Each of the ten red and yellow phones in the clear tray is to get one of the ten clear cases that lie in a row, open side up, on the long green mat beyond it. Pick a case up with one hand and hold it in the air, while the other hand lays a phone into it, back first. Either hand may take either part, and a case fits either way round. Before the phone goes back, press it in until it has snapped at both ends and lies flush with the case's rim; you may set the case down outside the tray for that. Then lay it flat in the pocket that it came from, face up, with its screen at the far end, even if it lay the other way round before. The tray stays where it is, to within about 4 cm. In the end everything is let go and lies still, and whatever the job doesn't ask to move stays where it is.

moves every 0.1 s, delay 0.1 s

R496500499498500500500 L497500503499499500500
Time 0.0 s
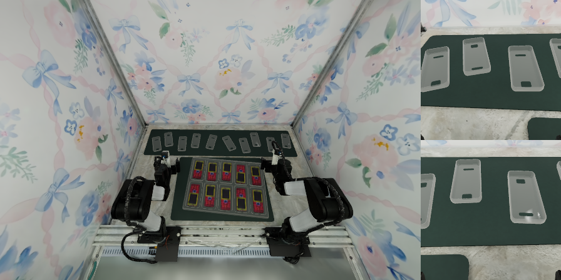C551 R594708379504543590600499496092 L441704378493532594600506506092

R492501498496500500500 L494501506498499499500
R471501494486501501500 L479501522492495497500
R453498491478503503500 L465500538488492495500
R434496487468505503500 L450501553482489493478
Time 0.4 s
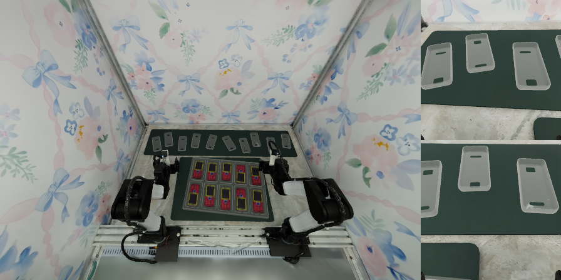C551 R587709378501550587600500499092 L437704381490535593599505509092

R430504478458508503500 L444512556476488491478
R432518466449511500471 L448524548472489490488
R436530456443512498471 L455532539472490490500
R440535448440512496484 L473543521477494491500
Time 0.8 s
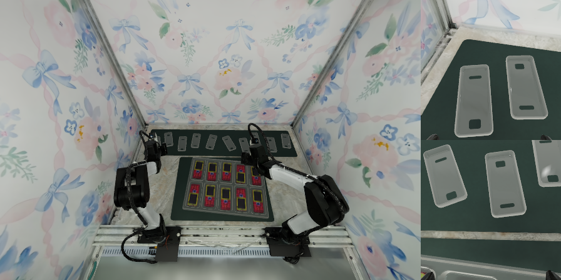C551 R556702380494573569600508501071 L418700403479549585597502523070

R442530444440511495500 L486549510482496493500
R450521446446510496500 L496543500488498495500
R458514448452508496500 L499528501494499497500
R481510453464507495500 L498508504
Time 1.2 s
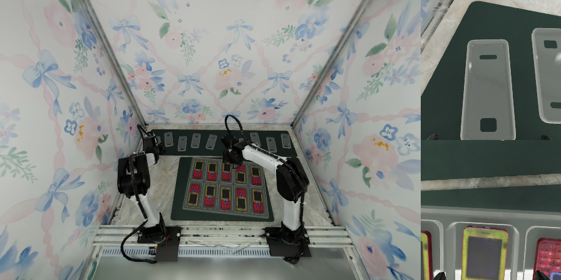C551 R528708373494597522599508492063 L413715406479566573596501527070

R497507461474505494500 L498498506
R509504468482504494500 L498497506
R510502478488503495500 L498496506
R507502486492502496500 L498496506
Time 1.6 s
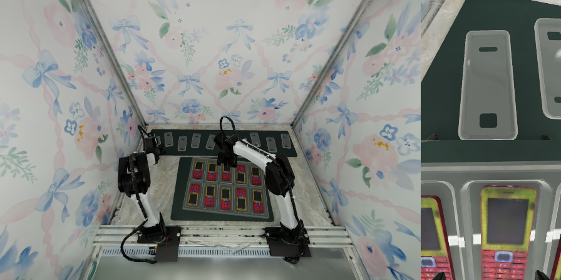C551 R526709367496600506599505487063 L413716406479566572596501527070

R506503490494501496500 L498496506
R505503491495501496500 L498497506
R505503492495500497500 L498497505
R504502493496500497500 L498498503
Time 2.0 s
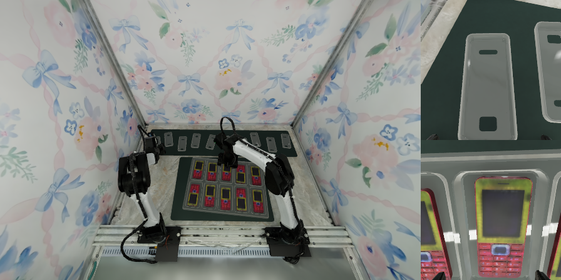C551 R526709365497600503599503486063 L413715407479565573596501527070

R503501495497500498500 L499498502
R501500498
hold
hold
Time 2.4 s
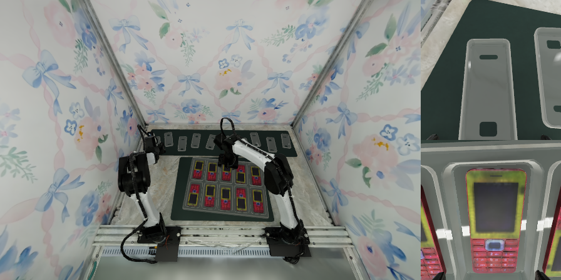C551 R527710364499600500599501486063 L413715407479564574596500527070

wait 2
R500502502 L499503500
R500504503 L498506501
R502513509 L497511503
R504521514 L496514506
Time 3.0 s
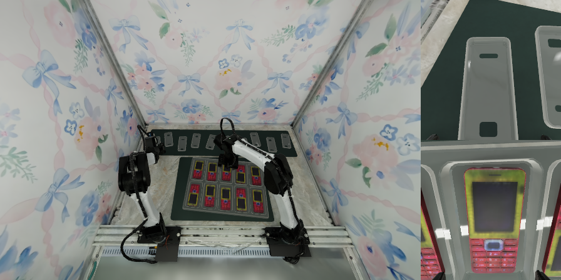C551 R527710364500600499599500486063 L412716408479565573596500527070

R505526518 L497511506
R507528520 L497506505
R507520517 L498502504
R506514512 L498500504
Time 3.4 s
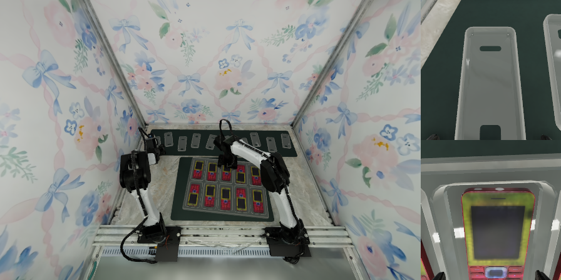C551 R528717367500600499599500485063 L412721409479566573596500528070

R504508507 L499503504
R503505504 L499505503
R504505503 L499506503
R504505502 L499505503
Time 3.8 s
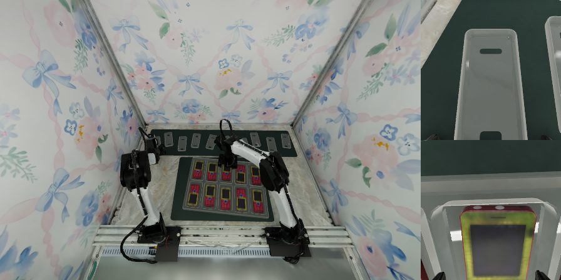C551 R528718369499600500599501486063 L411722410479565573596500528070

R504505502 L499504503
R504504502 L499504503
R504503502 L499503502
R502501501 L499502501
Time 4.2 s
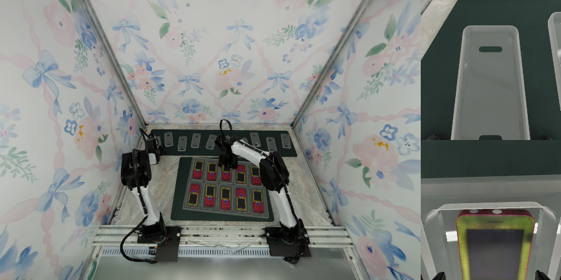C551 R529719369499600500599501486063 L411724410479565573596500528070

hold
hold
hold
hold
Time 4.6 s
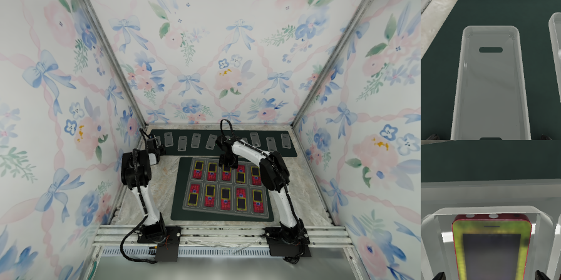C551 R529720369499600500599501486063 L411724411479564574596500528070

hold
R500501501 L500501500499500500480
R500503502 L500501500499500500480
R501508507 L500501500499500500489
R502513511500501500500 L500501499499500500495
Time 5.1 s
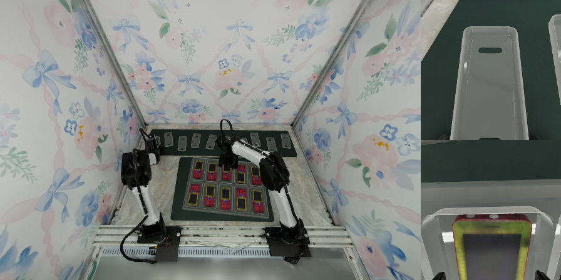C551 R529720370499600500599501486063 L411724411479564574596499528054

R502514511 L500502499499500500495
R501510511 L501502499499500500495
R502503509 L500501499499500500505
R502499508
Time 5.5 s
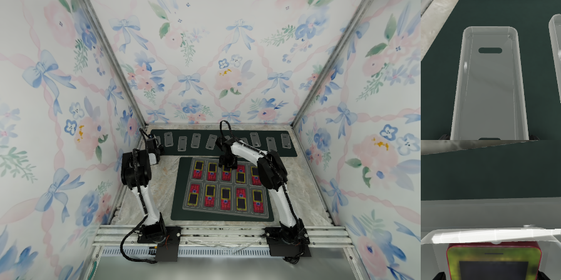C551 R529724371499600499599501486062 L411724411479564574596499528054

R503499507
R503499507
R503499506
R503499506
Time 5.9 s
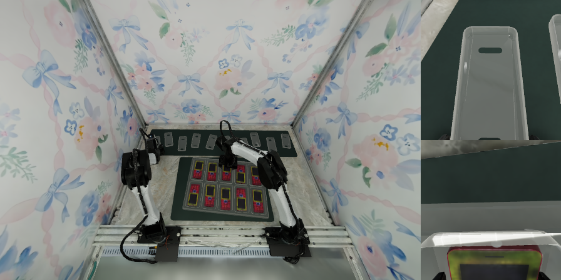C551 R529724371498600499599501486062 L411724411479564574596500528054

R503499505
R502499503
R502499501
hold
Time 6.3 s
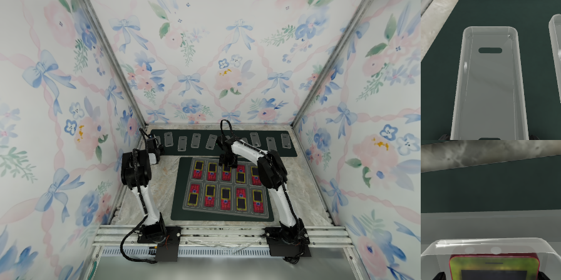C551 R529724373498600500599502485062 L411724411479564574596500528054

hold
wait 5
R501500499500500499481 L501493499
R501501499500500499481 L501485499
R499500500500500500489 L502465498
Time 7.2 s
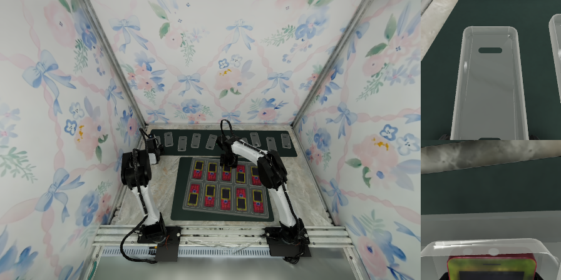C551 R530724373500600500599500485053 L411724411479565573596500528054

R498500500500500501492 L503445498
R498493500500500501492 L519444502502504500500
R498485500500500501492 L536451507505508501500
R498469500 L570473507504514500500
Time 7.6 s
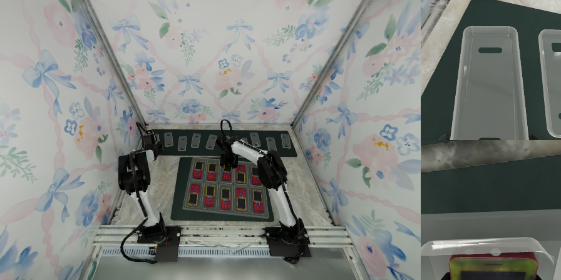C551 R530723372501600500599499485052 L413711410481566573597500526054

R498456500 L599490504501520500500
R510460495501505502490 L615495500502523499500
R523469489500510502490 L616493496503524499500
R549475479500519502490 L609489493504522499500
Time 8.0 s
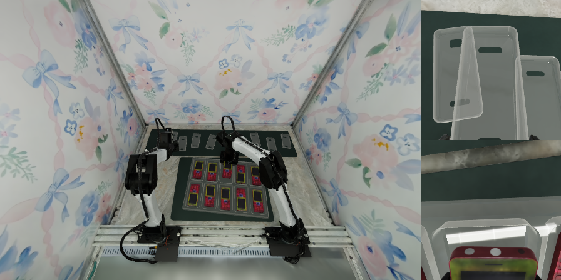C551 R532716372502600499599498483052 L450712411501568573600500498054

R567473477501527503490 L606487493505522498500
R576471477504533504490 L604487490505522498500
R576470482507535505490 L604487490505522498500
R574474483508536505490 L603490488504522497500
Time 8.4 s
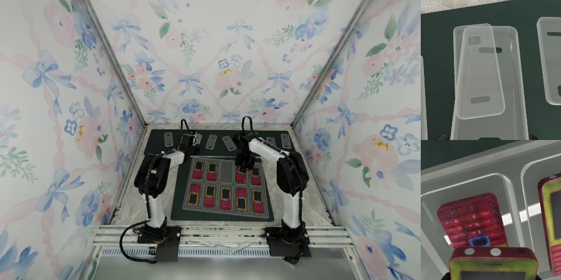C551 R559710362503600495589494454052 L485710405522567571596500471054

R573478481507535504490 L602496484503523498500
R574480479507535503490 L599499478502524498500
R575480478506535503490 L598499474502524498500
R576480477506534502490 L597497470502525498500
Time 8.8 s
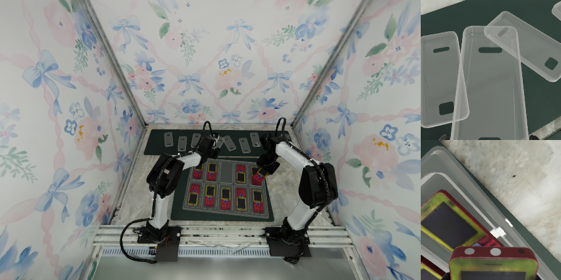C551 R583705356502600496568496427052 L514710399537566565587500450054

R577481476505534502490 L597496467502526498500
R576483472503532501490 L594497461501526498500
R576484470502532501490 L592498457501526498500
R566485473502527501490 L588500452500526498500
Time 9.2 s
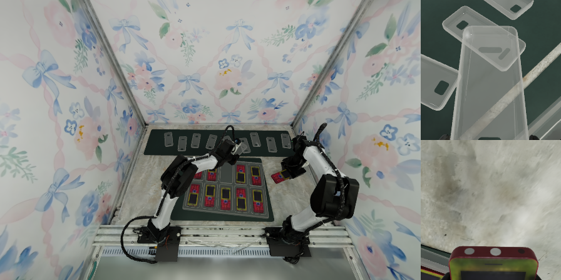C551 R615700347501600499528499404052 L549710386556565551567500426054

R557485477503523501490 L586501449500527498500
R535485488504513500490 L583501444500527498500
R519488496504507500490 L581501440500527499500
R505492501503501501490 L578501434500527499500
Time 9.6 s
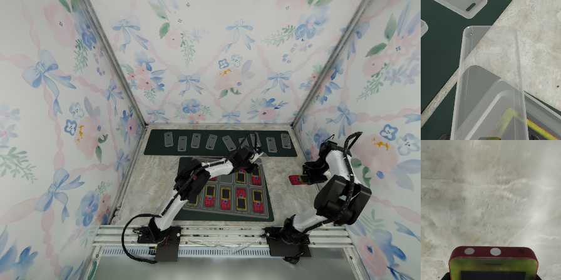C551 R632697340501600499505498400052 L576710369568565534545500410054

R499494503503499501490 L576502431500528499500
R497495505503499501490 L568503431499527499500
R497496504503499501490 L561505433499525500500
R497498505503499501490 L542506449499519500500
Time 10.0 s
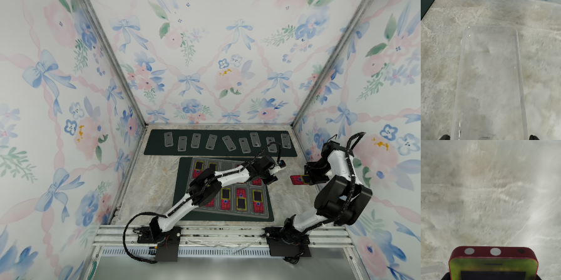C551 R632697340501600498506498400052 L597709351576563517521500402054

R496499505503499501490 L527506463499513501500
R493506505503499501490 L511506480498508501500
R490514504503499501490 L505503492499504500500
R489517504503499501490 L503502498
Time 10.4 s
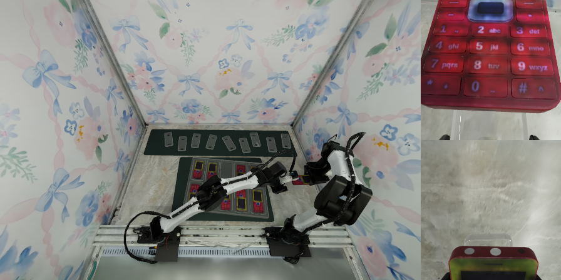C551 R631698340501600498506498400052 L606711338576565506508500400054

R489515504504500501490 L504500499
R492507507505500500490 L505499499
R495502508506501499490 L505499500499501497500
R496499507505500500490 L505499500500501497500
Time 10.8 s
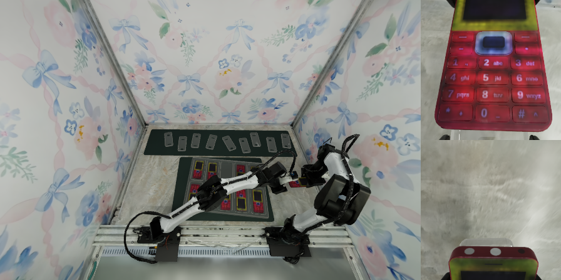C551 R630702339500600496506497400052 L605711338575566505507499400054

R496499506505500500490 L505498500
R495498505504500500490 L504497501
R495498505504500500490 L503495501
R495498504504500500490 L502496501
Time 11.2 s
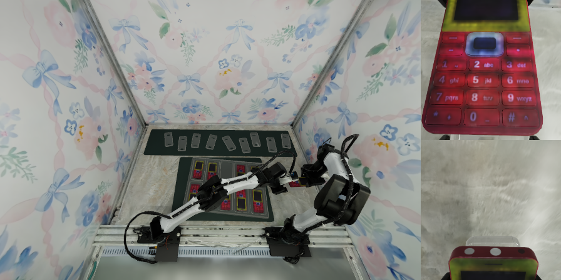C551 R629703340500600498506498400052 L606712338576565504506499400054

R497498503503500500490 L501497501
R499499502
hold
hold
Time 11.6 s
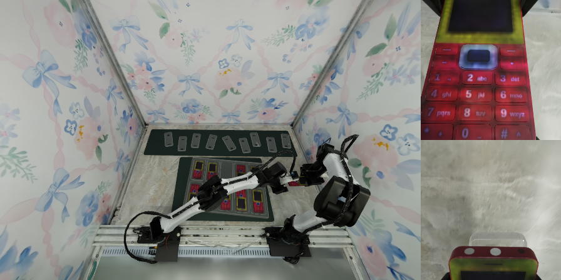C551 R629702341500600501506501400052 L607711338577564504506499400054

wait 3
R498503499
R496506498
R491515496
R487522494500499500490
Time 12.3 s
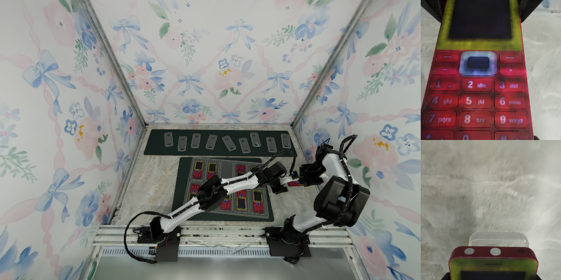C551 R627703340500600500507500400052 L607711338577564504506499400054

R489519496
R493513500
R499506502
R501502502
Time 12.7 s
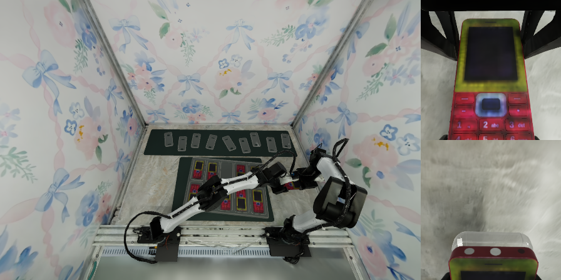C551 R623710338499600499508500400052 L607711338577564504505499400054

R502500502
R502500501
hold
hold
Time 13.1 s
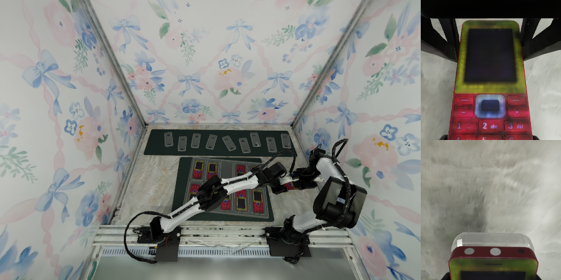C551 R623710339499600500508500400052 L606711338577564504506499400054

hold
hold
hold
R501499500500500499514
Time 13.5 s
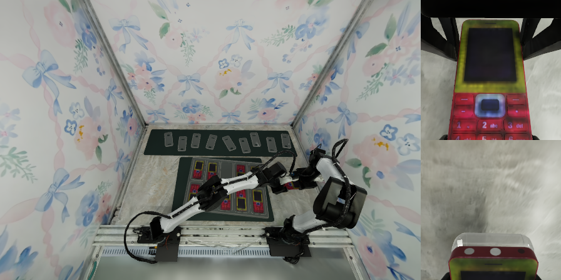C551 R623710339499600501508501400052 L606711338576564504506499400054

R501499500500500499511
R501500499499500499508 L501499500
L501500500
L501509500
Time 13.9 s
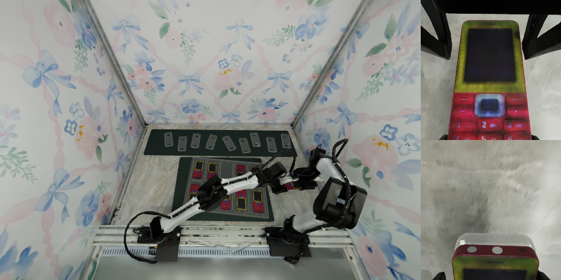C551 R624710339500600502508502400062 L606711338576564504506499400054

L501518500
L500530499
L499541499
L499542499
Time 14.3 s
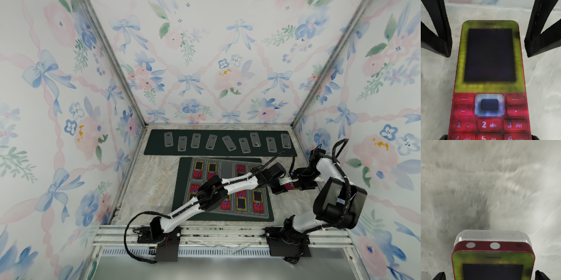C551 R624710339501600501507501400062 L607715338577563504506500400054

L500538500
L499534500
L499532500
L498527500
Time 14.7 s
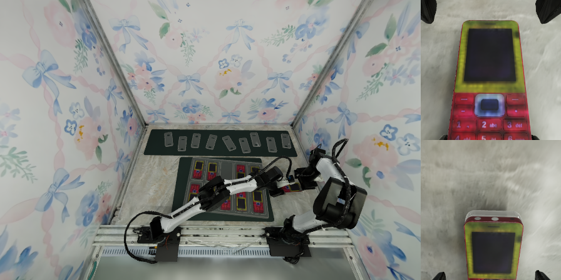C551 R624710339501600501508501400062 L607722338577563504506499400054

L498525500
L498521499499500501515
L497520499499500502515
L496519498499500503510
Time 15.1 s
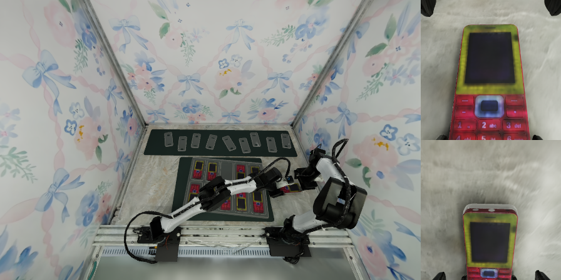C551 R624710339501600500508500400062 L608723338579561505506500400068

L494521497498500504500
R500500501500500500460 L493500497498500505500
R500500501500500500460 L493480497498500505500
R500500501500500500473 L488462496498500505500
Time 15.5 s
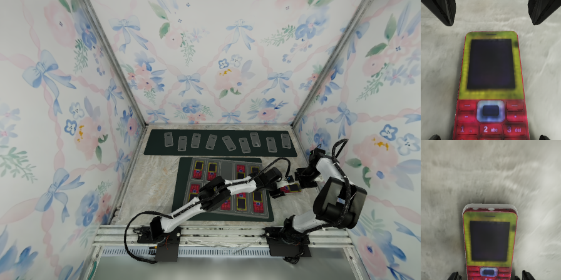C551 R624710339501600500508500400023 L607724338578562505506500400068

R500499501501500500493 L485442497
R497503500 L473436497
R494508500 L462442497
R485521500 L456463496
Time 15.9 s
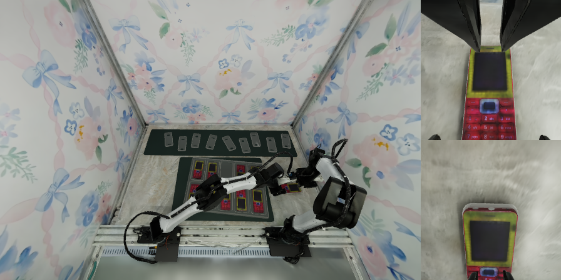C551 R623710339500600500508500400017 L601707338578563505507500400068

R478532499 L460478496
R480531501 L476496495
R488525504504502500500 L488506494499503501500
R497520508505503499500 L497508493499503500500
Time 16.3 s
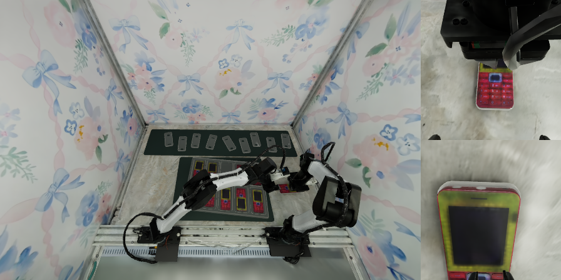C551 R616719336499600497510497400017 L592702339577564506508500400068

R501519508505503499500 L498508493499503500500
R500520506503502500500 L498506494
R500521505 L498505494
R500519504 L497506494499502502500
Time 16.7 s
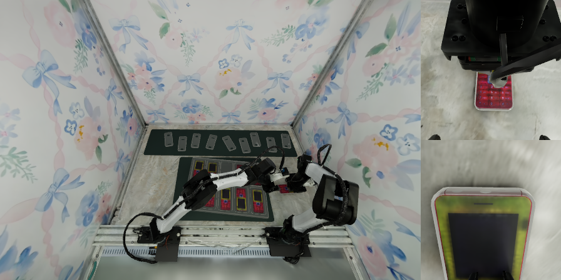C551 R616723337500600499507499400016 L592702339578563506508500400068

R500520503 L497506494499502502500
R500519503 L497506494499502502500
R500517503 L497506494499502502500
R499498503 L497505496
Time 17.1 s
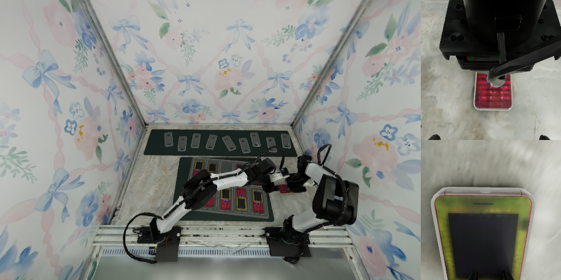C551 R616723337500600499507499400016 L592703338578563505507499400068

R499480503 L498502497
R499477502502500500540 L499501498
R500474503503500500540
R499490501502500500540
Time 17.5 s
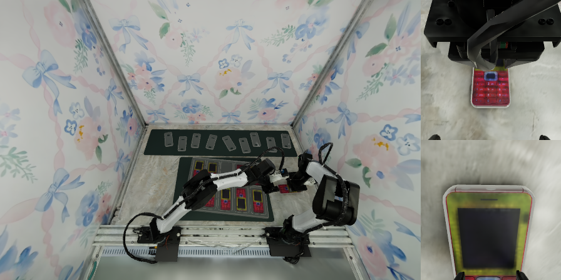C551 R616720338500600500507500400045 L592704338577563504506499400068

R498504499501500501524
R499510499501500501515
R499511499
R499509500
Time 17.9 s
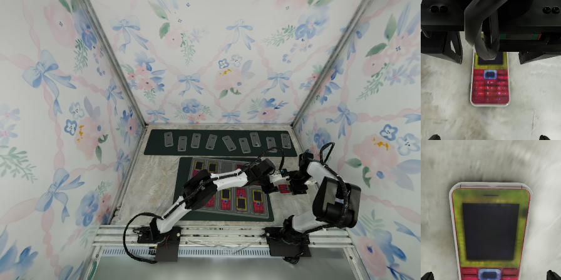C551 R616719338500600500507500400079 L591704337577564504506499400068

R499505502
R499504502
R499503501
R499503500
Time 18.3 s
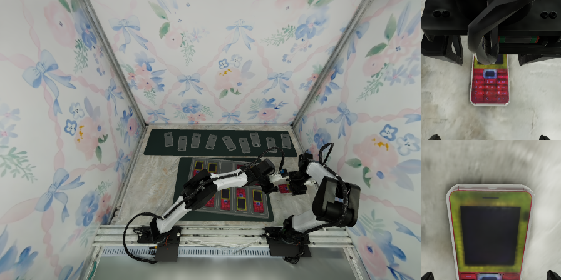C551 R616720338501600500507500400079 L591704337577564504506499400068

R499503500
R499503500
R499502500
hold
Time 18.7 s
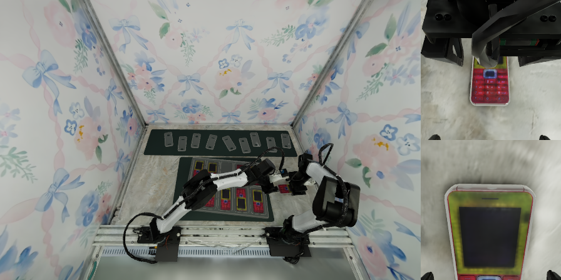C551 R616720338500600501507501400079 L591704337577564504506499400068

hold
hold
hold
hold
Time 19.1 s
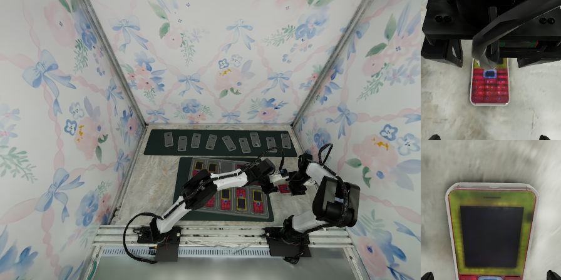C551 R616721338500600501507501400079 L591704337577564504506499400068

R500501500 L500495500
R500503500 L500492500
R500509500 L494485508500497500500
R500515499 L489478516500495499500
R500517500500501500500 L472479536501487499500
R501516502 L455484556501480498500
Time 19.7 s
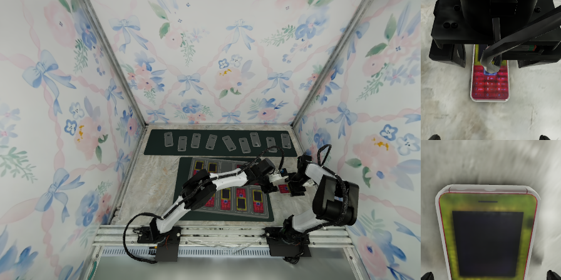C551 R615724337499600500507500400079 L590702338576565504507498400068

R502509504501501499466 L438496571500473499500
R502504504502501499466 L432503579501469499500
R502504503501501499482 L430504576501468498500
R502501501501501499491 L430501572502468498500
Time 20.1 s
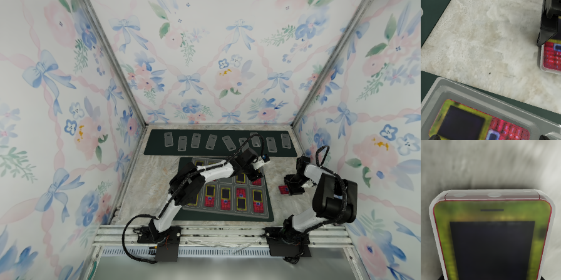C551 R615726337499600500507500400056 L569702359571567523532498405068

R502501501501501499491 L427497567503468497500
R501501501500501499491 L425495565504468496500
R501489501 L420496562504468497500
R501477501 L417498559504468497500
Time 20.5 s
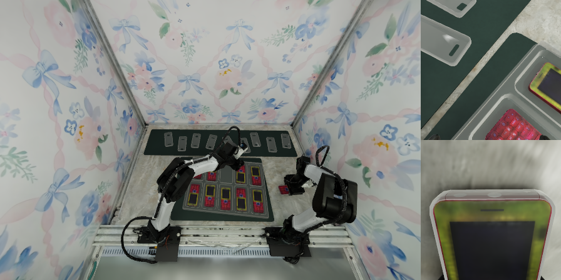C551 R615726337499600500507500400055 L540705381558567546563498422068

R502462502 L414499555504468498500
R501448503 L411500550503468498500
R489456506502495499490 L408499546503468498500
R475472505500489500490 L404499543504468498500
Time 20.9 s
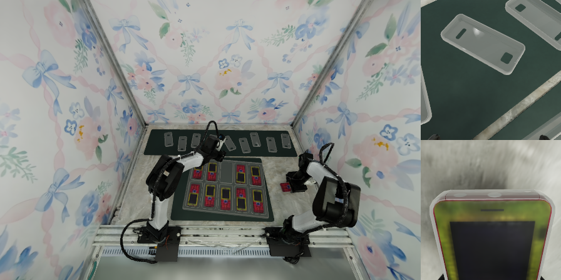C551 R616717339500600502507502400055 L515707396543567560582499443068

R449489507498478500490 L401500538504468499500
R433495513498471500490 L398501534504468499500
R422495521500466500490 L396501529503468499500
R419496526500464499490 L393501526503468499500
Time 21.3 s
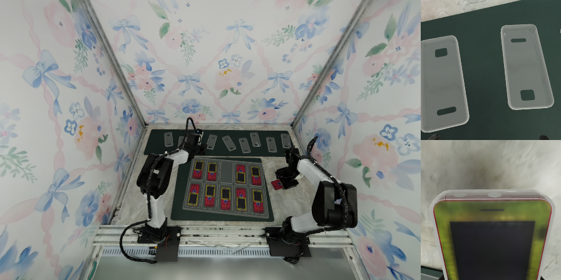C551 R598714342499600501534501406055 L482709407521567571596499472068

R419496530501464500490 L391500521503468500500
R418496530502463500490 L391502518503469500500
R419496529502463500490 L407509514503474501500
R418496529502461500490 L423516513502479501500
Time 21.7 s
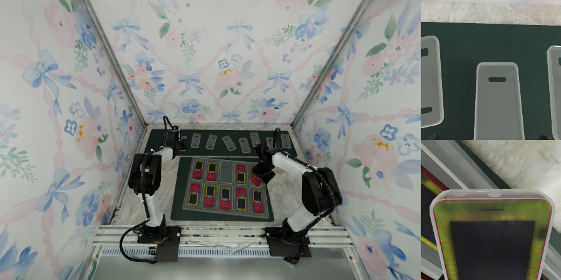C551 R566715351499600500573501432055 L443708414494566575600499508068

R417497528501460499490 L454527515501486501500
R418497527501459499490 L476535517500492500500
R430497521500463499490 L491526515501496500500
R442496516500468498490 L494514513503497500500
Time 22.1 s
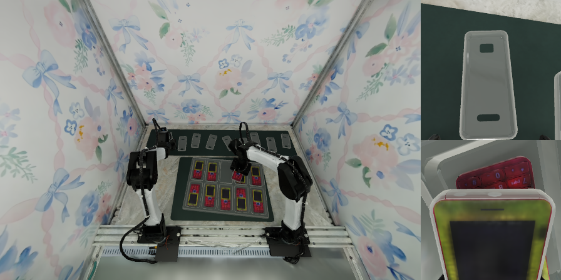C551 R537716361497600502595503468055 L431718416486568573598500518068

R467497508499478498490 L496503512504498500500
R485498503499486497490 L497500511504498500500
R499506499498493497490 L497503509503498500500
R501513499499496498490 L497504508502498500500
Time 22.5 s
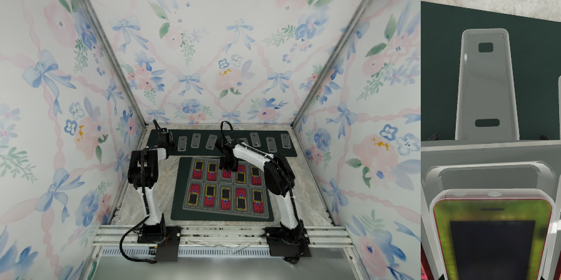C551 R528717363498600501599503485055 L431718417486566574598500518068

R501516502 L497505507
R500518502 L497505505
R499516503 L497503503
R498513504 L498501502
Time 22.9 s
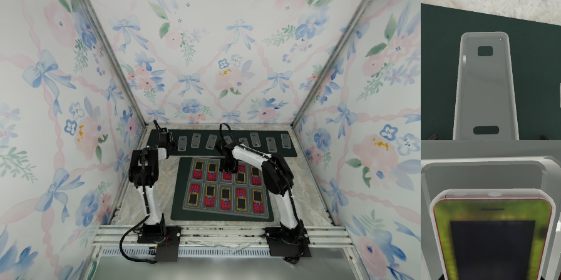C551 R529721362499600499599501487055 L431719418486565575598499519068

R498508505 L498499501
R499504504
R500503503
R500502502
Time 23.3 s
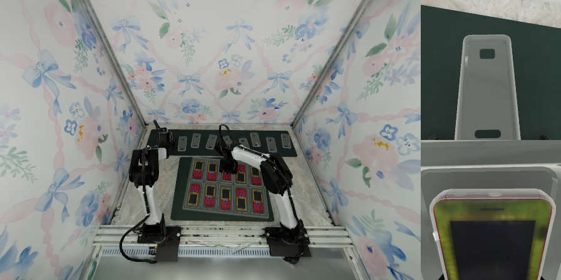C551 R528723363498600500599502487055 L431718419485564575598499520068

R500502502
R500501502
R500501502
R500501502
R500501502
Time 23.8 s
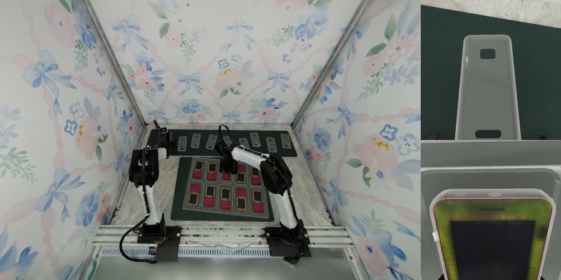C551 R528724363498600500599502488055 L431718419485564575598499520068

R500500502
R500499502
R500498502
R500498502
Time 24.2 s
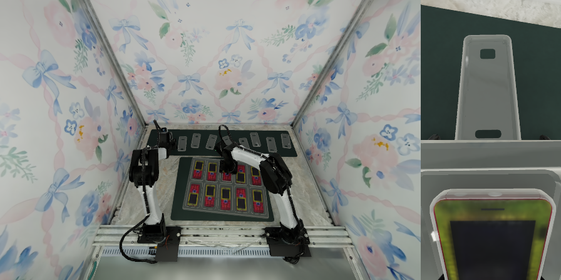C551 R528724363499600500599501488055 L431718419485564575598499520068

R499498501
R499498501
R499498501
R499498501
R499498501
R499498501
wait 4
R500499500500500500514
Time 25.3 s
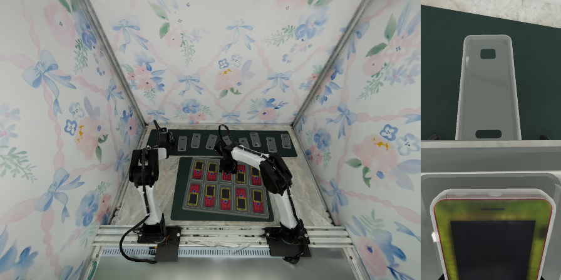C551 R528724363499600501599501488055 L431718419485564575598499520068

R500499500500500500508 L500502500
R500496500500500500505 L500503500
R502494498 L500505501
R502479498 L499507502
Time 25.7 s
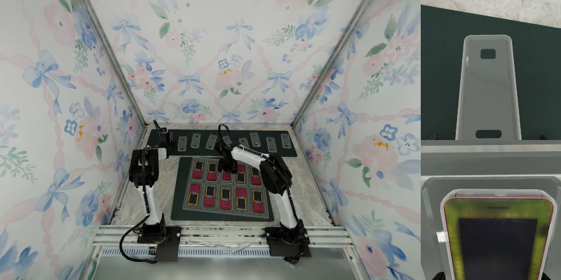C551 R528723364498600501599502488063 L431718419485565575598499520068

R503464497 L499508503
R508464497 L499507504
R514470494 L499504506
R536482490 L499502507502499500500
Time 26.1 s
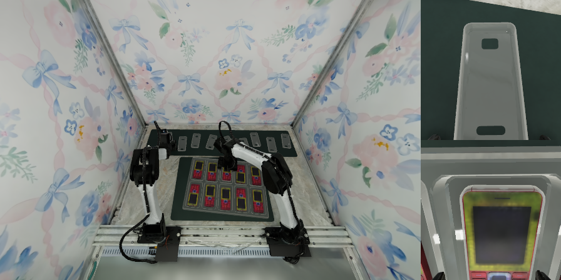C551 R527717364498600502599502488063 L430722418485567573598500520068

R555490489 L499501509503499500500
R564499491 L499499510504499500500
R558502499 L499498510504499500500
R534509509502498501500 L499498509503499500500
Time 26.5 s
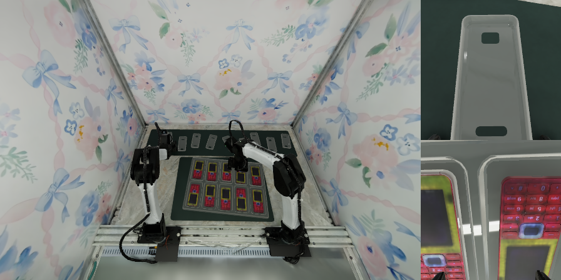C551 R543715361501600498599499486063 L430724419485567573598500521068

R516515515503497501500 L499498508
R504513512502497501500 L499498507
R501513507 L499498506
R502511502 L500498506
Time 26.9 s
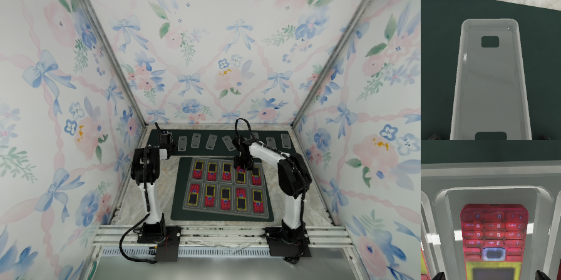C551 R549716365500600501599501487063 L430724419485566573598500521068

R502508501 L500498506
R502506500 L500498504
R502505500 L500498504
R502505500 L500499503
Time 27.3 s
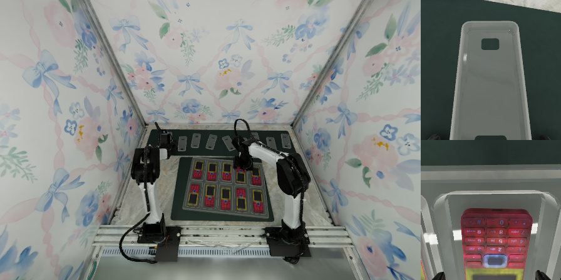C551 R549717365500600501599500488063 L430724420484566574598500521068

R503505500 L500499503
R502505500
R502505499
R501503498
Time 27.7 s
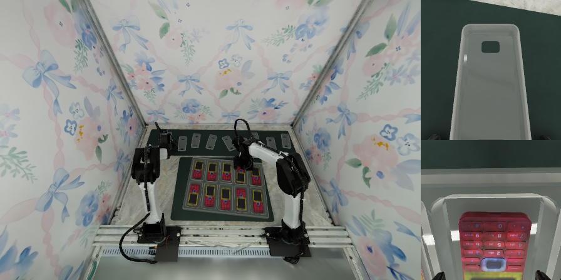C551 R550718366500600501599500488063 L430724421484565574598499521068

R501502498
R501502498
R501502497
R500501498
R500501498
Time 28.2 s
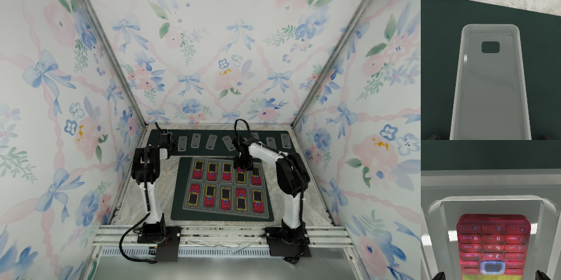C551 R550719365500600501599500488063 L430724421484565574598499521068

hold
hold
R500502500 L500499500500500500481
R500503502 L500499500500500500481
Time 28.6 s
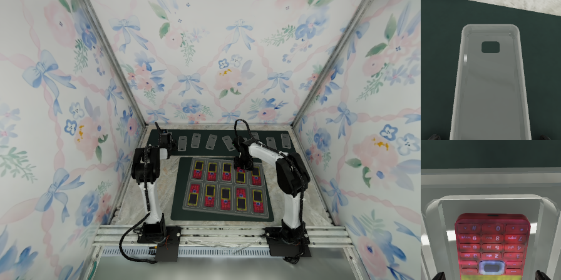C551 R550719365500600501599500488063 L430724421484565574598499522064

R500509505 L500499500500500500489
R500514509500501501500 L500499500500500500495
R500513510 L500499500500500500495
R499509509 L500499500500500500495
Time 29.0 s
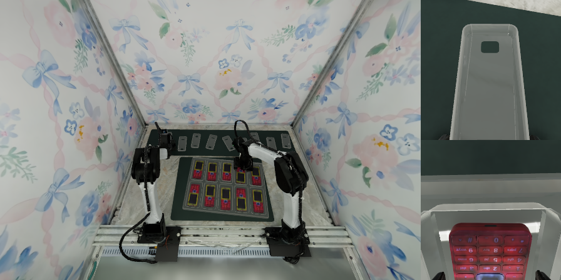C551 R551723366500600499599499487063 L430724421484565574598499522054

R498503507 L500499500500500500505
R498500505
R498499503
R499499503
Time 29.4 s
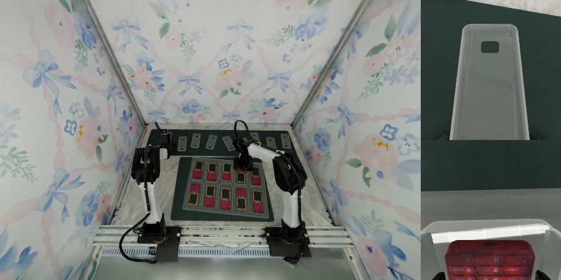C551 R551724367500600500599500487063 L430724421484565574598499522054

R499499502
R499499502
R499499502
R499499501
R499499501
R499498502
R499498502
R499498502
hold
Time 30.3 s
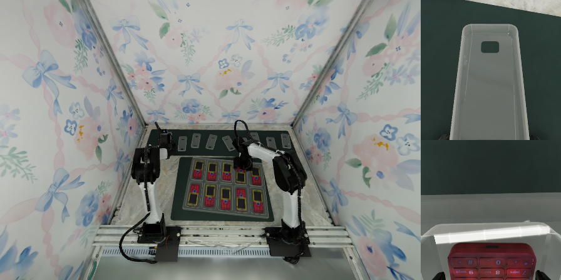C551 R550724368499600501599501487063 L430724421484565574598499522054

hold
hold
R500500499500501500480 L500492500
R500501499500501500480 L500484499
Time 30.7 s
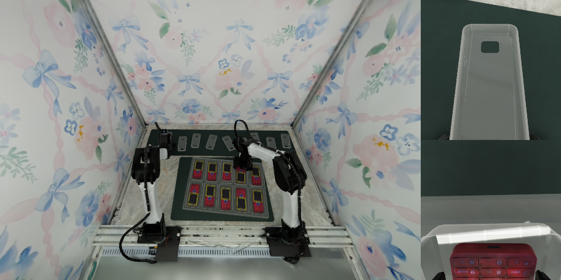C551 R550723368499600501599501487058 L430724421484565574598499522054

R500500499500501500489 L501463499
R500500499500501500492 L502443498
R500493499500501500492 L518443499502504501500
R501485499500501500492 L534454499503508501500
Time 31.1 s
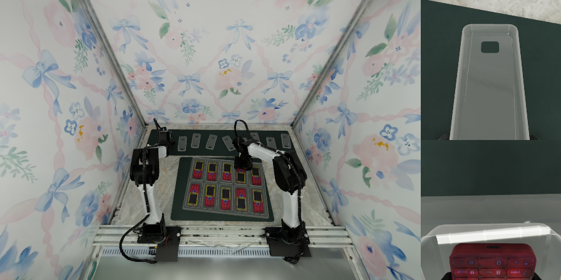C551 R550723368499600501599501487051 L430716421484566573598500522054

R501469499 L567481493500515500500
R501454499 L594500488497521500500
R514456494500507500490 L609504483497525500500
R527463487500512500490 L612503479499527500500
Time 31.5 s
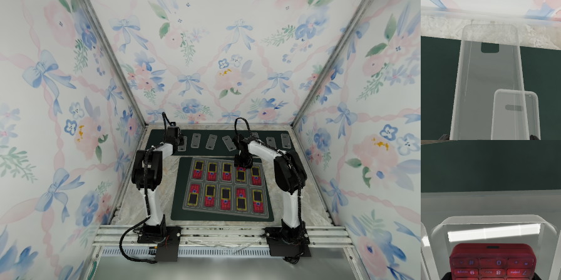C551 R550717370499600501599501486051 L457708420498564576600499503054

R552470475500524500490 L607502475499527500500
R570475468499533499490 L603502473499527501500
R581477464499539499490 L601502471500527501500
R583477467501542500490 L601502471500528501500
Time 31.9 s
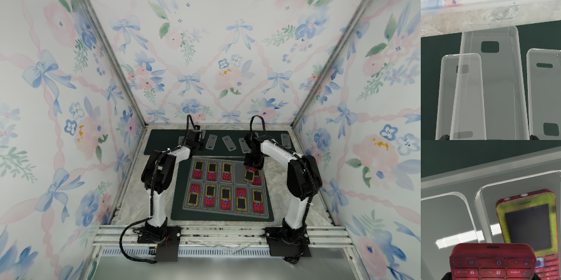C551 R566711363500600499593500463051 L488708413517565574598499478054

R582478466501543499490 L600504470500528500500
R581479464500543499490 L597508467499528501500
R580480463500542499490 L594511460498528502500
R579481462499542499490 L592511457498529502500
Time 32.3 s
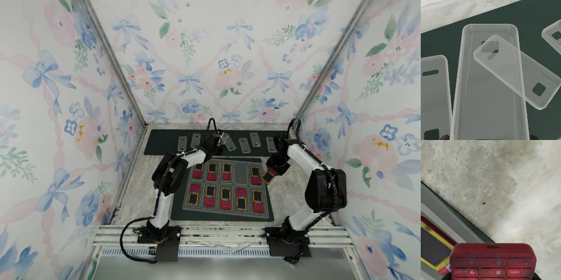C551 R598704354500600501561501421051 L525707402541563566585499448054

R577482461499540499490 L589510453498529502500
R574483462498539499490 L587510450499529502500
R558485467498531500490 L584511446499529502500
R544485475499524499490 L582512442499530502500
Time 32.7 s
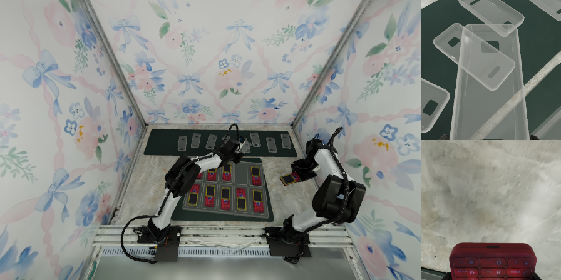C551 R625700343499600500519500402051 L555707387558563552567499426054

R523487487500513499490 L579512438498530502500
R508491493500506499490 L576513435498530503500
R500495495 L573513431498530503500
R498496496 L571514427499530503500
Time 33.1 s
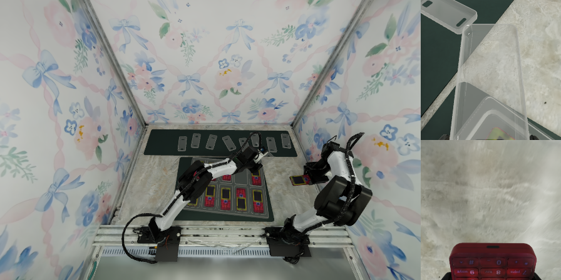C551 R631698340500600501509501400051 L578707371569562536546499411054

R498496497 L564515425498530503500
R498496497 L559516425498529504500
R498496497 L542517439498524504500
R499497498 L527517453498518505500
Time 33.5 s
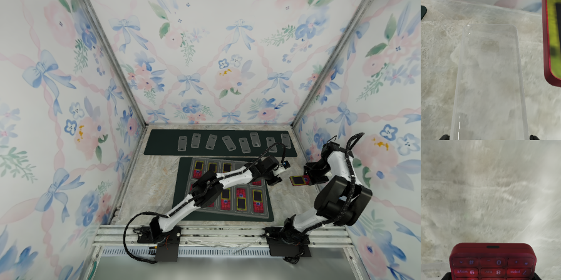C551 R631698340499600500508500400051 L602707348577561515520500402054

R496504499 L509518472498512505500
R494511499 L501516487498507504500
R492516498 L497515496499504503500
R492519499 L498513498499503502500
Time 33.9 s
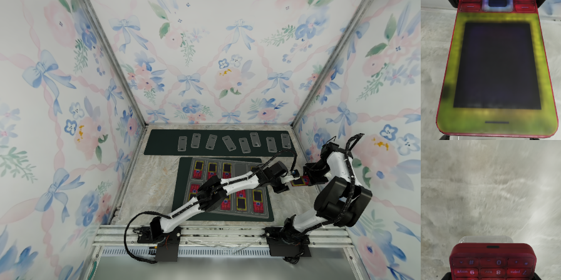C551 R630699339499600499507499400051 L607708339577563507509499400054

R497513502 L499511498499503502500
R500507504 L499511498499503502500
R502503504 L499510498499503502500
R501503503 L499507499
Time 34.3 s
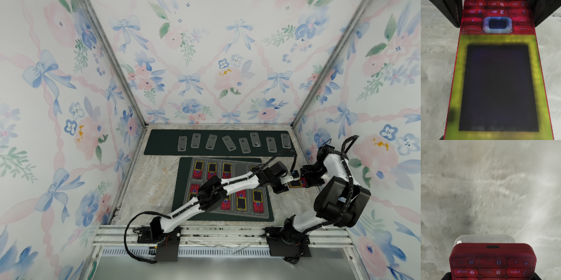C551 R628702339499600499507499400051 L607710338576564505507499400054

R500503502 L499502500
R500503501 L501498500
R500502501 L501496500
L501496500
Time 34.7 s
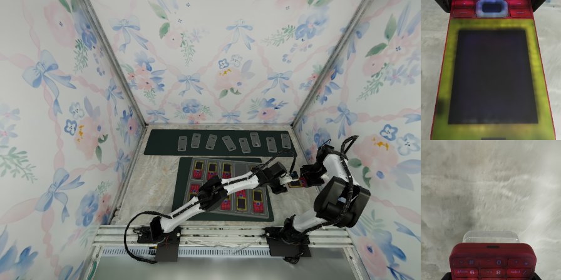C551 R628703339500600500507500400051 L606712338575566503506498400054

L501498500
hold
L501498500
hold
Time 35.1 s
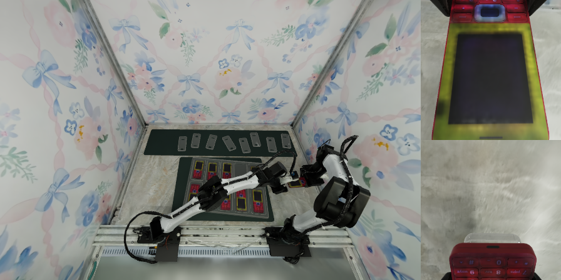C551 R628703339501600500507500400051 L607712338576565503506499400054

hold
R498503499
R496505499
R490512499
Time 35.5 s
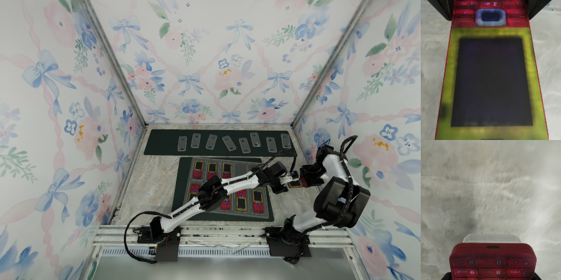C551 R628703339500600500508500400051 L607711338576565504506499400054

R486516500500502500490
R488515500
R491512500 L502497501
R494507500500502502490 L504492502501499496500
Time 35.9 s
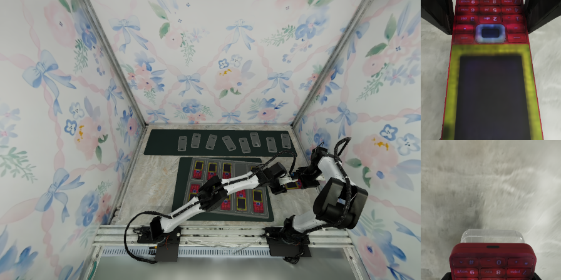C551 R625707339502600500508500400051 L606713338574567503505498400054

R496504501 L504492502501499497500
R497501501 L502494502
R497501500 L499497500
R497501500 L499498500
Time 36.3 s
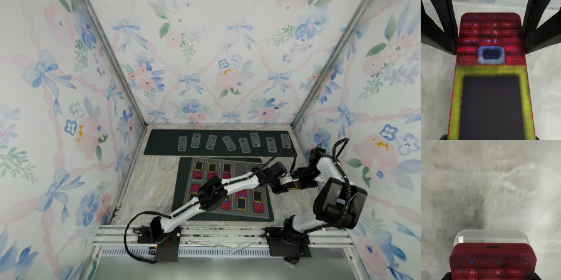C551 R624708339502600500507500400051 L607712338576565503505499400055

R497502500
R497501500 L498499500
R498501500 L498499500
R498501499 L498499500
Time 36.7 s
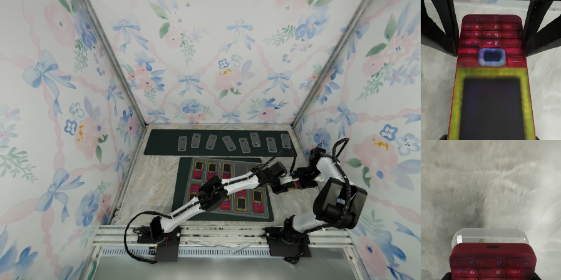C551 R624708339501600500506500400051 L607712338576565504506499400055

R499501499 L498499500
L498499499
hold
L499499499
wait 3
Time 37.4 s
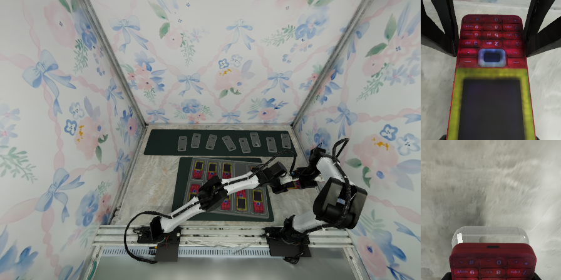C551 R623708339500600501506501400051 L607712338576565504506499400055

hold
hold
L500498500
L500497500
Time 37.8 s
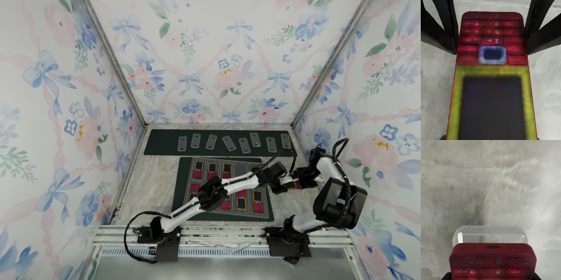C551 R623708339500600500506500400051 L606712338575566504506498400055

L500497500
L500497500
hold
hold
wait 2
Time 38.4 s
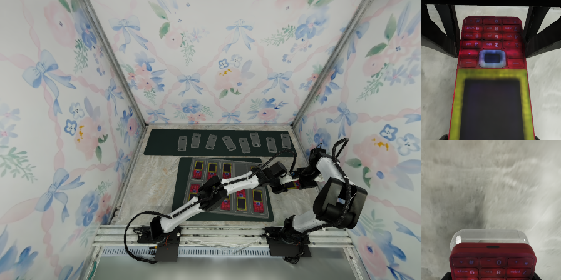C551 R623709339500600500506500400051 L606711338576565504506498400055

R500500500500500500514
R500500500500500500511
R500500500500500500508 L501501500
hold
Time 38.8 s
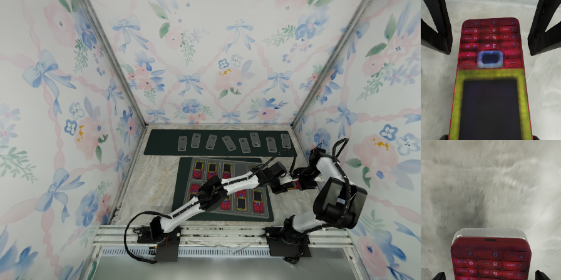C551 R623709339500600500506500400062 L606712338575566504506498400055

L502508500
L502517501
L502528501
L502534502
L504533501
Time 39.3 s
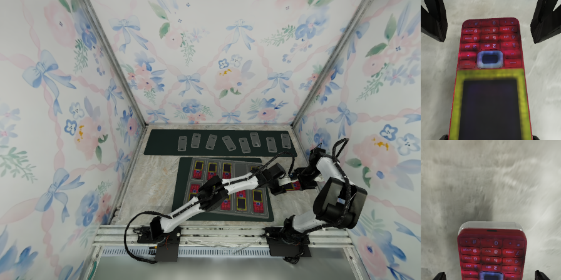C551 R623709339500600500506500400062 L605716338575566503506498400055

L504532502
L504534502
L502539502
L500542501
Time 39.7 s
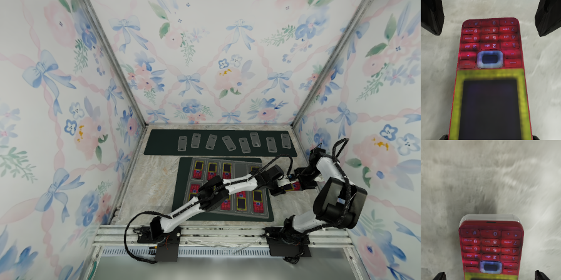C551 R623709339500600500506500400062 L606719338577564504506499400055

L499541500
L499535500500500502515
L500529501500500501515
L499525501500500501510
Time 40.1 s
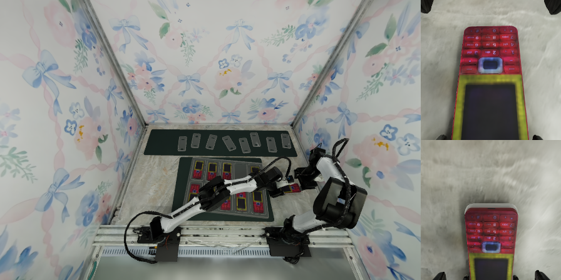C551 R623709339500600500506500400062 L606722338577563504506499400064

L497526500499500503500
R500501500500500500460 L495507499498500504500
R500501500500500500460 L495485499498500504500
R500500500500500500473 L490468498498500504500
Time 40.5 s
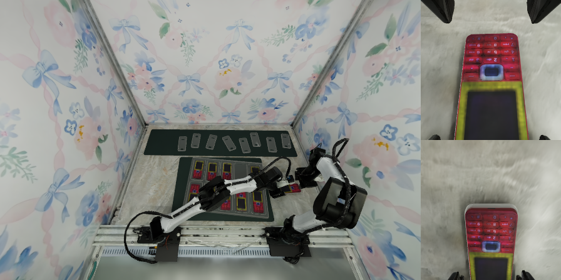C551 R623709339500600500506500400033 L607722338578563505506499400069

R501500501500500500493 L487447499
R498504501 L477441500
R495509501 L465451500
R486522500 L458475499
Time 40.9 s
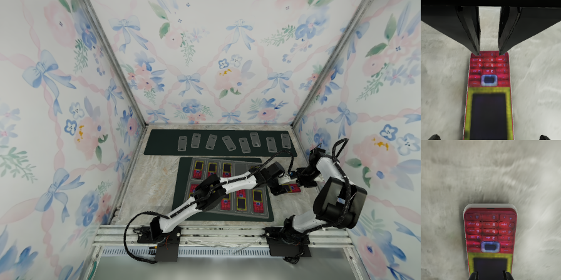C551 R623709338500600499506499400016 L602707337578563505507499400069

R479532502502500499500 L462491499499501503500
R481531504503500499500 L479507499
R489524509505501498500 L492515498
R499517514507502498500 L500516498
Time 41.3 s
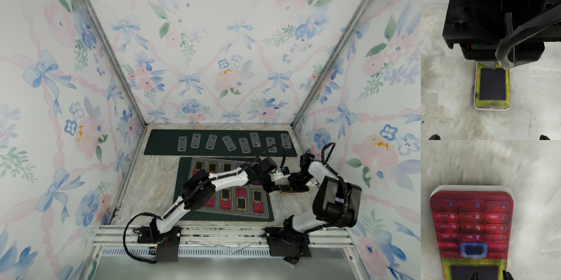C551 R615720335498600496508496400016 L591700338576564505508499400069

R502516514506502498500 L502516498
R502516511505501499500 L502515499
R502518510504501499500 L501514499
R501517507503501499500 L501515498
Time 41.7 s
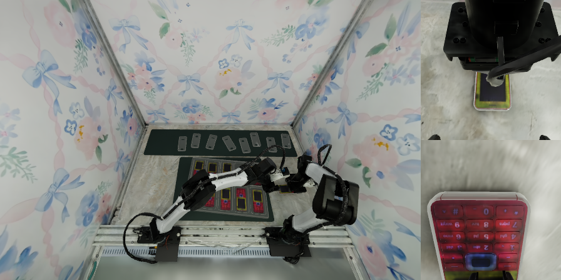C551 R616723336499600498507498400016 L591700338577563506508499400069

R501518507503500499500 L500515498
R501516507503500499500 L500516498
R501514507 L500516498499501502500
R501496507 L500516498
R501478506 L500515499
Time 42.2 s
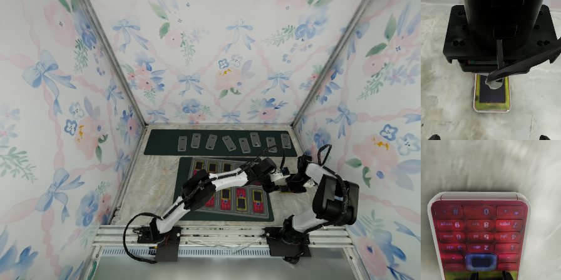C551 R616723336499600498507498400016 L592700338577563505507500400069

R501474506503500499540 L500514499
R501471508503500499540 L500512499
R501486506503500499540 L500508500
R500501503502500500525 L500503500
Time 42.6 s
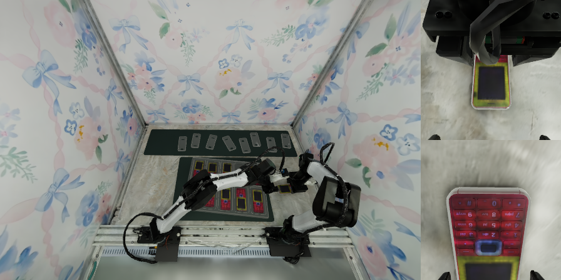C551 R616718338500600500507500400060 L592704337576564505507499400069

R499506502502500500515
R499508502
R500504505
R501502506
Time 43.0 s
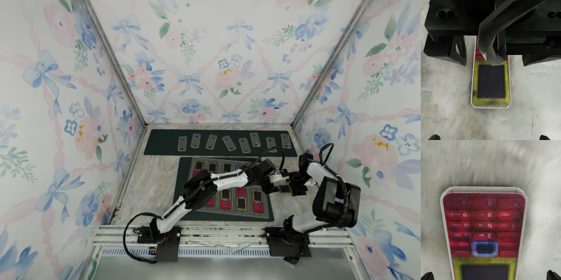C551 R616720337500600499507499400079 L591704337576565504507499400069

R501500506
R500500505
R500500505
R500500504
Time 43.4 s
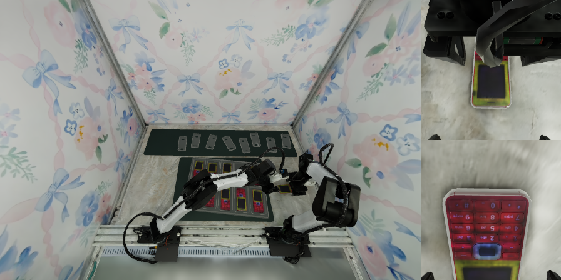C551 R616720338500600500507500400079 L591704337576565504507499400069

R500500504
R500500503
hold
hold
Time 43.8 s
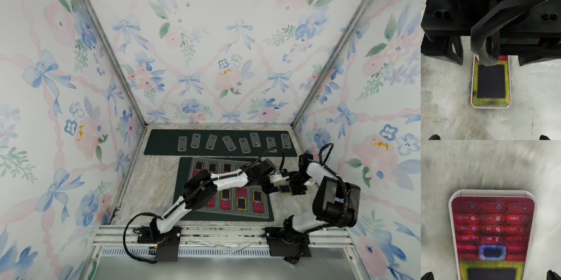C551 R616720338500600501507501400079 L591704337576565504507499400069

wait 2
L500495500
L500492500
R500499500500489500500 L494484506500498500500
R500499500499479499500 L488478513500495500500
R499499500499458499500 L469479532500487500500
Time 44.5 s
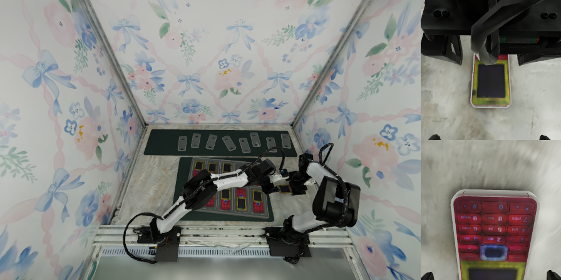C551 R616720338500600501513501401079 L591705338576565504507498400069

R500499500499441499500 L452480550500480499500
R501499499500428498500 L434482564501472498500
R501499499500420498500 L429480572503468496500
R501499499500415498500 L426481570504467496500
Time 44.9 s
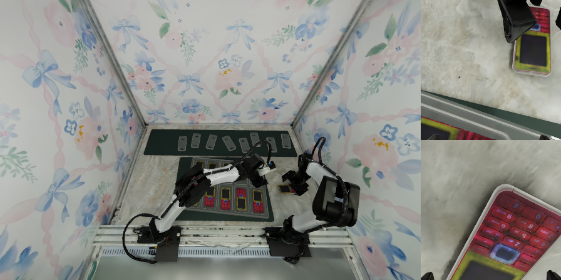C551 R616720338500600501558501419079 L575707351571569516525497403069

R501499499500413498500 L426481566505467495500
R501499499500412498500 L423482562505467495500
R500499499500411498500 L420483559505467495500
R500499499500411498500 L416483556505467496500
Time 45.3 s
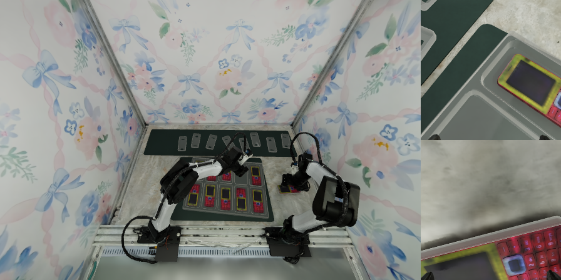C551 R616720338500600501599500486079 L549709371561569538554498416069

R500499499500410498500 L412484553506467496500
R500499498500410498500 L408485549506467496500
R500499498500410498500 L405486545506467497500
R500499498500414498500 L402487541506467497500
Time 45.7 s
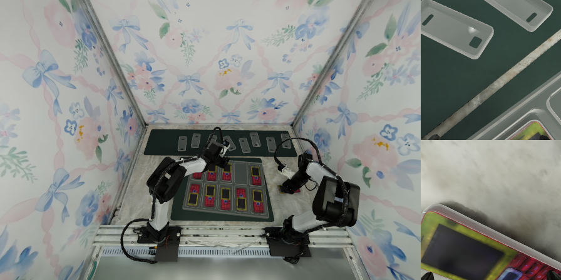C551 R616720338500600501577499564079 L520711386546569556579499438069

R500498498500418498500 L399487538506467498500
R500499498500435499500 L396488534506467498500
R500499498499450499500 L393488531506467499500
R499503498499469499500 L397490525505469499500
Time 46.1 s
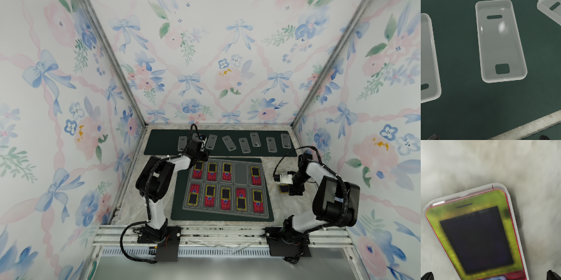C551 R617720338500600502516498599079 L487713398524568569595499468069

R499507497499481500500 L401491521505472499500
R499514497499490500500 L427499517505479499500
R500519496499494500500 L451508516505485500500
R500516497499496500500 L477514512504492500500
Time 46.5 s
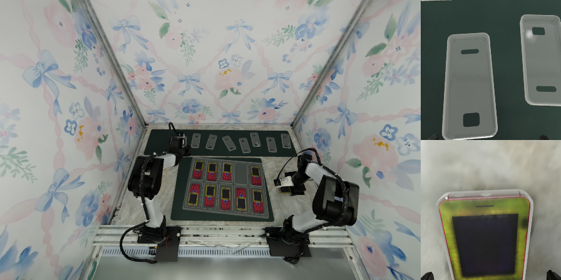C551 R617723338500600502497498600079 L457713406504566575600499495069

R500510499 L493520509501496500500
R501504500501498500466 L496511506501497500500
R501503499500498500466 L497501505503497500500
R500502496499498500482 L497494504503497500500
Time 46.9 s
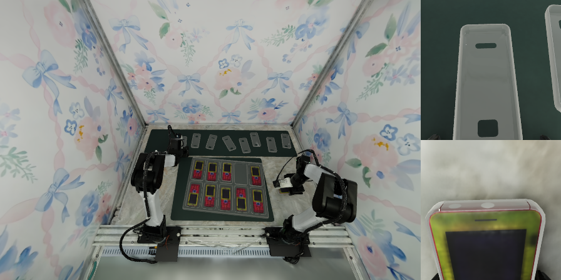C551 R617726339501600502496498600060 L454720407502567574600500498069

R499502497499498500491 L497493504503497500500
R499498497499498500491 L497496502502497500500
R500495497499498500491 L497496502502497500500
R500476496 L497496502
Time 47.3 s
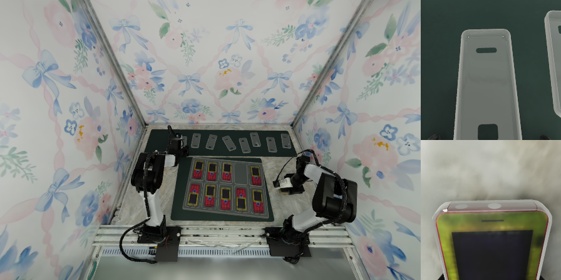C551 R617726338501600502495498600056 L454719408501565576600499499069

R499458496 L497498501
R495453499500502500490 L498498500
R491457499500505500490
R469477501497521502490
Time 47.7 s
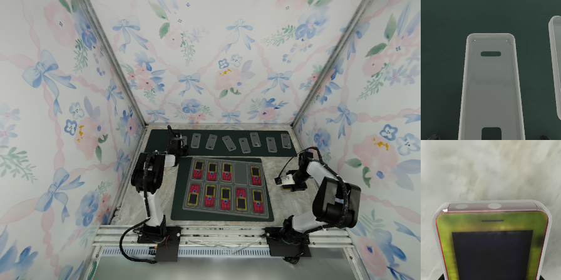C551 R617715341502600506496494600055 L453719409500565576600499501069

R451491504496536503490
R431496514497554503490
R424498522498569503490
R421499528499579503490
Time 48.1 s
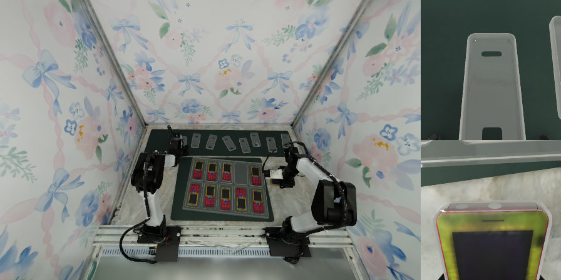C551 R599714344500600502521498598055 L453719409500565576600499501069

R418499531500586502490
R412499533500591502490
R405499536500595502490
R409499534500591502490
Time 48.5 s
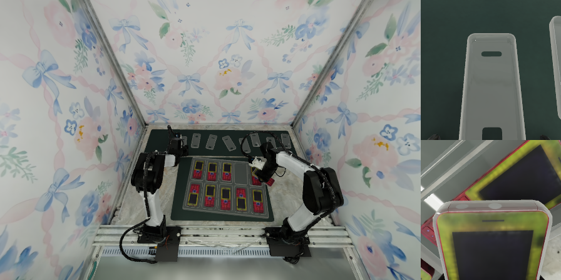C551 R577715352500600501573499569055 L453719409500565576600499501069

R414499531499588502490
R435499523499571501490
R457499514499554501490
R482506505499536500490
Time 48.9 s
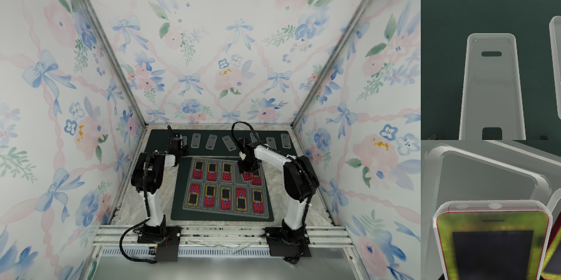C551 R552716361499600502599501512055 L453719409500565576600499501069

R499512499498521500490
R505516500499512499490
R505520500499507499490
R504517502500504500490
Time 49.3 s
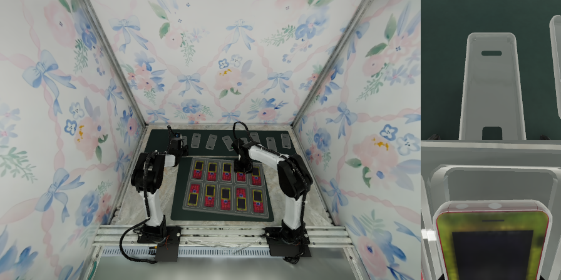C551 R549720361499600500600501491055 L453719409500565576600499501069

R502513504
R502507505
R502504505
R503502504
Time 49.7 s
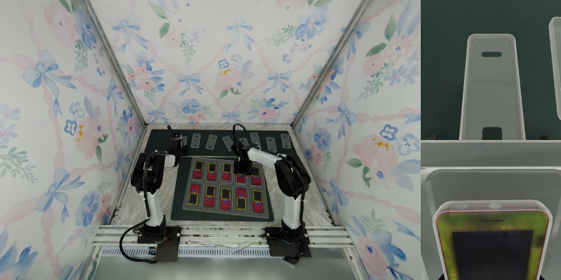C551 R549723361499600500599501489055 L453718409500564576600499501069

R503502503
R504502502
R504502502
R504502502
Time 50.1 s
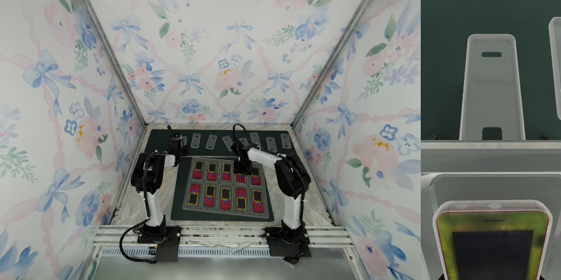C551 R549724361499600501599501489055 L453718409500564576600499501069

R503501501
hold
hold
hold
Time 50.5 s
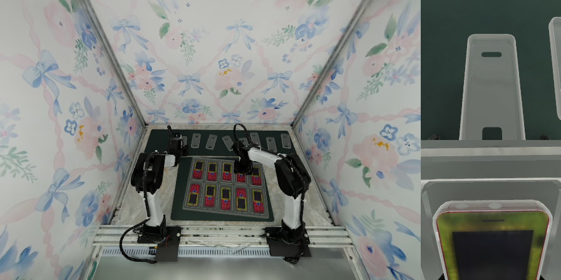C551 R549724362499600501599501488055 L453718409500564576600499501069

R501500500500500500514 L500501500
R501500500500500500508
R500496500 L500503501
R500493500 L500505501
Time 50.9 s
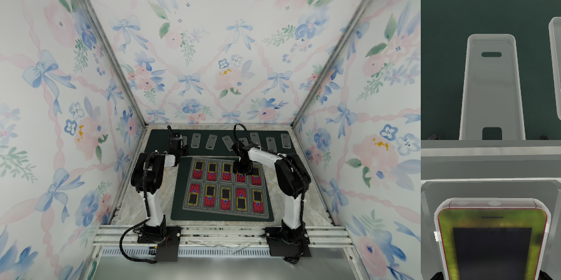C551 R550724362499600501599501488064 L453718409500564576600499501069

R500477500 L501507502
R500462499 L501509503
R504459500 L501511504
R509462500 L500513505
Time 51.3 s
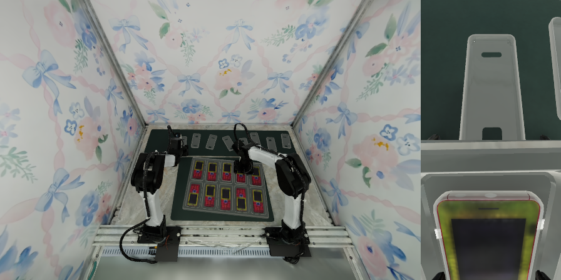C551 R550721361500600499599500487063 L453718409500564577600499501069

R531473495502498500500 L501516505
R549482492501496500500 L501518506
R557491491501494500500 L501516506
R555495495502493500500 L501514507
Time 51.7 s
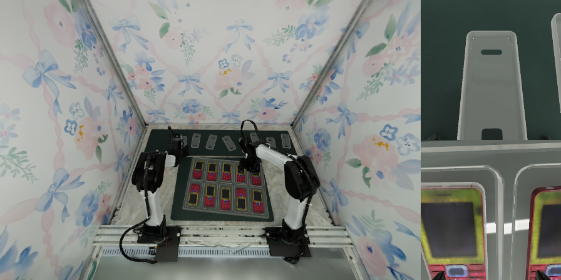C551 R560716360500600499599500485063 L453721409500565576600499501069

R532502506503492501500 L501510507
R515508516504492501500 L501508507
R502506517505493501500 L500507507
R498507513503494501500 L500506507
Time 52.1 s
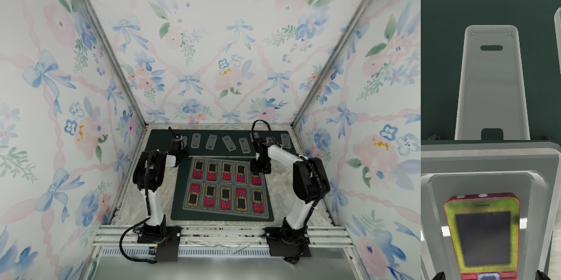C551 R573718360500600499599500488063 L453722409500565576600499501069

R498502509502496500500 L501507506
R498499507502497500500 L501507506
R499498506502498500500 L501506505
R499497506502498500500 L500501505
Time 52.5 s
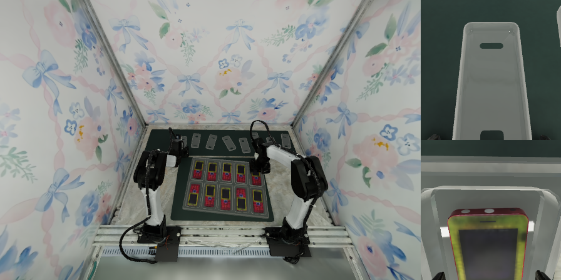C551 R573720361500600499600500490063 L453724410500565576600500501069

R499497505 L500498504
R499497505 L500499502
R499497505
R499497505
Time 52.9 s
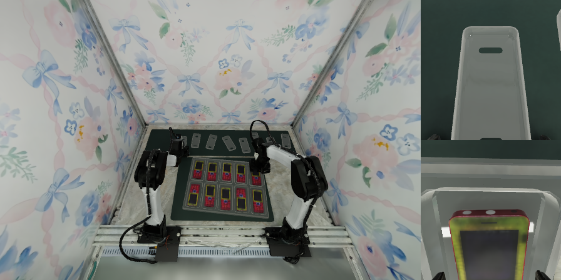C551 R572720362500600500600500491063 L453724411500564576600499501069

R499498503
hold
hold
hold
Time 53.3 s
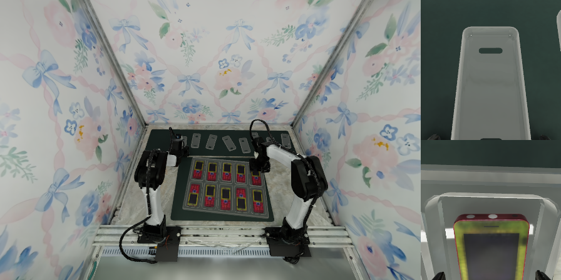C551 R572719363500600501600500492063 L453724411500564576600499501069

R499501501 L500500499499500500481
R499503502 L500500500499500500481
R499508505 L500500499499500500489
R499513508 L500501499499500500495
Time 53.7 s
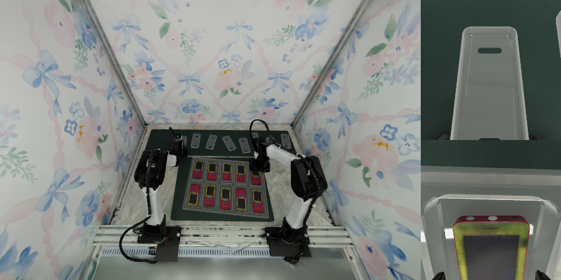C551 R572720363500600501600500492063 L454723411500564577600499501054

R500512508 L500502498
R500509508 L500502498
R500503506 L500502498499500500506
R501500505
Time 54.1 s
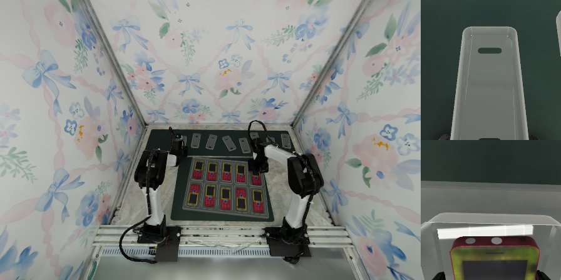C551 R572724364500600500600500492063 L454723411500565576600499501054

R501499502
R502499501
hold
hold
hold
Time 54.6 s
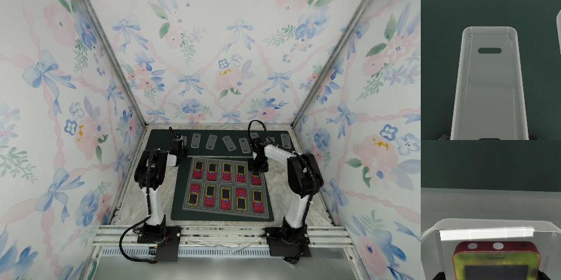C551 R572724365500600501600500492063 L454724411500565576600499501054

hold
hold
hold
R500500500500499500480 L500493499
R500500500500499500480 L500485499
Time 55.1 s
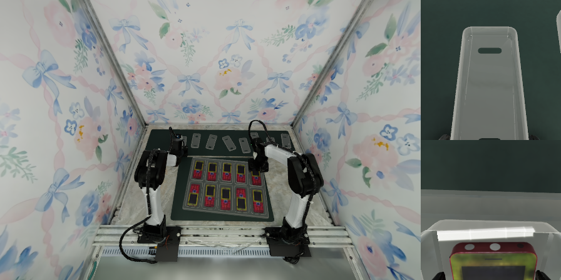C551 R572724365500600501600500492058 L454724411500565576600499501054

R500500500500500500489 L500464498
R499500500500500500492 L501444498
R500492500500500500492 L518444499502504500500
R500484500500500500492 L534452500504507500500
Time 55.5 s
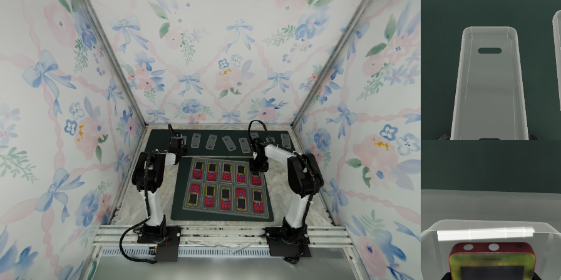C551 R572724365500600501600500492051 L454714410500566575600500500054

R500468499 L567476492502515500500
R501455497 L589493484499520500500
R513457490500508500490 L603494481500524500500
R525464483500516500490 L606491482502525499500
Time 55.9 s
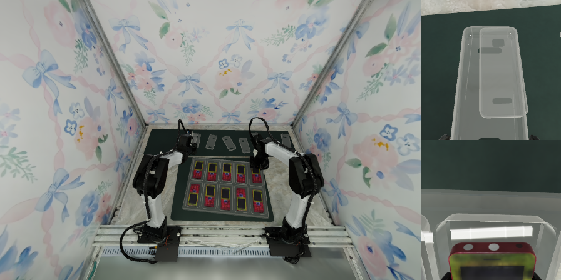C551 R572715367499600502600501492051 L480710405515566573598500480054

R548474470498533500490 L604492481502525499500
R565480460496546500490 L601497477502525499500
R575482452496556500490 L599500472501526500500
R577479452497560501490 L598500469501527500500
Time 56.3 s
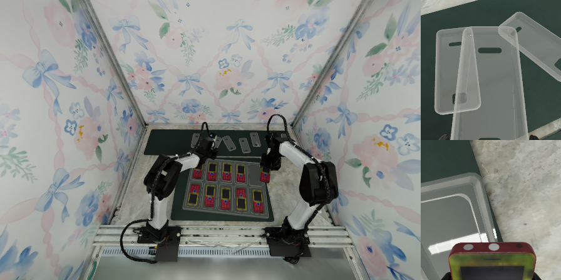C551 R588708361500600503592501461051 L511709398534565568590499457054

R575478453498561501490 L596498467501527500500
R574479454498561501490 L594497464502528500500
R567483456497557501490 L590498459502528500500
R560485457496553502490 L588500456501528500500
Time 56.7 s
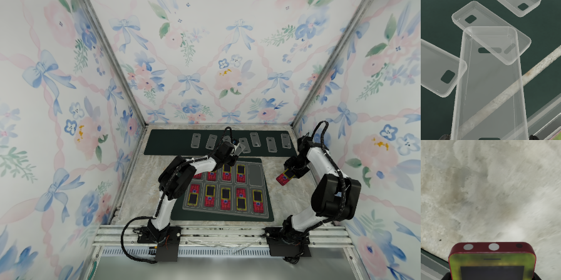C551 R619701348502600503543502410051 L546709384554564554571498430054

R539488468497538502490 L585501452501529501500
R523488480498526501490 L584501449501529501500
R507491490499514500490 L580501444501529501500
R498493495499507500490 L578502441501529500500
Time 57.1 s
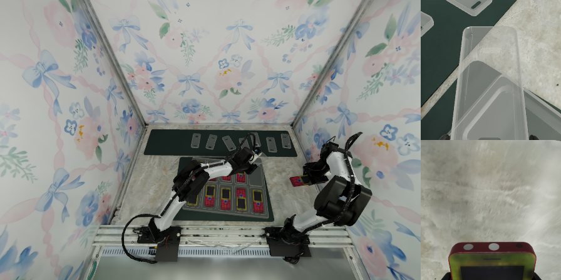C551 R631699341501600501512501401051 L571709371566564539551499414054

R496495496499504500490 L573503437500530501500
R497495496 L570504435500530501500
R497495497 L558505440500527502500
R497495497 L547506445500523502500
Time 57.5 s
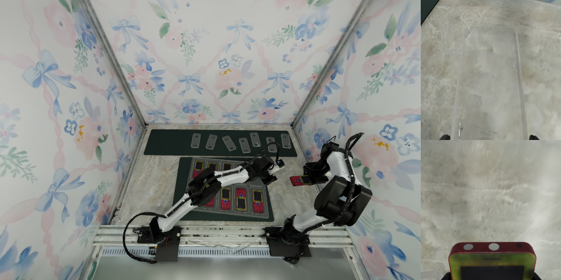C551 R631698340501600500508500400051 L599709349577562516521499402054

R496499497 L526507463499516503500
R495503498 L512507479499510503500
R492511498 L502505490500506502500
R489519498 L500503498500503501500
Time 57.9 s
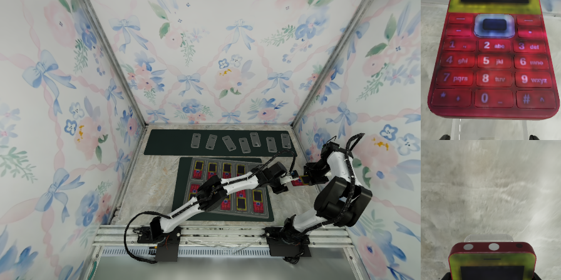C551 R631698340501600500506500400051 L606710338577564506509498400054

R490519498
R495514501
R499507503 L502499501
R499505503 L502499501
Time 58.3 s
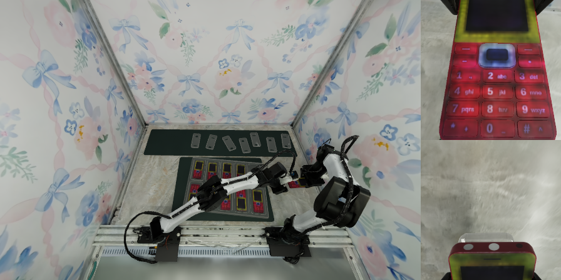C551 R628702339500600499506499400051 L606711338576565505508498400054

R499505501 L502499501
R498505500 L502500502
R498504499 L501500502
R498504499
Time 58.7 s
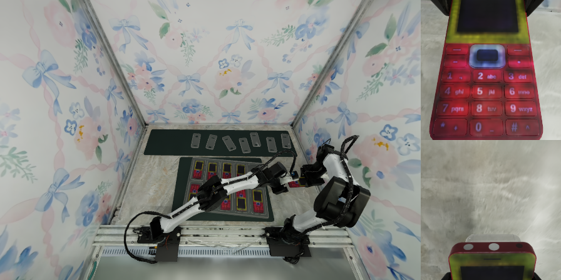C551 R629702339501600500506500400051 L606711338576564504506498400054

R498503500
R499502501
hold
hold
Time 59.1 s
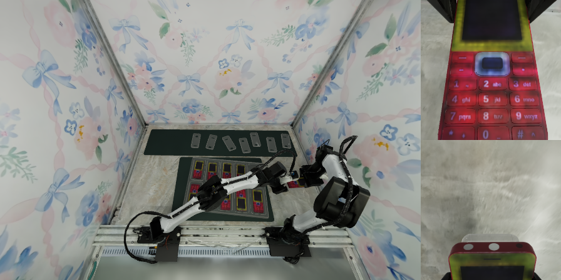C551 R628703339501600500506500400051 L606711338576564504506498400054

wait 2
R498502499
R496504499
R490510499499500501490
R486515500
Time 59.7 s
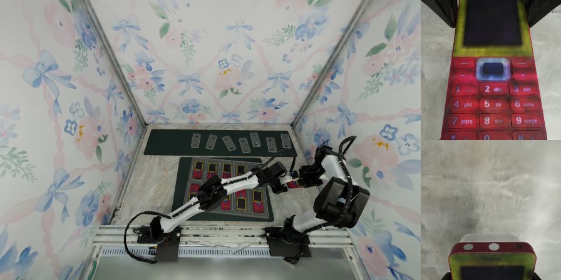C551 R627704339501600500506499400051 L607711338577564504506499400054

R487514501
R489512500 L501497500
R492507500500502502490 L504492501
R496503500 L503493501
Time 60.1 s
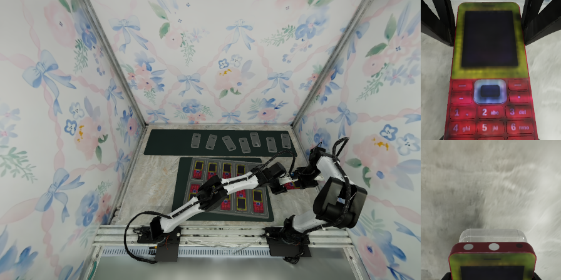C551 R624708339502600499507499400051 L606712338576565503506498400054

R498501501 L502494501
R498500501 L501495501
R498500501 L500496500
R498500501 L500496500
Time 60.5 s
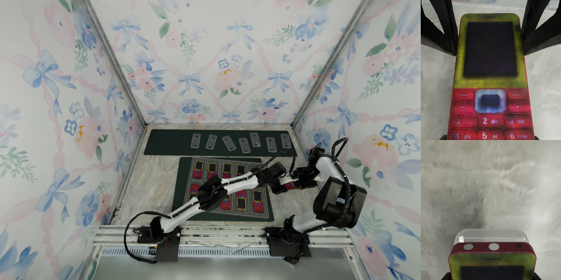C551 R624709339502600499506499400051 L606712338576564504506498400054

R498500501 L500497500
L500497501
L500497501
hold
hold
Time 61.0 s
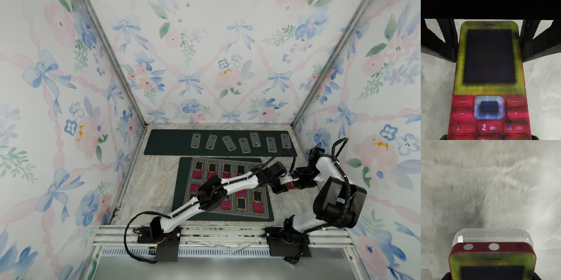C551 R623709339501600499506499400051 L607711338577564504506499400054

hold
R500500500500500500514
R500500500500500500511
R500500499500500500508
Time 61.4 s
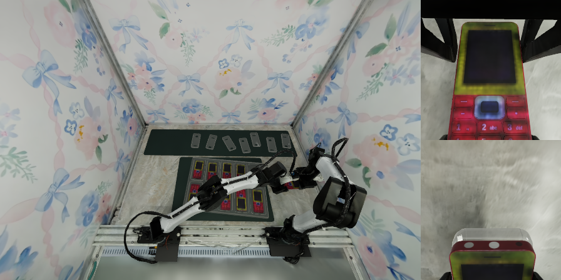C551 R623709339500600499506499400058 L607711338577564504506499400054

L501500500
L502508500
L502516500
L502528500
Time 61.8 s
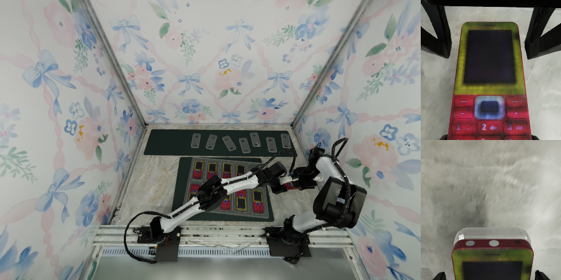C551 R623709339500600500506500400062 L606711338576565504506499400054

L502540500
L500545500
L500545500
L499541499
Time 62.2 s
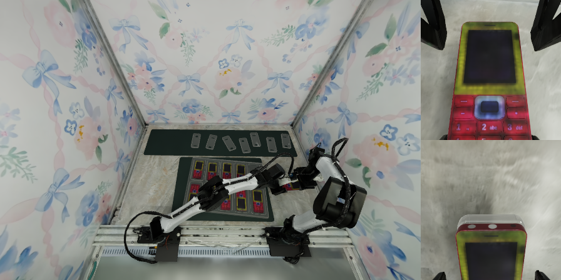C551 R623709339500600500506500400062 L607718338577564504506499400054

L499536499
L499530500
L499527500
L499523500500501500516
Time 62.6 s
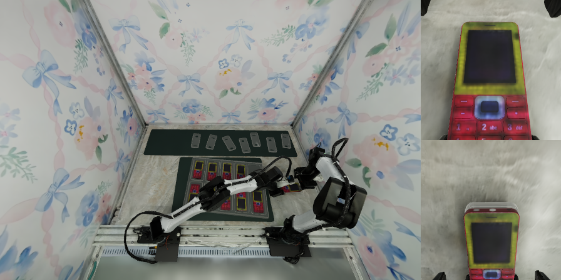C551 R623709339500600500506500400062 L607723338577564504506499400054

L498521499500501500516
L497520499500501501510
L495521498
R500501500500500500460 L494501497499501504500
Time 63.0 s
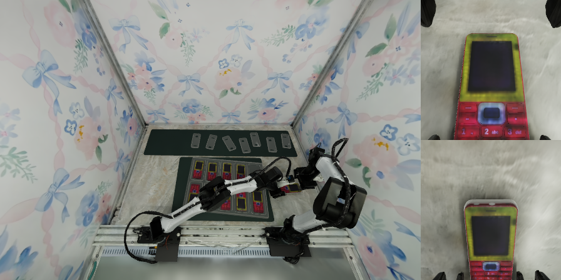C551 R623709339500600500506500400062 L608722339579561505506500400069

R500501500500500500460 L493481497499501504500
R500500500500500500473 L488463497499500504500
R501500501500500500493 L485443497
R498504501 L474437497
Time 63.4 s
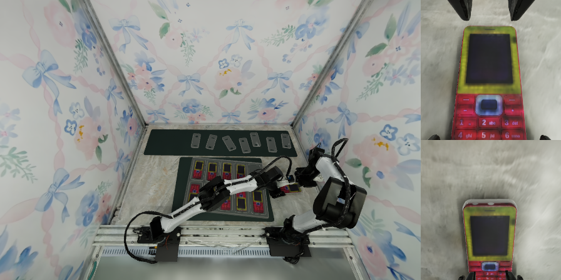C551 R623709339500600499506499400018 L606720338576565504506498400069

R495508501 L463445498
R488522500 L456467498
R481533501502500500500 L459483499
R483533503 L475500499
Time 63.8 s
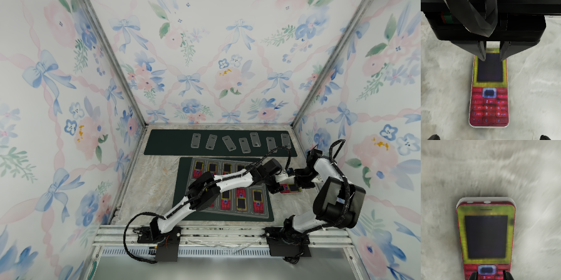C551 R620713337499600498506498400016 L596701338577564506508499400069

R489526507504501499500 L487509497
R497518512506502499500 L497510496500503499500
R500518512505502499500 L498510495500503499500
R500520508 L498508496500503500500
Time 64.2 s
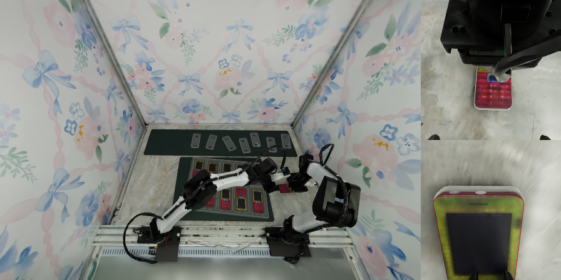C551 R616721337500600500507500400016 L592702338576564506509499400069

R500521507 L498507496500503500500
R499520505 L498507496500503500500
R499518503 L498507496500503500500
R499516503 L497507496500503501500
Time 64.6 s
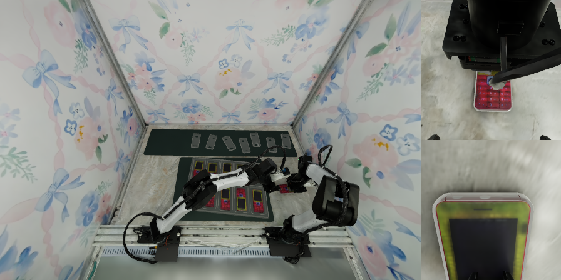C551 R616723337501600501506501400016 L593701338577563506509499400069

R499515503 L497508496499503501500
R499496503 L497508496
R499478503 L497506498
R499474503499500501540 L498503500
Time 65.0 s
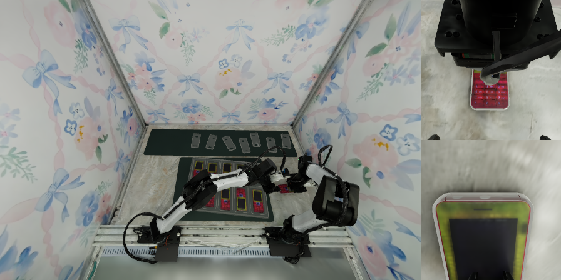C551 R616723337500600501506501400016 L592703337577564504507499400069

R499473504500500501540
R498491501500500501540
R496508497498500501524
R497513498498500501515
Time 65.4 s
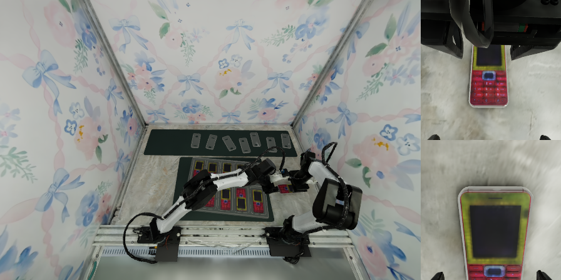C551 R617717339501600503506503400071 L592704337577564503506498400069

R497513499
R499509502
R499507502
R499506502
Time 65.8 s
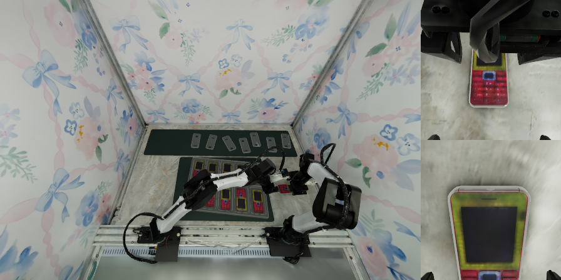C551 R617718338501600502506502400079 L592704337577564503506498400069

R499506501
R498506501
R498506500
R498504500
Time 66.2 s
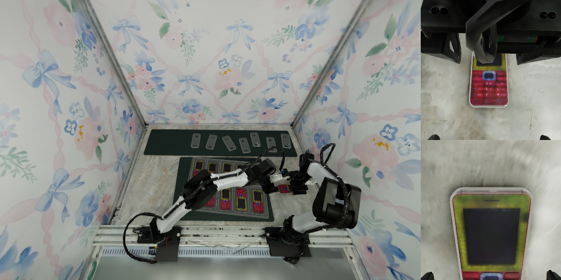C551 R617719338501600502506502400079 L592704337577564503506498400069

R499502500
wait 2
R500502500 L500496500
R500503500 L500493500
R500510500 L494486507500497500500
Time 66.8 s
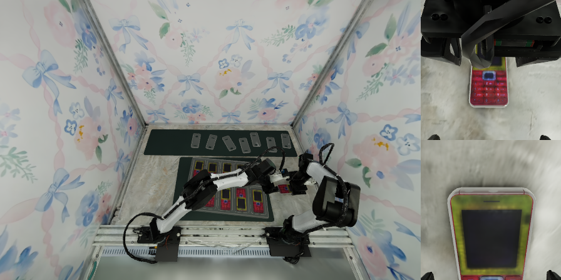C551 R616720339501600501506501400079 L592704337577564503506498400069

R500515500 L489480514500494500500
R500517500 L471483534501486500500
R500515502 L455487552501479500500
R501508504502499500467 L438496566500472500500
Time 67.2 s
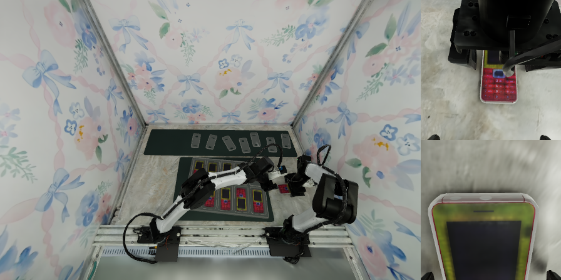C551 R616725337500600499506499400079 L587701342576564508512498401069

R502503505502499500467 L432502574500468500500
R501501503501499500482 L428505572501466500500
R501501502501499500491 L427503568502466499500
R501501502501499500491 L424501564502467498500
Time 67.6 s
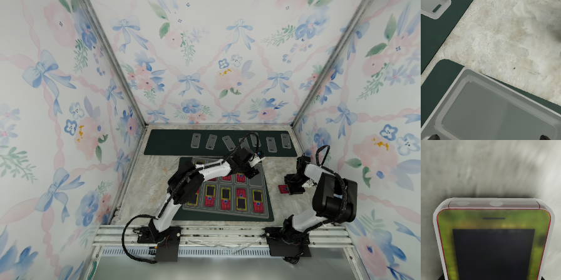C551 R616726338500600500506500400056 L564704365568567530542498409069

R501501502501499500491 L422498563503467498500
R501489501 L418498560503466498500
R500477500 L414500557503466498500
R500462501 L410502552503466499500
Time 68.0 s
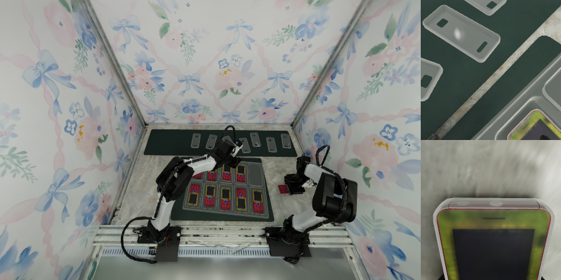C551 R616726338500600500506500400056 L535706387552566553572499431069

R500447502 L407503549502466499500
R490455506502490499490 L404502545502466499500
R478470506500481500490 L401502542502466499500
R455488511497462500490 L403503537503468500500
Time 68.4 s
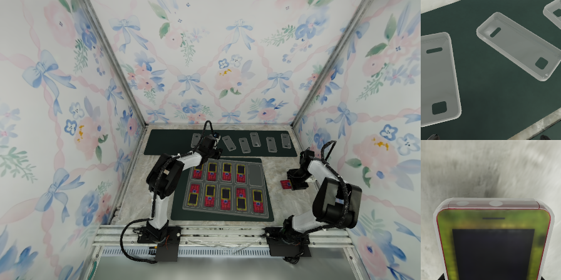C551 R615715341501600504510504401056 L508709401534566567590499456069

R442495519497448500490 L406504532502470500500
R434496529499437499490 L430512525502477500500
R432497534500432499490 L452521520501483500500
R434496535501433499490 L477528514501491501500
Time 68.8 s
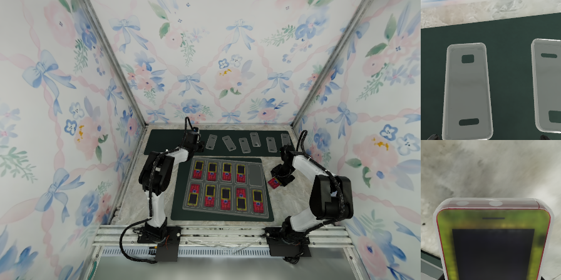C551 R595715347499600500560500420055 L479709413513564575599499484069

R436496536502433500490 L493537508498495501500
R451495528502446500490 L498529504498497502500
R464495521502457500490 L499517502
R482497511501474500490 L499507502
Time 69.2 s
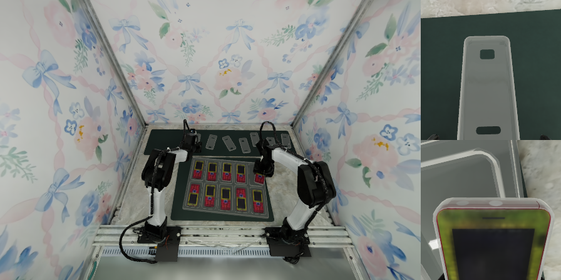C551 R575717357499600500596501473055 L476717415510565575599499488069

R493500507501486500490 L498506502
R499507504501493500490 L498508501
R500513505502497500490 L498508500
R500515503 L499509500
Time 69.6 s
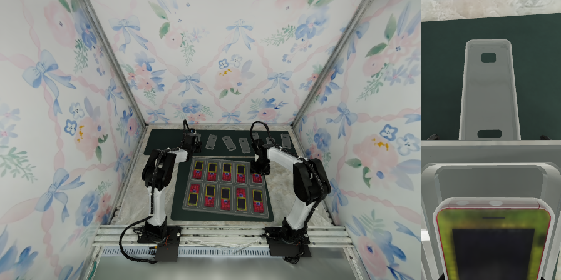C551 R571719359499600500599501489055 L476716416509564576599499489069

R501514502 L500508499
R500508503 L501505499
R500504505
R500501504
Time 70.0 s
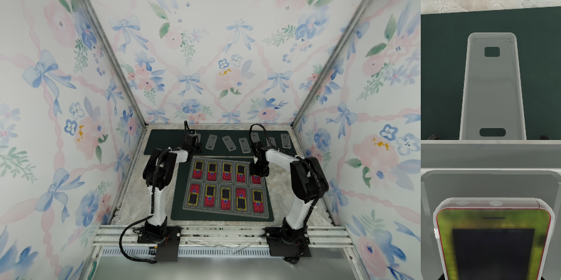C551 R571724358499600500599501489055 L475719415507565576600500490069

R501500502
R502499500
R502498500
R502498500
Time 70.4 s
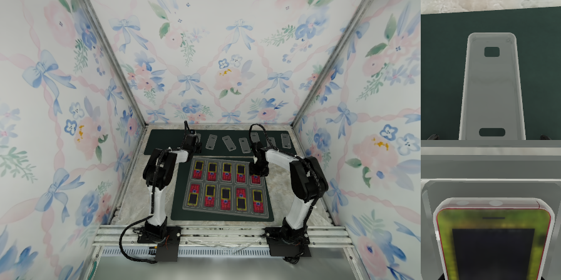C551 R571724359499600501599501490055 L475719415507565576600500490069

R502498500
R502498500
R501498500
R501498499
R501498499
R501498500
R501498500
R501498500
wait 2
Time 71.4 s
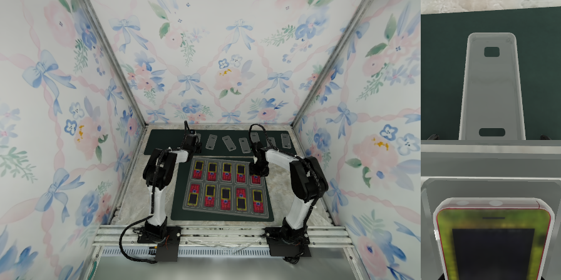C551 R571724359499600501600501490055 L475719415507565576600500490069

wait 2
R499498501
R499498501
R499498501
R500498501
hold
R500499501
R499499501
R499499501
R500498501500500500514
R500498501500500500508 L500500501
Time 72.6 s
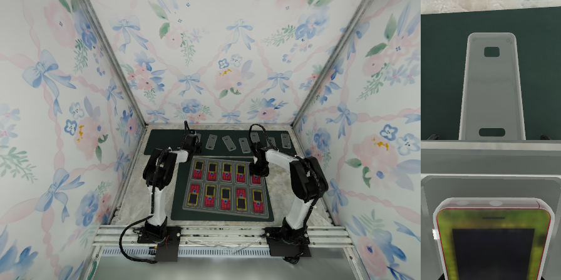C551 R572724359500600501600500490057 L475719415507565576600500490069

R500495501 L500501501
R500493501 L500503502
R500478501 L501505503
R500465500 L501508504
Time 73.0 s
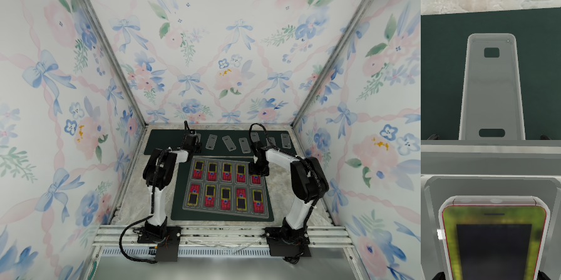C551 R571723359499600501600501490063 L475718416507565576600500490069

R498467495 L501511503
R496477488 L501512503
R485494467496500499500 L501511503
R473504451495499499500 L501510503
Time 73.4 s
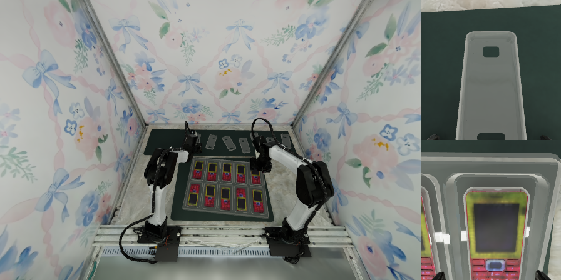C551 R570711359499600505599502490063 L476721417507565576600500490069

R460508433495499499500 L501508503
R454507426496500500500 L501508503
R454507429498503500500 L501507502
R457507433498505500500 L500506502
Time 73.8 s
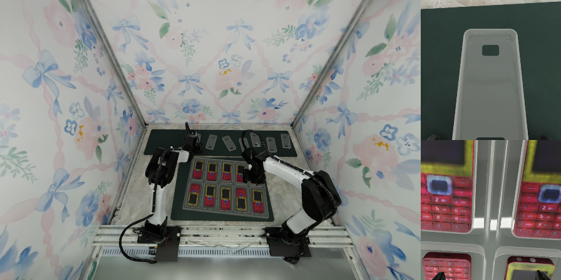C551 R557712339499600502600501497063 L476722417507565576600500490069

R469513455498507500500 L500505501
R480519475498508499500 L500504500
R492523497499508499500 L500504500
R498526507499505499500 L500504500
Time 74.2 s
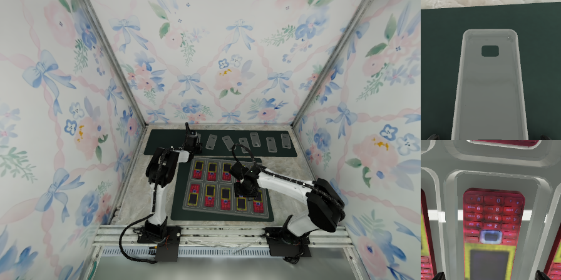C551 R545713325497600502600503495063 L476723417507564576600500490069

R501524507498503498500 L500504500
R502519503 L500503500
R503514501
R503512500
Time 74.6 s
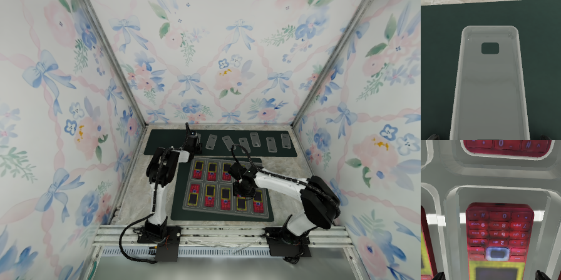C551 R544716327497600502600503493063 L476724417507565576600500490069

R504512499498501498500
R504512498498501498500
R504511498498500498500
R503507499
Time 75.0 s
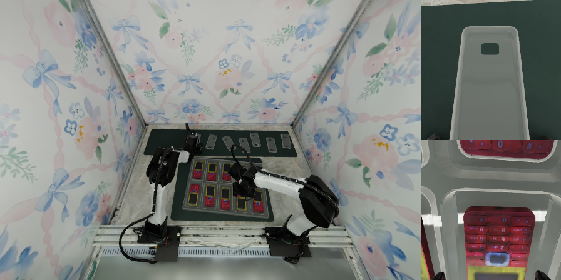C551 R545718326498600501600502493063 L476724418507565576600500490069

R501503500
hold
hold
hold
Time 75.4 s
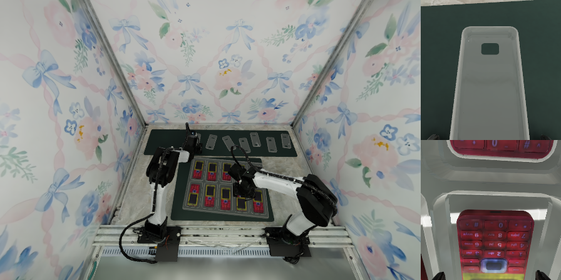C551 R545719326499600501600501493063 L476724418507565576600500490069

R501501501 L500500500500500500480
R501503502 L500500500500500500480
R501508507500501500500 L500500500500500500489
R502513510 L500501499500500500495
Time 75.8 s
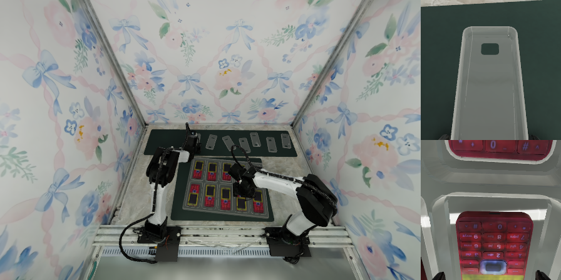C551 R545719327499600501600501492063 L476723418507565576600500490054

R502513510500501500500
R500510508
R498504505 L500501499500500500506
R498501503
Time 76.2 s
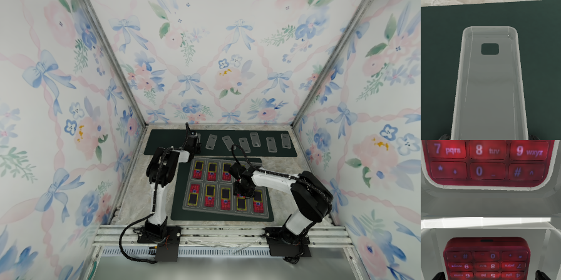C551 R546723329499600500599501490063 L476723418507565576600500490054

R499500502
hold
hold
hold
hold
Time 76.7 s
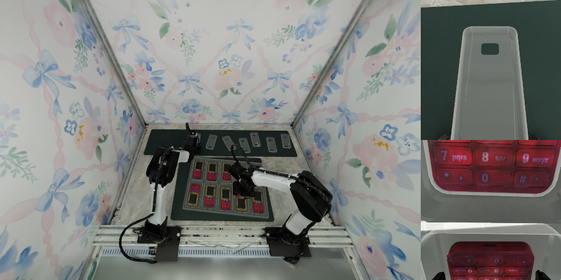C551 R546723330499600501600501490063 L476723418507564576600500490054

hold
hold
R499500500500500500480 L499494499
R499500500500500500480 L499486499
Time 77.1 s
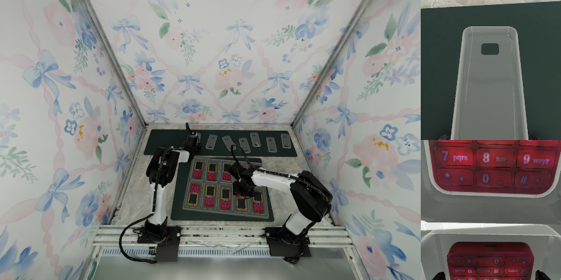C551 R546723330499600501600501491058 L476723418507564576600500490054

R499500500500500500489 L500465498
R500500500500500500492 L501444498
R500492500500500500492 L516442495500504500500
R500484500500500500492 L532446495502508499500
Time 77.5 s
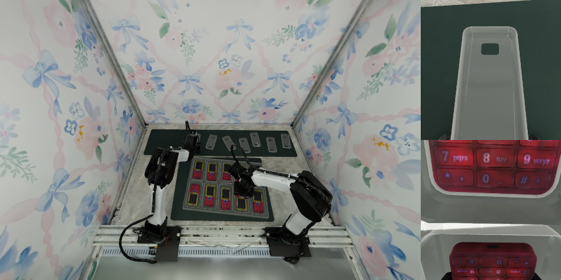C551 R546723330499600501600501491051 L476719417507566575599501490054

R500469500 L561467484501516499500
R500454500 L582486474499521500500
R513456501501507501490 L596491466499526500500
R528464500500513500490 L601489465500527500500
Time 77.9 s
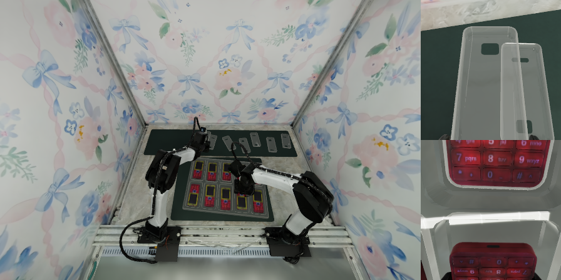C551 R546717331499600501600501491051 L496711411520565573597500474054

R556475500498525499490 L598490465501527500500
R574481500497534498490 L593496464500527501500
R587482499497541499490 L589501459499527502500
R589481498498543499490 L587502456499528502500
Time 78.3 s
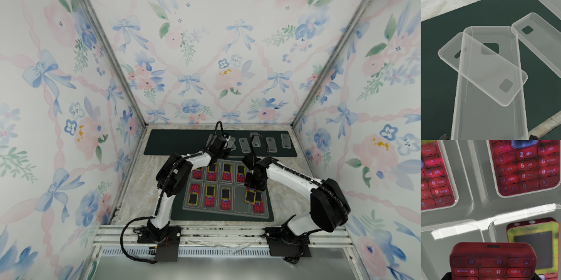C551 R563709335499600502593502464051 L530709398542563565584499446054

R587481498498543499490 L585500452499528502500
R585483498498542499490 L584499450500529502500
R584483498497541500490 L580498447500529502500
R583479502499541500490 L578499444499529502500
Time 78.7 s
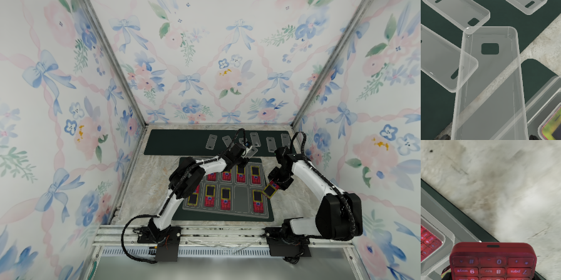C551 R593705337500600500563500423051 L560709382560563549564499423054

R581477506500539499490 L574501440499529502500
R578480507499538499490 L571502437499529502500
R560485503499530500490 L567503433499529503500
R545487501499524500490 L564503430499529503500
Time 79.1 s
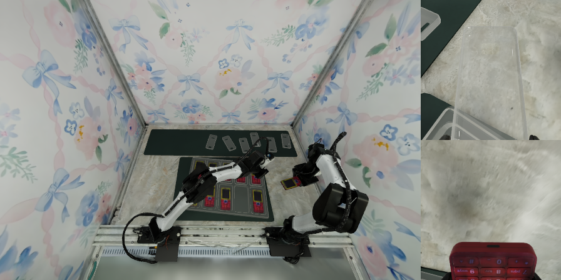C551 R622700340501600501522500403051 L586709362572563529538499408054

R522490498499514500490 L552503437499526503500
R508492498499507500490 L541504444499523504500
R499498497499503500490 L521505465499515504500
R496502497 L508504481499510504500
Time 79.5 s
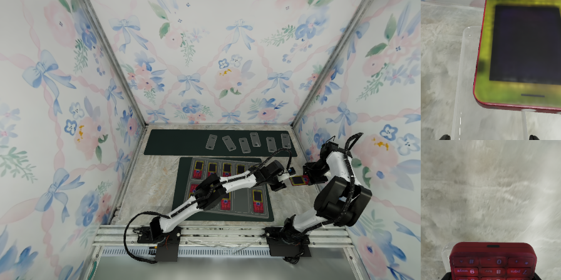C551 R631698340501600500508500400051 L608710339578562508510500401054

R493509497 L497504495498505504500
R490516497 L497500502499502503500
R491513498 L497499503
R494506502 L497499504
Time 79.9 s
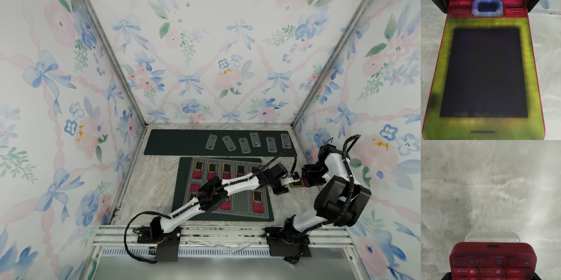C551 R629703338499600497507497400051 L607711337577564505507499400054

R497500504502501498490 L497499504
R498498503 L497498504
R498498501 L498498504
R498498500 L498499503
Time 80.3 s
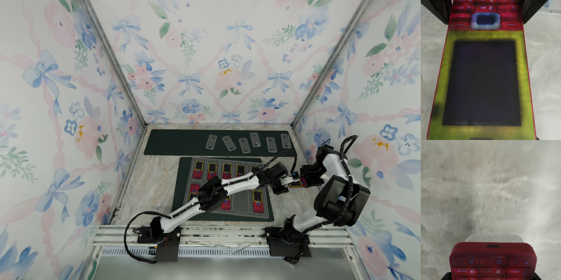C551 R629703339500600499506499400051 L607711337576565504506499400054

R497498500
R497498500
R498498499
R499498499
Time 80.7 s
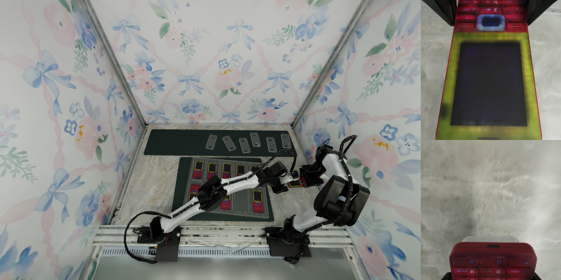C551 R628704339500600498506498400051 L607710338576565504506499400054

R500497499
R500497500
R500497500
hold
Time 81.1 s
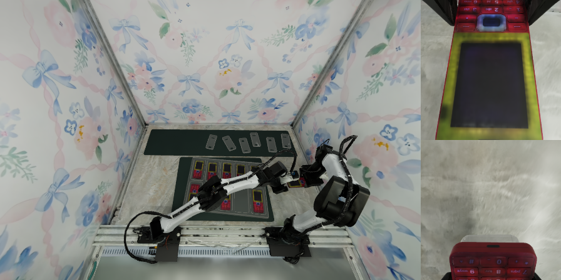C551 R628703339501600499505499400051 L607710338576565504506499400054

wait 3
R498502500
R496504500
R491511499501499500490
R487515500
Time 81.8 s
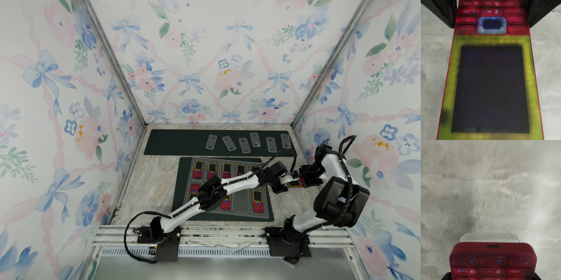C551 R627704339501600498506498400051 L607710338576565504506499400054

R489514501
R490511502502499501490 L502496501
R493508501 L504492502501500497500
R496504501 L503493502
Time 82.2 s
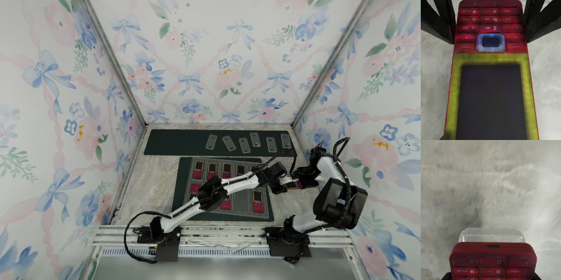C551 R624708339502600500508499400051 L606712338575566503506499400054

R497501501 L502495502
R497501501 L502496501
R497501501 L501497501
R497501501 L500497500
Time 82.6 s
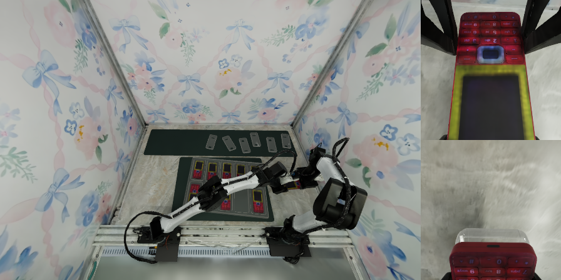C551 R624708339502600500507500400051 L607711338576565504506499400054

R498501501 L500498501
L500498501
hold
hold
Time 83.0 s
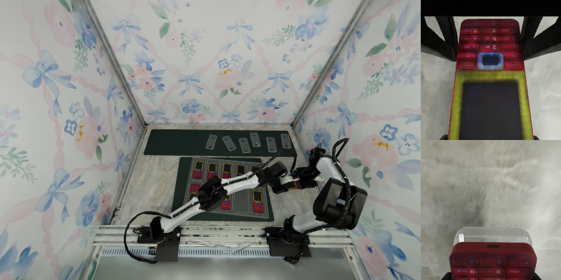C551 R623708339501600501507501400051 L607710338576565504506499400054

hold
hold
hold
hold
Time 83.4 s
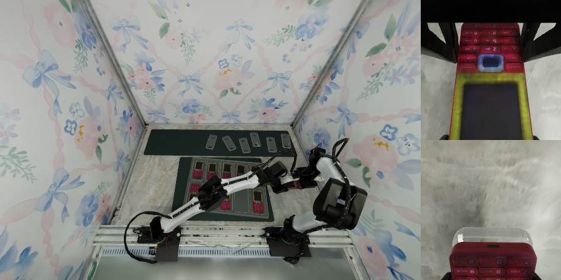C551 R623708339500600501507501400051 L607710338576565504506499400054

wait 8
L499502500
L499502500
hold
R500500499499500500514
R500499500500500500511
R500500500499500500508 L500502499
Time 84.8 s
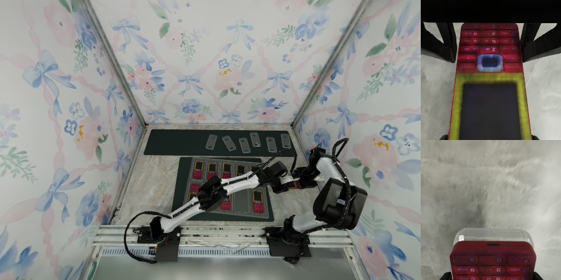C551 R623708339500600501507501400058 L607710338576565504506499400054

L500502499
L500511500
L500519500
L501530500
L502535501
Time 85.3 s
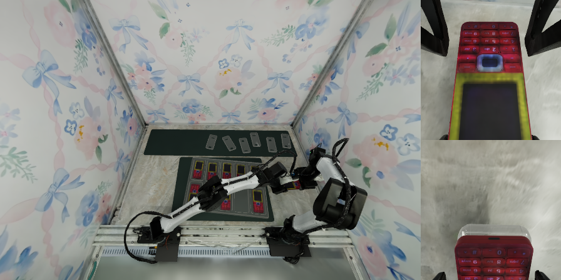C551 R623708339500600501507501400062 L606713338575566504506499400054

L503531502
L503522502501500497500
L504513503502500496500
L503515502501500496500
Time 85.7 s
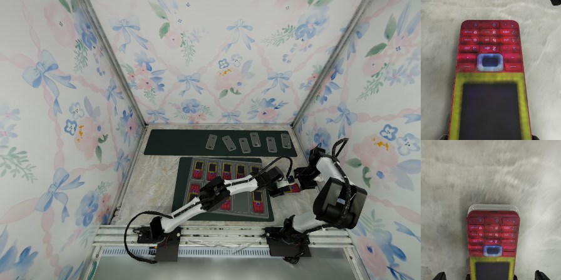C551 R623708339500600500507500400062 L606724338574567503506498400054

L502515502
L500517501
L498517501500500501515
L497517500499500501515
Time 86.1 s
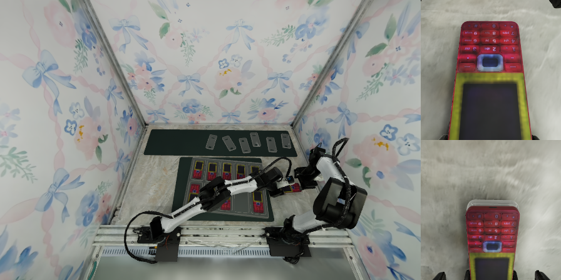C551 R623708339500600500507500400062 L607724338577563504506500400059

L497514500499500502510
L496512500
R500500500501500499460 L495491499499500503500
R500500500501500500460 L495470499499500503500
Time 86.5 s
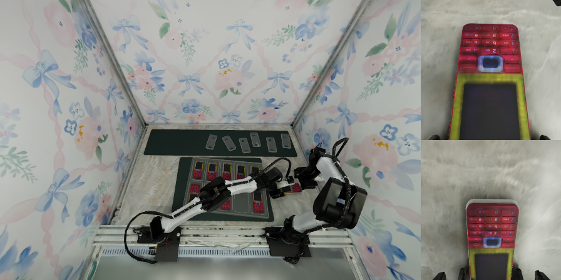C551 R623708339500600500507500400053 L608724338578563504506500400069

R500500500500500500473 L489453499499500503500
R500500500501500500493 L485435499
R497505500 L474429499
R495509499 L464429500501499497500
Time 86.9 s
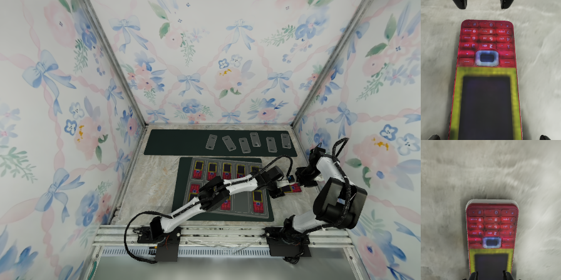C551 R623708339501600500507500400016 L605719337574567503506498400069

R487524498 L459444499
R480536498 L464455501501500497500
R481535500 L480473501502501496500
R488528504503502500500 L491486499502502496500
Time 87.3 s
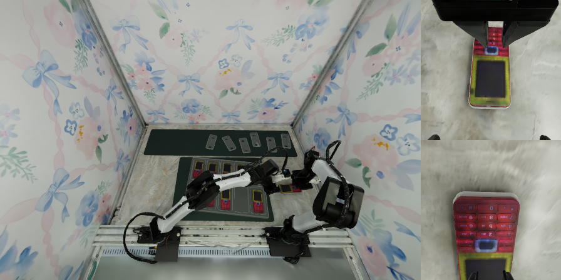C551 R617717337499600498510498400016 L592705338574567504508498400069

R497522507504503499500 L499490499502502496500
R500521506503503500500 L501490498502502497500
R499522504 L502486499502502496500
R499522503 L502487499501502497500
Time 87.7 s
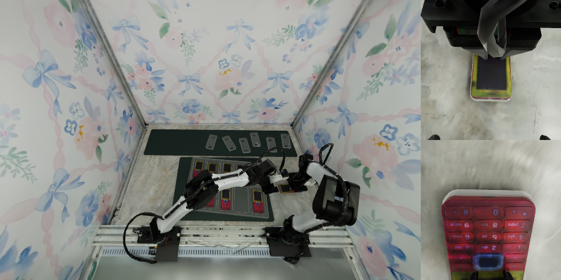C551 R617722338500600500508500400016 L591706338574567504508498400069

R499519502 L501487499501501497500
R498518500 L501488499501501497500
R498517500 L501488499501501497500
R498515500 L501488499501501497500
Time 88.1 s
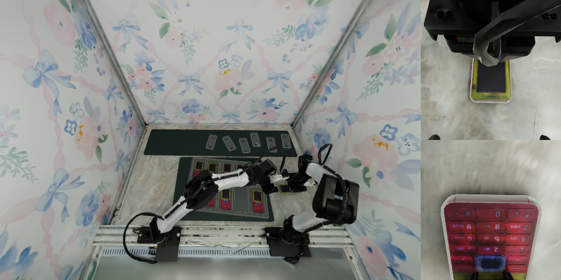C551 R617723338500600500507500400016 L592706338575566504507498400069

R498496499 L500489499
R498478499 L499490499
R498475499501501501540 L499490499
R498473501502501500540 L500489500
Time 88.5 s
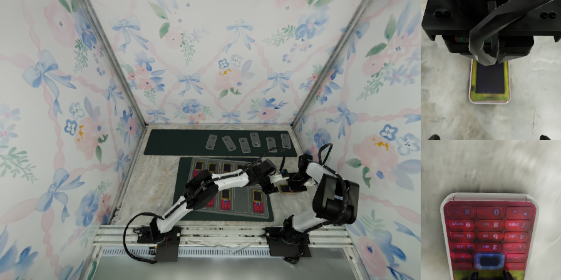C551 R617721338500600500507500400025 L592706337575566504507498400069

R498490499501500501540 L501491501
R496507495499500501524 L500496501
R497512496499500501515
R497513496
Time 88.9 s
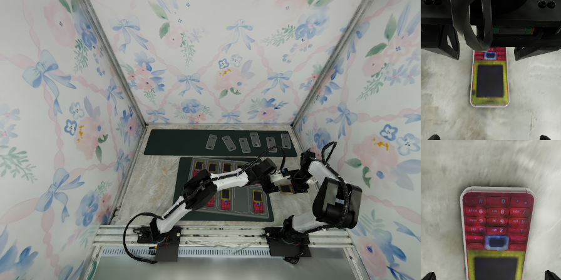C551 R617717339501600502507502400079 L592703337576564504506499400069

R497510498
R498507499
R498506499
R498505498
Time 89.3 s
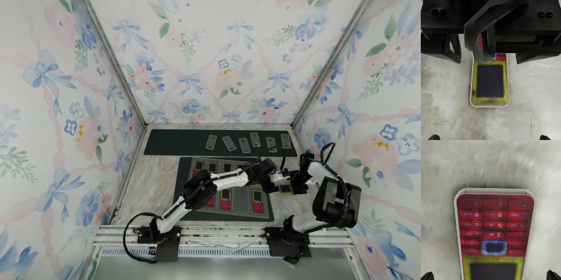C551 R617719339501600502507502400079 L592703337576564504506499400069

R497505498
R497505498
R497505498
R498503499
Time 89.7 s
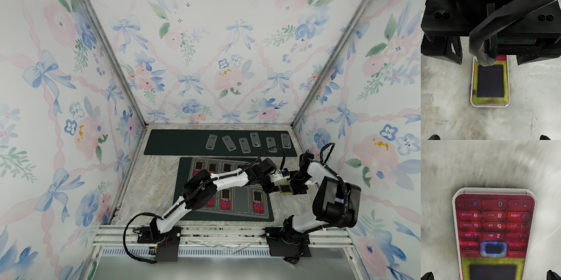C551 R617719339501600502507501400079 L592703337576564504506499400069

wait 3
L500498499
L500494500
R500500500500489501500 L495489507500497501500
R500500500499479501500 L489483514500495501500
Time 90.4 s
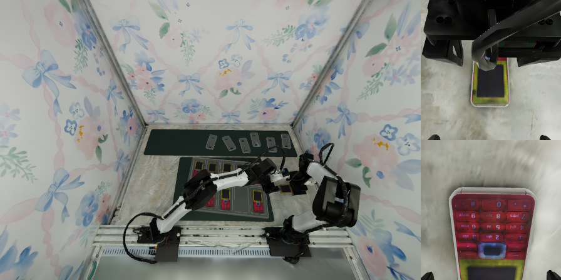C551 R617720338501600501507501400079 L592703337576565504506499400069

R500500500499458500500 L473485535500486500500
R500499500499441499500 L458488554501478499500
R501498500500428499500 L442497570501470500500
R501498500500420499500 L437502578501466499500
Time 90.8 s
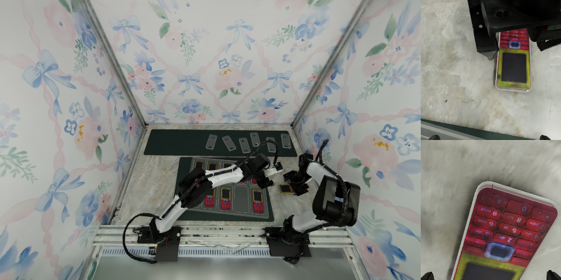C551 R616720338500600501543501410079 L582701347574566513518499402069

R501498500500415499500 L433504577501464498500
R501498500500413499500 L432503574502464497500
R501498500500412499500 L429501571503464497500
R501498500500411499500 L427498570503464497500
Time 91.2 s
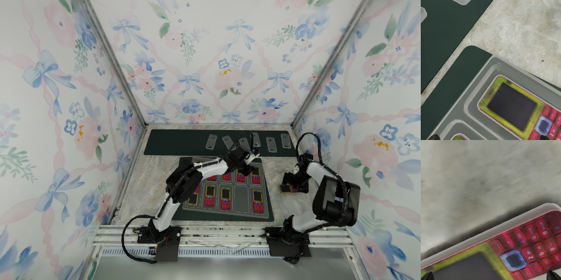C551 R617720338500600501594500466079 L559706371564568536551499414069

R501498500500411499500 L423498567503463497500
R501498500500411499500 L419499564504463497500
R501498500500411498500 L414501559503463498500
R501498500500411498500 L411502556503464498500
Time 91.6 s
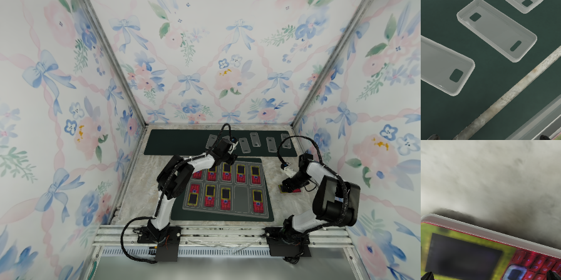C551 R617720338500600501588499547079 L533709392547567557578499437069

R501498500500415499500 L419504550503467498500
R501498500500418499500 L427505543504471498500
R501498500500435499500 L454514532503479499500
R501499500500451499500 L476525524502487499500
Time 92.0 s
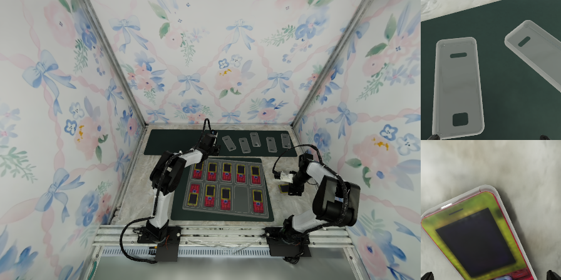C551 R618720338500600501529499596079 L506710408527566570594499465069

R501503500500470500500 L493529515501493500500
R501507499500482500500 L500530509499496501500
R501513498499490500500 L500518507500496501500
R500518497499494500500 L501508507501497500500
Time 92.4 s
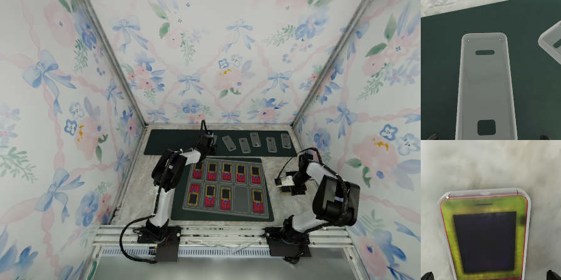C551 R618721338501600502498498600079 L502716411522566572596500471069

R501515499499497500500 L501506507501497500500
R501510500 L501507506501497500500
R502504502501498500466 L502508505
R501502500501498500466 L501508505
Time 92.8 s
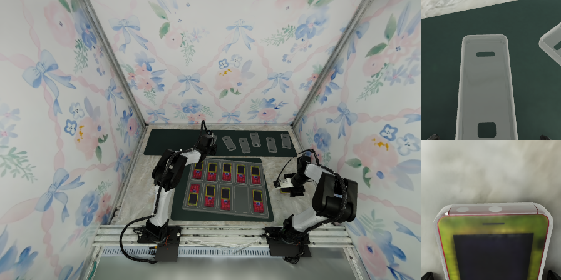C551 R618726338500600501496499600072 L502716412522565573596499471069

R501501501501498500482 L500507504
R501501502501499500492 L500504503
R501497502501499500492 L501499502
R501494502501499500492 L502498501
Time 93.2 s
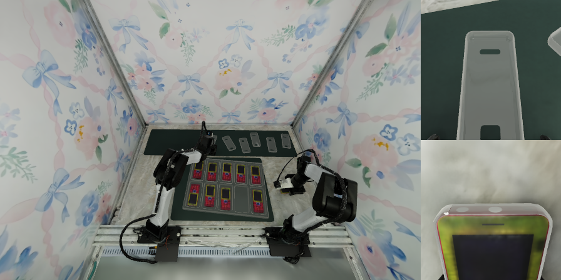C551 R618726338500600501495500600055 L502719413520565573596500474069

R501475501 L502499500
R501456501
R496451500501502500490
R490456497501506500490
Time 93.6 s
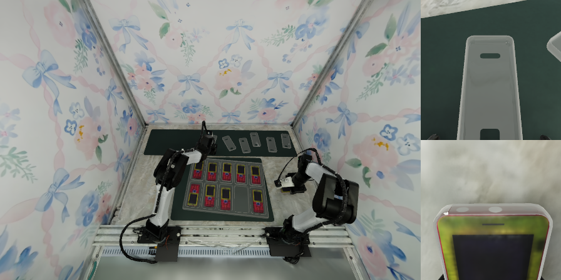C551 R618721339501600502495498600055 L502718413520564574597500474069

R466476485498521502490
R447490478496535504490
R428496475497553504490
R419499472497566504490
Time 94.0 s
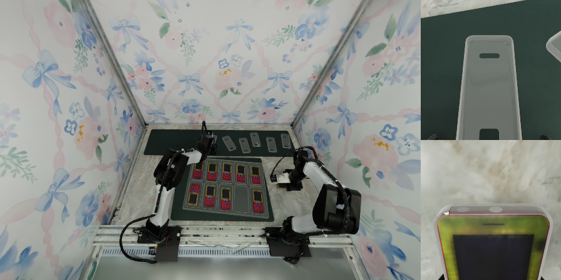C551 R607714338501600504510496599055 L502718413520564574597500474069

R415499473498576503490
R412499474499584503490
R404500473499591502490
R396500471499597502490
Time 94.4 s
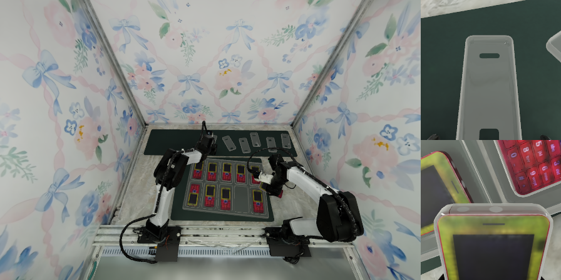C551 R581715332500600502559499580055 L502718413520564574597500474069

R395500472499599502490
R392501473499600502490
R406498481501588502490
R419496487503577502490
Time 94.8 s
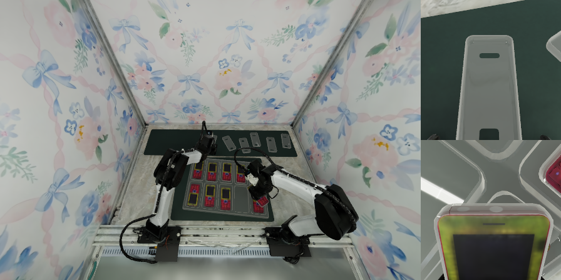C551 R564716326501600498589500546055 L502718413520564574597500474069

R440502491503561502490
R461509496503545502490
R482513502502530502490
R493514507502518503490
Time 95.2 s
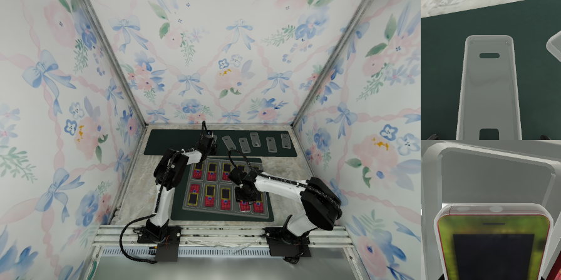C551 R547719321501600498600499501055 L502718413520564574597500474069

R497512506502511502490
R499511505502507501490
R498506506502504501490
R499503506502503501490
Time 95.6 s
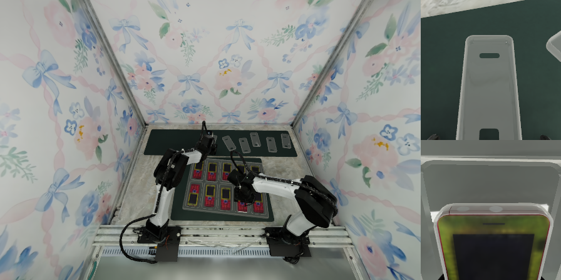C551 R546723321500600499600500491055 L502718413520564574597500474069

R499500505
R501499504
R501499503
R502499503
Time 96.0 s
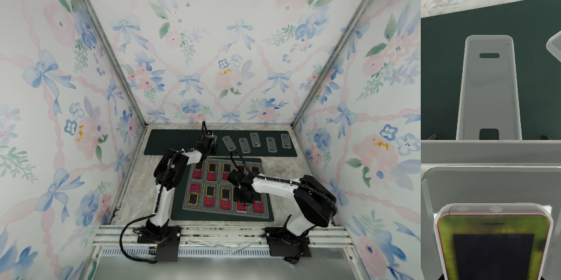C551 R545724322499600500599501490055 L502718413520564574597500474069

R502499503
R502499503
R501499502
hold
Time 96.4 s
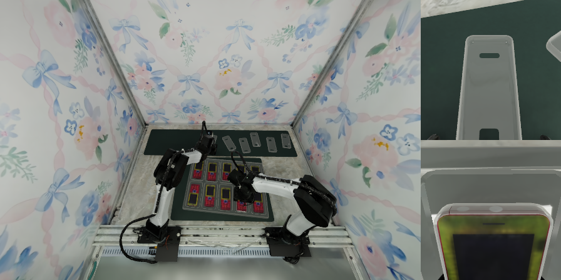C551 R545724322499600500599501488055 L502718413520564574597500474069

hold
hold
R500499501500500500514
R500499501500500500508
R500495500500500500505 L500503501
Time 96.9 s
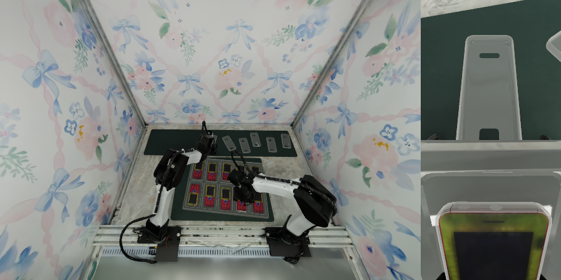C551 R545724322499600500599501488065 L502718413520564574597500474069

R500492500 L500504501
R500477500 L500506502
R499461501 L500505503
R504461500 L501504504
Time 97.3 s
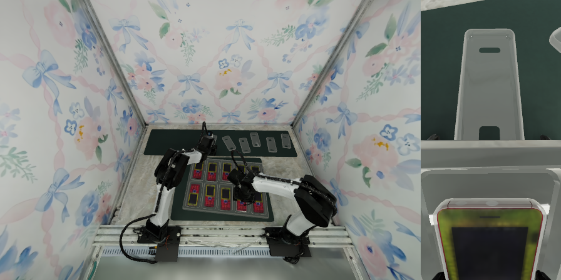C551 R545722322500600500599500488063 L502720413520566573597500474069

R512470498 L501503506
R537487492 L501501507
R554497490498499498500 L502500508
R562503489498497498500 L502498509503500498500
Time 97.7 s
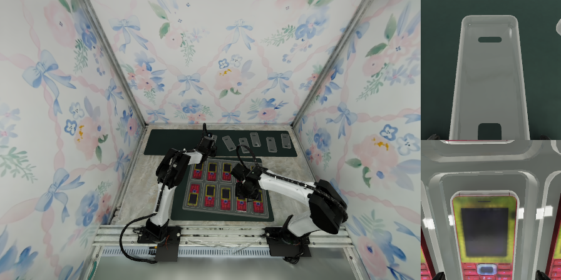C551 R552713324498600502599502484063 L502724412519567572597500474069

R558505491498495498500 L502498509503500498500
R536512501499494499500 L501498508
R520518508499493500500 L500498506
R506516509500493500500 L500498505
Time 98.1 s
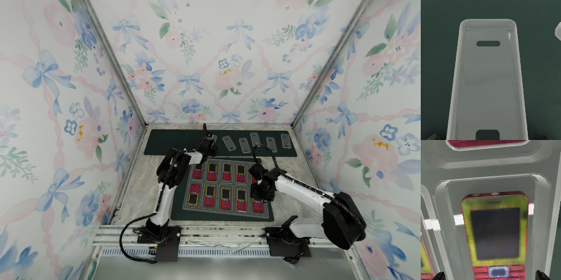C551 R567715323500600501598500482063 L502724413520566573597500474069

R500512508500494501500 L500498505
R497506504501495502500 L500499505
R498503502501496502500 L500499505
R499503500500497501500 L500498504
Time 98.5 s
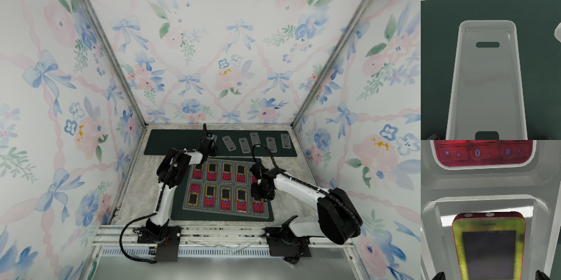C551 R568718325500600501599500486063 L503724414520565573596500474069

R499503499 L500499503
R499503498 L500499502
R499502498 L500499502
R499502498
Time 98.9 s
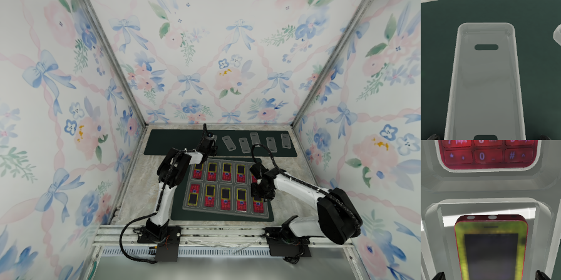C551 R568719325500600501599500487063 L503724414521565573596500473069

hold
hold
hold
hold
hold
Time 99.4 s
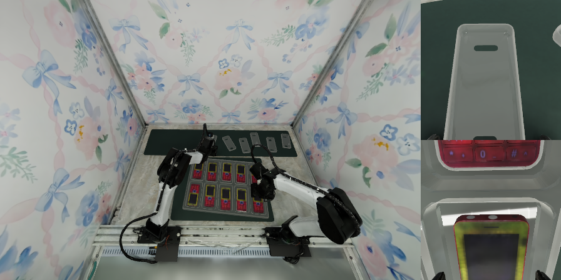C551 R568719325500600501599500488063 L503724414521565573596499473069

R500502501 L499499501500500500480
R500503502 L499499501500500500480
R500508505 L500499500500500500489
R500512508 L500499499500500501495
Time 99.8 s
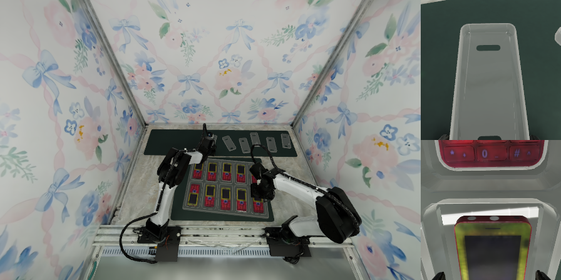C551 R568720325500600500599500488063 L503724415521565573596499474054

R500512508 L500499499500500501495
R500509508 L500499500500500500495
R499503507 L501499499500500500505
R499501505
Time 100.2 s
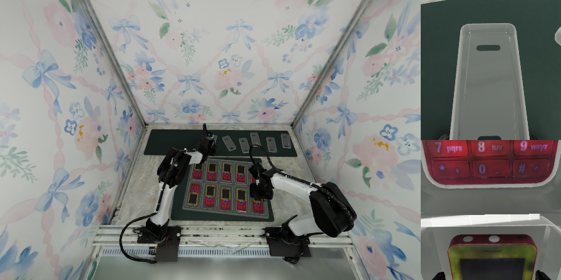C551 R568723327500600500599500488063 L503724415521565573596499474054

R500500503
R500500502
hold
hold
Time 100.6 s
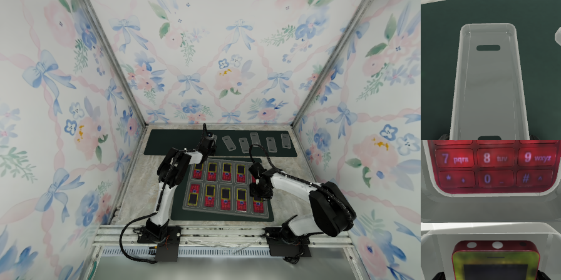C551 R568723327499600500599501488063 L503724415521565573596499474054

hold
R501500501500500500480 L500491500
R501500500500500500480 L500483500
R500500500500500500489 L500463499
R500500500500500500492 L501443498
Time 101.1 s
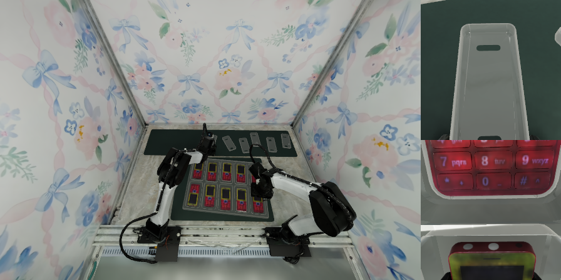C551 R568723328499600500599501488052 L503724414520566573596500474054

R500492500500500500492 L515442493501504499500
R500484500500500500492 L530449490503508498500
R501468500 L558471474502517499500
R501453501 L578491460499523501500
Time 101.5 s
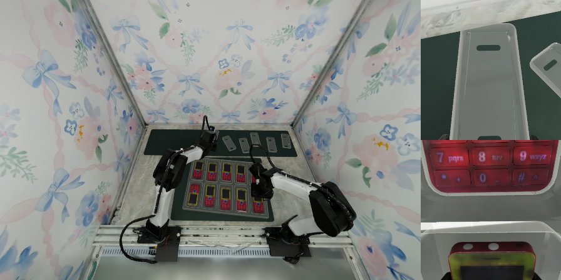C551 R569722327500600499599500488052 L510709413525564573595499468054

R512455504502508501490 L592497451499528501500
R526466503501516500490 L596496450500530500500
R553476501498531499490 L592501449501530500500
R569477504497542499490 L587508447499530501500
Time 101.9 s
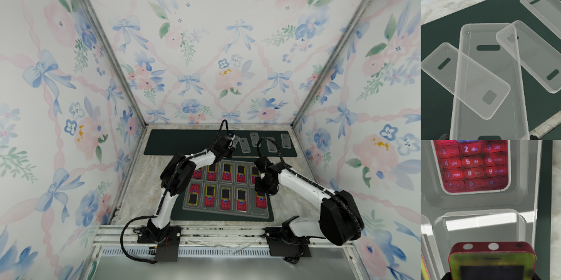C551 R573712330498600502598502478052 L537707398544563564583499444054

R579473509499551499490 L583511444499531502500
R581470512501554499490 L582509441499531502500
R581470513501554499490 L579506437500531501500
R582473512500555499490 L577506434500531501500
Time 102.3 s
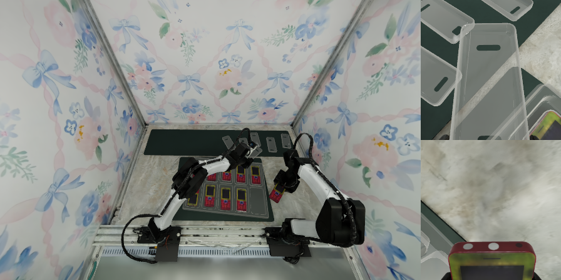C551 R604704335500600503565502424051 L569709378563564544558500418054

R575477511499551500490 L573507431500532502500
R568478510499548500490 L570509429499532502500
R546482507499535500490 L563510428499531503500
R528486504499524500490 L558511427499530503500
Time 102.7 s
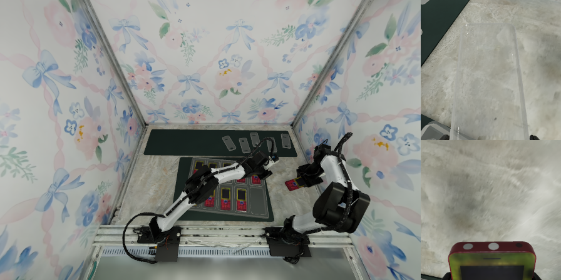C551 R628699340501600502518502402051 L594708356575562523529500404054

R509492499499513500490 L541512440499524503500
R501494497498507500490 L527513454498519504500
R496501498499504500490 L510513474498512504500
R494508498 L502510490498506503500
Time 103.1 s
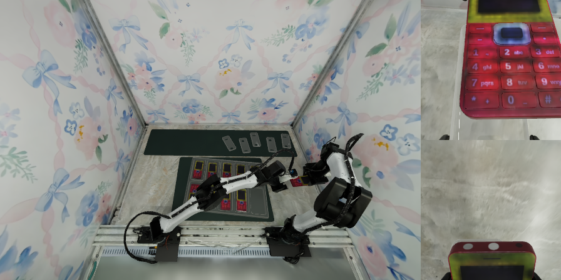C551 R631698340501600501509501400051 L607709339578563507508501400054

R492512499 L497509498499503503500
R492514499 L498507500
R495506503 L499505501
R497500505502501498490 L499505501
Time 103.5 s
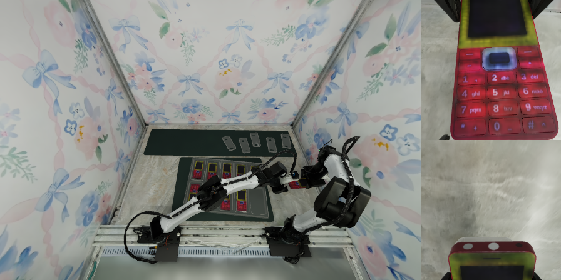C551 R629703338499600499508499400051 L607710338577564504505500400054

R499496505503501497490 L499505501
R499495504502500498490 L500504501
R499495503
R499495502
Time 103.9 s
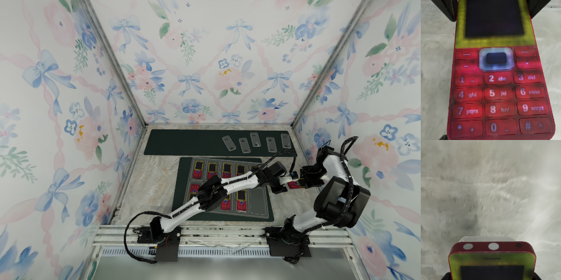C551 R628704338500600500507500400051 L606712338576565503504500400054

R500495502 L500498500
R500495501 L500498500
R501496501 L500498500
R501497501 L500498500
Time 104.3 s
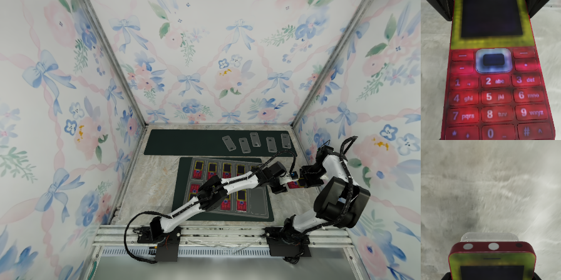C551 R628703339500600500507500400051 L606712338576565503504500400054

R501498500 L500498500
L500498500
hold
hold
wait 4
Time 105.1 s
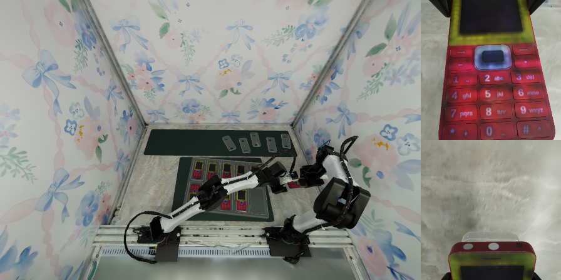C551 R628703339501600501507501400051 L606712338576565503504500400054

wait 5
R498502500
R496505500
R490512500500502501490 L500498500
R485520500500503501490 L501497500
R486522498499503502490 L501497500
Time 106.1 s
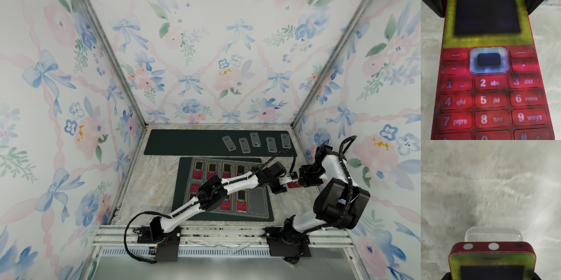C551 R626703339501600501508501400051 L606712338576565503504500400054

R489519499500503502490 L501497500
R495512500501503501490 L502495501
R495510499 L502495501
R497507500 L501496500
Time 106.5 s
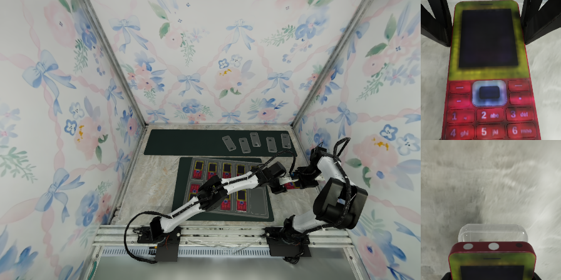C551 R624707339501600500506500400051 L606713338576565503504500400054

R497507500 L501497500
R498507499 L500497500
R497507499 L500497500
R497505499 L500497500
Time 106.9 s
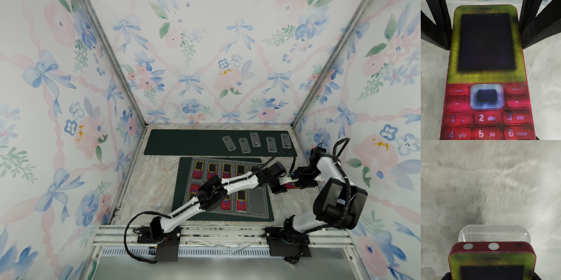C551 R624708339501600501505501400051 L606712338576565503504500400054

R498503500 L500497500
L500497500
L500497500
L500497500
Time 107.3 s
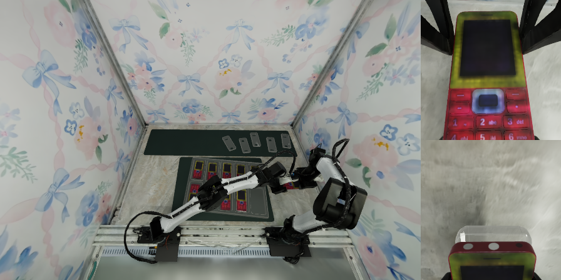C551 R623709339500600501505501400051 L606712338576565503504500400054

L500498500
L500498500
L500498501
L500498500
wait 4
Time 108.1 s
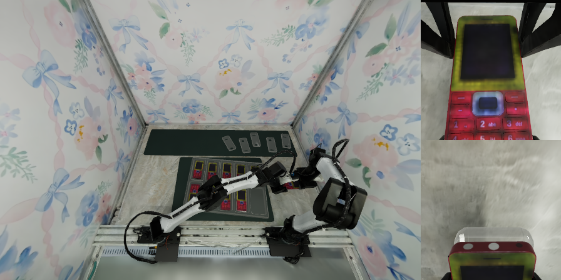C551 R623709339500600501505501400051 L606711338576565503504500400054

hold
hold
R500500500499500500514
R500500500499500500511
R500500500499500500508
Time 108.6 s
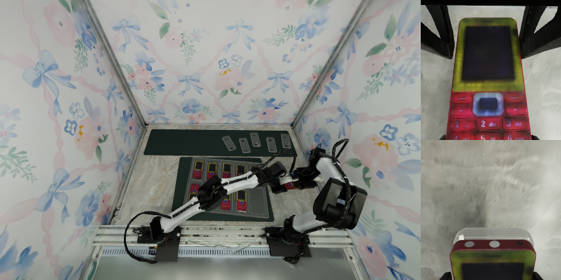C551 R623709339500600501505501400058 L606712338576565503504500400054

L500502500
L500511500
L500519500
L501530500
L502537500
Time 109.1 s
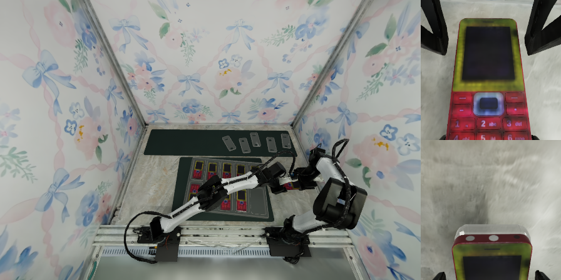C551 R623709339500600501505501400062 L606714338576565503504500400054

L503536501
L502539501
L501543500
L500547500
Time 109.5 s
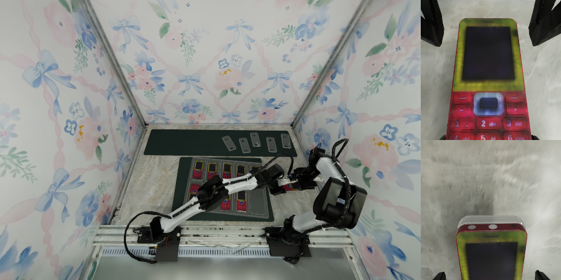C551 R623709339499600500505500400062 L606717338577564503504500400054

L499546499
L498542499
L498535499499500502515
L499529500499500501515
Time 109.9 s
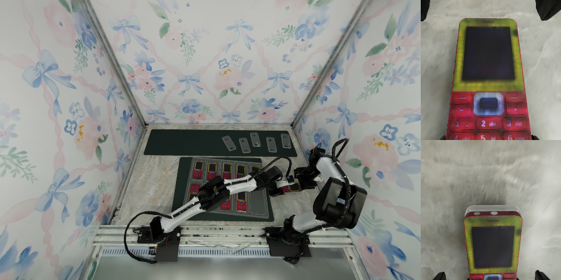C551 R623709339499600500505500400062 L606722338577564503504500400057

L499527499499500502510
L496529498498500504500
R501500499500500500460 L495510498498500505500
R500501500500500500460 L494489497498501505500
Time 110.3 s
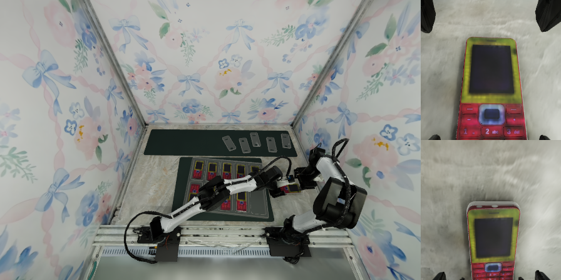C551 R623709339500600500505500400044 L607721338579562504504501400068

R500501500500500500472 L489471497498501504500
R500500500500500500493 L486452498
R498505499 L475448498
R495509499 L463458498
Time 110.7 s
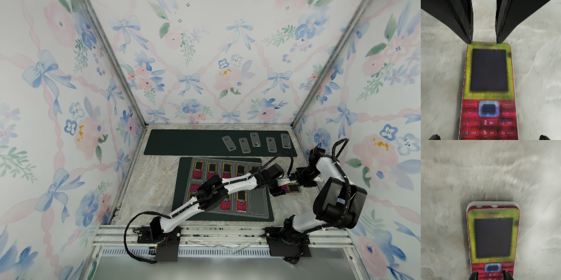C551 R623709339500600500505500400016 L605712338577563504504501400068

R487523499 L457481497498501503500
R480536497 L461494498498501504500
R481536497 L477509498499502503500
R488530501503502499500 L490517496499503502500
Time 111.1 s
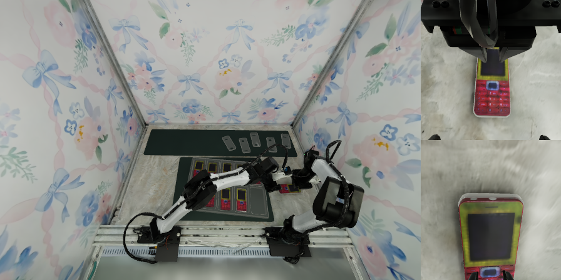C551 R618715338499600498506498400016 L593699338577564505506500400068

R497522506505503498500 L499518496500503501500
R500521506504502499500 L501518497
R502521505503501499500 L501516497
R501522503 L500517497
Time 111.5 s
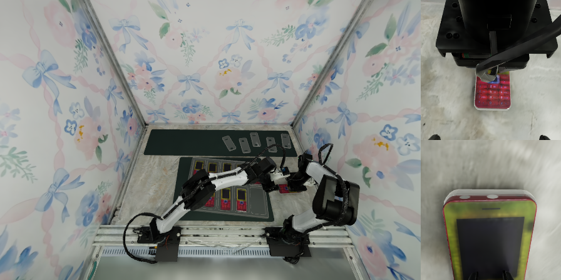C551 R616722338500600500505500400016 L592699338577563505506500400068

R500519501 L499518496499503502500
R500518499 L499519496499503502500
R500516499 L499519496499503502500
R500515499 L499518496499503502500
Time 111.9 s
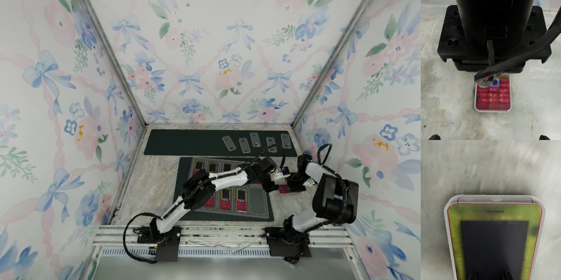C551 R616723338500600500505500400016 L592700338578563505506500400068

R499496498 L499517497499502502500
R499478498 L500514498
R500474498501501500540 L500513499
R500472500502501500540 L500512500
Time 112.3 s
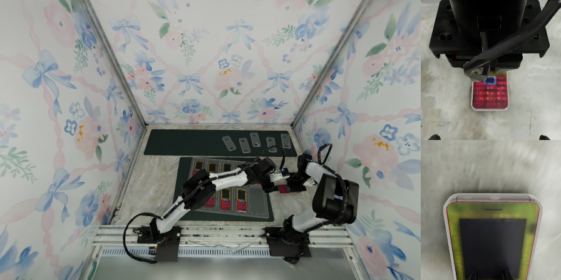C551 R616720339500600500505500400035 L592701337578563503504500400068

R499490498501501500540 L499510500
R498507494499501501524 L499506500
R498512494499500501515
R498514495
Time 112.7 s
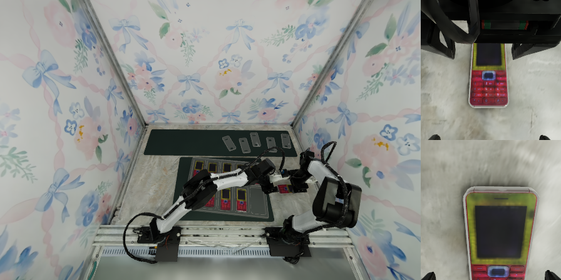C551 R616717340500600502505502400078 L591704337577564503504500400068

R499510497
R499507498
R499505498
R499505498
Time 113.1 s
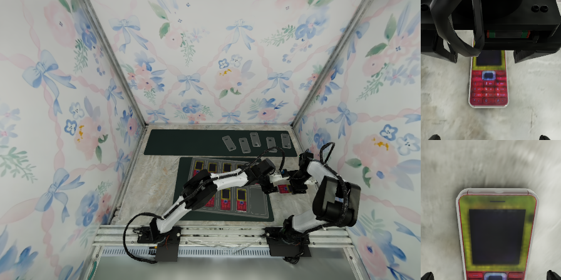C551 R616719339500600501505501400079 L591704337577564503504500400068

R499505497
R499505497
R499504497
R500502499
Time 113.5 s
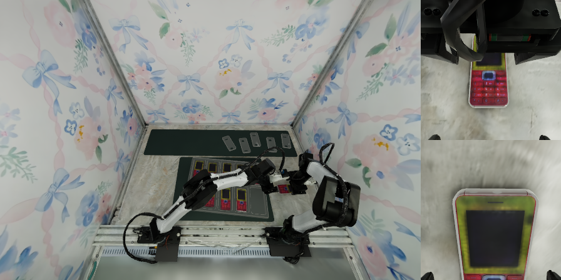C551 R616720339500600501505501400079 L591704337577564503504500400068

hold
hold
hold
hold
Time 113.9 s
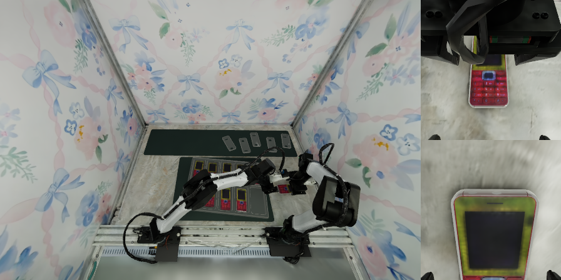C551 R616720339500600501505501400079 L591704337577564503504500400068

hold
R499502500 L500496500
R499503499 L500492500
R499510499 L491485500498497502500
R499515499 L483478499497494504500
R500517500 L457481498492485508500
R501515502 L434481498489476511500
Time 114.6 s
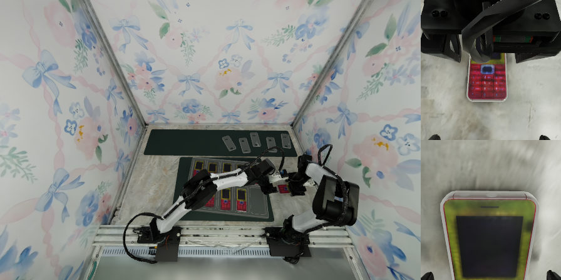C551 R616724337499600500505500400079 L587705336573568503507496400068

R501509504501500499466 L414485498486468514500
R501504504502500499466 L407488501485463515500
R501502503501500499482 L401496500484460517500
R501502500500501500491 L396503498483459519500
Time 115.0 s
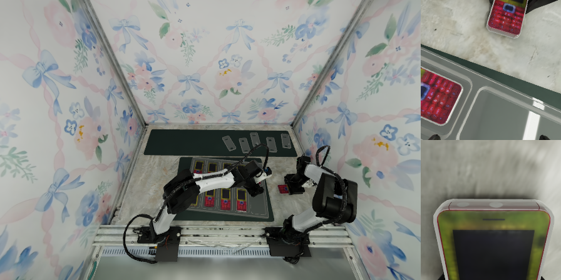C551 R616726338500600501505501400056 L563703335561579511534487407068

R501501500500501500491 L393507495482459521500
R501501500500501500491 L390508493481459521500
R500489500 L387509490481459522493
R500478500 L384510487481459523493
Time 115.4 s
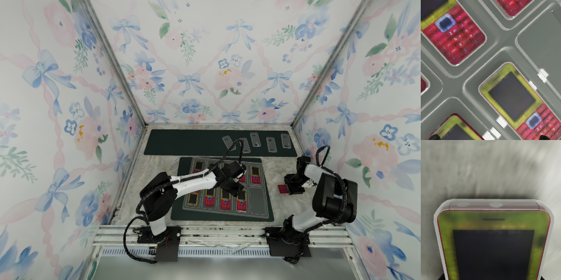C551 R616726338500600501505501400055 L528706334537592514573481435066

R500462499 L383510483481460523500
R500447501501500499490 L383510480480461524500
R489455498502490499490 L397509479482467521500
R477471490500481500490 L412506479485472519500
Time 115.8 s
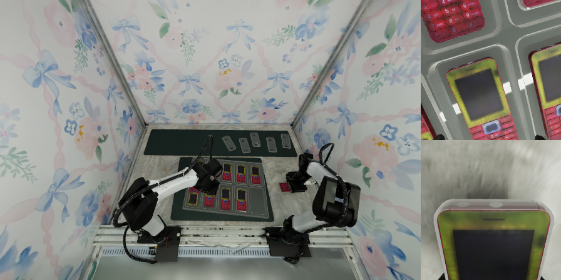C551 R616717339500600502505502400055 L498709333516598508594487468062

R453489476497462500490 L442503480489483514500
R437498469496448500490 L464499484493491510500
R426500466497437499490 L480497488496496507500
R425499468499433499490 L485497490498498506500
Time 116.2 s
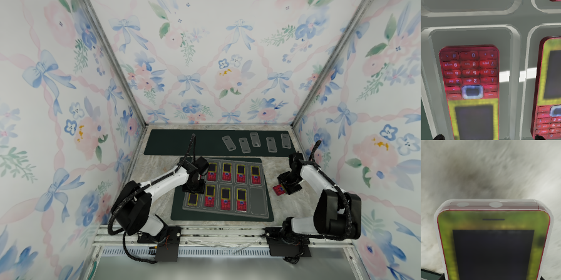C551 R597715332499600501552501414055 L482711330505600500599495487062

R428499471500433499490 L487497490498499505500
R432500472500435499490 L488497491498499505500
R448499478501448499490 L488496491498499505500
R462498484501461500490 L488496491499499505500
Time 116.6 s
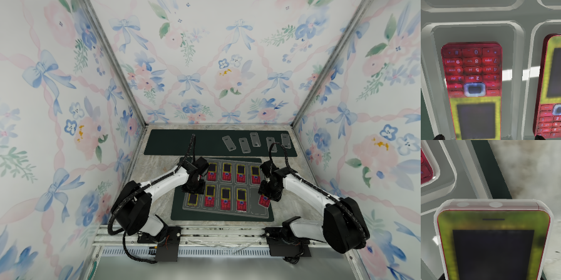C551 R574716323499600500593501463055 L482711330505600500599495487062

R482501494501478500490 L490497492499499504500
R492505499501489500490 L493498495499499503500
R498512502501495500490 L496500497
R499518502 L498500499
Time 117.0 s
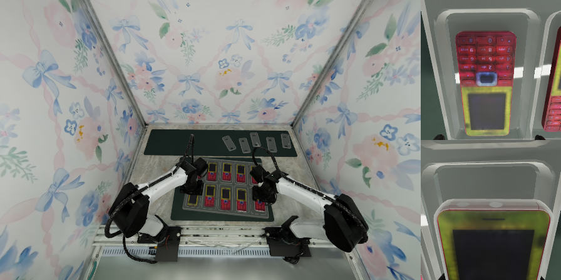C551 R568717320499600499599501487055 L479710328501600499599499488062

R498517503
R497513505503499501490
R496507507504499501490
R496504507503499501490
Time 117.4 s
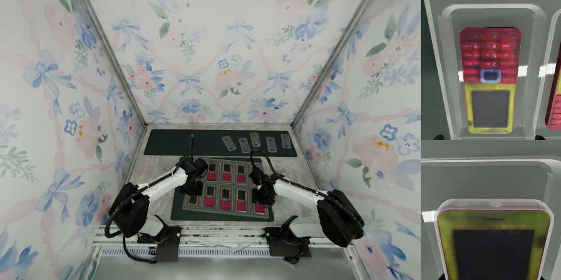C551 R568723319500600498599500488055 L479710328500600499599499489062

R497501506
R498499504
R499498503
R499498503
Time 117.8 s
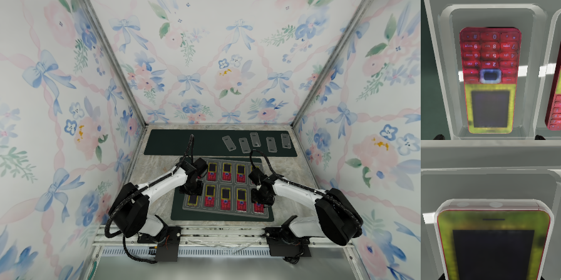C551 R568724320499600499599500488055 L479710328500600499599499489062

R499498503
R499498503
R499498502
R499498501
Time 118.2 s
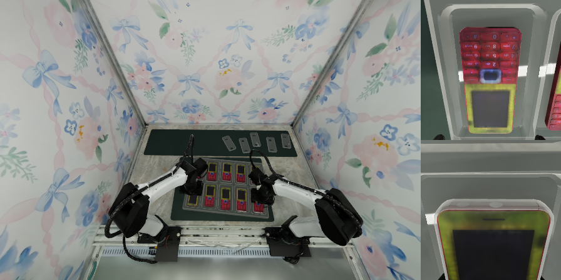C551 R568724320499600500599501489055 L479710328500600499599499489062

R499498501
R499498501
R499498501
R499498501
R499498501
R500498501
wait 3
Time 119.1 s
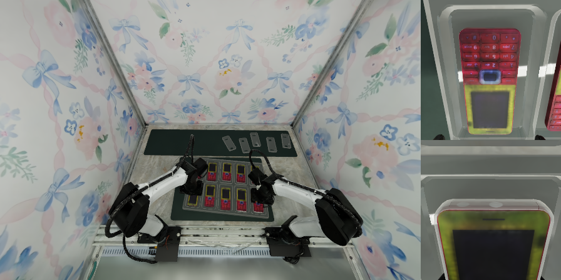C551 R567724320500600500599501489055 L479710328500600499599499489062

hold
R500500500500500500514 L501502501
R500499500501500501508 L501505503
R500496501 L501513508
R500493500 L501520514
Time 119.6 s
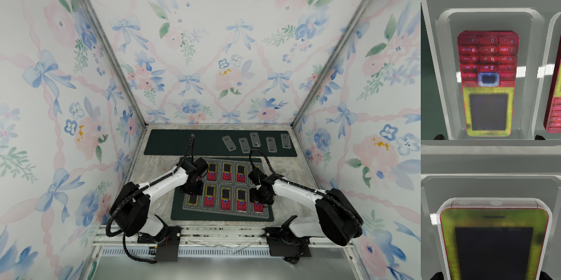C551 R567724321499600501599501489064 L479711328501600499599499489062

R500480499 L500524516
R501467498 L500526516
R500468502 L500519510
R501478503500499499500 L499513505
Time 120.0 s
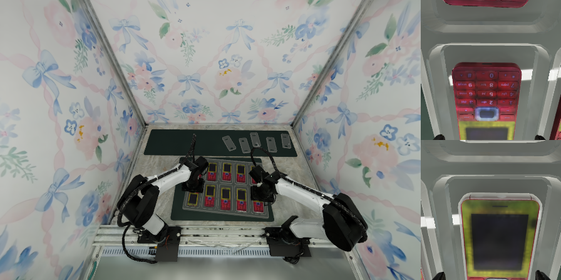C551 R566716322497600504599503490063 L480717334501600499599499490062

R497492519504496498500 L497508499
R492498538510493498500 L496506497
R482497566518490500500 L495506495
R475496585525488502500 L494506494
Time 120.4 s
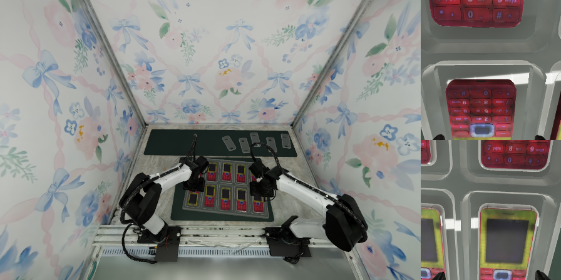C551 R564711328498600509600503495063 L481718336502600501599498489062

R471494597529486504500 L494506494
R469492602531485504500 L494505495
R468491604533485505500 L497503497
R467489605534484505500 L498502498
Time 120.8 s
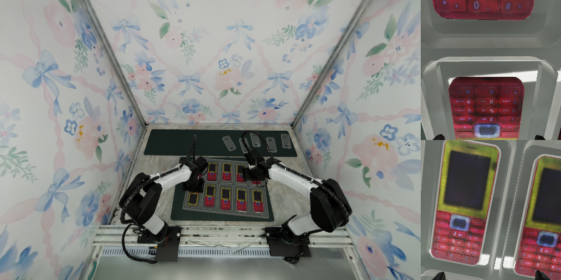C551 R556710358492594534599505510063 L480719335501600499599499489062

R466487605535484505507
R465485607535484506507
R466484602534485506500
R467484595532485506500
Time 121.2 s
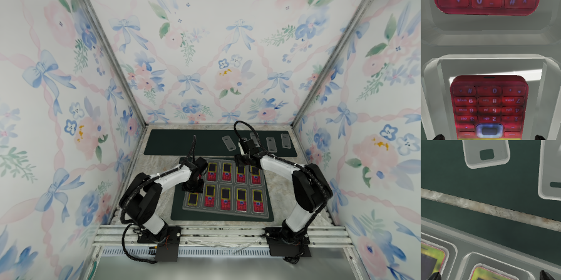C551 R549710383484582554597503524069 L480720334501600499599499488062

R473495572526488506500
R478506554520490505500
R485513533513494505500
R489514522509496504500
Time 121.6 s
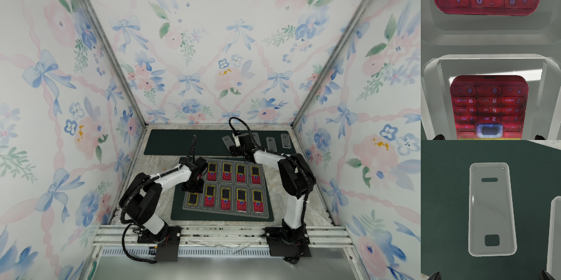C551 R543712402476570568594499534069 L480720334501600499599499488062

R492505516508497504500
R493499513507498504500
R495498510506498504500
R496500508504499504500
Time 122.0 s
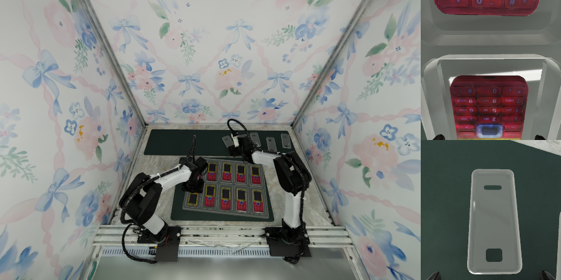C551 R541714405475567570593498536069 L480720334501600499599499488062

R496502507503499504500
R497503507503499503500
R497503506502499503500
R499503504
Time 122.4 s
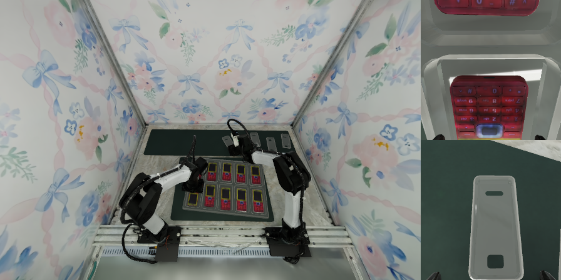C551 R541714407473565571593499537069 L480720334501600499599499488062

R499500502
R499499501
hold
hold
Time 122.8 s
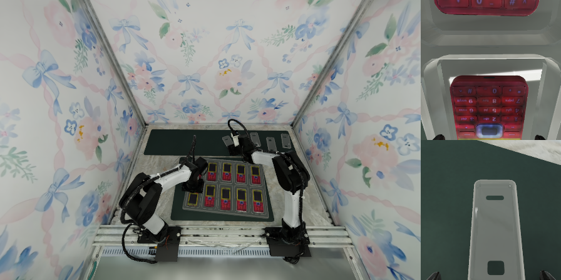C551 R540714408471563572593500537069 L480720334501600499599499488062

R500502498
R501502498
R500502499
R500502499
R501502499
R501502499
R500502499
R501502499
R500502499
R500501499
R500502499
R501501499
hold
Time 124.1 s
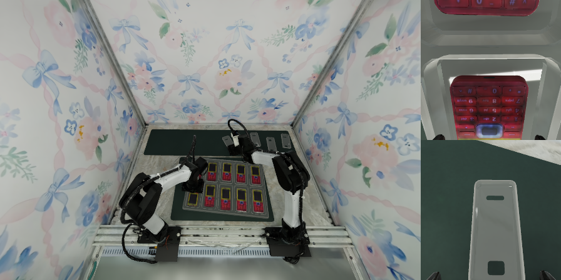C551 R540714407471563572593500537069 L480720334501600499599499488062

hold
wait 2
R500502501
R500505503
R500511506
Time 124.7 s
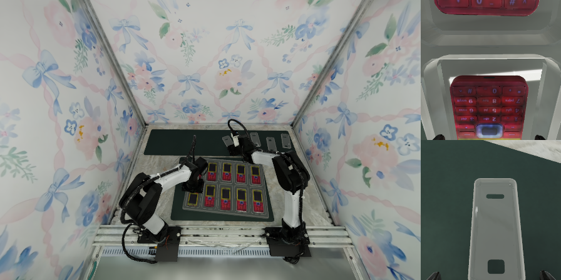C551 R540714407472564572593500537069 L480720334501600499599499488062

R500516509
R500510510
R499501512504500502500
R497492513506500502500
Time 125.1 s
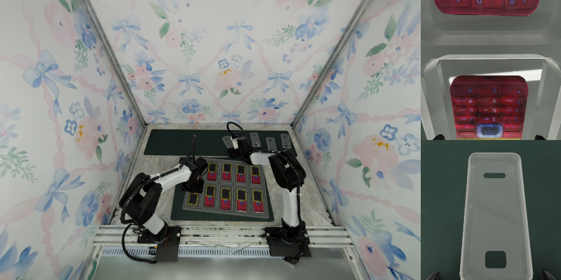C551 R541723407473568568593500537069 L480720334501600499599499488062

R496490513506500503500
R496493513505500502500
R496495512505500502500
R496496511504500502500
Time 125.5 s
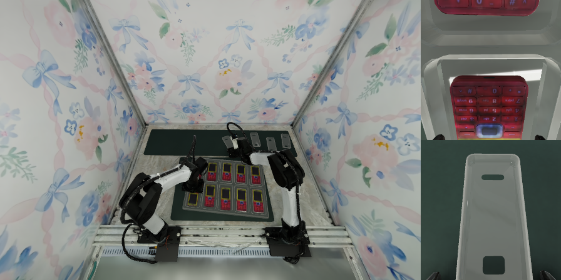C551 R541723408473567569593500537069 L480720334501600499599499488062

R496496511505500502500
R496495511505500502500
R496495511504500502500
R497496510504500501500
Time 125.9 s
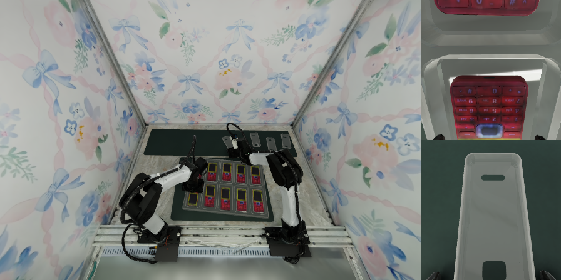C551 R541725409473566570593500537069 L480720334501600499599499488062

R497496509503500501500
R498497507503500501500
R498497506
R498496506
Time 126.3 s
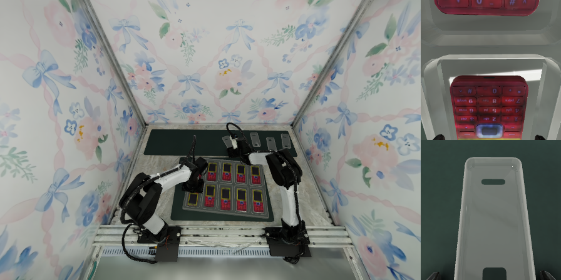C551 R540725410472565571593500537069 L480720334501600499599499488062

R498497505
R498497505
R499497505
R499497504
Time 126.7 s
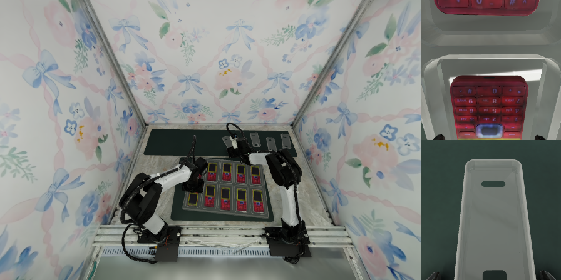C551 R540725410472564571593500537069 L480720334501600499599499488062

R499497503
R500497502
R500497501
R500497501
R500497501
R500498501500500500481 L501501502
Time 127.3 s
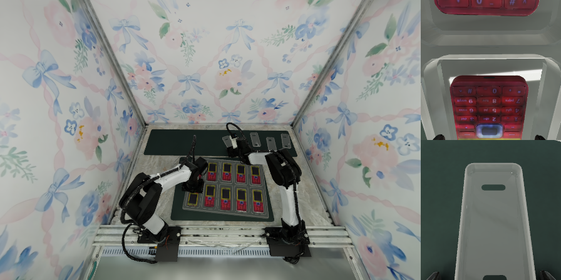C551 R540724411472564572593500537069 L480720334501600499599499488062

R500498501500500500481 L501503503
R500498500500500500489 L501508506
L501514510
L501514509
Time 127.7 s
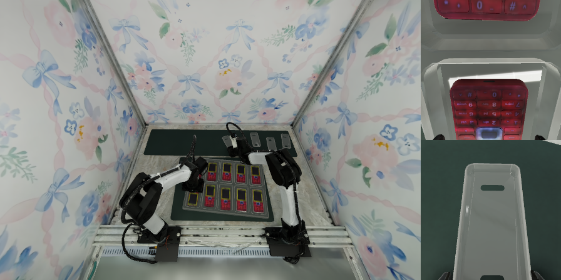C551 R540724411472563572593500537055 L480721335501600499599499489062

L502512507
R501500499500500500506 L502506505
L502504503
L501503501
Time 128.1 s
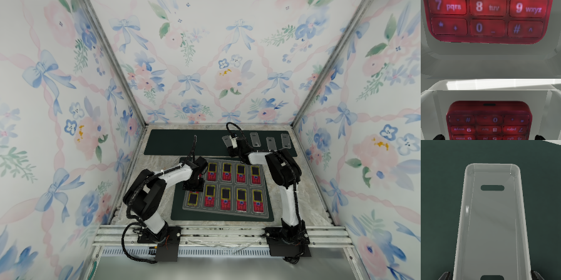C551 R540724411472563572593500537054 L480723337501600499599499489062

L500503501
L500503500
L500503500
L500503500
hold
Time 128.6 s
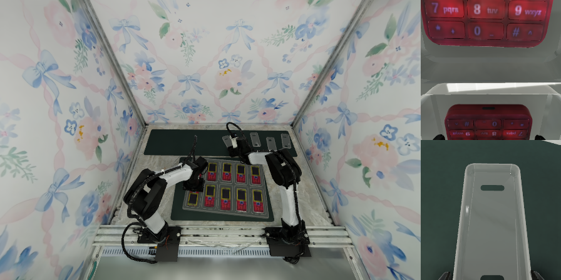C551 R540724411472563572593500536054 L480724337501600499599499489062

hold
hold
hold
hold
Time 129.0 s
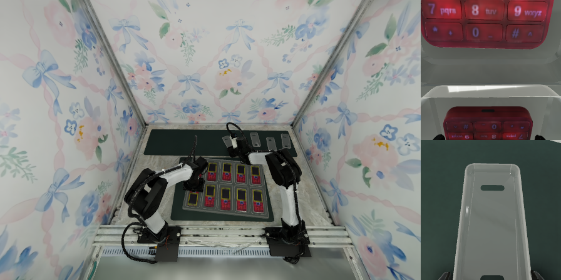C551 R540724411472564572593500536054 L480724337501600499599499489062

hold
R500491500 L500500500500501500480
R500483500 L500500500500501500480
R499462499 L500500500500501500490
R499442499 L500500500500500500492
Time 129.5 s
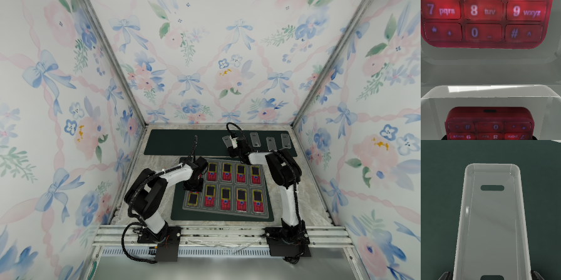C551 R540724411472564571593500536054 L480724337501600499599499488051

R483443495501496500500 L500492500500500500492
R468453492502493501500 L500484500500500500492
R441477476500486500500 L499468500
R418498460498480498500 L499453501
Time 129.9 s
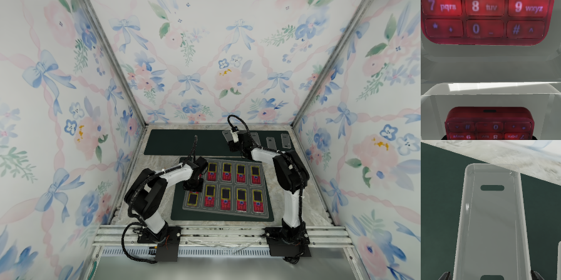C551 R535708410469561572592500539054 L480723337500600497599500488051

R403502450498475498500 L487454503502491499490
R399499449499474499500 L474463502501483499490
R405501449499475500500 L447473500499467500490
R410507448498475499500 L431476501498455500490
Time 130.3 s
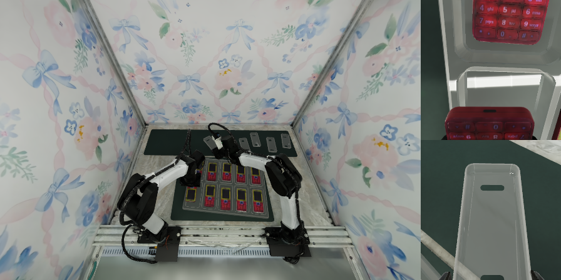C551 R508706396453561563580499560054 L475713340502600500600498498051

R414512442497475498500 L419475502498445500490
R415512438497475497500 L415475499498441500490
R417511434498474498500 L416476499497440500490
R419510431498474498500 L418473502499440499490
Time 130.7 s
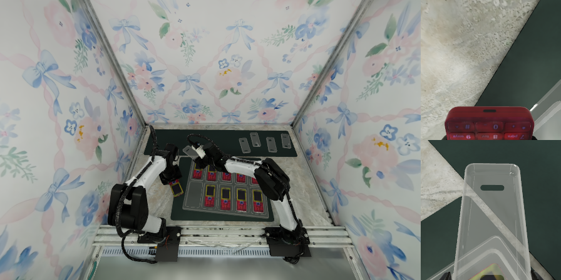C551 R480707378438561549562499579054 L448707343501600500585499553051

R424510428498474498500 L424471507501444499490
R427511425498474497500 L429474507500446499490
R435512426498475497500 L451482503499460498490
R442512429498476496500 L469487501499471498490
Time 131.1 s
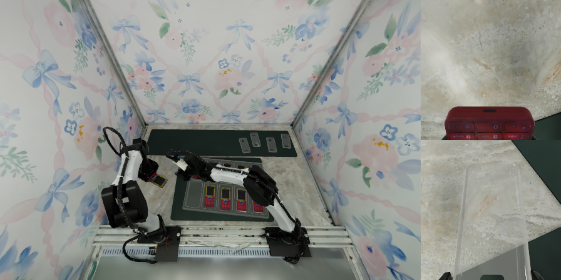C551 R455706357427561532539499592054 L420699346500600502539498592051

R460514446498482496500 L489492497499484498490
R475514463498487496500 L500496498499491499490
R490514478498493496500 L507504498499495499490
R496513490498496496500 L510511498500496499490
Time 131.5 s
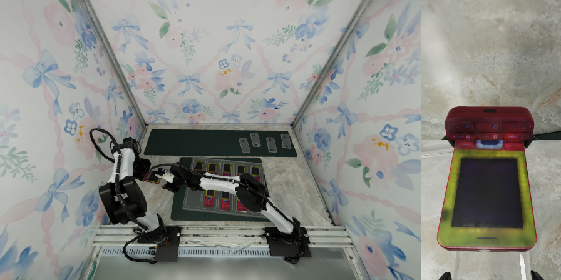C551 R441707341423561518522499598054 L415698346501600501523499597051

R497511494498498497500 L510514497
R497510494498498498500 L510512498
R496509494499498498500 L506504502
R496510494499498498500 L504499503
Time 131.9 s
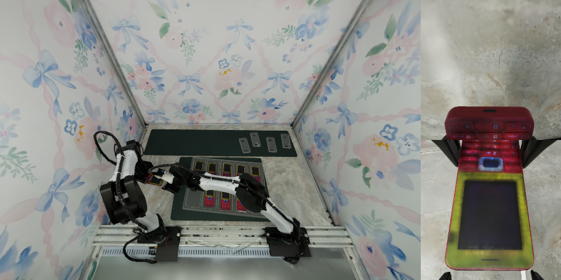C551 R441707340423562517521499598054 L417703344502600499521501598051

R497509495 L503497502
R499506497 L503497501
R500502498 L503497500
R499499499 L504497499
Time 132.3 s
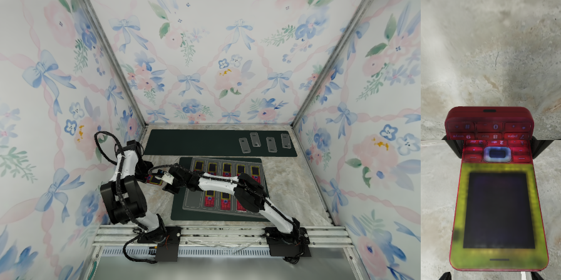C551 R441710340425564516520500598054 L417703345502600500521500598051

R499498500 L503497499
R499498500 L502497499
L501497500
L501498500
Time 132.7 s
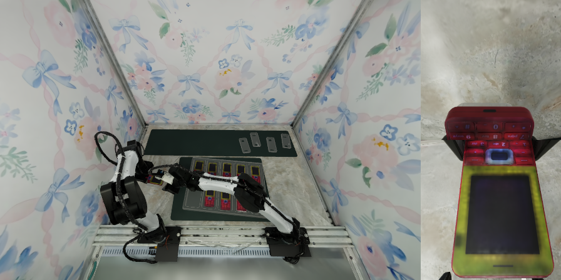C551 R441710340424564516520500598054 L418703345502600501520499598051

hold
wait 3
L502502498
L504504498
L510511495
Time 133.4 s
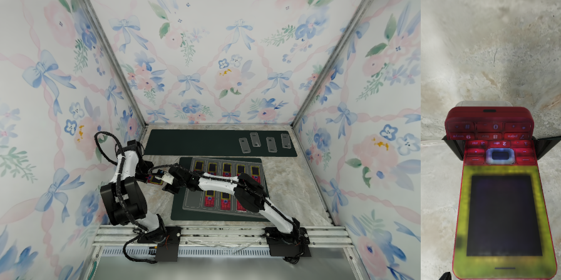C551 R441710340424564516520500598054 L418703345502600501520499598051

L515516495500501501490
L513515497
L508510500
L501505502
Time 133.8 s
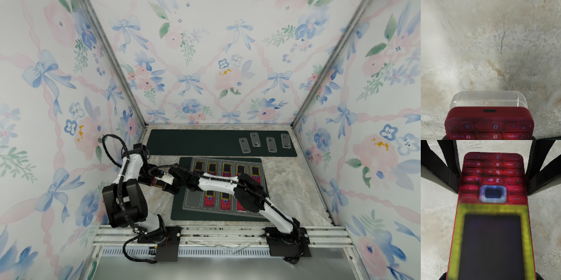C551 R441710339425564515519500598054 L423707342502600499522500598051

L499503503
R499498501 L498502503
R499498501 L498501502
R499498501 L498501502
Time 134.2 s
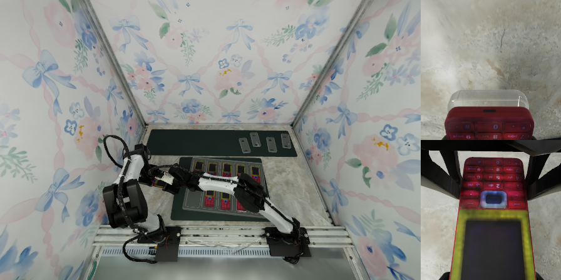C551 R441710339425564515520500598054 L424708343502600500521500598051

R499498501 L498501502
L498501501
L498501501
R499498501 L498501500
L498501500
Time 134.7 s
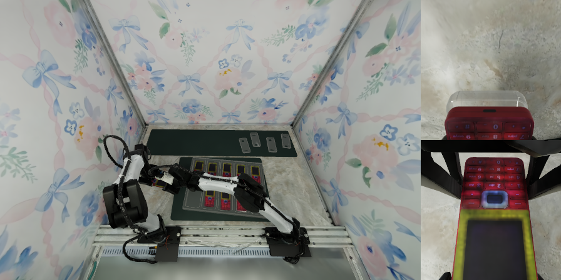C551 R441710339425564516520499598054 L424708343502600501521499598051

L498501500
R499498500
R499498500
R499498500
R499498501
R499498500
R499498501
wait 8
L500500500500500500514
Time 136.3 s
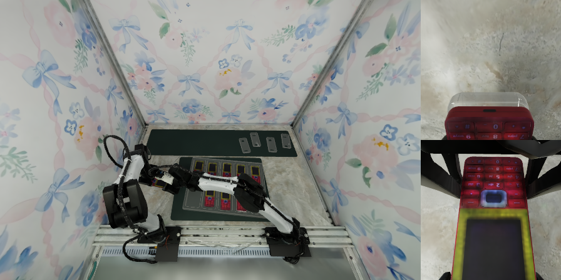C551 R441710339425564516520499598054 L423708343501600501521499598051

L500500500499500500511
R500500499 L501500500499500500508
R502505498 L502500499
R503516498 L502500500
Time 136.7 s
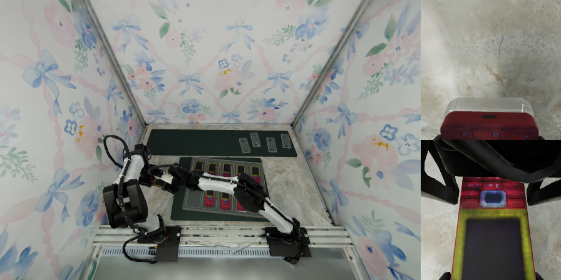C551 R440709340423562516520499598054 L423708343500600501521499598062

R503525498 L502500500
R504538498 L502500500
R505552497498500496500 L502500500
R507555497497500495500 L502499500
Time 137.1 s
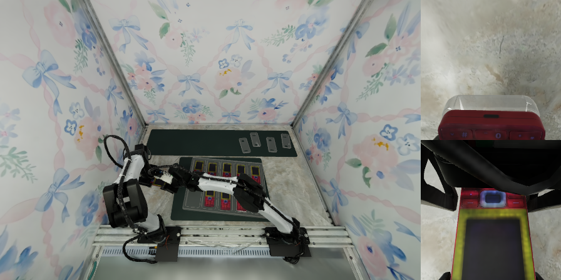C551 R439710340422560517520498598054 L423709343500600500521500598062

R507550496498500496500 L501498500
R507539496498500497500 L501498501
R506531497 L501498501
R505526498 L500499502
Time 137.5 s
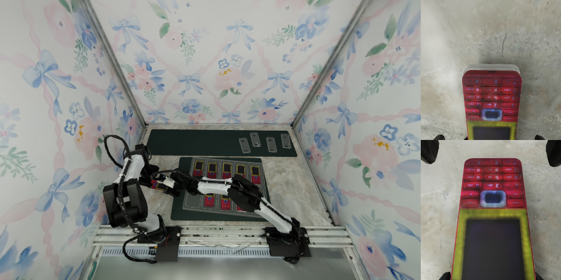C551 R440722340423562516520499598054 L423708343500600499520501598062

R506525497
R507523496498500497516
R508521496498500496516
R509519496498500496510
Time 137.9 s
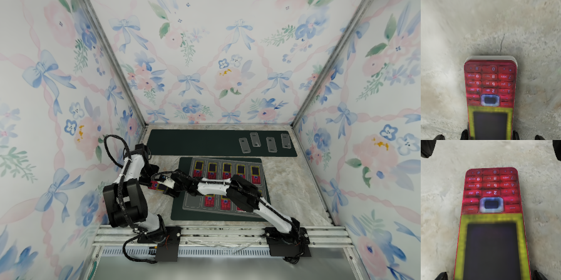C551 R439723340422560517520498598065 L423708343500600500520500598062

R510521495497500494500
R511501494497500494500 L500500500501500500460
R512480494497500494500 L500500500501500500460
R517463494497500494500 L500500500501500500473
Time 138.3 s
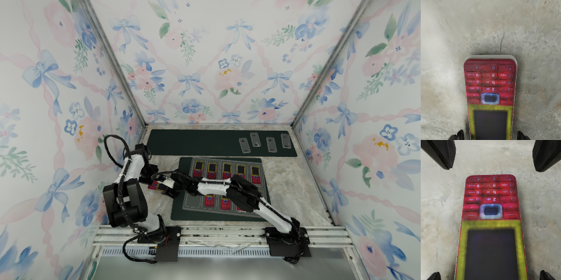C551 R439723340421559517520498598070 L423708343501600500520500598033

R521443494498500495500 L500500500501500500493
R530438492 L502505500
R541448489 L505509499
R548472486497500495500 L513525497
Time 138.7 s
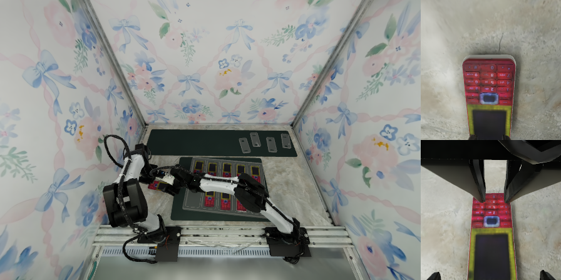C551 R442706339421559517520498598070 L423709343501600500520500598016

R549492488496500493500 L521538494
R536510493497500492500 L519538495500499499500
R525517497497500493500 L512530500
R515517498498500495500 L504524504503497500500
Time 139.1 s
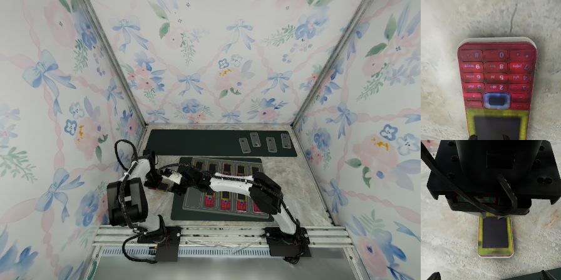C551 R452699336422560516520499598070 L429718340502600498522502597016

R512515498498499495500 L502522504503498500500
R511513498498500496500 L501522501
R510512499499500496500 L501522501
R511512499499500496500 L501520500
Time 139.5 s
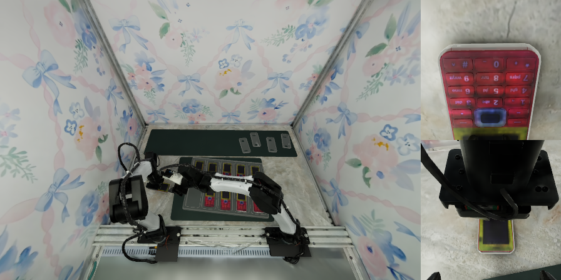C551 R453700336422560516519499598070 L430723342502600501521499598016

R511513499498500495500 L501519498
R512513498498500495500 L501517498
R512513498498500495500 L501516498
R511512498498500495500 L501497497
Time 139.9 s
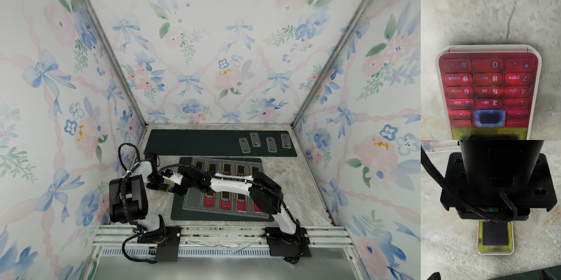C551 R453701336422560516519499598070 L430723342502600501521499598016

R508506499499500497500 L501479497
R505501500 L501475497499499500540
R503498499 L501473499500499500540
R501496499 L501491497499500500540
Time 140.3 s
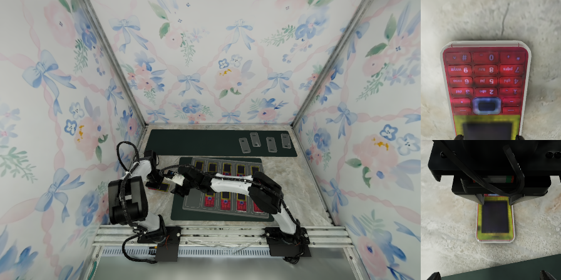C551 R455705336424563515520500598070 L430719343502600502520498598045

R500494499 L502508493498500500524
R499495500 L502513493498500500514
R499496500 L502514494
L502510496
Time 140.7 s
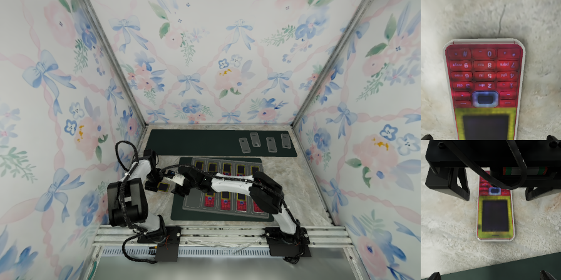C551 R455704335424563515519500598070 L430718342502600502520498598079

L501508497
L501506496
L501506495
L501506495
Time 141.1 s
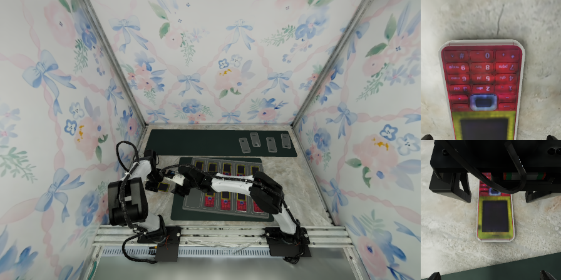C551 R455703335424563515519500598070 L430719343502600503520497598079

L501506495
L501505495
L501503497
hold
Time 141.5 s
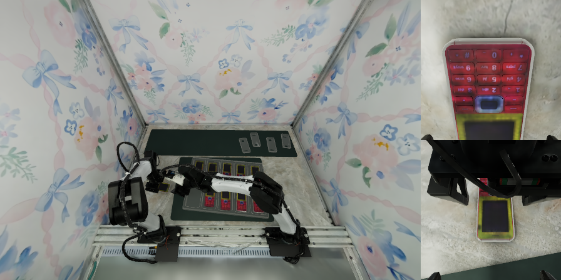C551 R455703335424563515519500598070 L430720341502600501520499598079

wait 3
R499497500
R500493500
R505487507500502500500 L499500500499503500500
R511481514500505500500 L499500500499507500500
R529483534500513501500 L499500500500524500500
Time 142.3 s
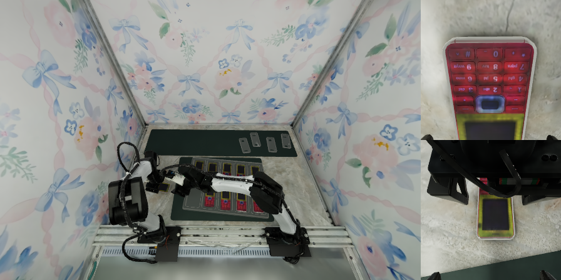C551 R457703336425564515520500598070 L430721341502600500521499598079

R544489552500520501500 L498499501500541501500
R563502566500527500500 L498498501500559501500
R571511572500531500500 L498498501500572501500
R575514569500532500500 L497498501500580501500
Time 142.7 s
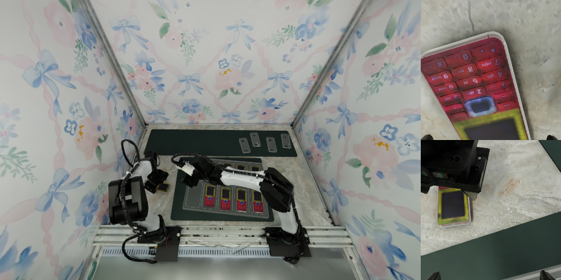C551 R471700350428564528537500593070 L430721341502600500555499584079

R576510566501533501500 L497498501500585501500
R578505563502533502500 L497498502500587501500
R581503561503533503500 L497498502500589501500
R585503558503533503500 L497498502500589501500
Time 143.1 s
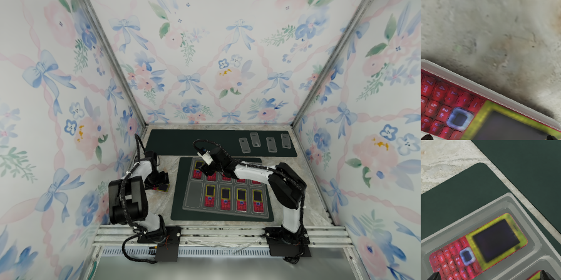C551 R496705370442566548564500576070 L430721342501600499598500520079

R589505555503533502500 L497497503501589501500
R592506550503533501500 L497497503501589500500
R595507547503532501500 L497497503501588500500
R598507542503532501500 L497497504501588500500
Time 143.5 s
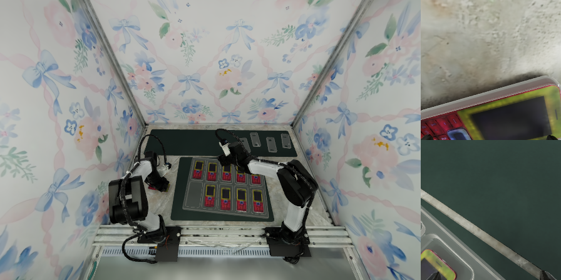C551 R526707387461565565586500551070 L429721342498600499580500440079

R600507539503532501500 L498497504501588500500
R587510532502527501500 L498497504501578500500
R572512527502523501500 L498497504501568499500
R543521520502514501500 L499499505501548499500
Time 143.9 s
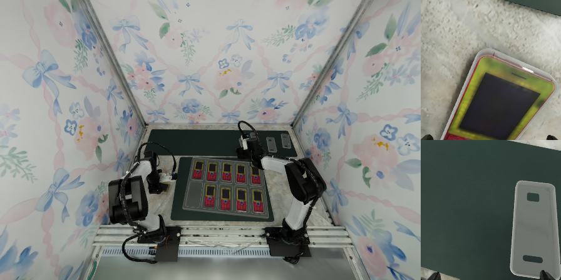C551 R556709399483565574597500523070 L429721342497600499514500401079

R521534516501509500500 L499501505501531499500
R508537509499505499500 L500506505501518499500
R504531504498503499500 L500511505502510498500
R503516502 L501514503502506498500
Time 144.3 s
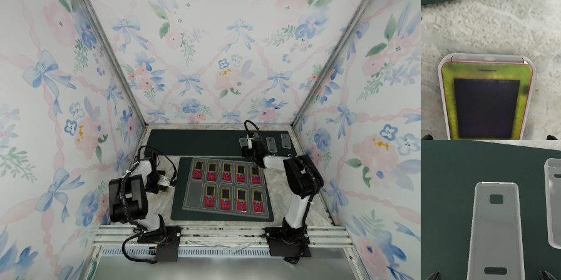C551 R564715403488564576599500515070 L429723342497600500483499401079

R503510502 L501515502501503498500
R503512501 L501509503502502498467
R504513500499503499500 L500504505502501498467
R504514499499503499500 L501502502501501498482
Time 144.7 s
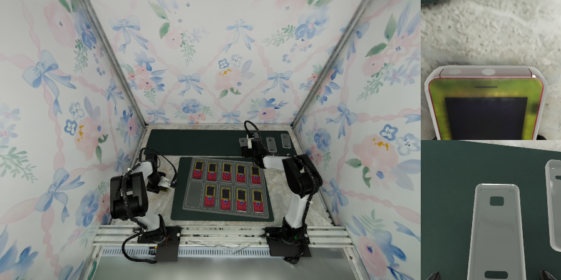C551 R564715404488562577599501515070 L429726343497600501481500402059

R504514499498503499500 L501502500500501498491
R503511498 L501502500500501498491
R501506498 L501502500500501498491
R500502499 L501490499
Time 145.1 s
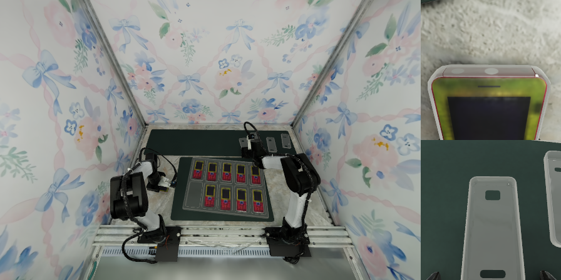C551 R564718404490563577599500513070 L429726343497600501481500402055

L501479499
L502463499
L503448501
L512454500502491498490
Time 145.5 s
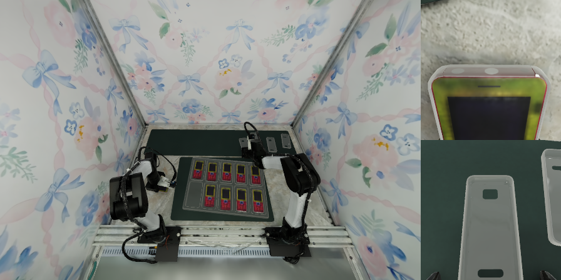C551 R565718404491563577599500512070 L429723343497600499480499402055

L523469495501481498490
L545487484499462496490
L560494482499446496490
L569497479500432496490
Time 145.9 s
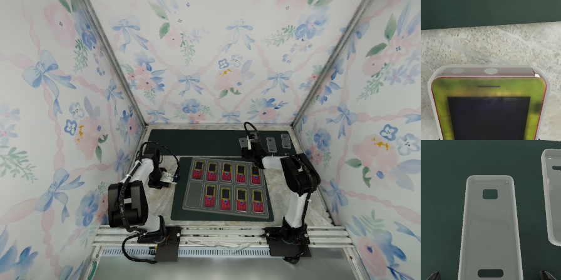C551 R565718404491563577599500512070 L439715341497600500502500400055

L571497481501422496490
L573498482501414497490
L579498482502408497490
L580498482502407497490
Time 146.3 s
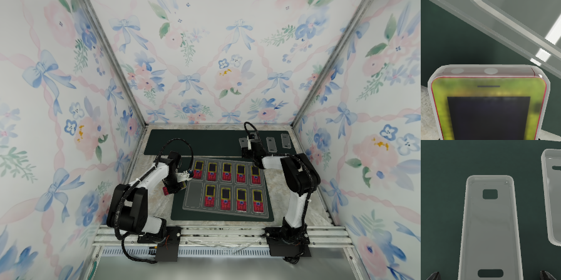C551 R565718404491563577599500512070 L455716337497600499548500412055

L581499482502406497490
L568500486502418497490
L557498492503431497490
L542500500504447496490
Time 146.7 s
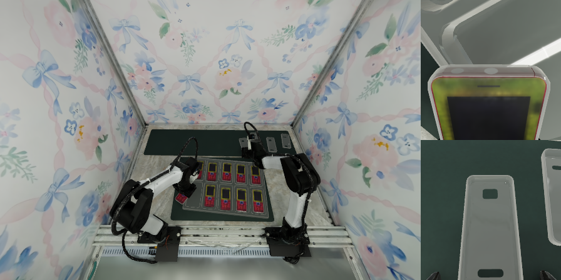C551 R565718404491563577599500512070 L471718330496600496588502452055

L525505506504464496490
L511509510504478496490
L506513509504487497490
L504513506503493497490
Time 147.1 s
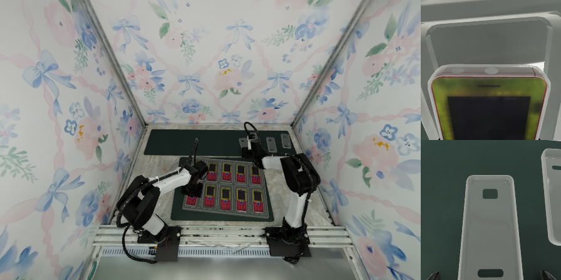C551 R565718404491563577599500512070 L479722329499600497599501484055

L503510505502495498490
L504504506503497498490
L504501506503497498490
L503499505502498498490
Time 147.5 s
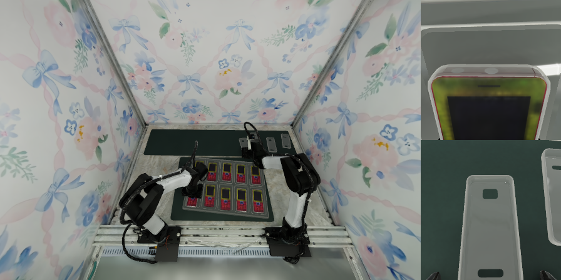C551 R565718404491563577599500512070 L479725329499600497599501486055

L503499504502498498490
L503499504502498498490
L503499504502498498490
L503499504502498498490
L503499504
L503499504
L502499504
L502498504502499499514
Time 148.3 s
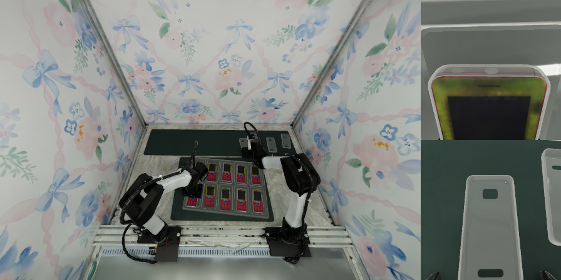C551 R565718404491563577599500512070 L479725329499600497599500487055

L502498504502499499508
R500502501 L502495504
R500504501 L500492501
R499506502 L499476500
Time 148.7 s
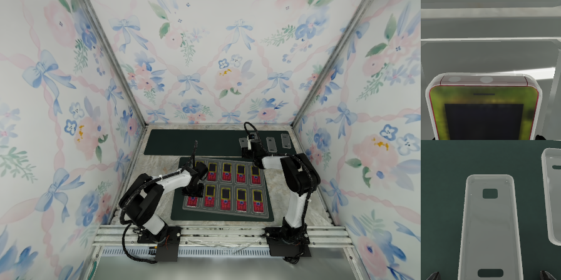C551 R565719404491564577599500512070 L480725331501600499599499488063

R499505503 L499461499
R498504504 L500459505
R498503505 L500466508
R498502506 L499482525
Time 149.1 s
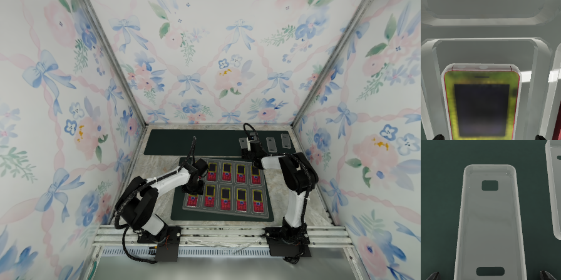C551 R565722404491565576599500512070 L481717333502600501599498489063

R498502506 L499490541497501502500
R498500507 L504495566498502502500
R498499507 L507496578498504501500
R498497507503500501500 L508496574499505501500
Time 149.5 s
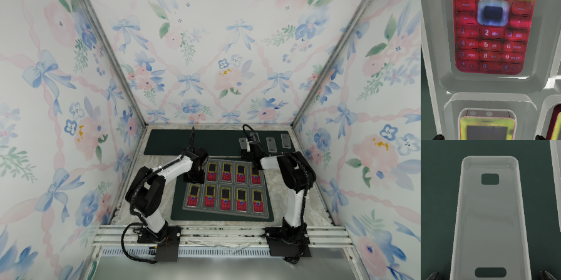C551 R565725404491565575599500512070 L482715349501600500600499493063

R498497506 L506497565499506501500
R498497505 L503503542497506501500
R498497505 L502511529496506502500
R499497504 L500512513496505502500
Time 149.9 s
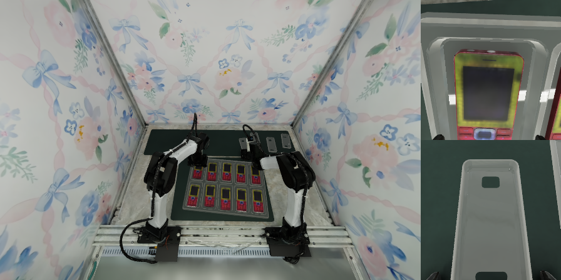C551 R565725405491564576599500512070 L485717373502600502600498492063

R499497504 L500509506496504501500
R499497504 L500501502498504501500
R499497504 L500497503499503500500
R499497503 L501496502
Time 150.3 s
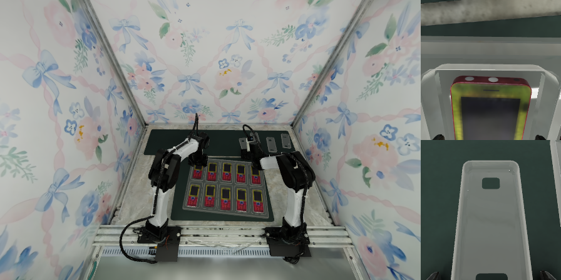C551 R565725405491564576599500512070 L485721374501600500600499490063

R499497502 L501496501
R499497501 L501496501
R500497501 L500497501
R500497501 L500498500
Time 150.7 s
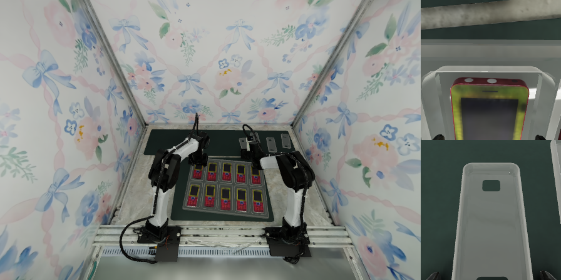C551 R564724405491564577599500512070 L485720375501600500599499489063

R500498501 L499499498
R500498501 L499500498
hold
hold
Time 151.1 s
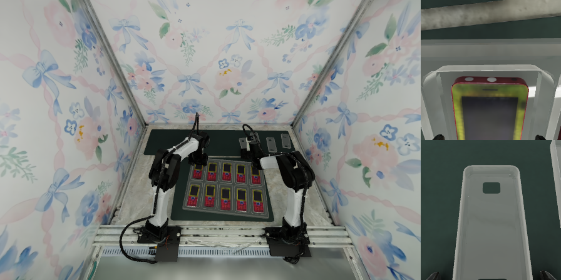C551 R564724406491563577599500512070 L484720374500600499599500488063

hold
hold
R500499499500500500480 L500502502
R500499499500500500480 L501503503
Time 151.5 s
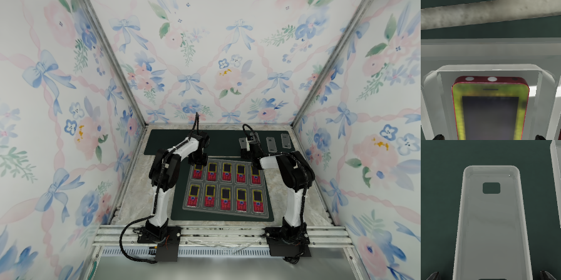C551 R564724406491563577599500512065 L484720374500600499599500488063

R500499499500500500489 L501509506500501500500
L502513509501502500500
L502512509
L502509509502502499500
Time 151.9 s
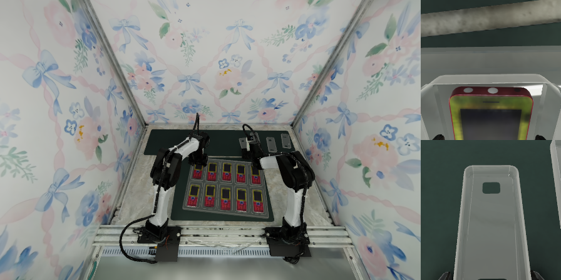C551 R564724406491563577599500512054 L484723375499600497599500487063

R500500500500500500506 L503503508502502499500
L503500507503501499500
L502499505
L502500503
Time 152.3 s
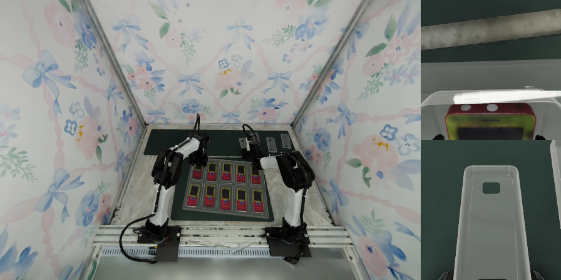C551 R564724406491563577599500512054 L485724376500600498599500486063

L502500503
L502500502
L501500502
hold
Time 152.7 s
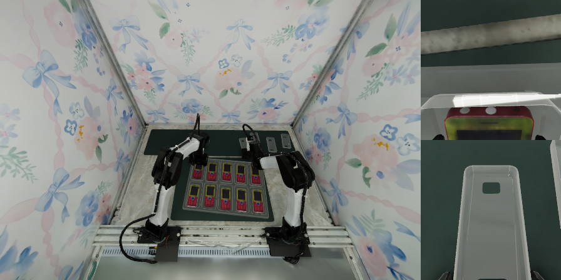C551 R564724406491563577599500512054 L485724377500600499599500486063

hold
hold
hold
L500500498
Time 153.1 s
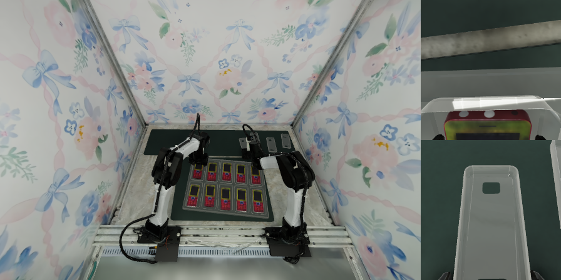C551 R564724406491563577599500512054 L485724378500600499599499486063

L500500498
L500500498
L500500498
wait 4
R500492499 L500499500500500500480
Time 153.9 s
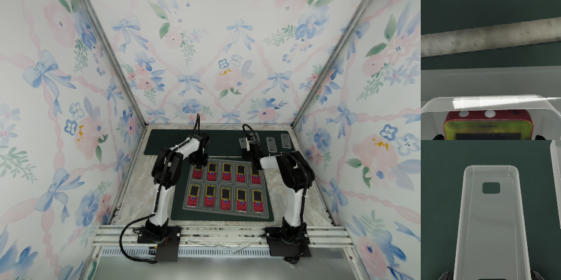C551 R564724406491563577599500512054 L485725377500600499599500486063

R500484499 L500499500500500500480
R500463499 L500499500500500500489
R499444500 L500499500500500500492
R483445498502496500500 L500491500500500500492
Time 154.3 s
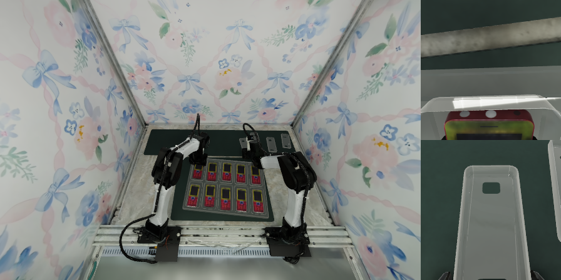C551 R565720405491565576599500512054 L485725377500600499599500486051

R468459494501492500500 L500484500500500500492
R438487481498485499500 L499468499
R416506471496479498500 L499452501
R402508466497476498500 L489452497502492499490
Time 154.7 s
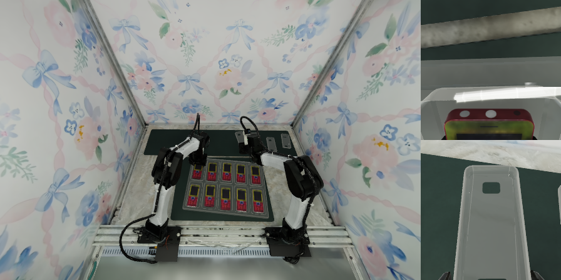C551 R552706404483561577598501521054 L484722376499600497599500486051

R398505466498474499500 L478460491502485499490
R402507465498474499500 L453470477500471499490
R406509463498474498500 L434479467499459500490
R409511458498474498500 L422482462499449500490
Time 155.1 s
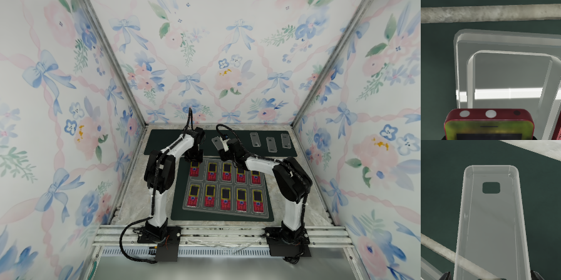C551 R518706392462561569588501548054 L476711373501600499600499501051

R410511455498474497500 L421479465501445500490
R413511451499474497500 L423478468503444500490
R416511449499473497500 L423480468502444501490
R420512445499473497500 L423482464501444501490
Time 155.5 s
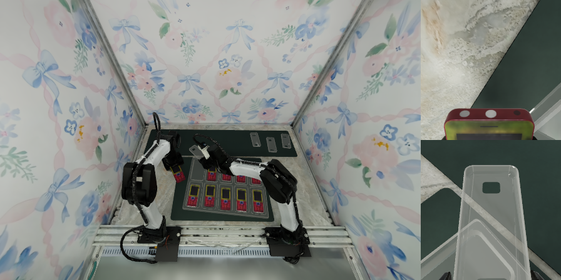C551 R488706378444561556571500571054 L449705360501600499584500554051

R422513443498473497500 L423483462500444501490
R425514439498472497500 L431485463499450501490
R427514436499472497500 L440486466498455500490
R435515435499473496500 L462491476498470500490
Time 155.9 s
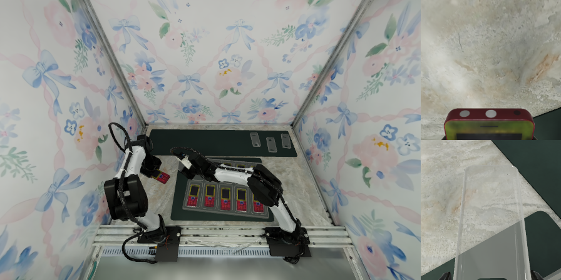C551 R461705360430560538548500588054 L423700350501600501542498591051

R442516437499475496500 L479494483498481500490
R460516452498481496500 L493497491499491500490
R476517467498486496500 L499498495499495501490
R492518483498492495500 L504506495499497501490
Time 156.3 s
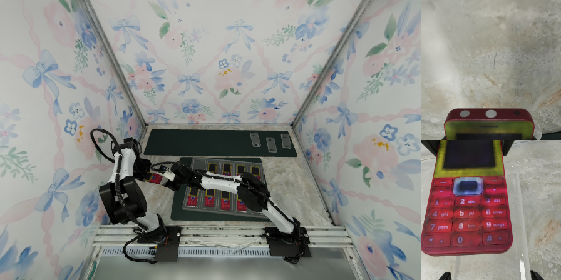C551 R442705342423560520525500597054 L416699346501600500523499597051

R499516495499496496500 L507513495
R501515499499498496500 L507515496
R500513500499499497500 L505511500
R500513500 L501504504503498502490
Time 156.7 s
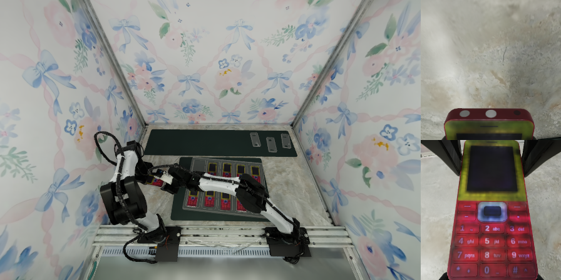C551 R441706339423562517521500598054 L418703343502600497522502598051

R499512500 L498500504503498502490
R499510500 L498498504502498502490
R500507500 L498498502
R500503500 L499498501
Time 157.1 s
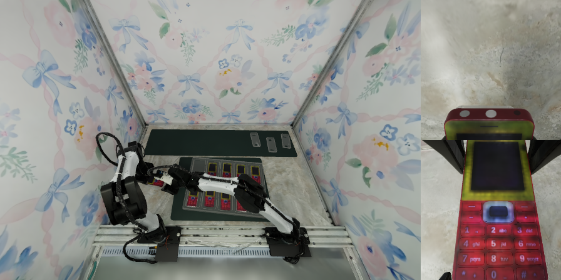C551 R440709338424563516521500598054 L418705344502600499521501598051

L499498501
L499498501
L499498500
L498498500
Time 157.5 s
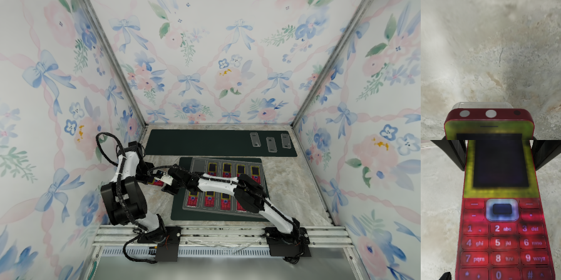C551 R440710338424564516520500598054 L418704344501600499520501598051

L499499500
hold
hold
hold
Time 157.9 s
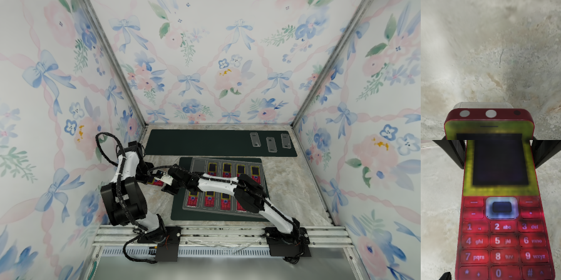C551 R440710338424564516520500598054 L418704344501600499519501598051

R500498500 L501501499
R500497499 L503503498
R500497499 L509509495
R500498499 L514515492
R500497499 L513515492499500499490
R497493500 L511512494
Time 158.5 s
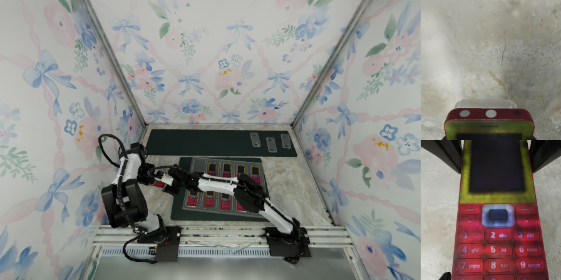C551 R442711338426566515520501598054 L420706343499600500520500598051

R495490501502500504500 L508508496499500497490
R494488502502500505500 L507506497499500497490
R493487501502500505500 L506506497498501497490
R493488501502500505500 L507506497498501497490
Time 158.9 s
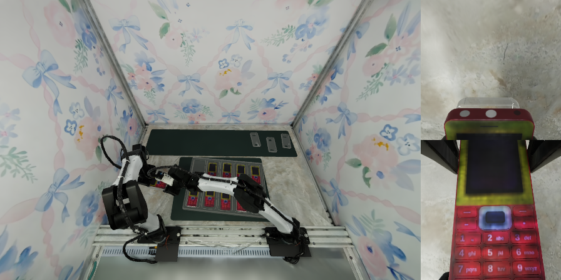C551 R442712338427567515521501598054 L421707342498600501519499598051

R494489501502500505500 L506506497498501497490
R494489502502500504500 L507506496498501497490
R496491501501499503500 L506505496498501497490
R502499499 L503503497
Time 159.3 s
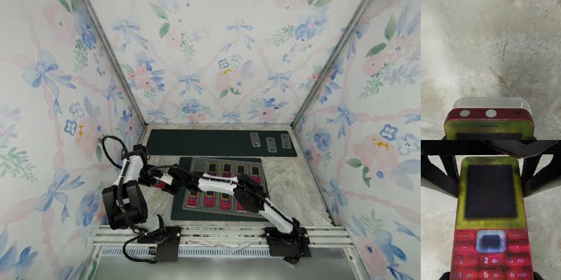C551 R440709339424563516521500598054 L422708342500600501520499598051

R503500499 L502503497
R502500498 L501503497
R502500498 L501502497
R502499499 L500502497
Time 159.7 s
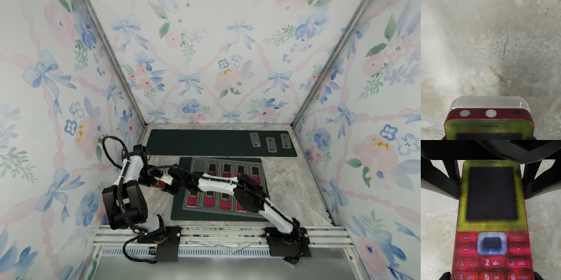C551 R440710339424563516520500598054 L422708342500600501520499598051

R502499499 L500502498
L500501498
R501498500
R501498500
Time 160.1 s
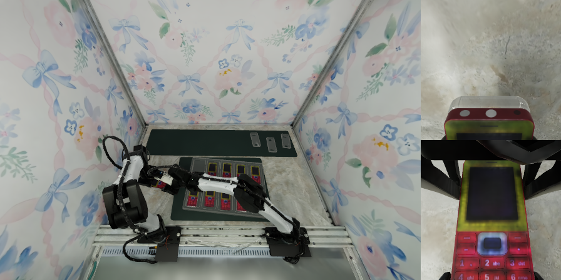C551 R440710338424564515520501598054 L422709342501600500520500598051

R501498500
R500498500
R500498500
R500498500
R500498501
R501498501
R500498501
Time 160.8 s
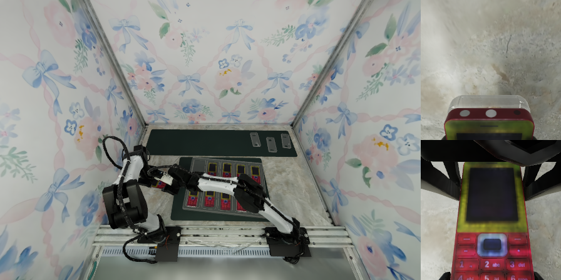C551 R441710338424564515520501598054 L423709341501600499520500598051

hold
hold
L499499500500500500514
L499499500500500500511
R500499501 L499499501500500500507
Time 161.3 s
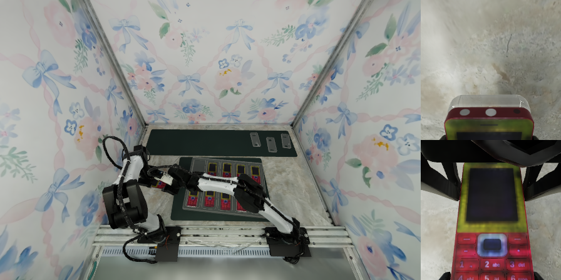C551 R440710338424564515520501598054 L423709341502600498520501598063

L499500503
R501512500 L498499504
R501522499 L498499504
R500535499 L498500504
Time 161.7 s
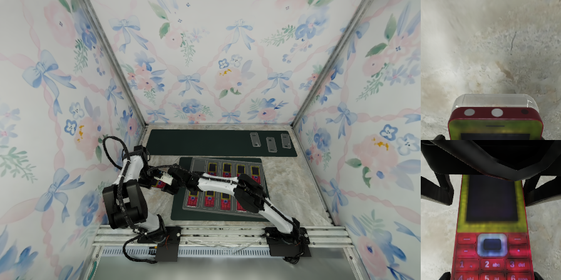C551 R440709338424563515520501598054 L423709340502600498520502598062

R501548498 L499500504
R503553498 L499499503
R504558498499500496500 L499499503
R506562498498500495500 L499499503
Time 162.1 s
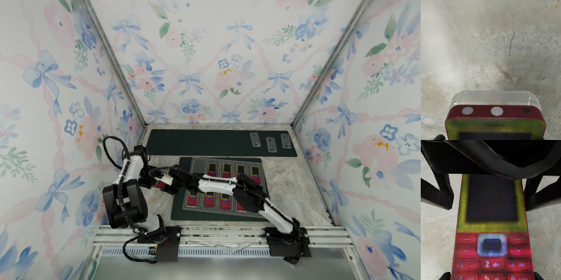C551 R439711339421559516520499598054 L423709341502600498521501598061

R508564497498500494500 L499499502
R509560497497500493500 L499499502
R508554496497500494500 L499499502
R508547497498500494516 L499499502
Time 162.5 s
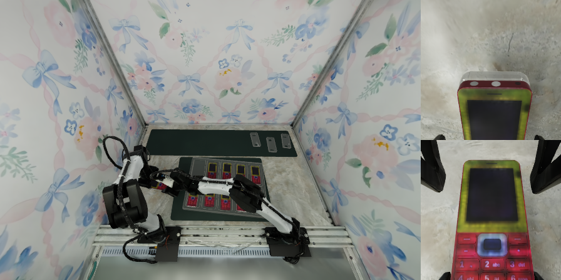C551 R439718339421559517520499598054 L423709341502600499521501598061

R508543496498500494516
R509542496497500493510
R511544495497500492500
R512525495496500491500 L500500500500500500460
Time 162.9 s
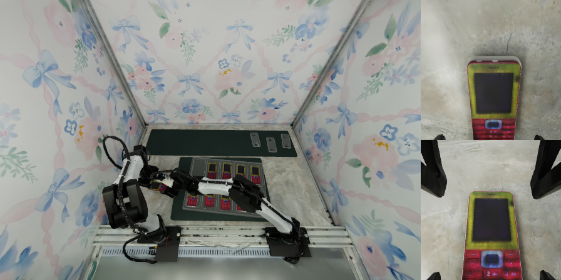C551 R438716340419557517520499598070 L423709341502600499521501598061

R512504495496500491500 L500500500500500500460
R518486494496500491500 L500500500500500500473
R521466494497500493500 L500500500500500500493
R531462492498500495500 L503505499
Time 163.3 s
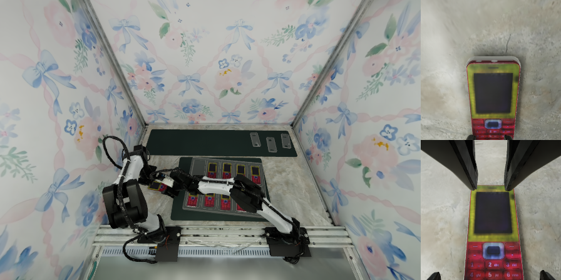C551 R440713339422560517520499598070 L423709341502600499521501598017

R541474489498500495500 L506509498
R548499488496499491500 L514524496501500500500
R547518490495499489500 L523538491
R533533495495499489500 L523539491
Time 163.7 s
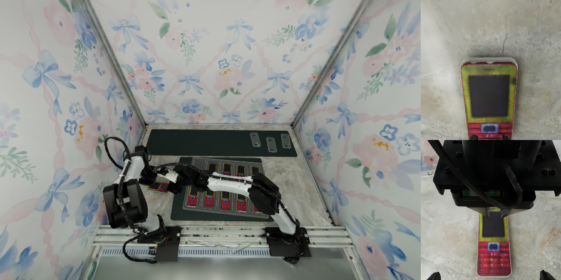C551 R448693336419555518520498598070 L424712341501600500521500598016

R522541496495499490500 L516530497502498500500
R512541496496499491500 L506522503503497500500
R509540495496499492500 L503522502502497500500
R508536496496499493500 L503522499
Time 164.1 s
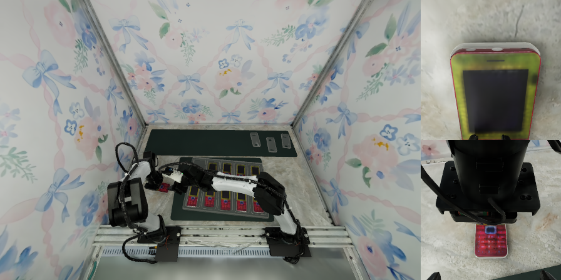C551 R453694336420558518521498598070 L429721340502600500521499598016

R508536496496499493500 L503523497
R508536496496499493500 L504520496
R508536496496499492500 L504519494
R508536496496499492500 L504517494
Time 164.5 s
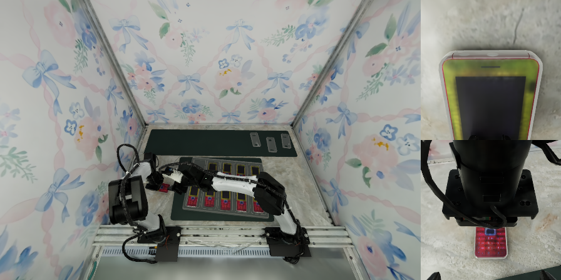C551 R453694336420557518521498598070 L429723341501600501520498598016

R508536496496499492500 L504516494
R508535496496499493500 L504497494
R506530497496499494500 L504479493
R504522498497500495500 L504475494499500500540
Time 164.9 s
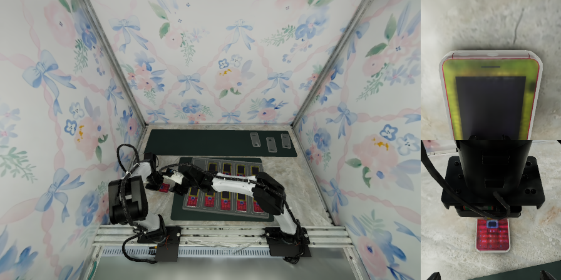C551 R454700335423561516520499598070 L429723341502600501520499598016

R502511500 L504474495500500500540
R501501501 L504491493499500499540
R501498501 L504508490497500499525
R500498501 L504513491497499499515
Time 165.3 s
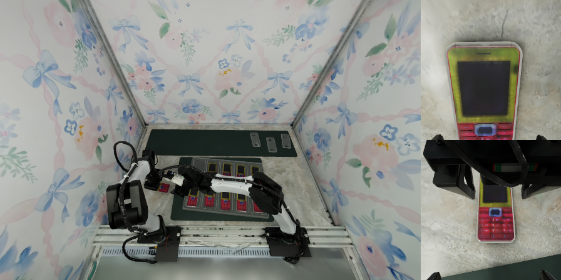C551 R455704335424563515520500598070 L429717342501600503520496598070

R500498501 L504515492497500499500
R500497500 L504512492497500499500
R499497500 L503508493
R499497500 L503506493
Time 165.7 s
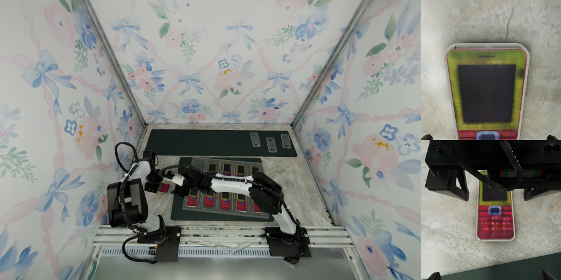C551 R455704335425564515520500598070 L429719341501600502520497598079

R499497501 L504506492
R499496501 L504506492
R499496501 L504506492
R499497500 L503505493
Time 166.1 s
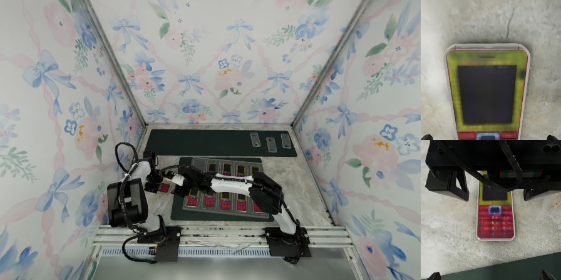C551 R455704335425564515520500598070 L429720341501600502520498598079

R499496501 L502502496
R499496501 L501501499
R499496501
R499497500
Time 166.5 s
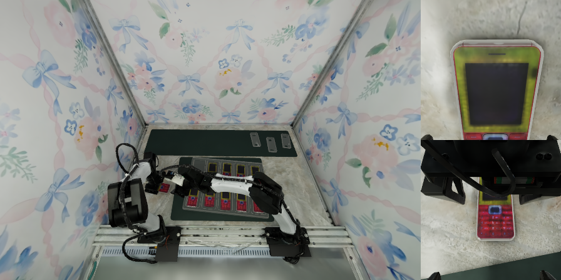C551 R455704335425564515520500598070 L429721340502600501520499598079

R499497500
R500498500
R499498500
R499498500
R500498500
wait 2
R500495500 L500501500
R500492500 L500503500
R506486508500502501500 L501509502
R511481515500504501500 L501515503
R529485537500511500500 L501517504
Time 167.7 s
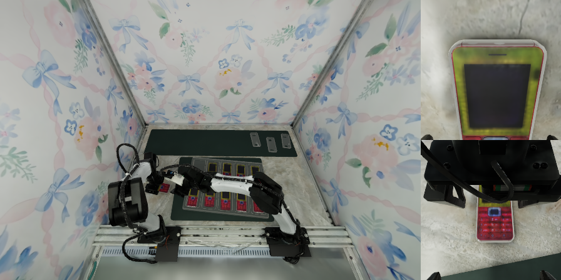C551 R456703336425564516521501598070 L430723340502600499520500598079

R545488555501517501500 L500515505
R562496569501523500500 L499508506502500501466
R571505574500526500500 L499504506502500501466
R572507571501527500500 L499502503501500501483
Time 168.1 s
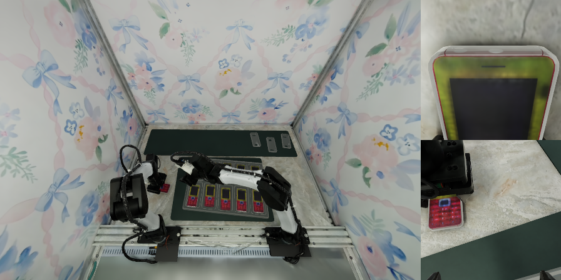C551 R473701356430565531541501591070 L430726341502600500520499598055

R573505567501527501500 L499502501501500501491
R575502562502527502500 L499502501501500501491
R576499560503526503500 L499502501501500501491
R580500557503527502500 L499491501
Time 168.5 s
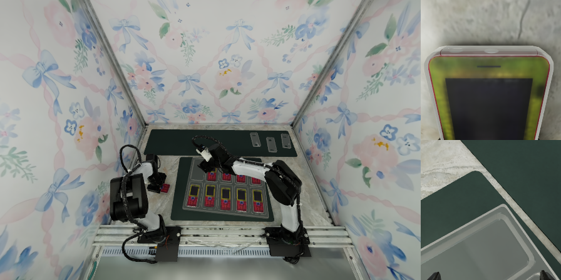C551 R494705375441566547563501578070 L430726341502600500520499598055

R583501555503527502500 L499479500
R587502550503527501500 L499463501
R589503546503526501500 L500448502501501501490
R593502542503526501500 L510456510502510501490
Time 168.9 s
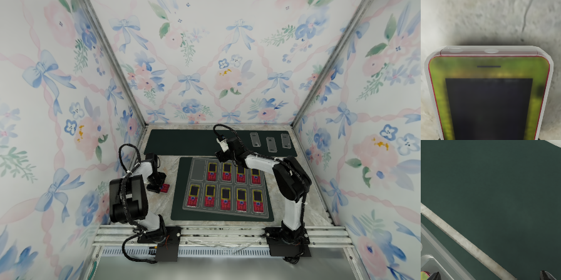C551 R522707393458566563583501556070 L430722340502600499520500598055

R594502539503526501500 L522472511500519500490
R597502535503527501500 L545490516498537500490
R599502532503526500500 L560497525498551501490
R595505526502524500500 L572498537500562501490
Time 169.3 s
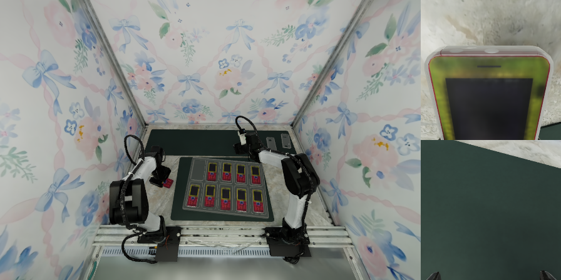C551 R554708407478565573596501529070 L440715345502600499543500590055

R590509521501523500500 L575497544502567500490
R563521517500516500500 L574496546503569500490
R539533516500510499500 L574497545503570500490
R515536513499504499500 L563497537502562500490
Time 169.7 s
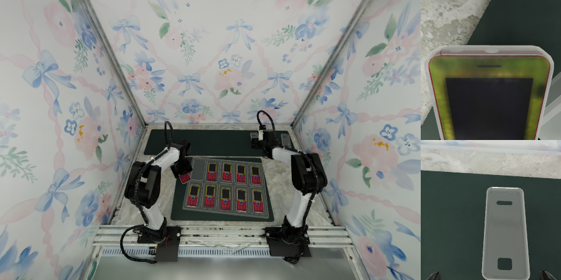C551 R583709414496563578600501505070 L466716358501600498590500543055

R503531510 L551496530501554501490
R499515507 L528496518500536501490
R498504508503500500500 L512497510500523501490
R498502506 L501505504500512501490
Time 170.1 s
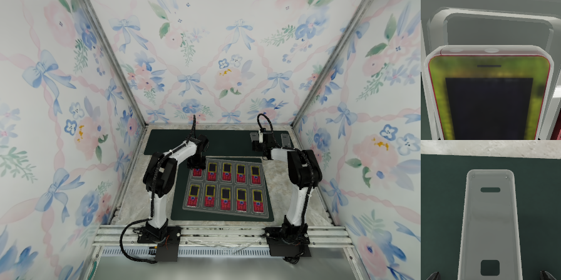C551 R585718416498565576600500503070 L484718367501600499600499494055

R498504504 L499513503500507500490
R498506502 L499516504501504500490
R497507501 L499518504
R499507501 L500514505
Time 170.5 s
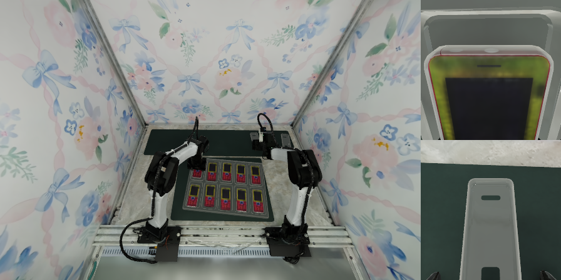C551 R585717417498563577600500503070 L483721366500600497599499488055

R500506500 L501510507503502499490
R500503500 L501505507503501499490
L500502506
L500501505
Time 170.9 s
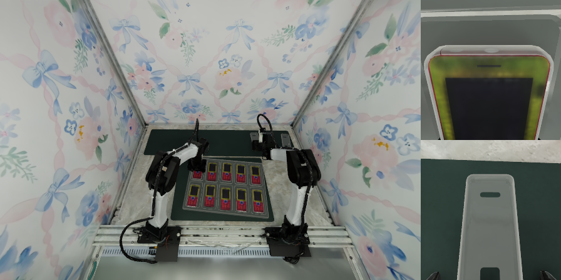C551 R585719417498564577600500502070 L484724366501600498599499487055

L500501504
L499501504
L499501504
L499501503
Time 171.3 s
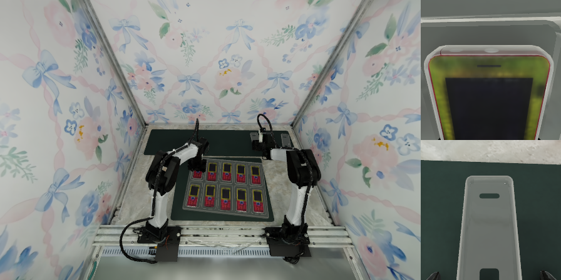C551 R585718417498563577600500502070 L484724367501600498599499487055

L499500502
L499500502
L498500501
L498500501
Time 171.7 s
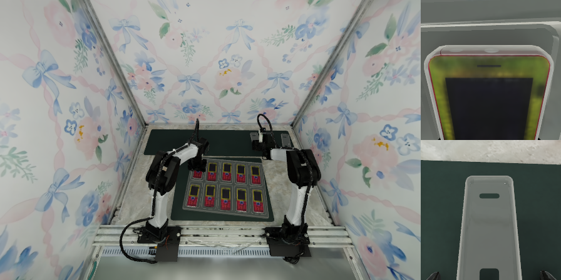C551 R585718417498563577600500502070 L484725367501600499599499486055

hold
hold
hold
hold
L500499500500500501514
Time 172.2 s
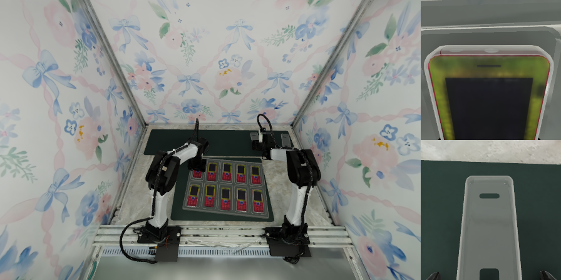C551 R585718417498563577600500502070 L484725368501600499599499486055

L500499500500500501508
R500503500 L500496500
R500504501 L501493500
R499506502 L501477499
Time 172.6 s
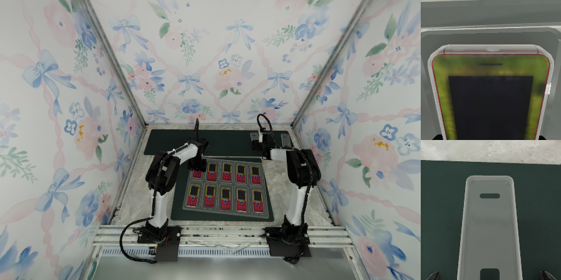C551 R585719417498564577600500502070 L483725368500600499599500486063

R499508502 L501461500
R499507503 L507460501
R499505505 L512464500
R499504505 L531475495501498499500
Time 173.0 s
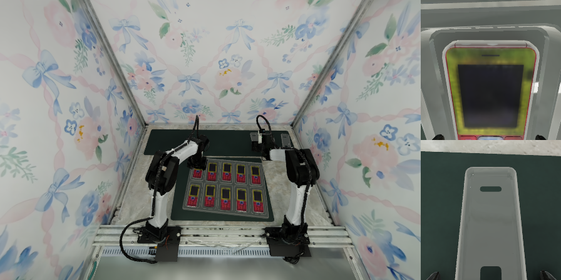C551 R585721417498565576600500502070 L484719369500600498599500486063

R499504506 L550483493500496499500
R499503507 L559491495500495498500
R499501507 L557502497499493499500
R499499507 L534513502497492500500
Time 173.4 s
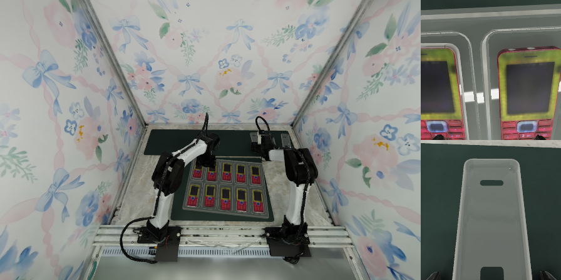C551 R585725417498565576600500502070 L501715368501600501599499485063

R499497506 L518516509498493500500
R499497505 L506511510498494500500
R500497505 L503505508499496499500
R500497504 L503498506500497499500
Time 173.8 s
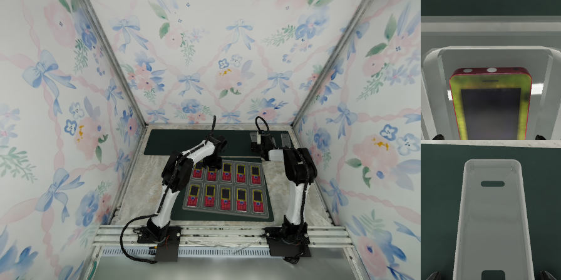C551 R584725418498565576600500502070 L505721369499600498599501489063

R500497504 L504495503
R500497504 L504495502
R500498503 L503497501
R500499501 L503497501
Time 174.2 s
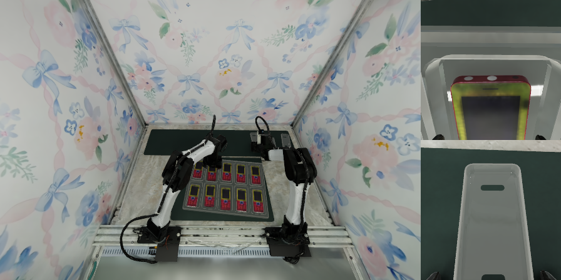C551 R584724419498564577600500502070 L505720370500600499599500490063

L502498500
L502499499
L501500498
hold
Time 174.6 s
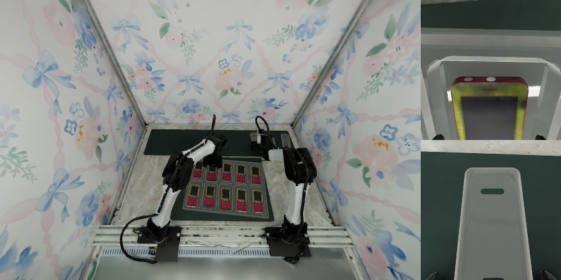C551 R584724419498563577600500502070 L506720370500600499600500491063

hold
hold
hold
R500501499500500500480 L501501502
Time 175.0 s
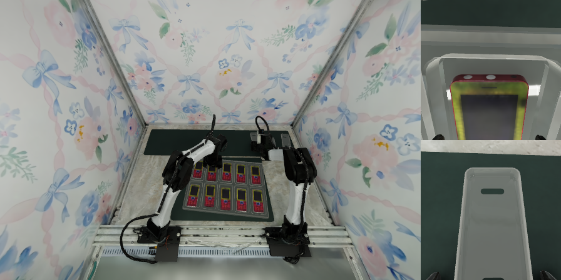C551 R584724419498563577600500502070 L506720370500600498600500492063

R500501499500500500480 L501503503
R500501499500500500489 L501508507
L501513509
L501512510
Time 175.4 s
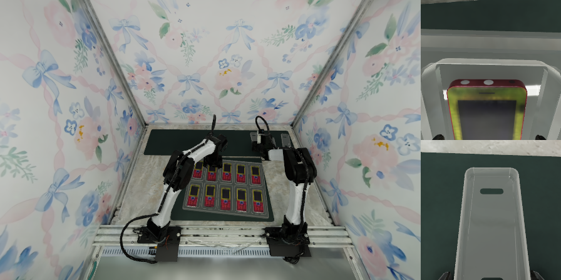C551 R584724419498563577600500502054 L506721371500600498600500492063

L500509509
R500501499499500500506 L500504508
L501500507503501498500
L501499506503502498500
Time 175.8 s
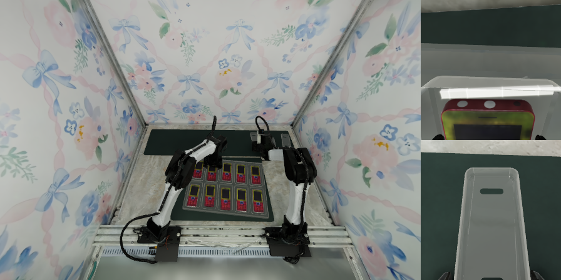C551 R584724419498563578600500502054 L506724372499600497600501492063

L501499505502502498500
L500499504
L499499503
L499499503
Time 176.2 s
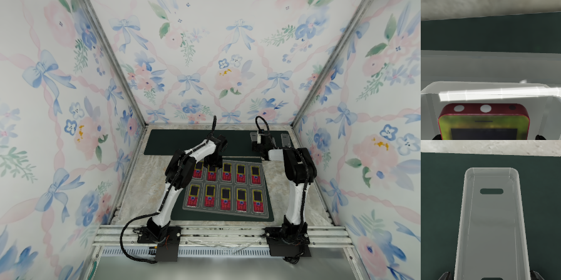C551 R584724419498563578600500502054 L506724373500600498600500492063

L499499502
hold
hold
hold
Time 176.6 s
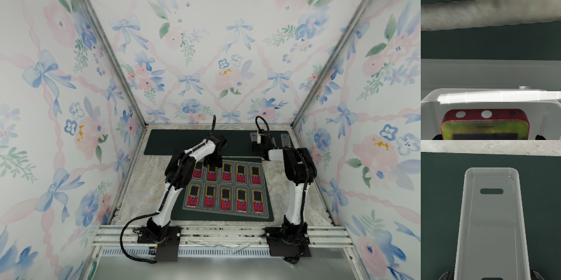C551 R584724419498563577600500502054 L506724374501600499600499491063

hold
hold
hold
hold
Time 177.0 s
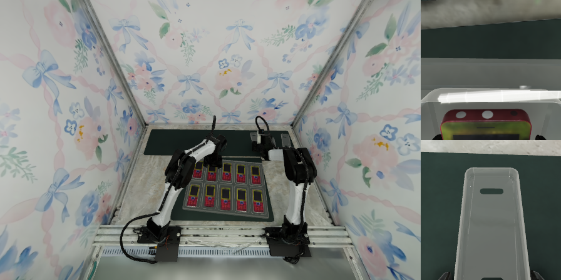C551 R584724419498563577600500502054 L506725373501600498600499490063

hold
hold
hold
hold
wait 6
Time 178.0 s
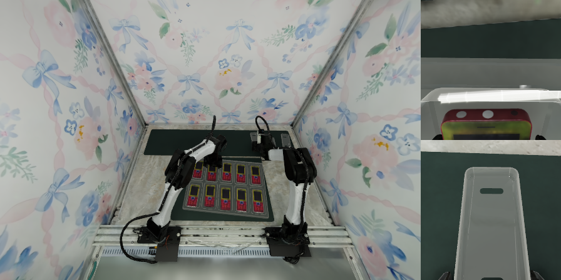C551 R584724419498564577600500502054 L506725373501600498600499490063

hold
hold
hold
hold
R500493499 L500501499500500501480
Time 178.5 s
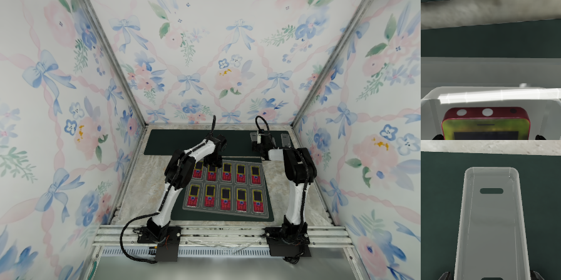C551 R584724419498564577600500502054 L506724374501600499600499490063

R500485499 L500501499500500501480
R499464499 L500501499500500501489
R499444498 L500501500500500501492
R483444497502496500500 L500493499500500501492
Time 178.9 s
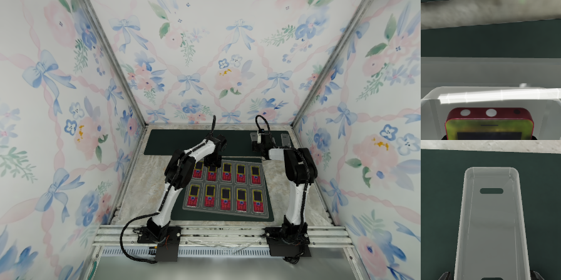C551 R584722418499566575600500502054 L506724374501600499600499490051

R467448500506493501500 L500485499500500500492
R435466493506486501500 L499469500
R413482485504481501500 L500454502
R399486479504478501500 L490455500502494499490
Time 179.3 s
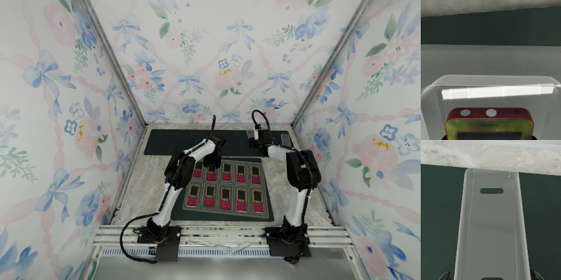C551 R572712416492566574599500511054 L505722372499600496600500490051

R397484476505477501500 L478464494502488499490
R401483474505477502500 L451477483500477500490
R404483473505477502500 L431487476498468501490
R406482472506477503500 L420490476499461501490
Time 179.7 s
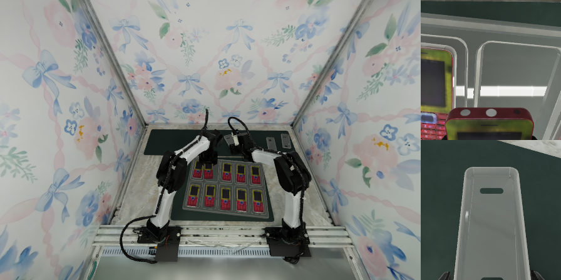C551 R538712405473567569593500537055 L496710369500600498600500503051

R406486470505476503500 L420487481503458500490
R408494464504475502500 L423487482504457499490
R410498460503475501500 L423487481504457500490
R413498455503475501500 L422489481503457501490
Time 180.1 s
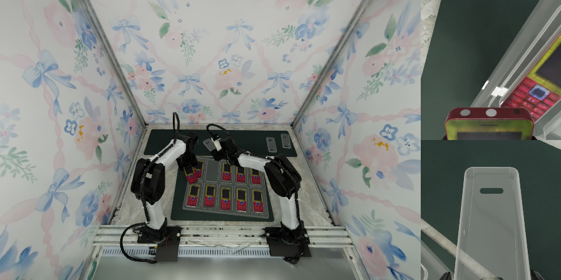C551 R503709391453565559578500562055 L464705358501600497586501550051

R414496452503475502500 L420490479502457501490
R416495449503475502500 L419490477501458501490
R419495446503474502500 L419490474500459501490
R422496442502474502500 L424491474499462501490
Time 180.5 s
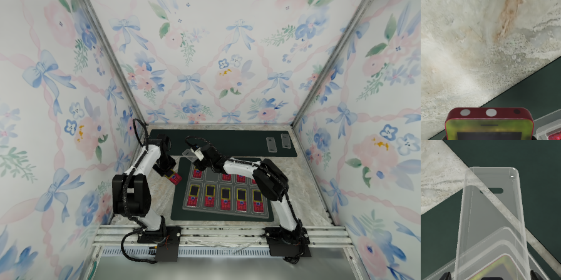C551 R479709375440565547562500578055 L440701352502600500558499581051

R425497438502474502500 L430492474498465501490
R428498435502474502500 L451496480497476501490
R431499432502474502500 L468497486497484501490
R445499442501478501500 L486498495499493501490
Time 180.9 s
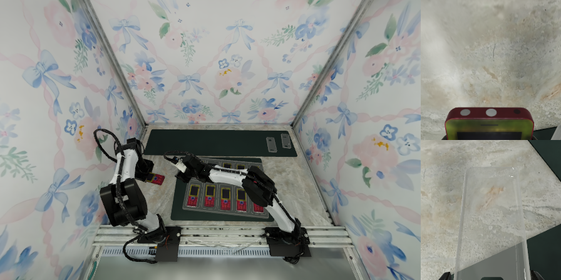C551 R455709355429564530539500592055 L417699344501600500524500597051

R457499453501482501500 L494498500500497500490
R476499474501489501500 L499503501
R487499489501494502500 L502508501
R495500501501497502500 L505514501
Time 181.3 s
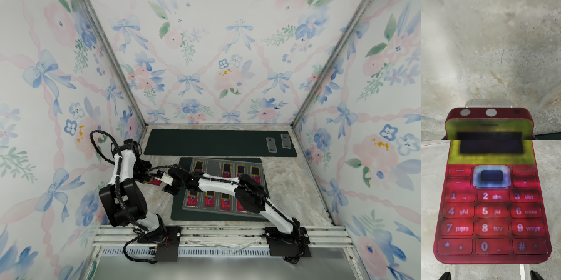C551 R441709337426565516521501598055 L416700343501600499521500598051

R496499504502498503500 L507518501
R495498505502498503500 L505514504
R495498505502498503500 L502508506
R495498505502498503500 L499503507
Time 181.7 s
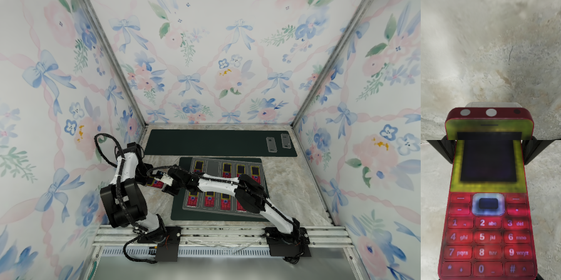C551 R442710337426565516521500598055 L418704341502600498521502598051

R495497505501499503500 L499501506
R495495506501500503500 L500501504
R496492505501500504500 L500501504
R497493503501500503500 L500502504
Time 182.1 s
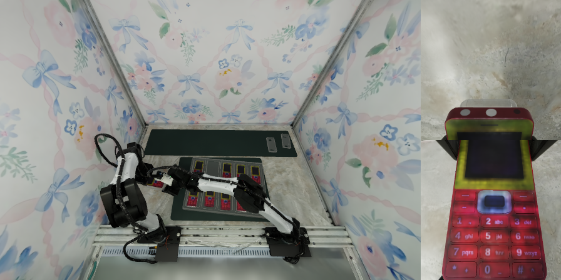C551 R441711338425565515520500598055 L418704342501600499520501598051

R498496501 L500502503
L500501502
hold
hold
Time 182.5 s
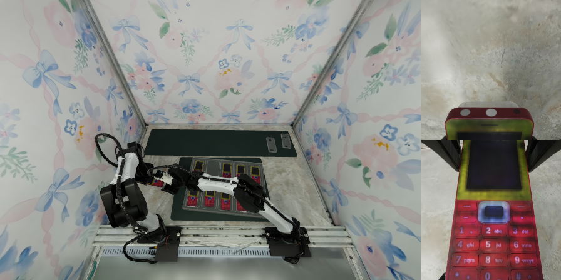C551 R440709339424563515520500598055 L418704343501600500520499598051

hold
R500498499 L501503499
R499497499 L503505499
R500497499 L508509497
R500498499 L513512496
L511511497500499500490
L508506498
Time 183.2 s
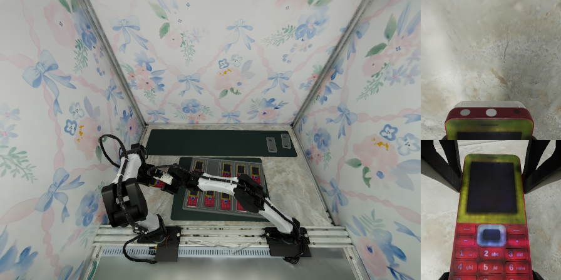C551 R440709339424564515520500598055 L421707342501600499521501598051

R498496500 L504502499
R498496500
R498495500
R498496500
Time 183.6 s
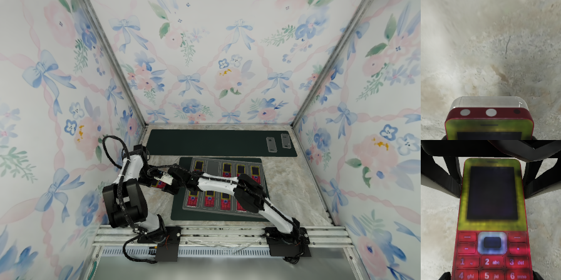C551 R441710339425564515520500598055 L422709342501600499520501598051

R498496500
R498496501
R498496501
R499496501
R499496501
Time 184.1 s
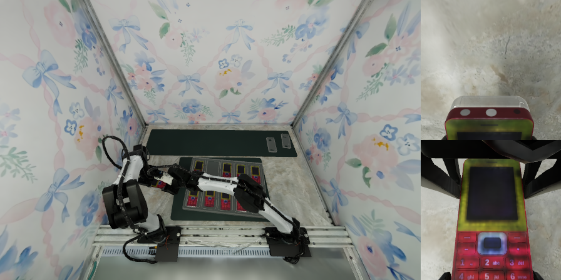C551 R441710339425564515520500598055 L422708342501600500520500598051

R499497500
R499497500
R499497500
R499497501
R499497501
R499497501
R499497500
R499497500
R499497500
R499497500
R499497500
R499497501
R499497501
R499498500
R499498500
hold
R499498501 L500501500499500500514
L500500500499500500511
R500500499 L500501500499500500507
R504509498
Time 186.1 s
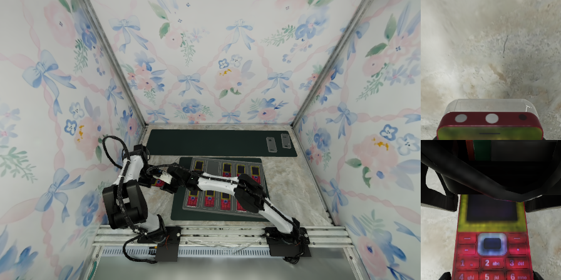C551 R439706340422561516520499598055 L423708342501600500520500598062

R506524497498500496500
R506534497498500496500
R506545496499500496500
R505555496498500496500
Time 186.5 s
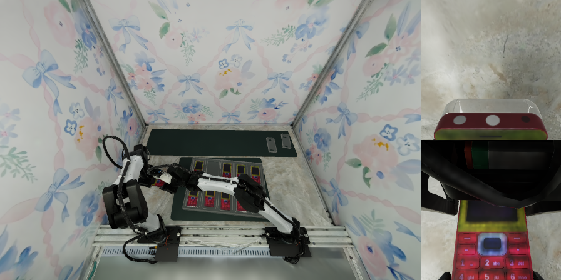C551 R439707340422560517520499598055 L423708342501600500520500598062

R505556497498500496500
R506554498498500495500
R506547498498500496500
R505540498499500497500
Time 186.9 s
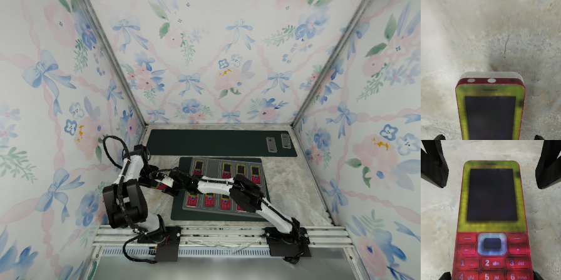C551 R439718339423561516520499598055 L423709342501600499520500598062

R505534497
R506533497499500497500
R507530497498500496516
R507528497498500495516
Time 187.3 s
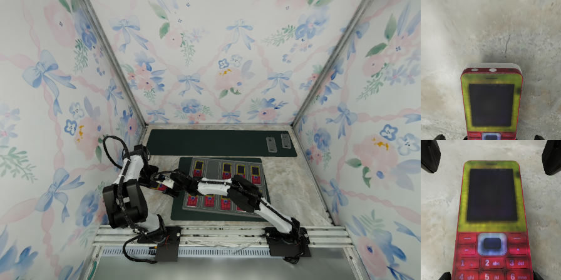C551 R439721339421559517520499598060 L423709342501600499520501598062

R508526496498500495510
R509527496498500494500
R510507496497500493500 L499499501501500500460
R511487496497500493500 L499499501501500500460
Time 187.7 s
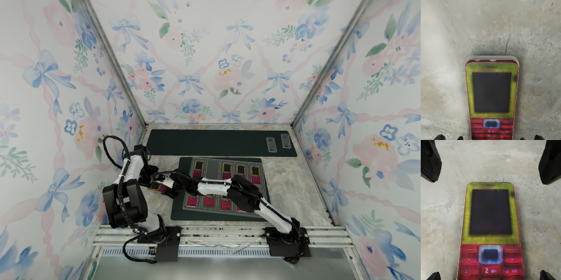C551 R438720340420558517520498598070 L423709342501600499520501598042

R516470494497500493500 L499499500500500500473
R519449494498500495500 L500499501500500500493
R530445492499500497500 L503504500
R541455490499500497500 L506510499
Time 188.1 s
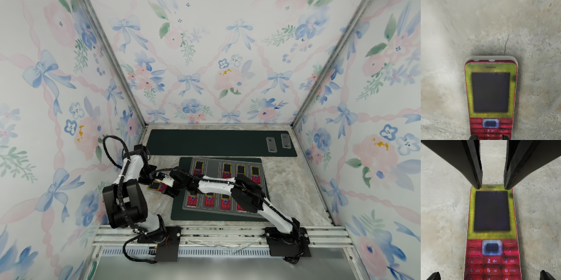C551 R440711339422560517520499598070 L423708342501600499520500598016

R548479488498500494500 L514525497501500499500
R547498491497500492500 L523540495
R534515495497500492500 L522541495
R522523498497500492500 L516532501503499500500
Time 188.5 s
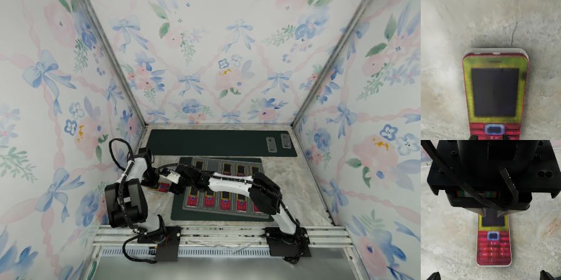C551 R450696336420558517520499598070 L427715340502600497521502598016

R513523499498500493500 L506524506504498500500
R509521498498499494500 L503522505504498500500
R509521498498499495500 L502523503
R509521499498500494500 L502523501
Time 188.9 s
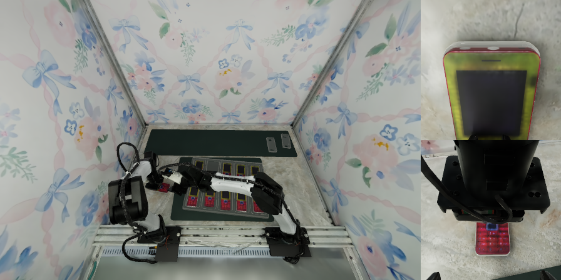C551 R452697336421559517520499598070 L429722340501600500520500598016

R510521499498500494500 L502520500
R510521498498500494500 L503519498
R510521499498500494500 L503518498
R510521499498500494500 L503516498
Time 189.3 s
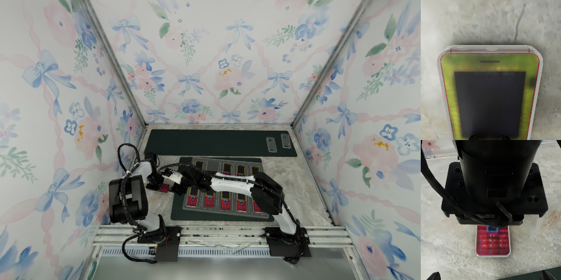C551 R452698336421559517520499598070 L429723341501600500520500598016

R509519499498500494500 L503497498
R507515500498500495500 L503479497
R505511500499500496500 L503475498500500499540
R504510499499500497500 L502474499501500499540
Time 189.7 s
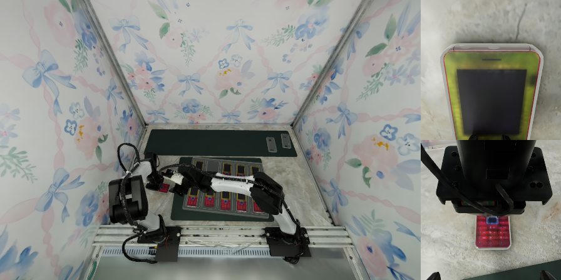C551 R454700336423561516520499598070 L429721341501600500520500598025

R502508499 L503492497500500499540
R501506499 L504509493499500499525
R500504499 L504513494499500499515
R500503500 L504514495
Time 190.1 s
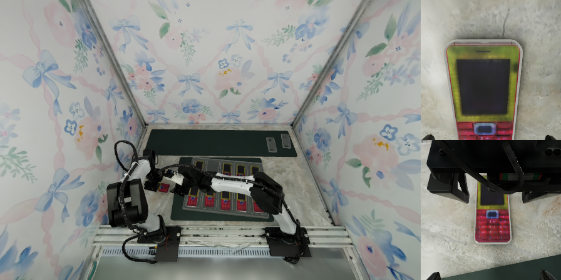C551 R455702335424563516520499598070 L429718342501600501519499598078

R499502500 L503510497
L503508498
L503507497
L503507496
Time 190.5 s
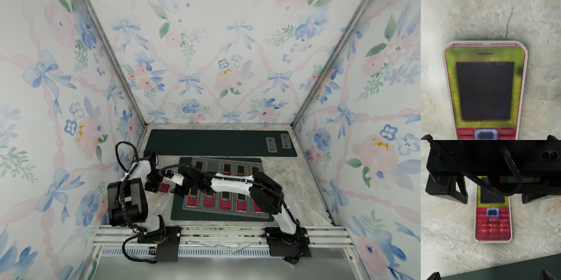C551 R455703335424564516520499598070 L429719342501600502519498598079

R499498500 L503507495
R499498500 L504507495
R499498500 L503505496
R499498500 L502503499
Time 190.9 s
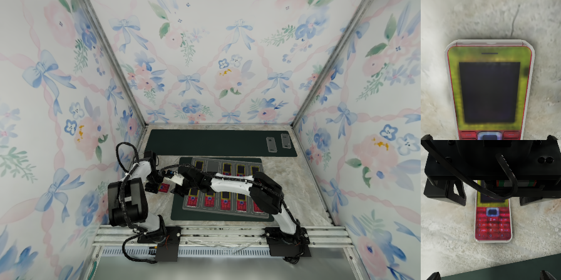C551 R455703335424564516520499598070 L430720340501600500520499598079

R499498500
R499498500
R499498500
R499498500
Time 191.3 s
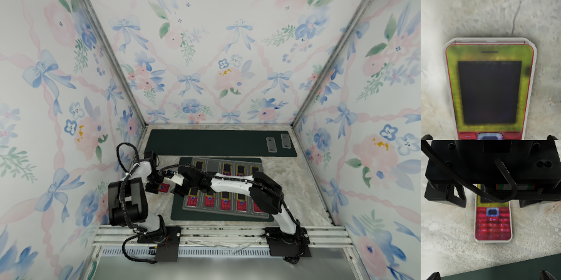C551 R455703335424564516520499598070 L430721341501600501520499598079

R499498500
R499498500
R499498500
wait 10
R500495500 L500501500
R500493500 L500503500
R506488507500502500500 L500509500
R513484514500504500500 L500515501
R532487534500511500500 L500516503
R550488553500518501500 L499514506
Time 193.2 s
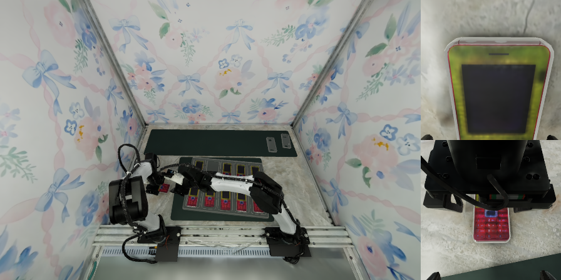C551 R456702337425564516521500598070 L430724339502600499520501598079

R569491566500524501500 L499508507503501501466
R575491572501527502500 L499503507503501501466
R578492568502527503500 L499502504501501500482
R578492563503527503500 L499502502501501500491
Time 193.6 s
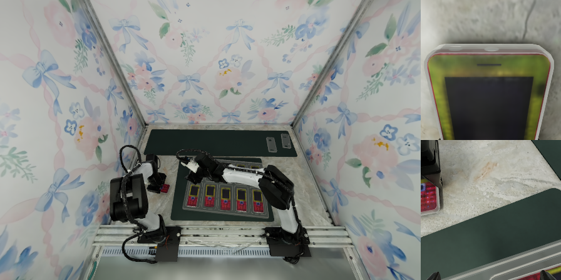C551 R476704357432566532543500590070 L430726340502600500520500598055

R581493558503527503500 L499502502501501500491
R582492555503527504500 L499502502501500500491
R586492551504528504500 L499490502
R590493548504528503500 L500478501
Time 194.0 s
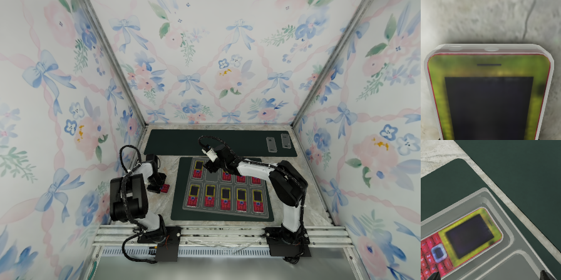C551 R506706378446566552569500572070 L430726340502600500520500598055

R593493543504527502500 L500463502
R595493539504527502500 L501447503501501500490
R598494534504527502500 L512454508503508501490
R600496530503527502500 L525468507501514501490
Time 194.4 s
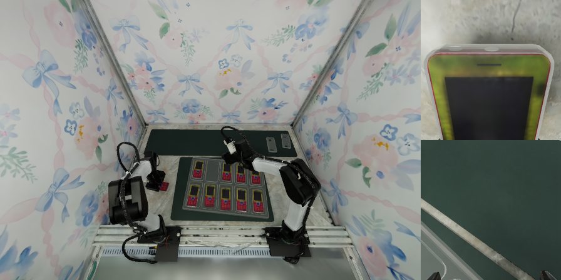C551 R537708391463566566587500549070 L430717343502600502521498598055

R603497525503527502500 L550485509499528500490
R605497522503526501500 L564491516498537500490
R608497516504526501500 L576492526500545500490
R609497513504526500500 L580493531502547500490
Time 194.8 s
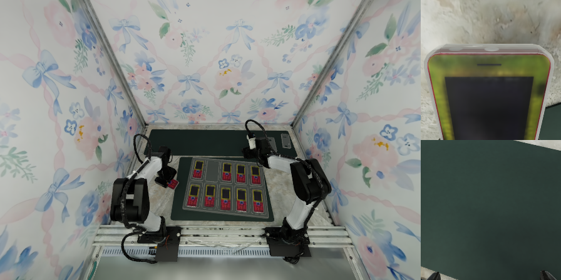C551 R567710399481566573597500525070 L447716345502600498550501587055

R603498508504524500500 L581493532503548500490
R595499505503521500500 L581493533503549500490
R566512505502514500500 L581492533503550500490
R542524507501509500500 L581492532502551500490
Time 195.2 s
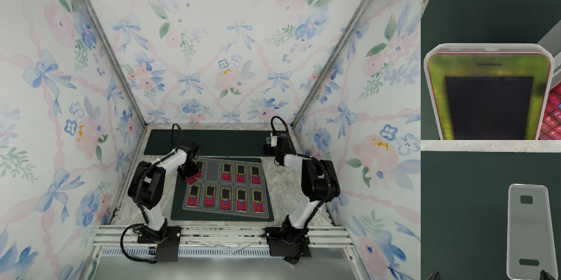C551 R602710403502564577600500497070 L476717354501600498587500550055

R516527509 L573492527501548500490
R504520509 L565492523501545501490
R501504508503499499500 L541492514500532501490
R500495508505499499500 L523491507500522501490
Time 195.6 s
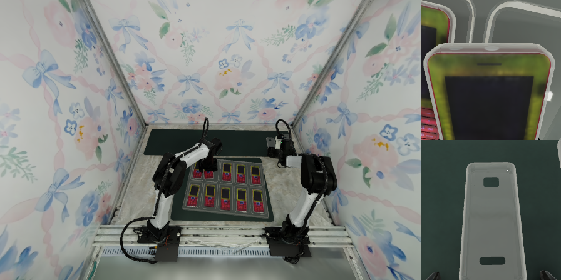C551 R609720403506566575600500491070 L501718364502600499600498504055

R499493506504499499500 L506497501499512502490
R499496504 L500503501500507501490
R499498502 L500509502500504501490
R500498501 L500512503
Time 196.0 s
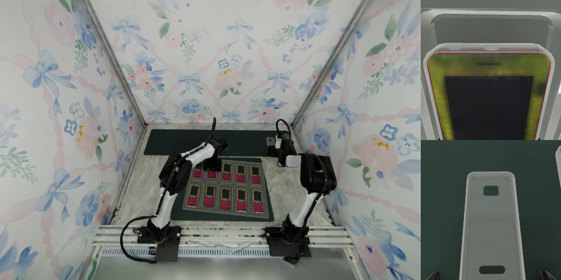C551 R609719405507564576600500491070 L505720364501600498600499490055

L500512504
L500510504
L501504504
L501500505
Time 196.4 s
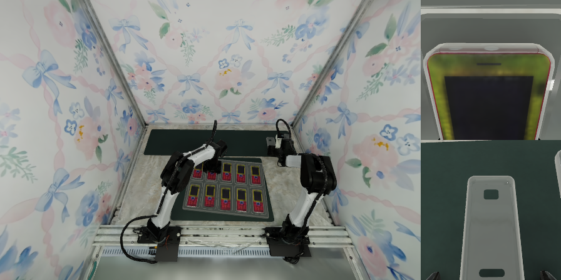C551 R609718405507563577600500492070 L505725364500600497599500489055

L500499504
L500499504
L500499503
L500499503
L500499503
L500499503
L501499503
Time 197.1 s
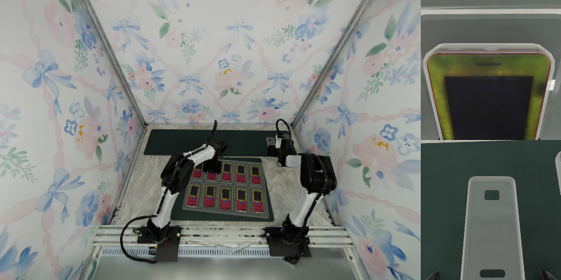C551 R609718405506563577600500492070 L505725364499600497599500488055

L501499503
L501499503
L501499503
hold
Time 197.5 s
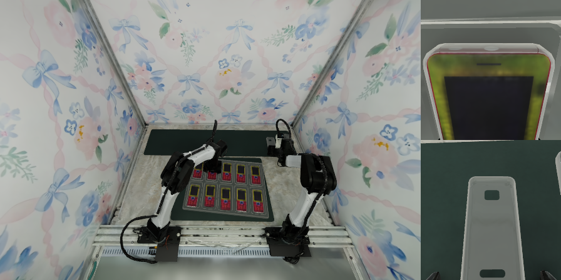C551 R609718405506563577600500492070 L506725365501600498599499488055

L498498499
L498498499
L499498499
hold
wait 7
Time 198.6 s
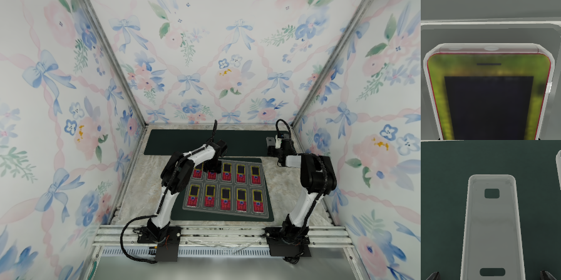C551 R609718405506563577600500492070 L505725365500600498599500488055

hold
hold
L501499501
L501499501
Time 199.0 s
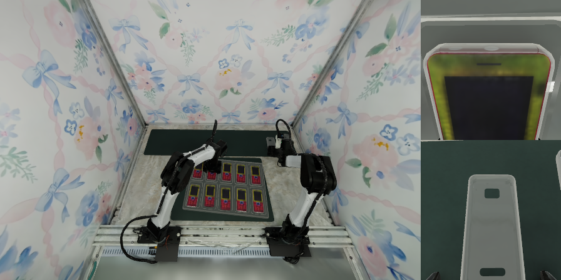C551 R609718405506563577600500492070 L505725365499600498599500488055

R500500500 L501499501501500499514
R500501501 L501499501501500499508
R500503501 L501496501
R500504502 L500493501
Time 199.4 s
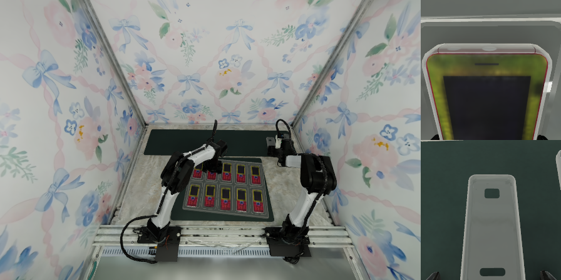C551 R609718405506563577600500492070 L505725365500600498599500488063

R500506503 L500477501
R501509504 L500462500
R501511504 L499462495
R501510505 L497469488
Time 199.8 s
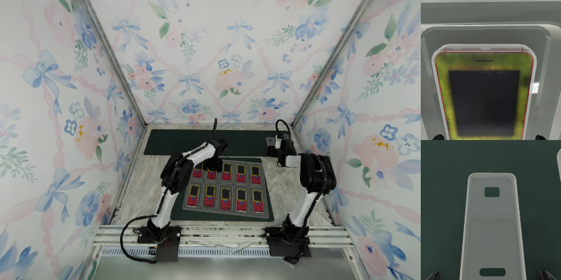C551 R609720405506564577600500492070 L506720366500600499599499488063

R501508506 L493482465499499500500
R501507507 L491493446
R501506507 L491500423498498501500
R501505507 L495500417
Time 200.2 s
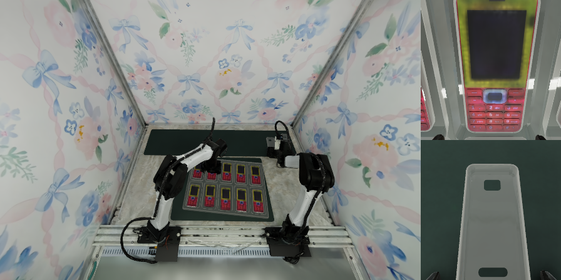C551 R609723405506565576600500492070 L503714355499600498599500488063

R501503507 L498502431502496498500
R501501507 L499505448502495497500
R500500507 L501514479502494497500
R500499507 L501522499501495498500
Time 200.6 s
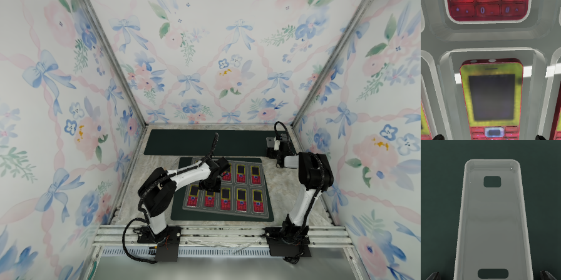C551 R609724405506565576600500492070 L501714332499600497599500487063

R501499506 L502519507501496499500
R501499506 L501517507
R501497505 L499514502
R500497504 L497511499
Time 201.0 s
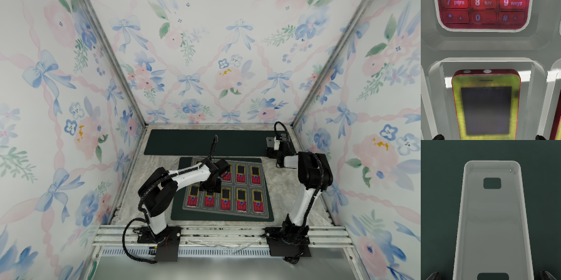C551 R609724406506564577600500492070 L503717334502600500599498490063

L496509498
L496509497
L495509497
L495509497
L495509497
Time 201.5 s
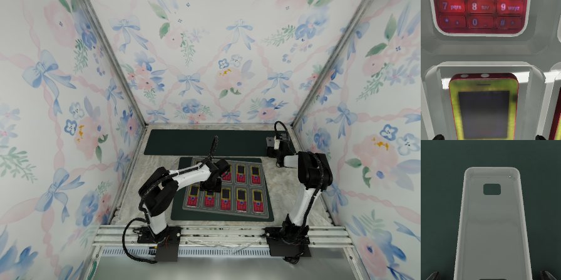C551 R610724407506563577600500492070 L503718334502600500599498490063

L496506498
L498503499
hold
hold
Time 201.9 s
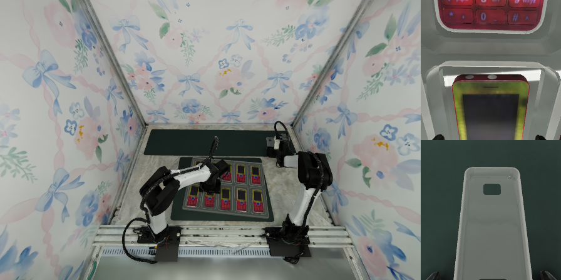C551 R610724407506563577600500492070 L502720333501600499600499491063

hold
R500501499500500500480 L500501501
R500501500500500500480 L501503502
R500501500500500500489 L501509506
L502514510
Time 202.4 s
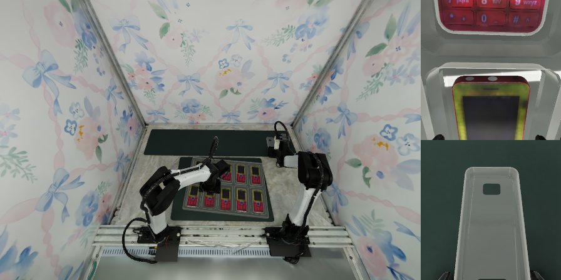C551 R610724407506563577600500492054 L502720334501600499600499491063

L502513510
L503509508
R500500499500500500506 L503503505501503499500
L502500503501503499500
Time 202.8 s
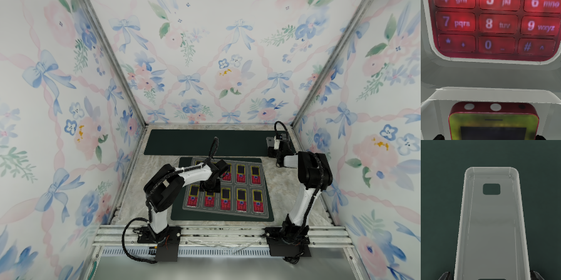C551 R610724407506563577600500492054 L502724336500600498600500493063

L502499502
L501499502
hold
hold
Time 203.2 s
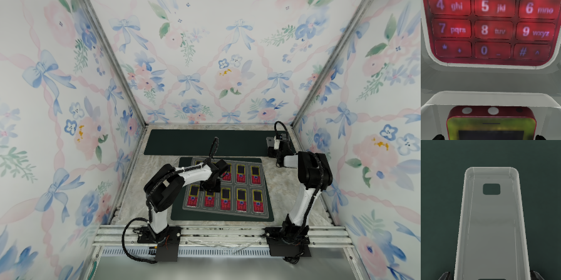C551 R610724407506563577600500492054 L502724336501600498600499492063

hold
hold
hold
R500492499 L501500501500500500480
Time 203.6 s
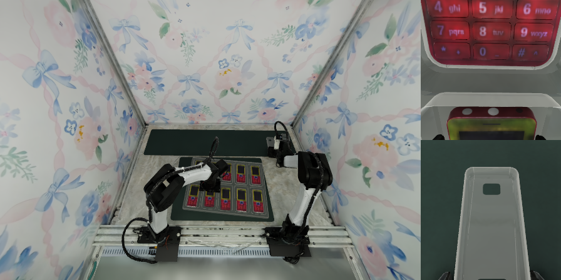C551 R610724407506563577600500492054 L502724336501600498600499490063

R500485499 L501500501500500500480
R499464499 L501500501500500500489
R498444498 L501499500500500500492
R482443500501496500500 L501492500500500500492
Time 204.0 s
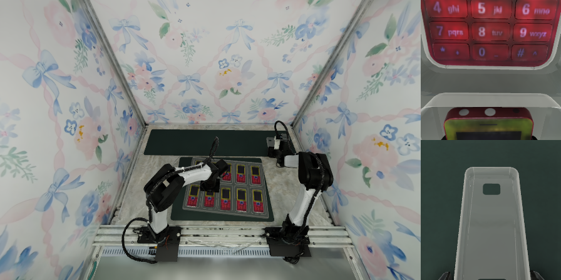C551 R609720406506565576600500492054 L502724336501600499600499490051

R466452502502493500500 L501484500500500500492
R432476497499487500500 L500468500
R406495491496482500500 L499455499
R392497487497479500500 L485458499500493499490
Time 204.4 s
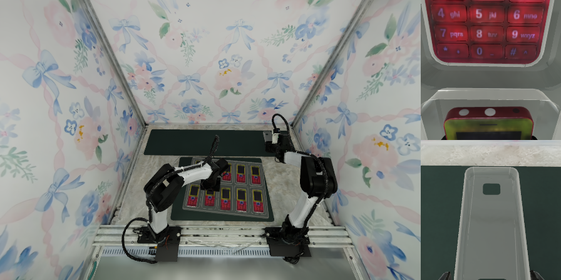C551 R596709408499562578600500502054 L503721337500600498600500490051

R392493485500480500500 L471465498500487499490
R398491483501481500500 L444474498499475500490
R402491483501482500500 L425481497498465501490
R405491482501482500500 L412483495497458501490
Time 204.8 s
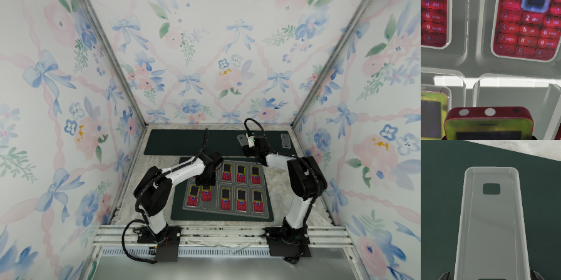C551 R558710402477564573595500530054 L493711340502600500600498505051

R406494481501481500500 L411481496498455500490
R408500474499481500500 L412481497499455500490
R410503470498481499500 L413483496499455500490
R412502466498480499500 L414484494498456500490
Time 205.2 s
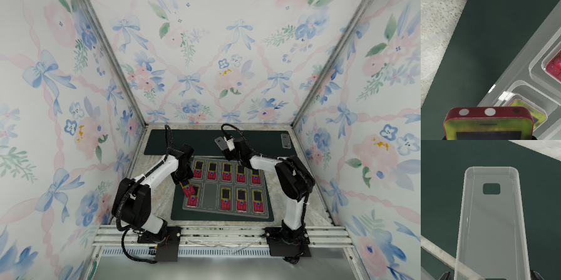C551 R521708393457562565583500555054 L459705343501600501582498558051

R413500463499479499500 L416485493498457499490
R415500459499479499500 L418484494498458499490
R416501455499478498500 L421481498499459499490
R419503450499477498500 L437481502501466499490
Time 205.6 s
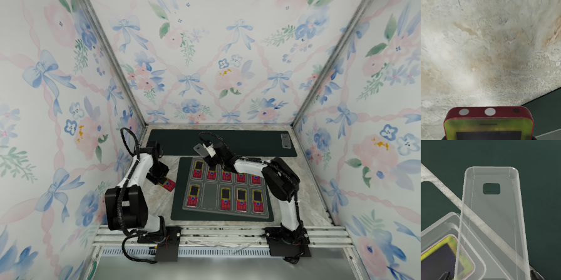C551 R495708382444561555570500571055 L432702343501600500549500587051

R421503447499477498500 L451486502500472499490
R425504443499476497500 L475492498499483498490
R426504440499476497500 L491494498499491498490
R430504435499476497500 L501495497499496498490
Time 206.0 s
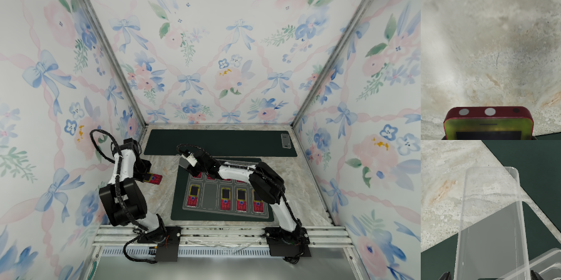C551 R467708366431561540550500587055 L415699345500600501523499597051

R433504432499476497500 L503495497500497498490
R447505440499479497500 L503495499
R459506449499483496500 L503496499
R479507469499489496500 L506500499
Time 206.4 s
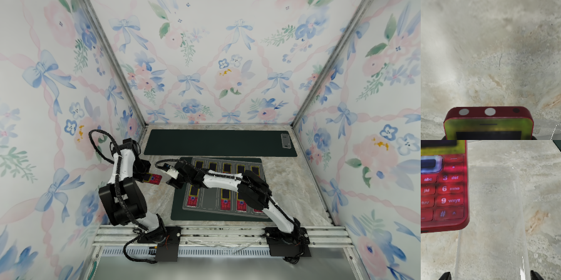C551 R445707345423560522527499596055 L415699344501600500522500598051

R491506484499494496500 L507505499
R500506496499498497500 L510511498
R502504501 L512518497
R501503501 L511515498
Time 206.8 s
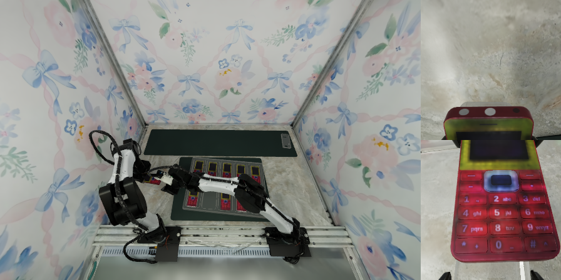C551 R440708338423562516520499598055 L416701343502600498519502598051

R501503501 L508509501
R501503501 L504502503503500501490
R500502501 L504501502
L504501500
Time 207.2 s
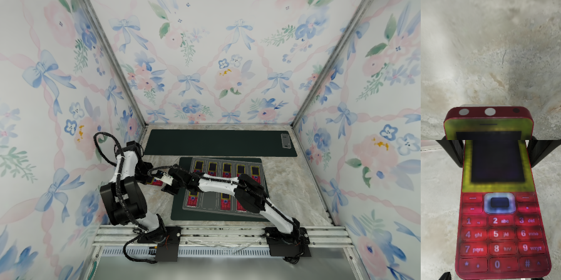C551 R440709338423562516520500598055 L417703343502600498519501598051

L503501499
L503500498
L502499499
hold
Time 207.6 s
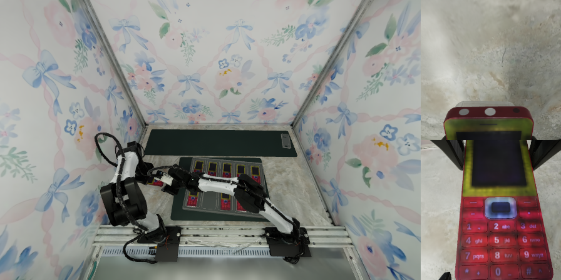C551 R440709338424563516520500598055 L418704343502600499519500598051

hold
hold
hold
hold
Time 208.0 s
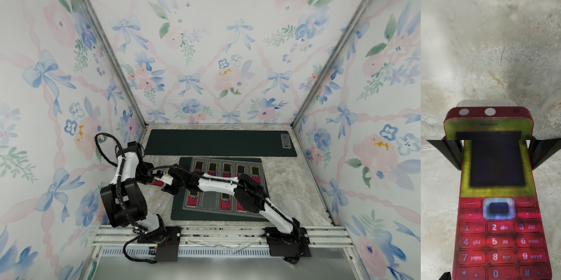C551 R441709339424563516520500598055 L418704343501600500519500598051

R500499499 L502502499
R499498499 L503504499
R499498499 L508509497500501500490
R500498499 L512513496
R499497499 L512512496
R496493499 L510509496500501499490
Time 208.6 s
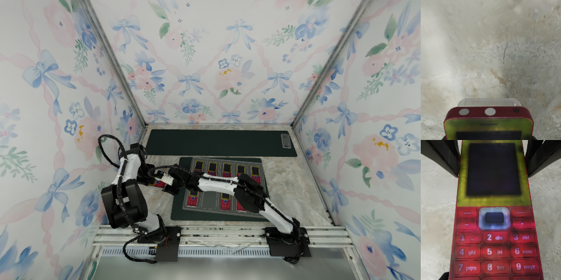C551 R441711338425565515520500598055 L421707342501600500520500598051

R496492499 L504504500
R496492500
R497494500
R499496500
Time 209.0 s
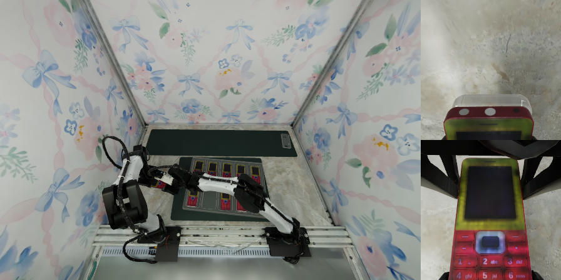C551 R441710339424564515520500598055 L422708341502600500521500598051

R500496500
R500497500
R500497500
R500497501
R500497501
R500497501
R500497500
R500497500
R500497500
R500497500
R500497500
R500498500
R500498500
R500498500
R500498500
R500498500
R500498500
R500498500
hold
R500498500
hold
L500500500500500500514
L500500499500500500511
L500500500500500500508
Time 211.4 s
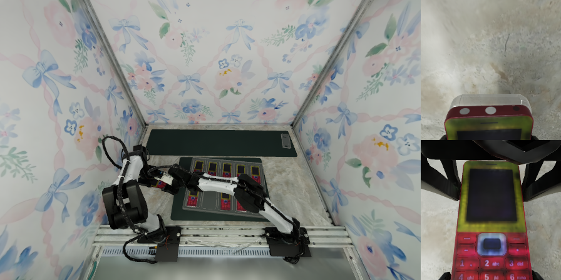C551 R441710339424563516520500598055 L423708342502600500521500598058

R500499500
R500509500
R500519499
R499532499
R500546498
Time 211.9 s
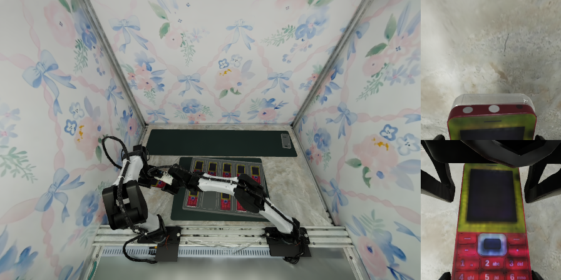C551 R440709339423562516520499598055 L423708342502600500521499598062

R501551499
R502555499498500497500
R504557498498500496500
R505556497498500496500
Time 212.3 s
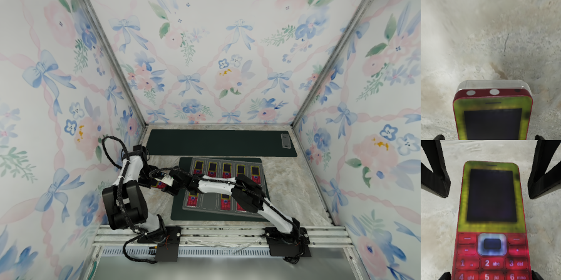C551 R439714339422560517520499598055 L423708342502600500521499598062

R505550497498500496500
R505544498498500496500
R505539498498500496516
R505535497498500496516
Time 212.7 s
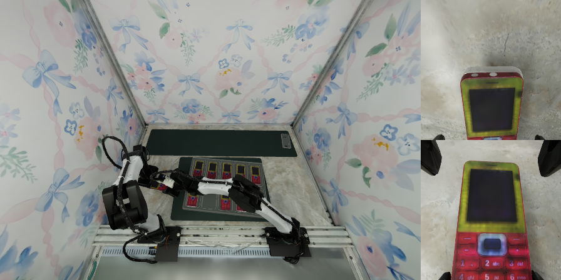C551 R439719339422560517520499598057 L423708342502600500521499598062

R506535497498500496510
R508536496497500494500
R509517496497500494500 L500501499500500500460
R510495495497500493500 L500501499500500500460
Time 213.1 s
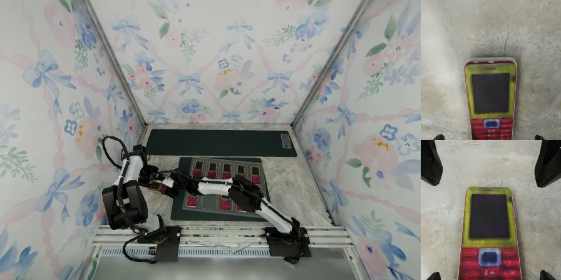C551 R439718340421558518520498598070 L423708342502600500521499598053

R515476494497500493500 L500501499500500500473
R518456494498500495500 L501501499500500500493
R527445494 L503505499
R537450492 L506510499
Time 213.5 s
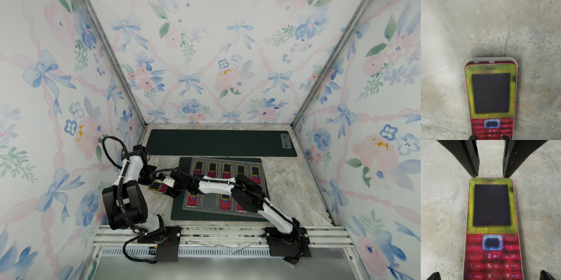C551 R442709338423561517520499598070 L423709341502600500521500598016

R543471489499500497500 L513524499
R542490491498499495500 L520535501
R528508496497499495500 L518534503503499501500
R518518498497499495500 L511527508504498501500
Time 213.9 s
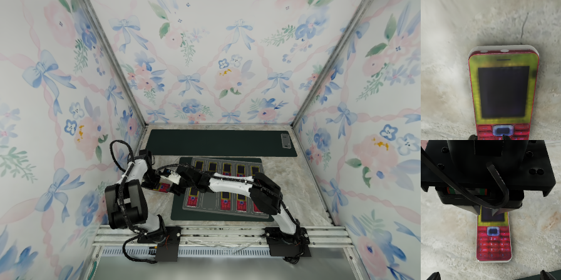C551 R452698335422560518521499598070 L428716338503600496523503597016

R509519498498499496500 L502520512505497502500
R505517497498499497500 L499518512505498502500
R504514498 L499518509504499501500
R503512498 L498519508503499501500
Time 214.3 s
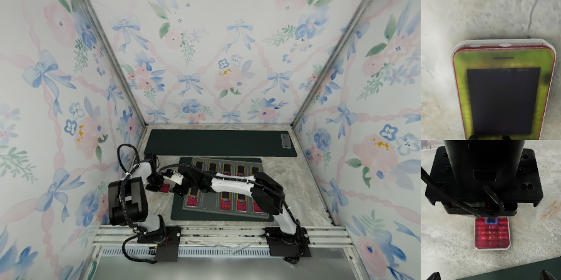C551 R454700336423561517521499598070 L430723338503600498522501598016

R504513498499499498500 L498518506
R504514498498499497500 L499519506
R504514498498499497500 L499517506
R504513498498499497500 L499516506
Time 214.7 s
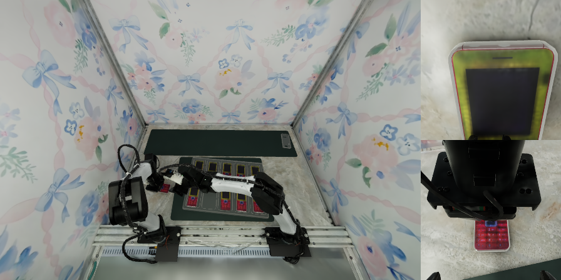C551 R454700335423561517521499598070 L430723338503600499522501598016

R504513498498499497500 L499497505
R504512498499499498500 L499479505
R503510499 L499475505502499501540
R502507500 L498472507502500501540
R499502501 L499487505502500501540
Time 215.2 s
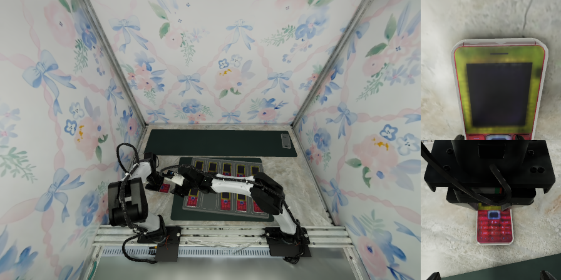C551 R455702335424563516520500598070 L430720339502600499521500598045

R499501502 L500503502501500501524
R499501501 L500509501500500500515
R499501501 L500510501
L499506503
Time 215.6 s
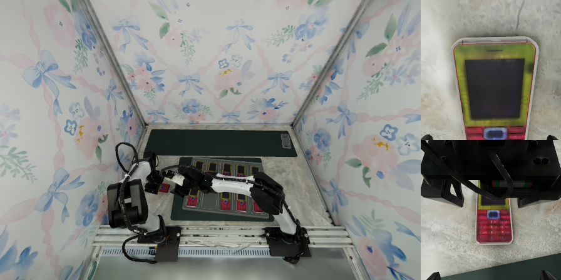C551 R455702335424563516520500598070 L430720339502600500521500598079

L499503503
L499502503
L499502503
L500502502
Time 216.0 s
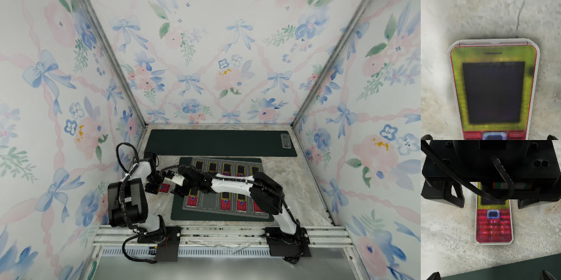C551 R455703335424563516520500598070 L430720340502600500521500598079

L500502502
hold
hold
hold
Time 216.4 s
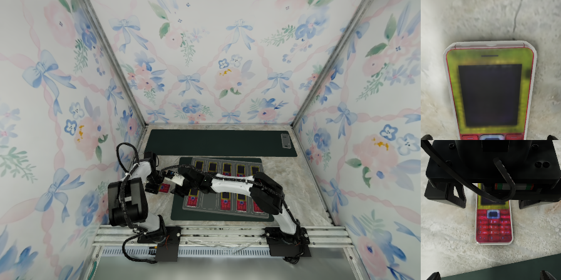C551 R455703335424563516520500598070 L430721340502600500521499598079

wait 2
R500496500 L500501500
R500494500 L500503500
R506488508500502500500 L500509500500499501500
R512482516500504500500 L500515501
R531484538500510500500 L500516502
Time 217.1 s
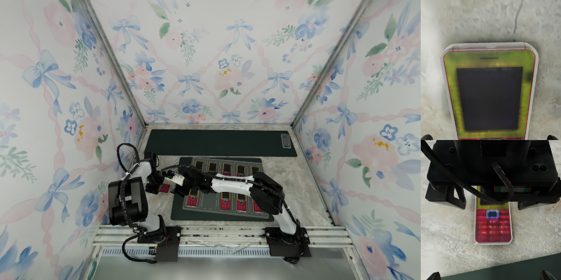C551 R456703336424563516521500598070 L430722340502600500521500598079

R547485555500515500500 L499515504501498501500
R565487568500520501500 L498508505502498501466
R573486572501522502500 L498504504502499501466
R575486569502523503500 L498502502501499501482
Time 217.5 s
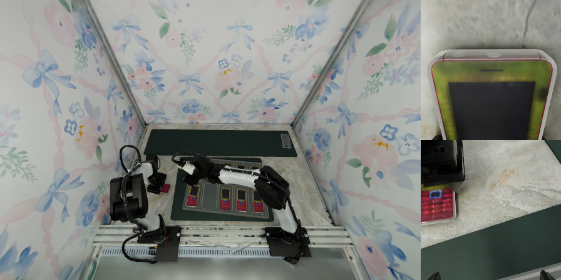C551 R471705354430566527536500593070 L430726340503600499520500598060

R574485566503523503500 L499502501501500501491
R575485561503523503500 L499502501501500501491
R577485558503524503500 L498502501501500501491
R581486553503524503500 L499490501
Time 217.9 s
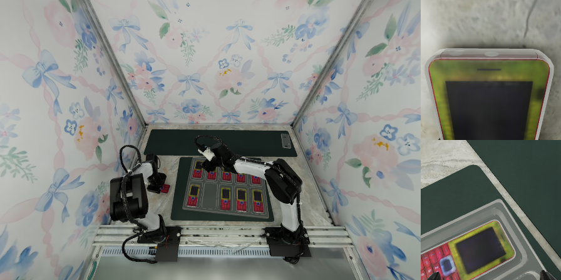C551 R497707377439566544558500581070 L430726340503600499520500598055

R583487550504524503500 L499479501
R586487545504524503500 L499463502
R587487542504524503500 L499448503
R589487537504524502500 L512456502502508501490
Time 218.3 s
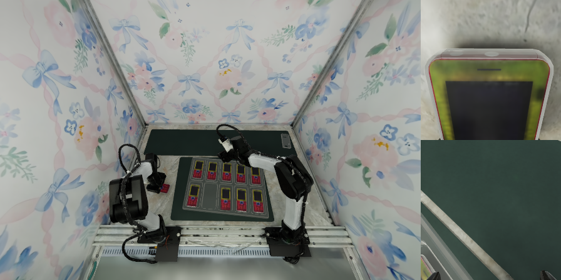C551 R526708393452566558577501563070 L430722340502600499520500598055

R591487534504524502500 L525472494500515500490
R594488529504524501500 L551489484498530500490
R596489526504524501500 L567496481498541500490
R598489521504524501500 L580498479499549501490
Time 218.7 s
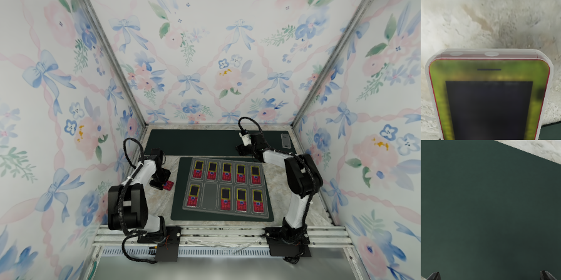C551 R557710405469566569591501541070 L441715340502600501539499592055

R599490517504523501500 L582498480500552501490
R602492512503523500500 L582499482501553500490
R603494508502523500500 L581500484501553500490
R605498504501523500500 L582499490502552500490
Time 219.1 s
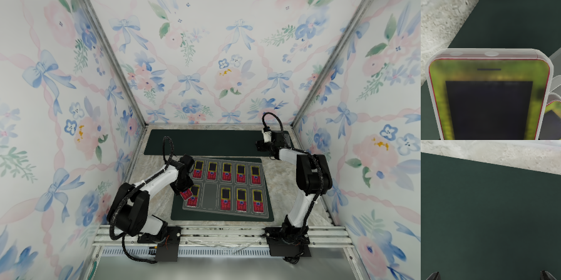C551 R592709411488564576599500515070 L469716331501600497584501554055

R605500503501522500500 L585496496504552498490
R592504503501519500500 L572494499504543497490
R578507502501515500500 L558494501504535497490
R545515506501509500500 L533496503503522498490
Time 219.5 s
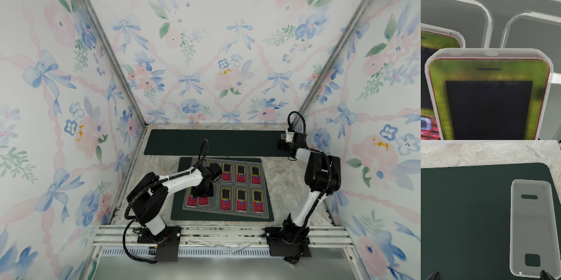C551 R627711411509564576599500489070 L495717326499600496600501504055

R522521511501504500500 L518499505503513498490
R505517512 L507507506502507499490
R499509511 L505514506502504499490
R498497509503499499500 L504516506502502499490
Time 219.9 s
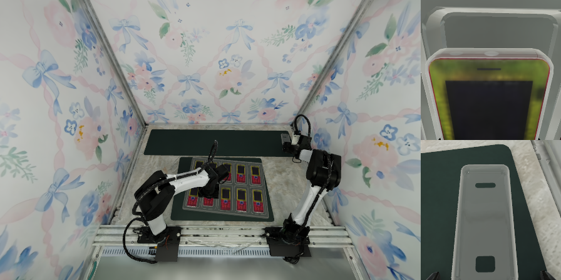C551 R637720411513566574598500482070 L500719326500600497600500491055

R498490509504499499500 L502516504
R498490508504499499500 L503510505502502499490
R496492506 L503507506503502499490
R496493506 L503504506502502499490
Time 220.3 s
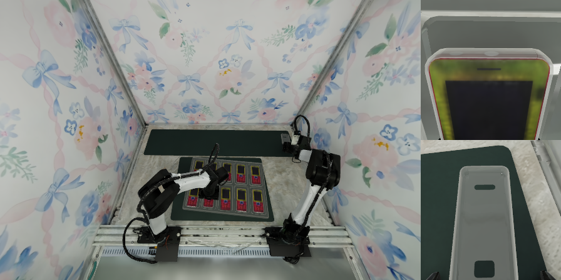C551 R638720412514565575598500482070 L501724326500600497600500490055

R496494505 L501502505
R497495504 L501500504
R497496503 L500499503
R497497502 L501499503
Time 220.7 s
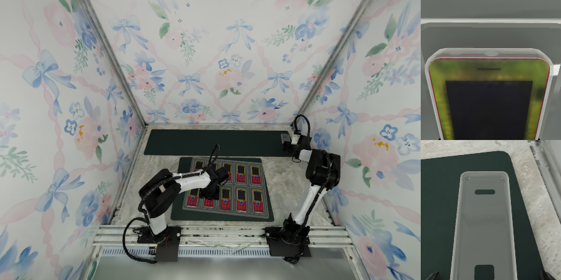C551 R638719413514564576598500482070 L501725326500600497599499490055

R497498501 L500499503
R499498501 L500499503
R500498500 L500499502
R500498500
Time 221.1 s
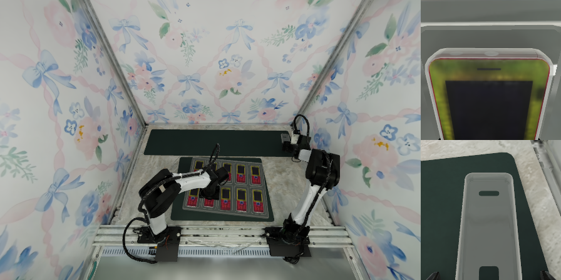C551 R637719413513564576599500483070 L501725327501600498599499488055

hold
hold
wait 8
L500499500501499500514
R500499500 L500499500501499500508
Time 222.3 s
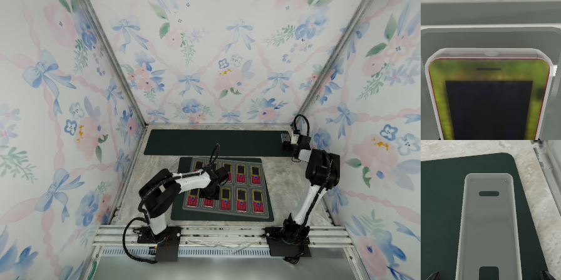C551 R637719413513563576599500483070 L501725327500600498599499488056

R500501501 L500496500
R500503502 L499493500
R500505502 L499477500
R500507503 L499462500
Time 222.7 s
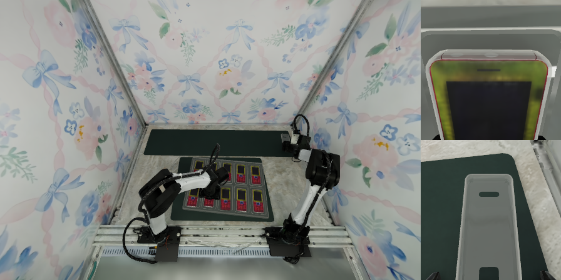C551 R637719414513563576599500483070 L501724327500600498599500488063

R499510503 L505461500
R500513503 L510469498
R500516504 L526486493498498501500
R500519503 L543495489497498502500
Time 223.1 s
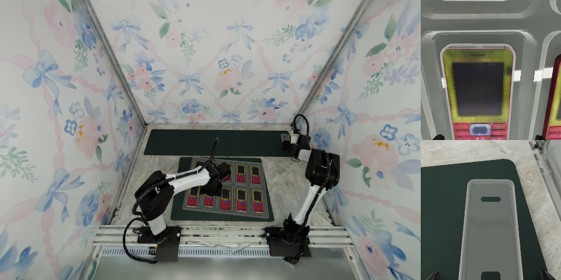C551 R637718415513562578599500484070 L504714328502600501599498488063

R500520502 L554503492497497502500
R500520502 L552509494498496502500
R501517501 L532515502498495502500
R501516501 L516519509498495502500
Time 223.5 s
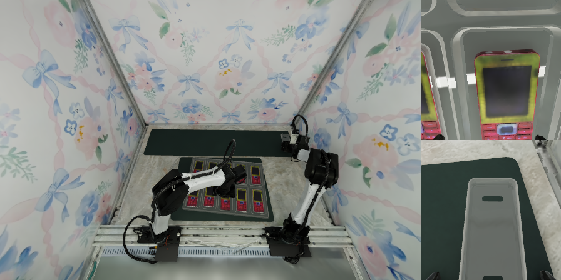C551 R636720415513562578599500484070 L521715327502600500599498487063

R501514500 L505516509498496502500
R501514500 L503511509499497500500
R501514500 L504505506
R501515500497501501500 L505502504
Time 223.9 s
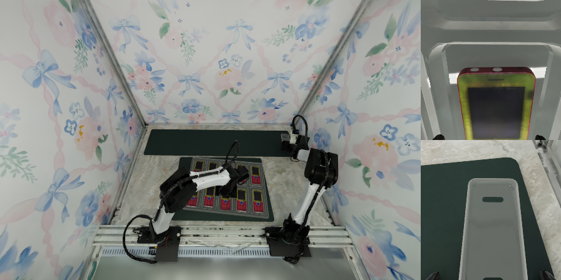C551 R636720416513562578599500484070 L522719328500600499599500490063

R500513499 L504502503
R500509498 L503502502
R500503499 L503502502
L503502502
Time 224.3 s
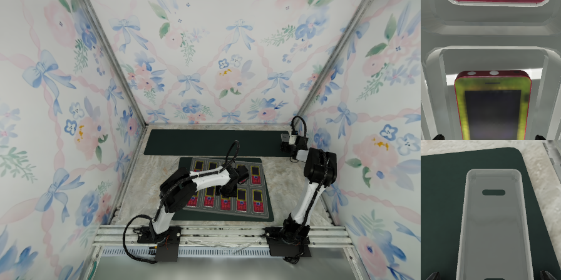C551 R636723416512563577599500484070 L523719328500600499599499490063

L503502501
L502501500
R500501498
R500501499
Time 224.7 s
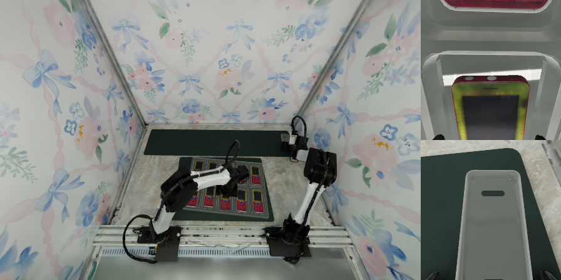C551 R636723416513563577599500483070 L523720329501600499600499491063

hold
hold
hold
hold
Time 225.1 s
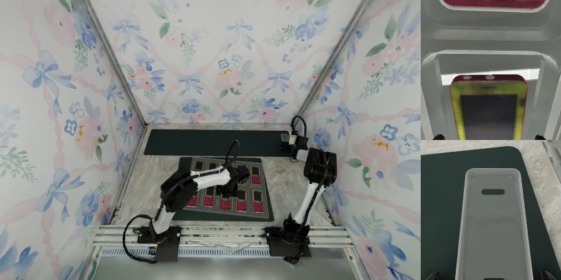C551 R636724416513564576599500483070 L524720329501600499600499491063

hold
hold
R500500500500500500480 L500502501
R500500500500500500480 L500504503
R500500500500500500489 L500509507
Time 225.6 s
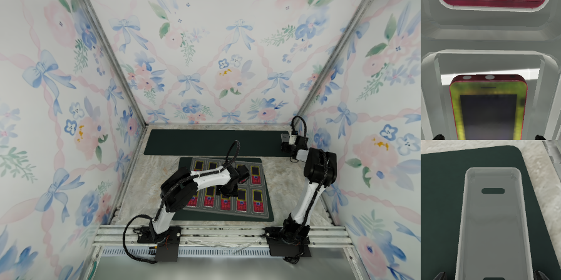C551 R636724416513564576599500483058 L524720329501600499600499491063

L501513510
L501512510
L502509508
R500500500500500500506 L503503505
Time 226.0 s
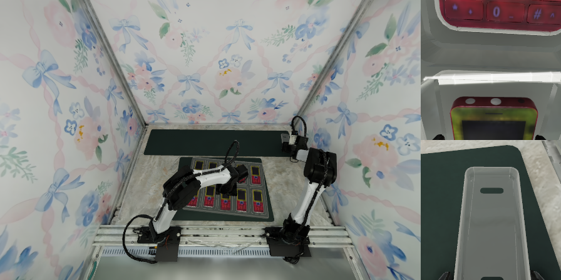C551 R636724416513564576599500483054 L523723331500600498600500493063

L503501503
L502500502
hold
hold
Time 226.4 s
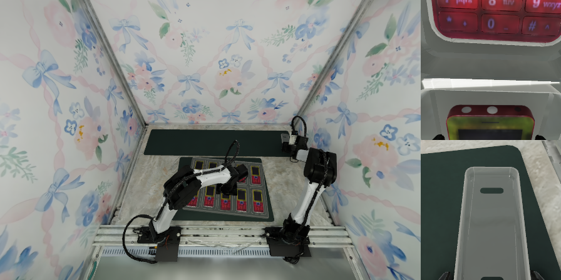C551 R636724416513564576599500483054 L524724332501600498600499493063

hold
R500492500 L500501500500501500480
R500484499 L500501500500501500480
R499464499 L500501500500500500489
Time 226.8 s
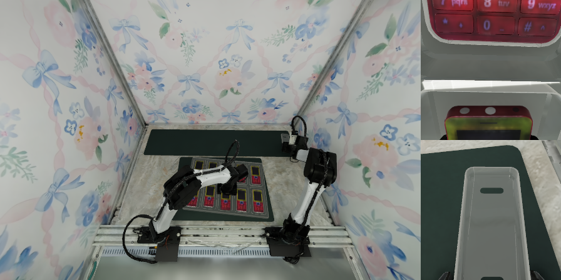C551 R636724416513564576599500483054 L524724332501600498600499492052

R498444499 L500501500500500500492
R481443500502496499500 L499493500500500500492
R465448503504493499500 L499485500500500500492
R431468503503487499500 L498469500
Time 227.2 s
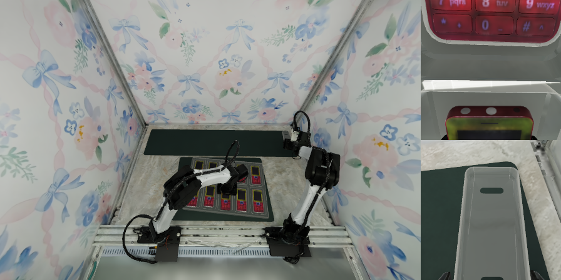C551 R635713416512564576599500484054 L524724332501600498600499491051

R405487501500483500500 L497455499
R390497495499480500500 L483458499500495501490
R387496491499480500500 L469465499500490501490
R394491488501481500500 L441472500499480501490
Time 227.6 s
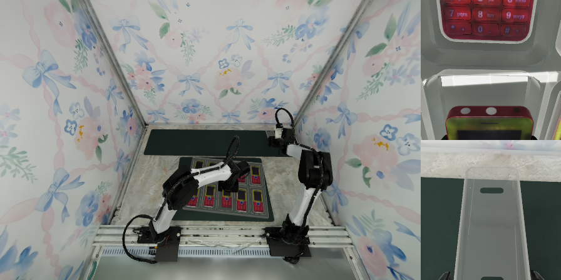C551 R603711418496565576600500506054 L524716334502600499600498492051

R400486487503482501500 L421479501499472501490
R403485484503482501500 L408482501499466501490
R404486481503482501500 L410481503500463500490
R404486478504482501500 L412482504501463500490
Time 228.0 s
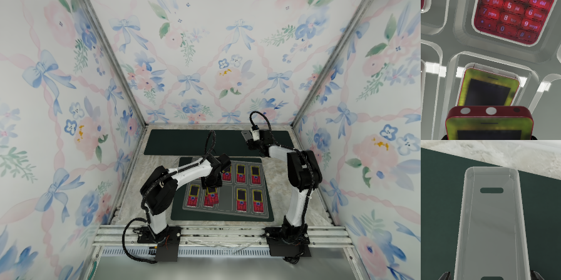C551 R567712414477566572596500530054 L500710336501600498598500520051

R405487476503481501500 L412484503500463500490
R408486474504481502500 L410486500499464501490
R409488473503481502500 L410486498498465501490
R412495468502481501500 L412486496498466501490
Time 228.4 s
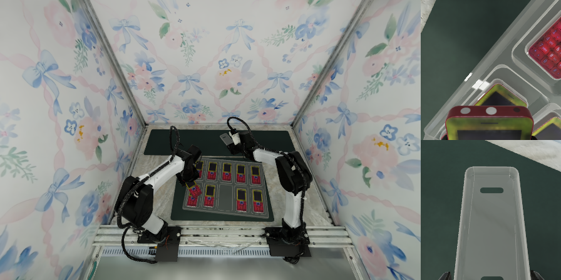C551 R530708404458563565584500554054 L466705342502600501577498563051

R413501464500481500500 L413487495498467501490
R416504458499481500500 L414488493497469500490
R418503455499480500500 L416488494497470500490
R420502451500480500500 L424486497498473500490
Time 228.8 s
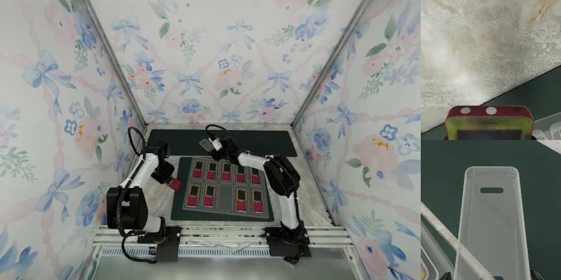C551 R503708393446563556572500569054 L439702343501600500549499587051

R422502447500479500500 L432485502499476500490
R423503441499478499500 L454490500499484499490
R424503437499478499500 L473493497499490499490
R426503433499478499500 L492495495499497499490
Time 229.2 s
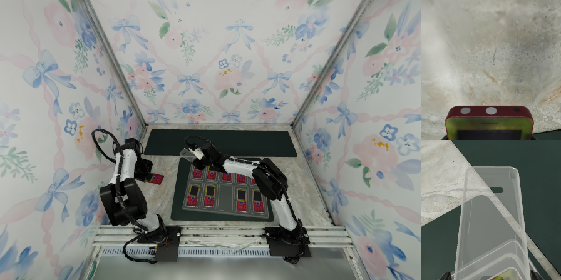C551 R476708376434562543555500584054 L416699345501600501522499598051

R429504430499477499500 L501495496
R435505428499478499500 L503495496
R439506428499479498500 L503496497
R456507442499483498500 L503497497
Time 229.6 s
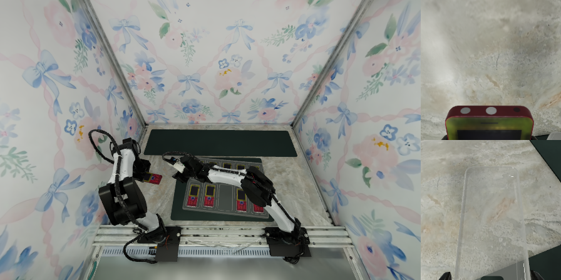C551 R451708353426562527534500594054 L415699345501600500521499598051

R470506457499487498500 L503497497
R488507478499492498500 L506504497
R497505494500496498500 L509510496
R501504502 L511515496
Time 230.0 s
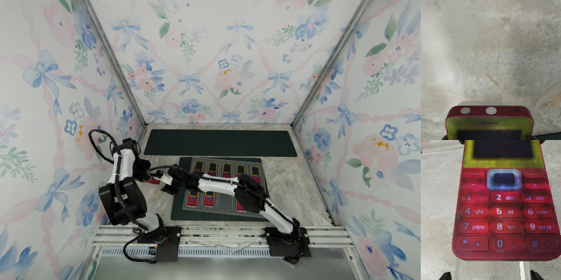C551 R440708338423562516521500598054 L415699345501600500521500598051

R502503503 L512517495
R501503503 L509510498
R501503503 L505504499
R501502503 L503500500
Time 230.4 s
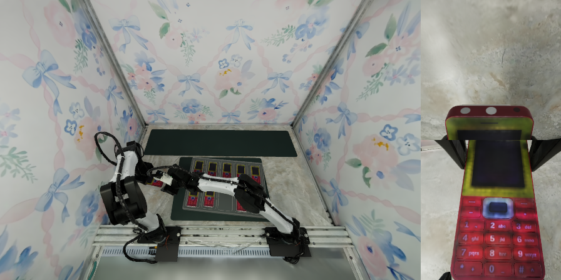C551 R440709338424563516520500598054 L417704343502600498522501597051

R501501502 L503500499
L504500497
L504500497
L503499497
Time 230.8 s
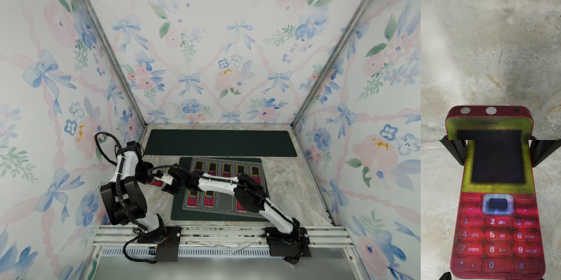C551 R441709339424563515519500598054 L418704344502600499522500598051

L502498499
hold
hold
hold
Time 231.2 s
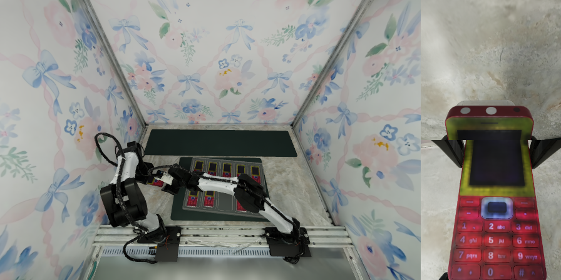C551 R441709339424563515519500598054 L418704343501600500521500598051

hold
L502502499
L504504499
L509509497500499500490
L513512496
L512511497
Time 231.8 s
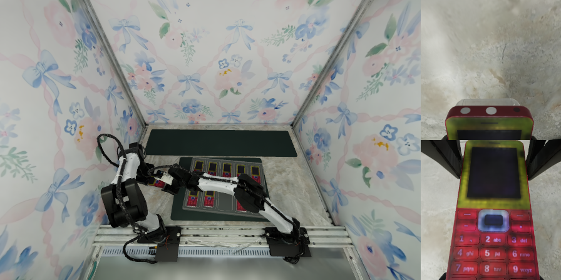C551 R441709339424563515519500598054 L420706342502600499521500598051

L508508498501498500490
L503504500
hold
R499498501
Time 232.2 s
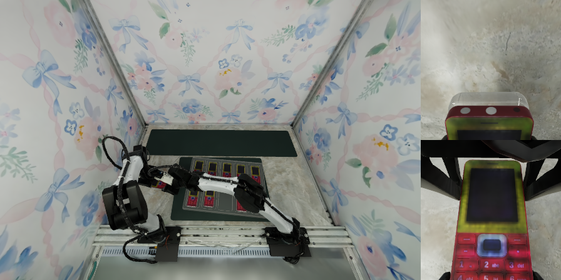C551 R441710338424564514519500598054 L423708341502600500520500598051

R499498501
R499499501
R499498501
R499498501
R499498501
R499498501
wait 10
L500500500500500500514
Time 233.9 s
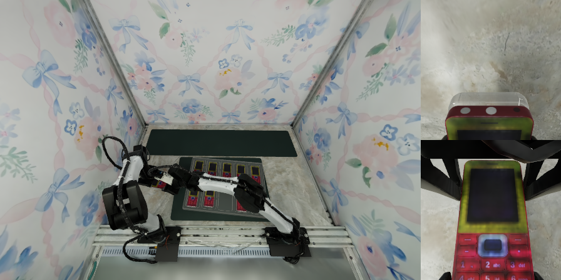C551 R441710339424564515519500598054 L423708342502600501519499598051

L499500500500500500511
R499500500 L500500500500500500507
R501502499
R501513499
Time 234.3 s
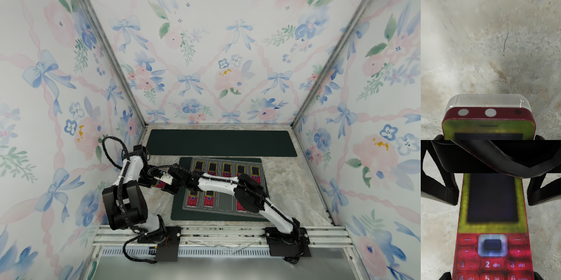C551 R440709339423562515519500598054 L423708342502600501519499598062

R502523499
R502535498
R504546497
R506548497498500497500
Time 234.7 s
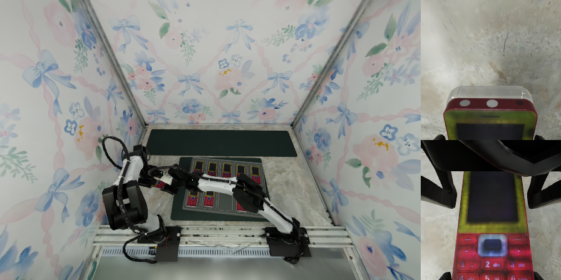C551 R439711339422561516519499598054 L423708342502600501519499598061

R506542497498500497500
R506533497
R504526498
R504521498
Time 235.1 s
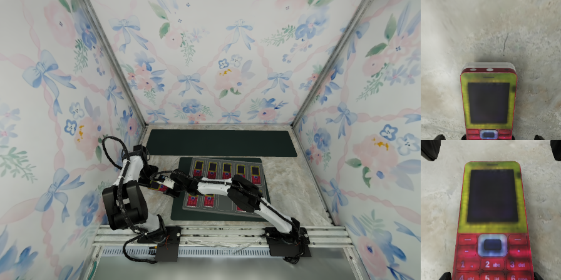C551 R440723339423562515519499598054 L423708342502600501519499598061

R505521498
R507519497499500498516
R507517497498500497516
R507514497498500497510
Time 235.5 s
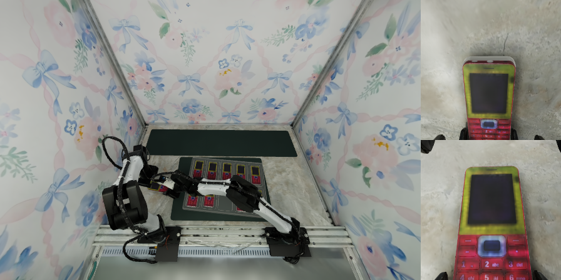C551 R439723339421560516519499598070 L423708342502600501519499598061

R509515496498500495500
R510495496497500495500 L500500499499500500460
R510474496497500495500 L500500499499500500460
R516456495497500495500 L500500499499500500473
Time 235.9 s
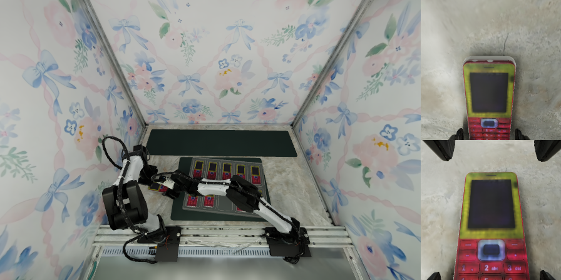C551 R439724339422560516519499598070 L423708342502600501519499598032

R519436494498500497500 L500500500500500500493
R529432493 L502505500
R541443491 L505510499
R549469489498500496500 L513525498
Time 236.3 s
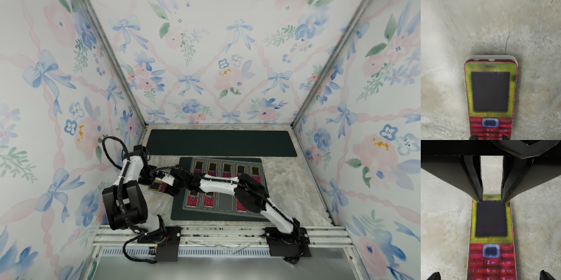C551 R442706338421559517519499598070 L423709341502600500520500598016

R548488489497500493500 L520537498
R533504491497499493500 L517536501
R521511492497498494500 L511529506504498501500
R513513493497498495500 L502522511505497502500
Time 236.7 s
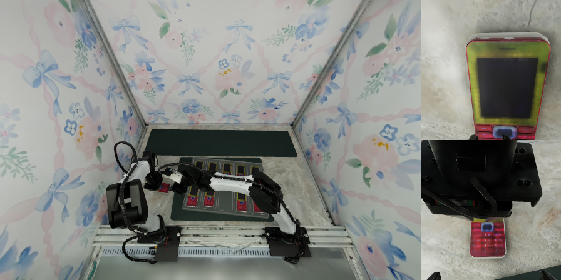C551 R452699337422560517521499598070 L430719337503600496522503598016

R511513493498498496500 L499520511505498502500
R510511494498499496500 L498520509503499501500
R510510494498499496500 L497520507
R510508494498499496500 L498518506
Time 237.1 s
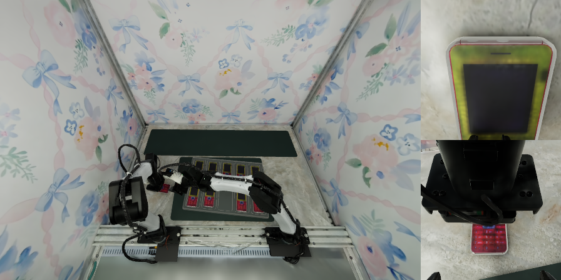C551 R453701337422560517520499598070 L431723339503600499520501598016

R510508494498499497500 L498519504
R510508495498499497500 L498517504
R510508494498499496500 L498516504
R508504495498499497500 L498497504
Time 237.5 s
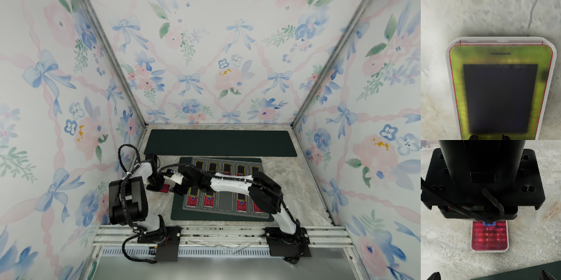C551 R454703336423562516520500598070 L431723339503600499520501598016

R505499497 L498479504
R504497498 L498475504502500501540
R503497499 L498473505503500501540
R502497500 L499489503502500501540
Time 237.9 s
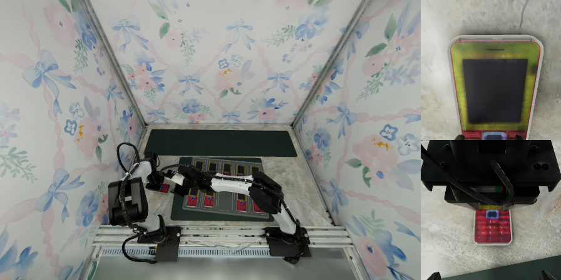C551 R455703336424563515520501598070 L430720340502600500520500598044

R502500500 L499505500500499500525
L499510500500499500515
R501502500 L499512500
L499509501
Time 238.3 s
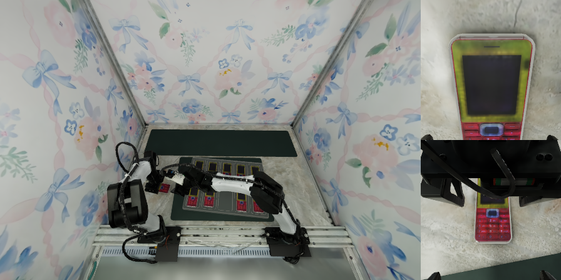C551 R455703335424563515519501598070 L430719340502600500520500598079

L498505503
L498503503
L499503502
L499503502
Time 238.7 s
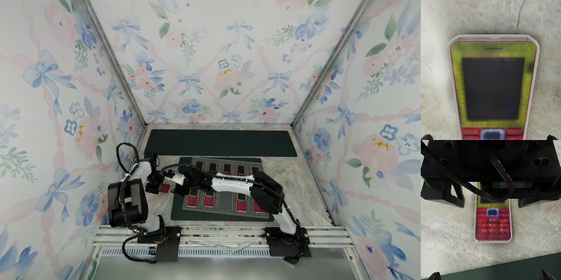C551 R456703335424563515519501598070 L430720340502600500519499598079

L499503502
L499503501
L499502500
hold
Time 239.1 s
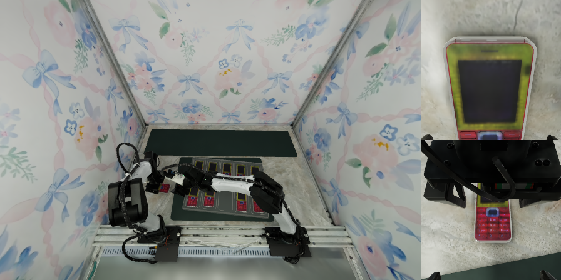C551 R456703335424563515519501598070 L430721340502600501519499598079

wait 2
R499497500 L500502499
R499493500 L500503500
R506487504500502500500 L500509500
R513481508500505500500 L500514501
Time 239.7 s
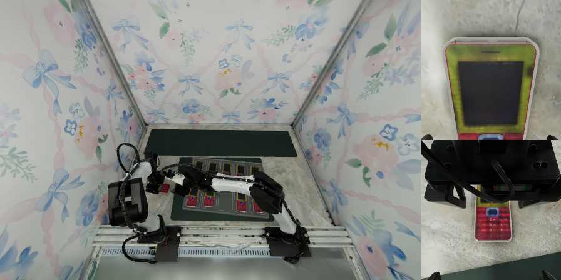C551 R456703335424564514519501598070 L430721340502600501519499598079

R534481519499513499500 L500516501
R553487528497521498500 L499515503
R573497534495528496500 L499508505502501501466
R581503538494532495500 L498504505502501501466
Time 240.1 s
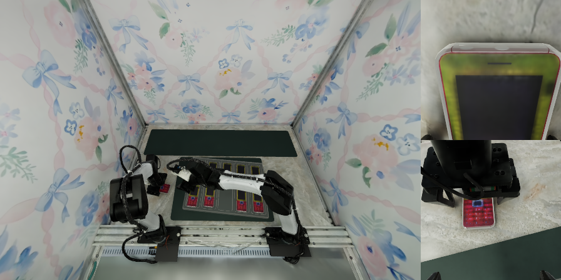C551 R467697340426564522530502595070 L431726339503600499519500598071

R586504536494534495500 L499502502501500501482
R588503534494534496500 L499502501501500500491
R593503529494534496500 L499502501500500500491
R596504526494535495500 L499502501500500500491
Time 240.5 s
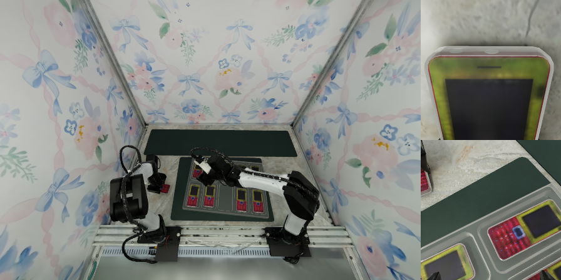C551 R494696350439569540558505581070 L430726340502600500519500598055

R600506522494535494522 L500490501
R603507519494534494522 L500478501
R608510514493534493511 L500463501
R611511510492534493500 L501448502501501501490
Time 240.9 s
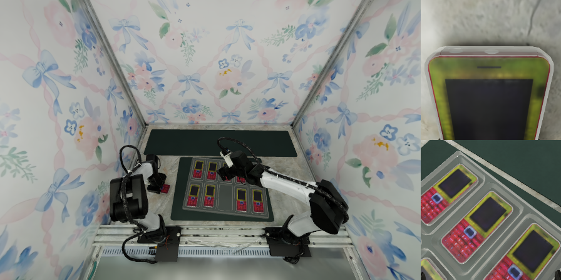C551 R526694358458572555583506556091 L430725339502600499519501598055

R614511505492533493500 L513454500502507501490
R616512501491532493500 L526469494501512500490
R611512496491529493500 L552486485498523500490
R604512493490526493500 L568493481498530500490
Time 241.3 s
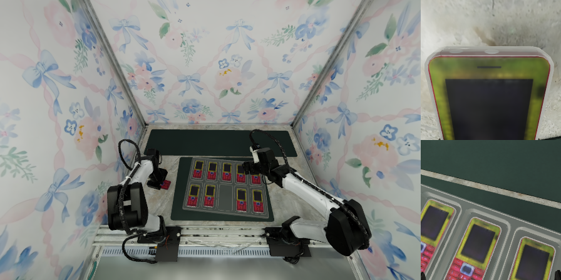C551 R569693363486576564599505516091 L438715341501600502532498595055

R573513490491517494500 L581496479498536500490
R547514490491510496500 L583496480499537500490
R519513491493502497500 L583496482500536499490
R505512492494499498500 L583496485500536500490
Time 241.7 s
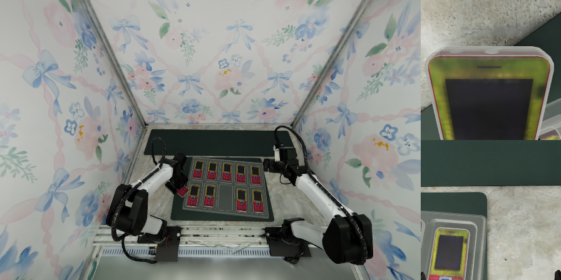C551 R589694362501579562600501498091 L466716333501600498571501570055

R501510494496499499500 L585494490501536499490
R500509495496499499500 L588492494503537498490
R500509495496499499500 L589492494503537497490
R500508496497500499500 L589493492502539497490
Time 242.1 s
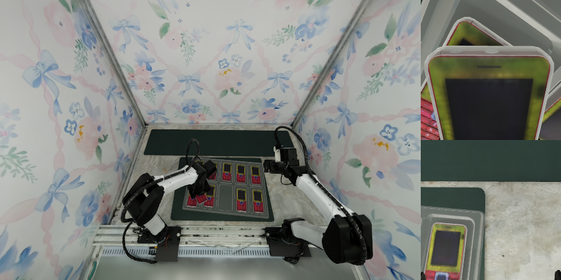C551 R589695361501579561600500499091 L491717328499600497592502539055

R500507497497500500500 L582493493502537497490
R500506498 L574493492501535498490
R500504499 L549492494501526499490
R500503500 L529492496500518500490
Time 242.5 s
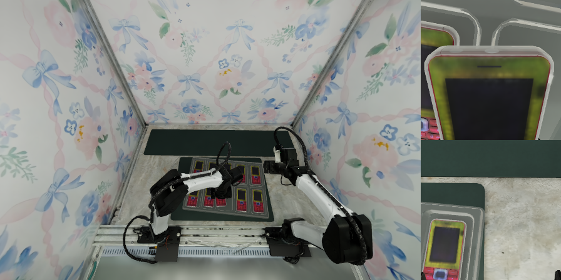C551 R589696360501581559600500499091 L521718325502600499600498499055

R500503500 L509499498500510501490
L503505500500506501490
L502511501500503501490
L502515502
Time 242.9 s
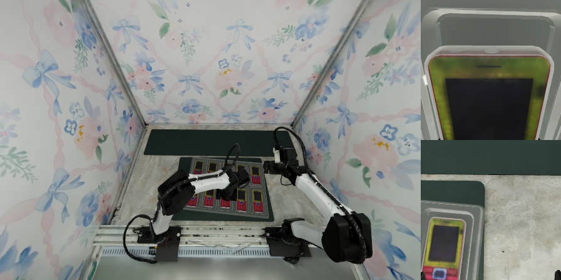C551 R589697360501581558600500499091 L523719324501600498600499492055

L501514502
L501511502
L502504502
L502501503
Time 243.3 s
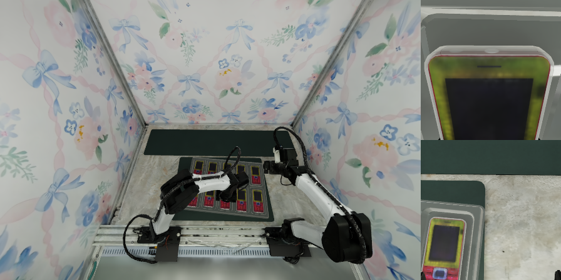C551 R589697360501581558600500499091 L522724323500600498600500491055

L502499502
L502499502
L502498502
L501499502
L501499502
hold
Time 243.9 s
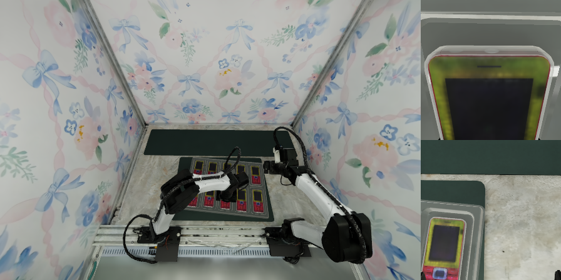C551 R589697360501581558600500499091 L523725324501600498600499491055

hold
hold
hold
L500498500500500500514
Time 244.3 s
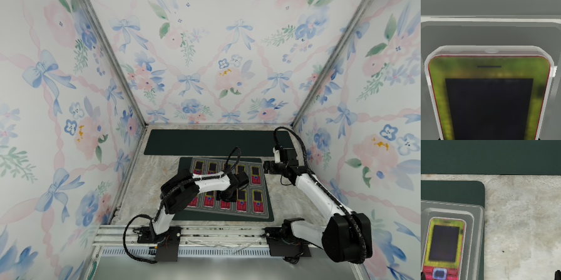C551 R589697360501581558600500499091 L523725324501600499600499490055

L500498500499500500508
L500495500
L500492500
L500476499
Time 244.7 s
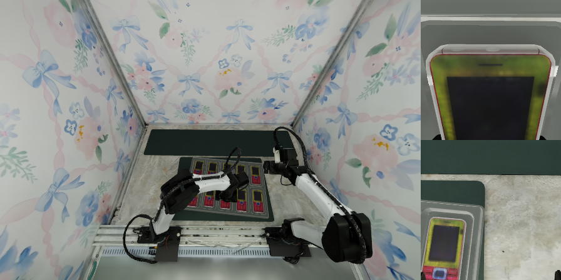C551 R589697360501581558600500499091 L523725324500600499599500490063

L501461500
L498460502501500499500
L493464503502500498500
L471471511507499498500
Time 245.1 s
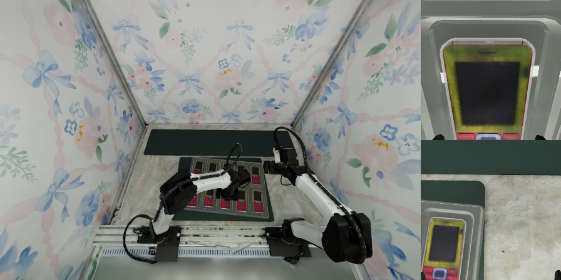C551 R589697360501581558600500499091 L523718324500600498599500489063

L454476522511498499500
L433478533516497499500
L427477543520498498500
L425477547523499497500
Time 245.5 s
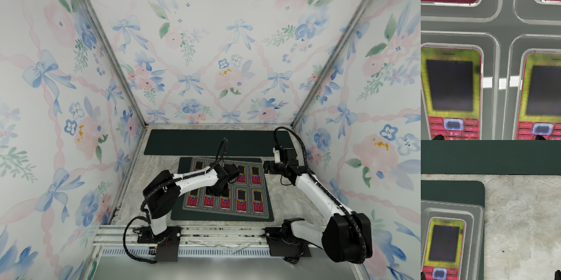C551 R589697360501581558600500499091 L507712330499600507600501493063

L427476549524500497500
L428477549525502498500
L429477550525503499500
L429477550526503499528
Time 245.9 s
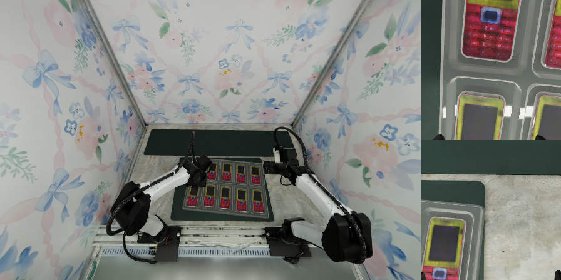C551 R589697360501581558600500499091 L480706343499597526600501500063

L430476550526504499528
L439476547524505500515
L449477544523507499500
L472481534518509499500
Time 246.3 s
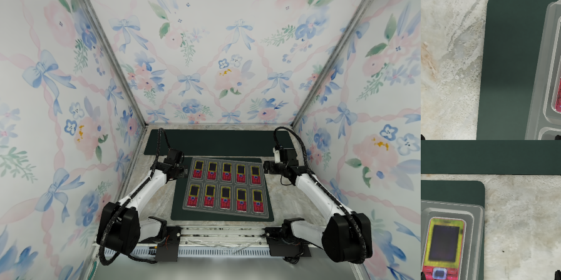C551 R589697360501581558600500499091 L453702356496590544600501506090

L488484525515510498500
L502485517511509498500
L507487513509507497500
L506488510508504497500
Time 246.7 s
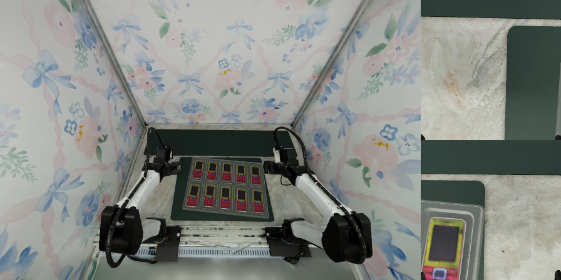C551 R589697360501581558600500499091 L446700361498586551600502501090

L505488509508502497500
L504489509508502497500
L504489508507501497500
L503491507506501498500
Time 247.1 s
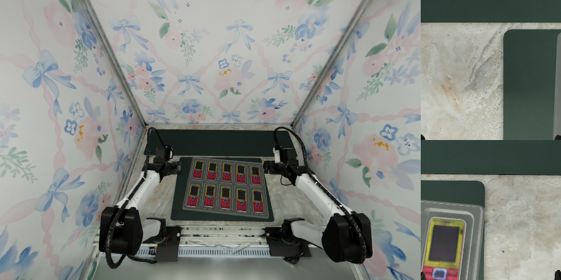C551 R589697360501581558600500499091 L447699362500585553600501499090

L502494505504501499500
L501497503
hold
hold
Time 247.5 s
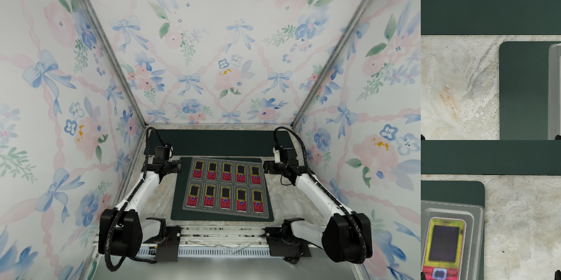C551 R589697360501581558600500499091 L448697364501582557600500498090

hold
hold
hold
hold
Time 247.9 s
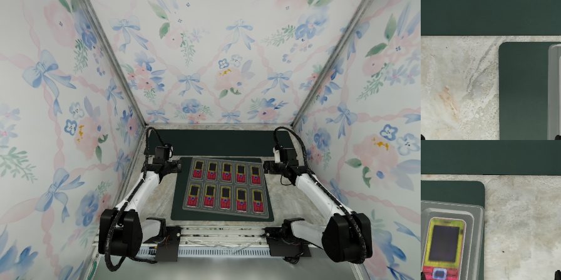C551 R589697360501581558600500499091 L448697364501582557600500498090

hold
hold
hold
hold
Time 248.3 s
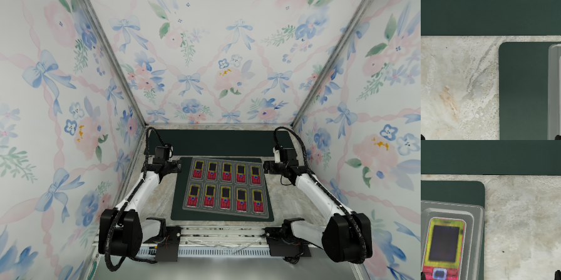C551 R589697360501581558600500499091 L448697364501582557600500498090

hold
hold
hold
hold
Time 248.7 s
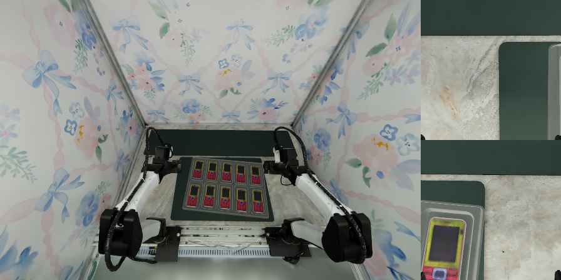C551 R589697360501581558600500499091 L448697364501582557600500498090

done
